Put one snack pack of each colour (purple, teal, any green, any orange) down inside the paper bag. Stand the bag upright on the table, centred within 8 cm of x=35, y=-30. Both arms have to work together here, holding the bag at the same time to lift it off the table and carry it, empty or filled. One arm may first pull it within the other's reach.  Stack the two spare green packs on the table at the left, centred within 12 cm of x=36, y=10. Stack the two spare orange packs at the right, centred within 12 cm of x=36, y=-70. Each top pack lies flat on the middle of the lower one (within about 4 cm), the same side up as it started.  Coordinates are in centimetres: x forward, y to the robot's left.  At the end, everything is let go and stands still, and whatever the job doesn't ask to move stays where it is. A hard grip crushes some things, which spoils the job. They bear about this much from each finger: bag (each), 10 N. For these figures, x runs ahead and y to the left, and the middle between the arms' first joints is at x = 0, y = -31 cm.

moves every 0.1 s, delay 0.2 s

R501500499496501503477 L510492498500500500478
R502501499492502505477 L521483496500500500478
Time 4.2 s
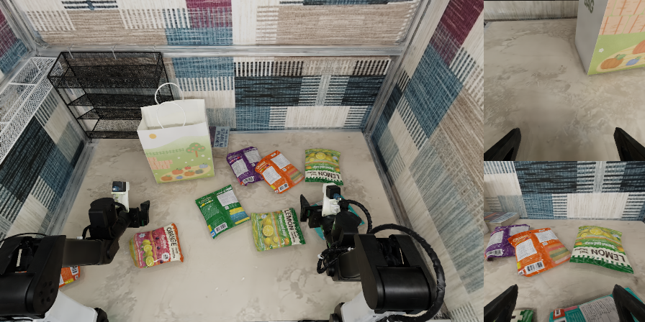C551 R562691374486520597599505514093 L414705376502549587600501497092

R503500498486504510488 L541469493499502501488
R505498499481507513500 L553457492499503502500
R506502498475510516500 L563462491494510505500
R508510494469512518500 L566474489489516509500
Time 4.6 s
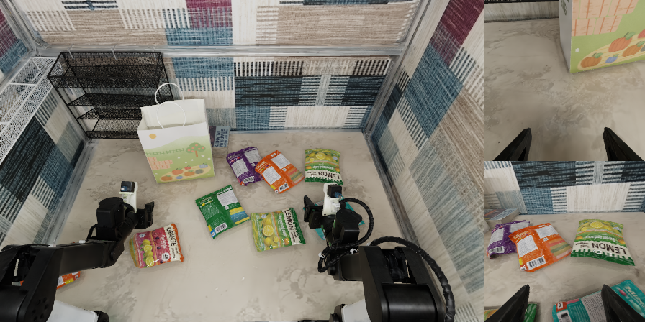C551 R562691373486526596599510512070 L425701374507551586600502491071

R509519489462515520500 L567493484482523514500
R510522485458517521500 L569505480479528518500
R511521483456521521500 L572510479479533520500
R512519479455524521500 L574513477479536521500
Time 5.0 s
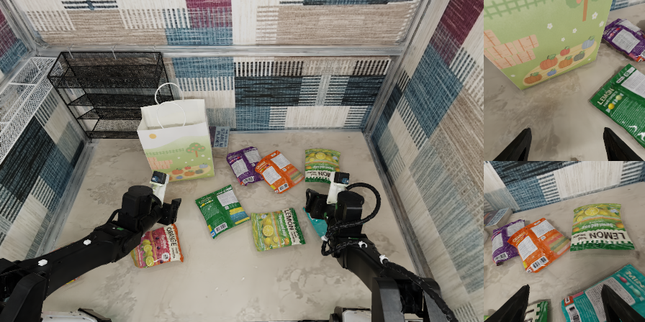C551 R563689375489546588596528497070 L450691371522558579595507469071

R512521477453527519500 L575512475479537520500
R513523473451529518500 L576509474480538519500
R512521470452531515500 L576508473481538519500
R512517468453533512500 L574508471481537519500
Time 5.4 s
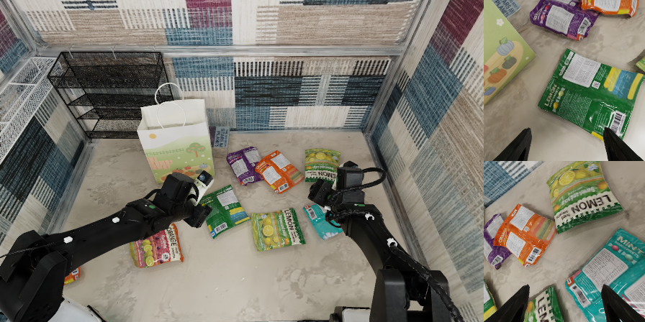C551 R566690374493574567585540465070 L475693367533576556575514436071

R511514467454533508500 L569509471482535518500
R511511466455532505500 L563509470482533517500
R510509466462527503500 L550508471483529515500
R509506466468522501500 L541507472484525514500
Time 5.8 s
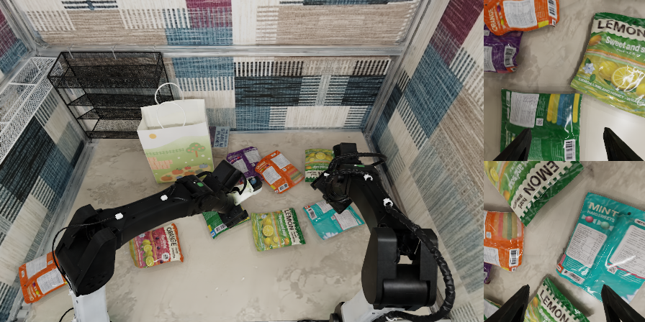C551 R569693373497594533564527429070 L504694362537588531544513411071

R507503469476516500500 L524506474486519512500
R506501475481511499500 L512505477488514511500
R505500480487507498500 L501505478490510509500
R504500483490505498500 L498504483492507507500
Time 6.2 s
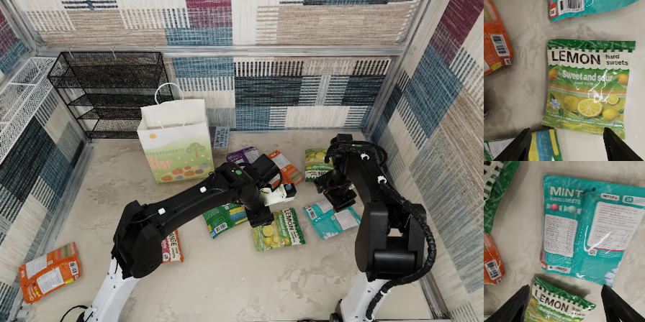C551 R570694368498600508547508412070 L521695358532594512520506402071

R504500486492503499500 L496503485494505505500
R503500488493502499500 L498502488495504504500
R503500490494501499500 L498501490496503503500
R503500491495501499500 L500501491496502502500
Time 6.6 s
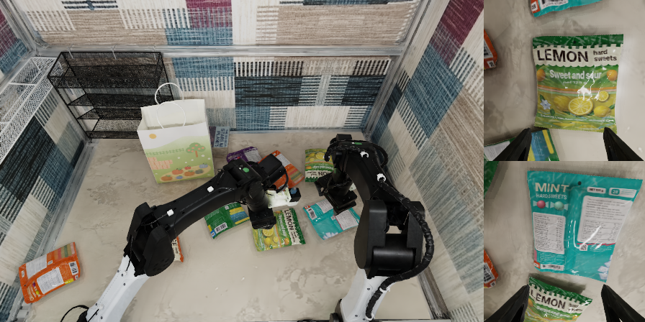C551 R571694366498600503545504411070 L521696356528596507516503401071

R502500493497501499500 L499502491497502501500
R502500496 L500502492497502501500
L500502493497502501500
L499502495
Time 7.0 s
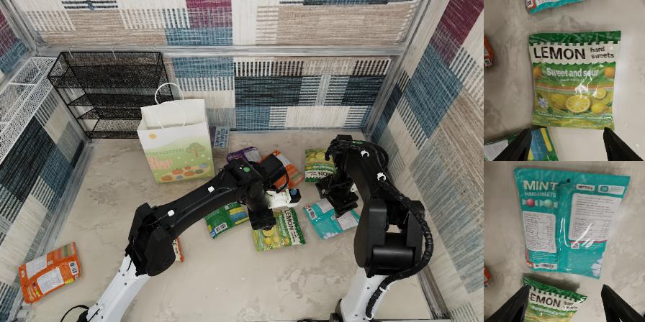C551 R571694364499600499544500410070 L521696356528596506515502401071

L500501498
hold
hold
L500498501
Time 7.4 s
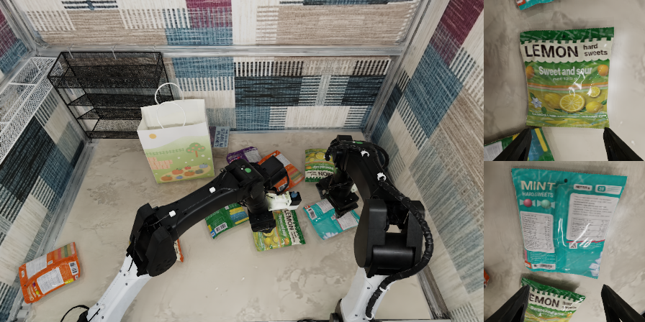C551 R571694364499600499543499410070 L521696354526596503514500401071

hold
hold
R498512503500501500500 L501510501
R497525505500502500500 L502521501500498500500
R496538506500504500500 L502534501
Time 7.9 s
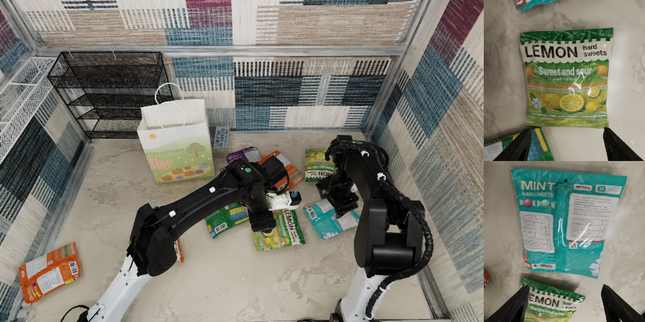C551 R571694364499600499543500410070 L521696354527596503514500401071

R496547505499504500500 L503539501501496500500
R496541506500504500500 L506531503502496498500
R496532506 L509522505503496497500
R496525504 L509516506504497496500
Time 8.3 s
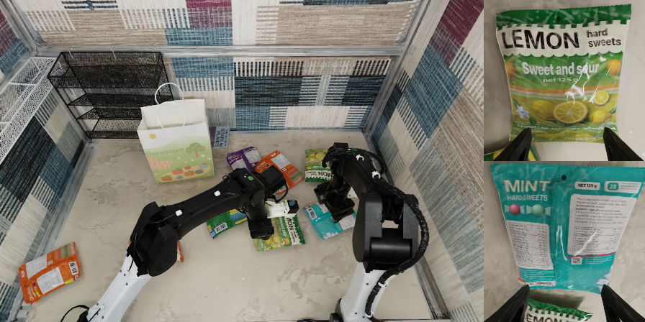C551 R571705364499600497540498408070 L519707353523597501514497401071

R496523500 L506518505503497497500
R496521498 L502519502502497499500
R496518498 L502514502502497499500
R496513499 L503508503502497499500
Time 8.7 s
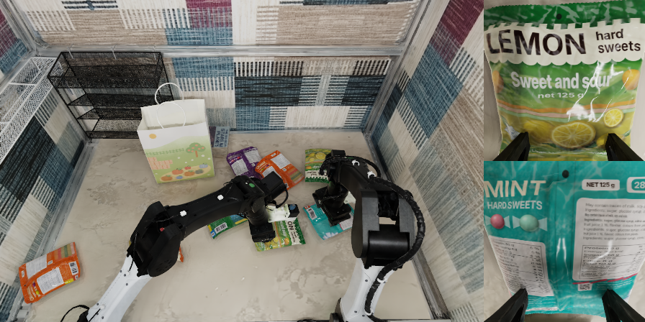C551 R571713364499600499537499407070 L521714353525597502515498401071

R496509499 L502506502
R496507498 L500505502
R496506498 L499505501
R496506497 L499506501
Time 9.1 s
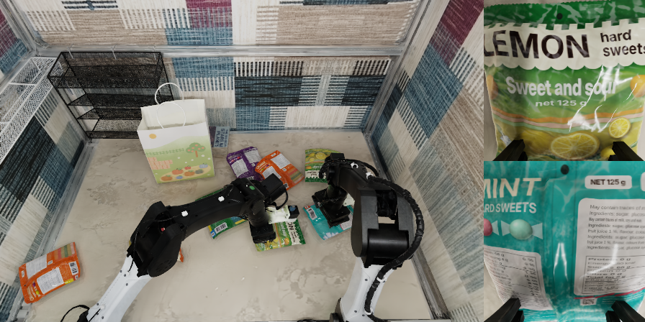C551 R572714365500600500537500407070 L522714353527596503515499401071

R496505497 L498506501
R497504497 L498505501
R499501499 L499503501
R500500499
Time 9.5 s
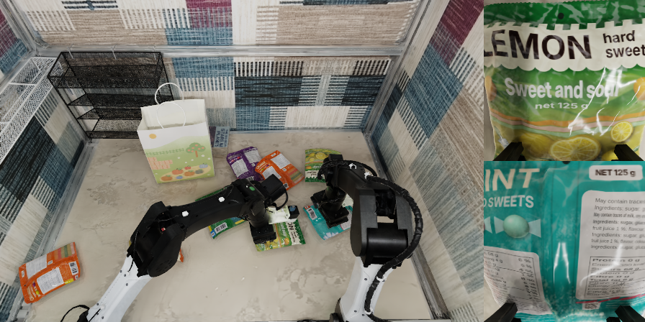C551 R571716364499600499538499408070 L522716353527596503517499401071

hold
hold
hold
hold
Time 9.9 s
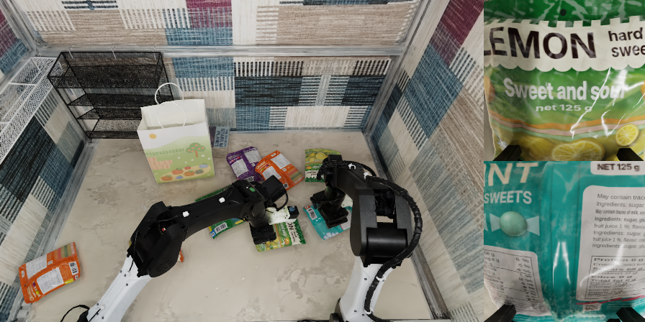C551 R570716364499600499538499408070 L522716353526596505518500402071

R500500500500500500479 L499500500500501500480
R500500500500500500479 L499499500500501500480
R500500500500500500489 L499499500500501500489
hold
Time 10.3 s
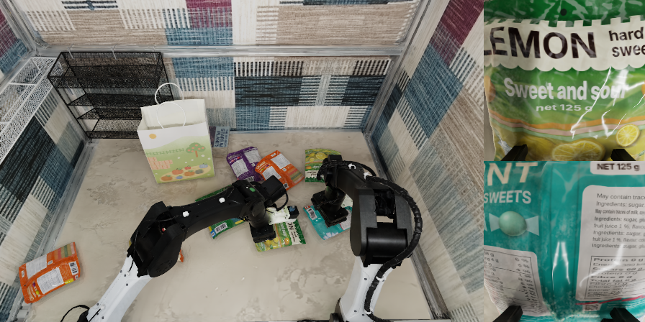C551 R570716364500600499538499408052 L522716354526596505518500402053

hold
hold
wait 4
R500485500 L500486500
R500471500 L500473500501500498500
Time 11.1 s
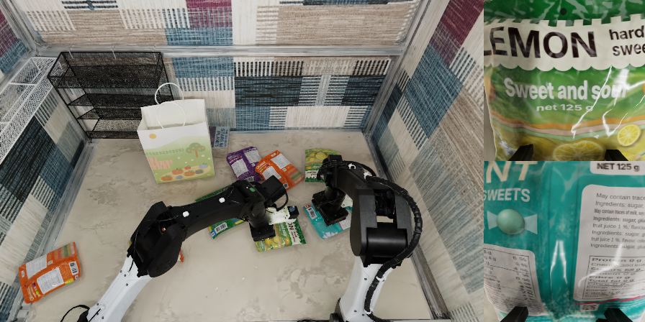C551 R570716364500600499538499408052 L522716354526596505517500402052

R507452492500492500500 L498449500502499497500
R514436486502484500500 L499427502504499495500
R526439471503472501500 L483415505505495493500
R536450459503462501500 L468410508506491491500
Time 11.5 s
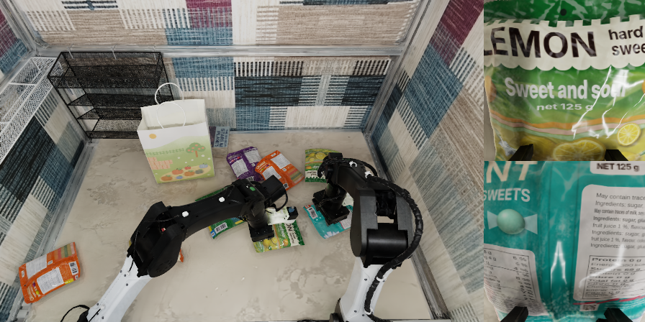C551 R571711363499600496541497409052 L520714352523597503517499401052

R540468449501456501500 L443430507505485493500
R538481444499452500500 L426456509503479496500
R536486445499451501500 L419479510501475498500
R536485449501451501500 L424487514502474497500
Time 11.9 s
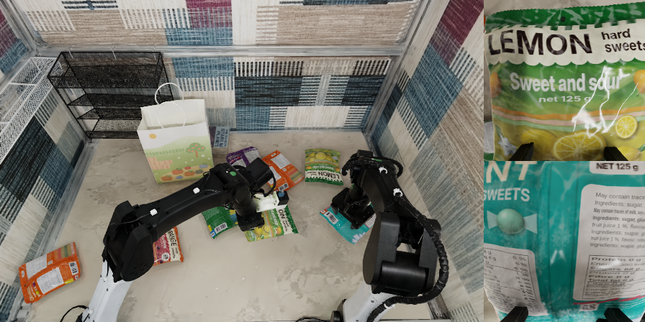C551 R584697348499600498569499428052 L505693352527596508526500404052

R537484451502452501500 L429486516504473496500
R536484452503453501500 L430482518506472495500
R534489453502456501500 L429480518507470495500
R532493454502458500500 L428482517507469496500
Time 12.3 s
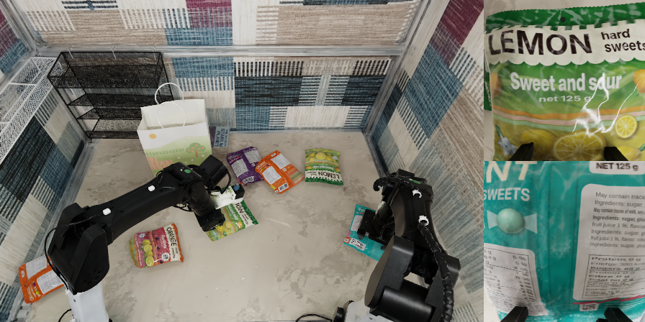C551 R595695333499600497589500455052 L480694353521597509548498412052

R525513462502464500500 L426485516506467497500
R519530471502469500500 L425487516506466498500
R511541487503477500500 L424488515505465499500
R509542500504484498500 L423489514505464499500
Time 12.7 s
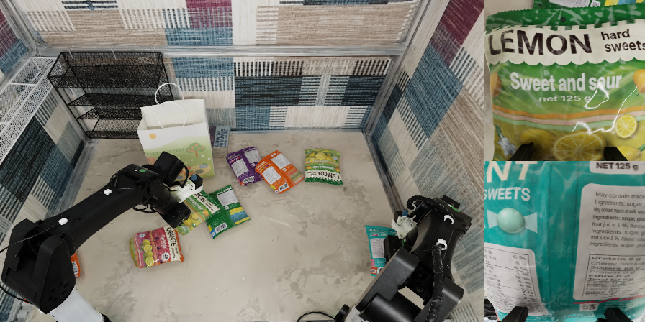C551 R606697317498600496599502484052 L454692356517597517573499432052

R510536509505490497500 L422489513505464499500
R510530510506494496500 L421490512505463500500
R510519510506496496500 L421490512505463500500
R509512509505497497500 L421491512505463501500
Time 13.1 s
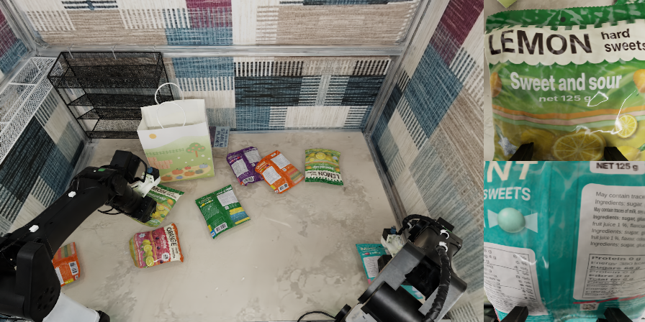C551 R606712313496600494600504498052 L425692359509597522595499468052

R507505508504498498500 L426496511504466501500
R505502507504498499500 L431502512504469501500
R502500504503498499500 L450521514504477501500
R501499503 L464536516505484502500
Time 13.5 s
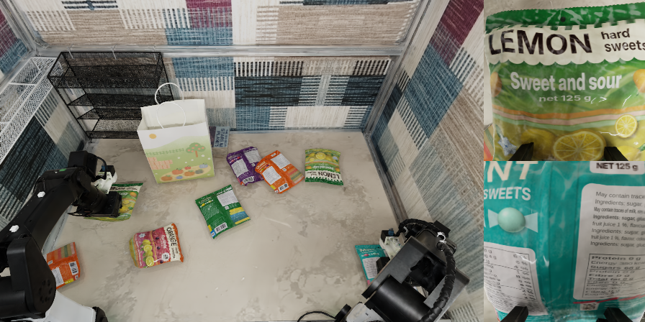C551 R607715315498600497600502500052 L403693359501597523600499501052

R500499503 L481541514506491502500
R501498503 L490541513505494502500
R500498502 L492530516507496502500
R500498502 L491522519508496503500
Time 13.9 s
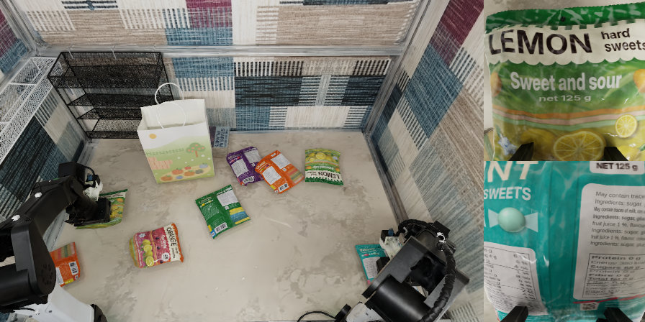C551 R608716315499600497600501500052 L394705358498598520599499515052

R500498502 L492514518508497503500
R500498502 L492510515506497502500
R500498502 L494505511504497502500
R500498502 L495503508503497501500
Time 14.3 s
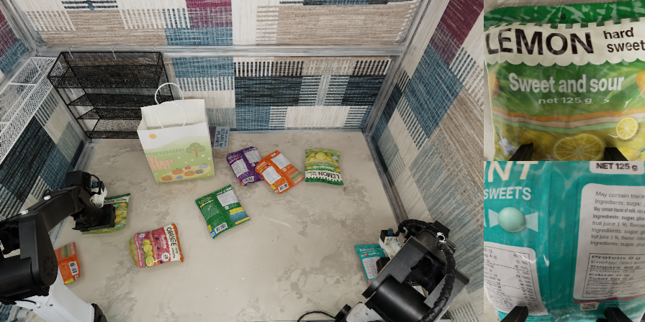C551 R608716315499600498600501502052 L393714360497597524599499516052

L495502506502497501500
L495501505502497501500
L496501504502497501500
L496501504502497501500
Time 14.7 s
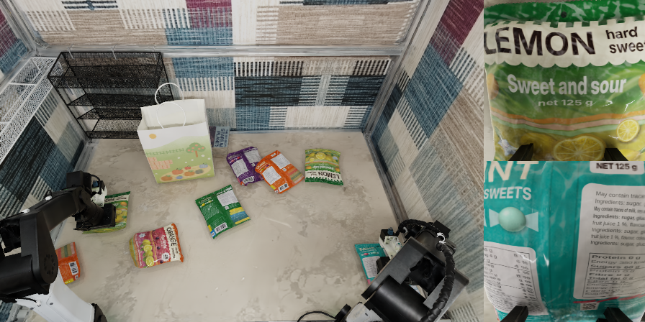C551 R608715316499600499600501502052 L393715361496597525599500516052

L496501503501497501500
L496500502
L497500501
L498499501
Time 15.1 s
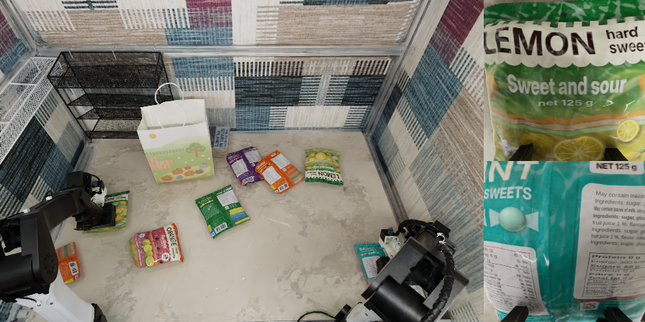C551 R608715316499600499600501502052 L393715362496596526599500517052

L498499501
hold
hold
hold
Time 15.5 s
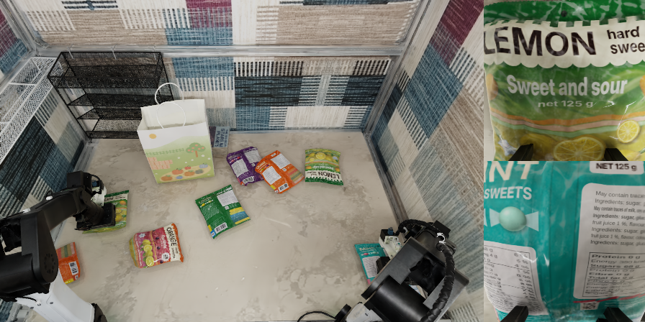C551 R608715316499600499600501502052 L392715362495596526598500518052

R501500500500500500518 L499499500500500500518
R500500500500500500518 L499499501500500500518
R500500500500500500511 L500499501500500500511
L501499501
L502499501
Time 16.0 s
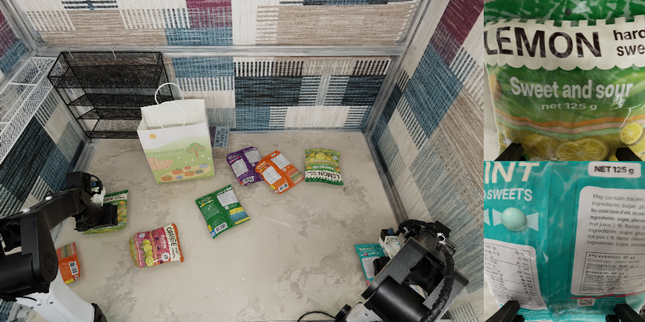C551 R608715316499600499600501502069 L392715362494596526598501519069

L502499500
L502499500
L502500499
R500488500 L502486499
R500475500 L502472499
R500458500 L501450498500497499500
R498448498 L500434495500493500500
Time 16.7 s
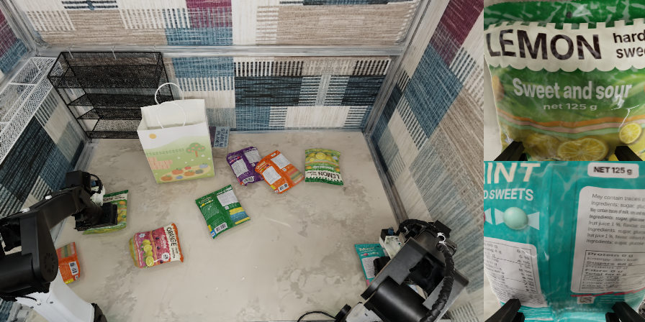C551 R608714316499600499600501502069 L392714362495597525598501519070

R494456494498500503500 L497442484496479500500
R491467491496500504500 L494460472491466500500
R489481489495500505500 L491484460487456500500
R490488491496500505500 L491495456486451501500
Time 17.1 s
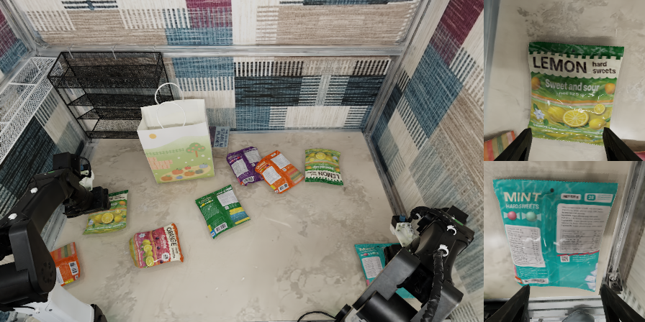C551 R611698318503600503600497501069 L390696365491596527596500530070

R493493493497500503500 L489496459489449504500
R496496495 L488495463491448508500
R497498497 L486495464493447511500
R499498498 L485496464494447513500
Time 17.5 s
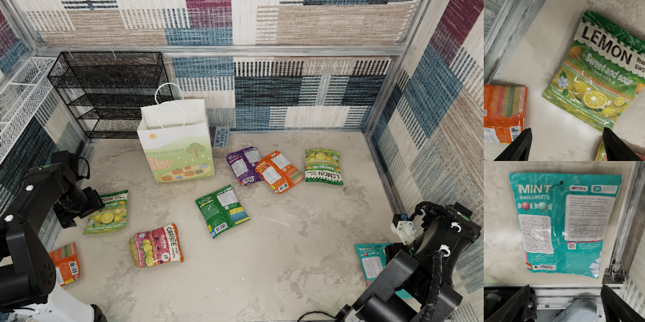C551 R608694316499600500600501501069 L387693354480598507568508573070

R499498499 L484497463496448516500
R500498499 L484497463497448518500
L484497462498449521500
L484498460499450523500
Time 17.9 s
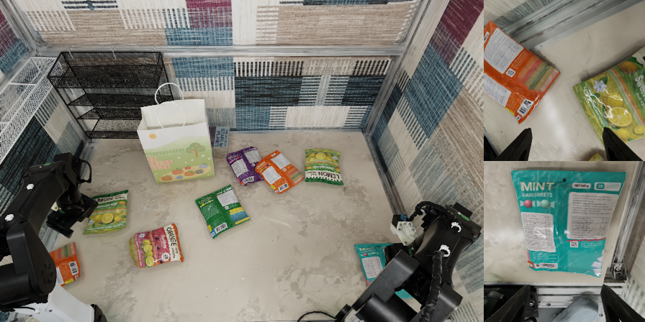C551 R608694316499600499600501501069 L383692347470595494529515594070

L484499459500453525500
L485499458500455526500
L488500461499463523500
L490499467499471520500
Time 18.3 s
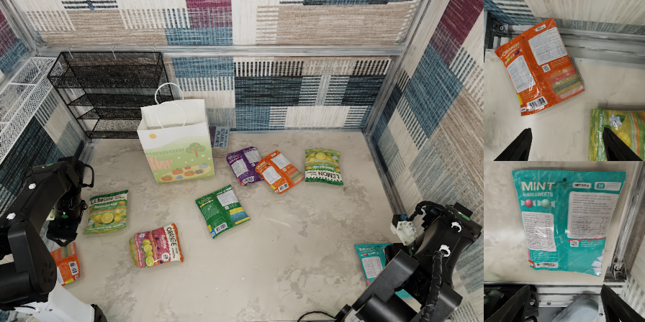C551 R608694316499600499600501501069 L378691340456588479473509596070

L493500472497480515500
L496500476495487511500
L498501479494493507500
L499502481492497505500
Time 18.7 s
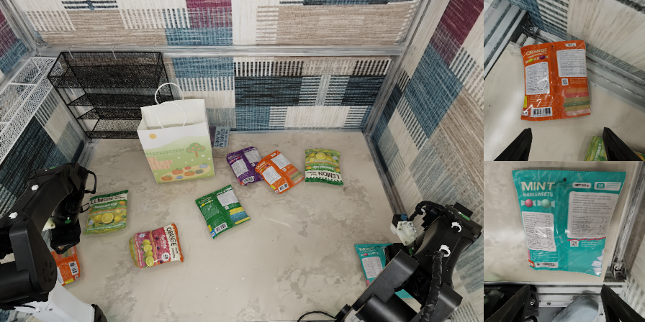C551 R608694316499600499600501501069 L375690336450582473450499587070

L500502482491499503500
L501502484491500502500
L501502484491501501500
L501502486492501501500
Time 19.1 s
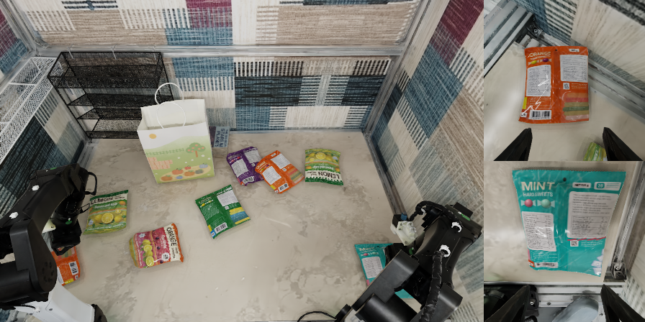C551 R608694316499600499600501501069 L374690335449581471446496584070

L501500490495501501500
L500499495
hold
hold
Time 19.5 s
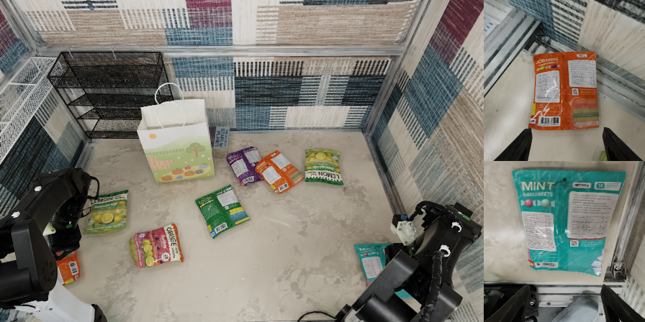C551 R608694316499600499600501501069 L375691331447578466447501585070

hold
hold
L496513500501499499500
L491525500501498498500
L486537502502498497500
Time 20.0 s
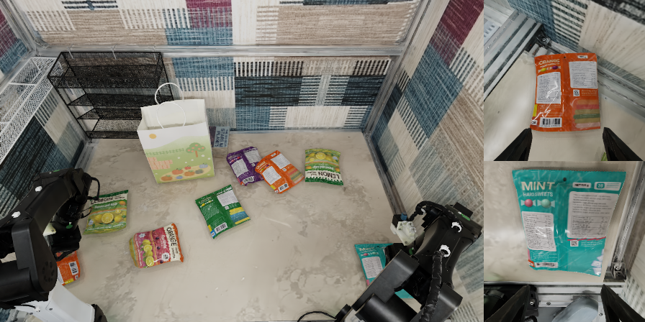C551 R608694316499600499600501501069 L375691330447577465447502585070

L482544505504498497500
L485540507505499497500
L489533509506501498500
L492526509506501499500
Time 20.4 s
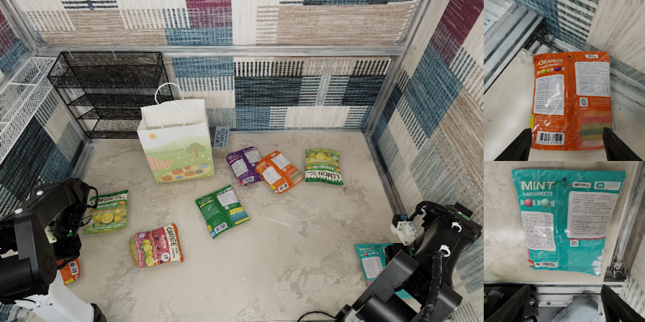C551 R608694316499600499600501501069 L371701327449577461444505583070

L495524506506501499500
L496521504505501498500
L496517504504501498500
L496511507504500498500
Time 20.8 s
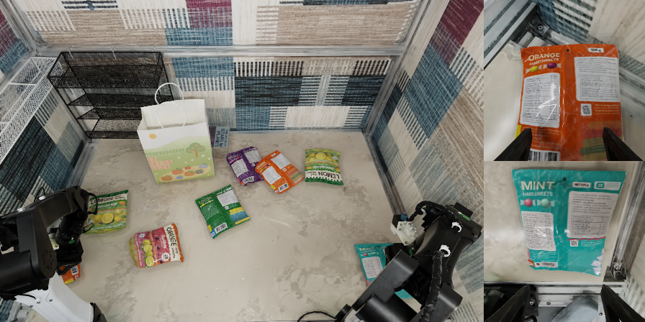C551 R608694316499600499600501501069 L370708327449578463444503583070

L497508507504500498500
L499506506503500498500
L499505505503500498500
L499505505
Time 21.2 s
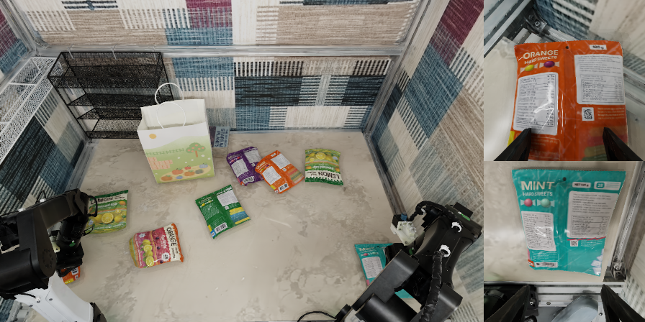C551 R608694316499600499600501501069 L369711327449578464444502583070

L500505504
L500505504
L501504503
L501503502
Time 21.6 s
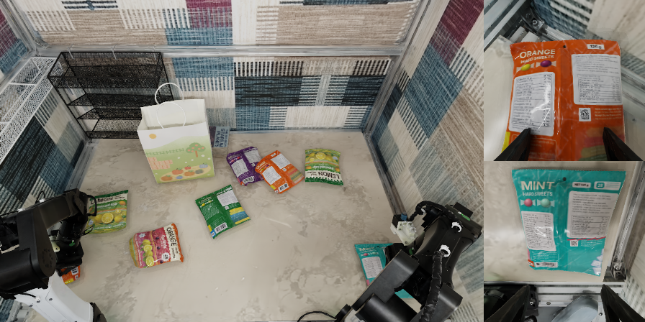C551 R608694316499600499600501501069 L369711327449579465444501583070

hold
hold
hold
hold
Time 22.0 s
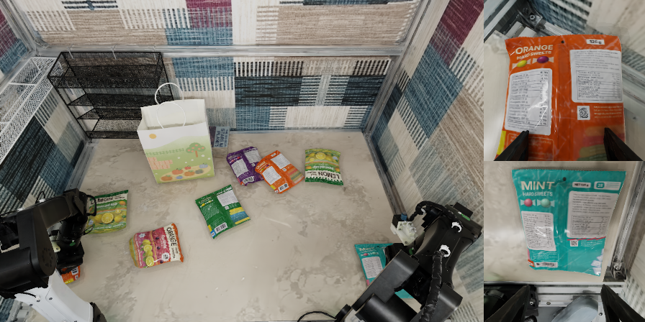C551 R608694316499600499600501501069 L369712328451580466445501583070

L500499499499500500475
L500499500499500500475
L500499500499500500487
hold
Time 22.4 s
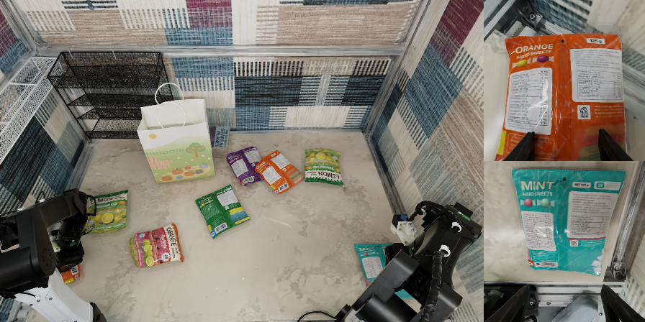C551 R608694316499600499600501501069 L369712328451580466445501583053

hold
hold
hold
hold
hold
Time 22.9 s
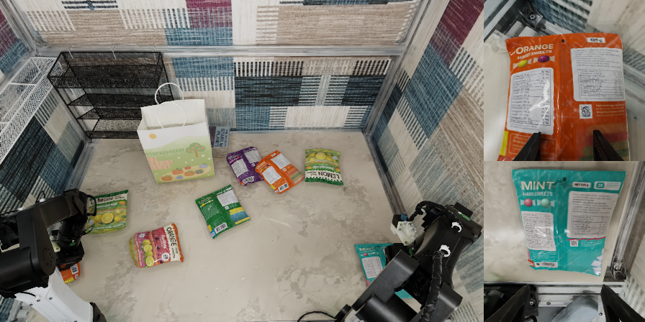C551 R608694316499600499600501501069 L369712328451580466445502583047

hold
L500485500
L500471500
L502449500501501501500
L504430501502503501500
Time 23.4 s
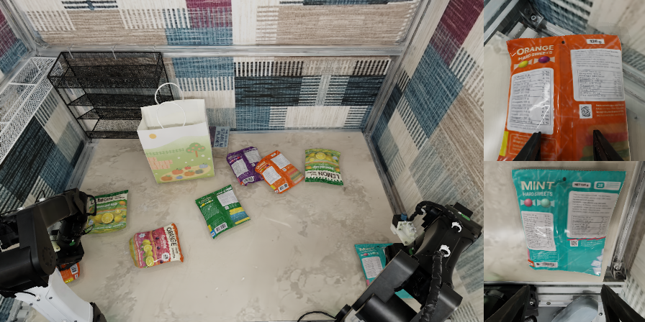C551 R608694316499600499600501501069 L369711328451580465445503583047

L522428501502514499500
L539437500501525496500
L557461498497536493500
L562478500497542492500
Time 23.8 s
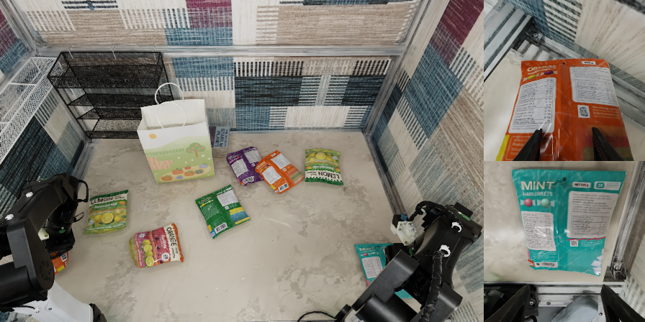C551 R608694316499600499600501501069 L371694331449581471450499586047

L563492501496545492500
L563499501496546492500
L562499505498546492500
L561499507499546493500
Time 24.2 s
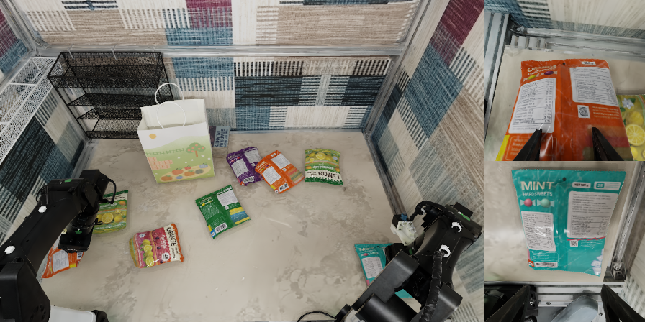C551 R608694316499600499600501501069 L392686332447585493492504600047

L563499509500547493500
L565499511501547493500
L568499513502547492500
L571499514502547492500
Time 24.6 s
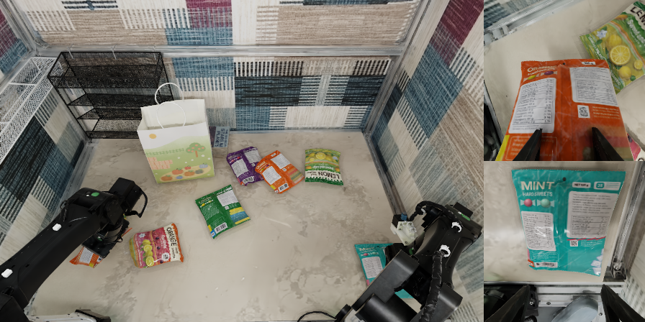C551 R608694316499600499600501501069 L412686333455588513542508590047

L577498516503547491500
L583496518504548491500
L590495522505547490500
L595492525506546489500
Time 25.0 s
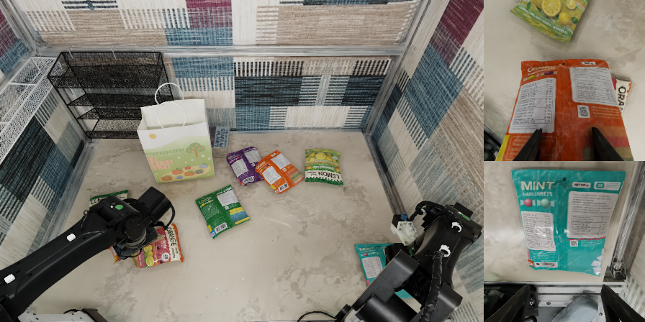C551 R608694316499600499600501501069 L433687333471592527580508559047

L598490525508544488500
L600488524508543487500
L601487523509541487500
L603485523510540486500
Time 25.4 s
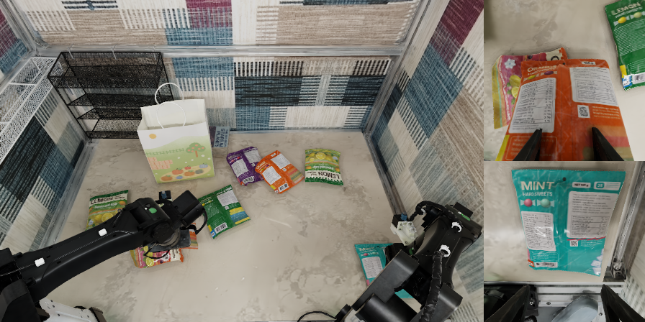C551 R608694316499600499600501501069 L462689337492594534599505511047

L603484522511539486500
L604482521512539485500
L605481521513538485500
L606479520514537484500
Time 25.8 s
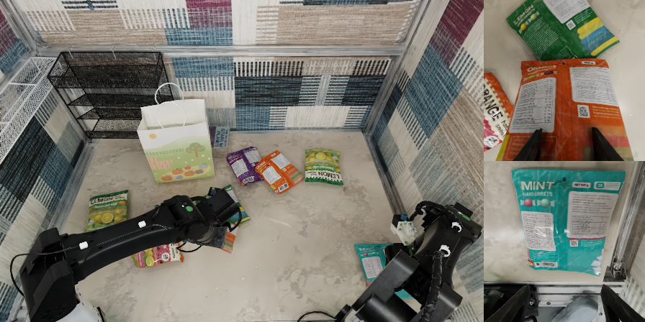C551 R608694316499600499600501501069 L489691341510593534596500472047

L607477519515537484500
L608475518516536483500
L607473517517535483500
L606472516517535482500
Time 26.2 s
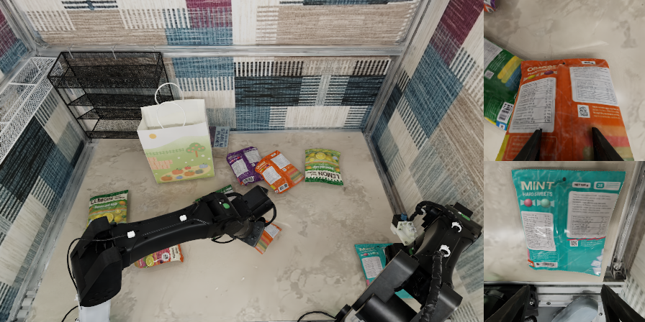C551 R608694316499600499600501501069 L513693344525591533583497444047

L599477515517531483500
L592482514516528483500
L576498513514521484500
L565510513512516485500
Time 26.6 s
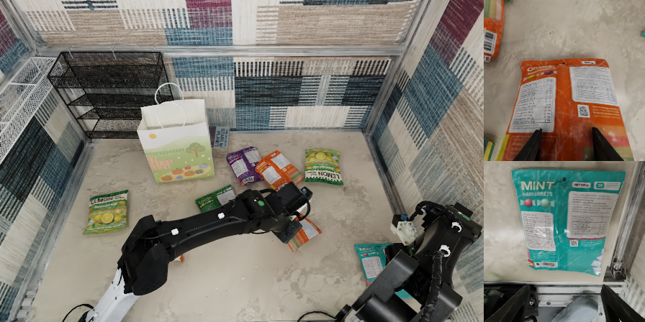C551 R608694316499600499600501501069 L543696349542586530559499420047

L550515512509511487500
L545511513508507486500
L537502510508505486500
L533495509507503486500
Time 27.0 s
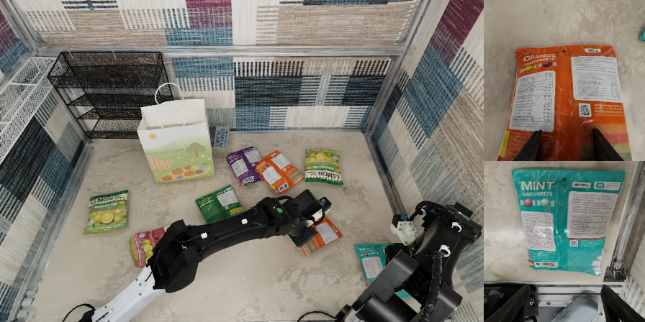C551 R608694316499600499600501501069 L552710351545585527550501414047

L528493507506503488500
L524495505505503489500
L521495503504503491500
L518496502503502492500
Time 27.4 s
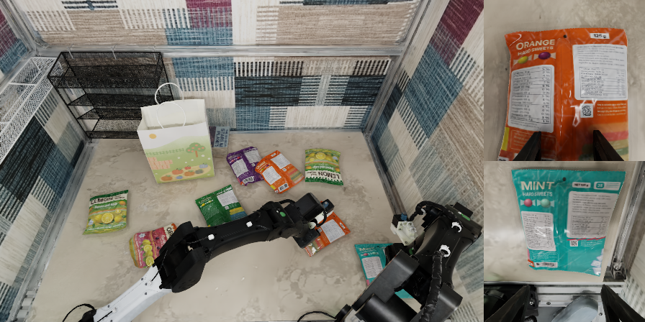C551 R608694316499600499600501501069 L556713353549582529549501413047

L517495501503502492500
L517495501503502493500
L516495501503502493500
L516495501503502493500
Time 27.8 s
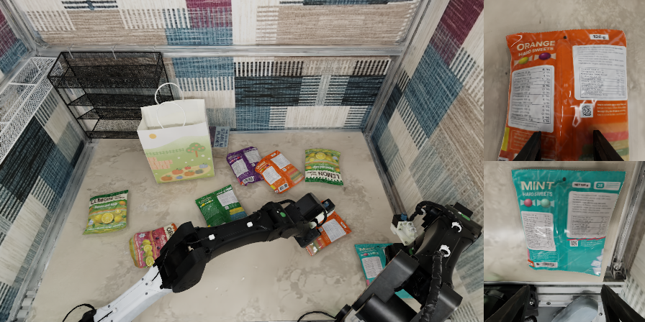C551 R608694316499600499600501501069 L557713354550582530549501413047

L515495500502502493500
L512495500502502494500
L509496499501502496500
L506496499501502497500
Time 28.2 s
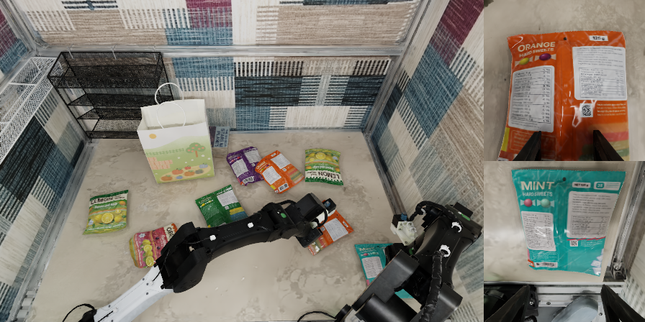C551 R608694316499600499600501501069 L559713354552579530549501413047

L504496499
L502496499
L501496499
L500496500
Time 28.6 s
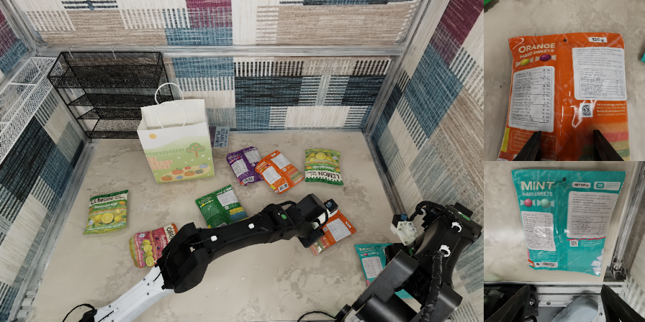C551 R608694316499600499600501501069 L561713354555578530548501412047

L500497500
L499497500
L499497500
L499497500
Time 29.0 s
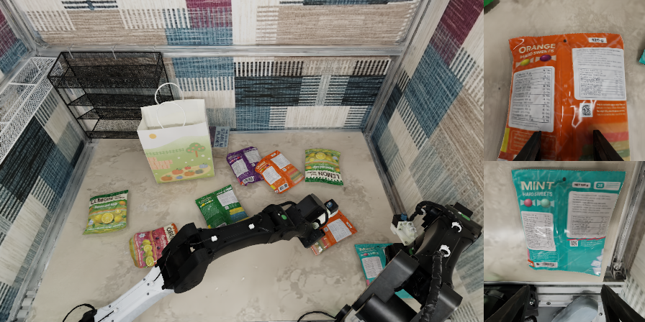C551 R608694316499600499600501501069 L562713354556577530547501412047

L499497500
L499497500
L499497500
L499497500
L499497500
L499497500
L499497500
L499497500500499500523
L499497500500499500523
L499497500500499500513
L500495501
L501494501
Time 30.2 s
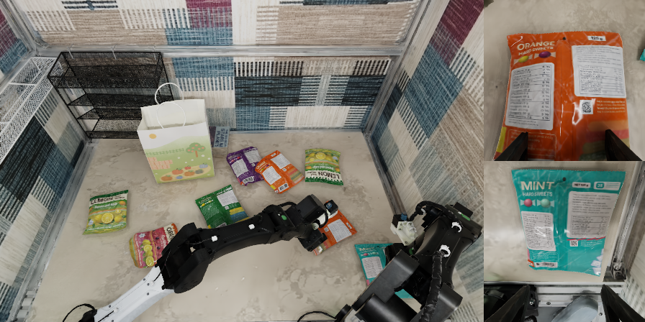C551 R608694316499600499600501501069 L561714354555578529547500412069

L501494502
L501494502
L501494502
L499481500
L497468499
L489447495
L482429493501499498500
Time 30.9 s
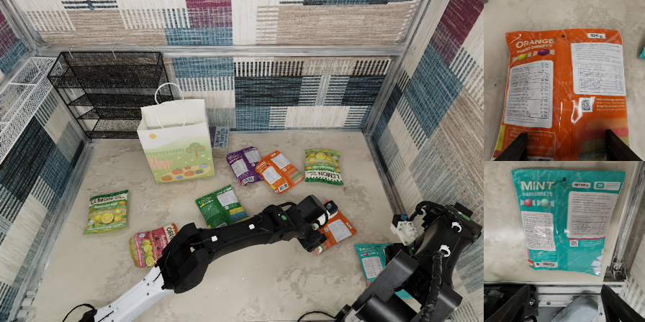C551 R608694316499600499600501501069 L560714353554579529547500412070

L462435498493488500500
L443455503484477503500
L429490511476467507500
L422517517470461511500
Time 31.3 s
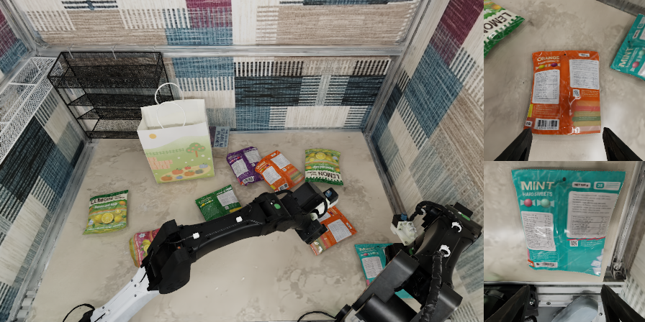C551 R608694316499600499600501501069 L555692351556577530550497413070

L419530520469457513500
L421528516470455512500
L424521511472455511500
L427512509474454510500
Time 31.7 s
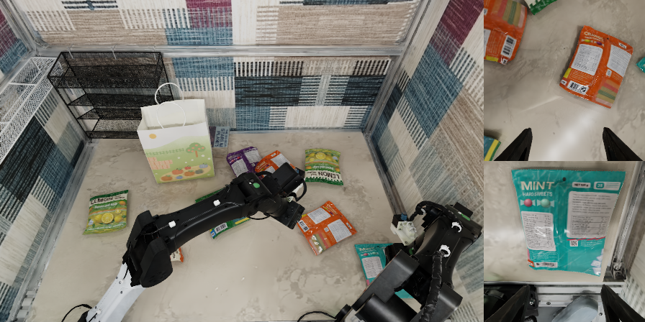C551 R608694316499600499600501501069 L534689357540588528578484440070

L428509509476453510500
L428508509477452510500
L432506509479453510500
L435506507480455510500
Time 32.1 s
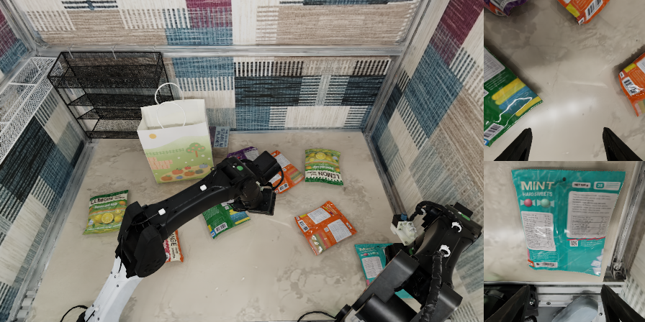C551 R608694316499600499600501501069 L514693362520596519597483485070

L447508503483463509500
L457514498485470509500
L470518494487480508500
L479517494489486507500
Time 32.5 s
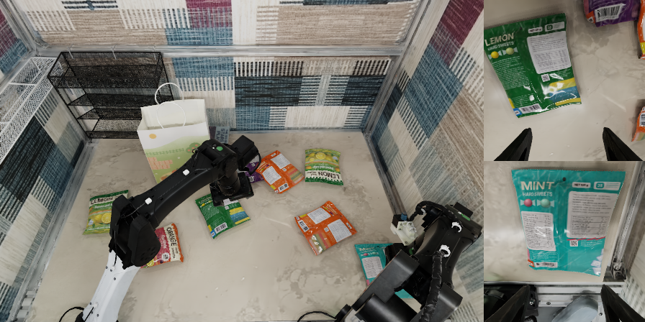C551 R608694316499600499600501501069 L497690367509599513595488528070

L486517495491491506500
L490516496492494505500
L491519496493496505500
L492520496493497505500
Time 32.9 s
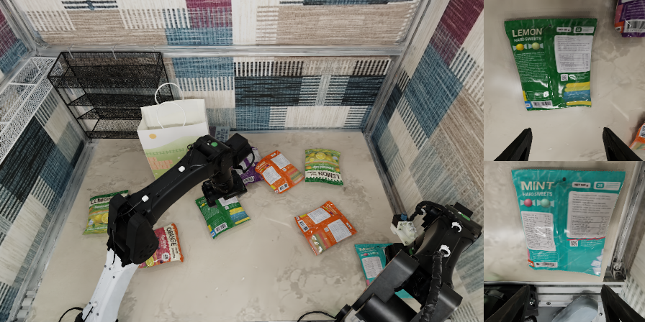C551 R608694316499600499600501501069 L492689366505599509591492540070

L492521496493498505500
L491521497493498505500
L492520497493498505500
L494515497495499504500
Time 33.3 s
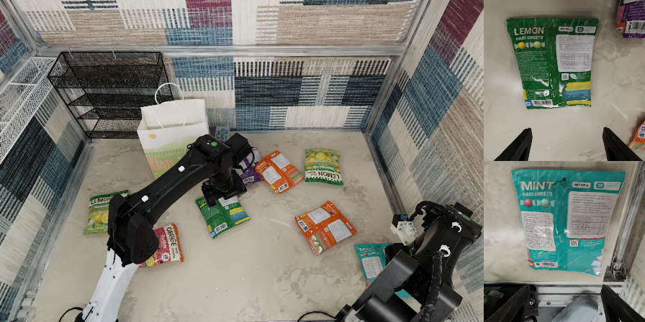C551 R608694316499600499600501501069 L492689366504600508590493542070

L497507498497500502500
hold
L501496500
L501496501
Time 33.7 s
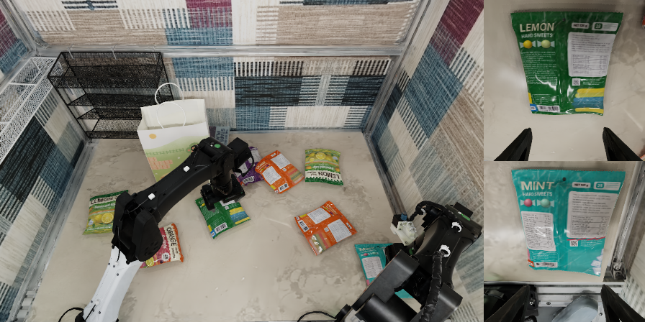C551 R608694316499600499600501501069 L490695365500600502590499544070

L501497501
hold
hold
hold
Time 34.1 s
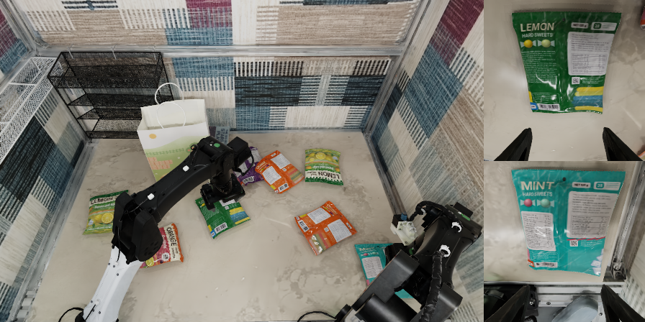C551 R608694316499600499600501501069 L490694365500600502590499544070

L502513502500500501500
L503526503499499501500
L505540504498498502500
L505551505497498503500
L505547505498498502500
L503538503
L502528501
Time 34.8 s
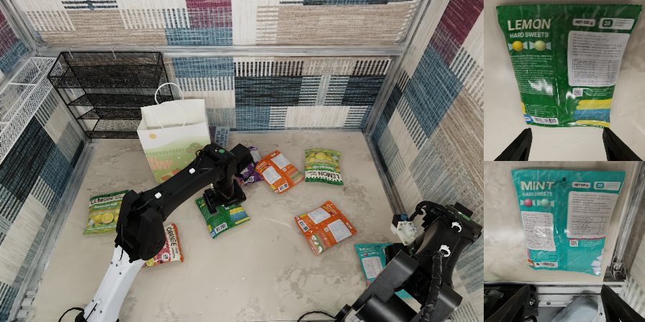C551 R608694316499600499600501501069 L491704366498600499590502544070

L501524501
L501518501
L502512501502498499500
L503504503503498498500
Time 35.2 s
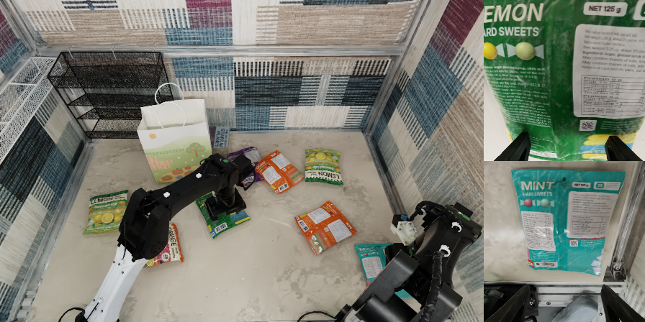C551 R608694316499600499600501501069 L490714365496600497590505544070

L502500502503498498500
hold
L500498500
L500498500
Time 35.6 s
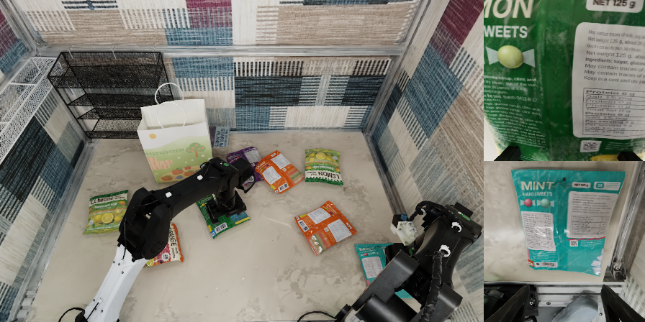C551 R608694316499600499600501501069 L490717365497600498589504545070

L500498500
L500498500
L500498500
L500498500
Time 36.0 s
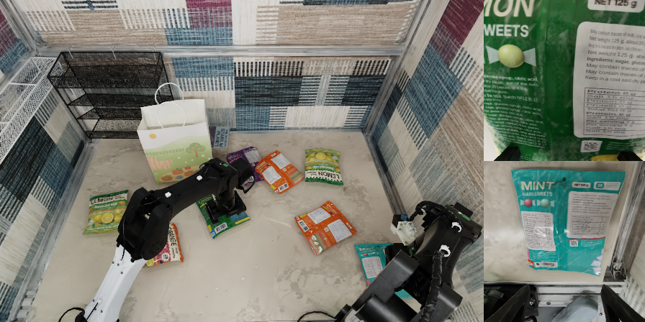C551 R608694316499600499600501501069 L490717365497600499589503545070

L500497501
L499497501
L499497501
L500498501
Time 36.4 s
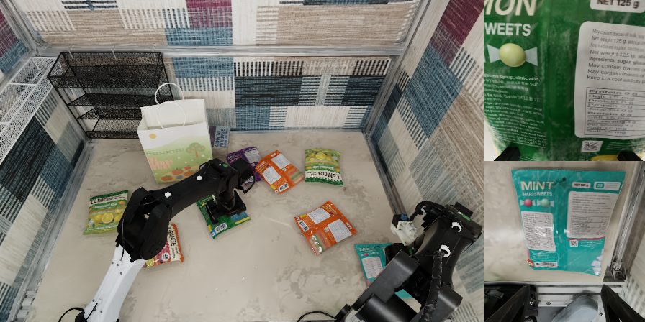C551 R608694316499600499600501501069 L490717365498600499589502546070

L500498500
L500498500
L499498501
L499498501
L499498501
L500498500
L500498500
L500498500
L499498500
L500498500
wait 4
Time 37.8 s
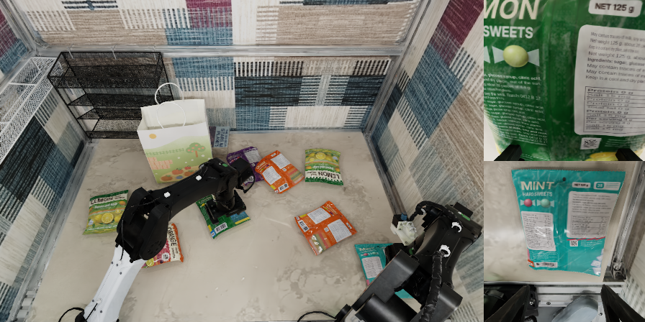C551 R608694316499600499600501501069 L490716366498600500589502546070

L500500500500500500481
L500500500500500500481
L500500500500501500489
hold
hold
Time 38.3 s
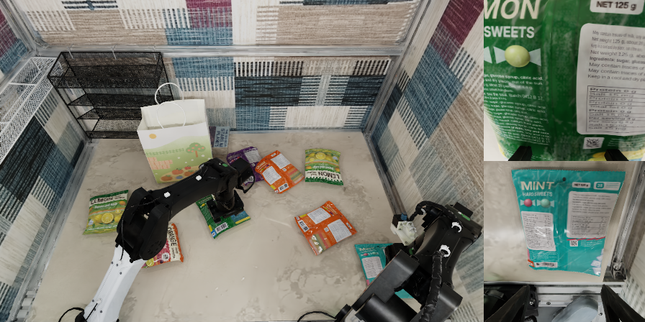C551 R608694316499600499600501501069 L490716365497600500589502546053

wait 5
R486500502502495501500 L500487501
R471499505503489501500 L500474501502500499500
R447499508506479502500 L500451502504500497500
R428500511507470504500 L499434501505500495500
R419501511508463507500 L482429501506503495500
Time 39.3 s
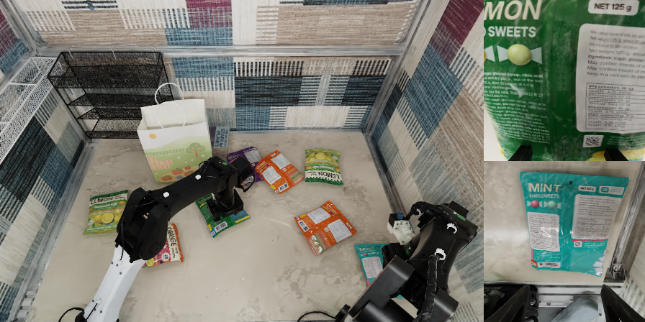C551 R602693318501600502599498510069 L490712365497600500589502546052

R418501511507460509500 L464434499505506497500
R420502509505459510500 L439458496502509500500
R422502509504459511500 L423483495499511503500
R422503508503459511500 L417502495497512504500
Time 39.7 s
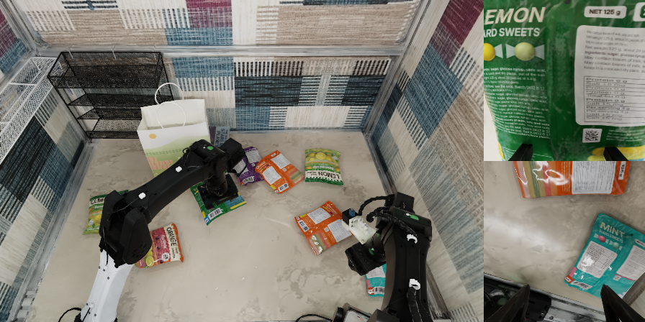C551 R577691323495599512585498553069 L482689366503600507591494542052

R421502509503460511500 L422506500499514503500
R419501511503461512500 L428504503501514501500
R418500515503463513500 L429501504502514500500
R416496519505468514500 L428500504502513499500
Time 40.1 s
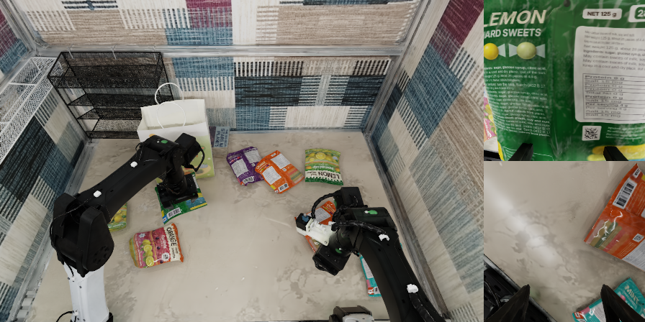C551 R555691325483598509556502583069 L456689363498600501593501536052

R413493521506470515500 L427501504502512500500
R412493521505474516500 L426502503501511500500
R411493520503476516500 L427503502500511500500
R411493519502479516500 L427504501500510499500
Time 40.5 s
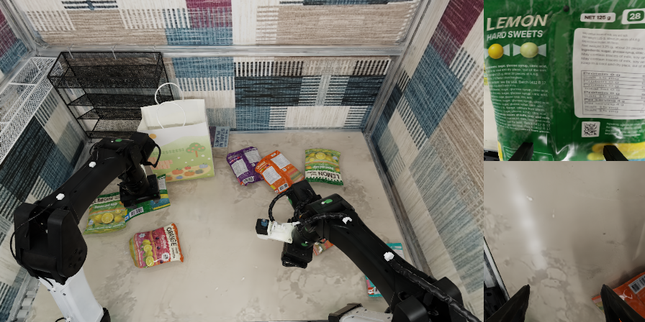C551 R530692329472596502521504598069 L430689362498600500595502530052

R410493517501480516500 L427505500499510499500
R409492515501482516500 L435512499499510499500
R409493514500483516500 L443520500499510498500
R410493513499484515500 L466535503499509498500
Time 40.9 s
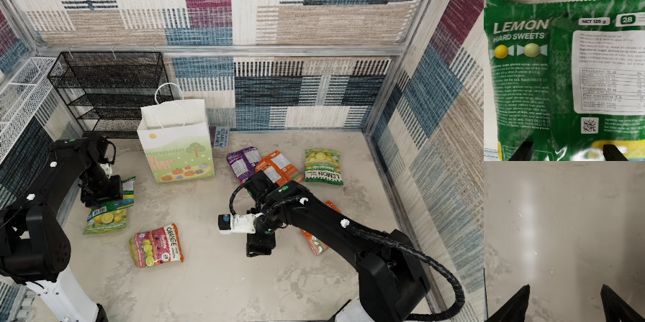C551 R501691336460592495496504600069 L400688362498600500596502527052

R411494511498485515500 L485550507499508498500
R414494509498486514500 L498553508499506498500
R418495506497487514500 L502547511500504498500
R433495503497489512500 L501533514503502499500
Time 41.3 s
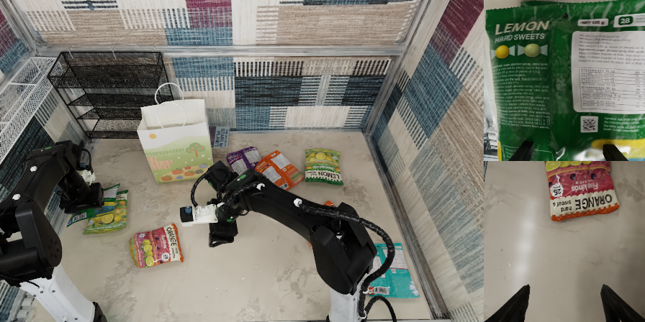C551 R474690343451587489481502598069 L391697359499600497598502521052

R449497499496491509500 L501526513503501499500
R467499495496493506500 L502520511
R476500493496494504500 L503518510
R484502491496495503500 L503516509
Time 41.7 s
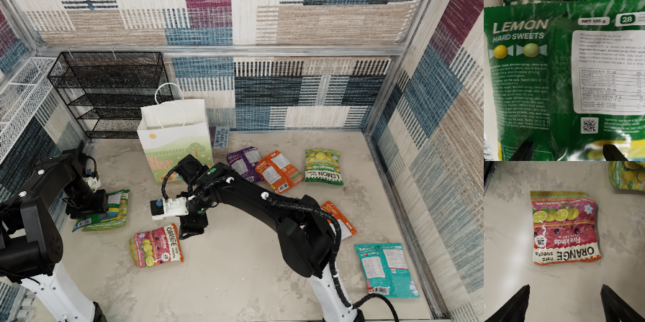C551 R456688347444582485474499596069 L391702360498600499598502520052

R489502491496496503500 L503516508
R492503490496497502500 L503516507
R492503491497497502500 L503516506
R492503492497497502500 L503514505
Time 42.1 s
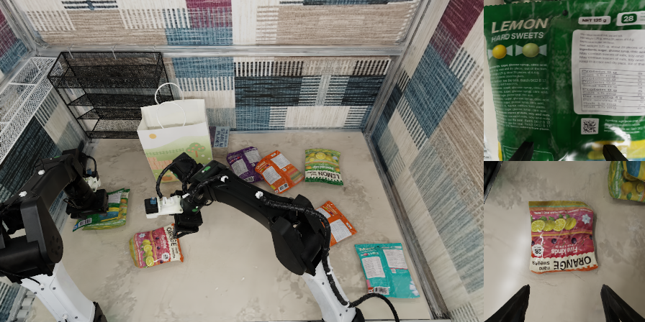C551 R454688347444581484472500596069 L391703361498600499598502520052

R492503492497497502500 L503510503
R493503493498497502500 L502505502
R495502496 L502502501
R497499499
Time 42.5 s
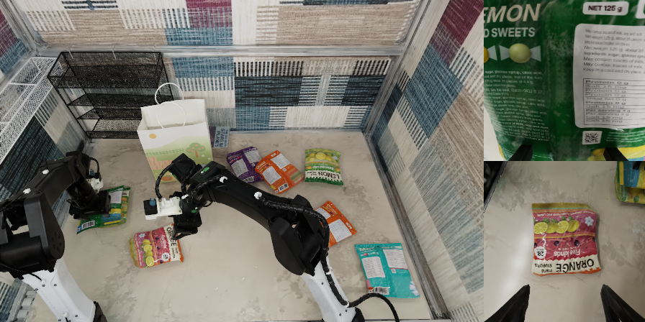C551 R453688345444581482471501596069 L391706362498600499598502519052

R498499501
R498499502
R499500502
hold
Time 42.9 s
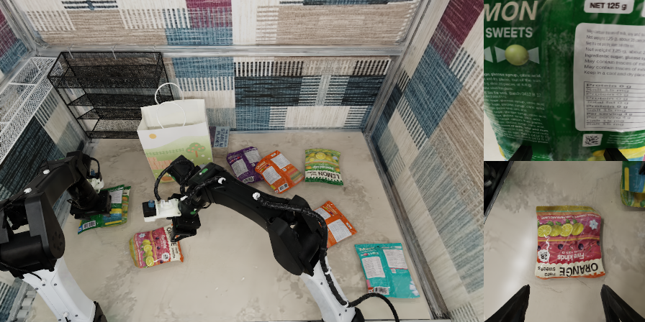C551 R453689344443580480470502595069 L391707362499600499598501519052

hold
hold
hold
hold
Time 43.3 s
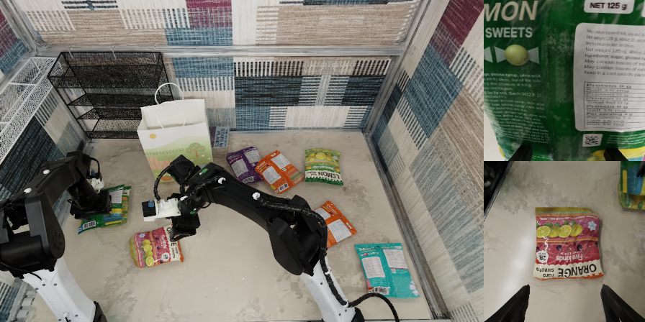C551 R452688344443580480469501595069 L391707362499600499598501519052

R495512500 L500500499500500500518
R489523500500499500500 L500499499500500500518
R482538500 L500499499500500500511
R479547499499498498500
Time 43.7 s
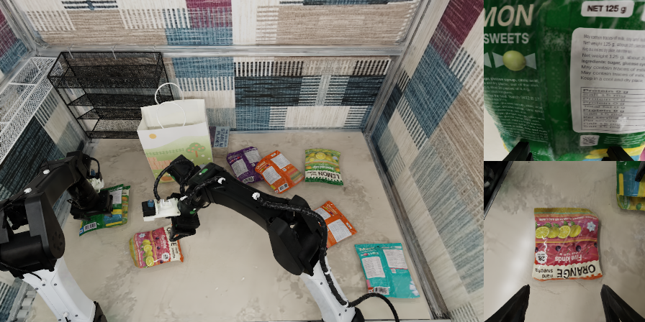C551 R451689345442579481469501595069 L391707362499600499598501519064

R483542498 L499487499
R487531498 L499474499
R491518500 L499456499
R493515499 L498441502
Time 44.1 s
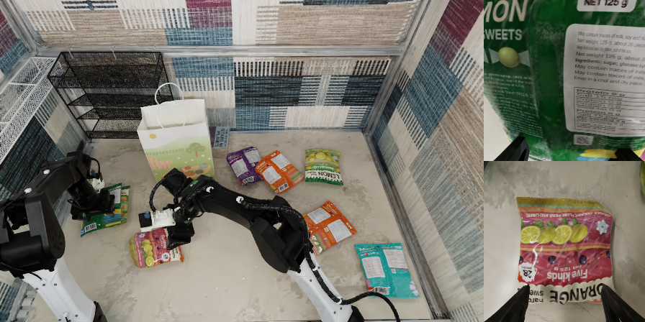C551 R446704344445580477466504594069 L392706362500600498598500519070

R497517498 L499443500
R500519496 L500450495
R501514498 L501464490
R502511498 L501473491
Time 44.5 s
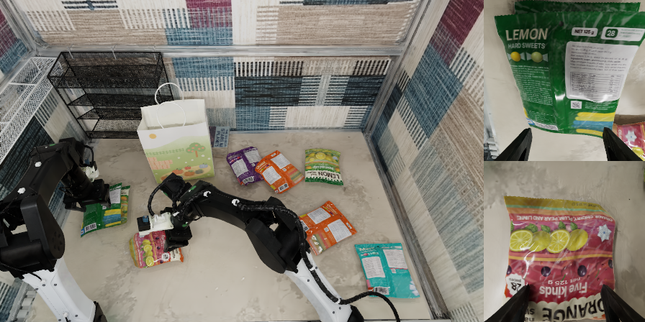C551 R444707344443579479465500594069 L391694365500600500598500519070

R502509499 L500479493
R503509498499502498500 L499482496
R504509498498502497500 L499485498
R504509497498502497500 L499485499
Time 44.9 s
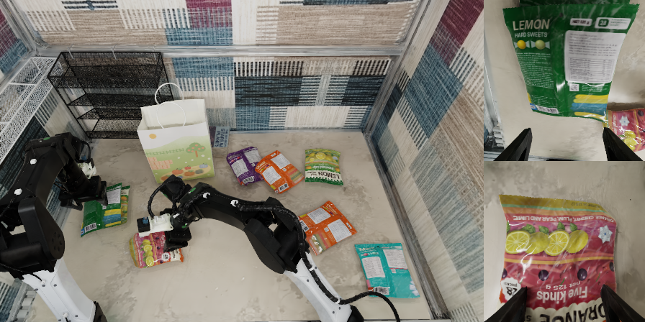C551 R443708344442579479465499594069 L392689363500600497598500519070

R503506498499501498500 L498486500503500501500
R503505498 L498486501503500502500
R502503499 L498487501503500502500
L498490500
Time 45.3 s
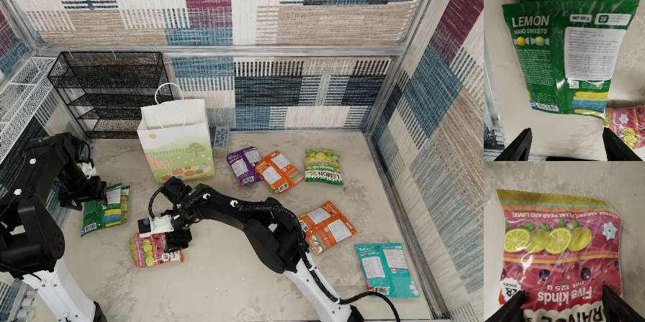C551 R444710343443579478466501594069 L392688362500600497598500519070

R500499502 L499495500
R500499502
hold
L499502500
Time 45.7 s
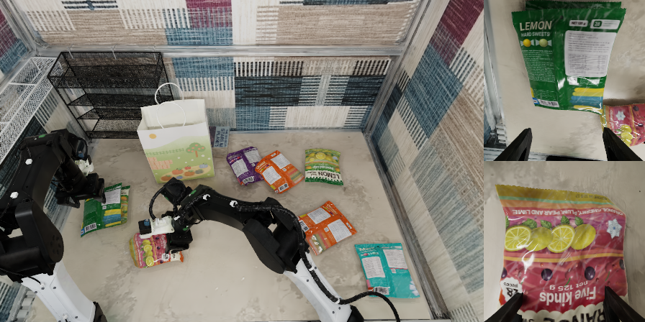C551 R444710343443579478466502594069 L392685362500600499598500519070

L499502501
L499502501
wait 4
L500502500
L500502500
L500502500
L500502500
L500502500
hold
hold
R500499500500500500477
R500499500500500500477
R500499500500500500488
hold
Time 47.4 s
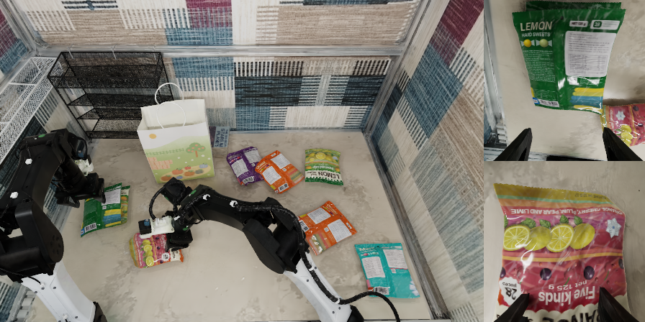C551 R444711343443580479467502594055 L392685362499600500598501519070

hold
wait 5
R500487500
R500476500
R499468500
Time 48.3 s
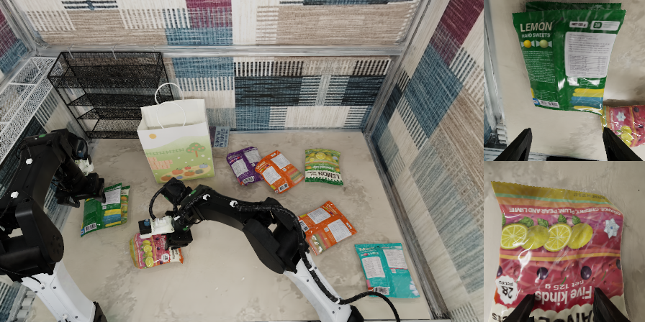C551 R444711343444580479467502594050 L392685363499600500598501519070

R497463501
R498467501
R499471500
R499477500
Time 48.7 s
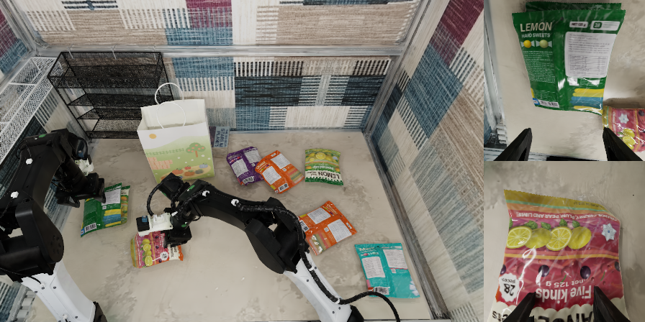C551 R444705343445581478467503594049 L392685363499600500598501519070

R497478501502500503500
R496478502502500504500
R495479502502500504500
R495479502503500504500
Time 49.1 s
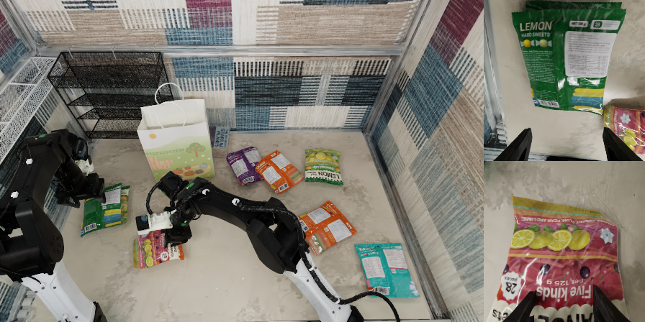C551 R445705343447581477467505594049 L392685363499600499598501519070

R494479503503500505500
R495482502502500504500
R496484502502500504500
R497487501502500503500
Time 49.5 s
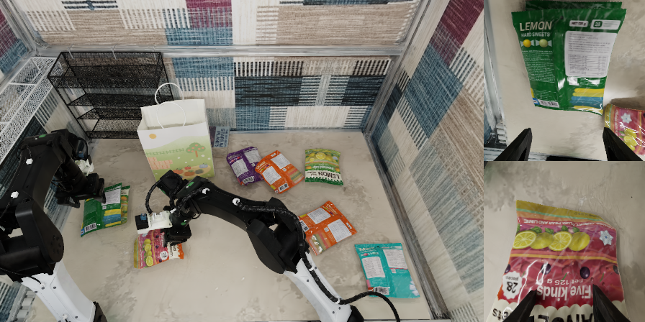C551 R445703343446581477467505594049 L392685362499600499598501519070

R498492500
R499498499
R499503499
R499503499
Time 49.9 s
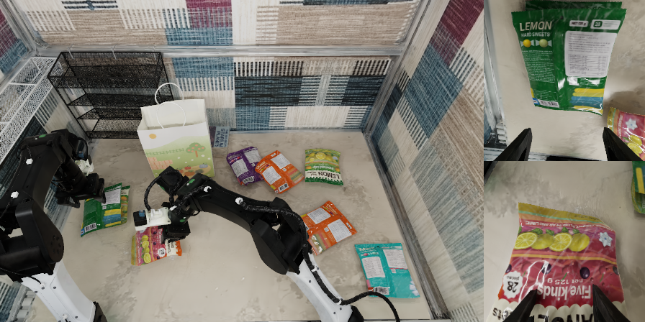C551 R444699344444580479467502594049 L392685362499600499598501519070

R499503499
R499503499
R499503500
R500503500
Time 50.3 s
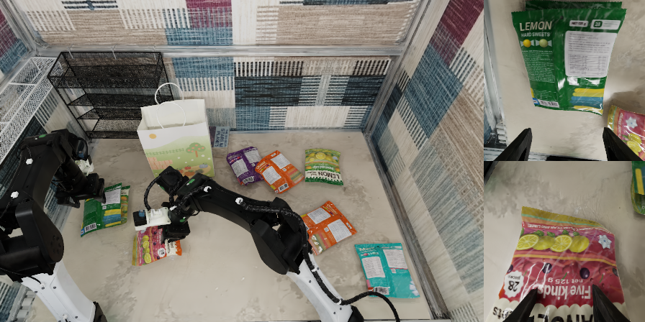C551 R444698343444580479467501594049 L392685362499600499598501519070

R500503500
R500503500
R500503500
R501503500
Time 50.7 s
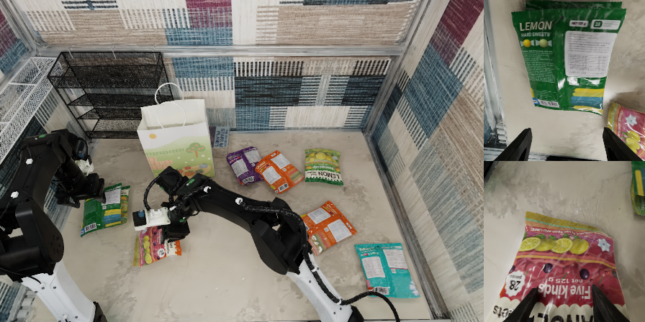C551 R444698343443580479467501594049 L392685362499600499598501519070

R501504500
R501503500
R501503499
R501503500
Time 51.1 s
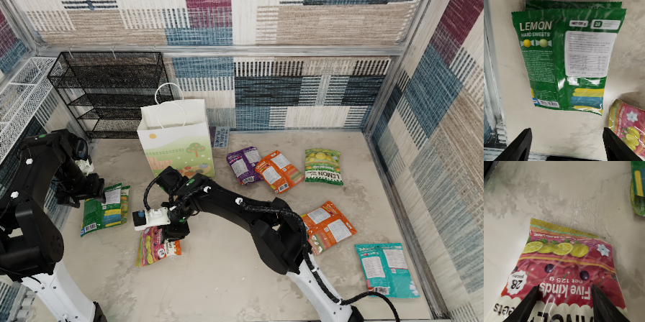C551 R444698343443580479467501594049 L392685362499600499598501519070

R501514500
R501524499
R501532499
R502535498
R502530499
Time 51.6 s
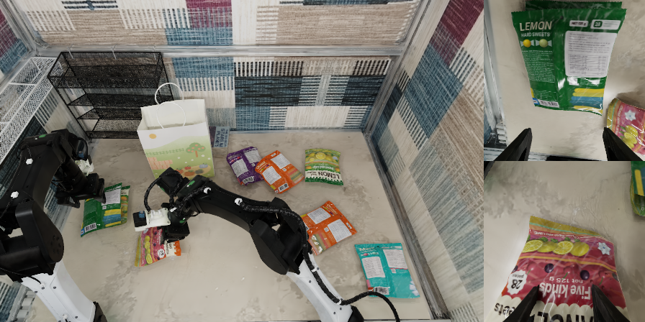C551 R443701344442579480467500594049 L392685362499600499598501519070

R501527499
R502523499498500498500
R503521498497500497500
R504521498497500497500
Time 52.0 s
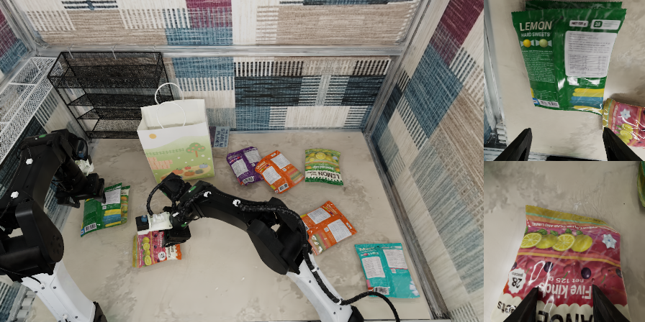C551 R443705344441579481467498594049 L392685362499600499598501519070

R504520497497500496500
R505520497497500496500
R505520497497500496500
R505518497497500496500
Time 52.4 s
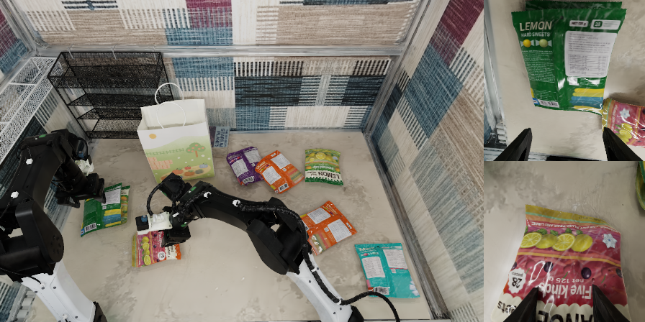C551 R443705344441578481467498594049 L392685362499600499598501519070

R504514497497500497500
R503507498
R503503499
R502502499
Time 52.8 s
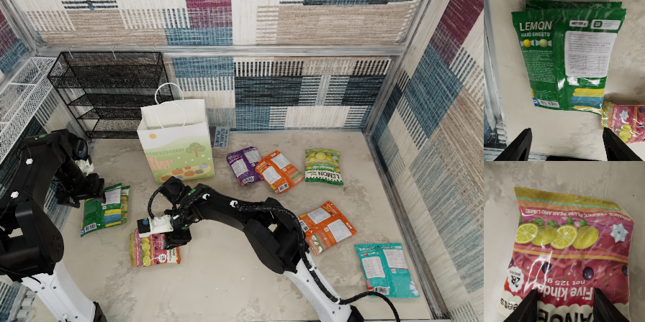C551 R443709344443579479467500594049 L392685362499600499598501519070

R502502499
R502502499
R502501499
R502501499
R502501500
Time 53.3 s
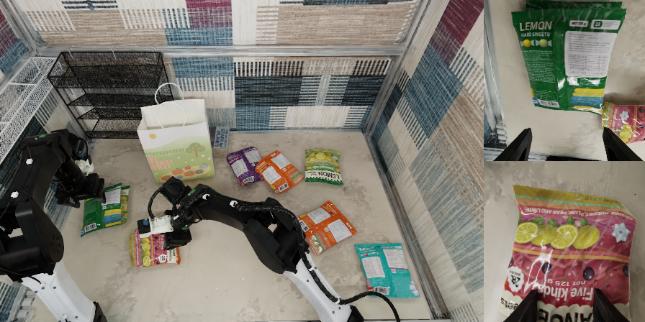C551 R443709343443579479467501594048 L392685362499600499598501519070

R502501500
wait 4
R501500500500500499509
R501500500500500499509
R500500500501500500505
R498497502
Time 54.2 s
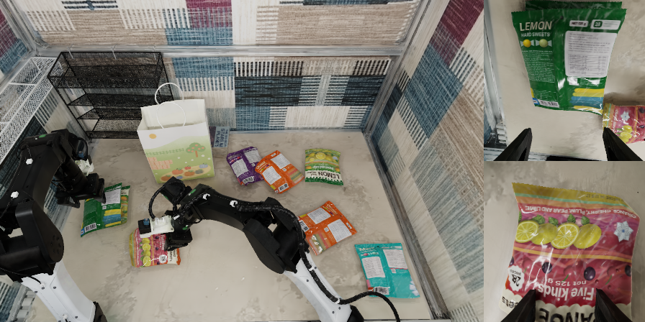C551 R444710343444580478467503594054 L392685362499600499598501519070

R497496503
R496495504502500502500
R495495503502500502500
R494495503502500502500
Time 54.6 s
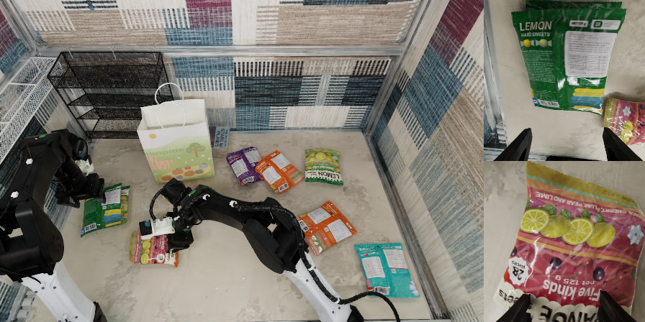C551 R445711342445580477467504594057 L392685362499600499598501519070

R494495503502500502500
R495495502
R495495502
R495496502
R496496502
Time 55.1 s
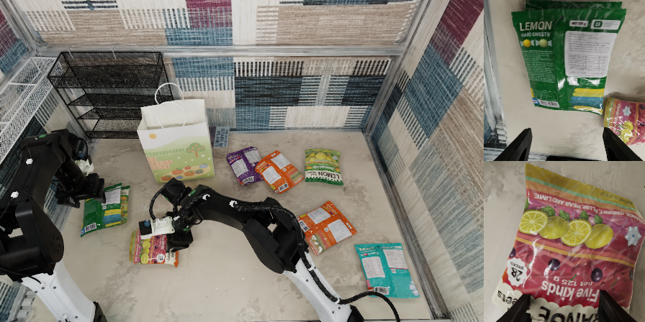C551 R444711343444580477467504594057 L392685362499600499598501519070

R497497501
hold
hold
hold
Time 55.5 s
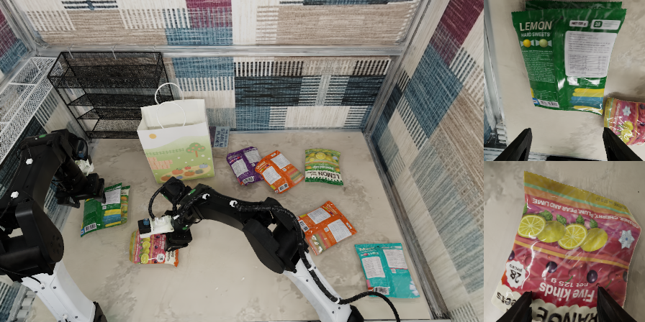C551 R444710343444580478467502594057 L392685362499600499598501519070

R498500499501507500508
R498501499501513499508
R499501498500518499505
R499493499501520500500
R497482504503517503500
R498481506503514504500
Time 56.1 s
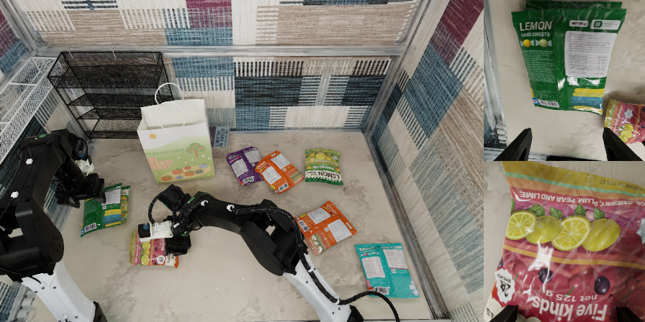C551 R443715341444581483476505597064 L392685362499600499598501519070

R499484506502509503500
R501486505502506503500
R501486504502504502500
R501486502502502502500
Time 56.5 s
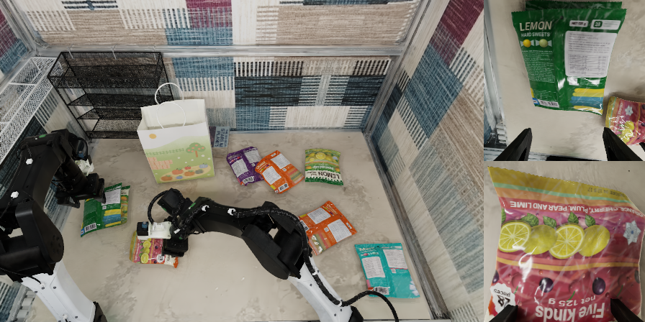C551 R442714342442581490488503599064 L392685362499600499598501519070

R502486501502501502500
R501487501
R501490501
R500496501
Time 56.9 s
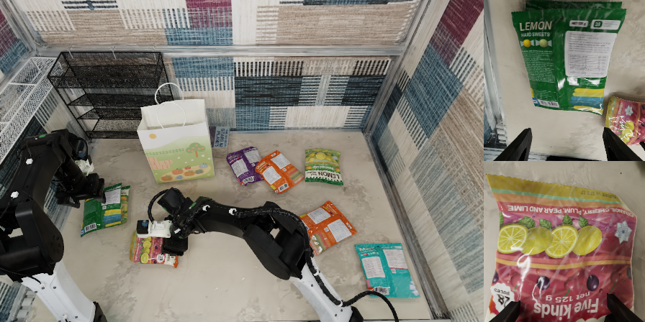C551 R443712343441581492490502600064 L392685362499600499598501519070

hold
R501503500
R501503500
R501503500
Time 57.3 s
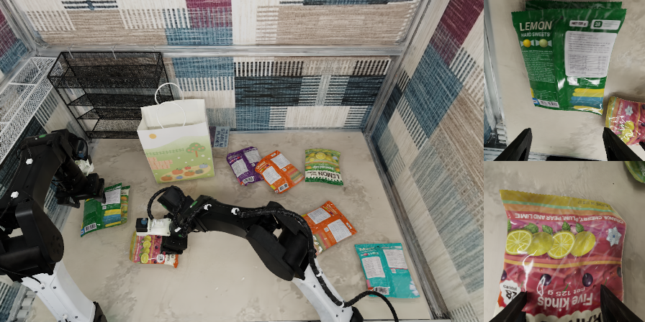C551 R442710343440580493490501600064 L392685362499600499598501519070

R501503500
R501503500
R501503500
R501503500
R501503500
R501503499
R501503500
R501502500
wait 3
R500502500500501500484
R500502500500501500484
R500502500500500500491
hold
hold
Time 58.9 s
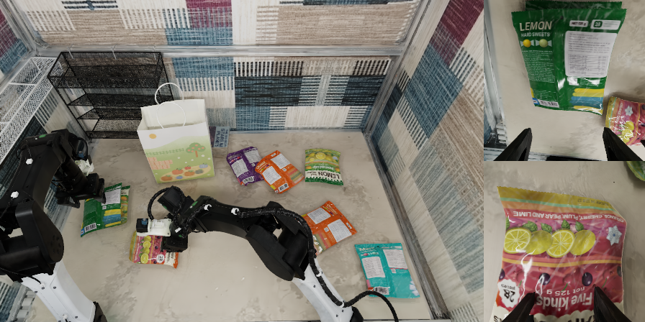C551 R443710343440580494491501600050 L392685362499600499598501519070

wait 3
R500501499499500500506
R500501499499500500506
R500501500
hold
hold
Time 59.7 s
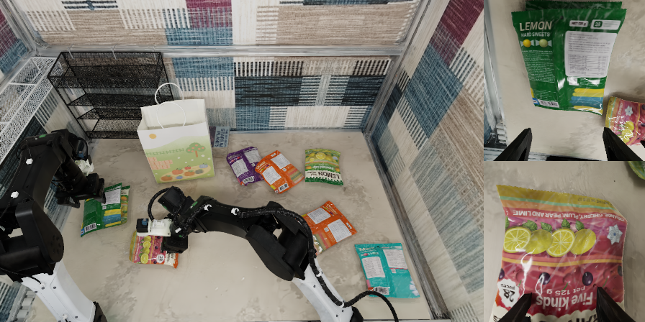C551 R443710343440580494491501600055 L392685362499600499598501519070

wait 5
R500500499500500500492
R499500499500500500492
R500500500500500500495
hold
hold
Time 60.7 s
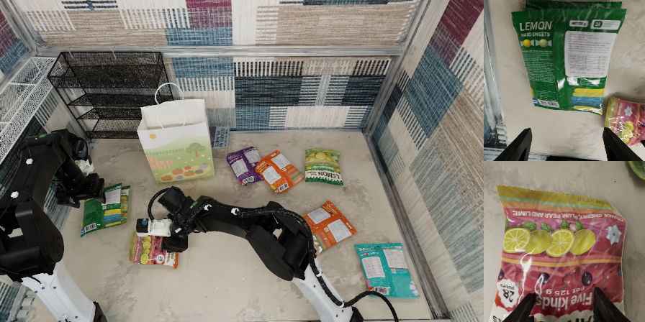C551 R443710343440580493490501600050 L392685362499600499598501519070

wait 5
R500500500500500500506
R500500500500500500506
hold
hold
hold
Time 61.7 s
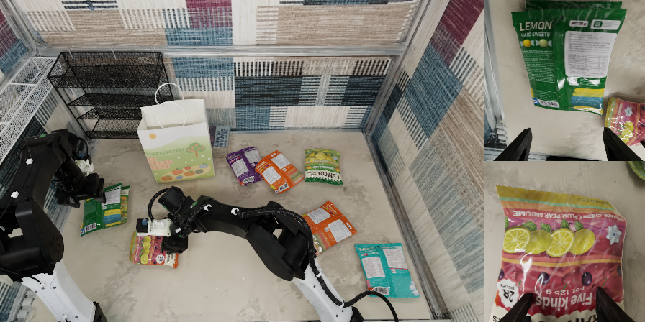C551 R443710343440580493490501600054 L392685362499600499598501519070

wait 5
R500500500500500500492
R500500500500500500492
R500500500500500500495
hold
hold
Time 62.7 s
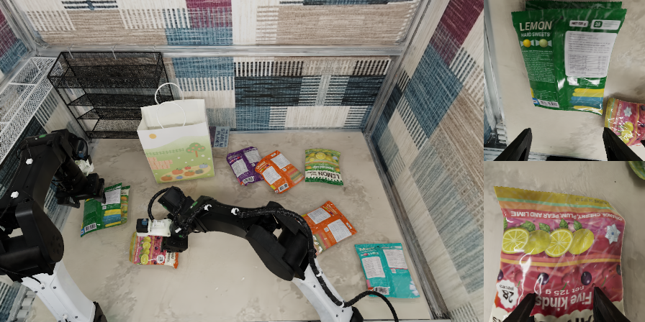C551 R443710343440580493490501600049 L392685362499600499598501519070

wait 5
R500489500
R500478500
R500470500
R499463501
R498463502
R498465502502500503500
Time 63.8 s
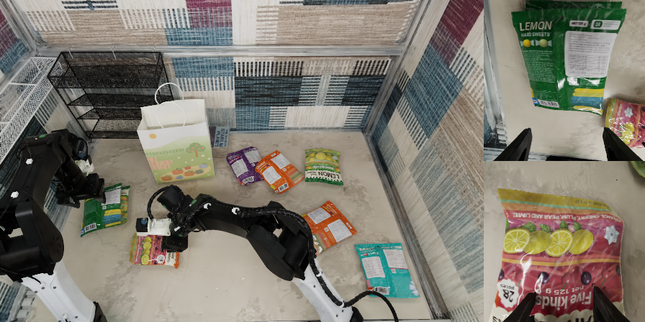C551 R443708342442581492490504599049 L392685362499600499598501519070

R498469502503500503500
R497472502503500504500
R496472503503500504500
R496472503503500505500
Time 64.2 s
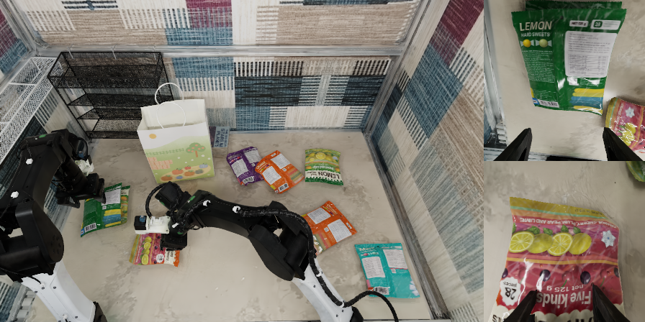C551 R444706342443582491490505599049 L392685362499600499598501519070

R496472503503500505500
R496473503504500505500
R496474503504500505500
R496476503503500504500
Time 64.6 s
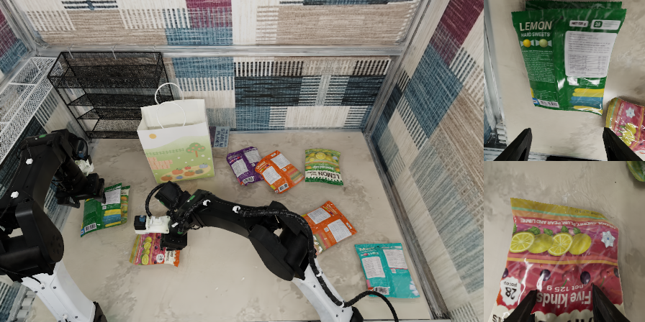C551 R444706342444582491490505599049 L392685362499600499598501519070

R496484503503500503500
R498494502
R500504500
R501506499
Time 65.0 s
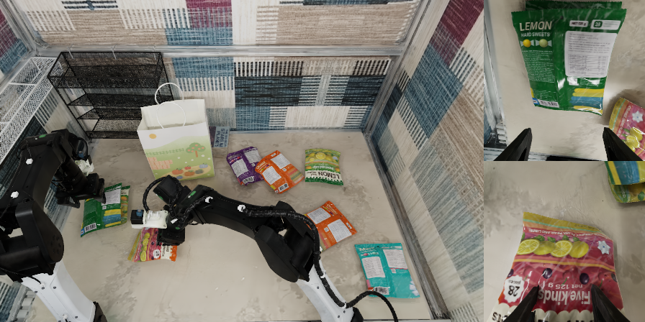C551 R442698343440580493490501600049 L392685362499600499598501519070

R501506499
R501506499
R501506499
R501506499
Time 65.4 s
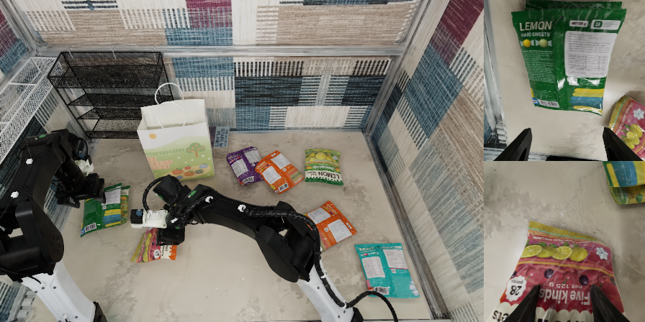C551 R442698343440580493490501600049 L392685362499600499598501519070

R501506499
R501506499
R501506499
R501505499
R500504499
R500503499
R500503499
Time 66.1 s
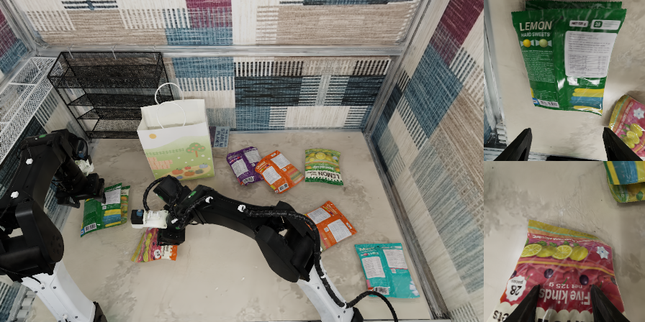C551 R443699343440580494491501600049 L392685362499600499598501519070

R500503499
R500503499
R506499500
R513495501
R519491502499501500500
R523482505
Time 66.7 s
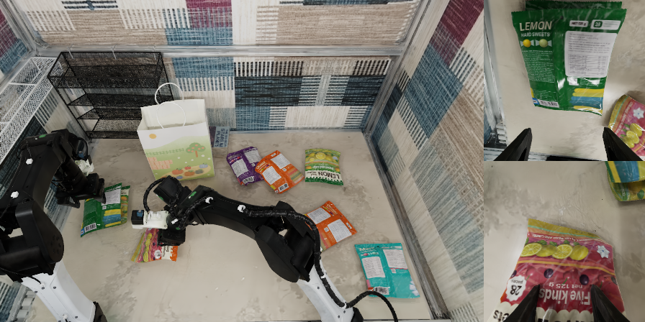C551 R443700343441580493491501600049 L392685362499600499598501519070

R526474508501504503500
R530472510501506504500
R533474509501507504500
R532476510502509504500
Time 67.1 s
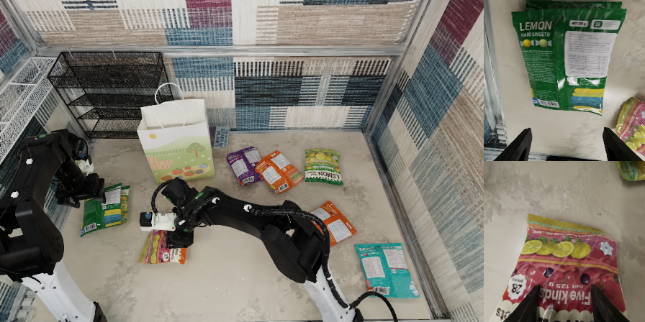C551 R450700342443582493493503600049 L392685362499600499598501519070

R527479511502509504500
R523480511502509504500
R515482511502507504500
R511484510502506504500
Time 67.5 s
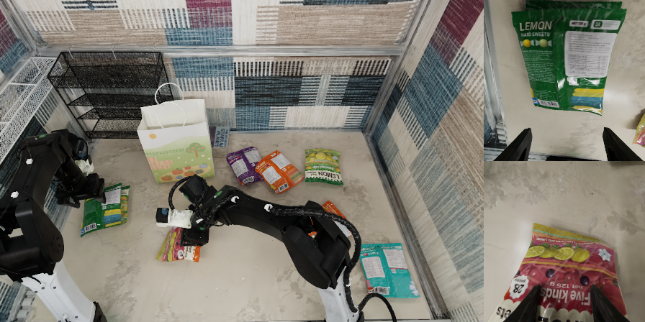C551 R461697343443582497499503600049 L392685362499600499598501519070

R505486509502505504500
R503487508501504503500
R501488508501503503500
R501488507501503503500
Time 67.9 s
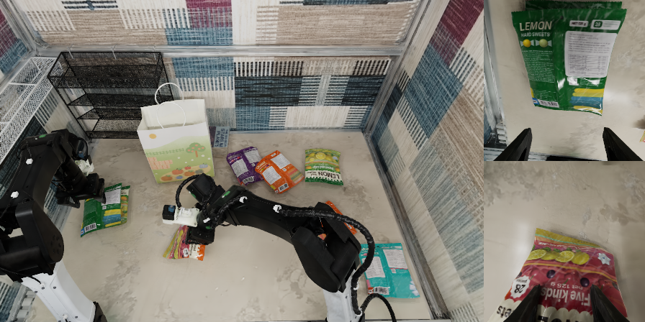C551 R464696343442581500503502600048 L392685362499600499598501519070

R501488508501503503500
R501488507501502503500
R501488506501502503500
R500490504
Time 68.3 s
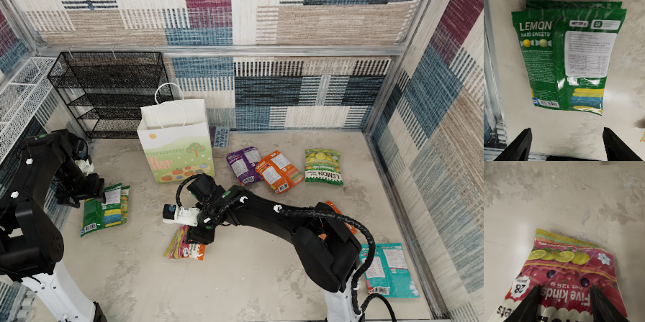C551 R465695344442581501505503600048 L392685362499600499598501519070

R498492502
R498496500
R498499500
R498499500
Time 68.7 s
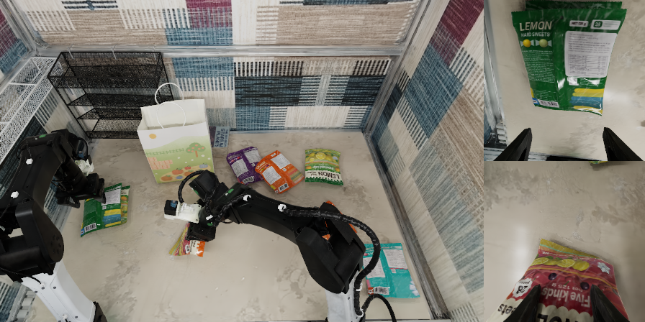C551 R465693345440580502506502600048 L392685362499600499598501519070

R498499500
R498499500
hold
hold
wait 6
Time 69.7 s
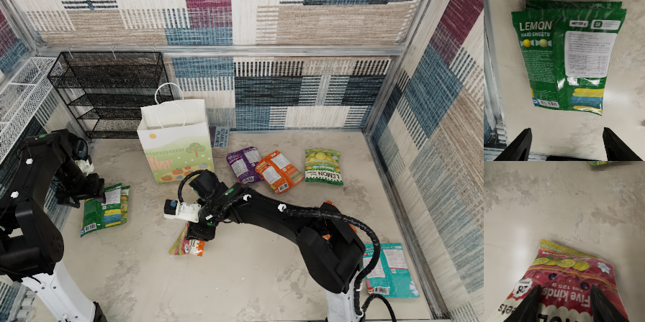C551 R465692345440580502506501600048 L392685362499600499598501519070

hold
R508506501500499499500
R517511501500498499500
R525516502500497499500
R531522500500496498500
R529524498500495499500
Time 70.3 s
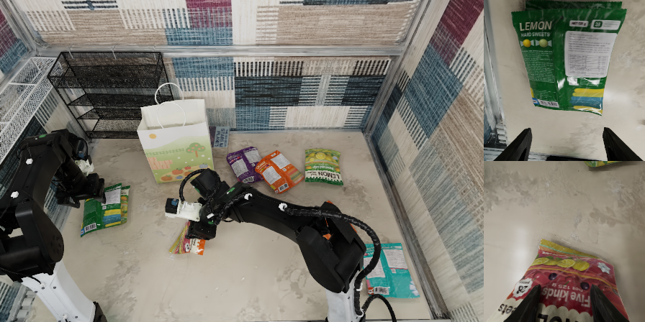C551 R467694347439579502506502600048 L392685362499600499598501519070

R527525496501495499500
R525528495501495499500
R523529495500495499500
R521527496500496499500
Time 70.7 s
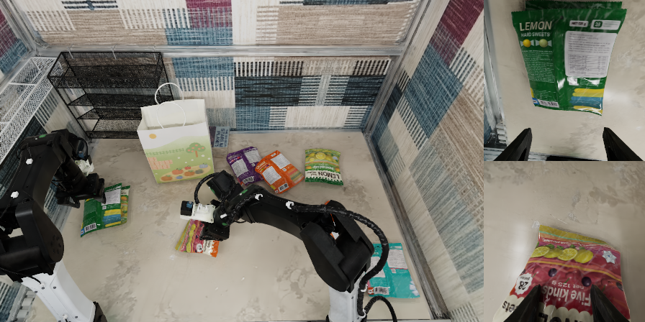C551 R475699348439580501504502600048 L392685362499600499598501519070

R520527496500496499500
R517524495500497498500
R514522494500497498500
R511517494499497498500
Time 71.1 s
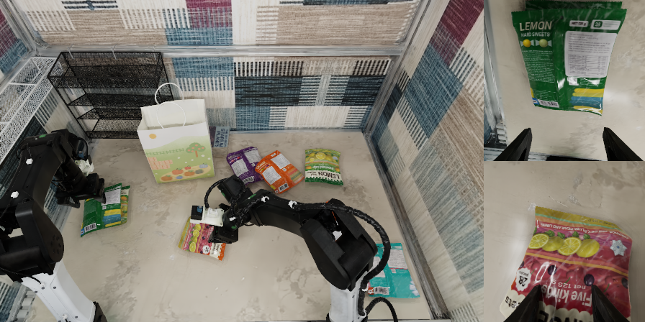C551 R480706348438579500501501600048 L392685362499600499598501519070

R509515493498498497500
R509515492498499497500
R509515491497499496500
R509515491497499496500
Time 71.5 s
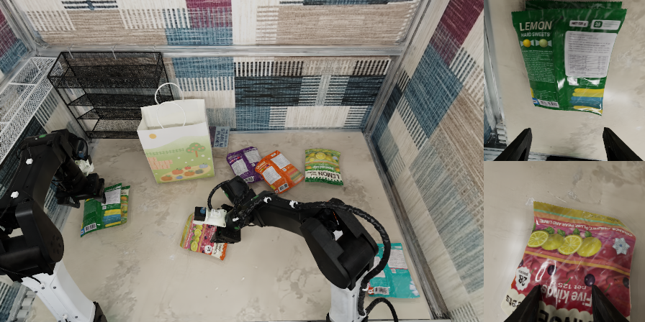C551 R480706349437578500500499600048 L392685362499600499598501519070

R509515491497499496500
R508514491497499496500
R507511493497499497500
R504507496498500498500
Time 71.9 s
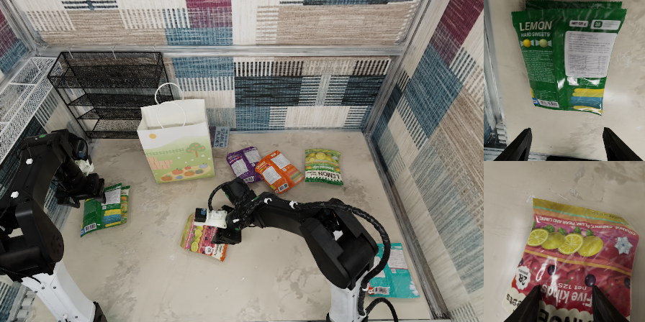C551 R481708348438578500499499600048 L392685362499600499598501519070

R504506497
R503506497
R503506497
R503505497
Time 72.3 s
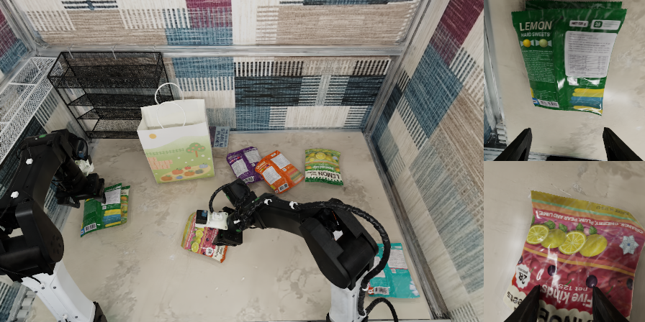C551 R482709347438579499499500600048 L392685362499600499598501519070

R502505497
R502504497
R502504497
R502504498
R502504498
R502503498
R502503499
R502503499
R501503499
R501502499
R501502499
R501502499
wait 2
R501501499499500499518
R501501499500500499518
R499498501501500500510
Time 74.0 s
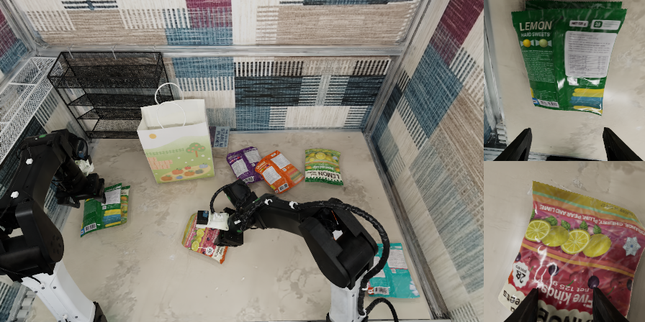C551 R483710347440580498499502600056 L392685362499600499598501519070

R495491506504500503500
R494489508505500503500
R494489508505500503500
R494489508504500503500
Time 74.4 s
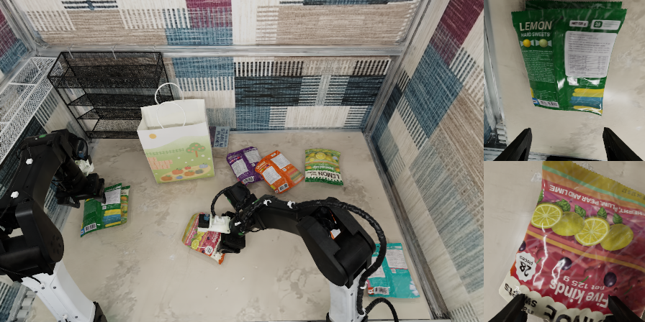C551 R484712345442581495499505600065 L392685362499600499598501519070

R494490508504500503500
R499477506504502503500
R504464506504503503500
R509453502504514504500
R513449498502526504500
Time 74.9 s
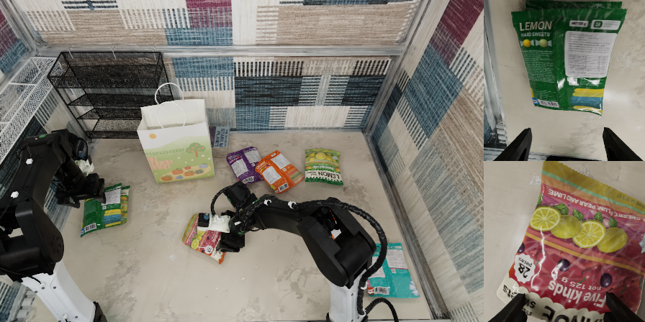C551 R484710346441580497499503600065 L392685362499600499598501519070

R514463495499528504500
R512479495497526504500
R507494498496519502500
R505501500496515501500
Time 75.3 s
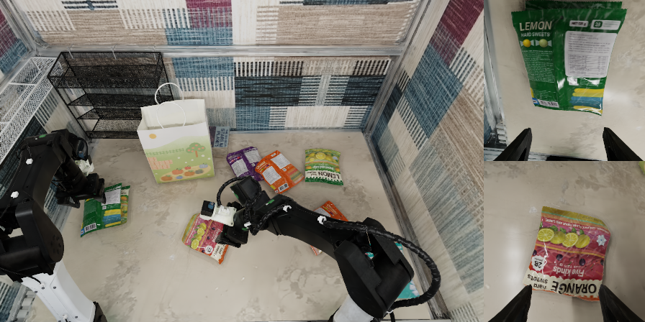C551 R487692346436576515521498598065 L392685362499600499598501519070

R502501501498510501500
R501500501499506502500
R500499500500503501500
hold
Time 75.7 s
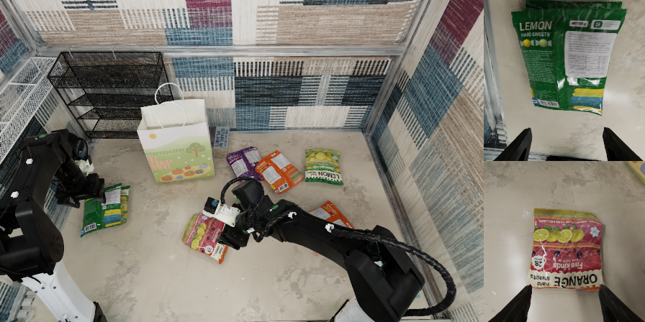C551 R489693346438576520532501595065 L392685362499600499598501519070

hold
hold
hold
hold
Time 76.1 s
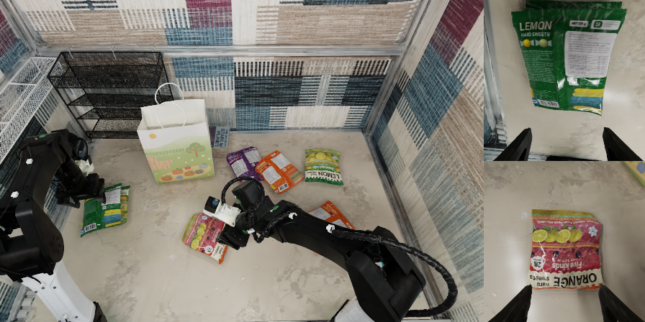C551 R489692346438576521533501594065 L392685362499600499598501519070

hold
hold
R495514503500502500500
R490527505500503500500
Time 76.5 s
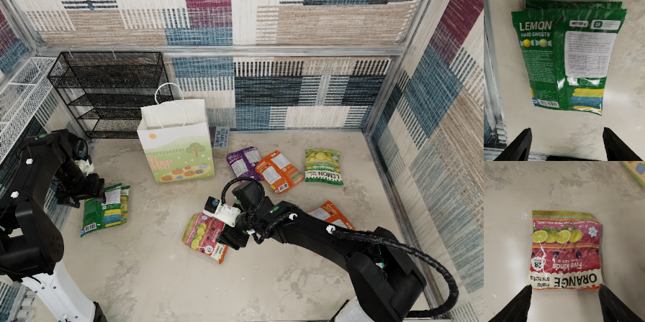C551 R489692346438576521533501594065 L392685362499600499598501519070

R487537507500504500500
R486542509499504499500
R487536509500503500500
R488528509
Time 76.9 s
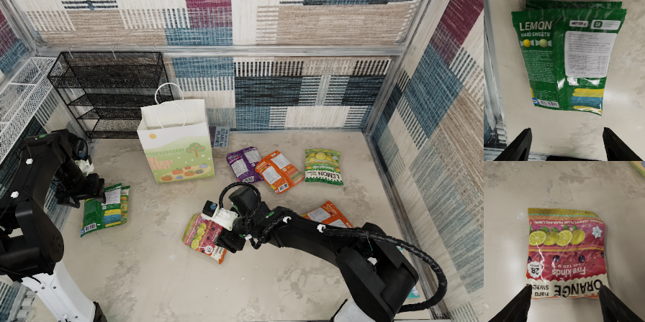C551 R486699346439576522535501594065 L392685362499600499598501519070

R490521508
R493518506
R496513504
R498510502
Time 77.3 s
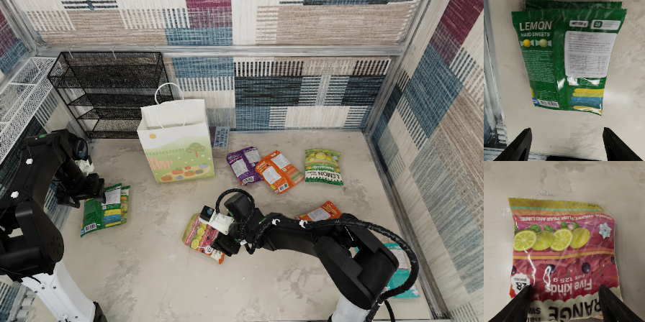C551 R483707347439575524537501593065 L392685362499600499598501519070

R499509501
R499510501
R500511500
R501509500
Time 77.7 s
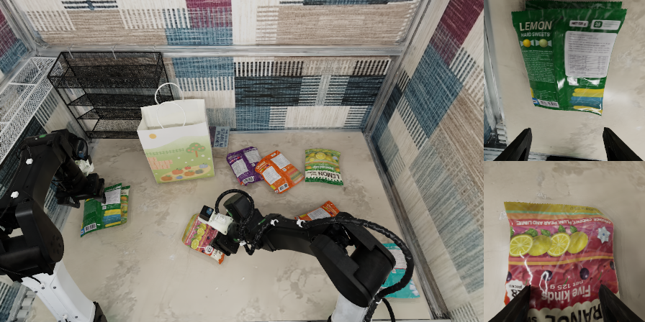C551 R483707348438574525537500593065 L392685362499600499598501519070

R500504500
hold
hold
hold
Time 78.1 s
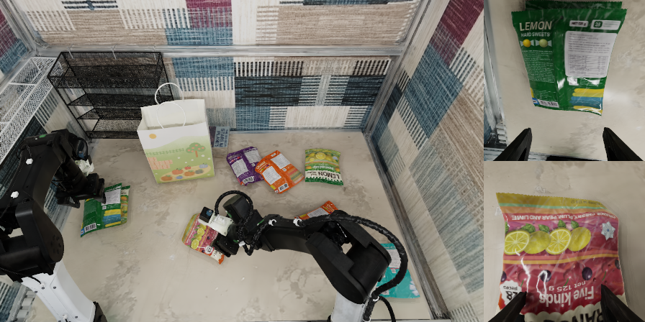C551 R483710348439576524537501593065 L392685362499600499598501519070

R500501500
R500502501
R499503501
R500504501
R500504500
R500503500
R501504500
R501506499
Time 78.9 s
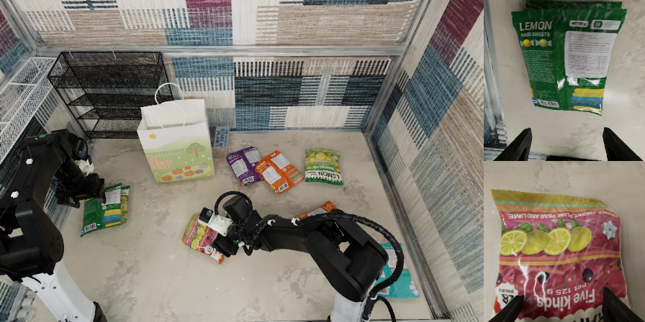C551 R482711348439575524537501593065 L392685362499600499598501519070

R502505498
R502504498
R502502498
R501502499
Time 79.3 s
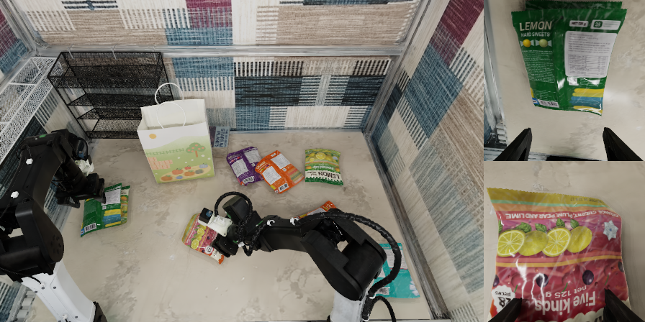C551 R482712349439575524537501593065 L392685362499600499598501519070

R502502499
R501502499
R501502499
hold
hold
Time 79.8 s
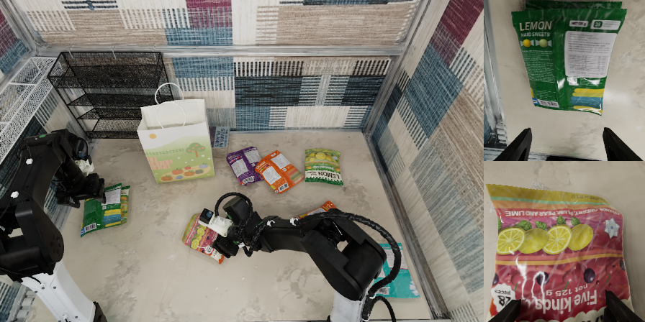C551 R483712348439575524537501593065 L392685362499600499598501519070

R500500500500501500486
R500500500500501500486
R500500500500500500492
hold
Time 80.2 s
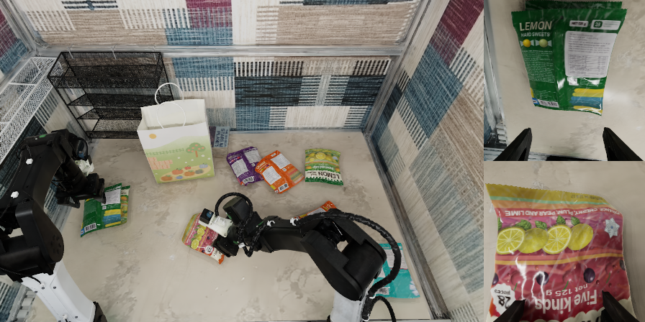C551 R483712348439575524538501593053 L392685362499600499598501519070

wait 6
R500500499500500500505
R500500499500500500505
hold
hold
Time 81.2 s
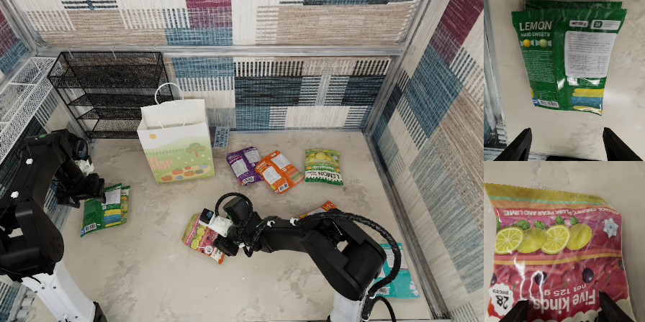C551 R483712348439575524538500593055 L392685362499600499598501519070

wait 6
R500499500500500500493
R500499500500500500493
R500499500500500500495
hold
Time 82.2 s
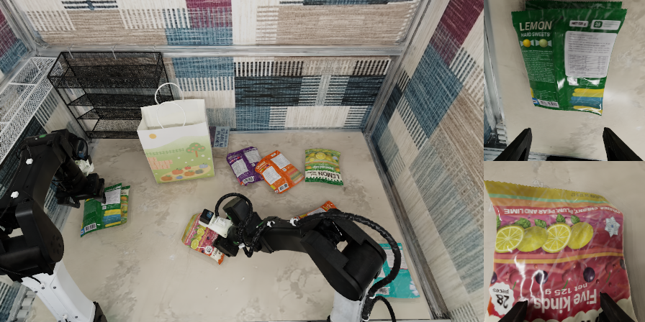C551 R483713348439576524537501593052 L392685362499600499598501519070

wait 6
R500499501500500500505
R500499501500500500505
hold
hold
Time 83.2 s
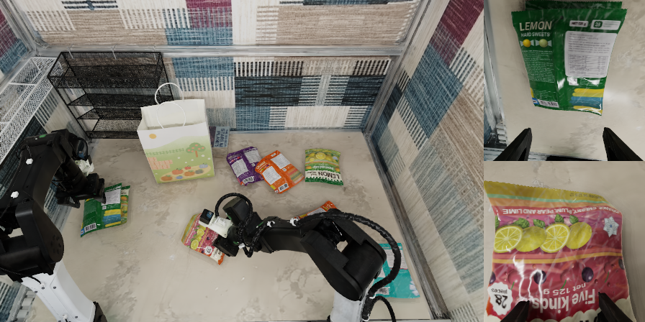C551 R483713348439576524537501593054 L392685362499600499598501519070

hold
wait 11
R499499501500500501493
R499499501500500501493
R499499500500500501495
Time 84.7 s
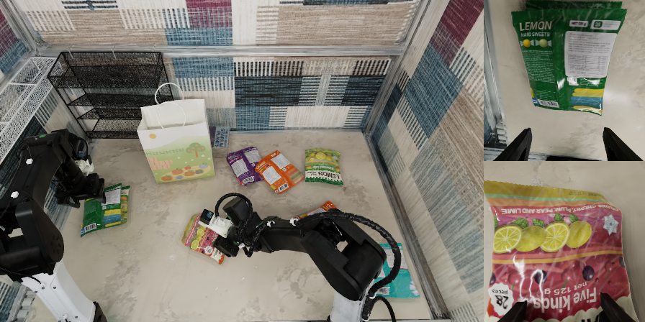C551 R483713348439576524537501593054 L392685362499600499598501519070

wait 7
R499488500
R499477500
R499469500
R499464501
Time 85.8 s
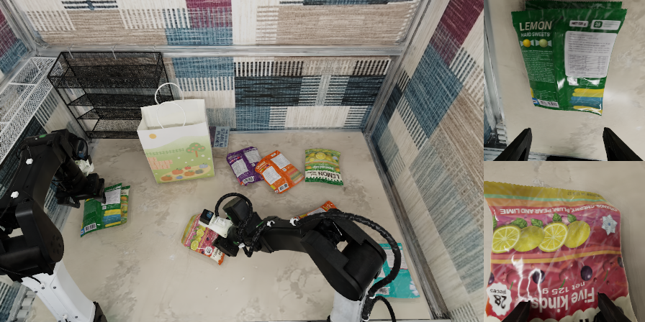C551 R483713348439576523537501593051 L392685362499600499598501519070

R499470502
R501479500
R501488499
R501492499
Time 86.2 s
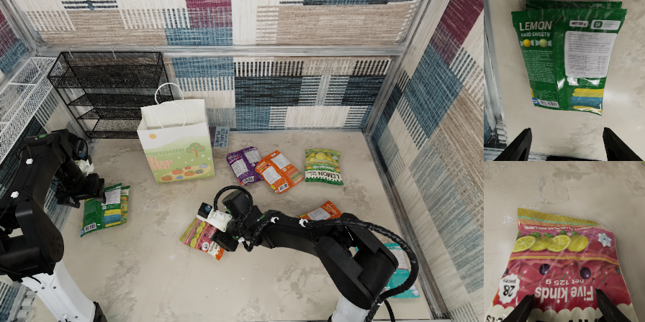C551 R482704348439575524537501593050 L392685362499600499598501519070

R500491500
R499490502
R498489502
R498489503
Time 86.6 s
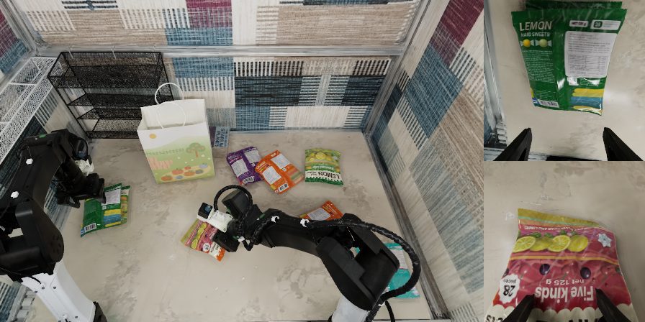C551 R483704348440577522537502593050 L392685362499600499598501519070

R498490503
R498493502
R499497501
hold
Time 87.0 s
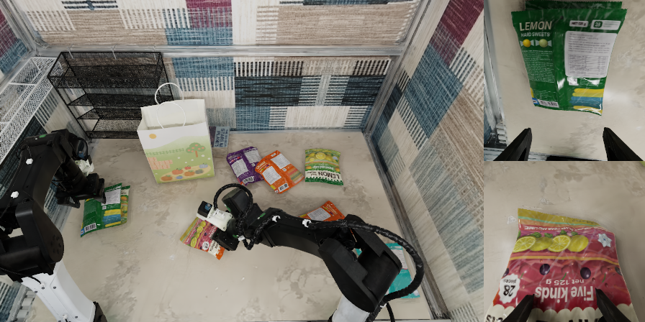C551 R483702348439576524537501593050 L392685362499600499598501519070

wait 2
R512497502
R524494503
R537492505
R546496505500499498500
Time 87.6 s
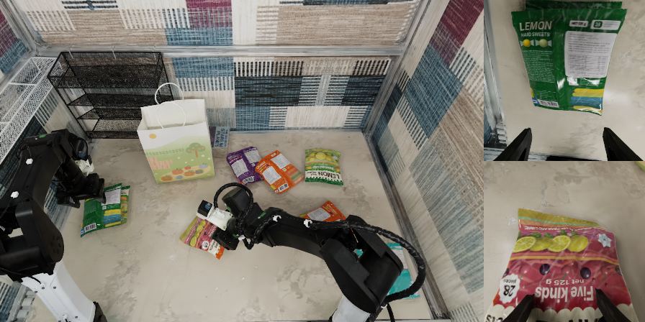C551 R484700349438575524538502592050 L392685362499600499598501519070

R551505502498497496500
R552512500497496495500
R553515500496496495500
R552515500496496496500
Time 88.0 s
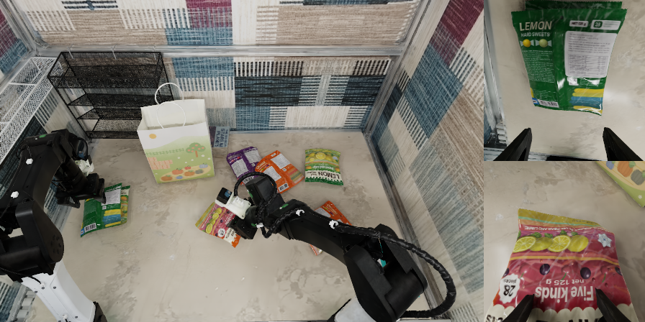C551 R497694355438573529542499591050 L392685362499600499598501519070

R551513500496496497500
R549512499497496499500
R541512496497496500500
R531512493497495500500
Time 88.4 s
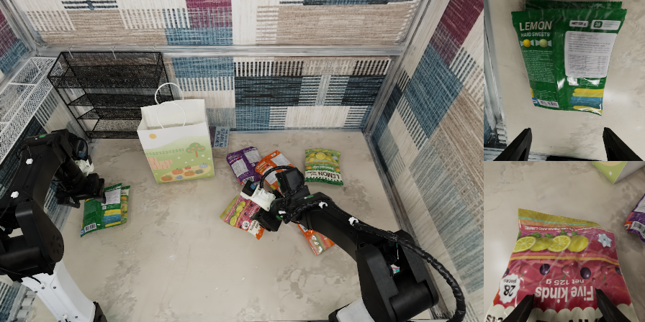C551 R515695361441575531546499589050 L392685362499600499598501519070

R518512489496494500500
R510512487495494501500
R504511486495495501500
R501510487496495501500
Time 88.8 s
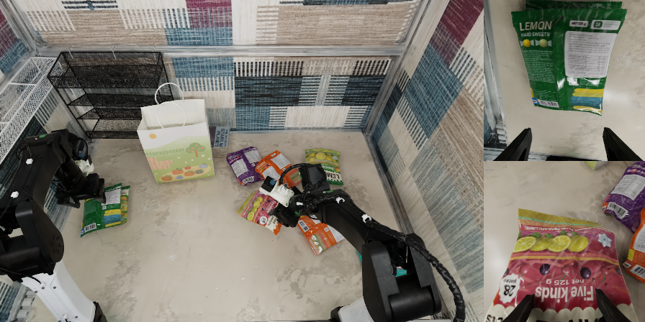C551 R526695363442575533547498588050 L392685362499600499598501519070

R500510488496496501500
R499510488496496501500
R499511489495497501500
R499511489495497501500
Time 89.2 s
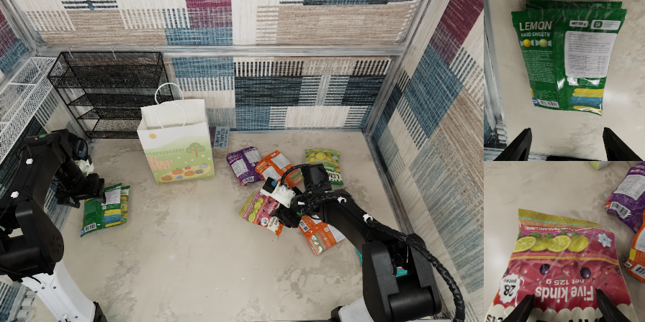C551 R527695363441574532545498589050 L392685362499600499598501519070

R500511490495498500500
R500510491496499500500
R500508494497499500500
R500506497
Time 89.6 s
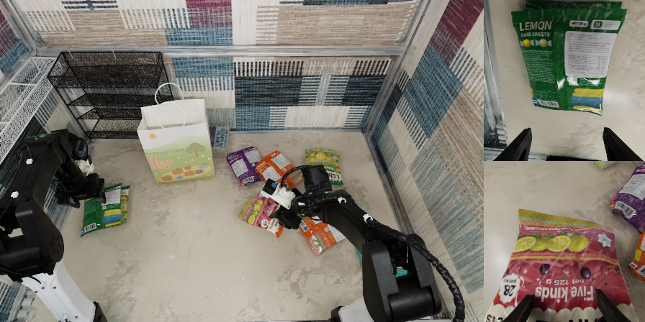C551 R526695361440574529543499590050 L392685362499600499598501519070

R500503500
R500502501
hold
hold
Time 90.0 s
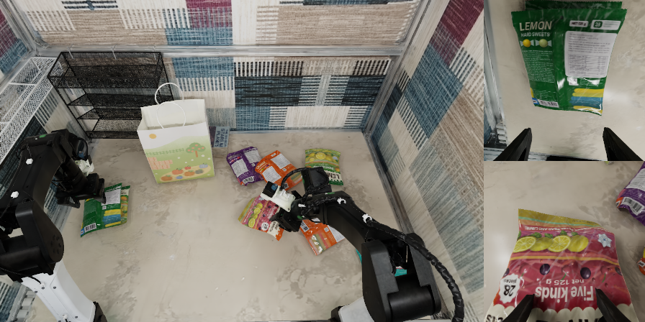C551 R526697360440575527542501591050 L392685362499600499598501519070

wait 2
R510493498500504500500
R521486496500508500500
R535478491500513500500
R543470487501516500500
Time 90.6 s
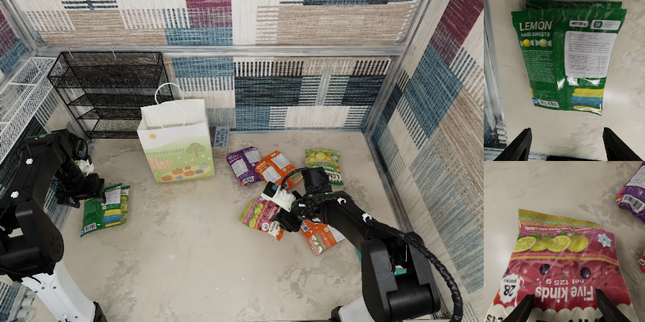C551 R528697360440575527544502590050 L392685362499600499598501519070

R548475484500519500500
R550484482498521500500
R551496480496522500500
R552500480496523500500
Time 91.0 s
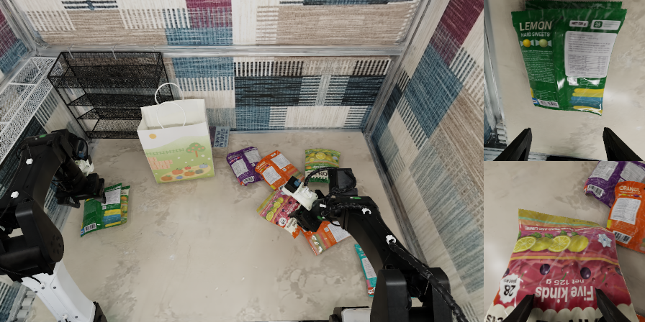C551 R545688358448574542562499579050 L392685362499600499598501519070

R552501481497524500500
R552500483499525500500
R545502485499522500500
R537505487499519501500
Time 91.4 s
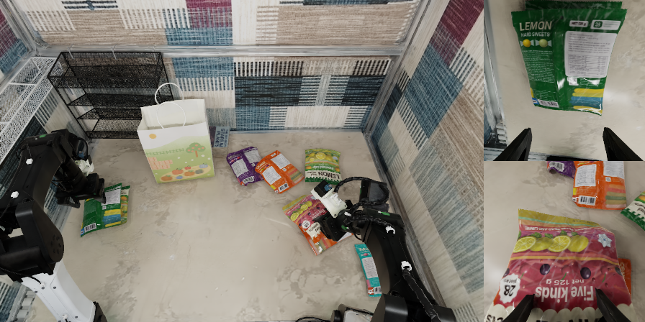C551 R561689353459575552578500562050 L392685362499600499598501519070

R524512490499512501500
R514518493499508500500
R506521497501504500500
R504521500503502499500
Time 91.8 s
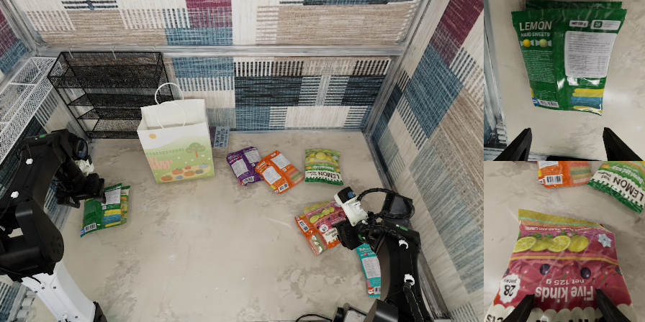C551 R573692348469576557589502546050 L392685362499600499598501519070

R505520503503501499500
R505519504503501498500
R504516504502501498500
R503512502
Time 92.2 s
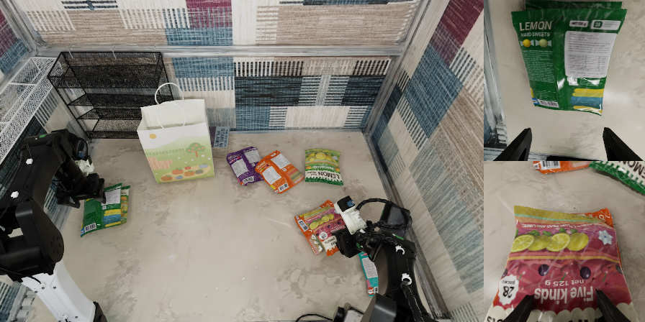C551 R574700347469576558590504544050 L392685362499600499598501519070

R503506502
R503503502
R503502502
R502502501
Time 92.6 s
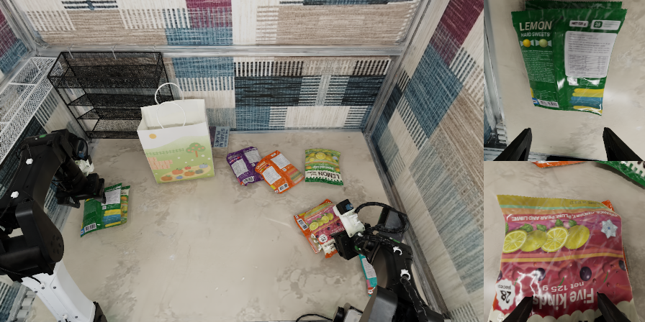C551 R574703347469575558590502544050 L392685362499600499598501519070

R502502500
R502502500
R502502500
R501501500
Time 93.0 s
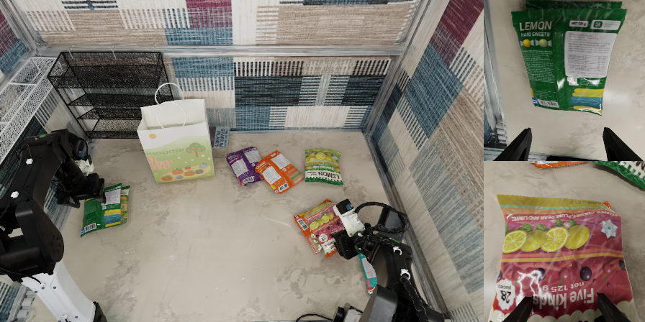C551 R574703347470575559590502544050 L392685362499600499598501519070

R501501499
R501501499
R501501499
hold
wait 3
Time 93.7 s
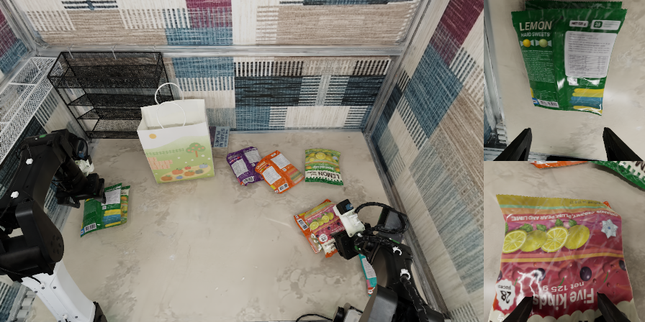C551 R574703347470575559590501544050 L392685362499600499598501519070

hold
hold
hold
hold
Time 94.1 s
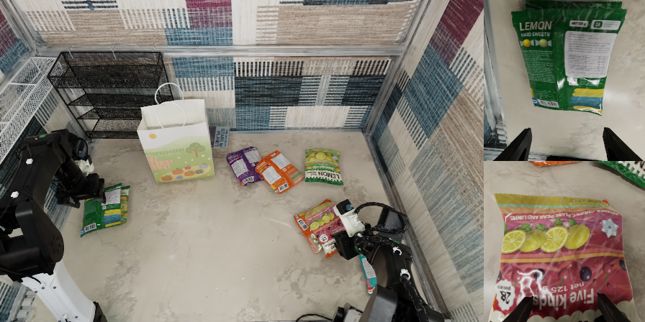C551 R575703347471575559590501543050 L392685362499600499598501519070

R500500500500500500520 L508489507505502503500
R500500500500499501520 L516479513509504506500
R500500500500499501511 L530459526518506510500
L537440535527506513500
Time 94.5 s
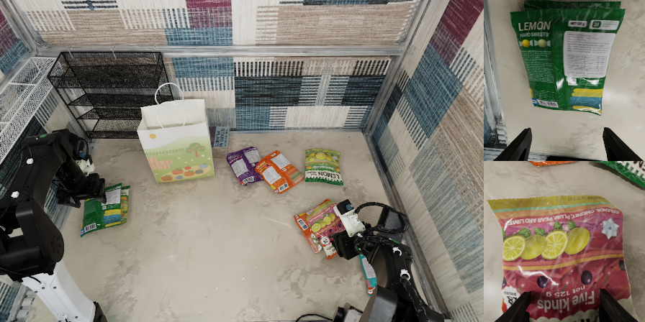C551 R575703347471575559590501543069 L394685363499600500599501517070

R501488496 L540425543535504513500
R503476492 L539421545539501511500
R503454491 L538423546540498507500
R501437493502498500500 L538425547540496504500
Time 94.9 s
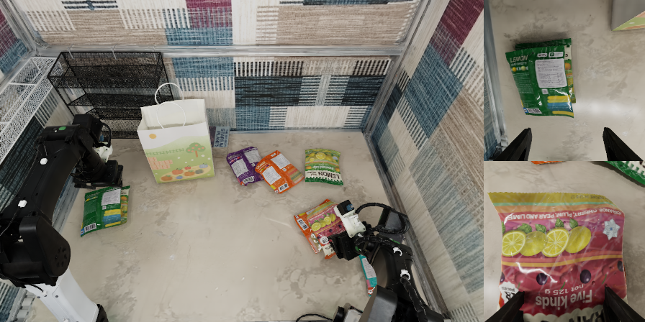C551 R575703346472576558591502542069 L408672372491597521599508507070

R483431498498494500500 L539423550541494501500
R465434501492491501500 L539418552543493498500
R445447507487490500500 L528432561539492496500
R438459510484492498500 L516449571534491494500
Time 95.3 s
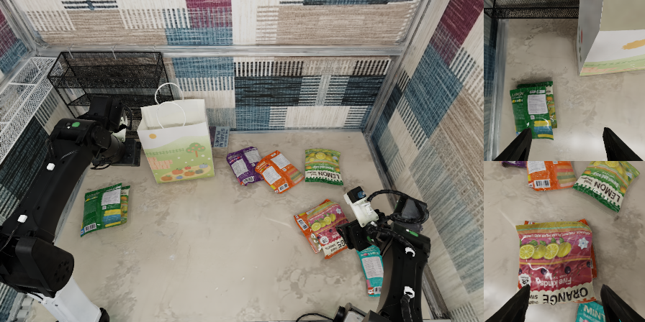C551 R576682347473574562590496544069 L423654384488585552599510506070

R438469513485499496500 L503473567523492495500
R443471517487504494500 L496491559515494497500
R447467521493511494500 L493493540510496498500
R449464525497515494500 L492486528511496498500
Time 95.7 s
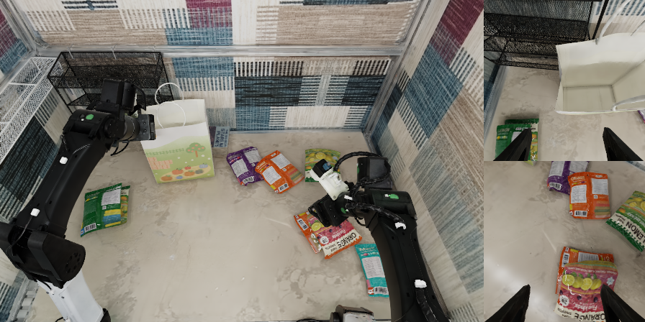C551 R549665354464581547579499561069 L431646403489570570599504511070

R450462527501519496500 L495478519511497498500
R449461530504521497500 L497477515511498498500
R449460532507525500500 L497479514510498499500
R449459532509527502500 L497483513509498499500
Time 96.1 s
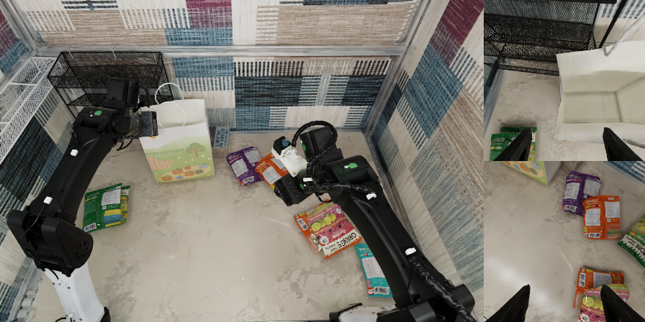C551 R530654360469582548582497557069 L430647406488570571599503513070

R451459532511529505500 L496483512509498499500
R453459531512530507500 L496483512509498499500
R466467526511526507500 L496485511508498499500
R478475521509523506500 L497488508506498499500
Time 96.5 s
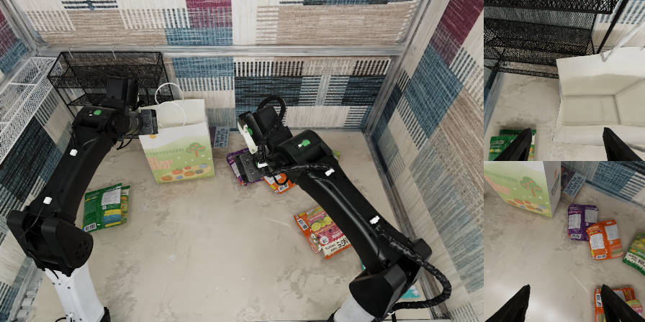C551 R506640370477576560592497539069 L430645408489567573599502513070

R493484514506518503500 L498492505503499500500
R498487511506514502500 L499497502
R501492506504509500500
R502494504504506500500 L500504499
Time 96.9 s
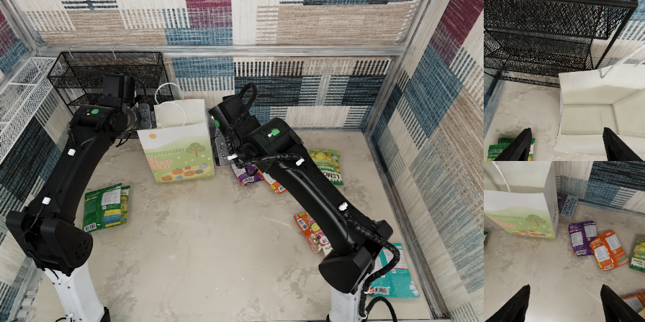C551 R499635375483572568597501524069 L430641410488563577599501515070

R501494504504505499500 L500504499
R501494504504504499500 L500504499
R500495504504503499500 L500503499
R500495504503503500500 L500502498
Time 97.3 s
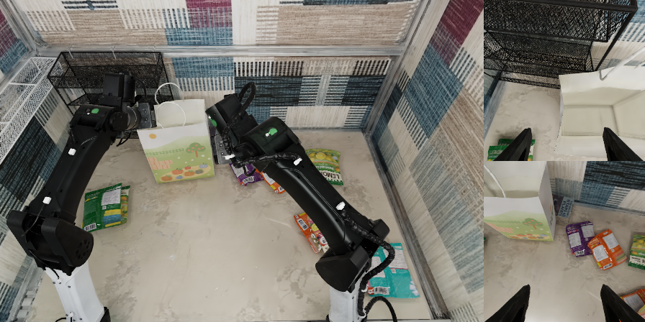C551 R500635375485572568598500521069 L429642410488563576599501515070

R499495504503502500500 L500502498
R499496504 L500501498
R499498502 L500502498
R499498502 L500502498
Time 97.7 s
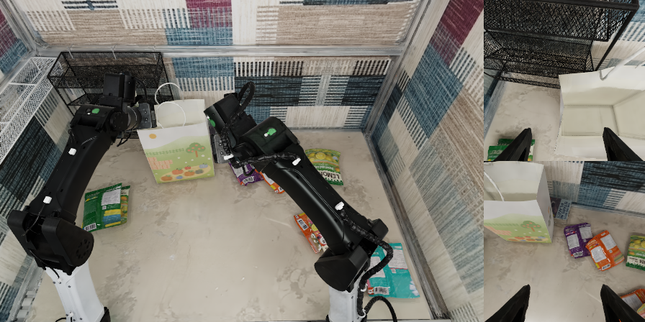C551 R500634376487570570598500519069 L429642410488563576599501515070

R499499501
R499499501
hold
hold
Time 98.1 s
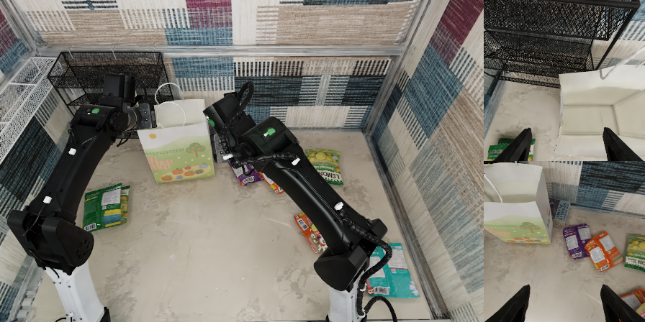C551 R500633376487570571598499519069 L429642410488564576599501515070

hold
hold
hold
L496508508499499500470
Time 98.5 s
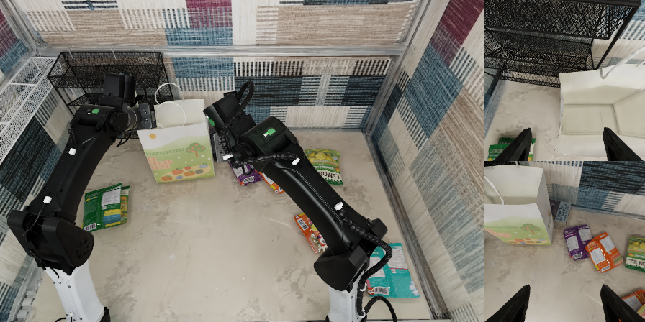C551 R500633377487569571598499519069 L429642410488564576599501515070

L492516517499499499470
L491522525499499499484
L492524531
L498516531
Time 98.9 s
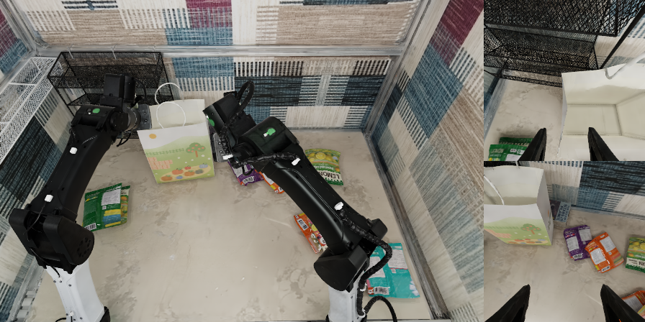C551 R499633377487569571598499519069 L427645411486566574599502516041

L502507529505502498500
L504497524506502498500
L504496519505503499500
L504494514505503499500
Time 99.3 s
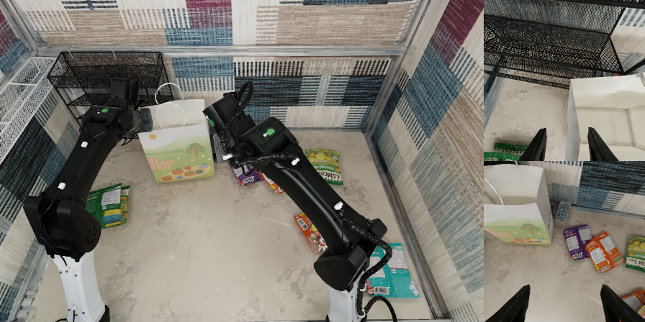C551 R499634377487569571598499519069 L425655418484568571598503519041

L504493510504503499500
L504493509504503499500
L505493509504503499500
L504493508504503499500
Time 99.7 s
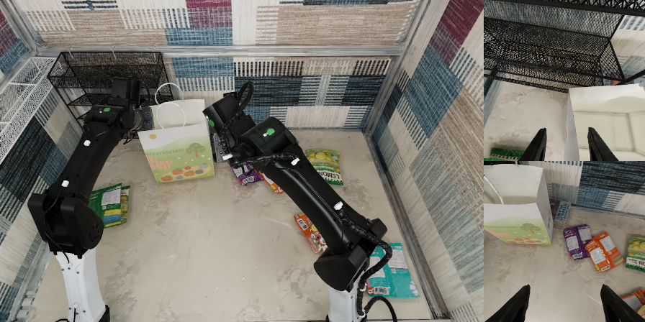C551 R499634377487570571598499519069 L425655420485568572598502519041

L504493508504503499500
L504494507503502499500
L502495506
L502498503
hold
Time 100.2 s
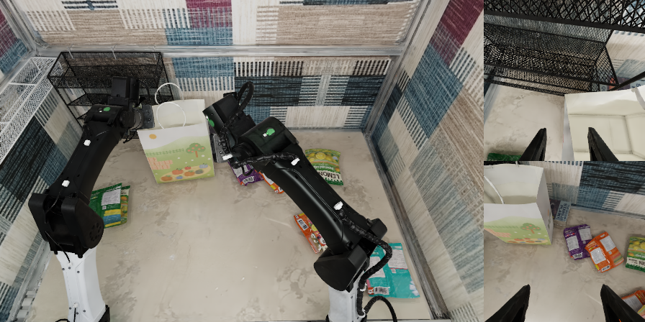C551 R499634377487570571598499519069 L425654422486566574598501517041

hold
hold
hold
hold
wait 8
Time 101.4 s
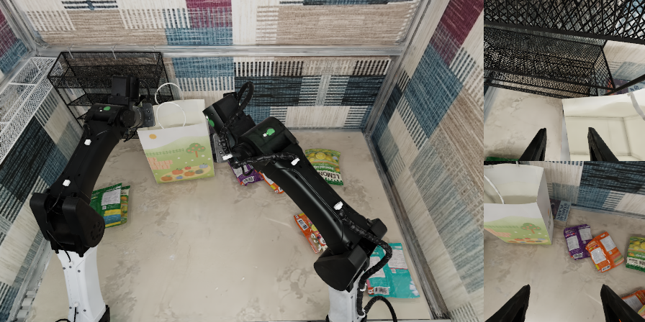C551 R499634377487570571598499519069 L426654423487565575599500517041

hold
L500499499500500500465
L500499499500500500465
L500499499500500500484
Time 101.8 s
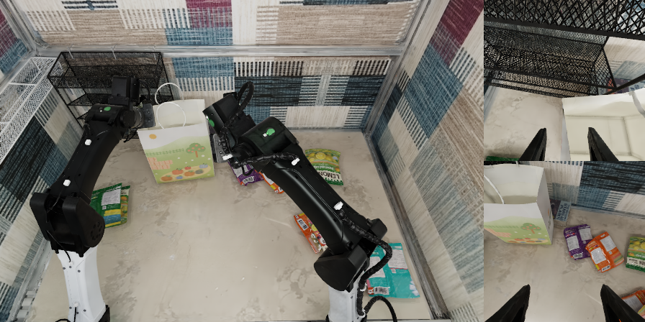C551 R499634376487570571598499519069 L426654423487566574599500517031

hold
hold
hold
hold
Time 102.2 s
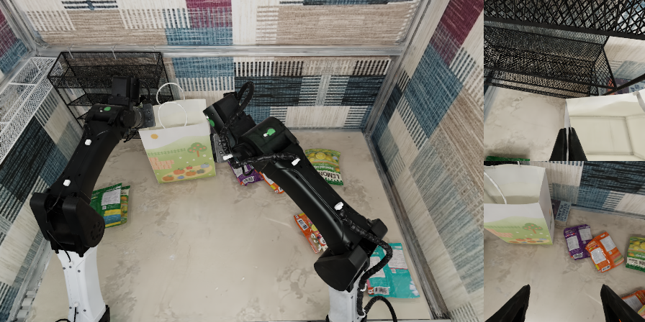C551 R499633376487570571598499519069 L426654423487566574599500517003

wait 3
R500500500500500500471 L502496497498500500500
R500500500500500500471 L504494494496500500500
R500500500500500500484 L511494483493500499500
L517498476491500498500
L527506465490499498500
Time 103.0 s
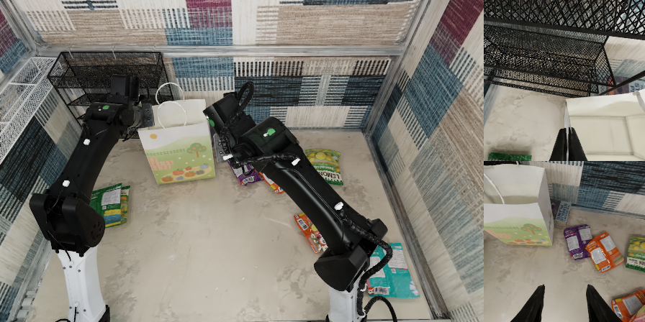C551 R499633376487570571598499519041 L426652421487567573599501517003

L531504456493498499500
R498507512 L532498449496497499500
R497514523 L533497446498497499500
R495519530 L530496454500496499500
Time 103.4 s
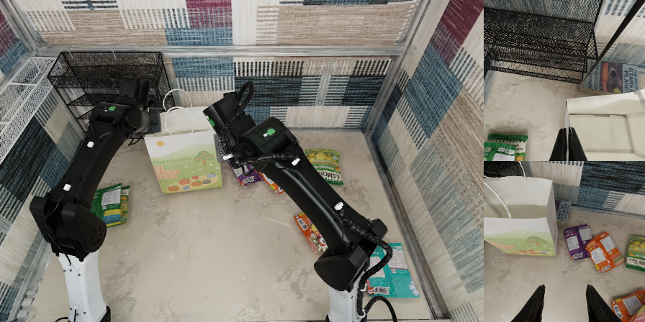C551 R499633376486570571598500519040 L435654409488573567599502515003

R492524534 L523496460501495499500
R489525529 L517496469502495499500
R487524522498498498500 L512497475503494499500
R490517515 L507497482503495499500
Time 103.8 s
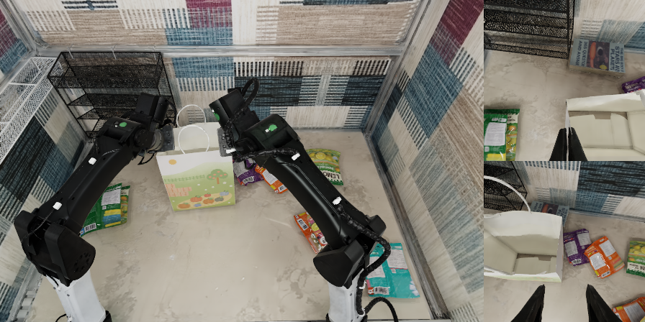C551 R500636384487569572598501518040 L446654395489574566599502514003

R492512510 L505497488503495499500
R493509508 L502497494503496500500
R494507508 L500497498502497500500
R494508508 L500497499502497500500
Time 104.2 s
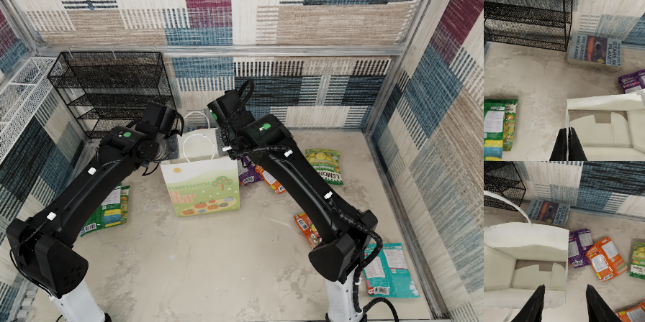C551 R499639386487570571598500519040 L448655390487574567599502517003

R494508508 L499497500
R495507507 L499497500
R497503504 L499496500
R499498502 L499497500
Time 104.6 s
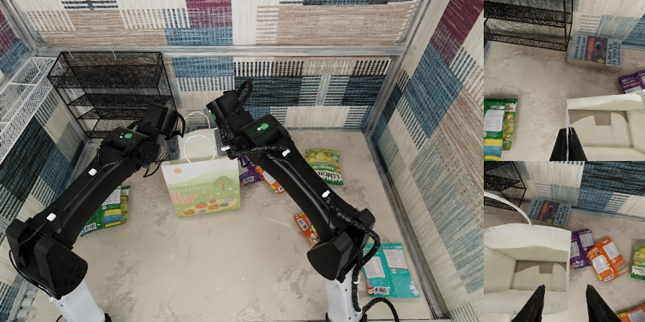C551 R498641387487570570598499519040 L448655390487573567598502517003

R500495501 L499497500
R500497500 L499497500
L499498500
R500502499 L500498500
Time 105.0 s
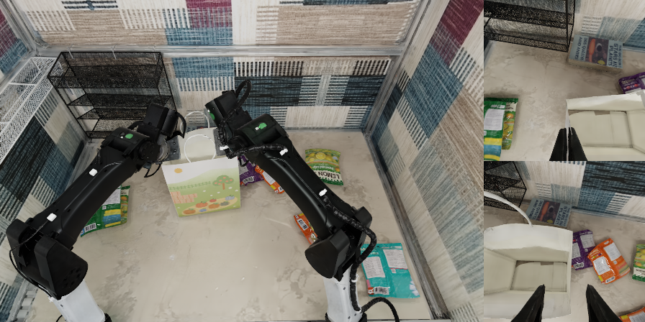C551 R498641388486570570598500519040 L448654389485573567598502519003

R500502499
R501502499 L500498500
R501502499
R500502499
R500502499
R501502499
R501502499
R500502499
R500502499
R501502500
R501502500
R501502499
R500502499
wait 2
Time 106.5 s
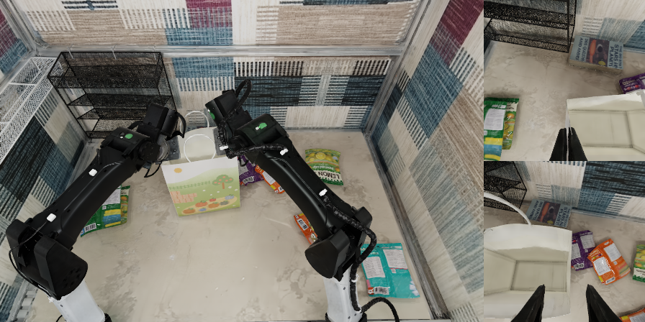C551 R498641388486570570598500519040 L448654389485572567598502519003

hold
R502507508501502500500
R504515516501504500500
R502521522501504500500
R500518527502504502500
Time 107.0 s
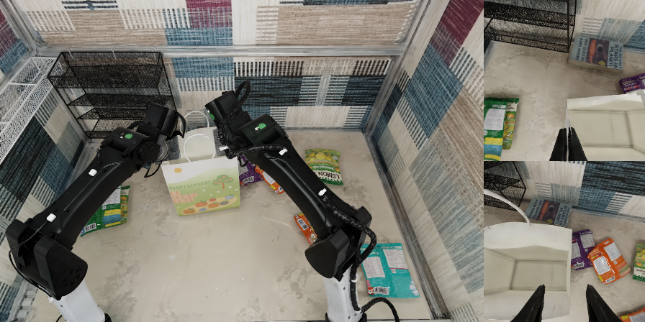C551 R498644388488571569598499519040 L448654389485572567598502519003

R496516527503503502500
R494516525503501502500
R494512519
R495507516
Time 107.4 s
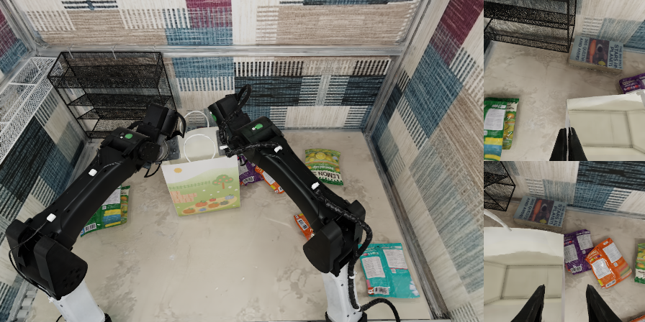C551 R499650395491571570599498515040 L448654389485572567598502519003

R495502511
R495500507
R495500505
R496500504
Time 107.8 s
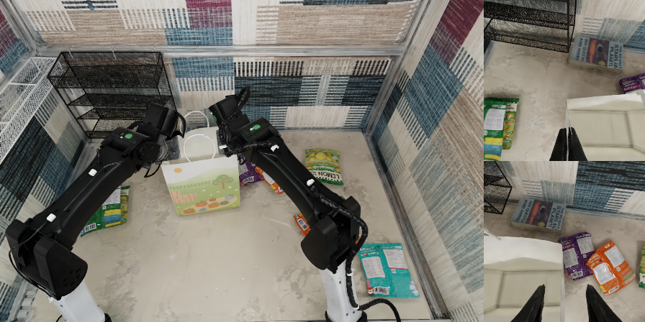C551 R499652398491570570599499514040 L448654389485572567598502519003

R496501504
R496501504
R497501504
R498502503
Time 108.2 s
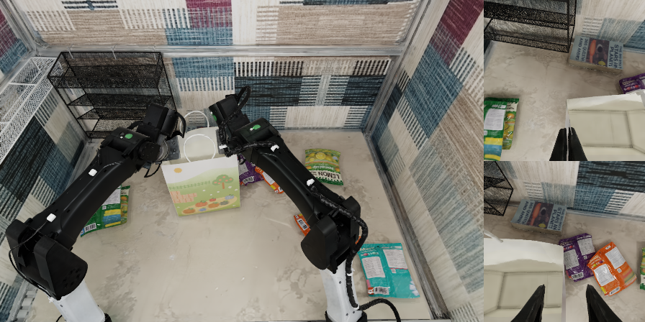C551 R499652398490570571599499515040 L448654389485572567598502519003

hold
hold
hold
hold
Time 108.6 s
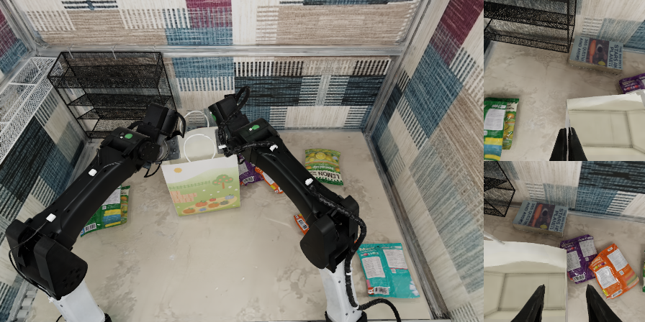C551 R498652399489569571599500516040 L448654389485572567598502519003

hold
R501500499499500500465
R500500499499500500465
R500500499499500500485
hold
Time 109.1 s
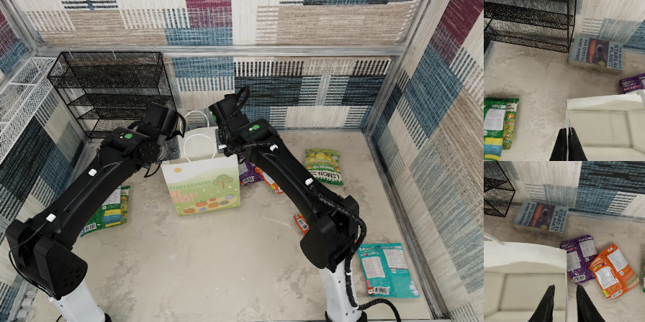C551 R498652399489569571599500516012 L448654389485572567598502520003

hold
hold
hold
hold
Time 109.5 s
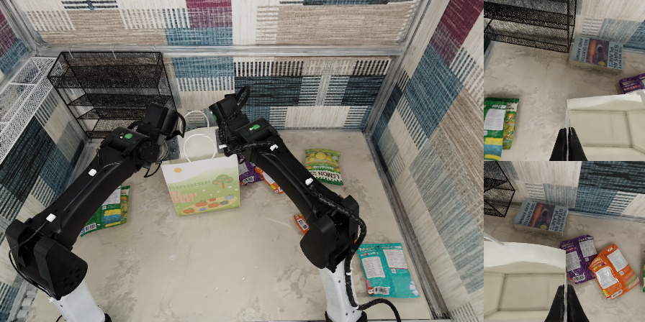C551 R498652399489569571599500516003 L448654389485572567598502520003

hold
hold
hold
hold
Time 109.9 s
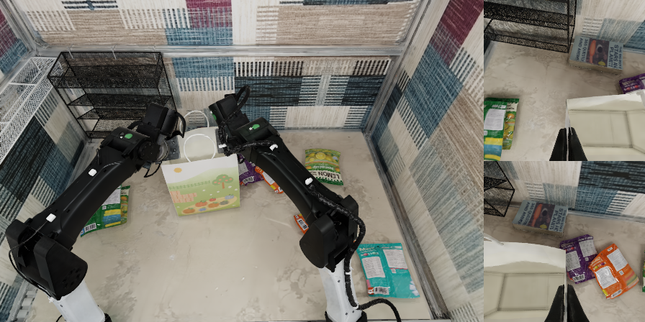C551 R498652399489570571599500516003 L448654389485572567598502520003

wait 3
R500499500500500500511
R500500500500500500511
R500499501501501500507
R500498502
R501498502
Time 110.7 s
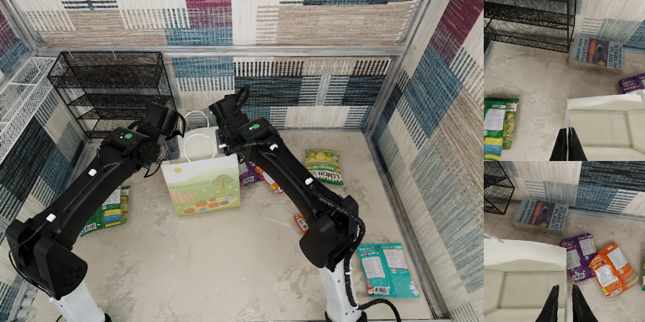C551 R498652399489570570599500516013 L448654389485572567598502519003

R501498502
R501498502
R501498502
R501498502
R501498502
R501498502
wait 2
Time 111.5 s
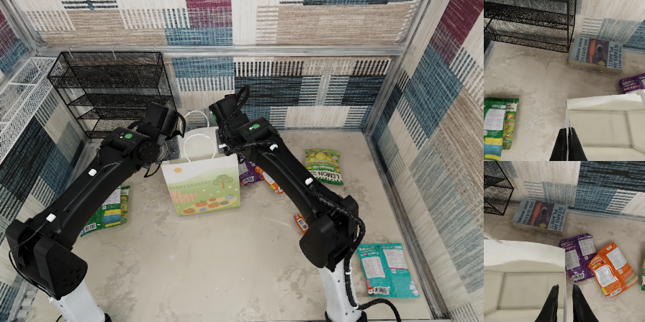C551 R498652399490570571599499515014 L448654389485572567598502519003

hold
hold
hold
R500501499500500500492
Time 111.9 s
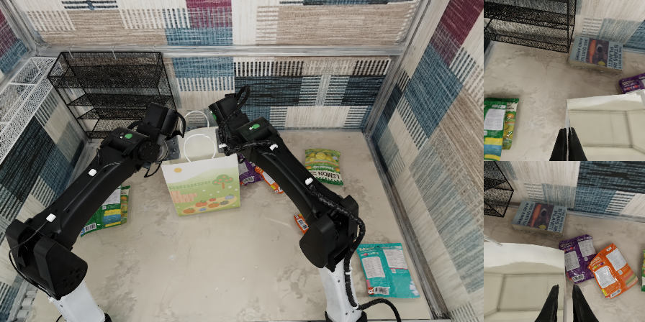C551 R498652399490570571599499515014 L448654389485572567598502519003

R500501499500500500492
hold
R501502499
R501502499
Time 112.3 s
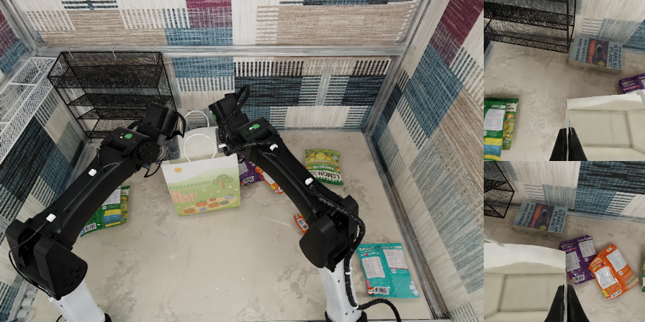C551 R498652399489569571599500515003 L448654390485572568598502519003

hold
hold
hold
R501500498
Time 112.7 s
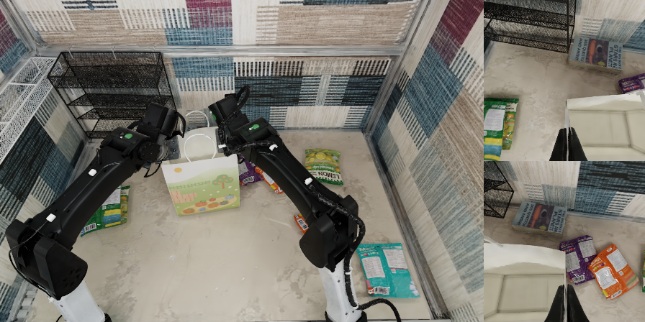C551 R498652399490569572599500515003 L448654390485572568598502519003

R501499498
R501499498
R501499498
R501499498
R501499498
R501499498
R501499499
R501499499
R501499498
R501499498
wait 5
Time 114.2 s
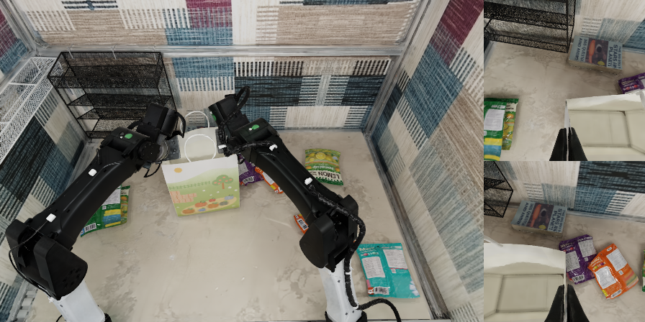C551 R498653399490569571599499515003 L448654390486572567598502519003

R501489496 L501490496
R503478493500499500500 L502480491
R505468487500498500500 L505470484500498500500
R507465484500497500500 L507468478500497500500
R510477475500495499500 L511479465499494500500
R512487467499493498500 L514490455498492500500
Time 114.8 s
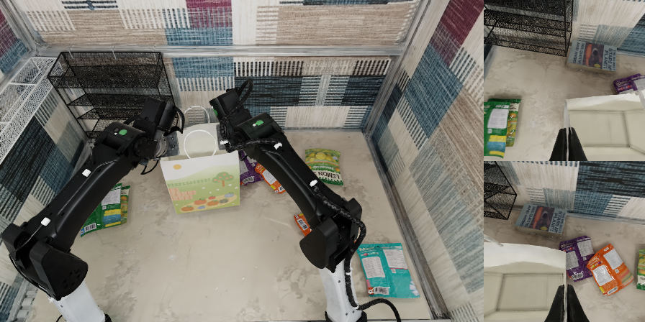C551 R499645397489569572599501515003 L449646387486571569598501518003

R512495461500491499500 L515498445498490501500
R508493460502489501500 L512497440500488501500
R502497464504488502500 L507501442501486502500
R497501470504487502500 L503506445502484502500
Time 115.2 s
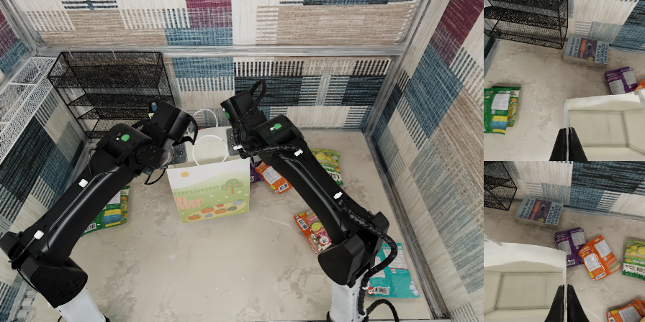C551 R508639383487570570598499519003 L458640372485571569598501521003

R491511483503486502500 L498515457501484502500
R487517493503486502500 L495521466501483502500
R483523502503487502500 L492527476501484503500
R483525507503487502500 L492529483502484503500
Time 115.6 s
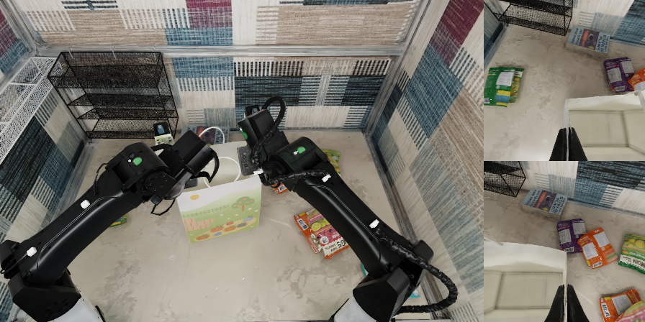C551 R511641372481569570596499527003 L463641358479571568596501529003

R483522510503487503500 L493527488503486502500
R484518510503488503500 L493524491504487502500
R485511510504490503500 L493517494504489502500
R487506509504492503500 L493513497504491502500
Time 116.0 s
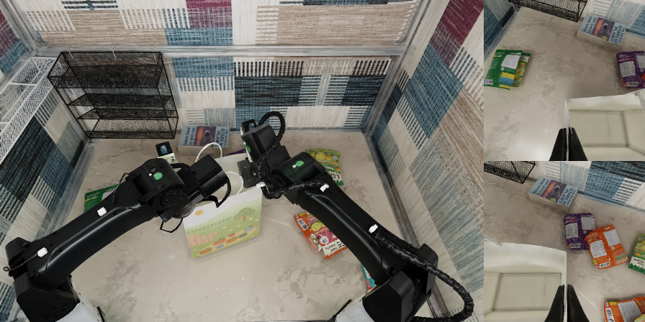C551 R510650371475570567593499536003 L463650351472572563592502539003

R488501508504494503500 L493507500504493503500
R490500507503496503500 L494505500504495503500
R492500507502497502500 L494503501504496504500
R492500506501497502500 L494503501503496504500
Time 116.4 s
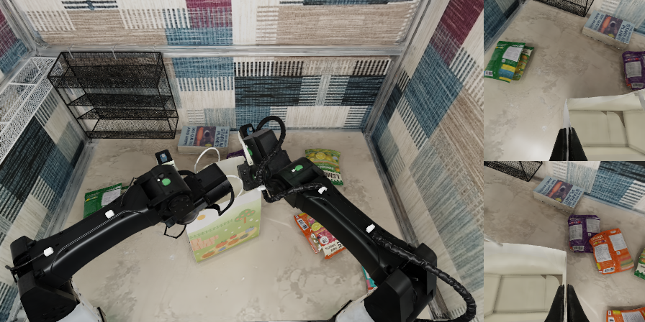C551 R508653372471568567591499541003 L463653350469572562590500544003

R492500506501497502500 L494503501503497505500
R492501505501498502500 L494503501503497505500
R493502504 L494503501502497505500
R494502504 L494503501501498504500
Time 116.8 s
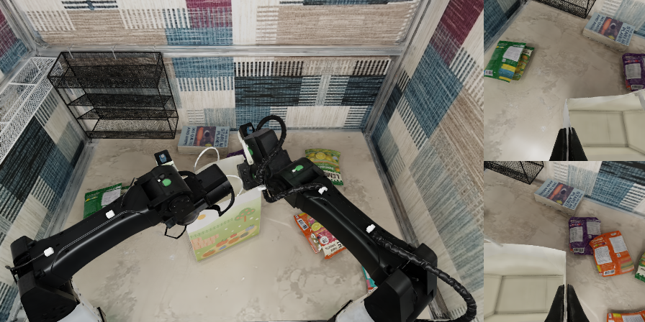C551 R508652373470567567591499542003 L463653350468571563589500545003

R495503503 L495504501500499504500
R496504502 L497505500499500503500
R498502501 L498503499498501502500
L500502499
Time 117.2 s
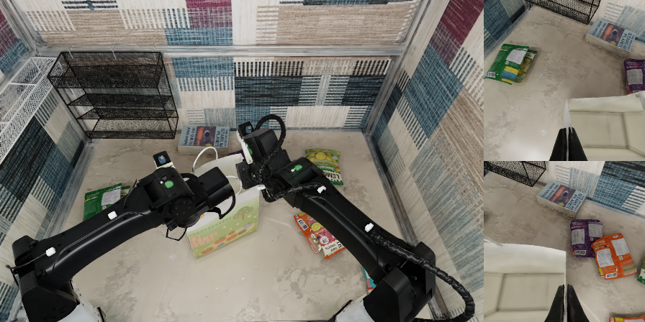C551 R507653374468567567591500542003 L462653350466568564588500547003

L500502499
L500502499
L500502499
L500502499
L500502499
L500502499
L500502499
L500502499
L500502499
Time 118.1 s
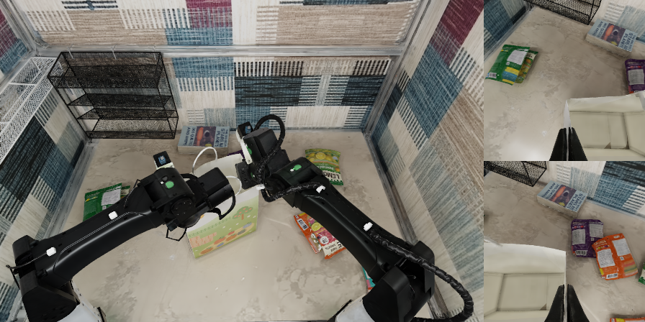C551 R507653374468567567590500543003 L461654350465568564588500547003

L501502499
L501502499
L501502499
L501502499
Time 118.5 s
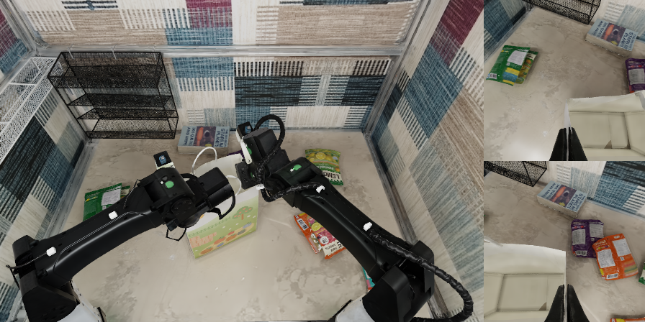C551 R507653374468567567590500543003 L461654350465568564589501547003

L501502499499500500540
L501502499499500500540
L501501499500499500529
L501501499500499499508
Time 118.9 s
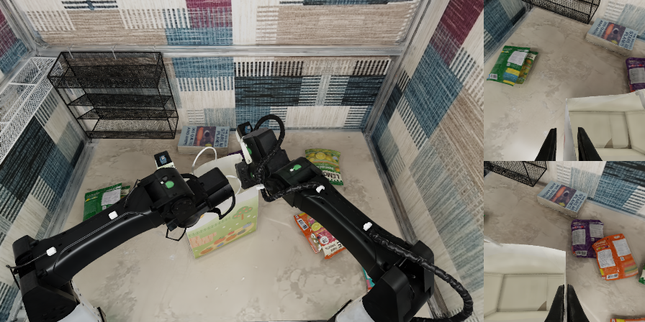C551 R506653374468567567590500543003 L461654350465568564589502546042

hold
hold
hold
hold
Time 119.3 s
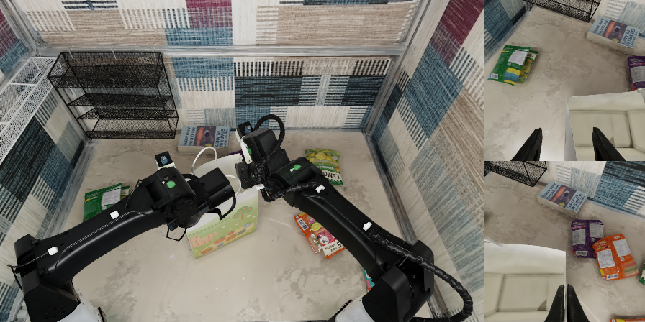C551 R506653374468567567590500543003 L461654350465569563589503546050

hold
hold
L505489492503499495500
L509480484506499490500
L514466473506502485500
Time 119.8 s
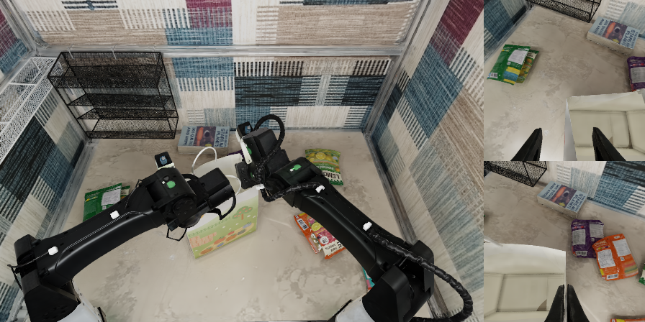C551 R506653374468567567590500543003 L461654350465569563588502547050

L514453466506505480500
R497499504500494500500 L504444463500515480500
R494499508500489500500 L494444462495524483500
R488499513500481500500 L487447463492535490500
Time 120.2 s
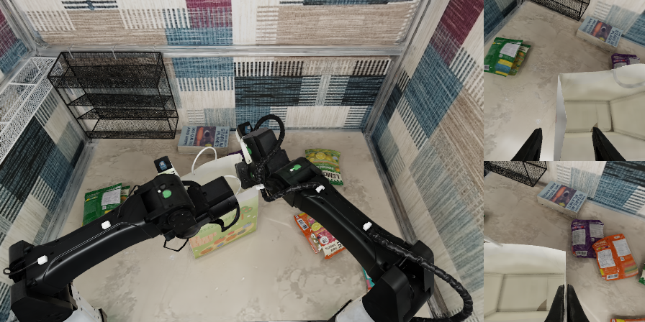C551 R506653374468567567590500543003 L467647342476570567590490543050

R482499516500475499500 L489451464492544495500
R480499513501474499500 L492455465496550498500
R480500508500475500500 L493457466501553500500
R483502501500480500500 L495457465508554500500
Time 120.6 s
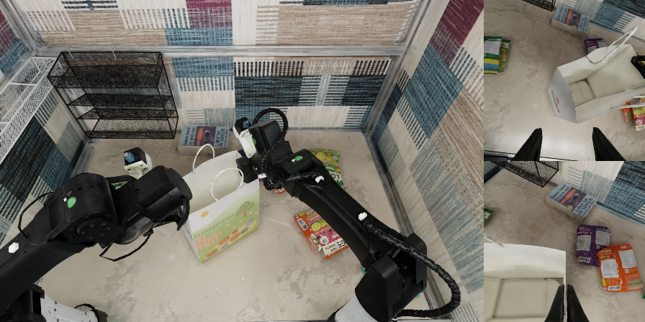C551 R504653380457567561582500558003 L463629330510576564597477511050

R486503499499484500500 L496454465514554498500
R490503497498489500500 L498454467520551497500
R493503497498493500500 L500453469525548496500
R495503497498495500500 L505459476525540495500
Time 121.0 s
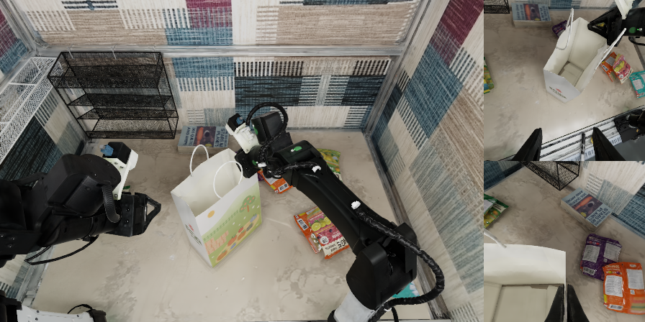C551 R501653381449566555573499569003 L458619322536574557593477471050

R496503497498497500500 L508462484523532494500
R496503498498497500500 L511467491520523494500
R497503498498498500500 L512472496516517494500
R498503498 L511474499514512493500
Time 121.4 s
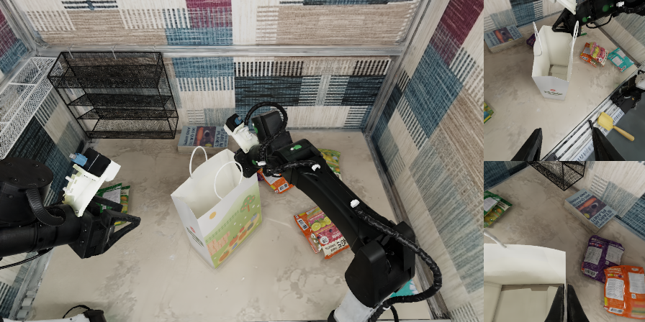C551 R500653381447566553570499571003 L454612314555566551577483439050

R499503498 L510476501511508493500
R499503498 L510477503510505493500
R500503499 L508478503509504492500
R500503499 L507477503509503492500
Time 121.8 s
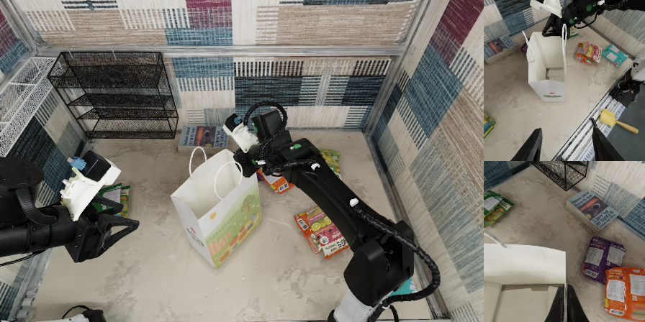C551 R500653381446566552569500572003 L455611313559564549571487431050

R500503499 L508478504509503492500
R500503499 L507479503508503493500
R500503499 L505483503506502494500
R501502499 L503487501504501495500
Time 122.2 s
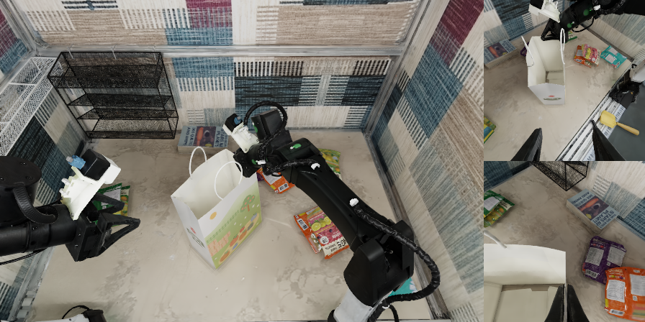C551 R500653381446566552569500572003 L457609313562561550569488429050

R500502499 L502494501502500497500
R500502499 L501498501
R500502499
R501502499 L500502501
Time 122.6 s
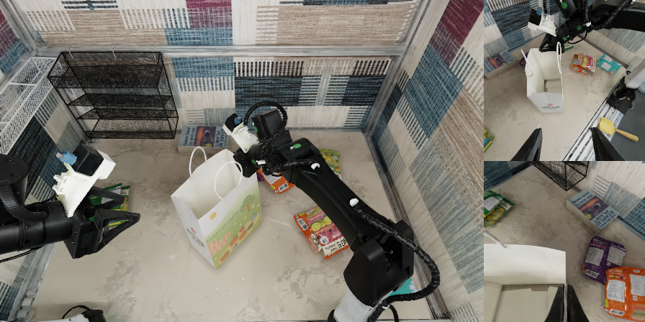C551 R500653381446566552569500572003 L457606314565556552568488428050

R501502499 L500503501
R501502499 L500503501
R500502499 L500503500
R501502499 L500503501
R501502499 L500503500
R500502499 L500503500
R501502499 L500503500
R501502499
R500502499
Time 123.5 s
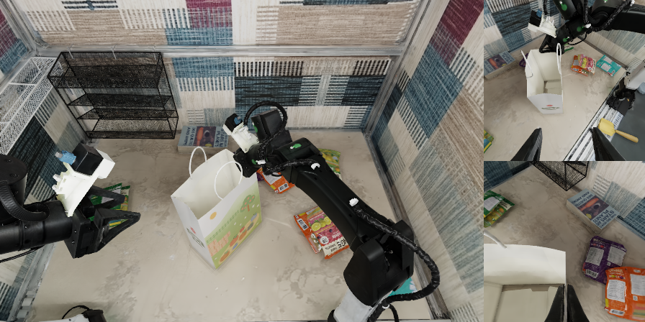C551 R500653381446566552569500572003 L458606314565556552568488428050

R500502499
R500502499
R501502499
R500502499499500500540
R500502499499500500540
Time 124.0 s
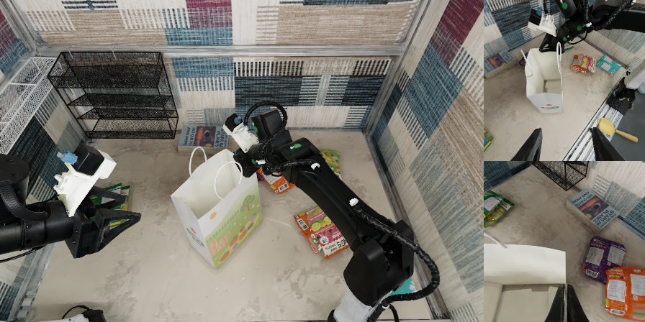C551 R500653381446566552569500572003 L458606314565556551568487428050

R499496502502499501540
R498485505507499503528
R499485506507499502519
R499485506507500502505
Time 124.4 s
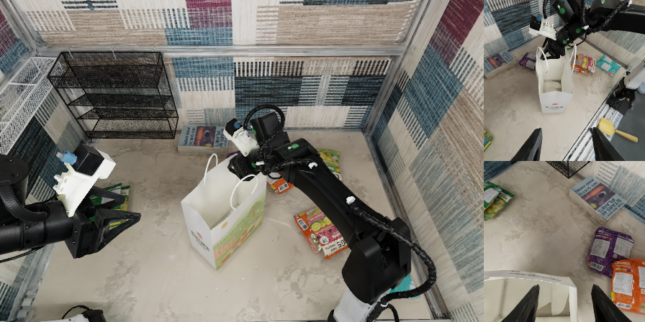C551 R500657379447571547570504572058 L458606314565556551568487428050

R499485506506500502500
R499486505506500502500
R500488504505500501500
R501489503504500501500
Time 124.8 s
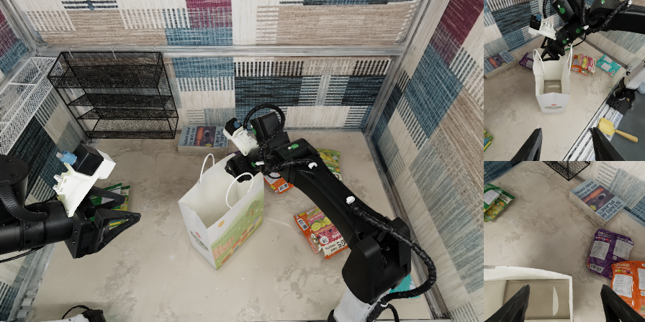C551 R500657380447570548569503572069 L458606314565556551568487428050

R501491501
R509483494
R517476487
R527467478
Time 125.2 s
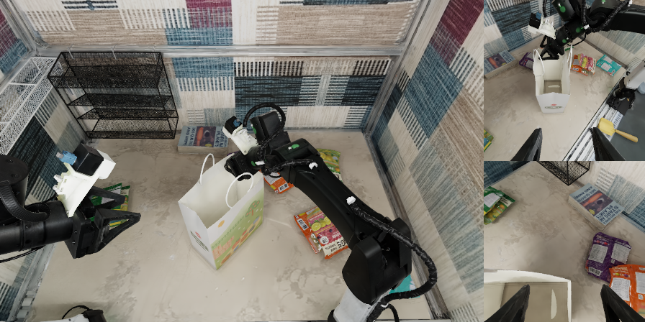C551 R499655381446568550569502572069 L458606314565556551568487428050

R535463473
R545469490
R552478508495499498500
R560502527491502497500
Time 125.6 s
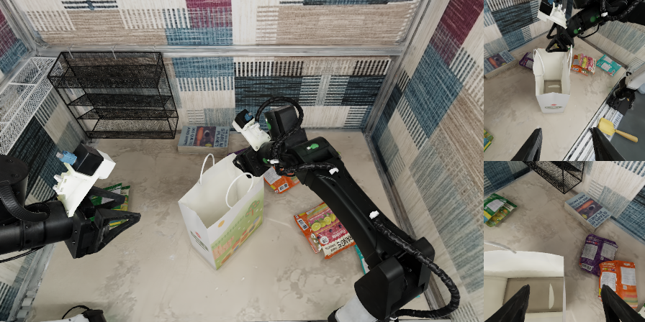C551 R507643376446564555570499571069 L458606314565556551568487428050

R560524534485504496500
R555554530477510496500
R552568525473515496500
R550573519472520496500
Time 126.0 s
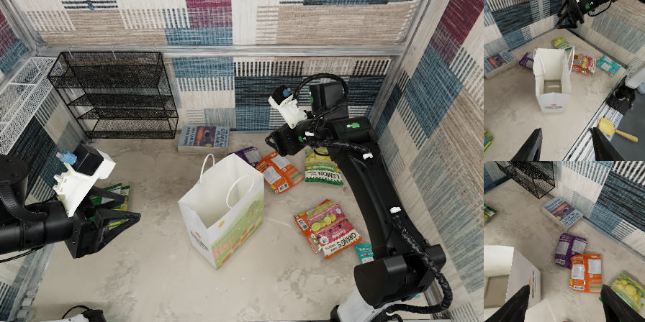C551 R532637389454566559578498563069 L458606314565556551568487428050

R552573519472525496500
R556575520472528495500
R560576521472531494500
R561574520473531493500
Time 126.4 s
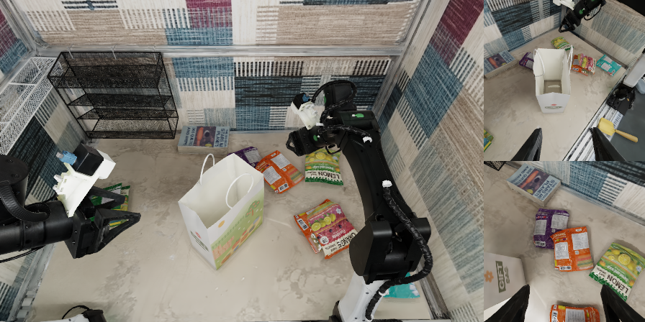C551 R546654395466578552588506548069 L458606314565556551568487428050

R561572518474531493500
R559570515475530493500
R557568512475529493500
R546557506478523494500
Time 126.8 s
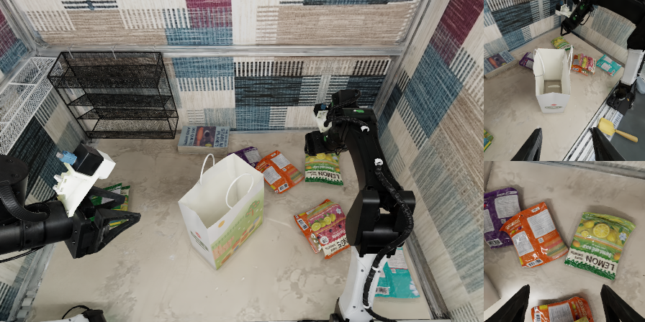C551 R565673404486590542598507519069 L458606314565556551568487428050

R535548499481519495500
R522536491484513497500
R515527488486510498500
R509522488488507499500
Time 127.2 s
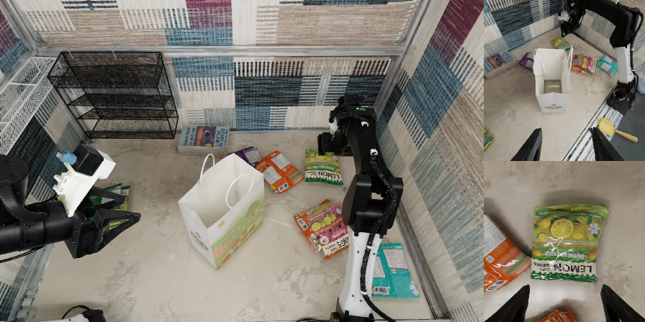C551 R580688411500595531600502495069 L458606314565556551568487428050

R506521487489505500500
R504522485489504500500
R503521486490503500500
R503521486490503500500
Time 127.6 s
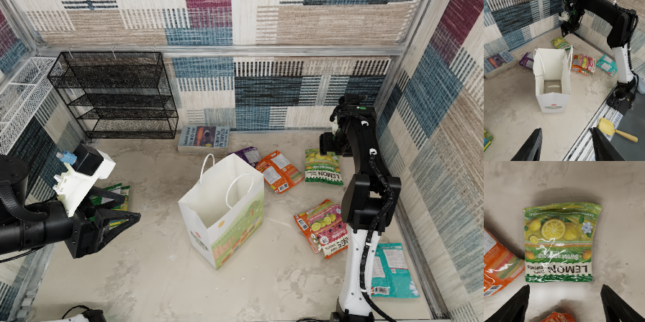C551 R581688411501596529600501493069 L458606314565556551568487428050

R503521486490503501500
R502520488490503501500
R502517490492502501500
R501509494496501500500
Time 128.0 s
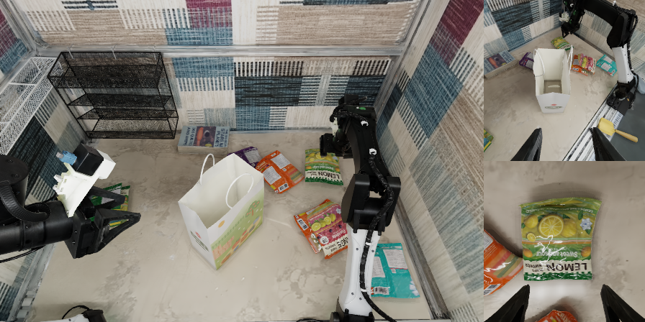C551 R581690410501597526600501491069 L458606314565556551568487428050

R500498499
R500494501
R500494501
R499495501
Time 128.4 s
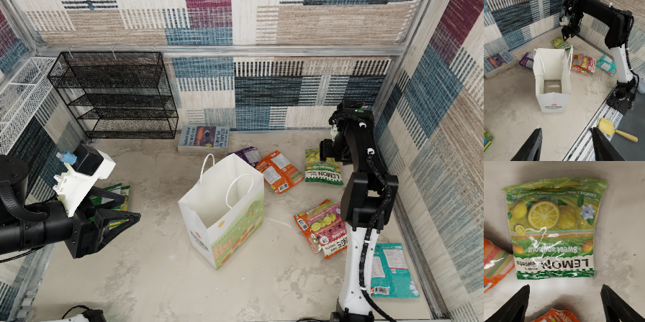C551 R582695407501598519599501489069 L458606314565556551568487428050

R499495501
R500494501
R500493502
R500492502
R500493502
R500495501
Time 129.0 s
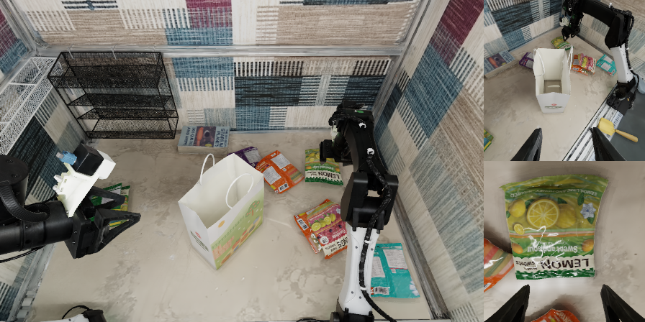C551 R582695407501598519599501489069 L458606314565556551568487428050

R500498500
hold
R500502500
hold
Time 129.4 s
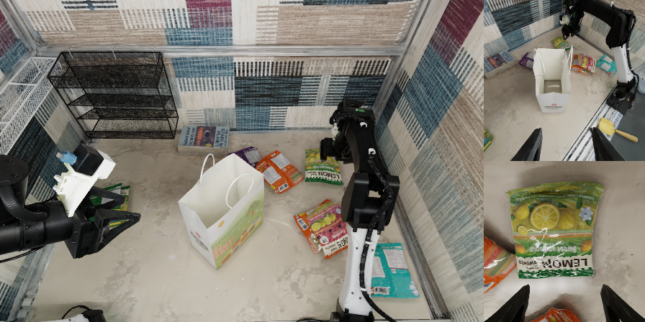C551 R582693408502598521599501489069 L458606314565556551568487428050

hold
R497513501
R495524503499500500500
R493538504498500500500
R493542507
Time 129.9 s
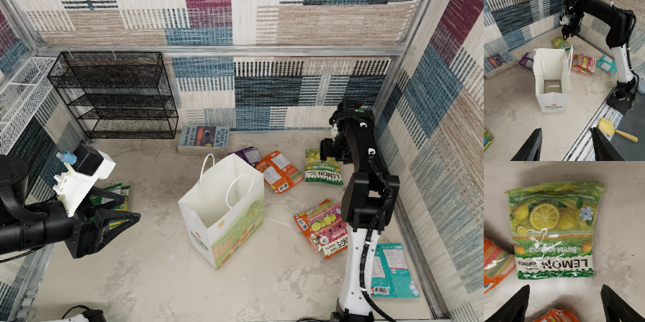C551 R582695407502598520599501489070 L458606314565556551568487428050

R493541509
R492538509
R494532510
R495532509
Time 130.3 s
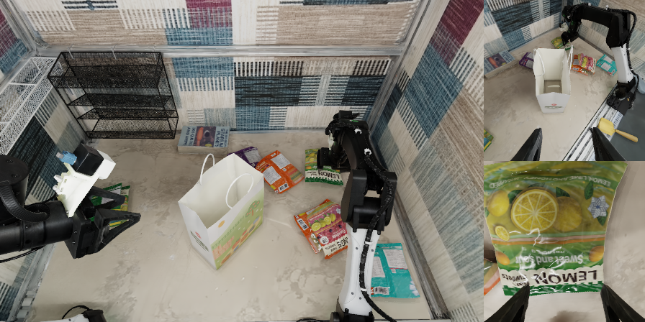C551 R581705407501598519599501489070 L458606314565556551568487428050

R496531505
R496530503497500501500
R496528501496500501500
R496527501496500501500
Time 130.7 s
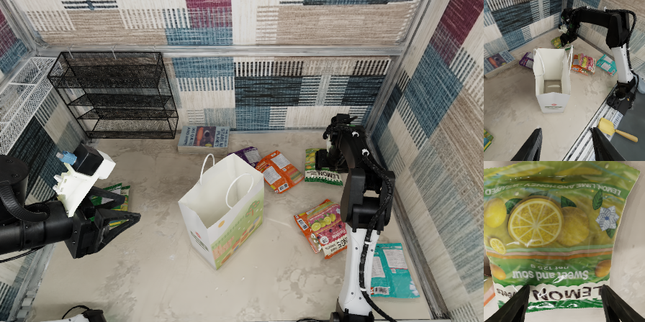C551 R581708409502597522599501489070 L458606314565556551568487428050

R496526500496500501500
R496526500496500501500
R496526500496500501500
R496526500496500501500
R496524499496500500500
R497521497496500500500
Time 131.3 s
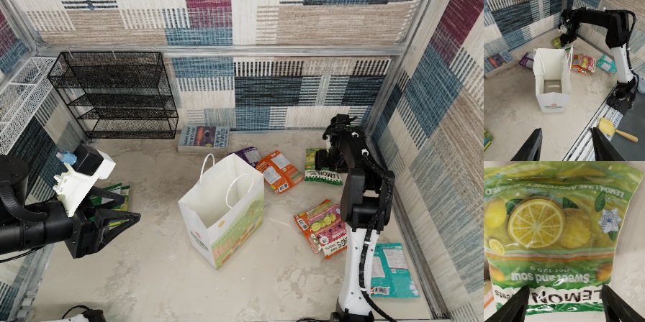C551 R581709410502597523599501489070 L458606314565556551568487428050

R498504497
R499495499
R499496499
R499496499
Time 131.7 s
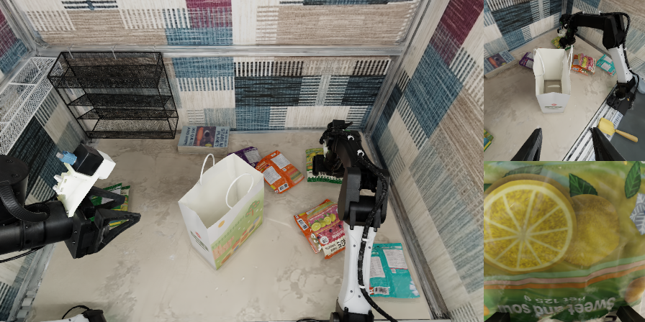C551 R580716410502598519599500489069 L458606314565556551568487428050

R499496499
R499496499
R499496499
R499496499
R499496499
R500496499
R500496499
R499496499
R499496499
R500497499
R500497499
R500497500
R501497500
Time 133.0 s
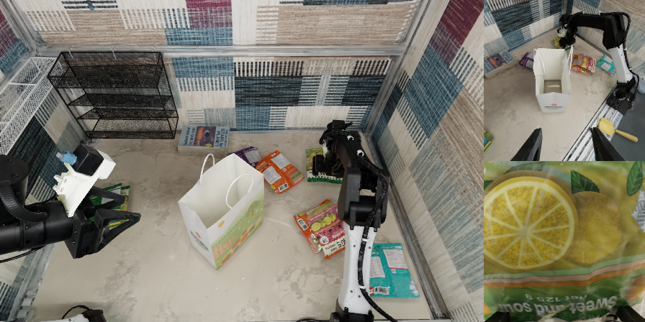C551 R580716409502598519599501489069 L458606314565556551568487428050

R501497501
R501497501
R501497502
R501497502
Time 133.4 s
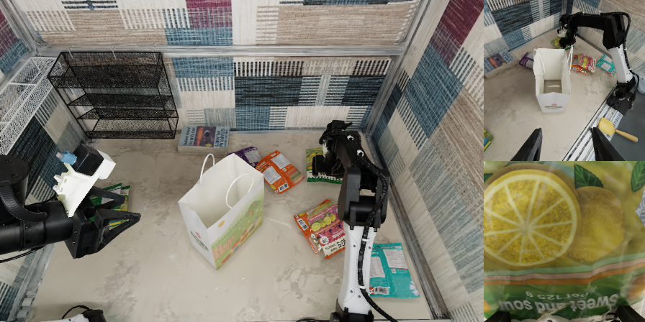C551 R580716409501598518599501489069 L458606314565556551568487428050

R501498502
R501498502
R501498502
R501498502501501500480
R501499502500501500480
R501499502500500500489
R501499502
R501499502
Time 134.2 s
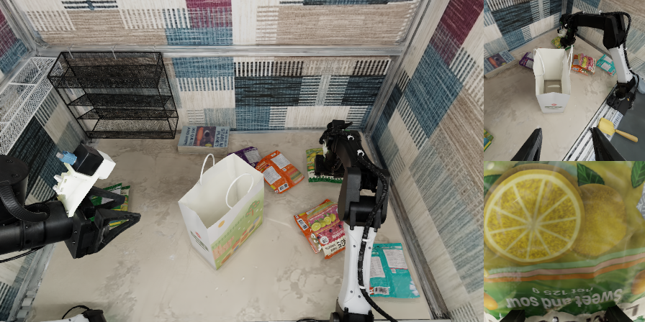C551 R580716409501598518599501489053 L458606314565556551568487428050

R501499503
R501499504
R501500503
R501502502
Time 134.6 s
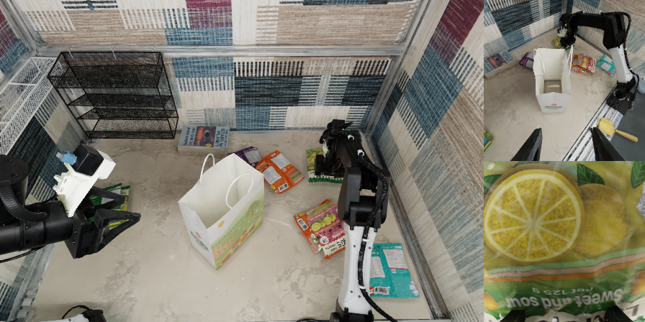C551 R580715409501598518599501489053 L458606314565556551568487428050

R500504500
R500504500
R500504500
R500504500
R500504500
R500504500
R500504500
R500504500
R500504500
R500503500
hold
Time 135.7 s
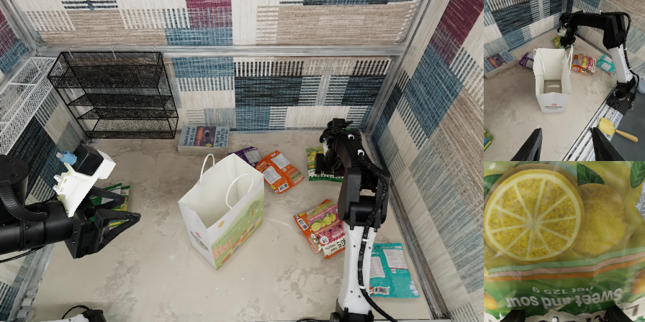C551 R580715409501598518599501489053 L458606314565556551568487428050

hold
hold
hold
hold
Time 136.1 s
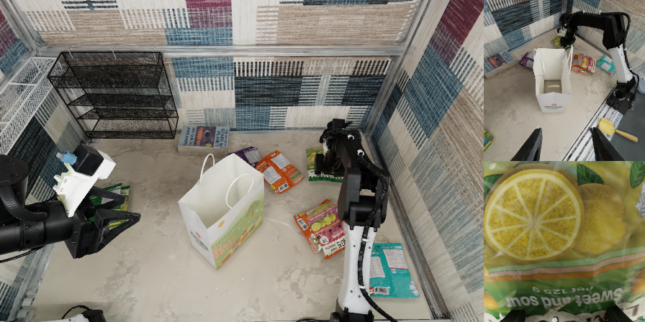C551 R580715409501598519599501489053 L458606314565556551568487428050

hold
R500487498501500500500 L500499500500500500505
R500473497 L500499500500500500505
R500450494503500500500
R499426492505500499500
R497414478509499497500
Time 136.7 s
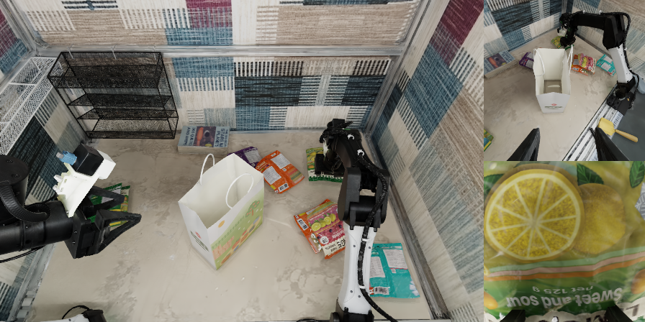C551 R580715409501598518599501489053 L458606314565556551568487428054

R496407465511497495500
R494422446513495493500
R492442439513493491500
R490462431514491489500
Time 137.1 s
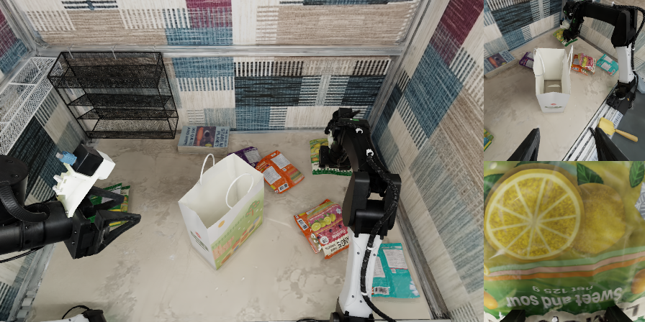C551 R579695402503597524599499490053 L457606313565556551568487428054

R491469433516490488500
R490467435520489487500
R490462438523488486500
R484460441525484486500
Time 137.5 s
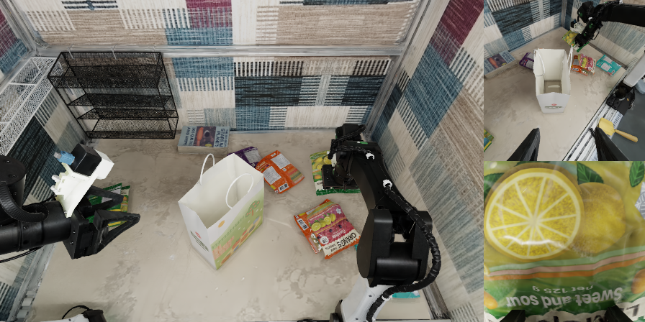C551 R575685376509595531600492498053 L457606313565556552568487428054

R479462441525481485500
R470463444526475486500
R465464446527471486500
R460466454527467489500
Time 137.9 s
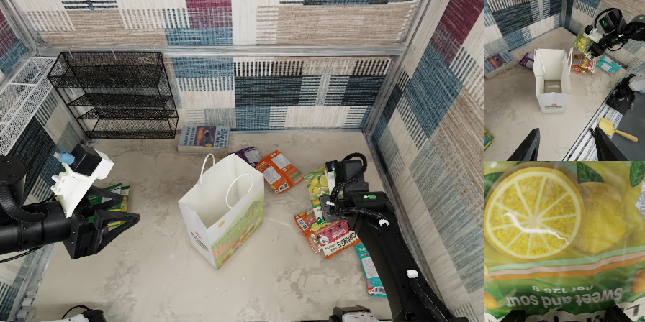C551 R568675352512584553597478513053 L457606313565556552568487428054

R458469460526466491500
R456472468525466493500
R453473473525466496500
R448471476526466500500
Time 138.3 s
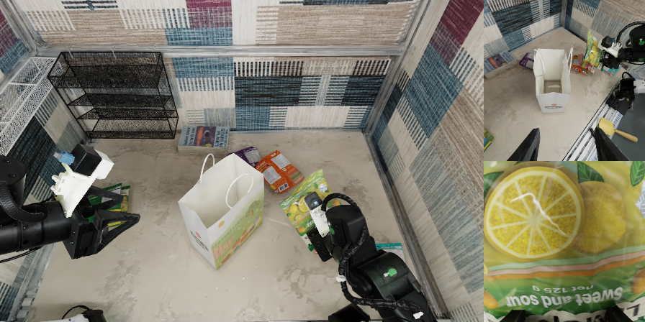C551 R550663334486561578580461545052 L457606313565556552568487428054

R443464478527467506500
R436457479528470512500
R432453480527473517500
R428450481525480521500
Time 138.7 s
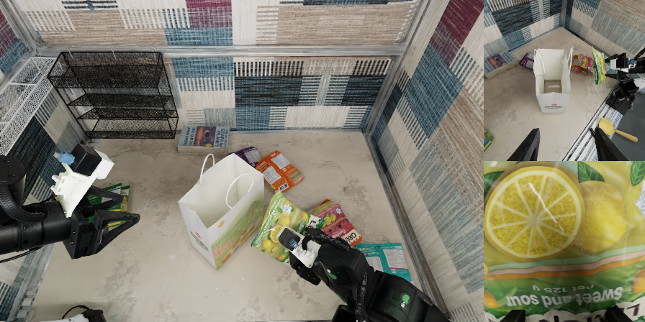C551 R533660324456549575556450565052 L457606313565556552568487428054

R427447483522485525500
R423445483519491527500
R425443484516495529500
R425437491513499531500
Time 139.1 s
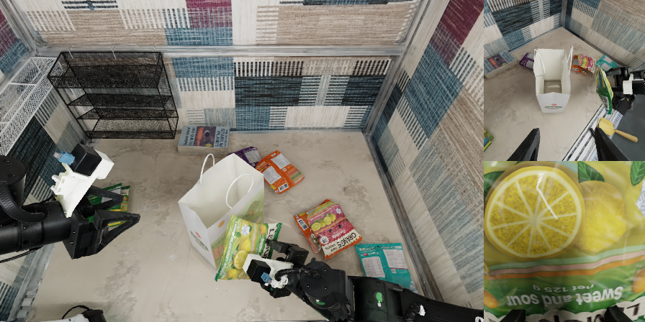C551 R508654315431530565539440570052 L457606313565556552568487428054

R427433500510502533500
R439430521507504531500
R450423536505503530500
R469423539503502529500
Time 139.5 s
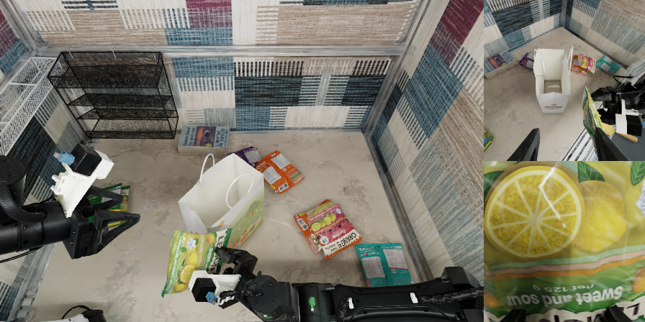C551 R478652312425518563539435565052 L457606313565556552568487428054

R479434531503499524500
R486452514502496518500
R489463505502495514500
R494467501502496513500
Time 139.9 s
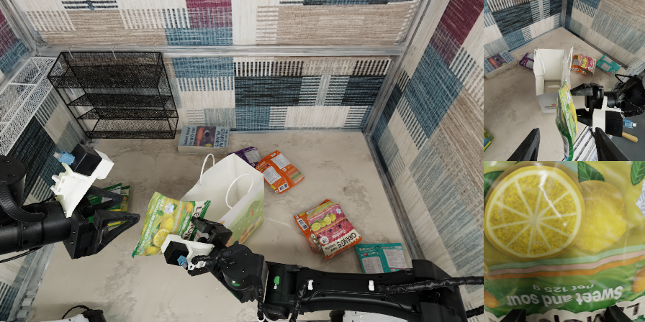C551 R470641326427507568551440561052 L457606313565556552568487428054

R497467500502497513500
R500466500502498513500
R500465499502499513500
R500465500502499513500
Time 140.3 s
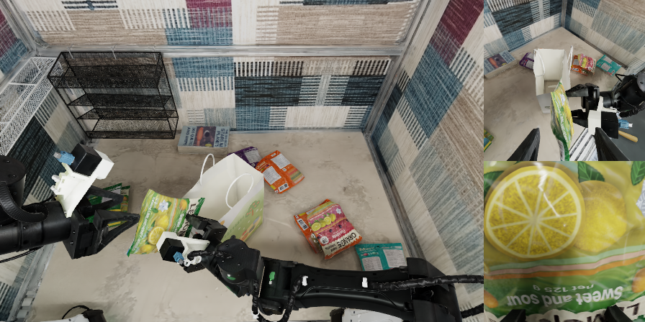C551 R468641326425507566549440563052 L457606313565556552568487428054

R501465500502499513500
R501470500502499512500
R502478500501500509500
R502486499501500506500
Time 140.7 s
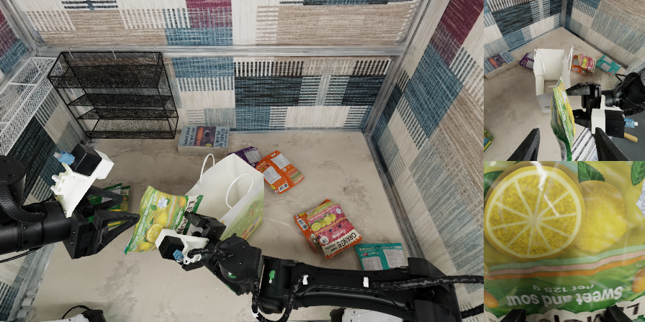C551 R467636326424502565552442563052 L457606313565556552568487428054

R502491499500500504500
R502495499
R502497500
R502499499
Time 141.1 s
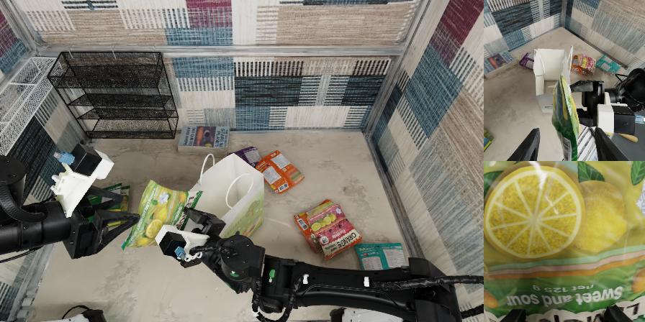C551 R467633326424497565555445562052 L457606313565556552568487428054

hold
hold
hold
R500503501
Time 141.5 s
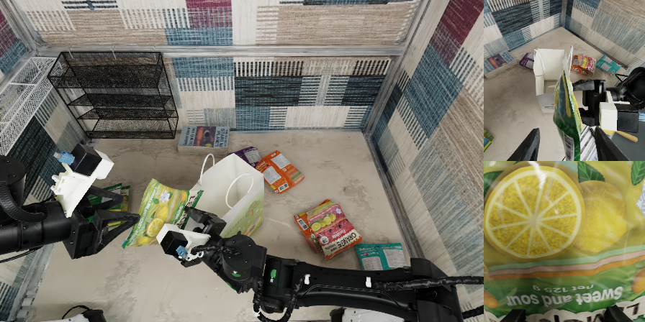C551 R468632326424496565556445562052 L457606313565556552568487428054

R500503501
R500503500
R499502500
R500503500
R500503500
R500502500
R499503500
R500502500
R495494497
R491487495
R489481494
R486482492
R488494494500501497500
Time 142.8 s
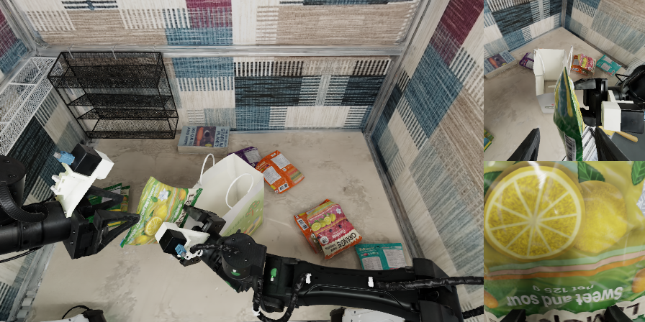C551 R467626325424495564557446562052 L457606313565556552568487428054

R489503497499501495500
R492509499499501494500
R494508500500501495500
R495507499500501497500
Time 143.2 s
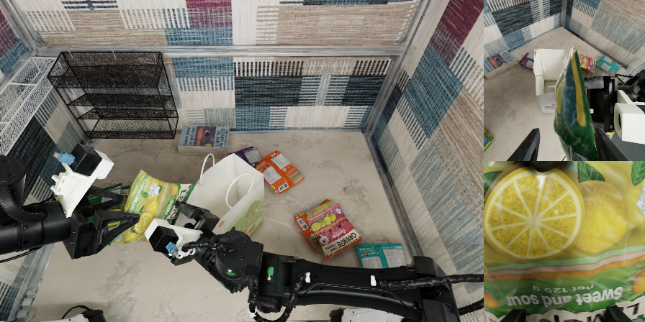C551 R465623324423495564556446563052 L457606313565556552568487428054

R495506499500501497500
R495506499
R495506499
R496505499
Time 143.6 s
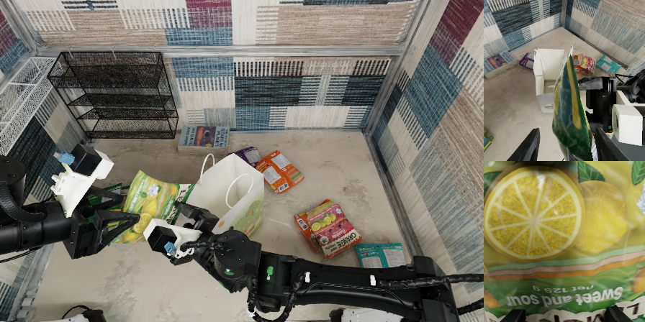C551 R465623324424495564556446563052 L457606313565556552568487428054

R497503500
hold
hold
hold
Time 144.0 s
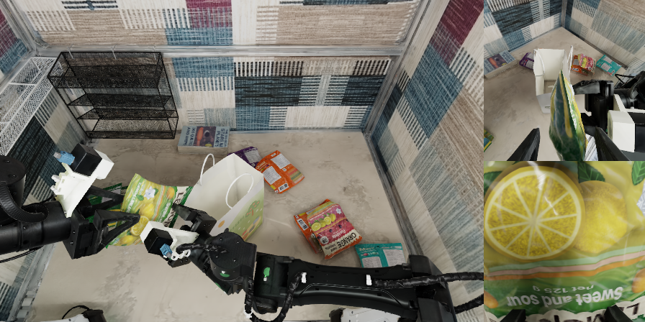C551 R463625324424497565555445563052 L457606313565556552568487428054

hold
hold
R501501500 L500500500500500500460
R502503501 L500500500500500500460
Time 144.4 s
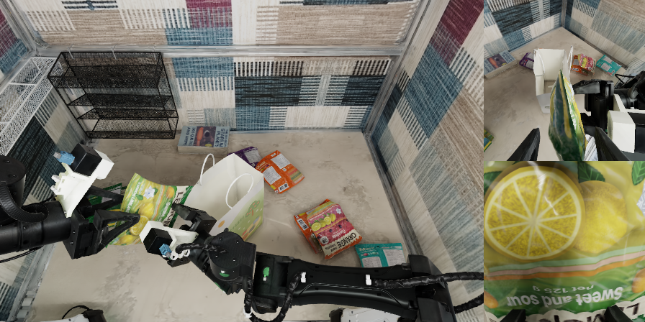C551 R464625324424497565555445562052 L457606313565556552568487428054

R502503501 L500500500500500500475
R502502500 L500500501500500500495
R502502500
R502502500
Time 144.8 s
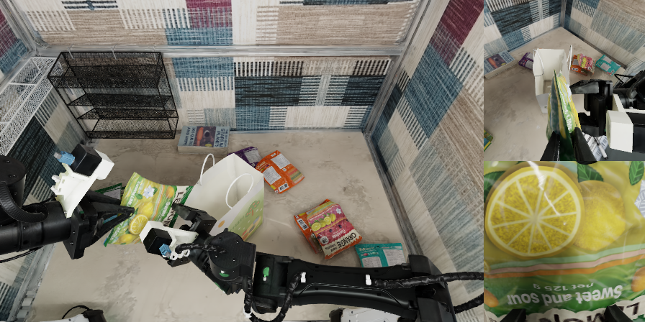C551 R464625324424497565555444562052 L457606313565556551568487428014

R502502500
R502502500
R502502500
R502503500
R502503501
R502502501
R502501501
hold
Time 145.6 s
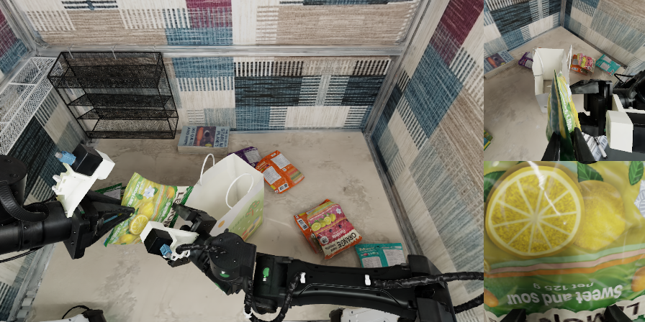C551 R464625324424497565556445562052 L458606313565556551568487428013

hold
hold
hold
R500500499500500500518
R500500499500499500518
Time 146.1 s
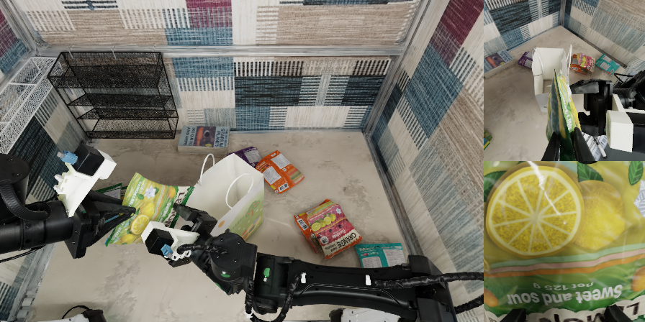C551 R464625324424497565556445562052 L458606313565556550568487428013

R500501500500500500511
R498504501
R498506500
R498505501
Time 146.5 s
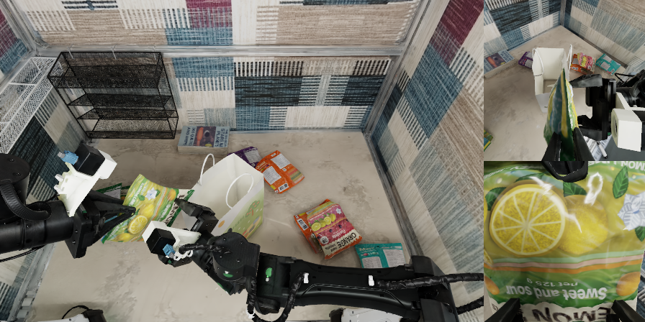C551 R465624323424496565556445562069 L458606314565557551568487427012

R498505501
R498505502
R507503492
R517502482
R532499471
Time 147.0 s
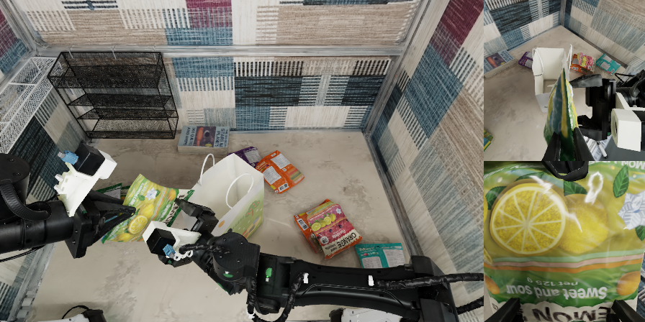C551 R465624323424496565556445562070 L458606314565557551568487427012

R545492465
R562495472500502497500 L510496509503498503500
R572506481500503493500 L520493518505495506500
R576525500500505484500 L534492534507491507500
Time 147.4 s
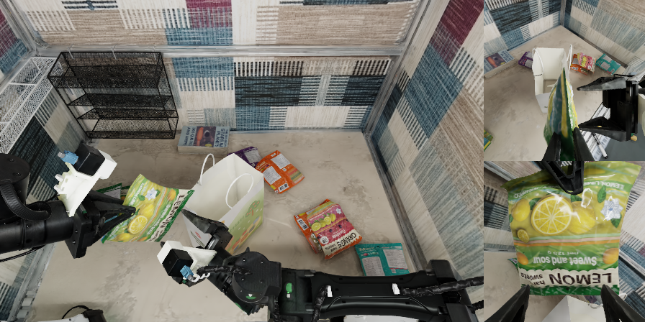C551 R476622312422494562556447564070 L458606314565556551568488428012

R574539513500506476500 L543498550506485508500
R568552523498508469500 L546506560503486506500
R565562527496509464500 L547505562502489500500
R562568528490512462500 L543510556499495497500
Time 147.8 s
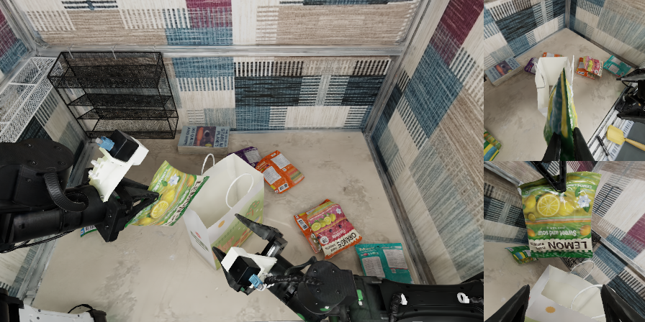C551 R503623314427498568557445560070 L472606325555561557572499431012

R560570527485514462500 L540512552497498496500
R559566527479518466500 L538526541492501499500
R560560528475521471500 L538541534488503503500
R556556529471524477500 L530556523483504508500
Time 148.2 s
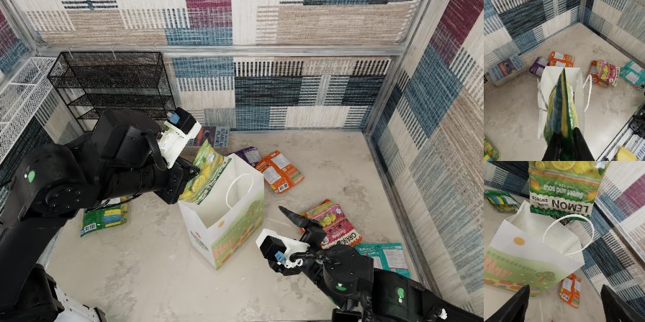C551 R525641327448527581550433555070 L484614342550565557577497436012

R550556530468525482500 L524563517479505510500
R541556535465523488500 L519568511476505510500
R536552539464523494500 L515572507474505511500
R525545548466518500500 L510573500476504509500
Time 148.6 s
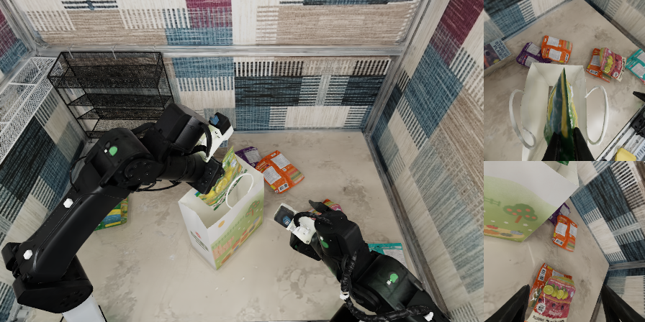C551 R542656339481555581555437555070 L493631350544578545576494435012

R514540553468514505500 L506574494478504508500
R502534559472509508500 L501569490483503505500
R494530562475506509500 L501557492489503501500
R485525563478503510500 L500544494494502499500
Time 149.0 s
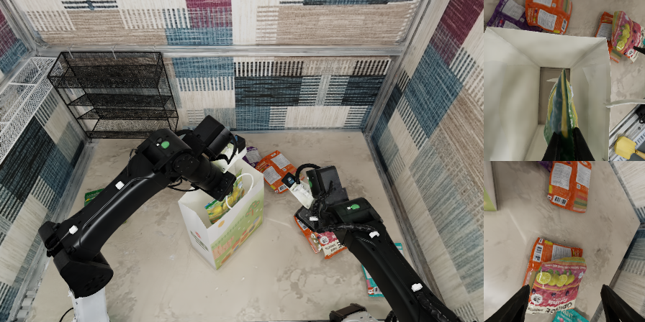C551 R553674358503582556568457559070 L495655351534591524576488436012

R481525562479501510500 L498530494498501497500
R480526557479500510500 L498520495500501496500
R481526552478500509500 L497518495500501497500
R484523539478500508500 L498513496
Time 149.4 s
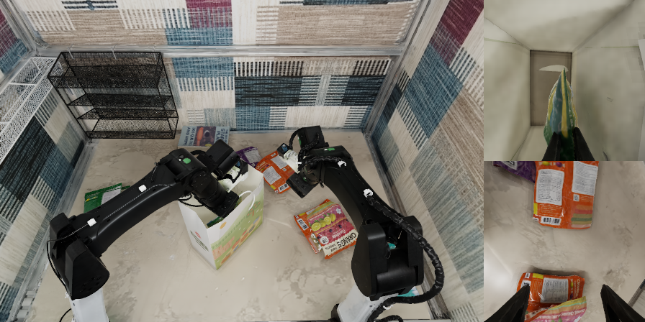C551 R550683384499592539574474562070 L495674349530594515576486436012

R487520527479499507500 L497509496498501498500
R491516506480499506500 L496503495
R494512494482499504500 L496499494
R497510483484499503500 L495499493
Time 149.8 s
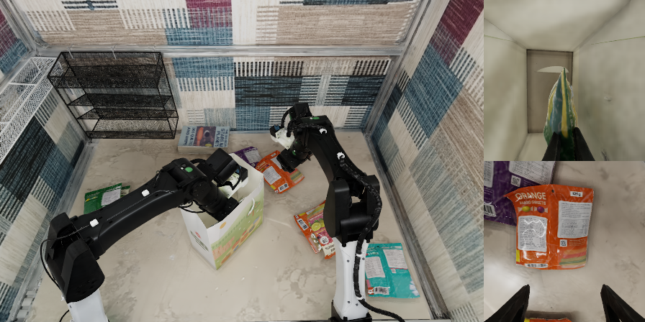C551 R545690408491595529576488564070 L495679350532593516575485436012

R498508482486499502500 L494498492
R499508480487499502500 L494499491
R500507482489499502500 L493499491
R500508482490500501500 L494498492
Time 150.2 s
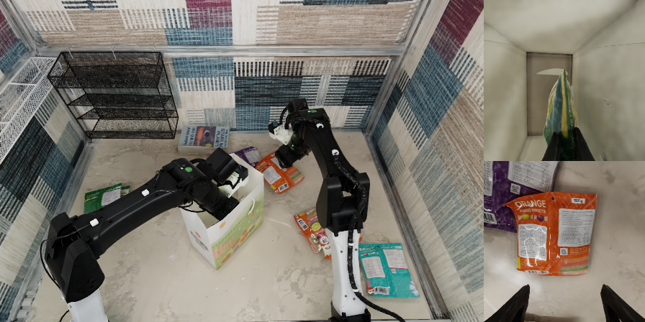C551 R544691408490597523576493564070 L495679350533593516575485435012

R500507483491500501500 L495498494
R500507484491499501500 L496500495
R500507484491499501500 L497502496
R500506486492499501500 L497503497
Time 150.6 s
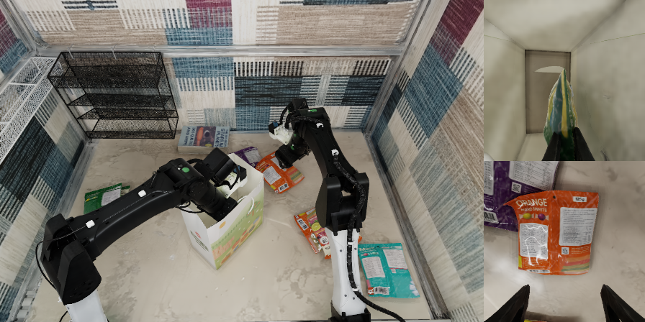C551 R544691407489597521576494564070 L494678349534593515574483435012

R500505489494499500500 L498502499
R500502492496499500500
R500500496
hold
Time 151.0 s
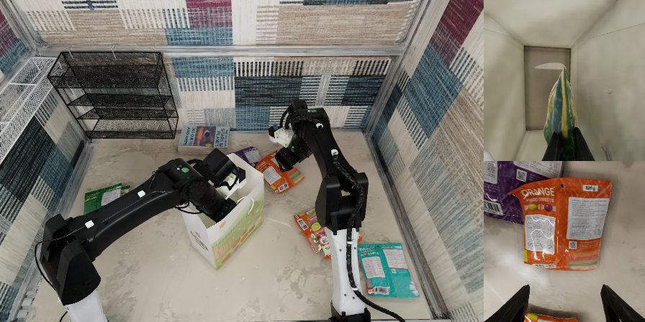C551 R544693404489598516576499565070 L494679348533593514575483436012

hold
hold
hold
hold
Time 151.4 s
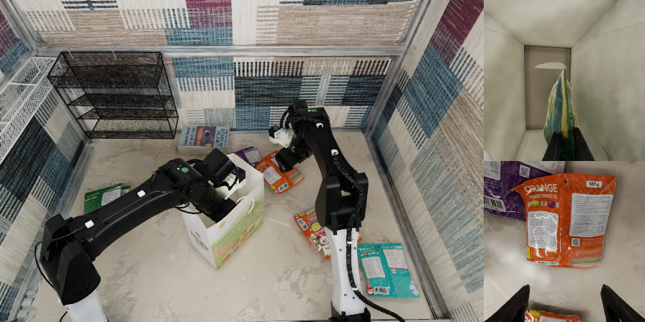C551 R544693403488598514576500565070 L494679348533593514575483436012

hold
hold
hold
hold
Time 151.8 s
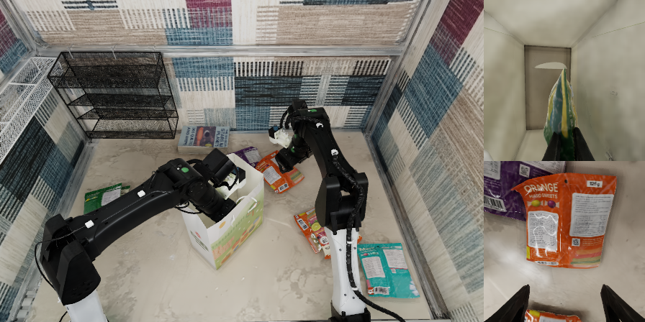C551 R544693403488598514576500565070 L494679348533593514575483436012

hold
hold
hold
hold
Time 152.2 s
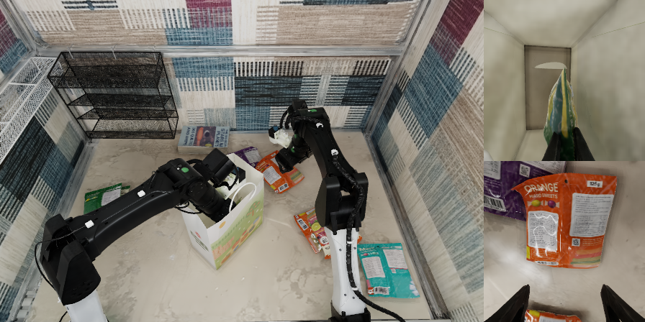C551 R544693403488598514576500565070 L494679348533593514575483436012

hold
hold
hold
hold
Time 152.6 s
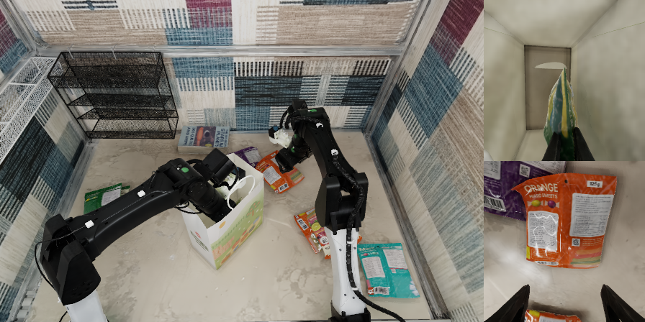C551 R544693403488598514576500565070 L494679348533593514575483436012

hold
hold
hold
hold
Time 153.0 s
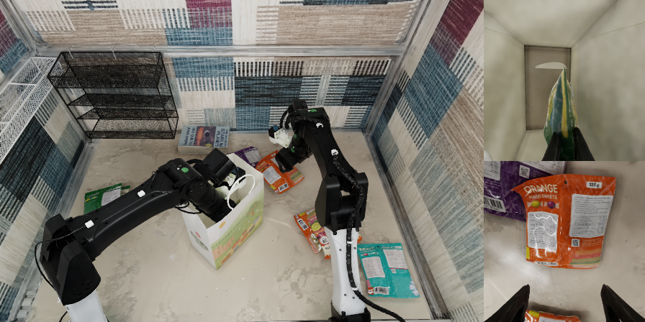C551 R544693404488598514576499565070 L494679348533593514575483436012

R498512502 L501500500501500500513
R496525505499500500500 L501500500501500500513
R495540507497500499500 L501500500501500500508
R494550508496501499500
R495545505497501499500 L502487502501499500500
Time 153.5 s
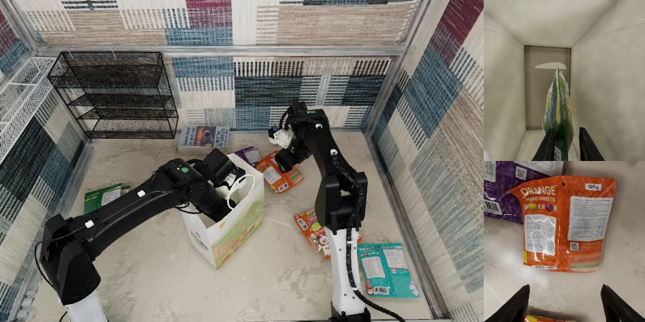C551 R544696405488598515576499565070 L494679348533593514575483436024

R495537502 L503474503502499499500
R495526501 L503451505504499498500
R495521502 L501442504503499499500
R495518500 L497441500503498501500
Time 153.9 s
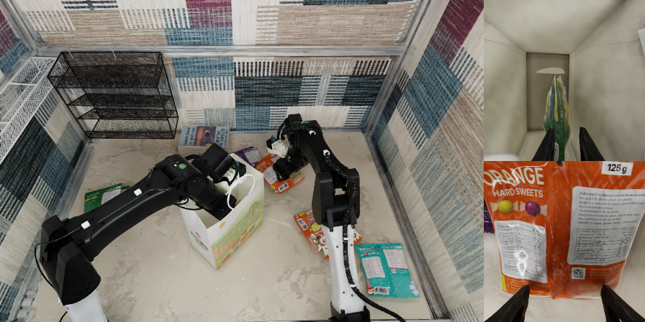C551 R544711406489599511576501565070 L496669350538591519574483435024

R495514499 L493448496502498503500
R495508499 L485453489507497503500
R495505498 L481453484512496501500
R496504496 L478449481516495498500
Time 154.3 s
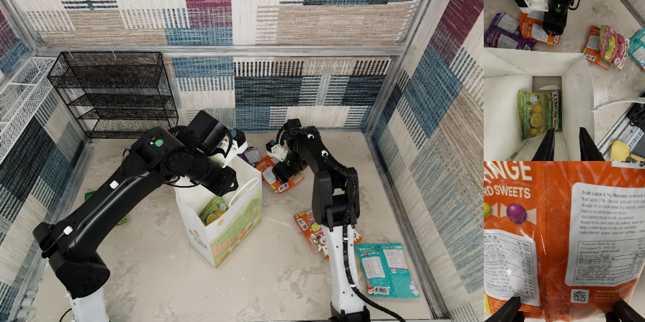C551 R543715407489599512576501565070 L497643353545584530573484433024

R497504495 L477433482521495492500
R497504495 L473424480523494488500
R497502496 L472423479524494486500
R498499498 L467436471519496487500
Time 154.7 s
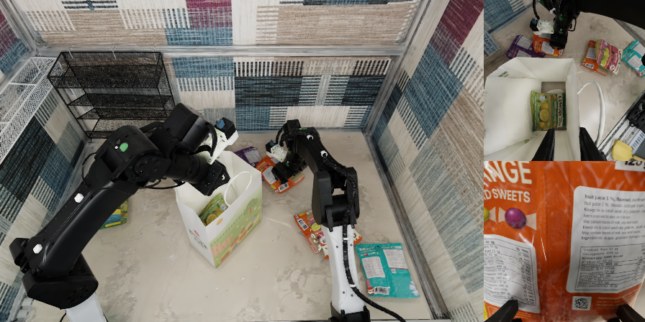C551 R543716407489599512576501565070 L492629348547577542573492432024

L463449466515498489500
R502499499 L455472458508500492500
R502499499 L452489453503502495500
R502498500 L453499453499504497500
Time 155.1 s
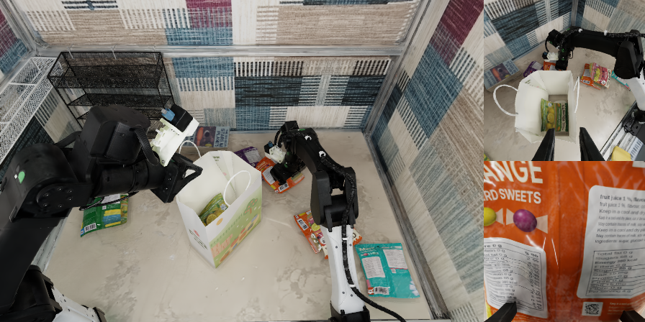C551 R542716406489599512576501565070 L480608336557560556573495432024

R501499500 L457502454497505497500
R501498500 L469507464496505499500
R501499500 L480512473495505501500
R501499500 L491513485495503503500
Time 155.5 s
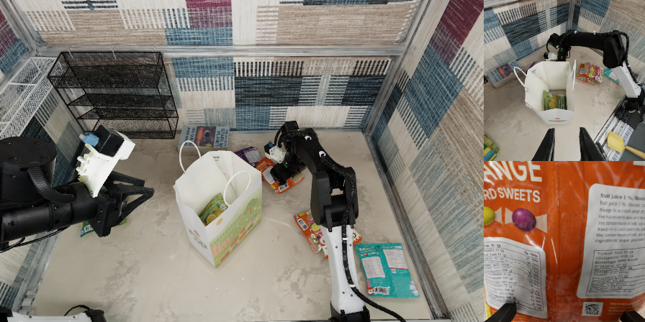C551 R542716406489599512576501565070 L460603318564552557570491429024

L497512492496503503500
L503512498496502504500
L505510500497502503500
L505507501497501502500
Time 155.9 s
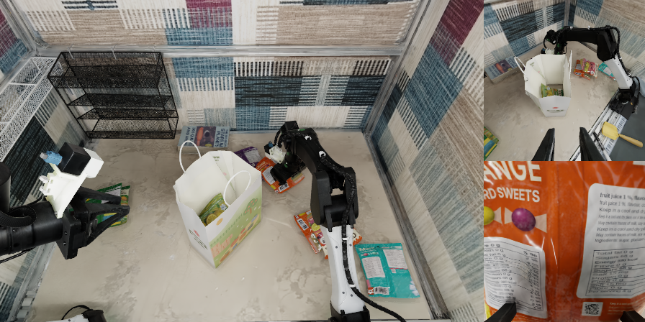C551 R542716406489599512576501565070 L456603313565552555569490428024

L505506502498501502500
L505506502498501502500
L505505502
L505505502
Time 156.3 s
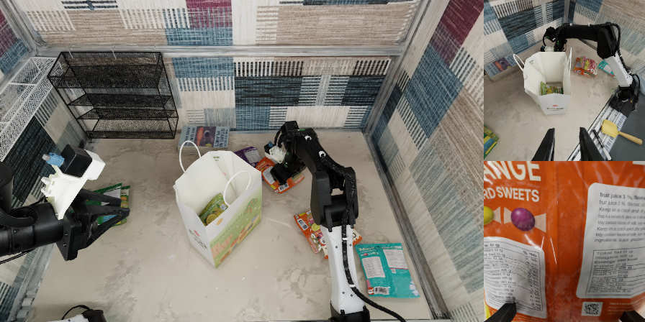C551 R542716406489599512576501565070 L455604313565554554569490428024

L504505502
L503504501
hold
hold
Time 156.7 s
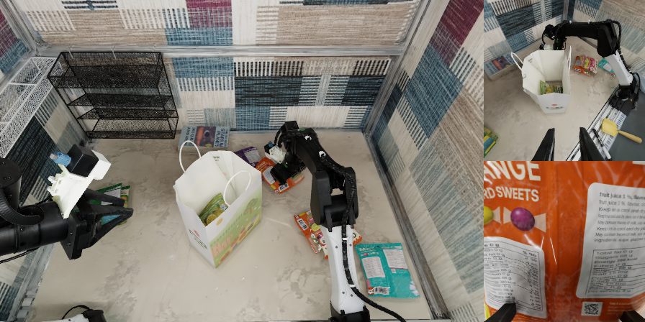C551 R542716406489599512576501564070 L456605314564555553569490428024

hold
hold
R500499499499500500481
R500499499499500500481
R500499500499500501490
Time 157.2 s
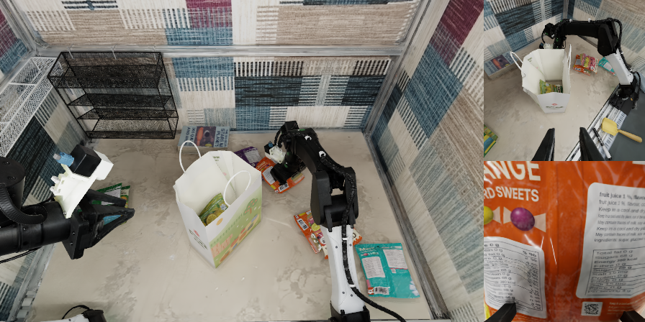C551 R542716406490599512576500564061 L457606314564556553569490428024

hold
hold
R498499500
R498499502
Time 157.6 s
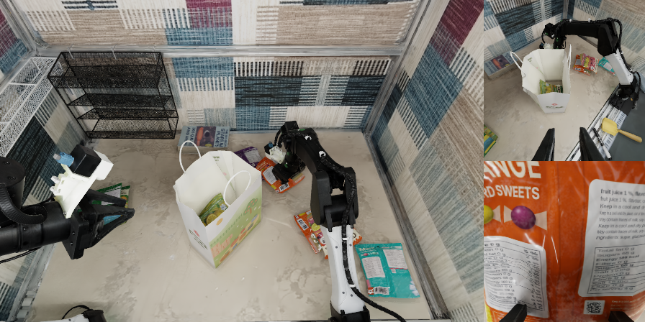C551 R542716406490599511576501564053 L457606314564556553569490428024

R498499503
R498499504
R497500504
R497501503
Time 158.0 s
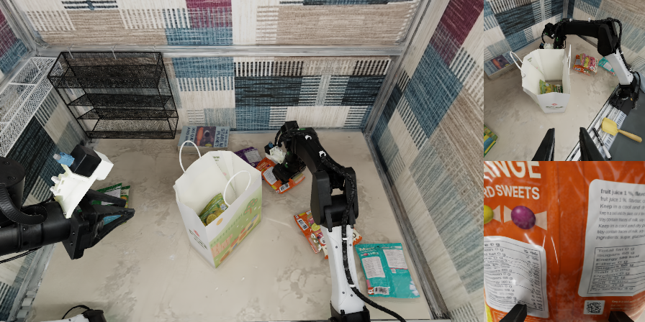C551 R542716405490599510576501564053 L457606314564556553568490428024

R498503501
R499504500
R500504501
R500504500
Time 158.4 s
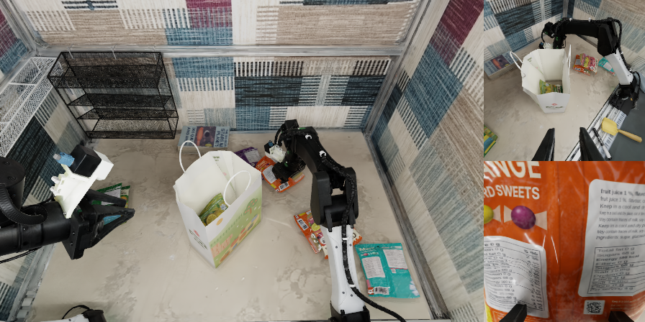C551 R542715406489599511576501565053 L457606314564556553568490428024

R500503500
hold
hold
hold
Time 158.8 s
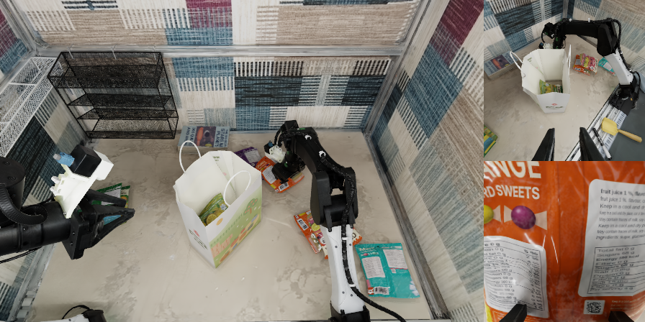C551 R542716406489599511576502565053 L457606314564556553568490428024

hold
R501501498
hold
hold
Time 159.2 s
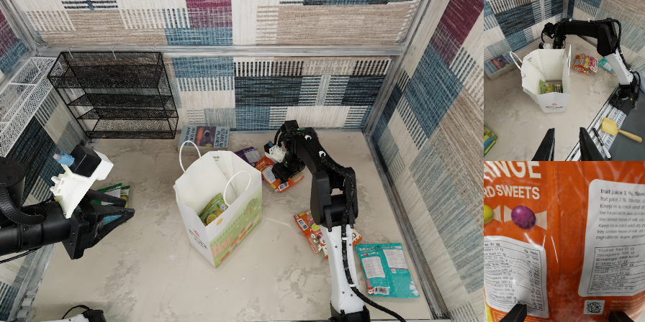C551 R542716406489599511576501565053 L457606314564556553568490428025

hold
hold
R500485499502500500500 L500500500500500500530
R500471498503500500500 L500499500500500500530
R502446495506500500500 L500499500500500500515
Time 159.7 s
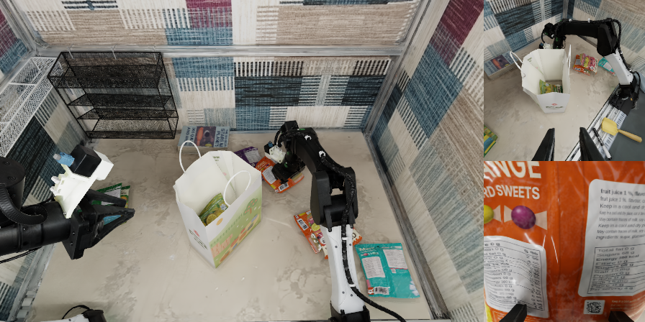C551 R542716406489599511576502565053 L457606314564556553568490428032

R503422492508500501500
R508409481513500500500
R513407471516501499500
R521426452517501496500
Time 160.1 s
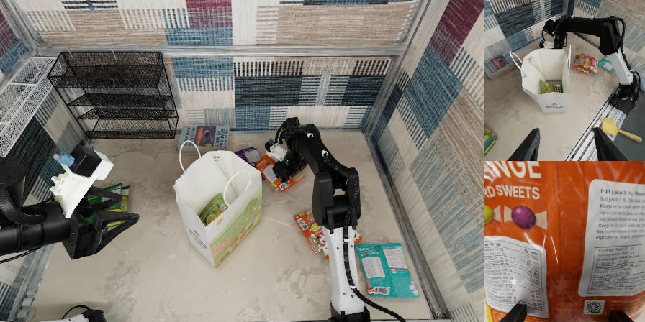C551 R542708404489599512576501565053 L457606314564556553568490428054

R527447446518502494500
R532464442519503492500
R535468444521504491500
R534465446524504491500
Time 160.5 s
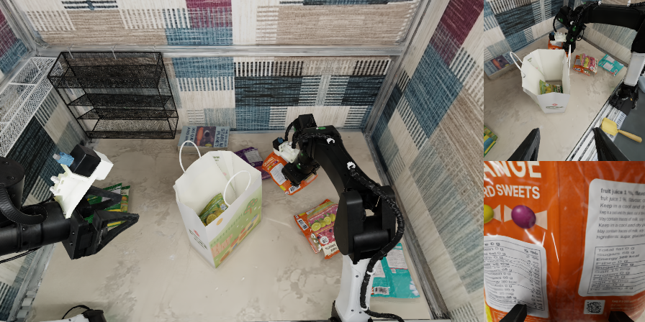C551 R547688384490597522577493564053 L457605314564556553568490428054

R532462446526504490500
R523459445529500490500
R516459443530497489500
R497457444533488491500
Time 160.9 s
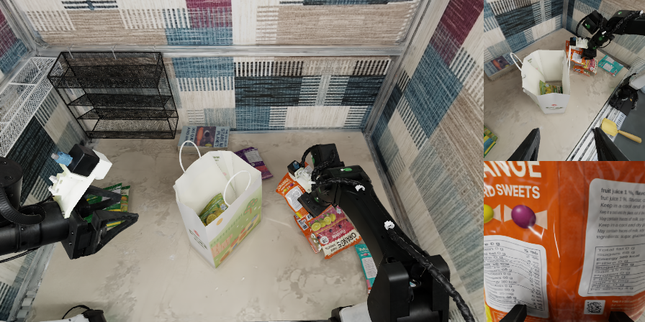C551 R557680356499591541577475558053 L457605314564555553568490428054

R482456446535481493500
R468458456534474497500
R461461465532472501500
R453461474530472506500
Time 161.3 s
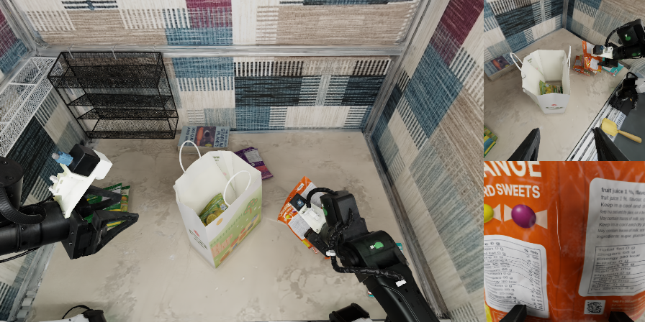C551 R552669337491575566564454561053 L457605314564555553568490428054

R446460479530471510500
R438452482529475518500
R434445485528478525500
R428440487524485531500
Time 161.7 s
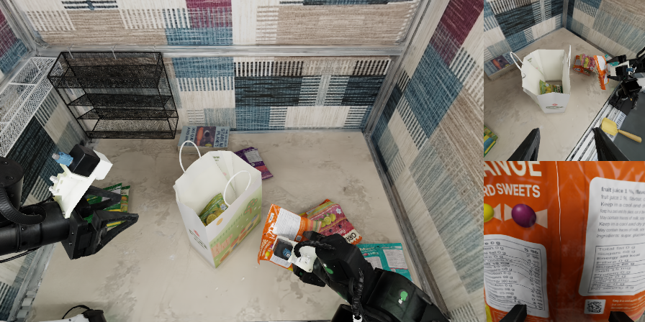C551 R534664323458557570537440571053 L457605313564556553568490428054

R426437489520491536500
R423434491516497538500
R422432491512501540500
R423427499509506541500
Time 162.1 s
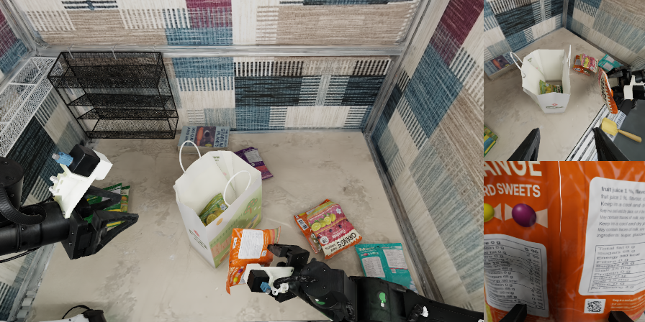C551 R510658314431537562526433569053 L457605313564556553568490428054

R424422504506508543500
R436420525503509540500
R446413541502508537500
R465411544502506535500
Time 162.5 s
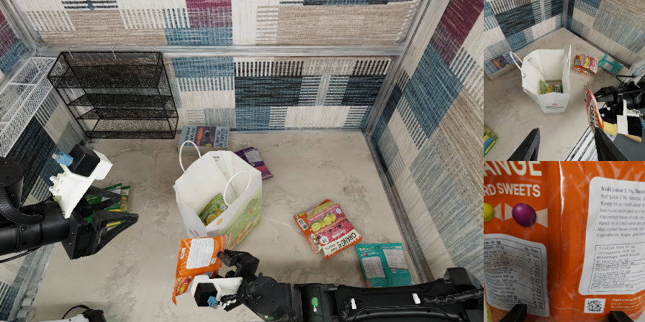C551 R479656311424522562534432565053 L457605313564556553568490428054

R476423537502503529500
R486443520502500522500
R489455511502499517500
R494459506502499516500
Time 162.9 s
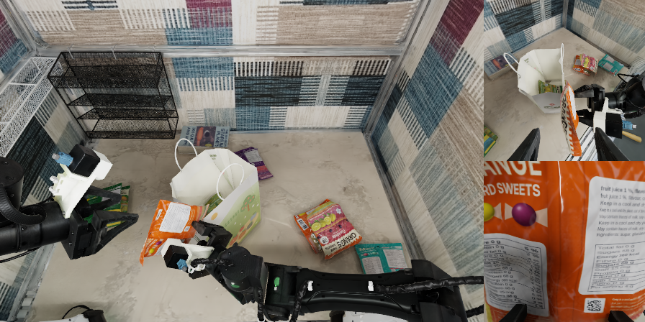C551 R470644325427510567549438562053 L457605313564556553568490428054

R497459504502500516500
R500458503502501516500
R500458503502502516500
R501458504502502516500
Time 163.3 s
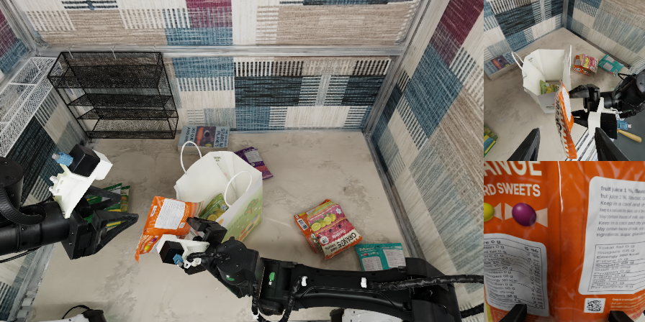C551 R468643326425510565547439564053 L457605313564556553568490428054

R501458504502502516500
R501462504502502515500
R502472503501502511500
R502483502501502507500
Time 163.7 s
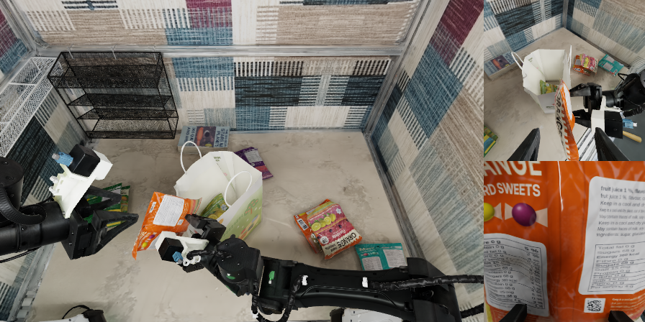C551 R467637326424503565552442563053 L457605313564556553568490428054

R502492501500501504500
R502497501
hold
hold
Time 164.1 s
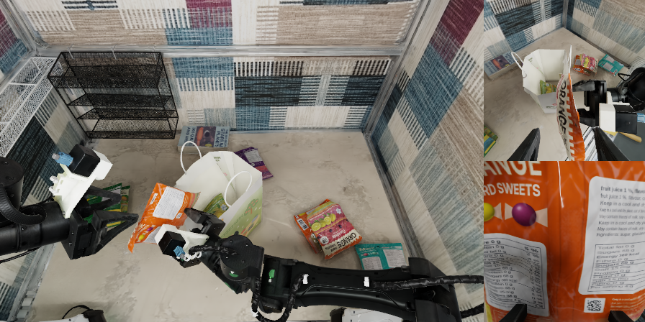C551 R467633326424498565555445562053 L457605313564556553568490428054

R501502501
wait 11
R496495501503506501500 L500500500500500500490
R491488503507511503500 L500500500500500500490
R486479501507512504500 L500500500500500500495
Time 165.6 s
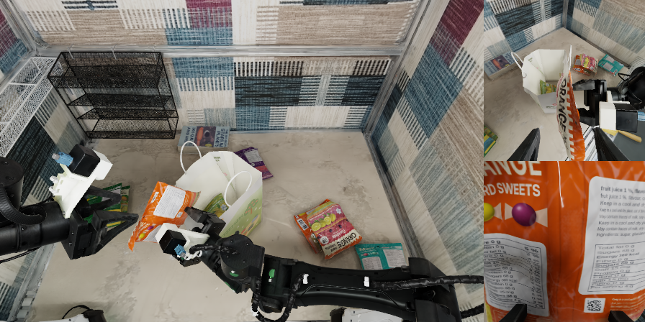C551 R468632327426497567557445561053 L457605313564556553568490428050

R482471496506509504500
R488469494504505504500
R493473495503503504500
R495486497502502501500
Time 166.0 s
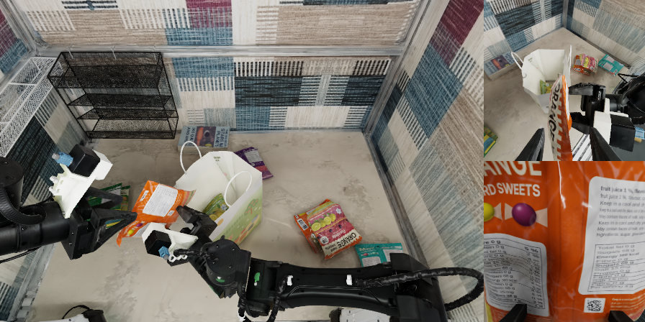C551 R464629327432493573562443554053 L457605313564556553568490428045

R494496497
R493500496
R492502495
R492502495
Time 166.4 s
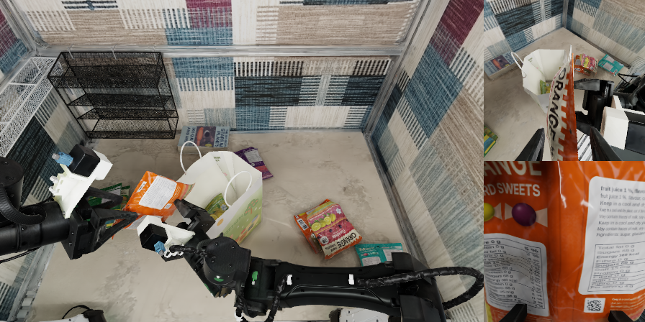C551 R464623327434490575566445551053 L457605313564556553568490428045

R494501496
R497500498
R499498499
R499498499
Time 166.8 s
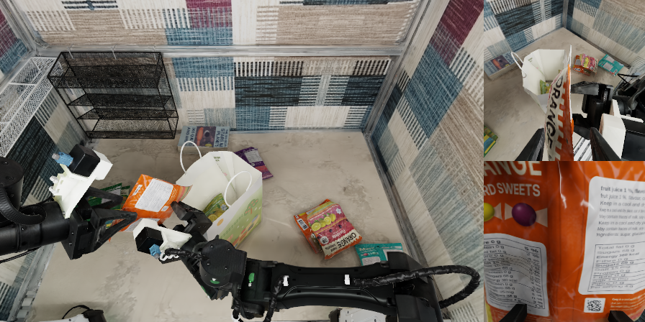C551 R463624327434491575565443550053 L457605313564556553568490428045

hold
hold
hold
hold
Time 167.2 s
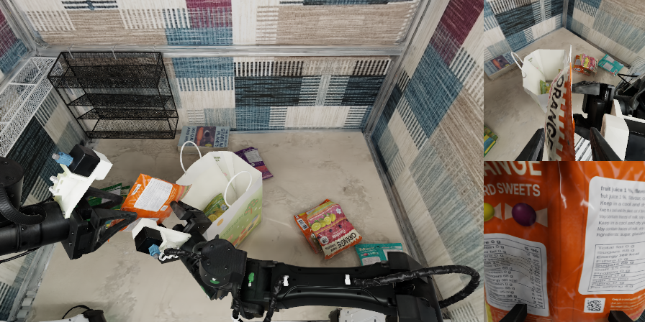C551 R463623326434490575565443550053 L457605313564556553568490428045

L500500500500500500465
L500500500500500500466
L500500500500500500482
hold
hold
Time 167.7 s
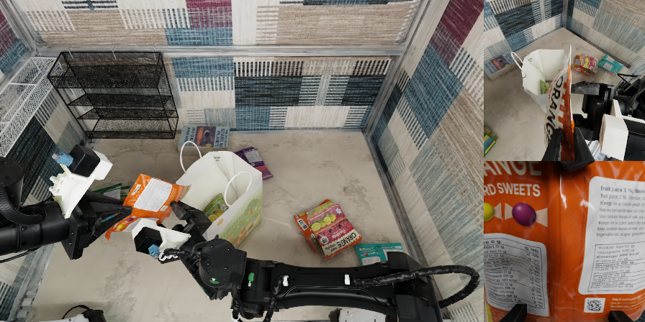C551 R463623326434490575565443550053 L457605313564556553568490428012

hold
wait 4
R500501500500500500517
R500501500500500500517
R500501500500500500510
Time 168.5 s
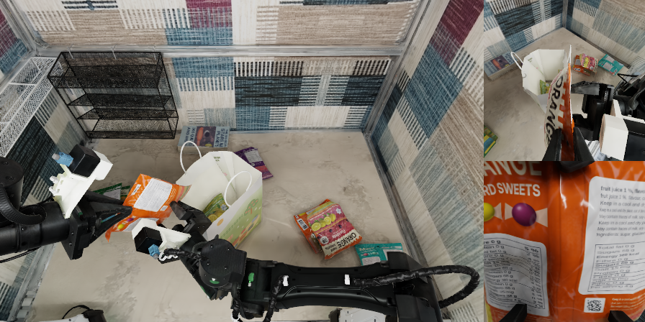C551 R463623326434490575565443550057 L457605313564556553568490428012

hold
L501499501
L501499501
L501499501
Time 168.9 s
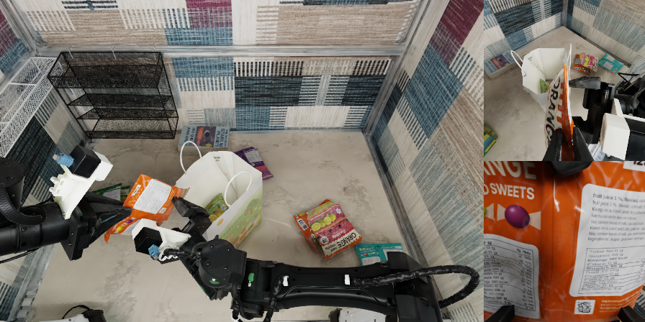C551 R462623326434490575565443550070 L456606313564556552568490428011

L502499502
R509502490 L501499502
R519503480
R535504469
R549503466
R566506473500504498500 L510496511503498501500
R576513481500505495500 L519493520505496504500
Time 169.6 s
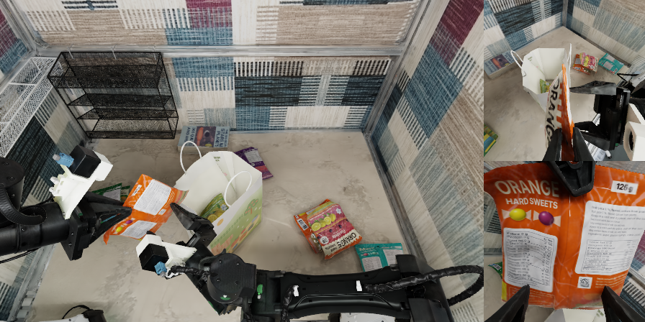C551 R467623318431489572564444553070 L456606313564556552568490428011

R580529503499506489500 L534491537506493505500
R577541520498506483500 L543489550507490505500
R571553532496508477500 L544495557505490502500
R564564535493509473500 L544499557504493499500
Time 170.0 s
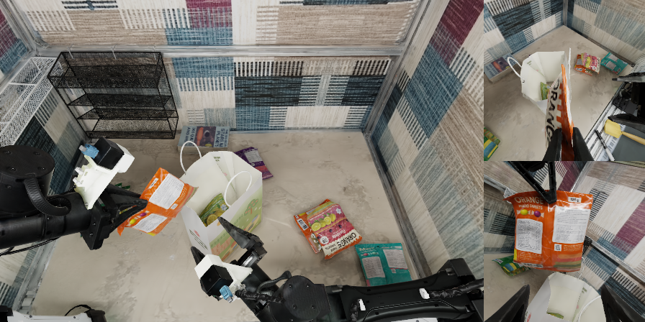C551 R492621311432486572567448553070 L464606319560559554569495428011

R557572535488512471500 L539506551501496498500
R552579535483514470500 L538509548499499497500
R551582538477518473500 L537523539494502501500
R553579539472522477500 L534537532490503505500
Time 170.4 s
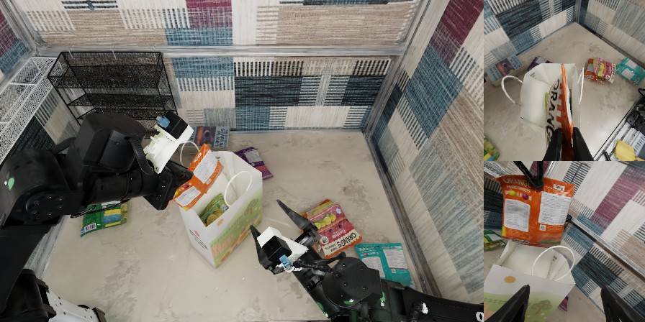C551 R518628324445496583570444544070 L480612337552564556575497434011

R553574541468525484500 L526549522485504509500
R551568541466527490500 L519556514482504511500
R542565546464526498500 L513560508479504511500
R534562549463524504500 L510564504477505511500
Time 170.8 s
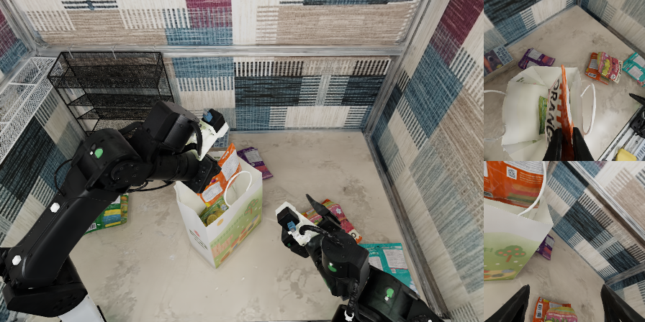C551 R537647340475526593572441536070 L491627349547574547575494434011

R517558555465518509500 L506567499477505510500
R502551559467514513500 L503571495477505509500
R483544560471507515500 L499563491482504506500
R471538560474504515500 L499551492488504502500
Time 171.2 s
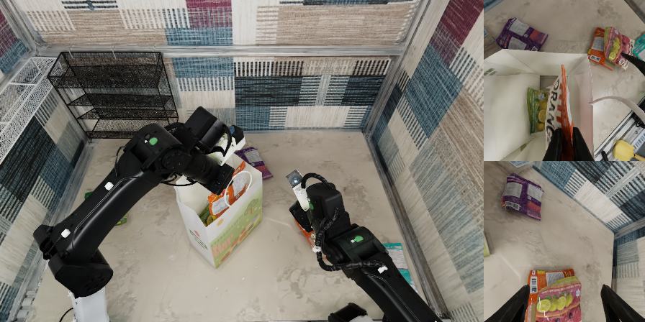C551 R549666359501559581582454533070 L496647353539587529575488434011

R461531556477501514500 L498540493493503499500
R457530553477500512500 L497529494497503497500
R455532547477500511500 L494516495499502494500
R456534543475500509500 L491511497499502493500
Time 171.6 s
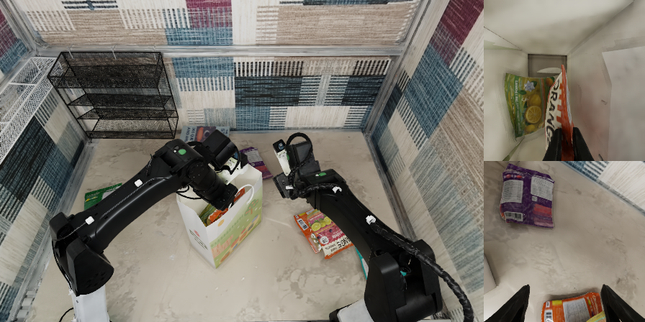C551 R537678387494578562589476539070 L495671350534593512574481436011

R460533534475500507500 L487512497497502497500
R464533525475499506500 L487516495495502500500
R476529507478500503500 L491512492495503502500
R486525495480500501500 L492506492497503502500
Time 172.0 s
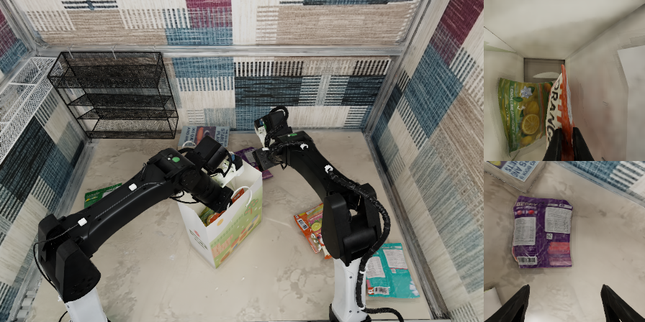C551 R524683407486584552590489541070 L494672352541590514573476436011

R495522485483500499500 L492503494498502502500
R498518483485500499500 L492503493498502502500
R502518481487500498500 L492502493497501502500
R503517482488500498500 L492502493497501502500
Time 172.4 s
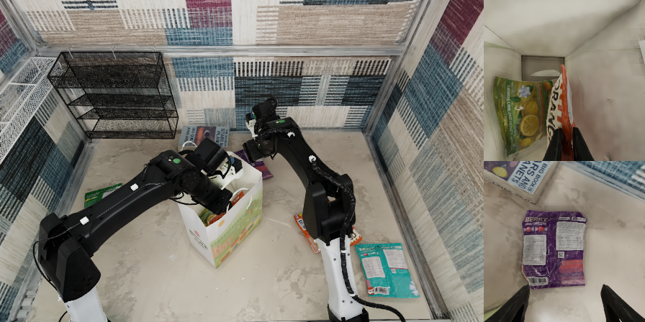C551 R517687413482588544591497542070 L494674352542590512572475436011

R503516483490499498500 L492501493498501502500
R503515484490499498500 L493501493498501502500
R503515485491499498500 L494500493
R503515485491500498500 L495498495
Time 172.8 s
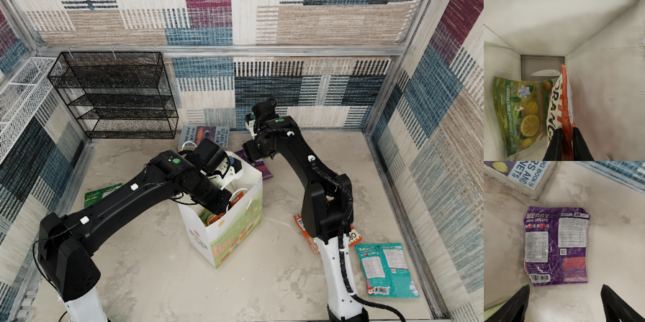C551 R517687412482589542591499542070 L493675351541590511572475435011

R503513487492500498500 L497498497
R503511490494500498500 L499498498
R502507493496500499500 L500498500
R501502497 L501498501
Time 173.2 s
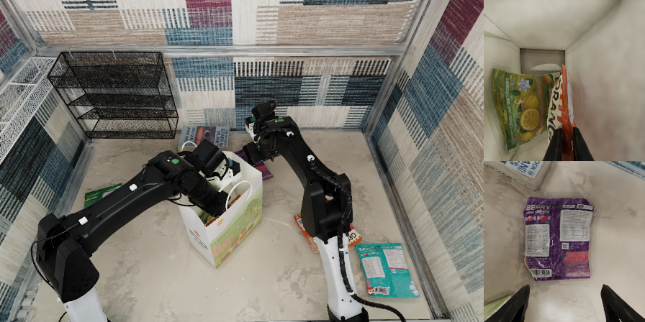C551 R518690410483592536591500542070 L492675350540591509572475435011

L501498502
L501499502
L501499501
L501499502
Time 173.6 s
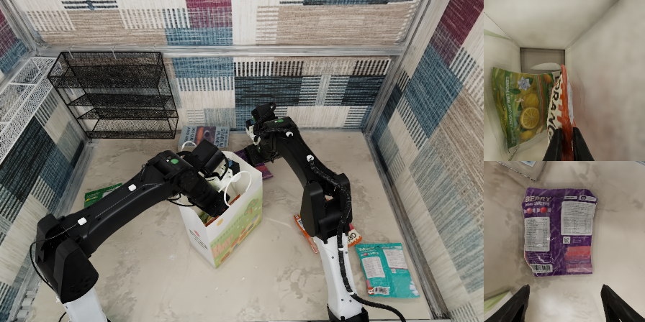C551 R518691409483592535591501542070 L492675350540591509572475435011

L501499502
L501499501
L501499501
L501499501
L501499501
L501499502
L501499501
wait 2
R496511503 L501500501500500500514
R493522506 L501500501500500500514
R490537509 L501500500500500500509
R488551510499499499500
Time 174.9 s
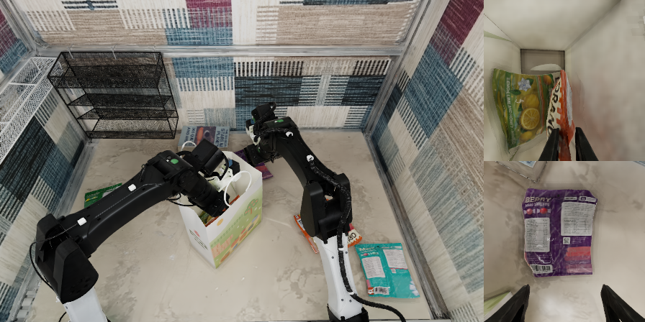C551 R518691409483592535591501542070 L492675350540591510572475435020

R490549509 L501488502501500501500
R492539508 L502476504503499502500
R495527508 L504456504505499503500
R496521508 L504448501505499506500
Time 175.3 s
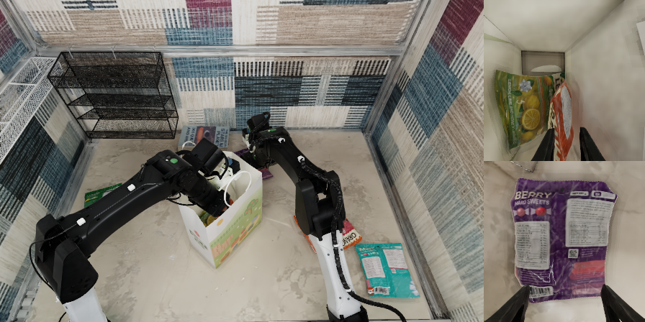C551 R515706411483593533590501543070 L493670351542590513572476435025

R497519506 L501449494506499507500
R498519503 L496456489506498507500
R499515500 L486461484509496505500
R500511499 L481458486512494502500
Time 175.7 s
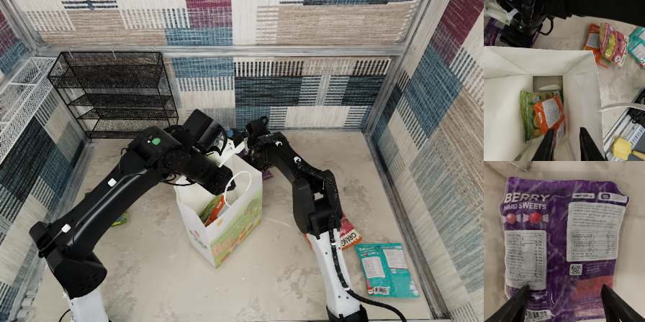C551 R514710414482592535590501543070 L496644353547584527570483431025

R500508498 L481452485516494497500
R500508498 L482437484520494491500
R501508497 L478431479522495488500
R501507498 L477431478522496487500
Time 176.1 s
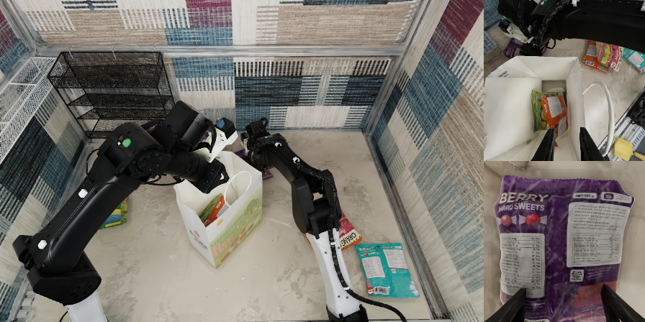C551 R513711414482592536590501543070 L492632349547579539572491431025

R501504499 L471447472515497487500
L467465466508498489500
L464485458500500491500
L463496451495502490500
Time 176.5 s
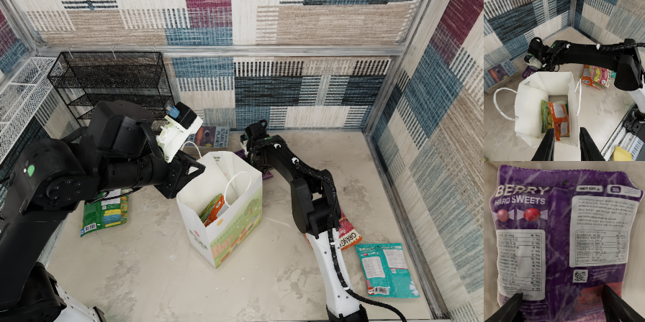C551 R513713413482592535590501543070 L481609338558561555572494431025

L466503451491504491500
L469507451489505492500
L481508463489505495500
L490514475489504498500
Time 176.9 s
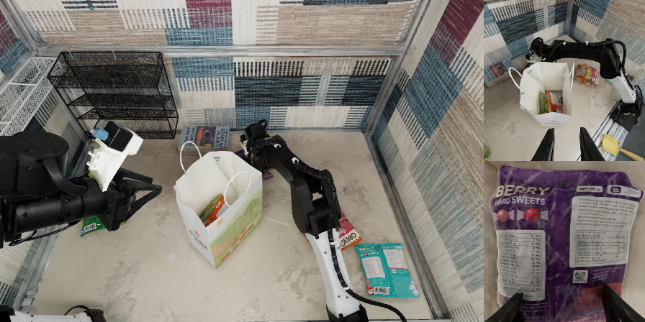C551 R513713413482592535590501543070 L463603319566551554569485430025

L498515487490503500500
L504516494491502502500
L507513499492501502500
L508510502494501502500
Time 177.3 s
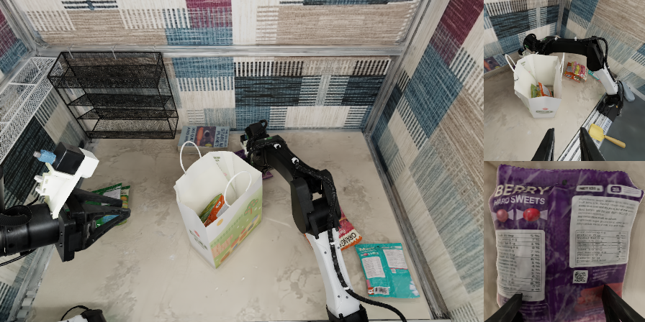C551 R513713413483592535590501543070 L457603311570550551567478429025

L508509503495501502500
L509508503495501502500
L509508503496501502500
L509508504496501502500
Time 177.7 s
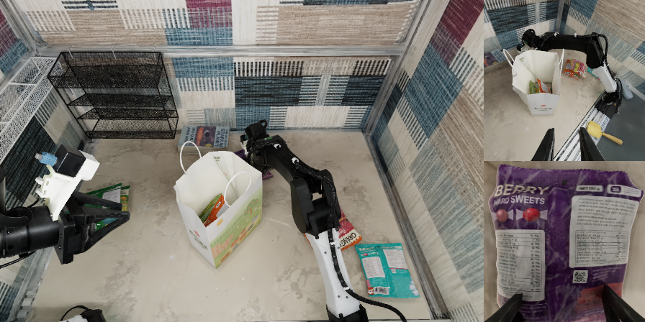C551 R513713413483592535590501543070 L457603310570551550567477429025

L508507504497501502500
L507506503497501502500
L504504502
hold
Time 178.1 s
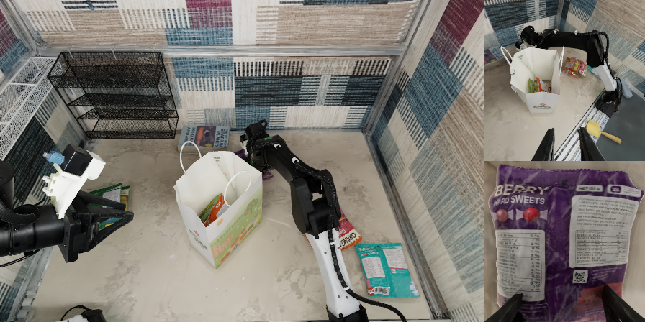C551 R513713413483592535590501543070 L458605311569554548567476430025

L499499498
hold
hold
R500500500500500500477
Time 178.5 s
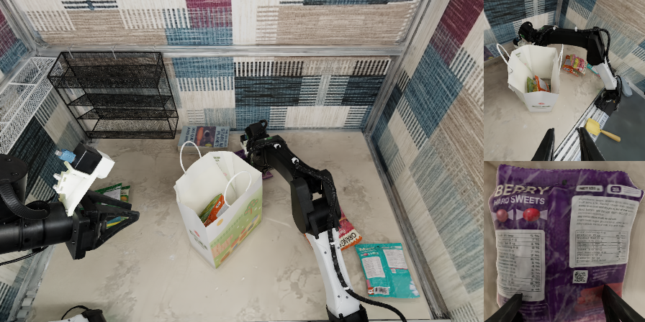C551 R513713413483592535590501543070 L459606312569555547567476430025

R500500500500500500477
R500500500500500500488
hold
hold
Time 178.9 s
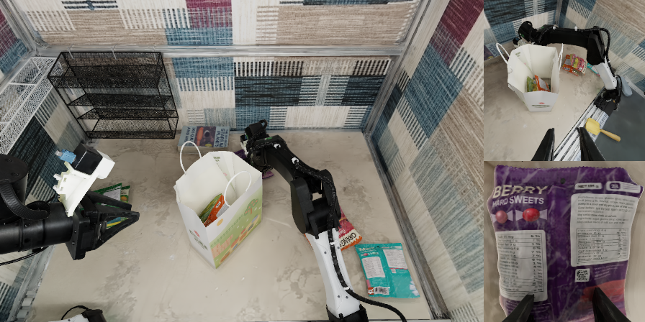C551 R513713413483592535590500543050 L459606312569555546567475430025

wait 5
R502487499
R505475498
R506466497
R507458499
R506457502503500501500
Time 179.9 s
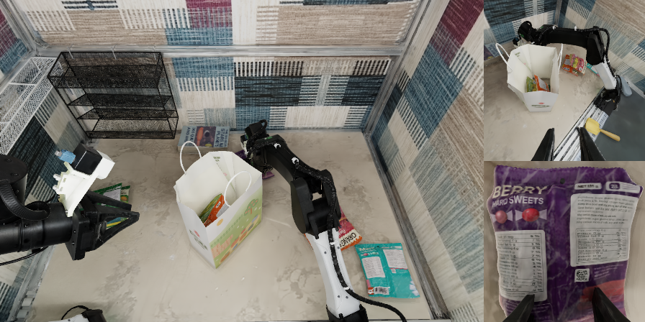C551 R514712412484593533590500543050 L459606311569555546567475430025

R505459504504500502500
R503465503505500502500
R503469504505500502500
R502469505506500502500
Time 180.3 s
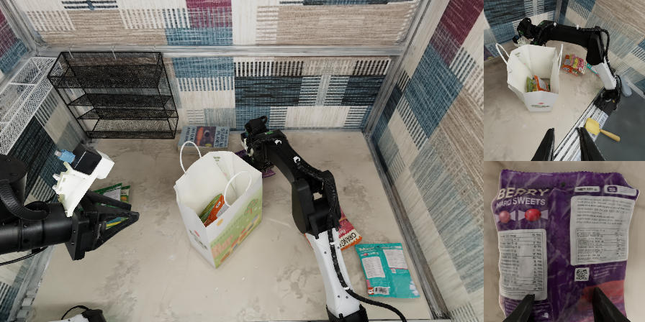C551 R515708411485594530590501543050 L459606311569555546567475430025

R502469506506500503500
R502469507506500503500
R502469507506500503500
R501469507506499503500
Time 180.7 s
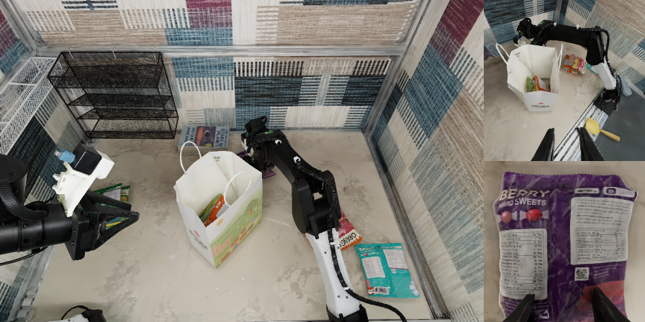C551 R515708410485594529590501543050 L459606311569555546567475430025

R501472507506499503500
R500480505505499502500
R499493502
R497504500
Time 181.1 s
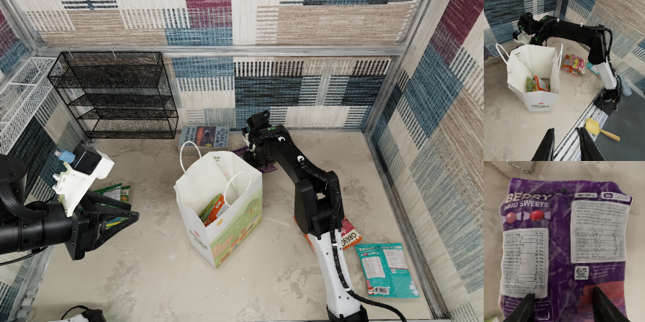C551 R516701412484593534590500543050 L459606311569555546567475430025

R498509500
R498509500
R499508501
R499508501
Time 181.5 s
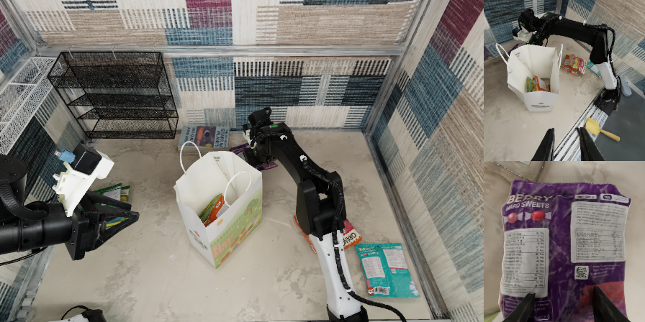C551 R516698412483592536590500543050 L459606311569555546567475430025

R499508500
R499508500
R500508500
R501508500
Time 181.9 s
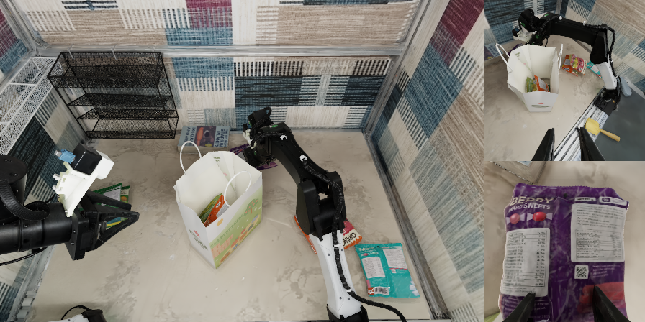C551 R515698413483592536590500543050 L459606311569555546567475430025

R501508499
R500508499
R500505499
R501502499
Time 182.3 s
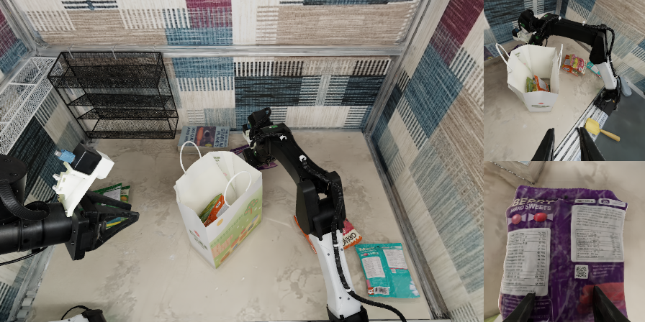C551 R515700413483592535590500543050 L459606311569555546567475430025

hold
hold
hold
hold
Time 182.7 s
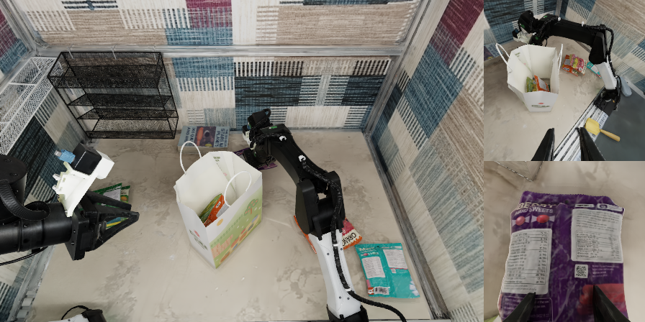C551 R515700413483592535590500543050 L459606311569555546567475430025

hold
hold
hold
hold
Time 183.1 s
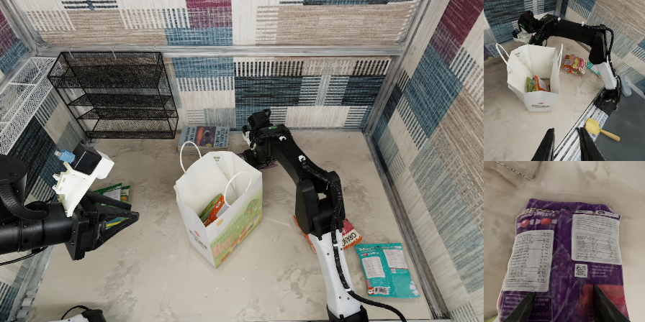C551 R515701413483592535590500543050 L459606311569555546567475430025

hold
R505485498 L500500500500500500529
R510473496502500501500 L500500500500500500529
R516453492503500501500 L500500500500500500515
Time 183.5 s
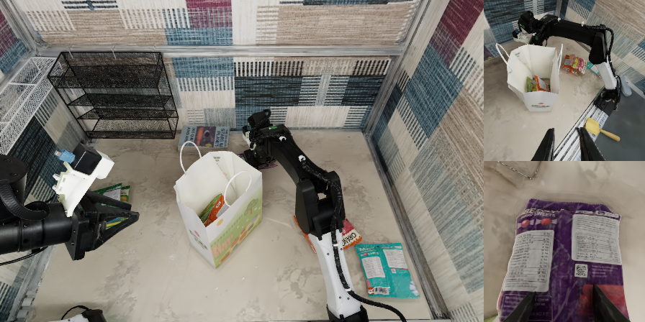C551 R515701412483592535590500543049 L459606311569555546567475430039

R523433490505500502500
R530418484508500502500
R534413479510500502500
R539424468512501501500
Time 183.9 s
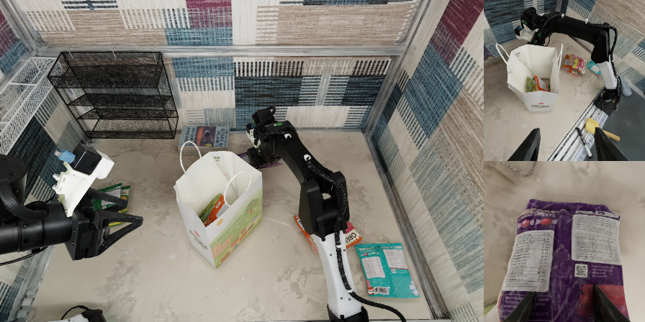C551 R520695411483592534590500543049 L459606311569555546567475430053

R544443457511501500500
R549464448511503498500
R551472450514504497500
R552474452517506496500
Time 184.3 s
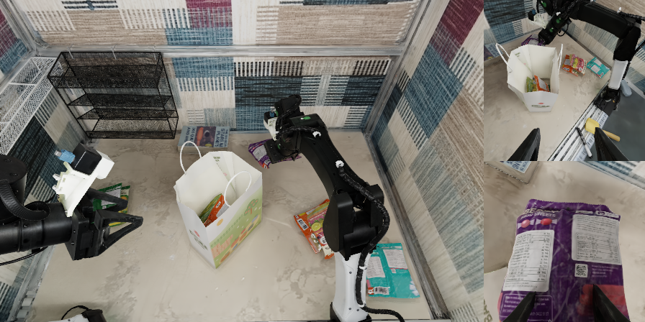C551 R533675399484589543592497540049 L459606311569555546567475430053

R554471455519507495500
R555469456521509494500
R556471455521510493500
R552472451521510491500
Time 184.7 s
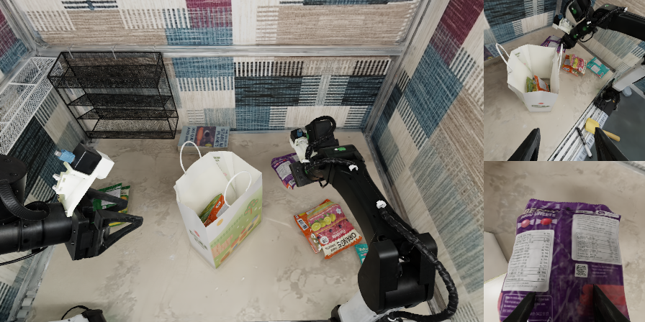C551 R550671378489585551594492534049 L459606311569555546567475430053

R548473447521510490500
R534470442524505487500
R522468438527501485500
R495467445530489486500
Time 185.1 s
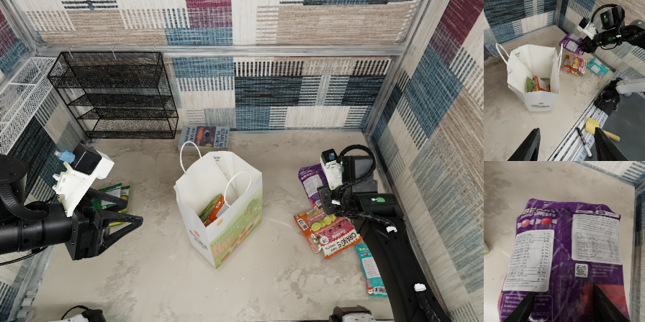C551 R567664355502573569596478520049 L459606311569555546567475430053

R473467453531479486500
R452472466528470490500
R445475476526466493500
R444474482526467497500
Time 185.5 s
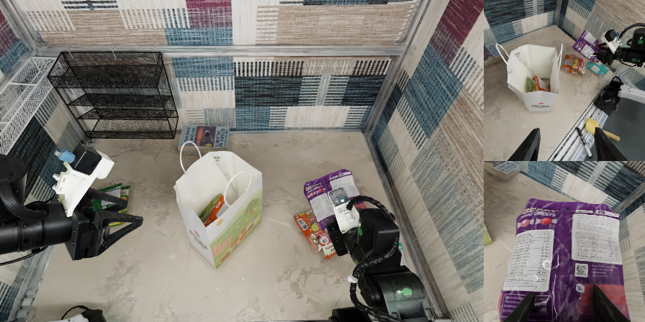C551 R562656337495550587588462527049 L459606311569555546567475430053

R443468483527468502500
R439462480529468508500
R438458478529469513500
R438455476527473517500
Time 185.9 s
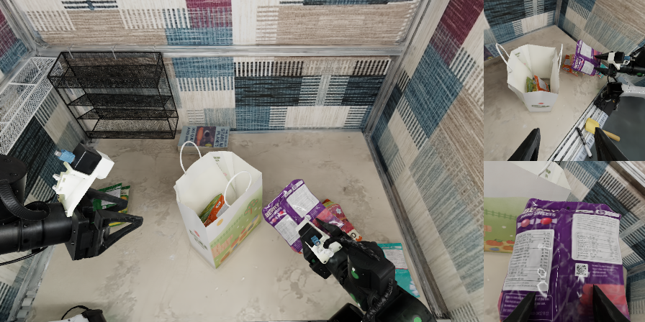C551 R537654327452531582564449557049 L459606311569555546567475430053

R439451474525476521500
R440448472522480525500
R442449473519483527500
R447449475515488528500
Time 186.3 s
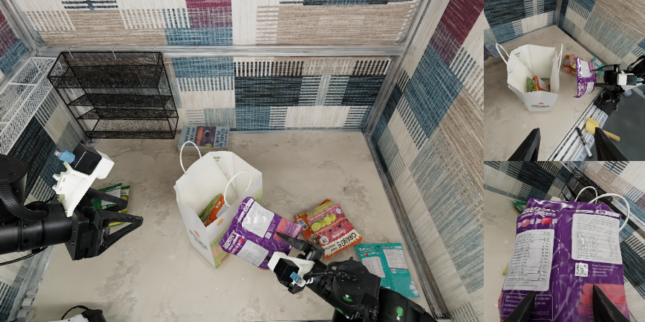C551 R514651315422511561545441568049 L459606311569555546567475430053

R452445477512491529500
R453440484510494531500
R453437492508496533500
R457437514506499530500
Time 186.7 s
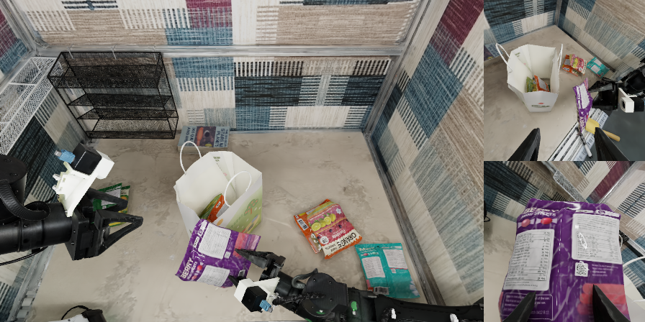C551 R495649307412499547538438569049 L459606311569555546567475430053

R462433530504500528500
R476426535504500527500
R485426527503498526500
R492441511503495521500
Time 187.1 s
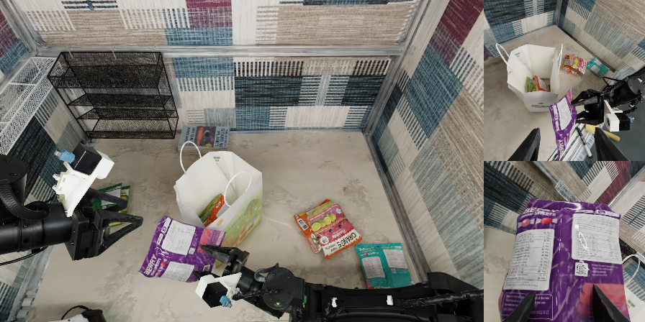C551 R477646316413490549544439566049 L459606311569555546567475430053

R494457504502494515500
R497466500501495512500
R500469500501497511500
R501470499501498511500
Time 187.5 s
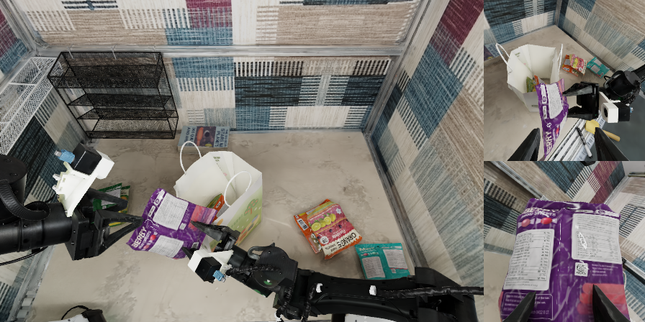C551 R474639319413482546547442567049 L459606311569555546567475430053

R501470500501499511500
R502470501501500511500
R502470501501500511500
R503473501501500510500
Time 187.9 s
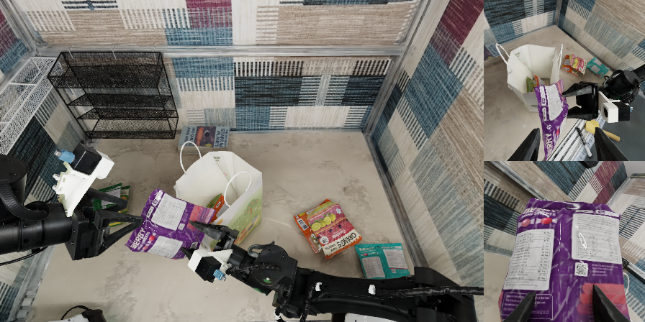C551 R474638319412482544546442568049 L459606311569555546567475430053

R503481501501500507500
R502492501500500504500
hold
hold
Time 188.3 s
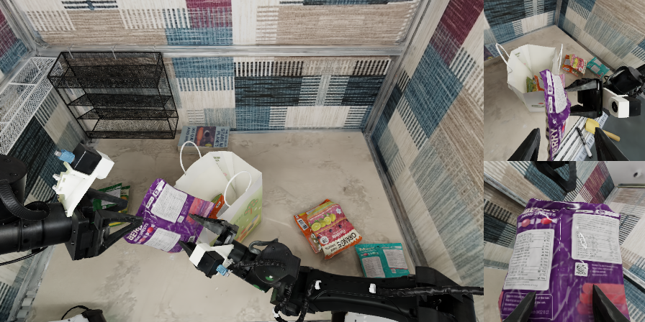C551 R474631319414473543551446567049 L459606311569555546567475430053

R499504500
R499504500
R499504500
R499504500
R499503500
R499503500
R500503500
R500503500
R500502500
R500502500
R500503500
R500503500
R500502500
R500502500
R500502500
hold
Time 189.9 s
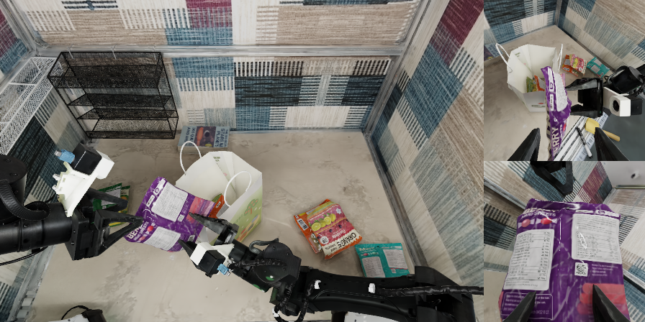C551 R474630319414472543551447567049 L459606311569555546567475430053

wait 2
R500498498503499503500
R500496496506498506500
R499492494510496511500
R498488492512495514500
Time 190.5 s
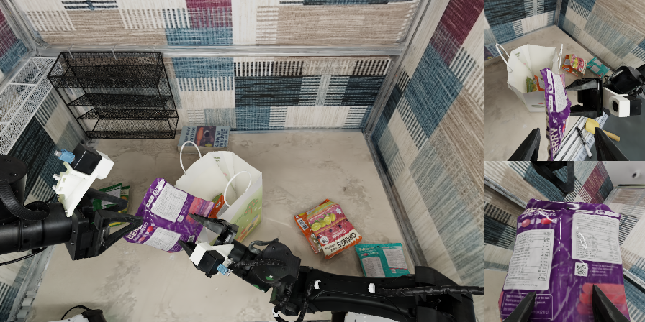C551 R474631319414471542551447567049 L459606311569555546567475430053

R496477490511496513500
R495467488510497512500
R497464490507498510500
R496466491505499509500
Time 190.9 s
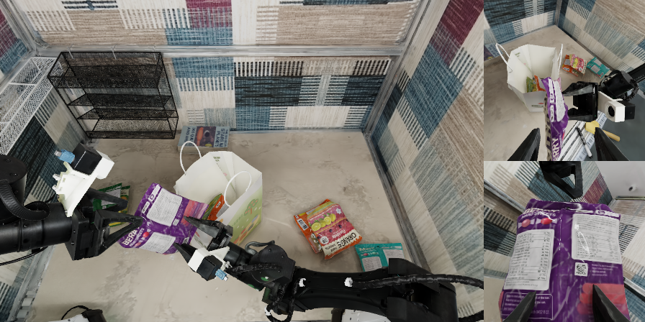C551 R471631318414464537552445565049 L459606311569555546567475430053

R497476493504499506500
R497486495502500504500
R498490497502500503500
R498491497502500503500
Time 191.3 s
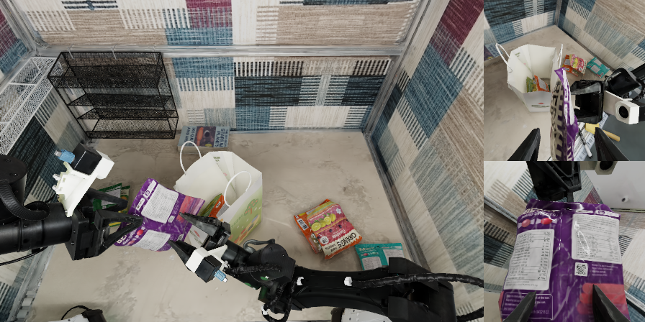C551 R471625316416458535554445564049 L459606311569555546567475430053

R499489497502500503500
R499489498502500503500
R500490498501500503500
R500493498
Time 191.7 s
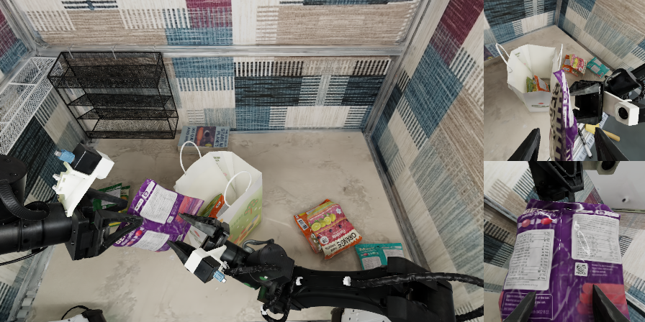C551 R470624316416458534554445564049 L459606311569555546567475430053

R500498499
hold
hold
hold
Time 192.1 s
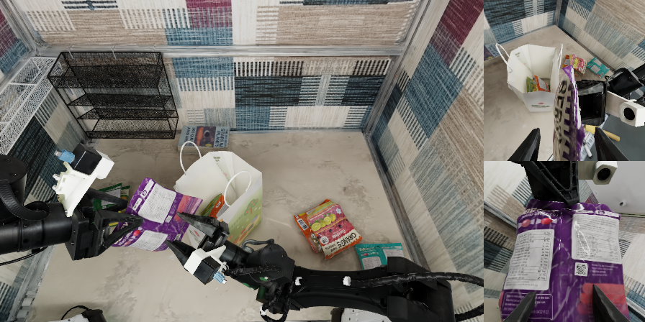C551 R470622315417456533554445564049 L459606311569555546567475430053

hold
R501502502 L500500500500500500460
R501503503 L500500500500500500460
R501503503 L500500500500500500476
R501503502
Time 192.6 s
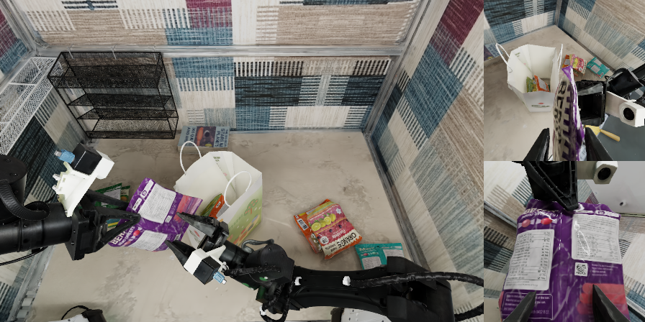C551 R470622315417456533554445564049 L459606311569555546567475430025

R501502501
R501502502
R502502502
R502502502
R501502501
R501502501
R501502501
R501502501
R501502501
R501502501
R501502500
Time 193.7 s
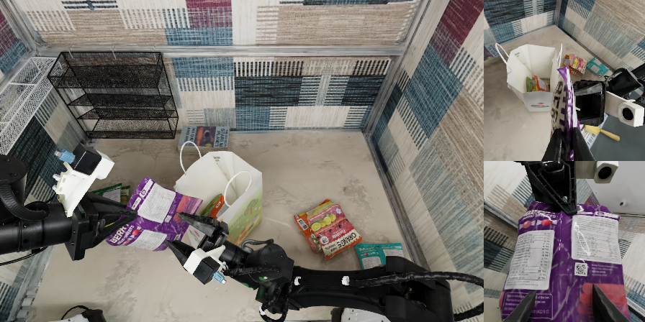C551 R470622315417456533554445564049 L459606311570555546566475430012

R501502500
R501502500
hold
hold
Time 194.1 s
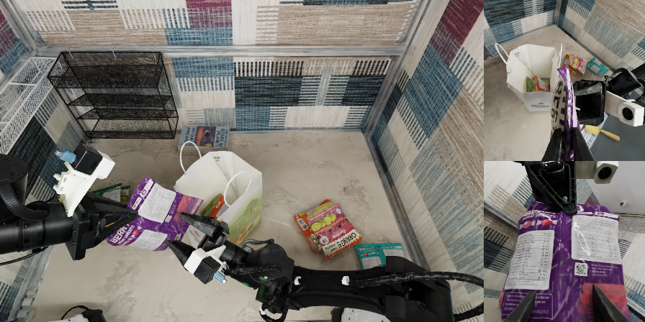C551 R470623315417455533554446564049 L460606312569555546567475430012

hold
R500501500500500500521
R500501500500500500521
R499502500500500499512
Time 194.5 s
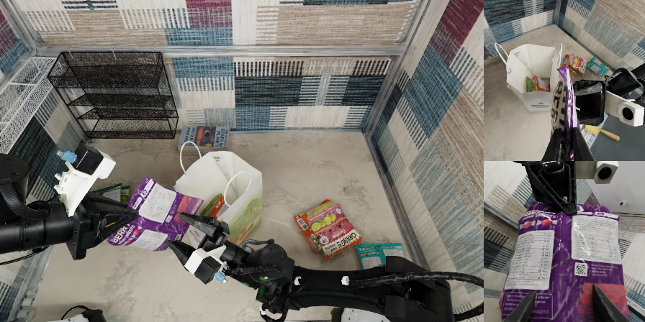C551 R470623315417455533555446564054 L460606312569555546567475430012

R497504501
R497504501
R497504501
R497504501
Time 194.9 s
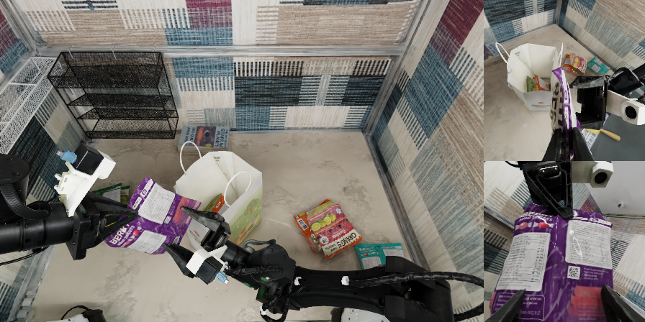C551 R471622315417454533555446564070 L459606312569556546567476430012

R498504501
R508504493
R519504486
R538504480
R551500476
R556504485500503495500 L507496511505499504500
R554513494498505489500 L514493521510497509500
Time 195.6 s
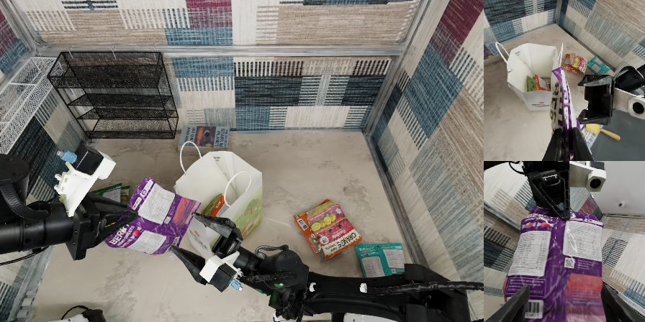C551 R479622311417454532555446564070 L459606312569556546567476430012

R543526505496507481500 L526491538514494513500
R531539512494509473500 L535495554516490517500
R520551516492509466500 L541505563512490514500
R516558516490509462500 L543508563507493508500
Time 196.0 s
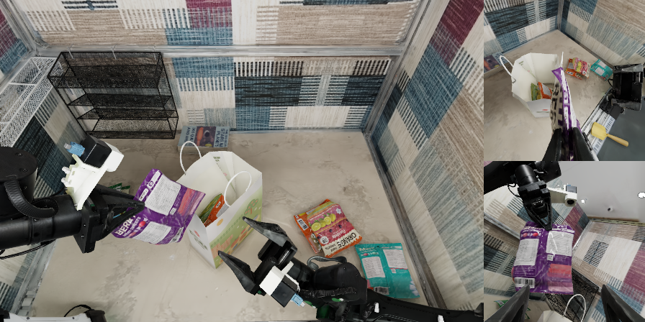C551 R502617307420451536559447560070 L464603316566555551569485429012

R524553515488511462500 L542512558503497503500
R533549513488512463500 L541509554501499500500
R543552514484516463500 L541521544497502501500
R552557515481519462500 L540534538492504503500
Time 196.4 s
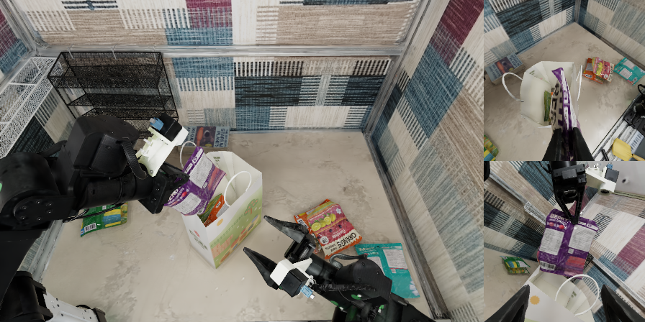C551 R511627313416478550551436557070 L478611335552564556575497434012

R558560513477523463500 L531550527486504508500
R563559511474525466500 L525560520482505511500
R562557506472527471500 L520564514479505512500
R562554505471529476500 L516567509476505512500
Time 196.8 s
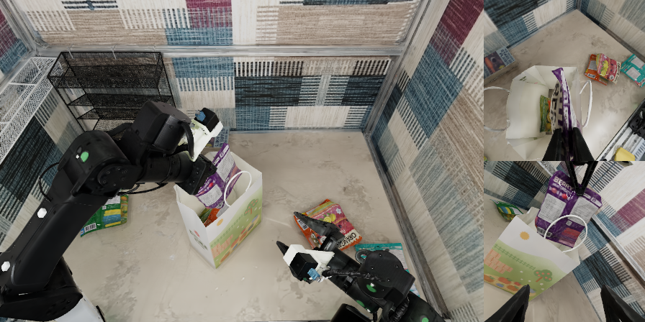C551 R529638321432512573546431555070 L490624347548573549575495434012

R554551501470527482500 L510567504476505509500
R555547502470530486500 L506567501476505507500
R552542499470529491500 L501558496481505504500
R550538498470529494500 L503549496486504500500
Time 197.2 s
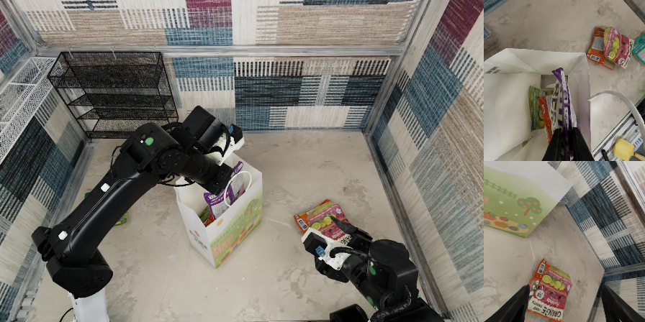C551 R552652325472545585555435552070 L495645352539587530575489435012

R552536497470530498500 L503542496489504497500
R552536495471530501500 L501533497492503494500
R554538491471530505500 L495519501494503490500
R553538489471529509500 L491511504494502488500
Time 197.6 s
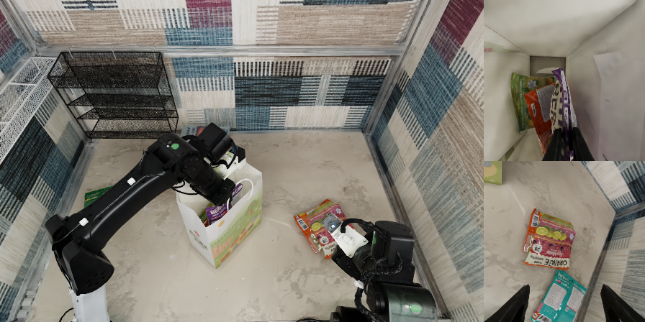C551 R571664327505570571572448546070 L494664351535593514575481436012

R551539484472527514500 L490506503495502489500
R547540481474526517500 L492505501495503492500
R542539478478523520500 L495502496497504495500
R538536479481520522500 L498499493498504497500
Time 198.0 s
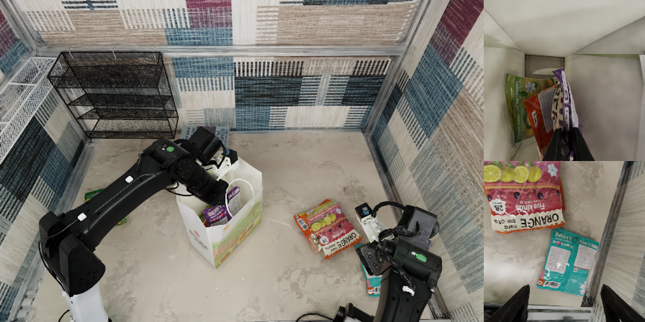C551 R595680322519591536593472523070 L491670354544589509573470439012

R528526484487514519500 L498499492498503498500
R518518490491509515500 L498498491498503498500
R507508495496503510500 L497498491498502498500
R501504497498501508500 L497498491497502498500
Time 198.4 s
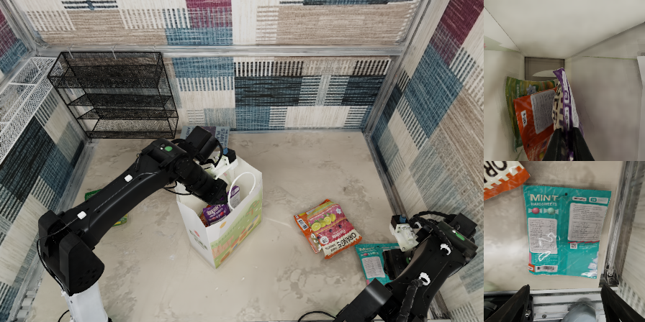C551 R608692315506599515600494502070 L492670355545589508572469438012

R497502498499500507500 L497497491497502499500
R493500499499498506500 L498498493
R491499500499497506500 L498499494
R491498500499497505500 L498499495
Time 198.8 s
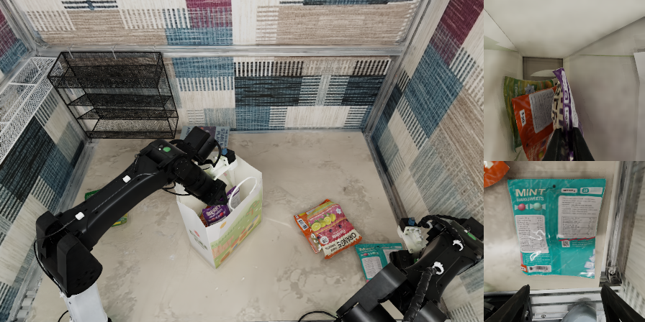C551 R610694314504599513600497499070 L491670354547588507571468437012

R490499499499497506500 L498500496
R490499499499497506500 L499500498
R490500498499498505500
R492500498499499504500
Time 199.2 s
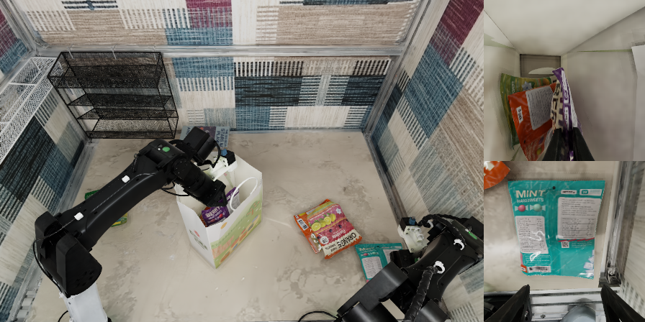C551 R610693315502599514600498500070 L491669353547588505570467437012

R494500498
R497500499
hold
hold
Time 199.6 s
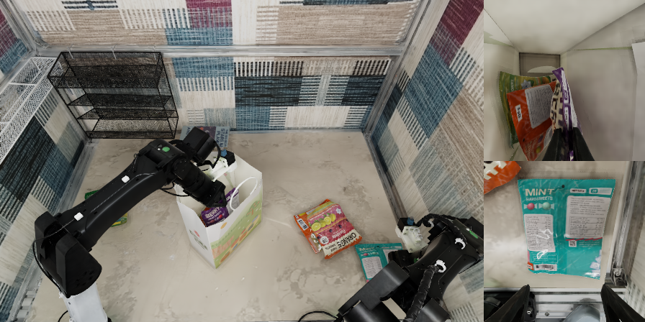C551 R608693314498599513600501501070 L491669352547588505570466437012

hold
hold
hold
R501513502 L500500501501499500514
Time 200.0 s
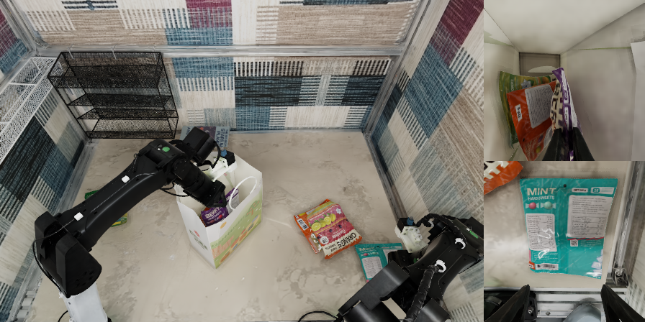C551 R608693314498599513600502501070 L491669352547588505570466437012

R501526503 L500499501501499500514
R501540503 L500500501501499500508
R499549504500502500500
R501542505 L500488503503500502500
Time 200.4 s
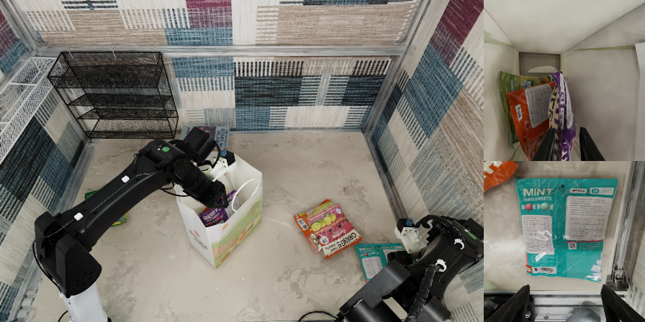C551 R608697315498599513600502501070 L491669352547588505570466437025

R503533506502502497500 L501476505505500504500
R504526505502502497500 L502454503512499506500
R502525504502502497500 L502446499516498510500
R499522501 L499449490517496510500
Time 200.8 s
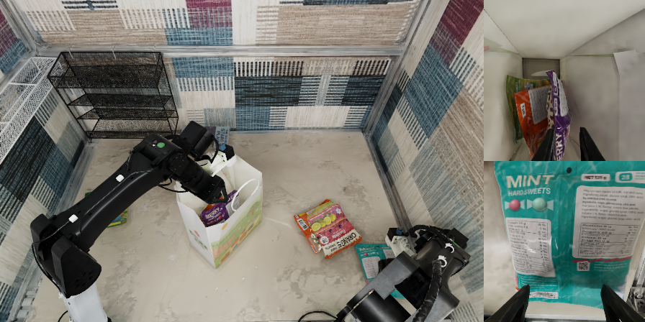C551 R607709315497599512600503501070 L491661354549587511570469435025

R498518501 L493451489518494509500
R499511501 L487454487519492504500
R499508501 L484445486521491498500
R497506499 L479438483522492493500
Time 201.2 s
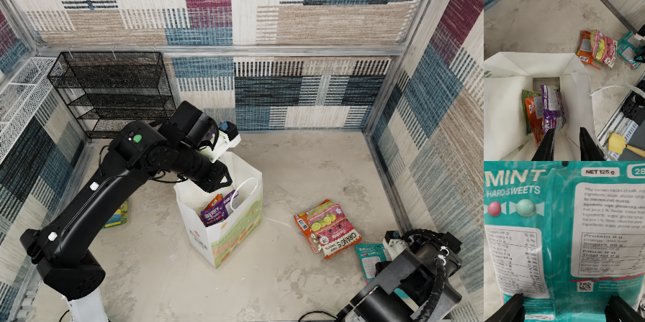C551 R608714315498599513600502500070 L494638350549582529569484430025

R496506498 L475431484524492489500
R495507497 L468438479521494489500
R495507497 L464447474518495490500
R496505498 L458470465511498493500
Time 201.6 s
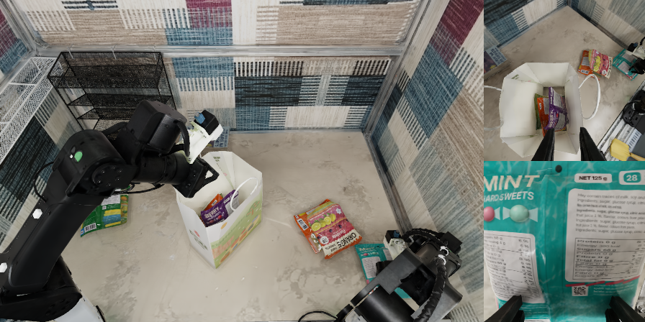C551 R608715316500599514600500500070 L485615340555567550571493430025

R498502499 L454488460505500496500
L455501460501501498500
L458503460500502499500
L470508470
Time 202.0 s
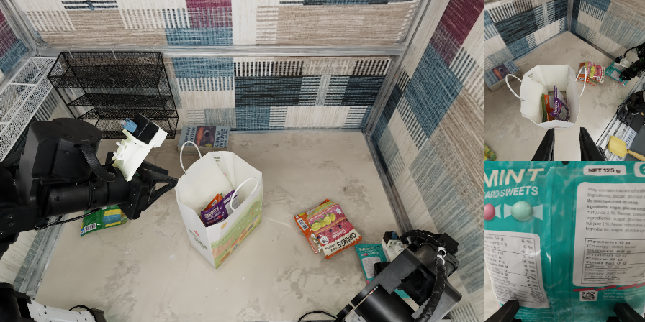C551 R607716316499599514600501499070 L470605327561556556570493429025

L481510479497502502500
L494513491496502504500
L501514498496501504500
L507514504496501505500
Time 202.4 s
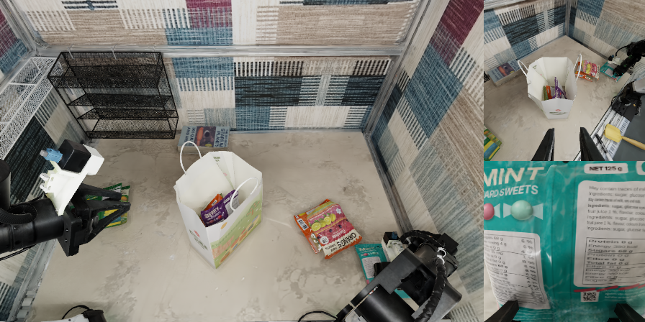C551 R607716315499599513600501499070 L455602314565551556569492428025

L508511506497501504500
L508507507498500503500
L509506507
L508506508
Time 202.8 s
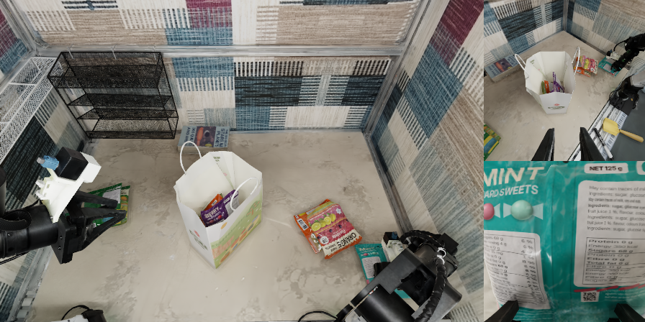C551 R607716315499599513600501499070 L454604312565553554568491427025

L508505509
L508505508
L507504506
L504502504
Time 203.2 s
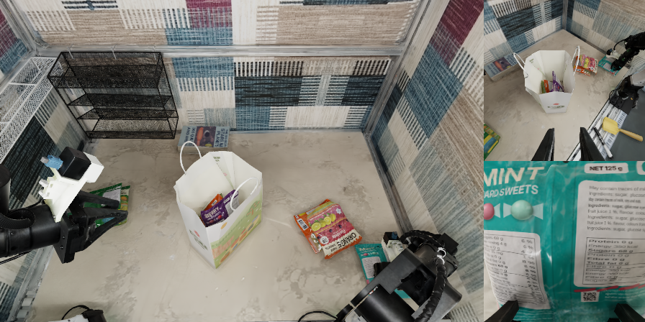C551 R607716315499599513600501499070 L455605312564555553568491427025

L501498502
L500496502
L500496502
L500496501
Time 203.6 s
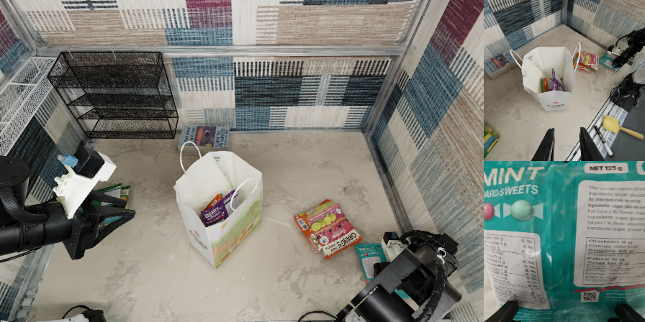C551 R607716315499599513600501499070 L457607314563557552568492427025

L499497501
L500498501
hold
hold
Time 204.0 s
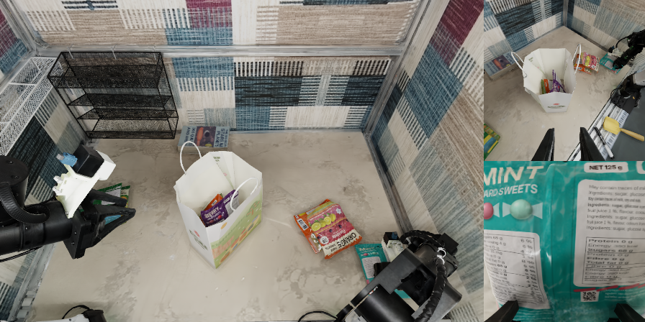C551 R607716315499599513600501499070 L457606314563556553568492427025

hold
hold
R500500500500500500480
R500500500500500500480
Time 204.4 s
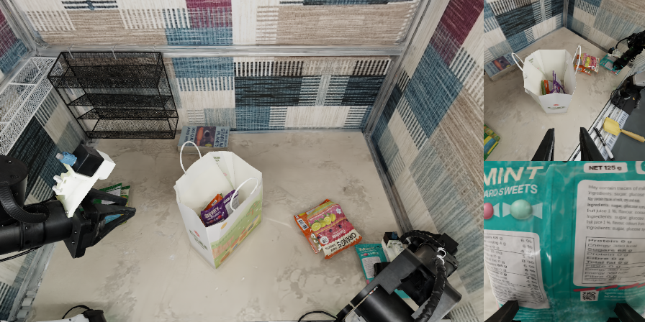C551 R607716315499599513600501499070 L457606314563556553568492427025

R500500500500500500489
hold
hold
hold
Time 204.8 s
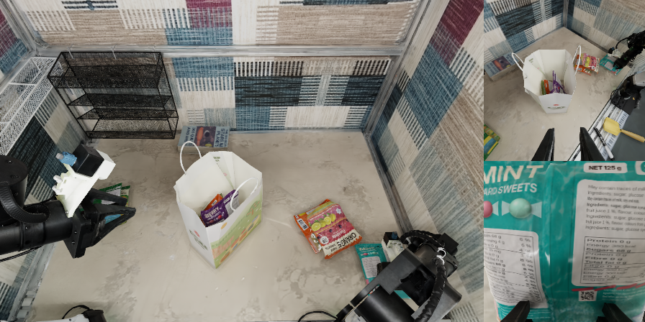C551 R607716315499599513600501499052 L457606314563556553568492427025

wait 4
R500498494 L500500499500500500529
R500496487 L500500500500500500529
R500490484 L500500500500500500516
R501483484
R499469490
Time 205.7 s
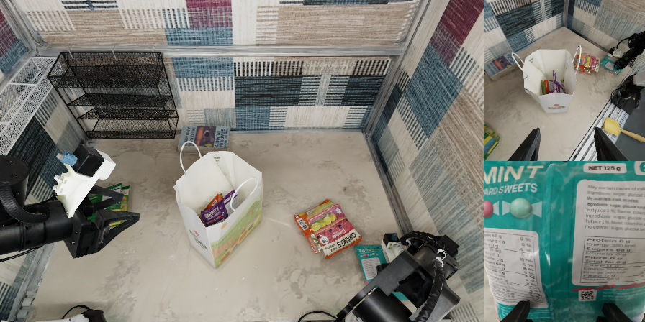C551 R607715313499599513600501499052 L457606314563556553568492427053

R499456495
R497439502
R493431504
R476431504500492497500
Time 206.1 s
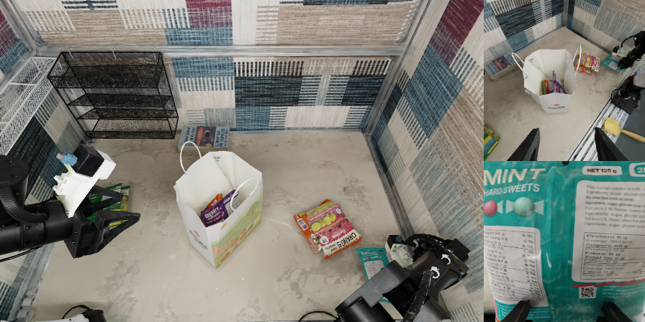C551 R606706310500599513600500499052 L457606314563556553568492427054

R460435504499486494500
R446447503501476490500
R443456502504471486500
R446467502507467485500
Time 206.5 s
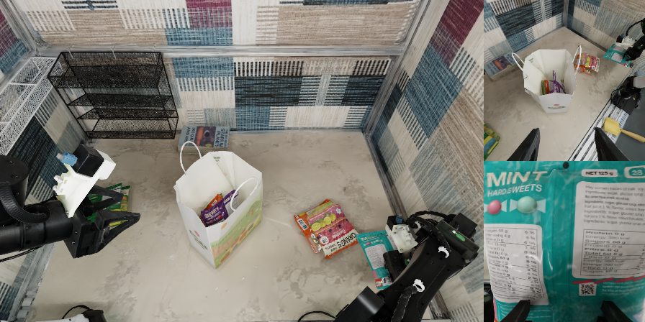C551 R597683314507598517598490517052 L457606314563556553568492427054

R452471504510466485500
R459472507513466487500
R462471511516466488500
R462469514520466491500
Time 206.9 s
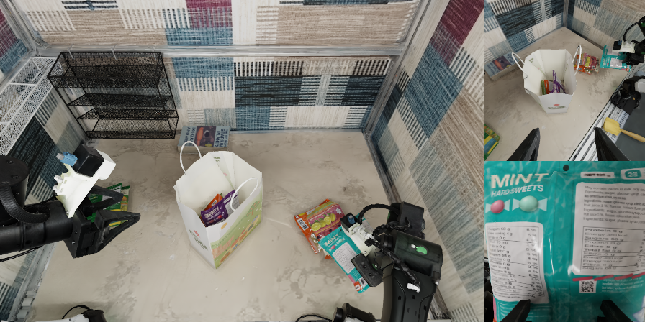C551 R579675315511595529581475552052 L457606314563556553568492427054

R460467516523466494500
R457465516526467499500
R453462519529467503500
R445457520532469509500
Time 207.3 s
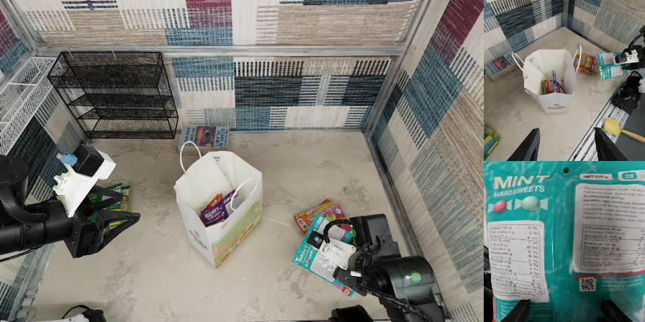C551 R562670314498589546541459581052 L457606314563556553568492427054

R438455520533470514500
R427453517532474522500
R421452515531479529500
R414447511528485537500
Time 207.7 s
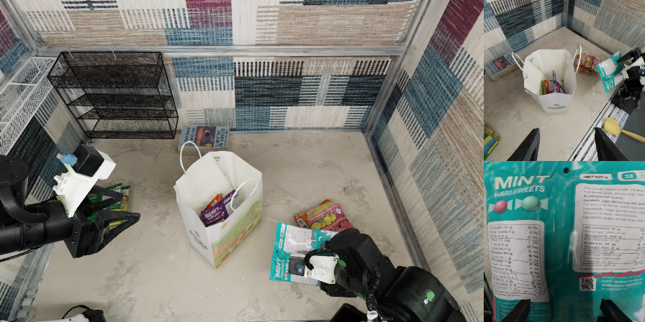C551 R547663314473577558510443581052 L457606314563556553568492427054

R411441509524491544500
R411435506519498549500
R411431503514502552500
R415430501509506553500
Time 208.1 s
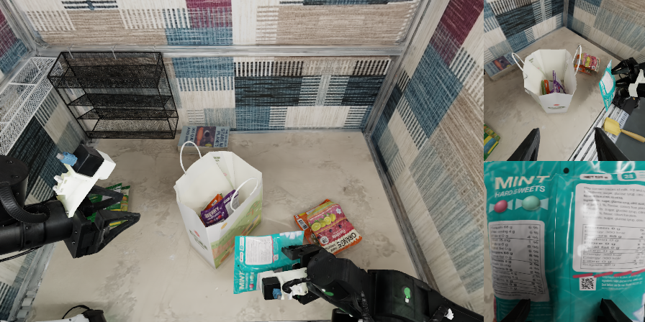C551 R522660313442556559500428569052 L457606314563556553568492427054

R420428499504509554500
R423424505500511556500
R424420509497513557500
R432421528497512551500
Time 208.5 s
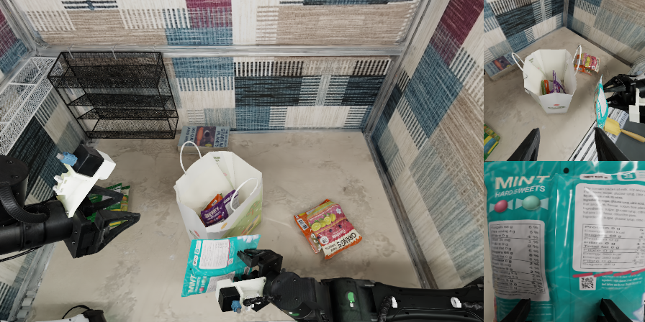C551 R496655310427533560518424563052 L457606314563556553568492427054

R440420542497509545500
R458415545498506540500
R472417538499503535500
R482431520500499529500
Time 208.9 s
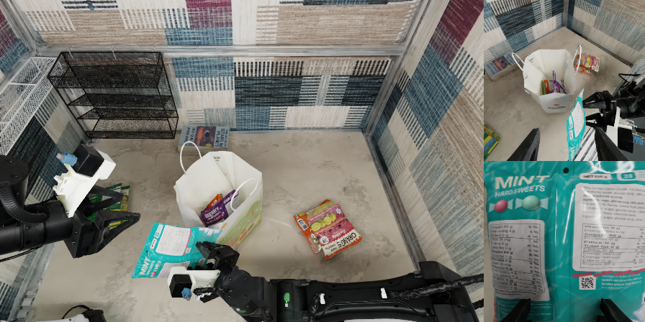C551 R473650321429517568542432561052 L457606314563556553568492427054

R486445511501497523500
R491455507501498519500
R494458505501498518500
R496456504501500519500
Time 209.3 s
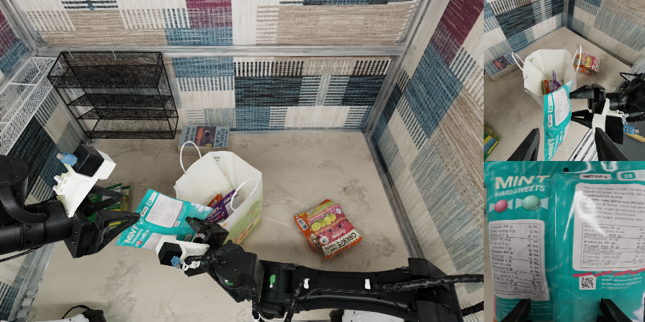C551 R469643325428512568547437561052 L457606314563556553568492427054

R496456504502500519500
R497456504502500519500
R497456505502500518500
R498459504502501517500
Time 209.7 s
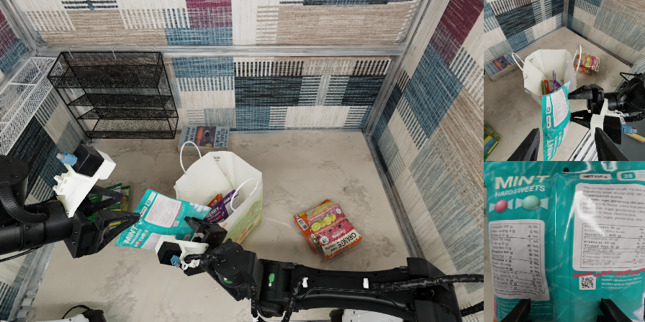C551 R469643325427511567548437562052 L457606314563556553568492427054

R499467503502501514500
R500478501501500510500
R500488500501500506500
R500493500501500504500
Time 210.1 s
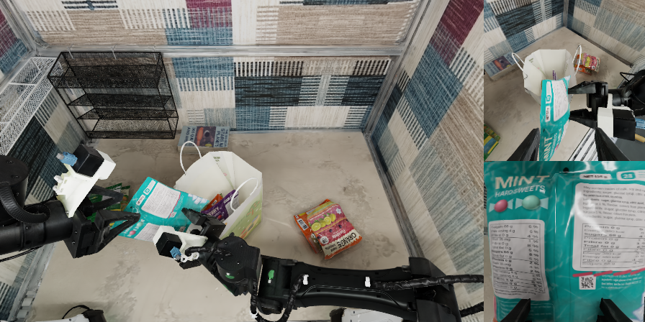C551 R468634326426502568555443561052 L457606314563556553568492427054

R500495500
hold
hold
R500503500
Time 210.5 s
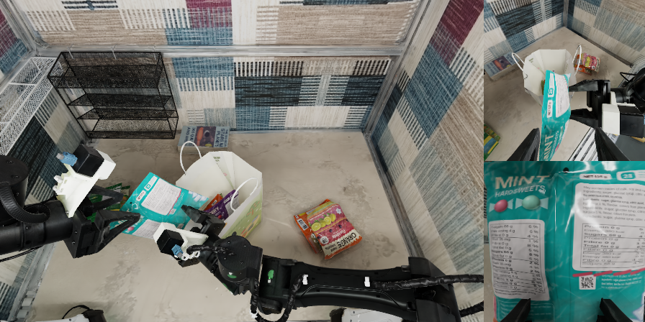C551 R468631326427498568557445561052 L457606314563556553568492427054

R500503500
R500503500
R500503500
R500503500
R500503500
R500503500
R500503500
R500503500
R500503500
R500503500
R500501499502496502500
R500500498504491505500
R499495496508487508500
R498486493510484511500
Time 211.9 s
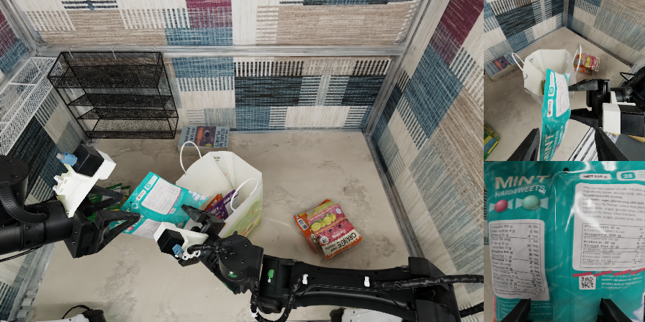C551 R468632327426497567557445561052 L457606314563556553568492427054

R495474488509487511500
R492467485507491510500
R492471486504495507500
R492474488503497505500
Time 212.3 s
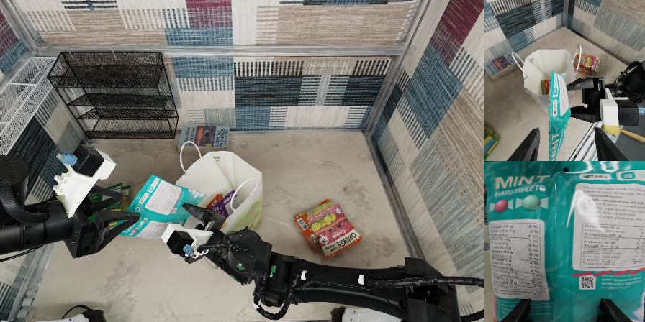C551 R467632327419490558553444564052 L457606314563556553568492427054

R495478492502498504500
R498483495501499503500
R498488496
R498490496
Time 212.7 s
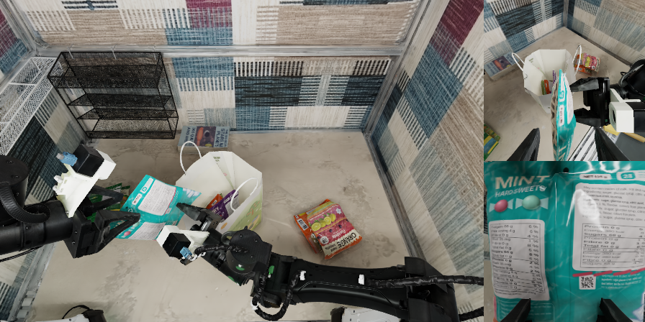C551 R465628325418486556553444564052 L457606314563556553568492427054

R499490496
R499490496
R499492497
R499495498
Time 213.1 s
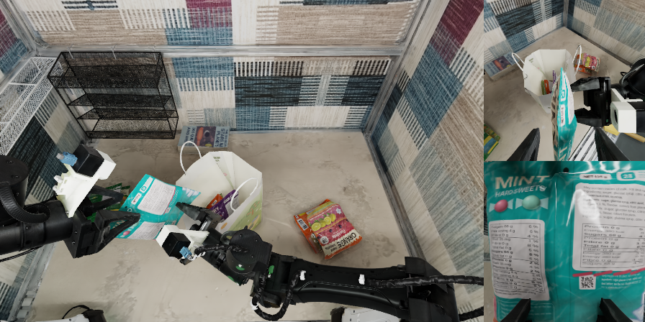C551 R465626325418485555553444564052 L457606314563556553568492427054

hold
hold
R501502501
hold
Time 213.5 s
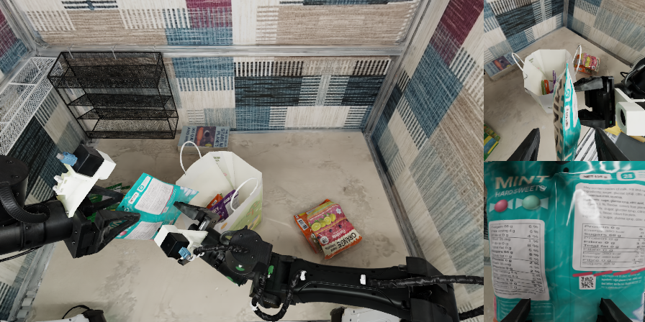C551 R465624324418484554553445564052 L457606314563556553568492427054

hold
hold
hold
L500500500500500500460
L500500500500500500460
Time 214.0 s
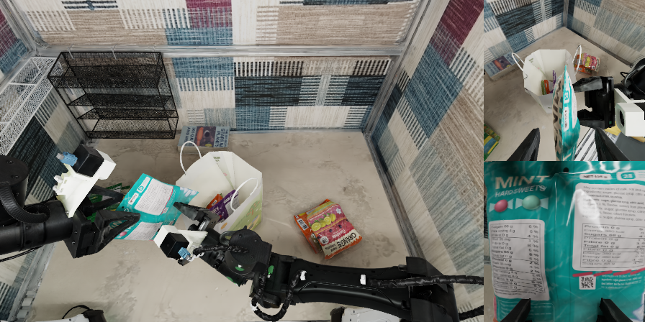C551 R465625324418484554553445564052 L457606314563556553568492427054

L500500500500500500475
L500500500500500500495
hold
hold
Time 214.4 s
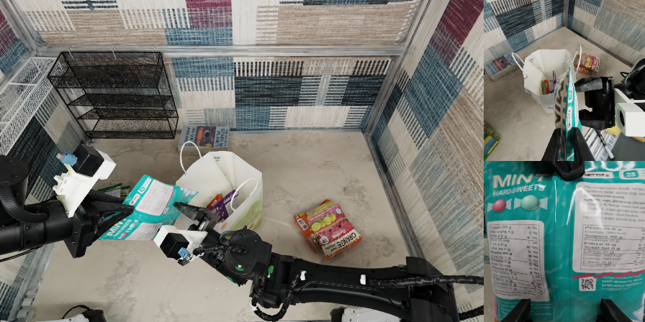C551 R465625324418484554553445564052 L457606314563556553568492427012

hold
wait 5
R500500500500500501518
R500500500500500500518
R500500500500500500511
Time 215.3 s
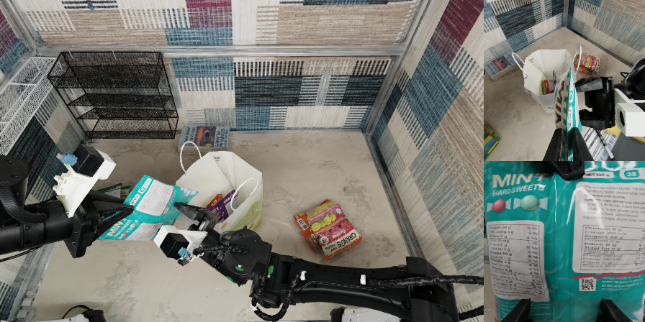C551 R465625324418484554553445564055 L457606314563556553568492427011

hold
hold
R500502500
hold
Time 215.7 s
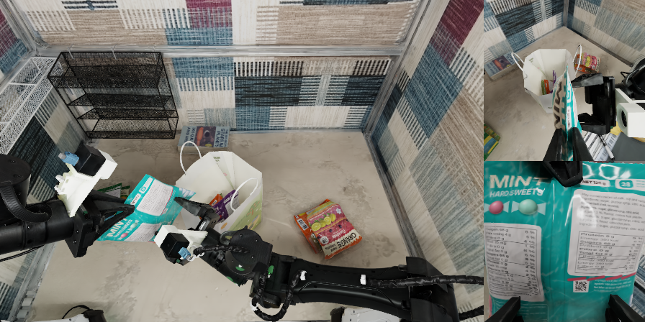C551 R465624324418483554553445564069 L457606314563557553568492427011

hold
R509503493
R519504486
R532507477
R539512472
R543514472500501496500
R543517474500502494500
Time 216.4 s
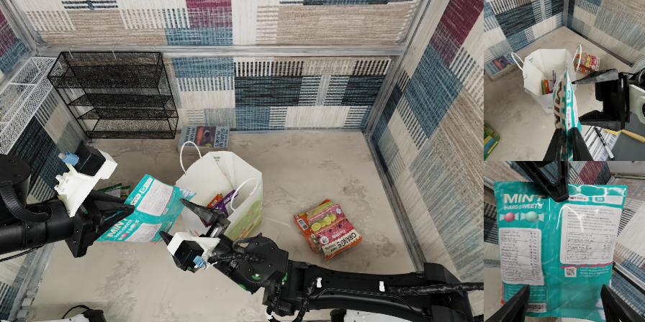C551 R474622317418479553555447565069 L457606314563557553568492427011

R532520482500502493500
R521523488499503491500
R508526495499503489500
R501528496500502488500
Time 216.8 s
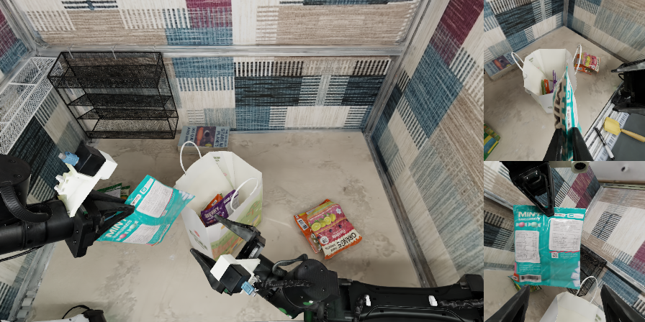C551 R489619309419474553558450565069 L457606314563557553568492427011

R497526498500501489500
R495524498500500490500
R493521498500500491500
R493520498501500492500
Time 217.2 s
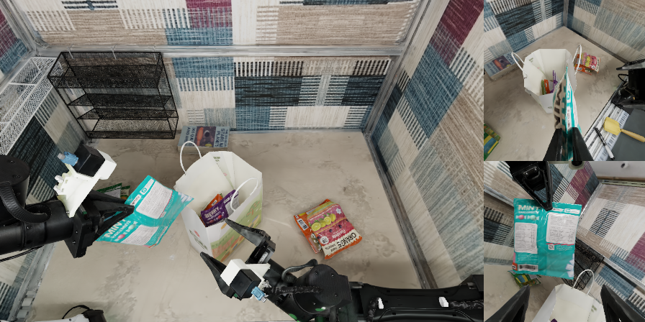C551 R491620308419477554557449564069 L457606314563556553568492427011

R493519498501500493500
R493519498501500493500
R493515498500499494500
R495510499500500496500
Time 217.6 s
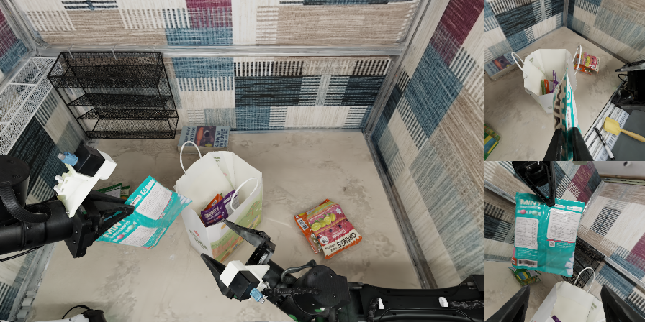C551 R491622308419479554556447564069 L457606314563556553568492427011

R497505500
R498503500
hold
hold
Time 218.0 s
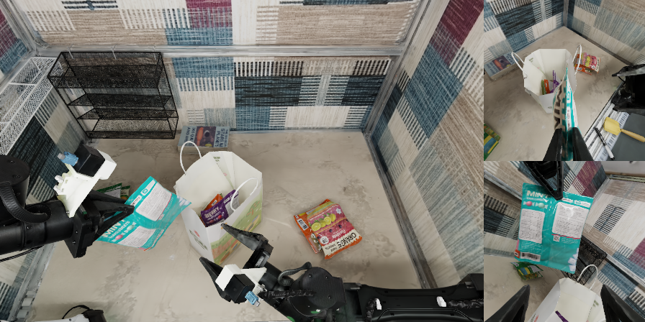C551 R490625308418482554554445564069 L457606314563556553568492427011

hold
R501498500
R501498500
R501498500
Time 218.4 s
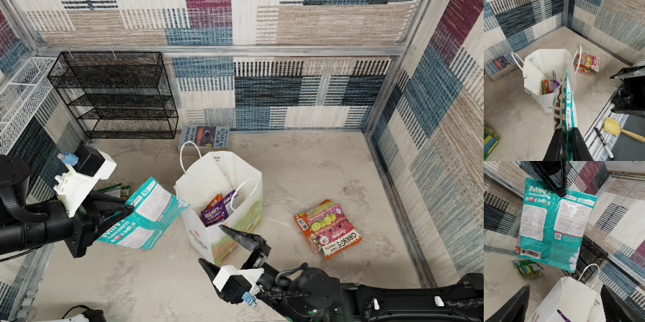C551 R489626308418483554553444564069 L457606314563556553568492427011

R501498500
hold
R501498500
hold
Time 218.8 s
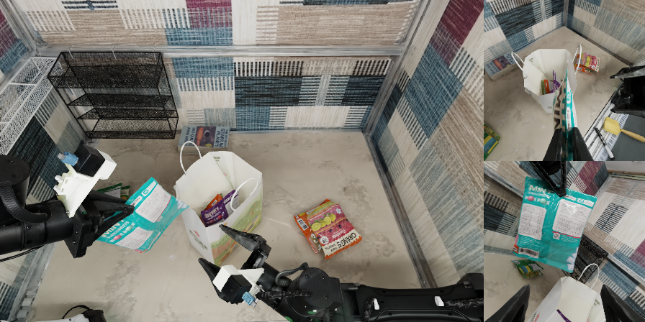C551 R489626308418483554553444564069 L457606314563556553568492427011

hold
hold
R509503503499500497500 L509498509501499501500
R517508506498500493500 L519496519502497503500
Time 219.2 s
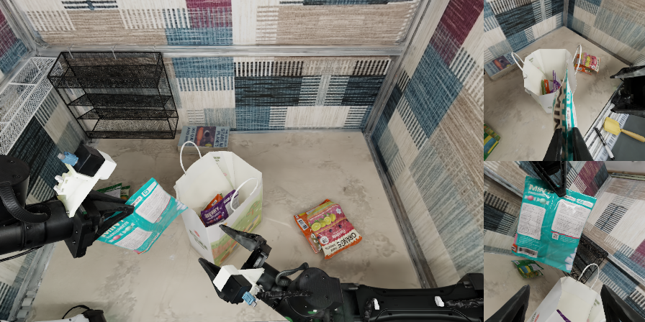C551 R489626308418483554553444564069 L457606314563556553568492427011

R531517513494502486500 L532492531503494505500
R538526517491503481500 L540490542505490505500
R544534519486505475500 L542494548504490503500
R547539518483506472500 L538497549504490500500
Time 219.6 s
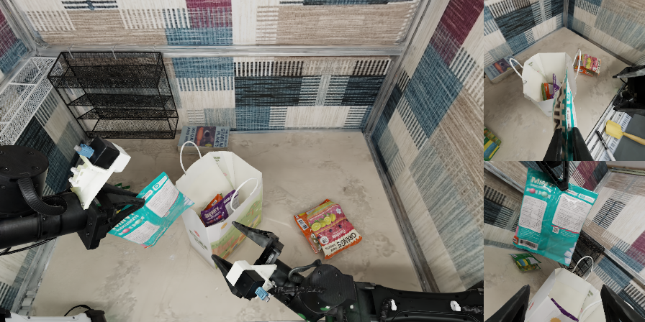C551 R499628312419491558552442563069 L466605320560559554569496428011

R553546518477511470500 L533493547504493495500
R558556519471515468500 L533489547505495492500
R561558517466520471500 L535498545503497493500
R562556515463523475500 L539509541500500496500
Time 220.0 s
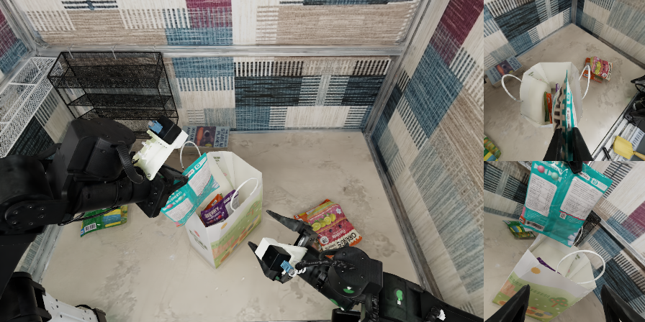C551 R517634320430518569549441564069 L479609335553562558574498433011

R557553511462525481500 L537522535496501499500
R553551509461528485500 L534531532493502502500
R549545505462529492500 L527538523490502504500
R547538505464531496500 L521543516488502506500
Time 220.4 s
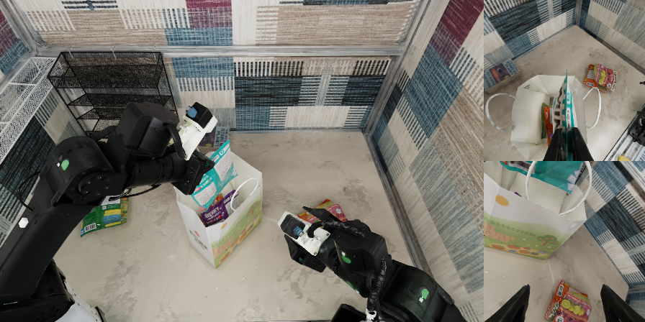C551 R536646328458549576558450564069 L489616346552565555575496434011

R546533505466533501500 L516547508488502505500
R543530504467533504500 L512553503488501505500
R540529504468534507500 L509554501489500502500
R539527505469534509500 L507543502492500497500
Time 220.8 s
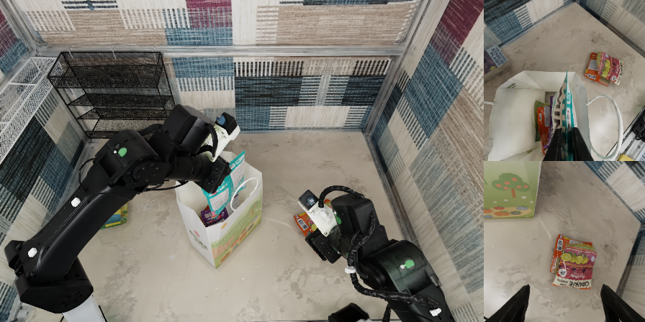C551 R555658333492578562581468550069 L496636350546577544574494433011

R537525505471534512500 L504527503495499492500
R536523504473533514500 L502514504497499489500
R526518501478527513500 L499509506496499488500
R518513498483521512500 L498511506494500488500
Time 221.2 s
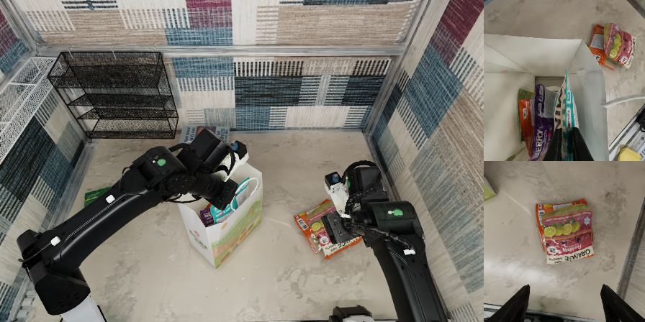C551 R570668338505593536597486522069 L498655350543583534574488434011

R508507496488514510500 L496513506492500488500
R504505494491510509500 L494518504489501489500
R500503493493506507500 L494513503490501491500
R497501492494504506500 L495507500492502493500
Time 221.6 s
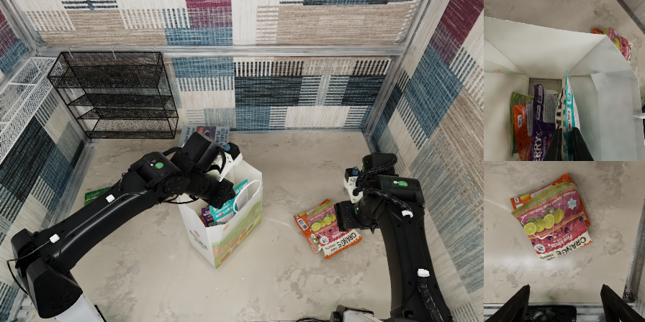C551 R576671340504597525600495506069 L497660353551581530574477436011

R496500493495502505500 L497502496495502495500
R496500493496502504500 L499501494496502497500
R497500493495502504500 L499501494497501498500
R497500493495502504500 L498500493497501499500
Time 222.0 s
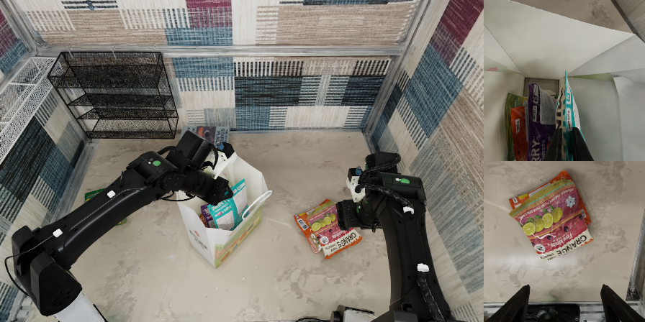C551 R576672339502597523600497503069 L496662355556579525572469438011

R498500494496501503500 L497500494497501499500
R498501495497501502500 L497500494497501500500
R498501496 L497500494
L497500494
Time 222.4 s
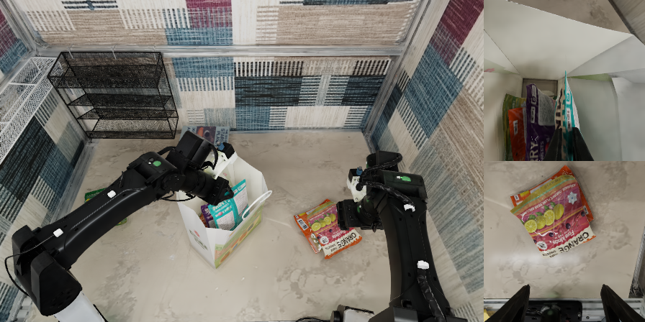C551 R576671338500598520600500502069 L496662355557578525571467438011

L497500495
L497501495
L497501496
L498500498
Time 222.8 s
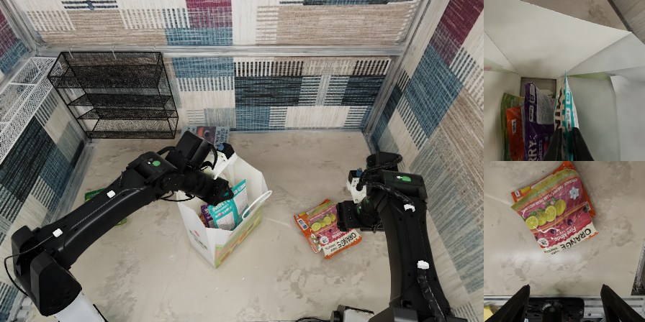C551 R575672337499598519600501501069 L496662354557579523571467438011

hold
hold
hold
hold
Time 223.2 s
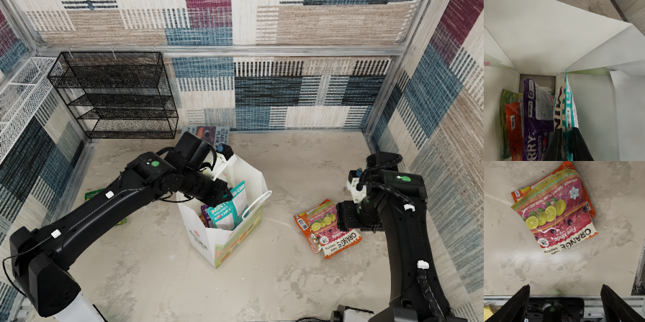C551 R575672337499598519600501501069 L495662353557579522571466438011

L500499502
L500499502
L500499502
L500499502
L500499502
L500499502
L500499502
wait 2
L501499502501500500515
L501499501501500500515
L501499501501500500508
hold
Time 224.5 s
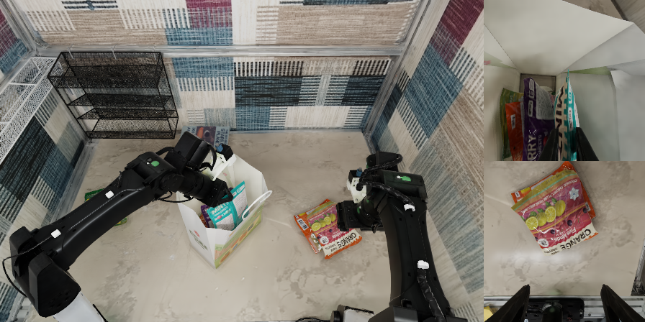C551 R576672338499598519600501501069 L495663353557579522571466438021

hold
hold
hold
hold
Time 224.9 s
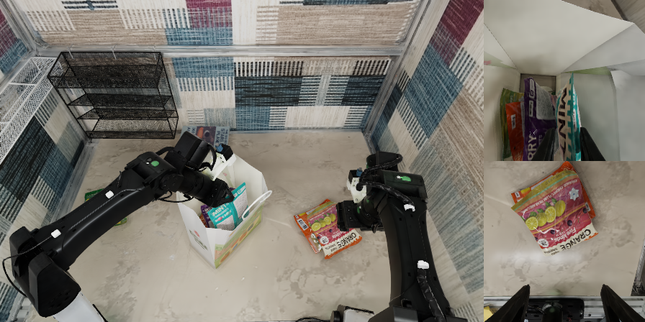C551 R576672338499598519600501501069 L495663353557579522571466438025

L497487501503500501500
L494474502506499502500
L494453498511499507500
L494441493515499511500
L495436487517499512500
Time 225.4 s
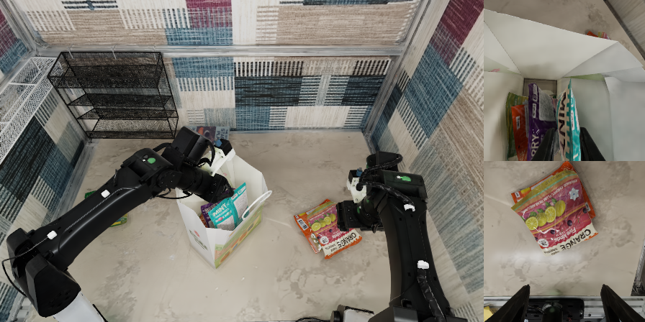C551 R576672338499598519600501501069 L495656355557577527572469438025

L494445485516499513500
L487458486513497511500
L482463487513496507500
L471467478511496504500
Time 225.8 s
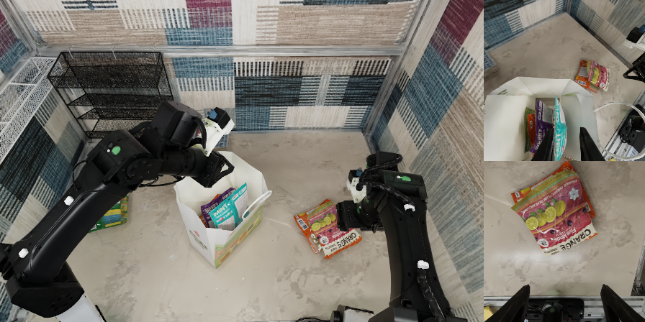C551 R576672338499598519600500501069 L496626352558567546572484432025

L465464470511497501500
L454464457510497500500
L448467450509497500500
L448482449506498503500
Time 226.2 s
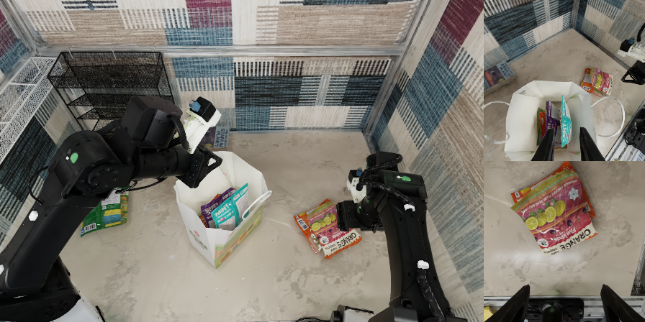C551 R576672338499598519600500501069 L489612345557561556574493433025

L452499453502497506500
L465513468499497509500
L476518479497497509500
L487519491496497509500
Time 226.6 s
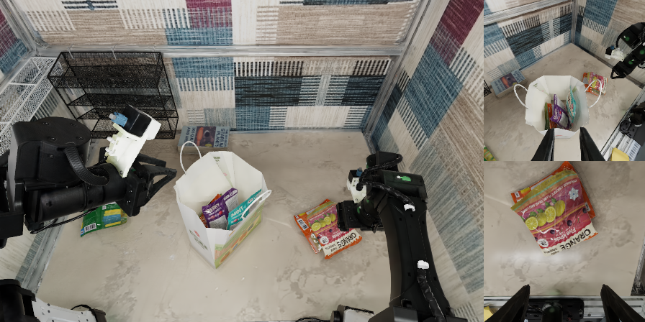C551 R576672338499598519600500501069 L471599327560550562573496432025

L493519496496498508500
L498517500497498507500
L500514501497499505500
L502512501498499505500
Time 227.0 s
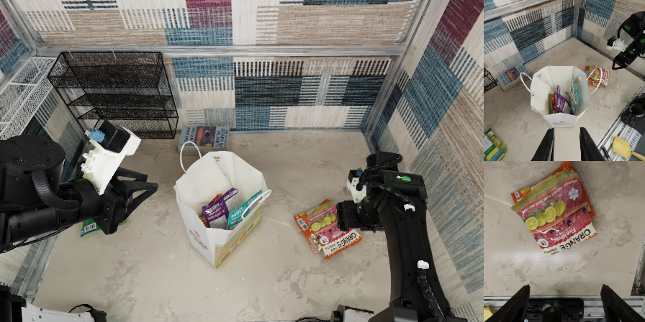C551 R576672338499598519600500501069 L466600322558553562574499433025

L503512502498499504500
L503512502498499504500
L503512503497499504500
L503508503498499503500
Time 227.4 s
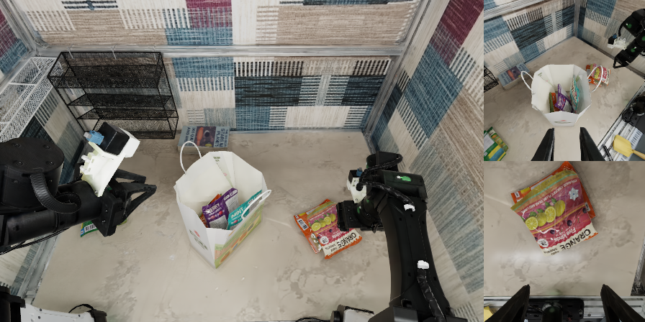C551 R576672338499598519600500501069 L465601322557553562574500433025

L503505502
L503504502
L502503501
hold
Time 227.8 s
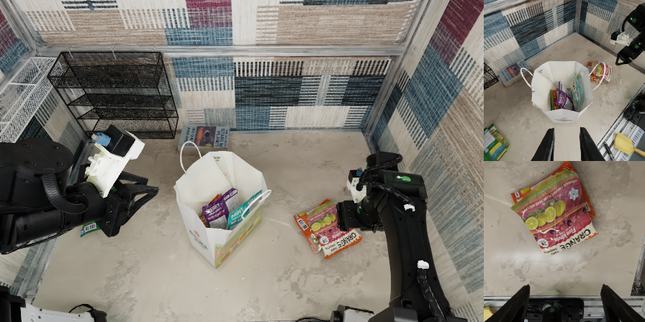C551 R576672338499598519600500501069 L466602322555556562574500433025

hold
hold
L509504509499500500509
L519507518498499500509
L539514534496500500505
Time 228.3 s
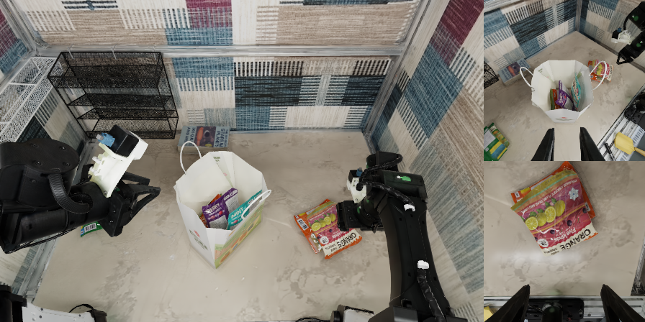C551 R576672338499598519600500501069 L466603323555557562575501433029

L555518546494501498500
L563528548491503498500
L564534545490505498500
L559541535488506498500
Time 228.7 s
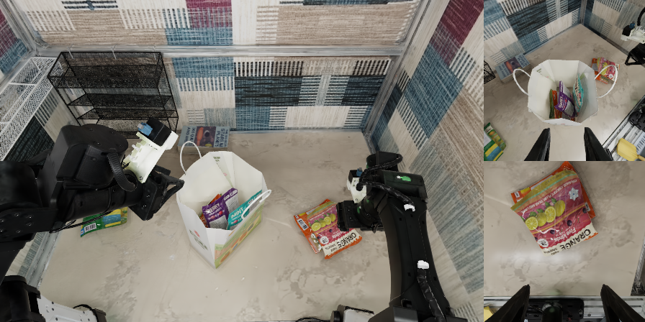C551 R576672338499598519600500501069 L478613335548565559577500437033

L554547529486505499500
L547549522485505500500
L541550518485504501500
L533550513486503502500
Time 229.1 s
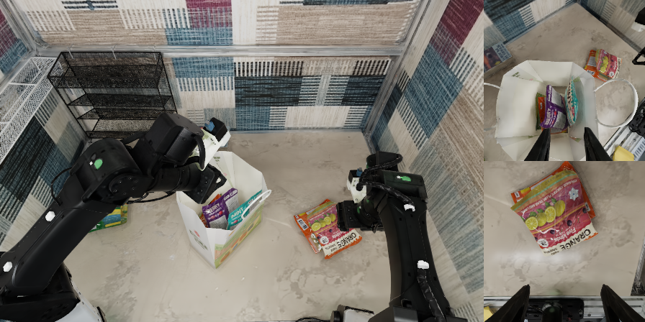C551 R576672338499598519600500501069 L495630345546576546575494434033

L528549509487503502500
L521541506490502502500
L518534505492502501500
L513522503494501499500
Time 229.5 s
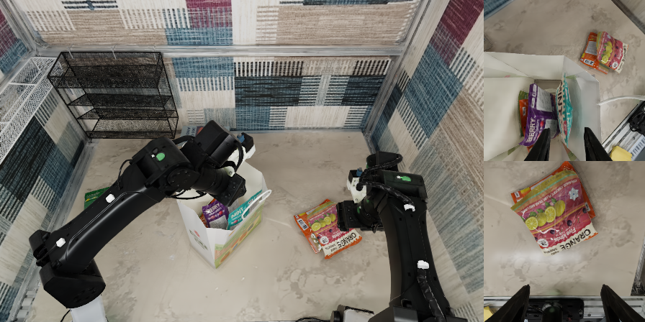C551 R576672338499598519600500501069 L503647348540585535575491434033

L511514502496501498500
L508507502497501497500
L507504501497501498500
L505504501497501498500
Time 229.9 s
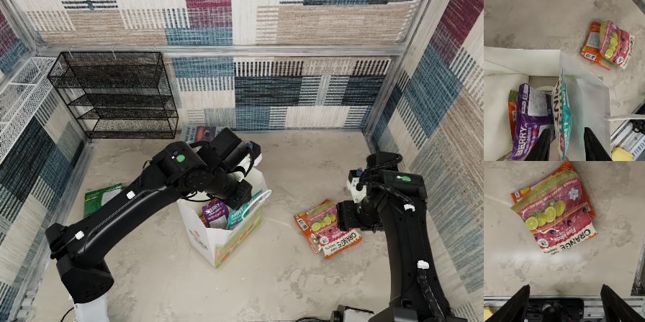C551 R576672338499598519600500501069 L505652348539586532575490435033

L505503501498501498500
L504501501498501498500
L504500500498501498500
L503500501
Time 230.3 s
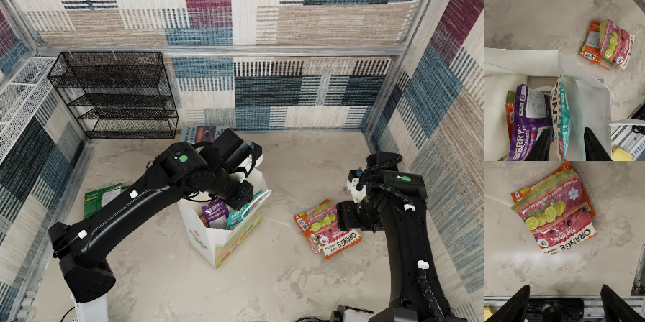C551 R576672338499598519600500501069 L505653349539587531575490434033

L502499502
L501497502
L501496501
L501497501
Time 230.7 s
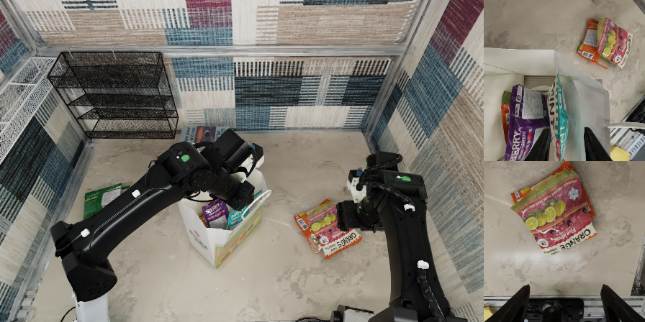C551 R576672338499598519600500501069 L506654348540587529574488434033

hold
hold
hold
hold
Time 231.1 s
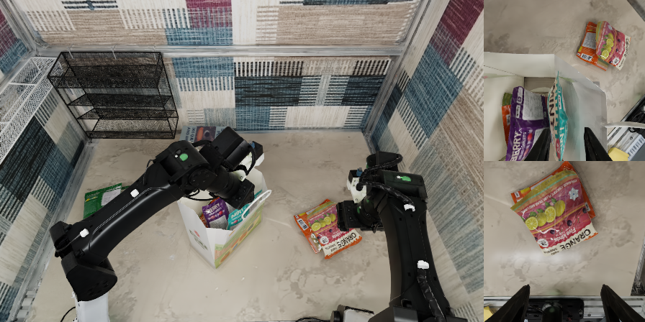C551 R576672338499598519600500501069 L506653349541587529574487434033

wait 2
L500509502498500504500
L502518505496501507500
L501526504495501510500
L497531501494501511500
L493528497495502510500
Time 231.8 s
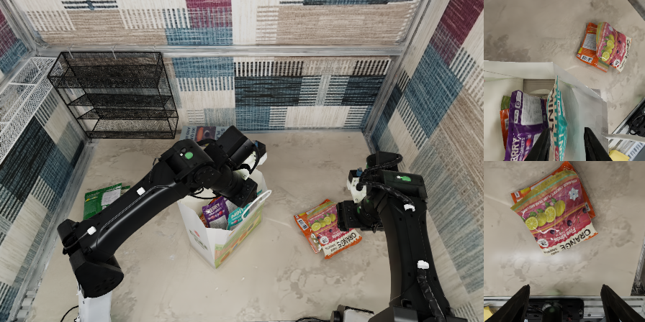C551 R576672338499598519600500501069 L509655350540587528574487434033

L493522496497502508500
L493517496498502506500
L493518496498502506500
L494513497499502505500
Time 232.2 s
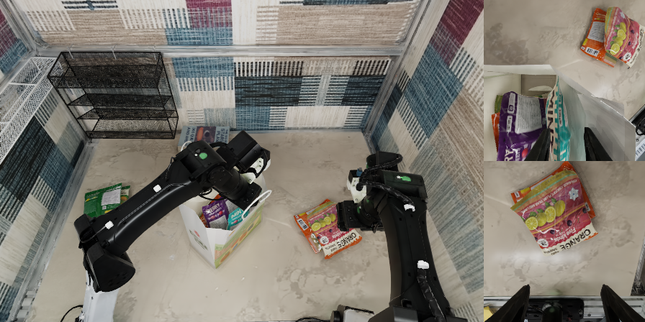C551 R576672338499598519600500501069 L509663351534591523575489435033

L496508498500501504500
L496506499500501503500
L496506499500501503500
L496506499500501503500
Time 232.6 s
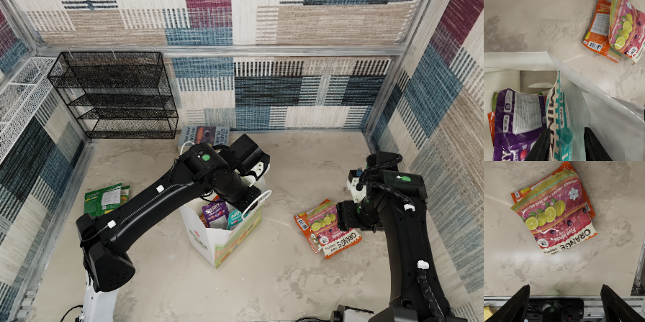C551 R576672338499598519600500501069 L508665350532592522575490434033

L496506499500501503500
L496505499500501503500
L497504499
L498502499
L498501499
hold
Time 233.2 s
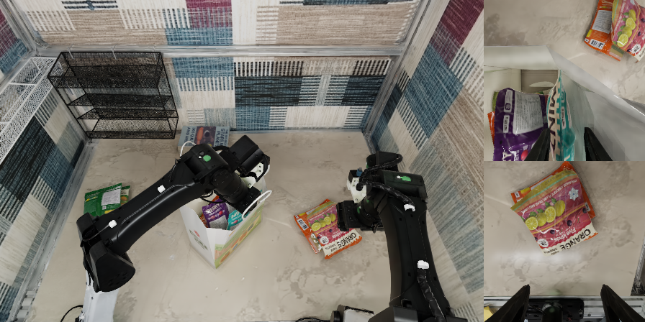C551 R576672338499598519600500501069 L508666350531593522575491434033

hold
hold
L499499499500500500476
L499500499500500500476
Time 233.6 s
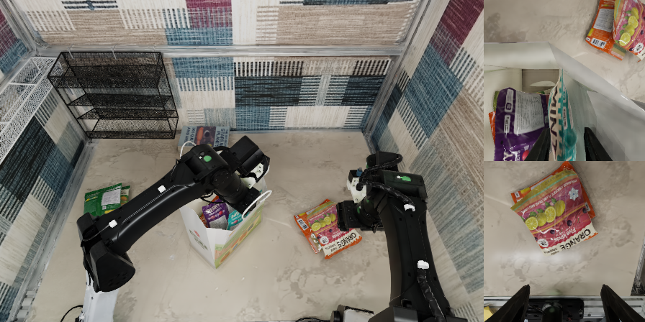C551 R576672338499598519600500501069 L507666350530593522574492434033

L499500499500500500488
hold
hold
hold
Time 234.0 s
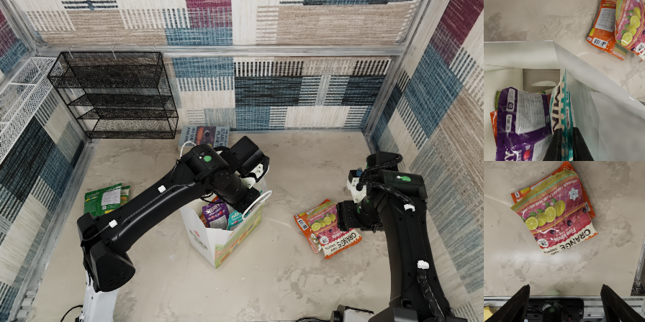C551 R576672338499598519600500501069 L507667350529593523575492434011

L500498498
L500498498
L500498499
L499498499
L500498499
L500498499
L500498499
L499498500
L499498499
L499498499
L500498499
hold
L499498500
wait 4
L498494499502500497500
L497490499504499494500
L496486499506499490500
L498482501507498487500
L499480505507497483500
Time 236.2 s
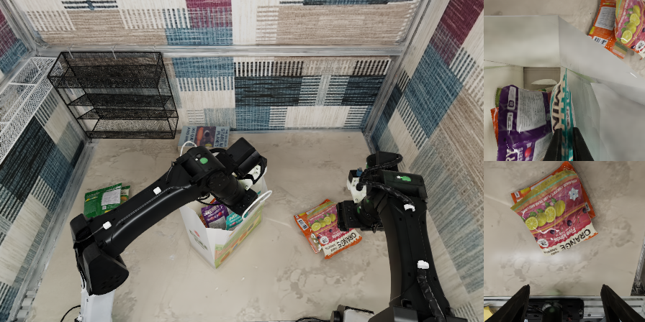C551 R576672338499598519600500501069 L505666349531592524575492434011

L500479509506497480500
L500480513504496478500
L500478515503496476500
L501478517502496474500
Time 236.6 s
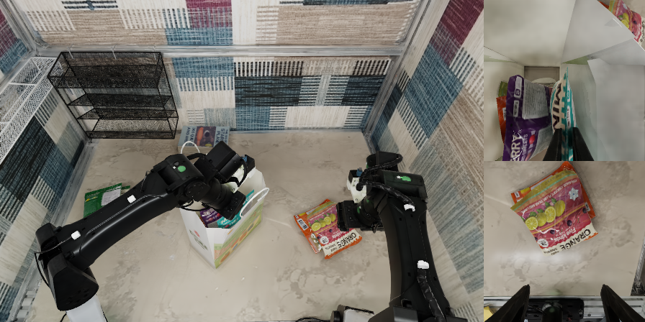C551 R576672338499598519600500501069 L499663347541587526574485435011

L501477517501496473500
L501478519500496473500
L502479520499497473500
L502482521497497474500
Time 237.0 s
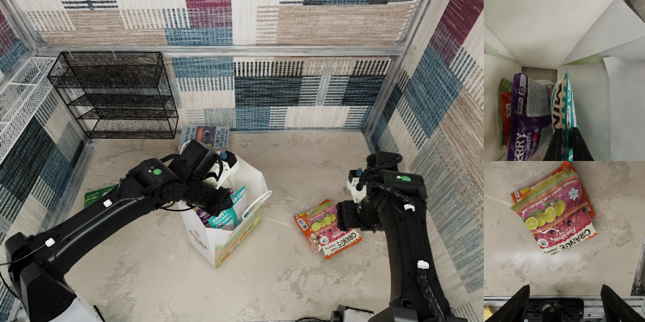C551 R576672338499598519600500501069 L494662349554581525574469440011

L501485522496498474500
L502491522496499476500
L502496521497499478500
L504499516498500483500
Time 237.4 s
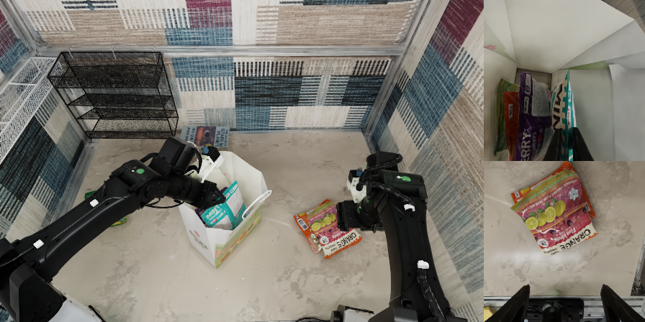C551 R576672338499598519600500501069 L490662352565573522570454446011

L505501512499501487500
L506500509499501491500
L505500507500500494500
L504499507500500496500
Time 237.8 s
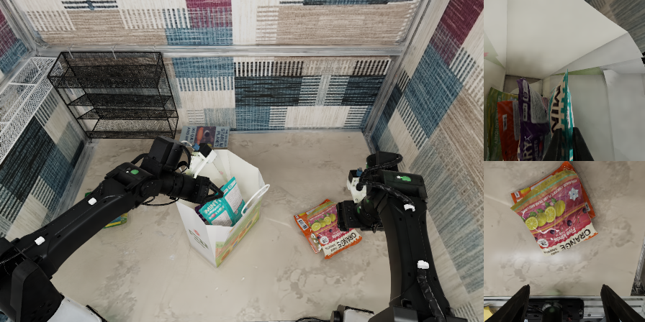C551 R576672338499598519600500501069 L490662355574564520564443448011

L504500507501500496500
L504500507501500496500
L504499508501500496500
L503499507
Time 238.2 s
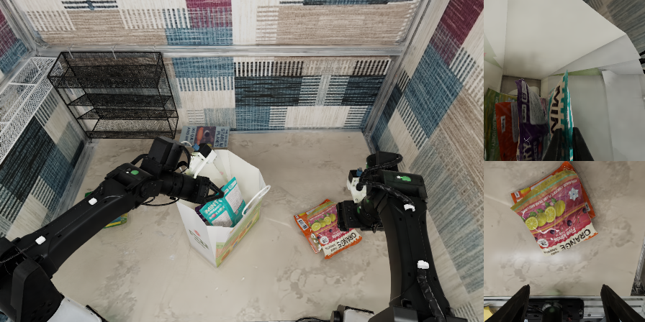C551 R576672338499598519600500501069 L490662355576563519562441448011

L503499507
L503500506
L503500505
L502501504
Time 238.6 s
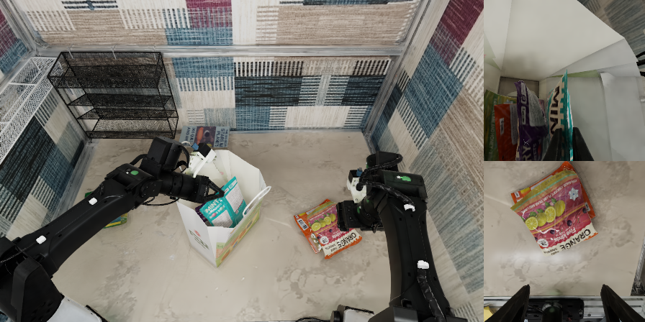C551 R576672338499598519600500501069 L490662356577561519561439449011

L501501502
L501502501
hold
hold
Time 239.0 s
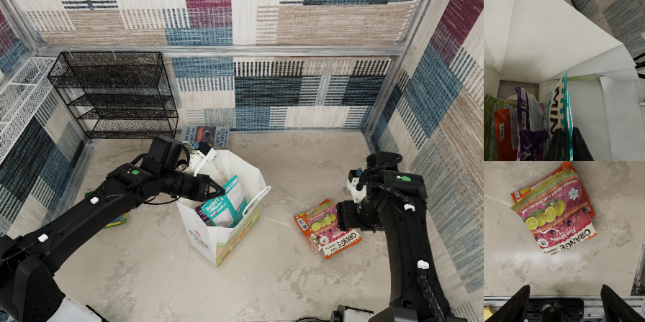C551 R576672338499598519600500501069 L491662357578560520560439448011

hold
hold
L495503505501500504500
L490505510501501507500
L488505512502502508500
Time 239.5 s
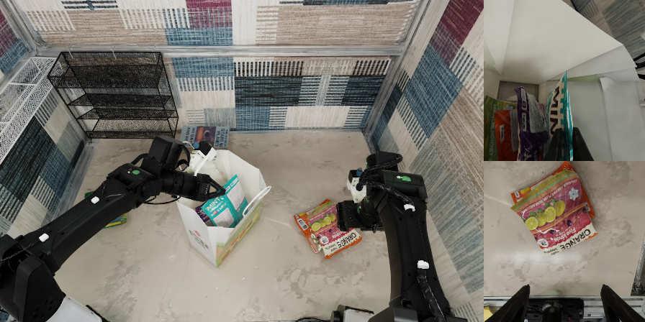C551 R576672338499598519600500501069 L491662357578560520560439448011

L487504512502502508500
L489502506503502506500
L492500503502501505500
L494500501502500504500
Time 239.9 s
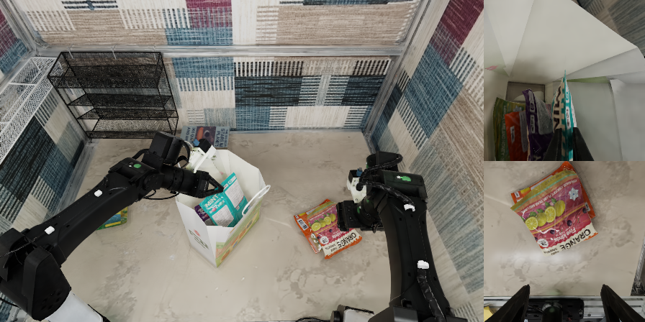C551 R576672338499598519600500501069 L489664360575563519562442447011

L494500501501500504500
L494500501501500504500
L494500501500500504500
L495500501500499503500
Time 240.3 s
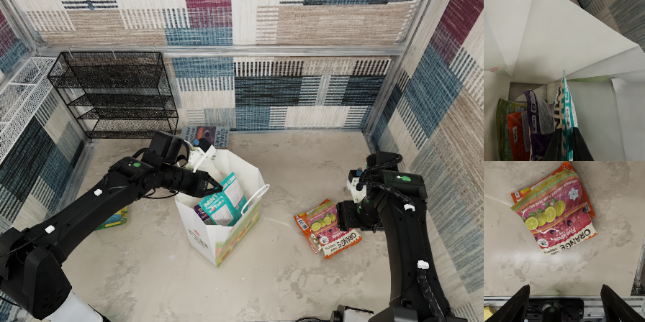C551 R576672338499598519600500501069 L489664361575563519562443445011

L496500501
L498500501
hold
hold
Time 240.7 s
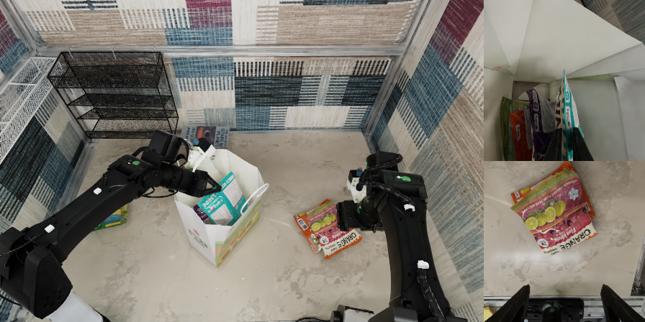C551 R576672338499598519600500501069 L488664361573565520563445445011

hold
hold
hold
L501501500499501502500
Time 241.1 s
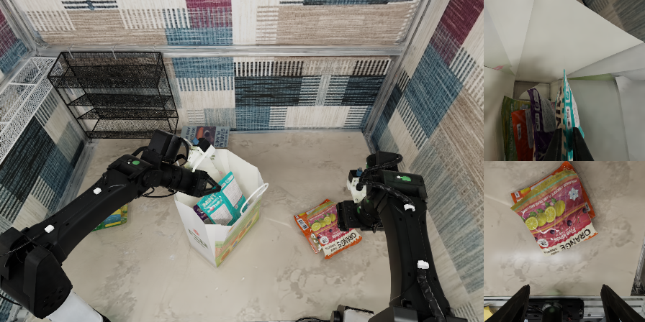C551 R576672338499598519600500501069 L488664361573565520564445445011

L503503499498502503500
L505505498498503504500
L507507497498504505500
L508508496498505505500
L509509495497505506500
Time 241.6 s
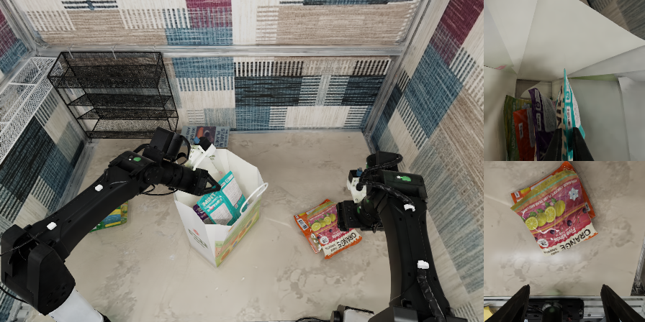C551 R576672338499598519600500501069 L487664362571568519565446446011

L509511494497506506500
L510512493496506506500
L509513492496506507500
L509515492495506507500
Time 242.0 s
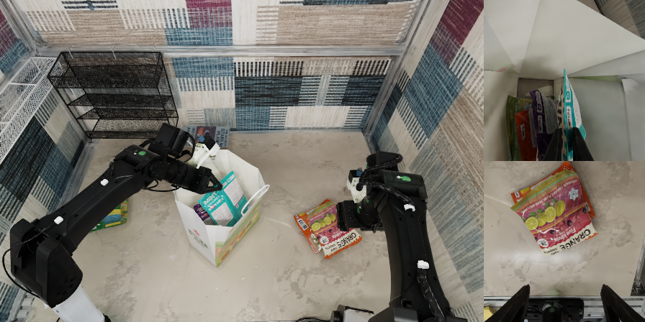C551 R576672338499598519600500501069 L489664362568571516566449445011

L510515490495506507500
L510516488494507507500
L511518486493507507500
L500500500500500500500
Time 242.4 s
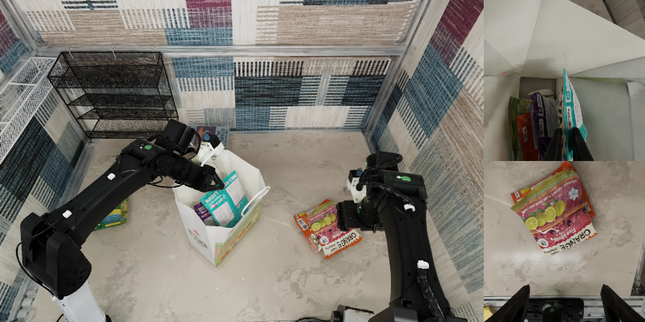C551 R576672338499598519600500501069 L490665364565575514568452444011

L500500500500500500500
hold
L502500497
L502500497
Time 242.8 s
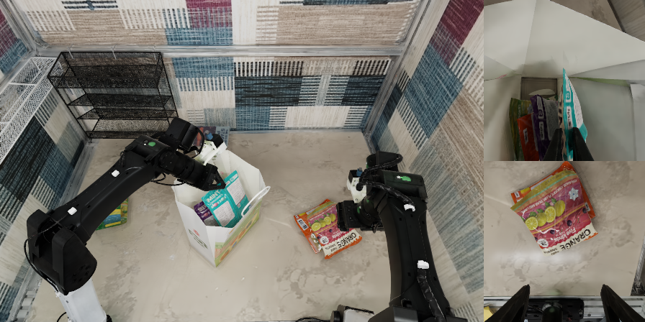C551 R576672338499598519600500501069 L490665364563577513568454443011

L502500497500501499519
L502500497500501499519
L502500497500501499511
L502500497
L502500497
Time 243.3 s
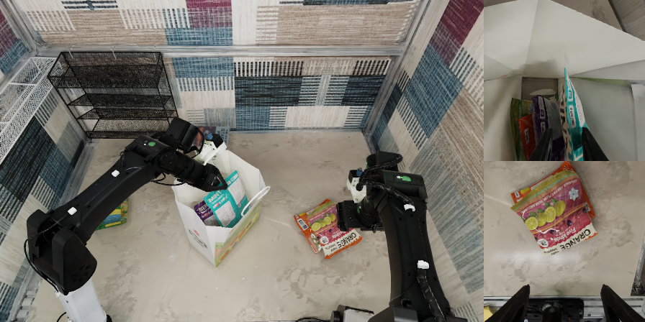C551 R576672338499598519600500501069 L490666364563577513568454443029

L502500497
L502499497
L502497498
L501496498
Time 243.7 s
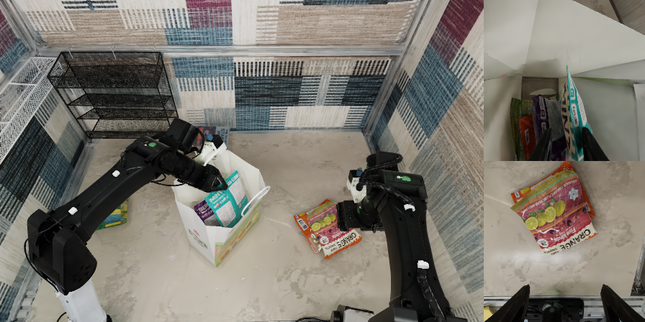C551 R576672338499598519600500501069 L490666364562577513568454443030

L501496498
L501496498
L501497498
L501499499
hold
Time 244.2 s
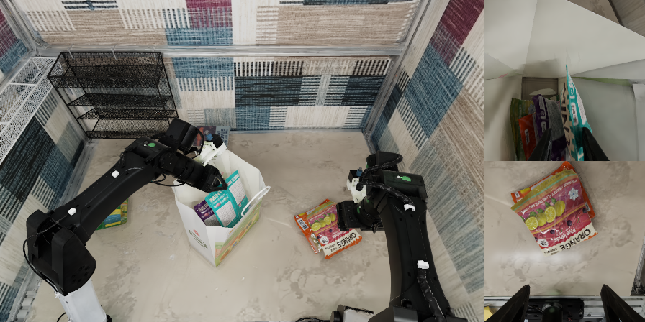C551 R576672338499598519600500501069 L490666364563577514568454443030

hold
hold
L501495499
L501490497501501501500
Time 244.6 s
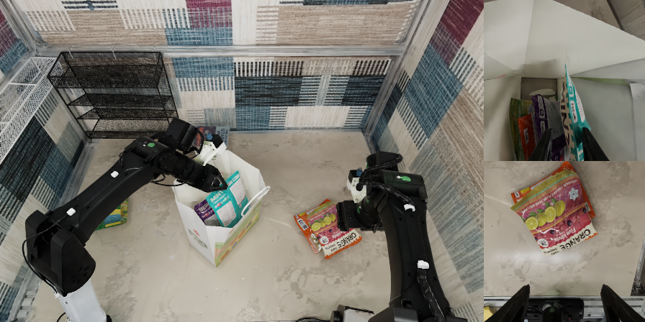C551 R576672338499598519600500501069 L490665364563576513568454443030

L501485496502501502500
L501480495503501502500
L499473495507500505500
L495469494510499508500
L493456490516498511500
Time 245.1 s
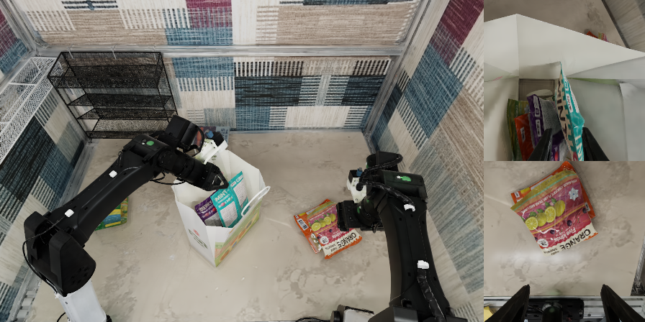C551 R576672338499598519600500501069 L491661363564576514567455441030

L491445487520497514500
L490433481524495514500
L489428478526494513500
L483429477525493509500
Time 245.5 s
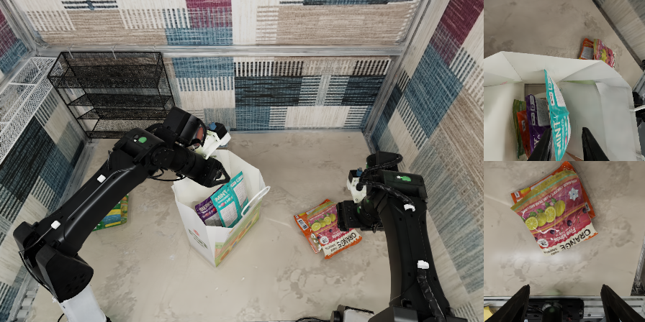C551 R576672338499598519600500501069 L493648360560576525569468435030

L478430479524491504500
L468438475521491502500
L461442469519491501500
L453453460515492501500
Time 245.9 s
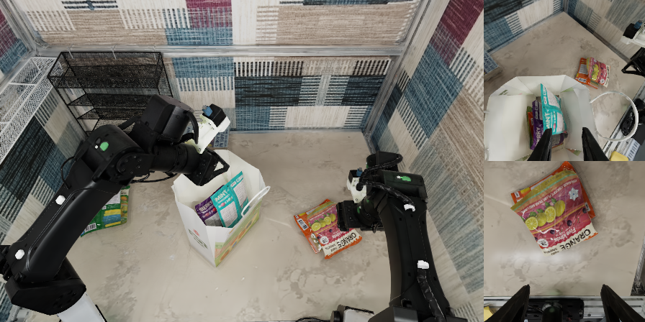C551 R576672338499598519600500501069 L492623350559568545569486429030

L448462454512492501500
L447477454508492502500
L450491457504492504500
L462503472501493506500
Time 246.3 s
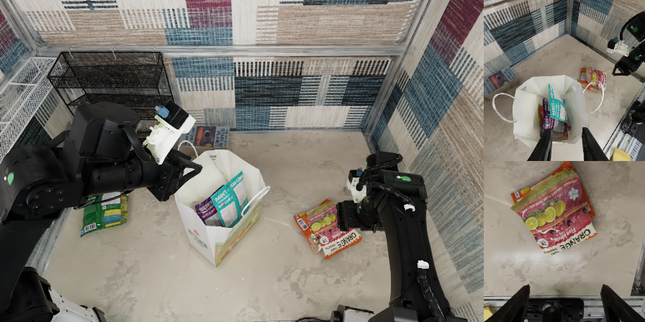C551 R576672338499598519600500501069 L480605335561556556570495429030

L474509485499493507500
L484512497499493507500
L491512501499493506500
L494509505499494505500
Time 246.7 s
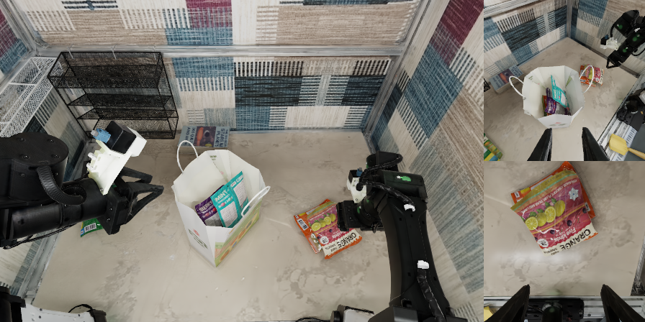C551 R576672338499598519600500501069 L468601321561553558570498429030

L496505507500494503500
L497503508500494503500
L498503508500494503500
L498503508500495503500
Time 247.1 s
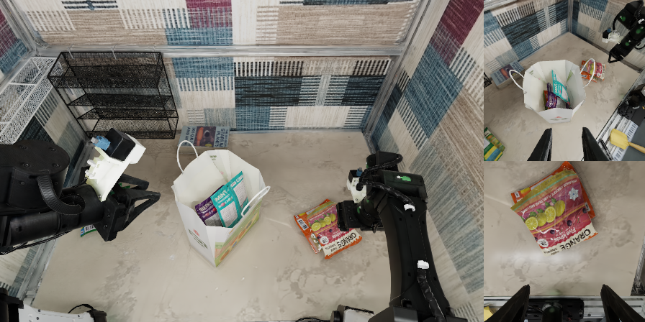C551 R576672338499598519600500501069 L466602320559555558571499429030

L498502508501495502500
L500501507501496502500
L500500506501497501500
L501500504
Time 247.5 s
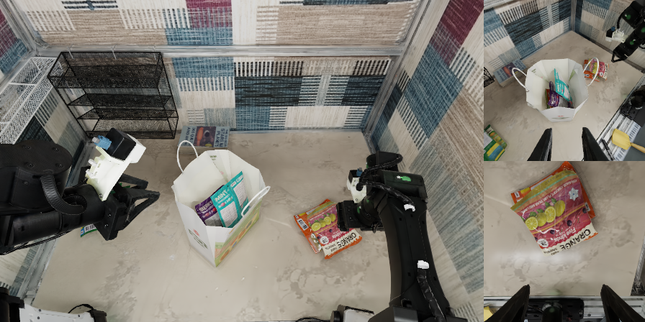C551 R576672338499598519600500501069 L465603321557556560573500432030

hold
hold
hold
hold
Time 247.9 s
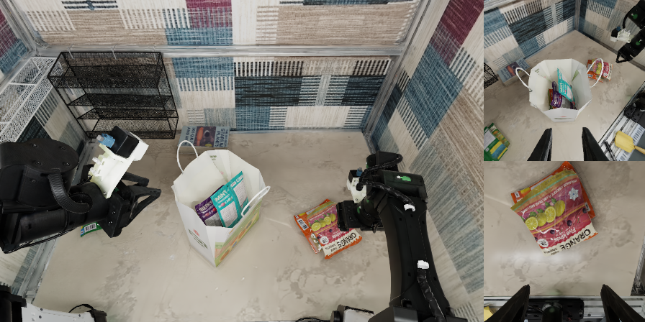C551 R576672338499598519600500501069 L466603322555557561574501433030

hold
hold
hold
hold
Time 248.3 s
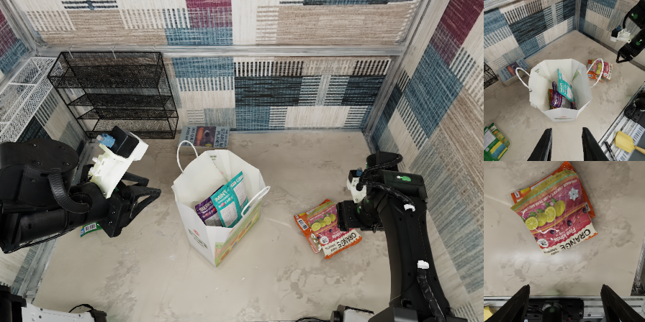C551 R576672338499598519600500501069 L466603322555557561574501433030

hold
hold
hold
hold
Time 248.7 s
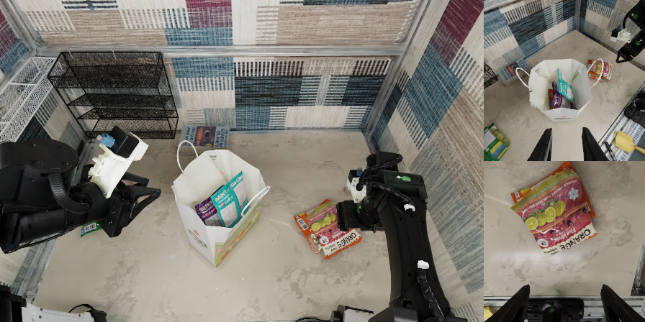C551 R576672338499598519600500501069 L466603322555557561574501433030

hold
hold
hold
hold
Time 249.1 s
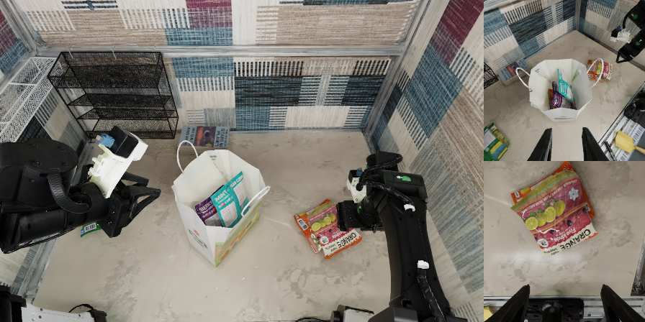C551 R576672338499598519600500501069 L466603322555557561574501433030

hold
hold
hold
hold
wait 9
done
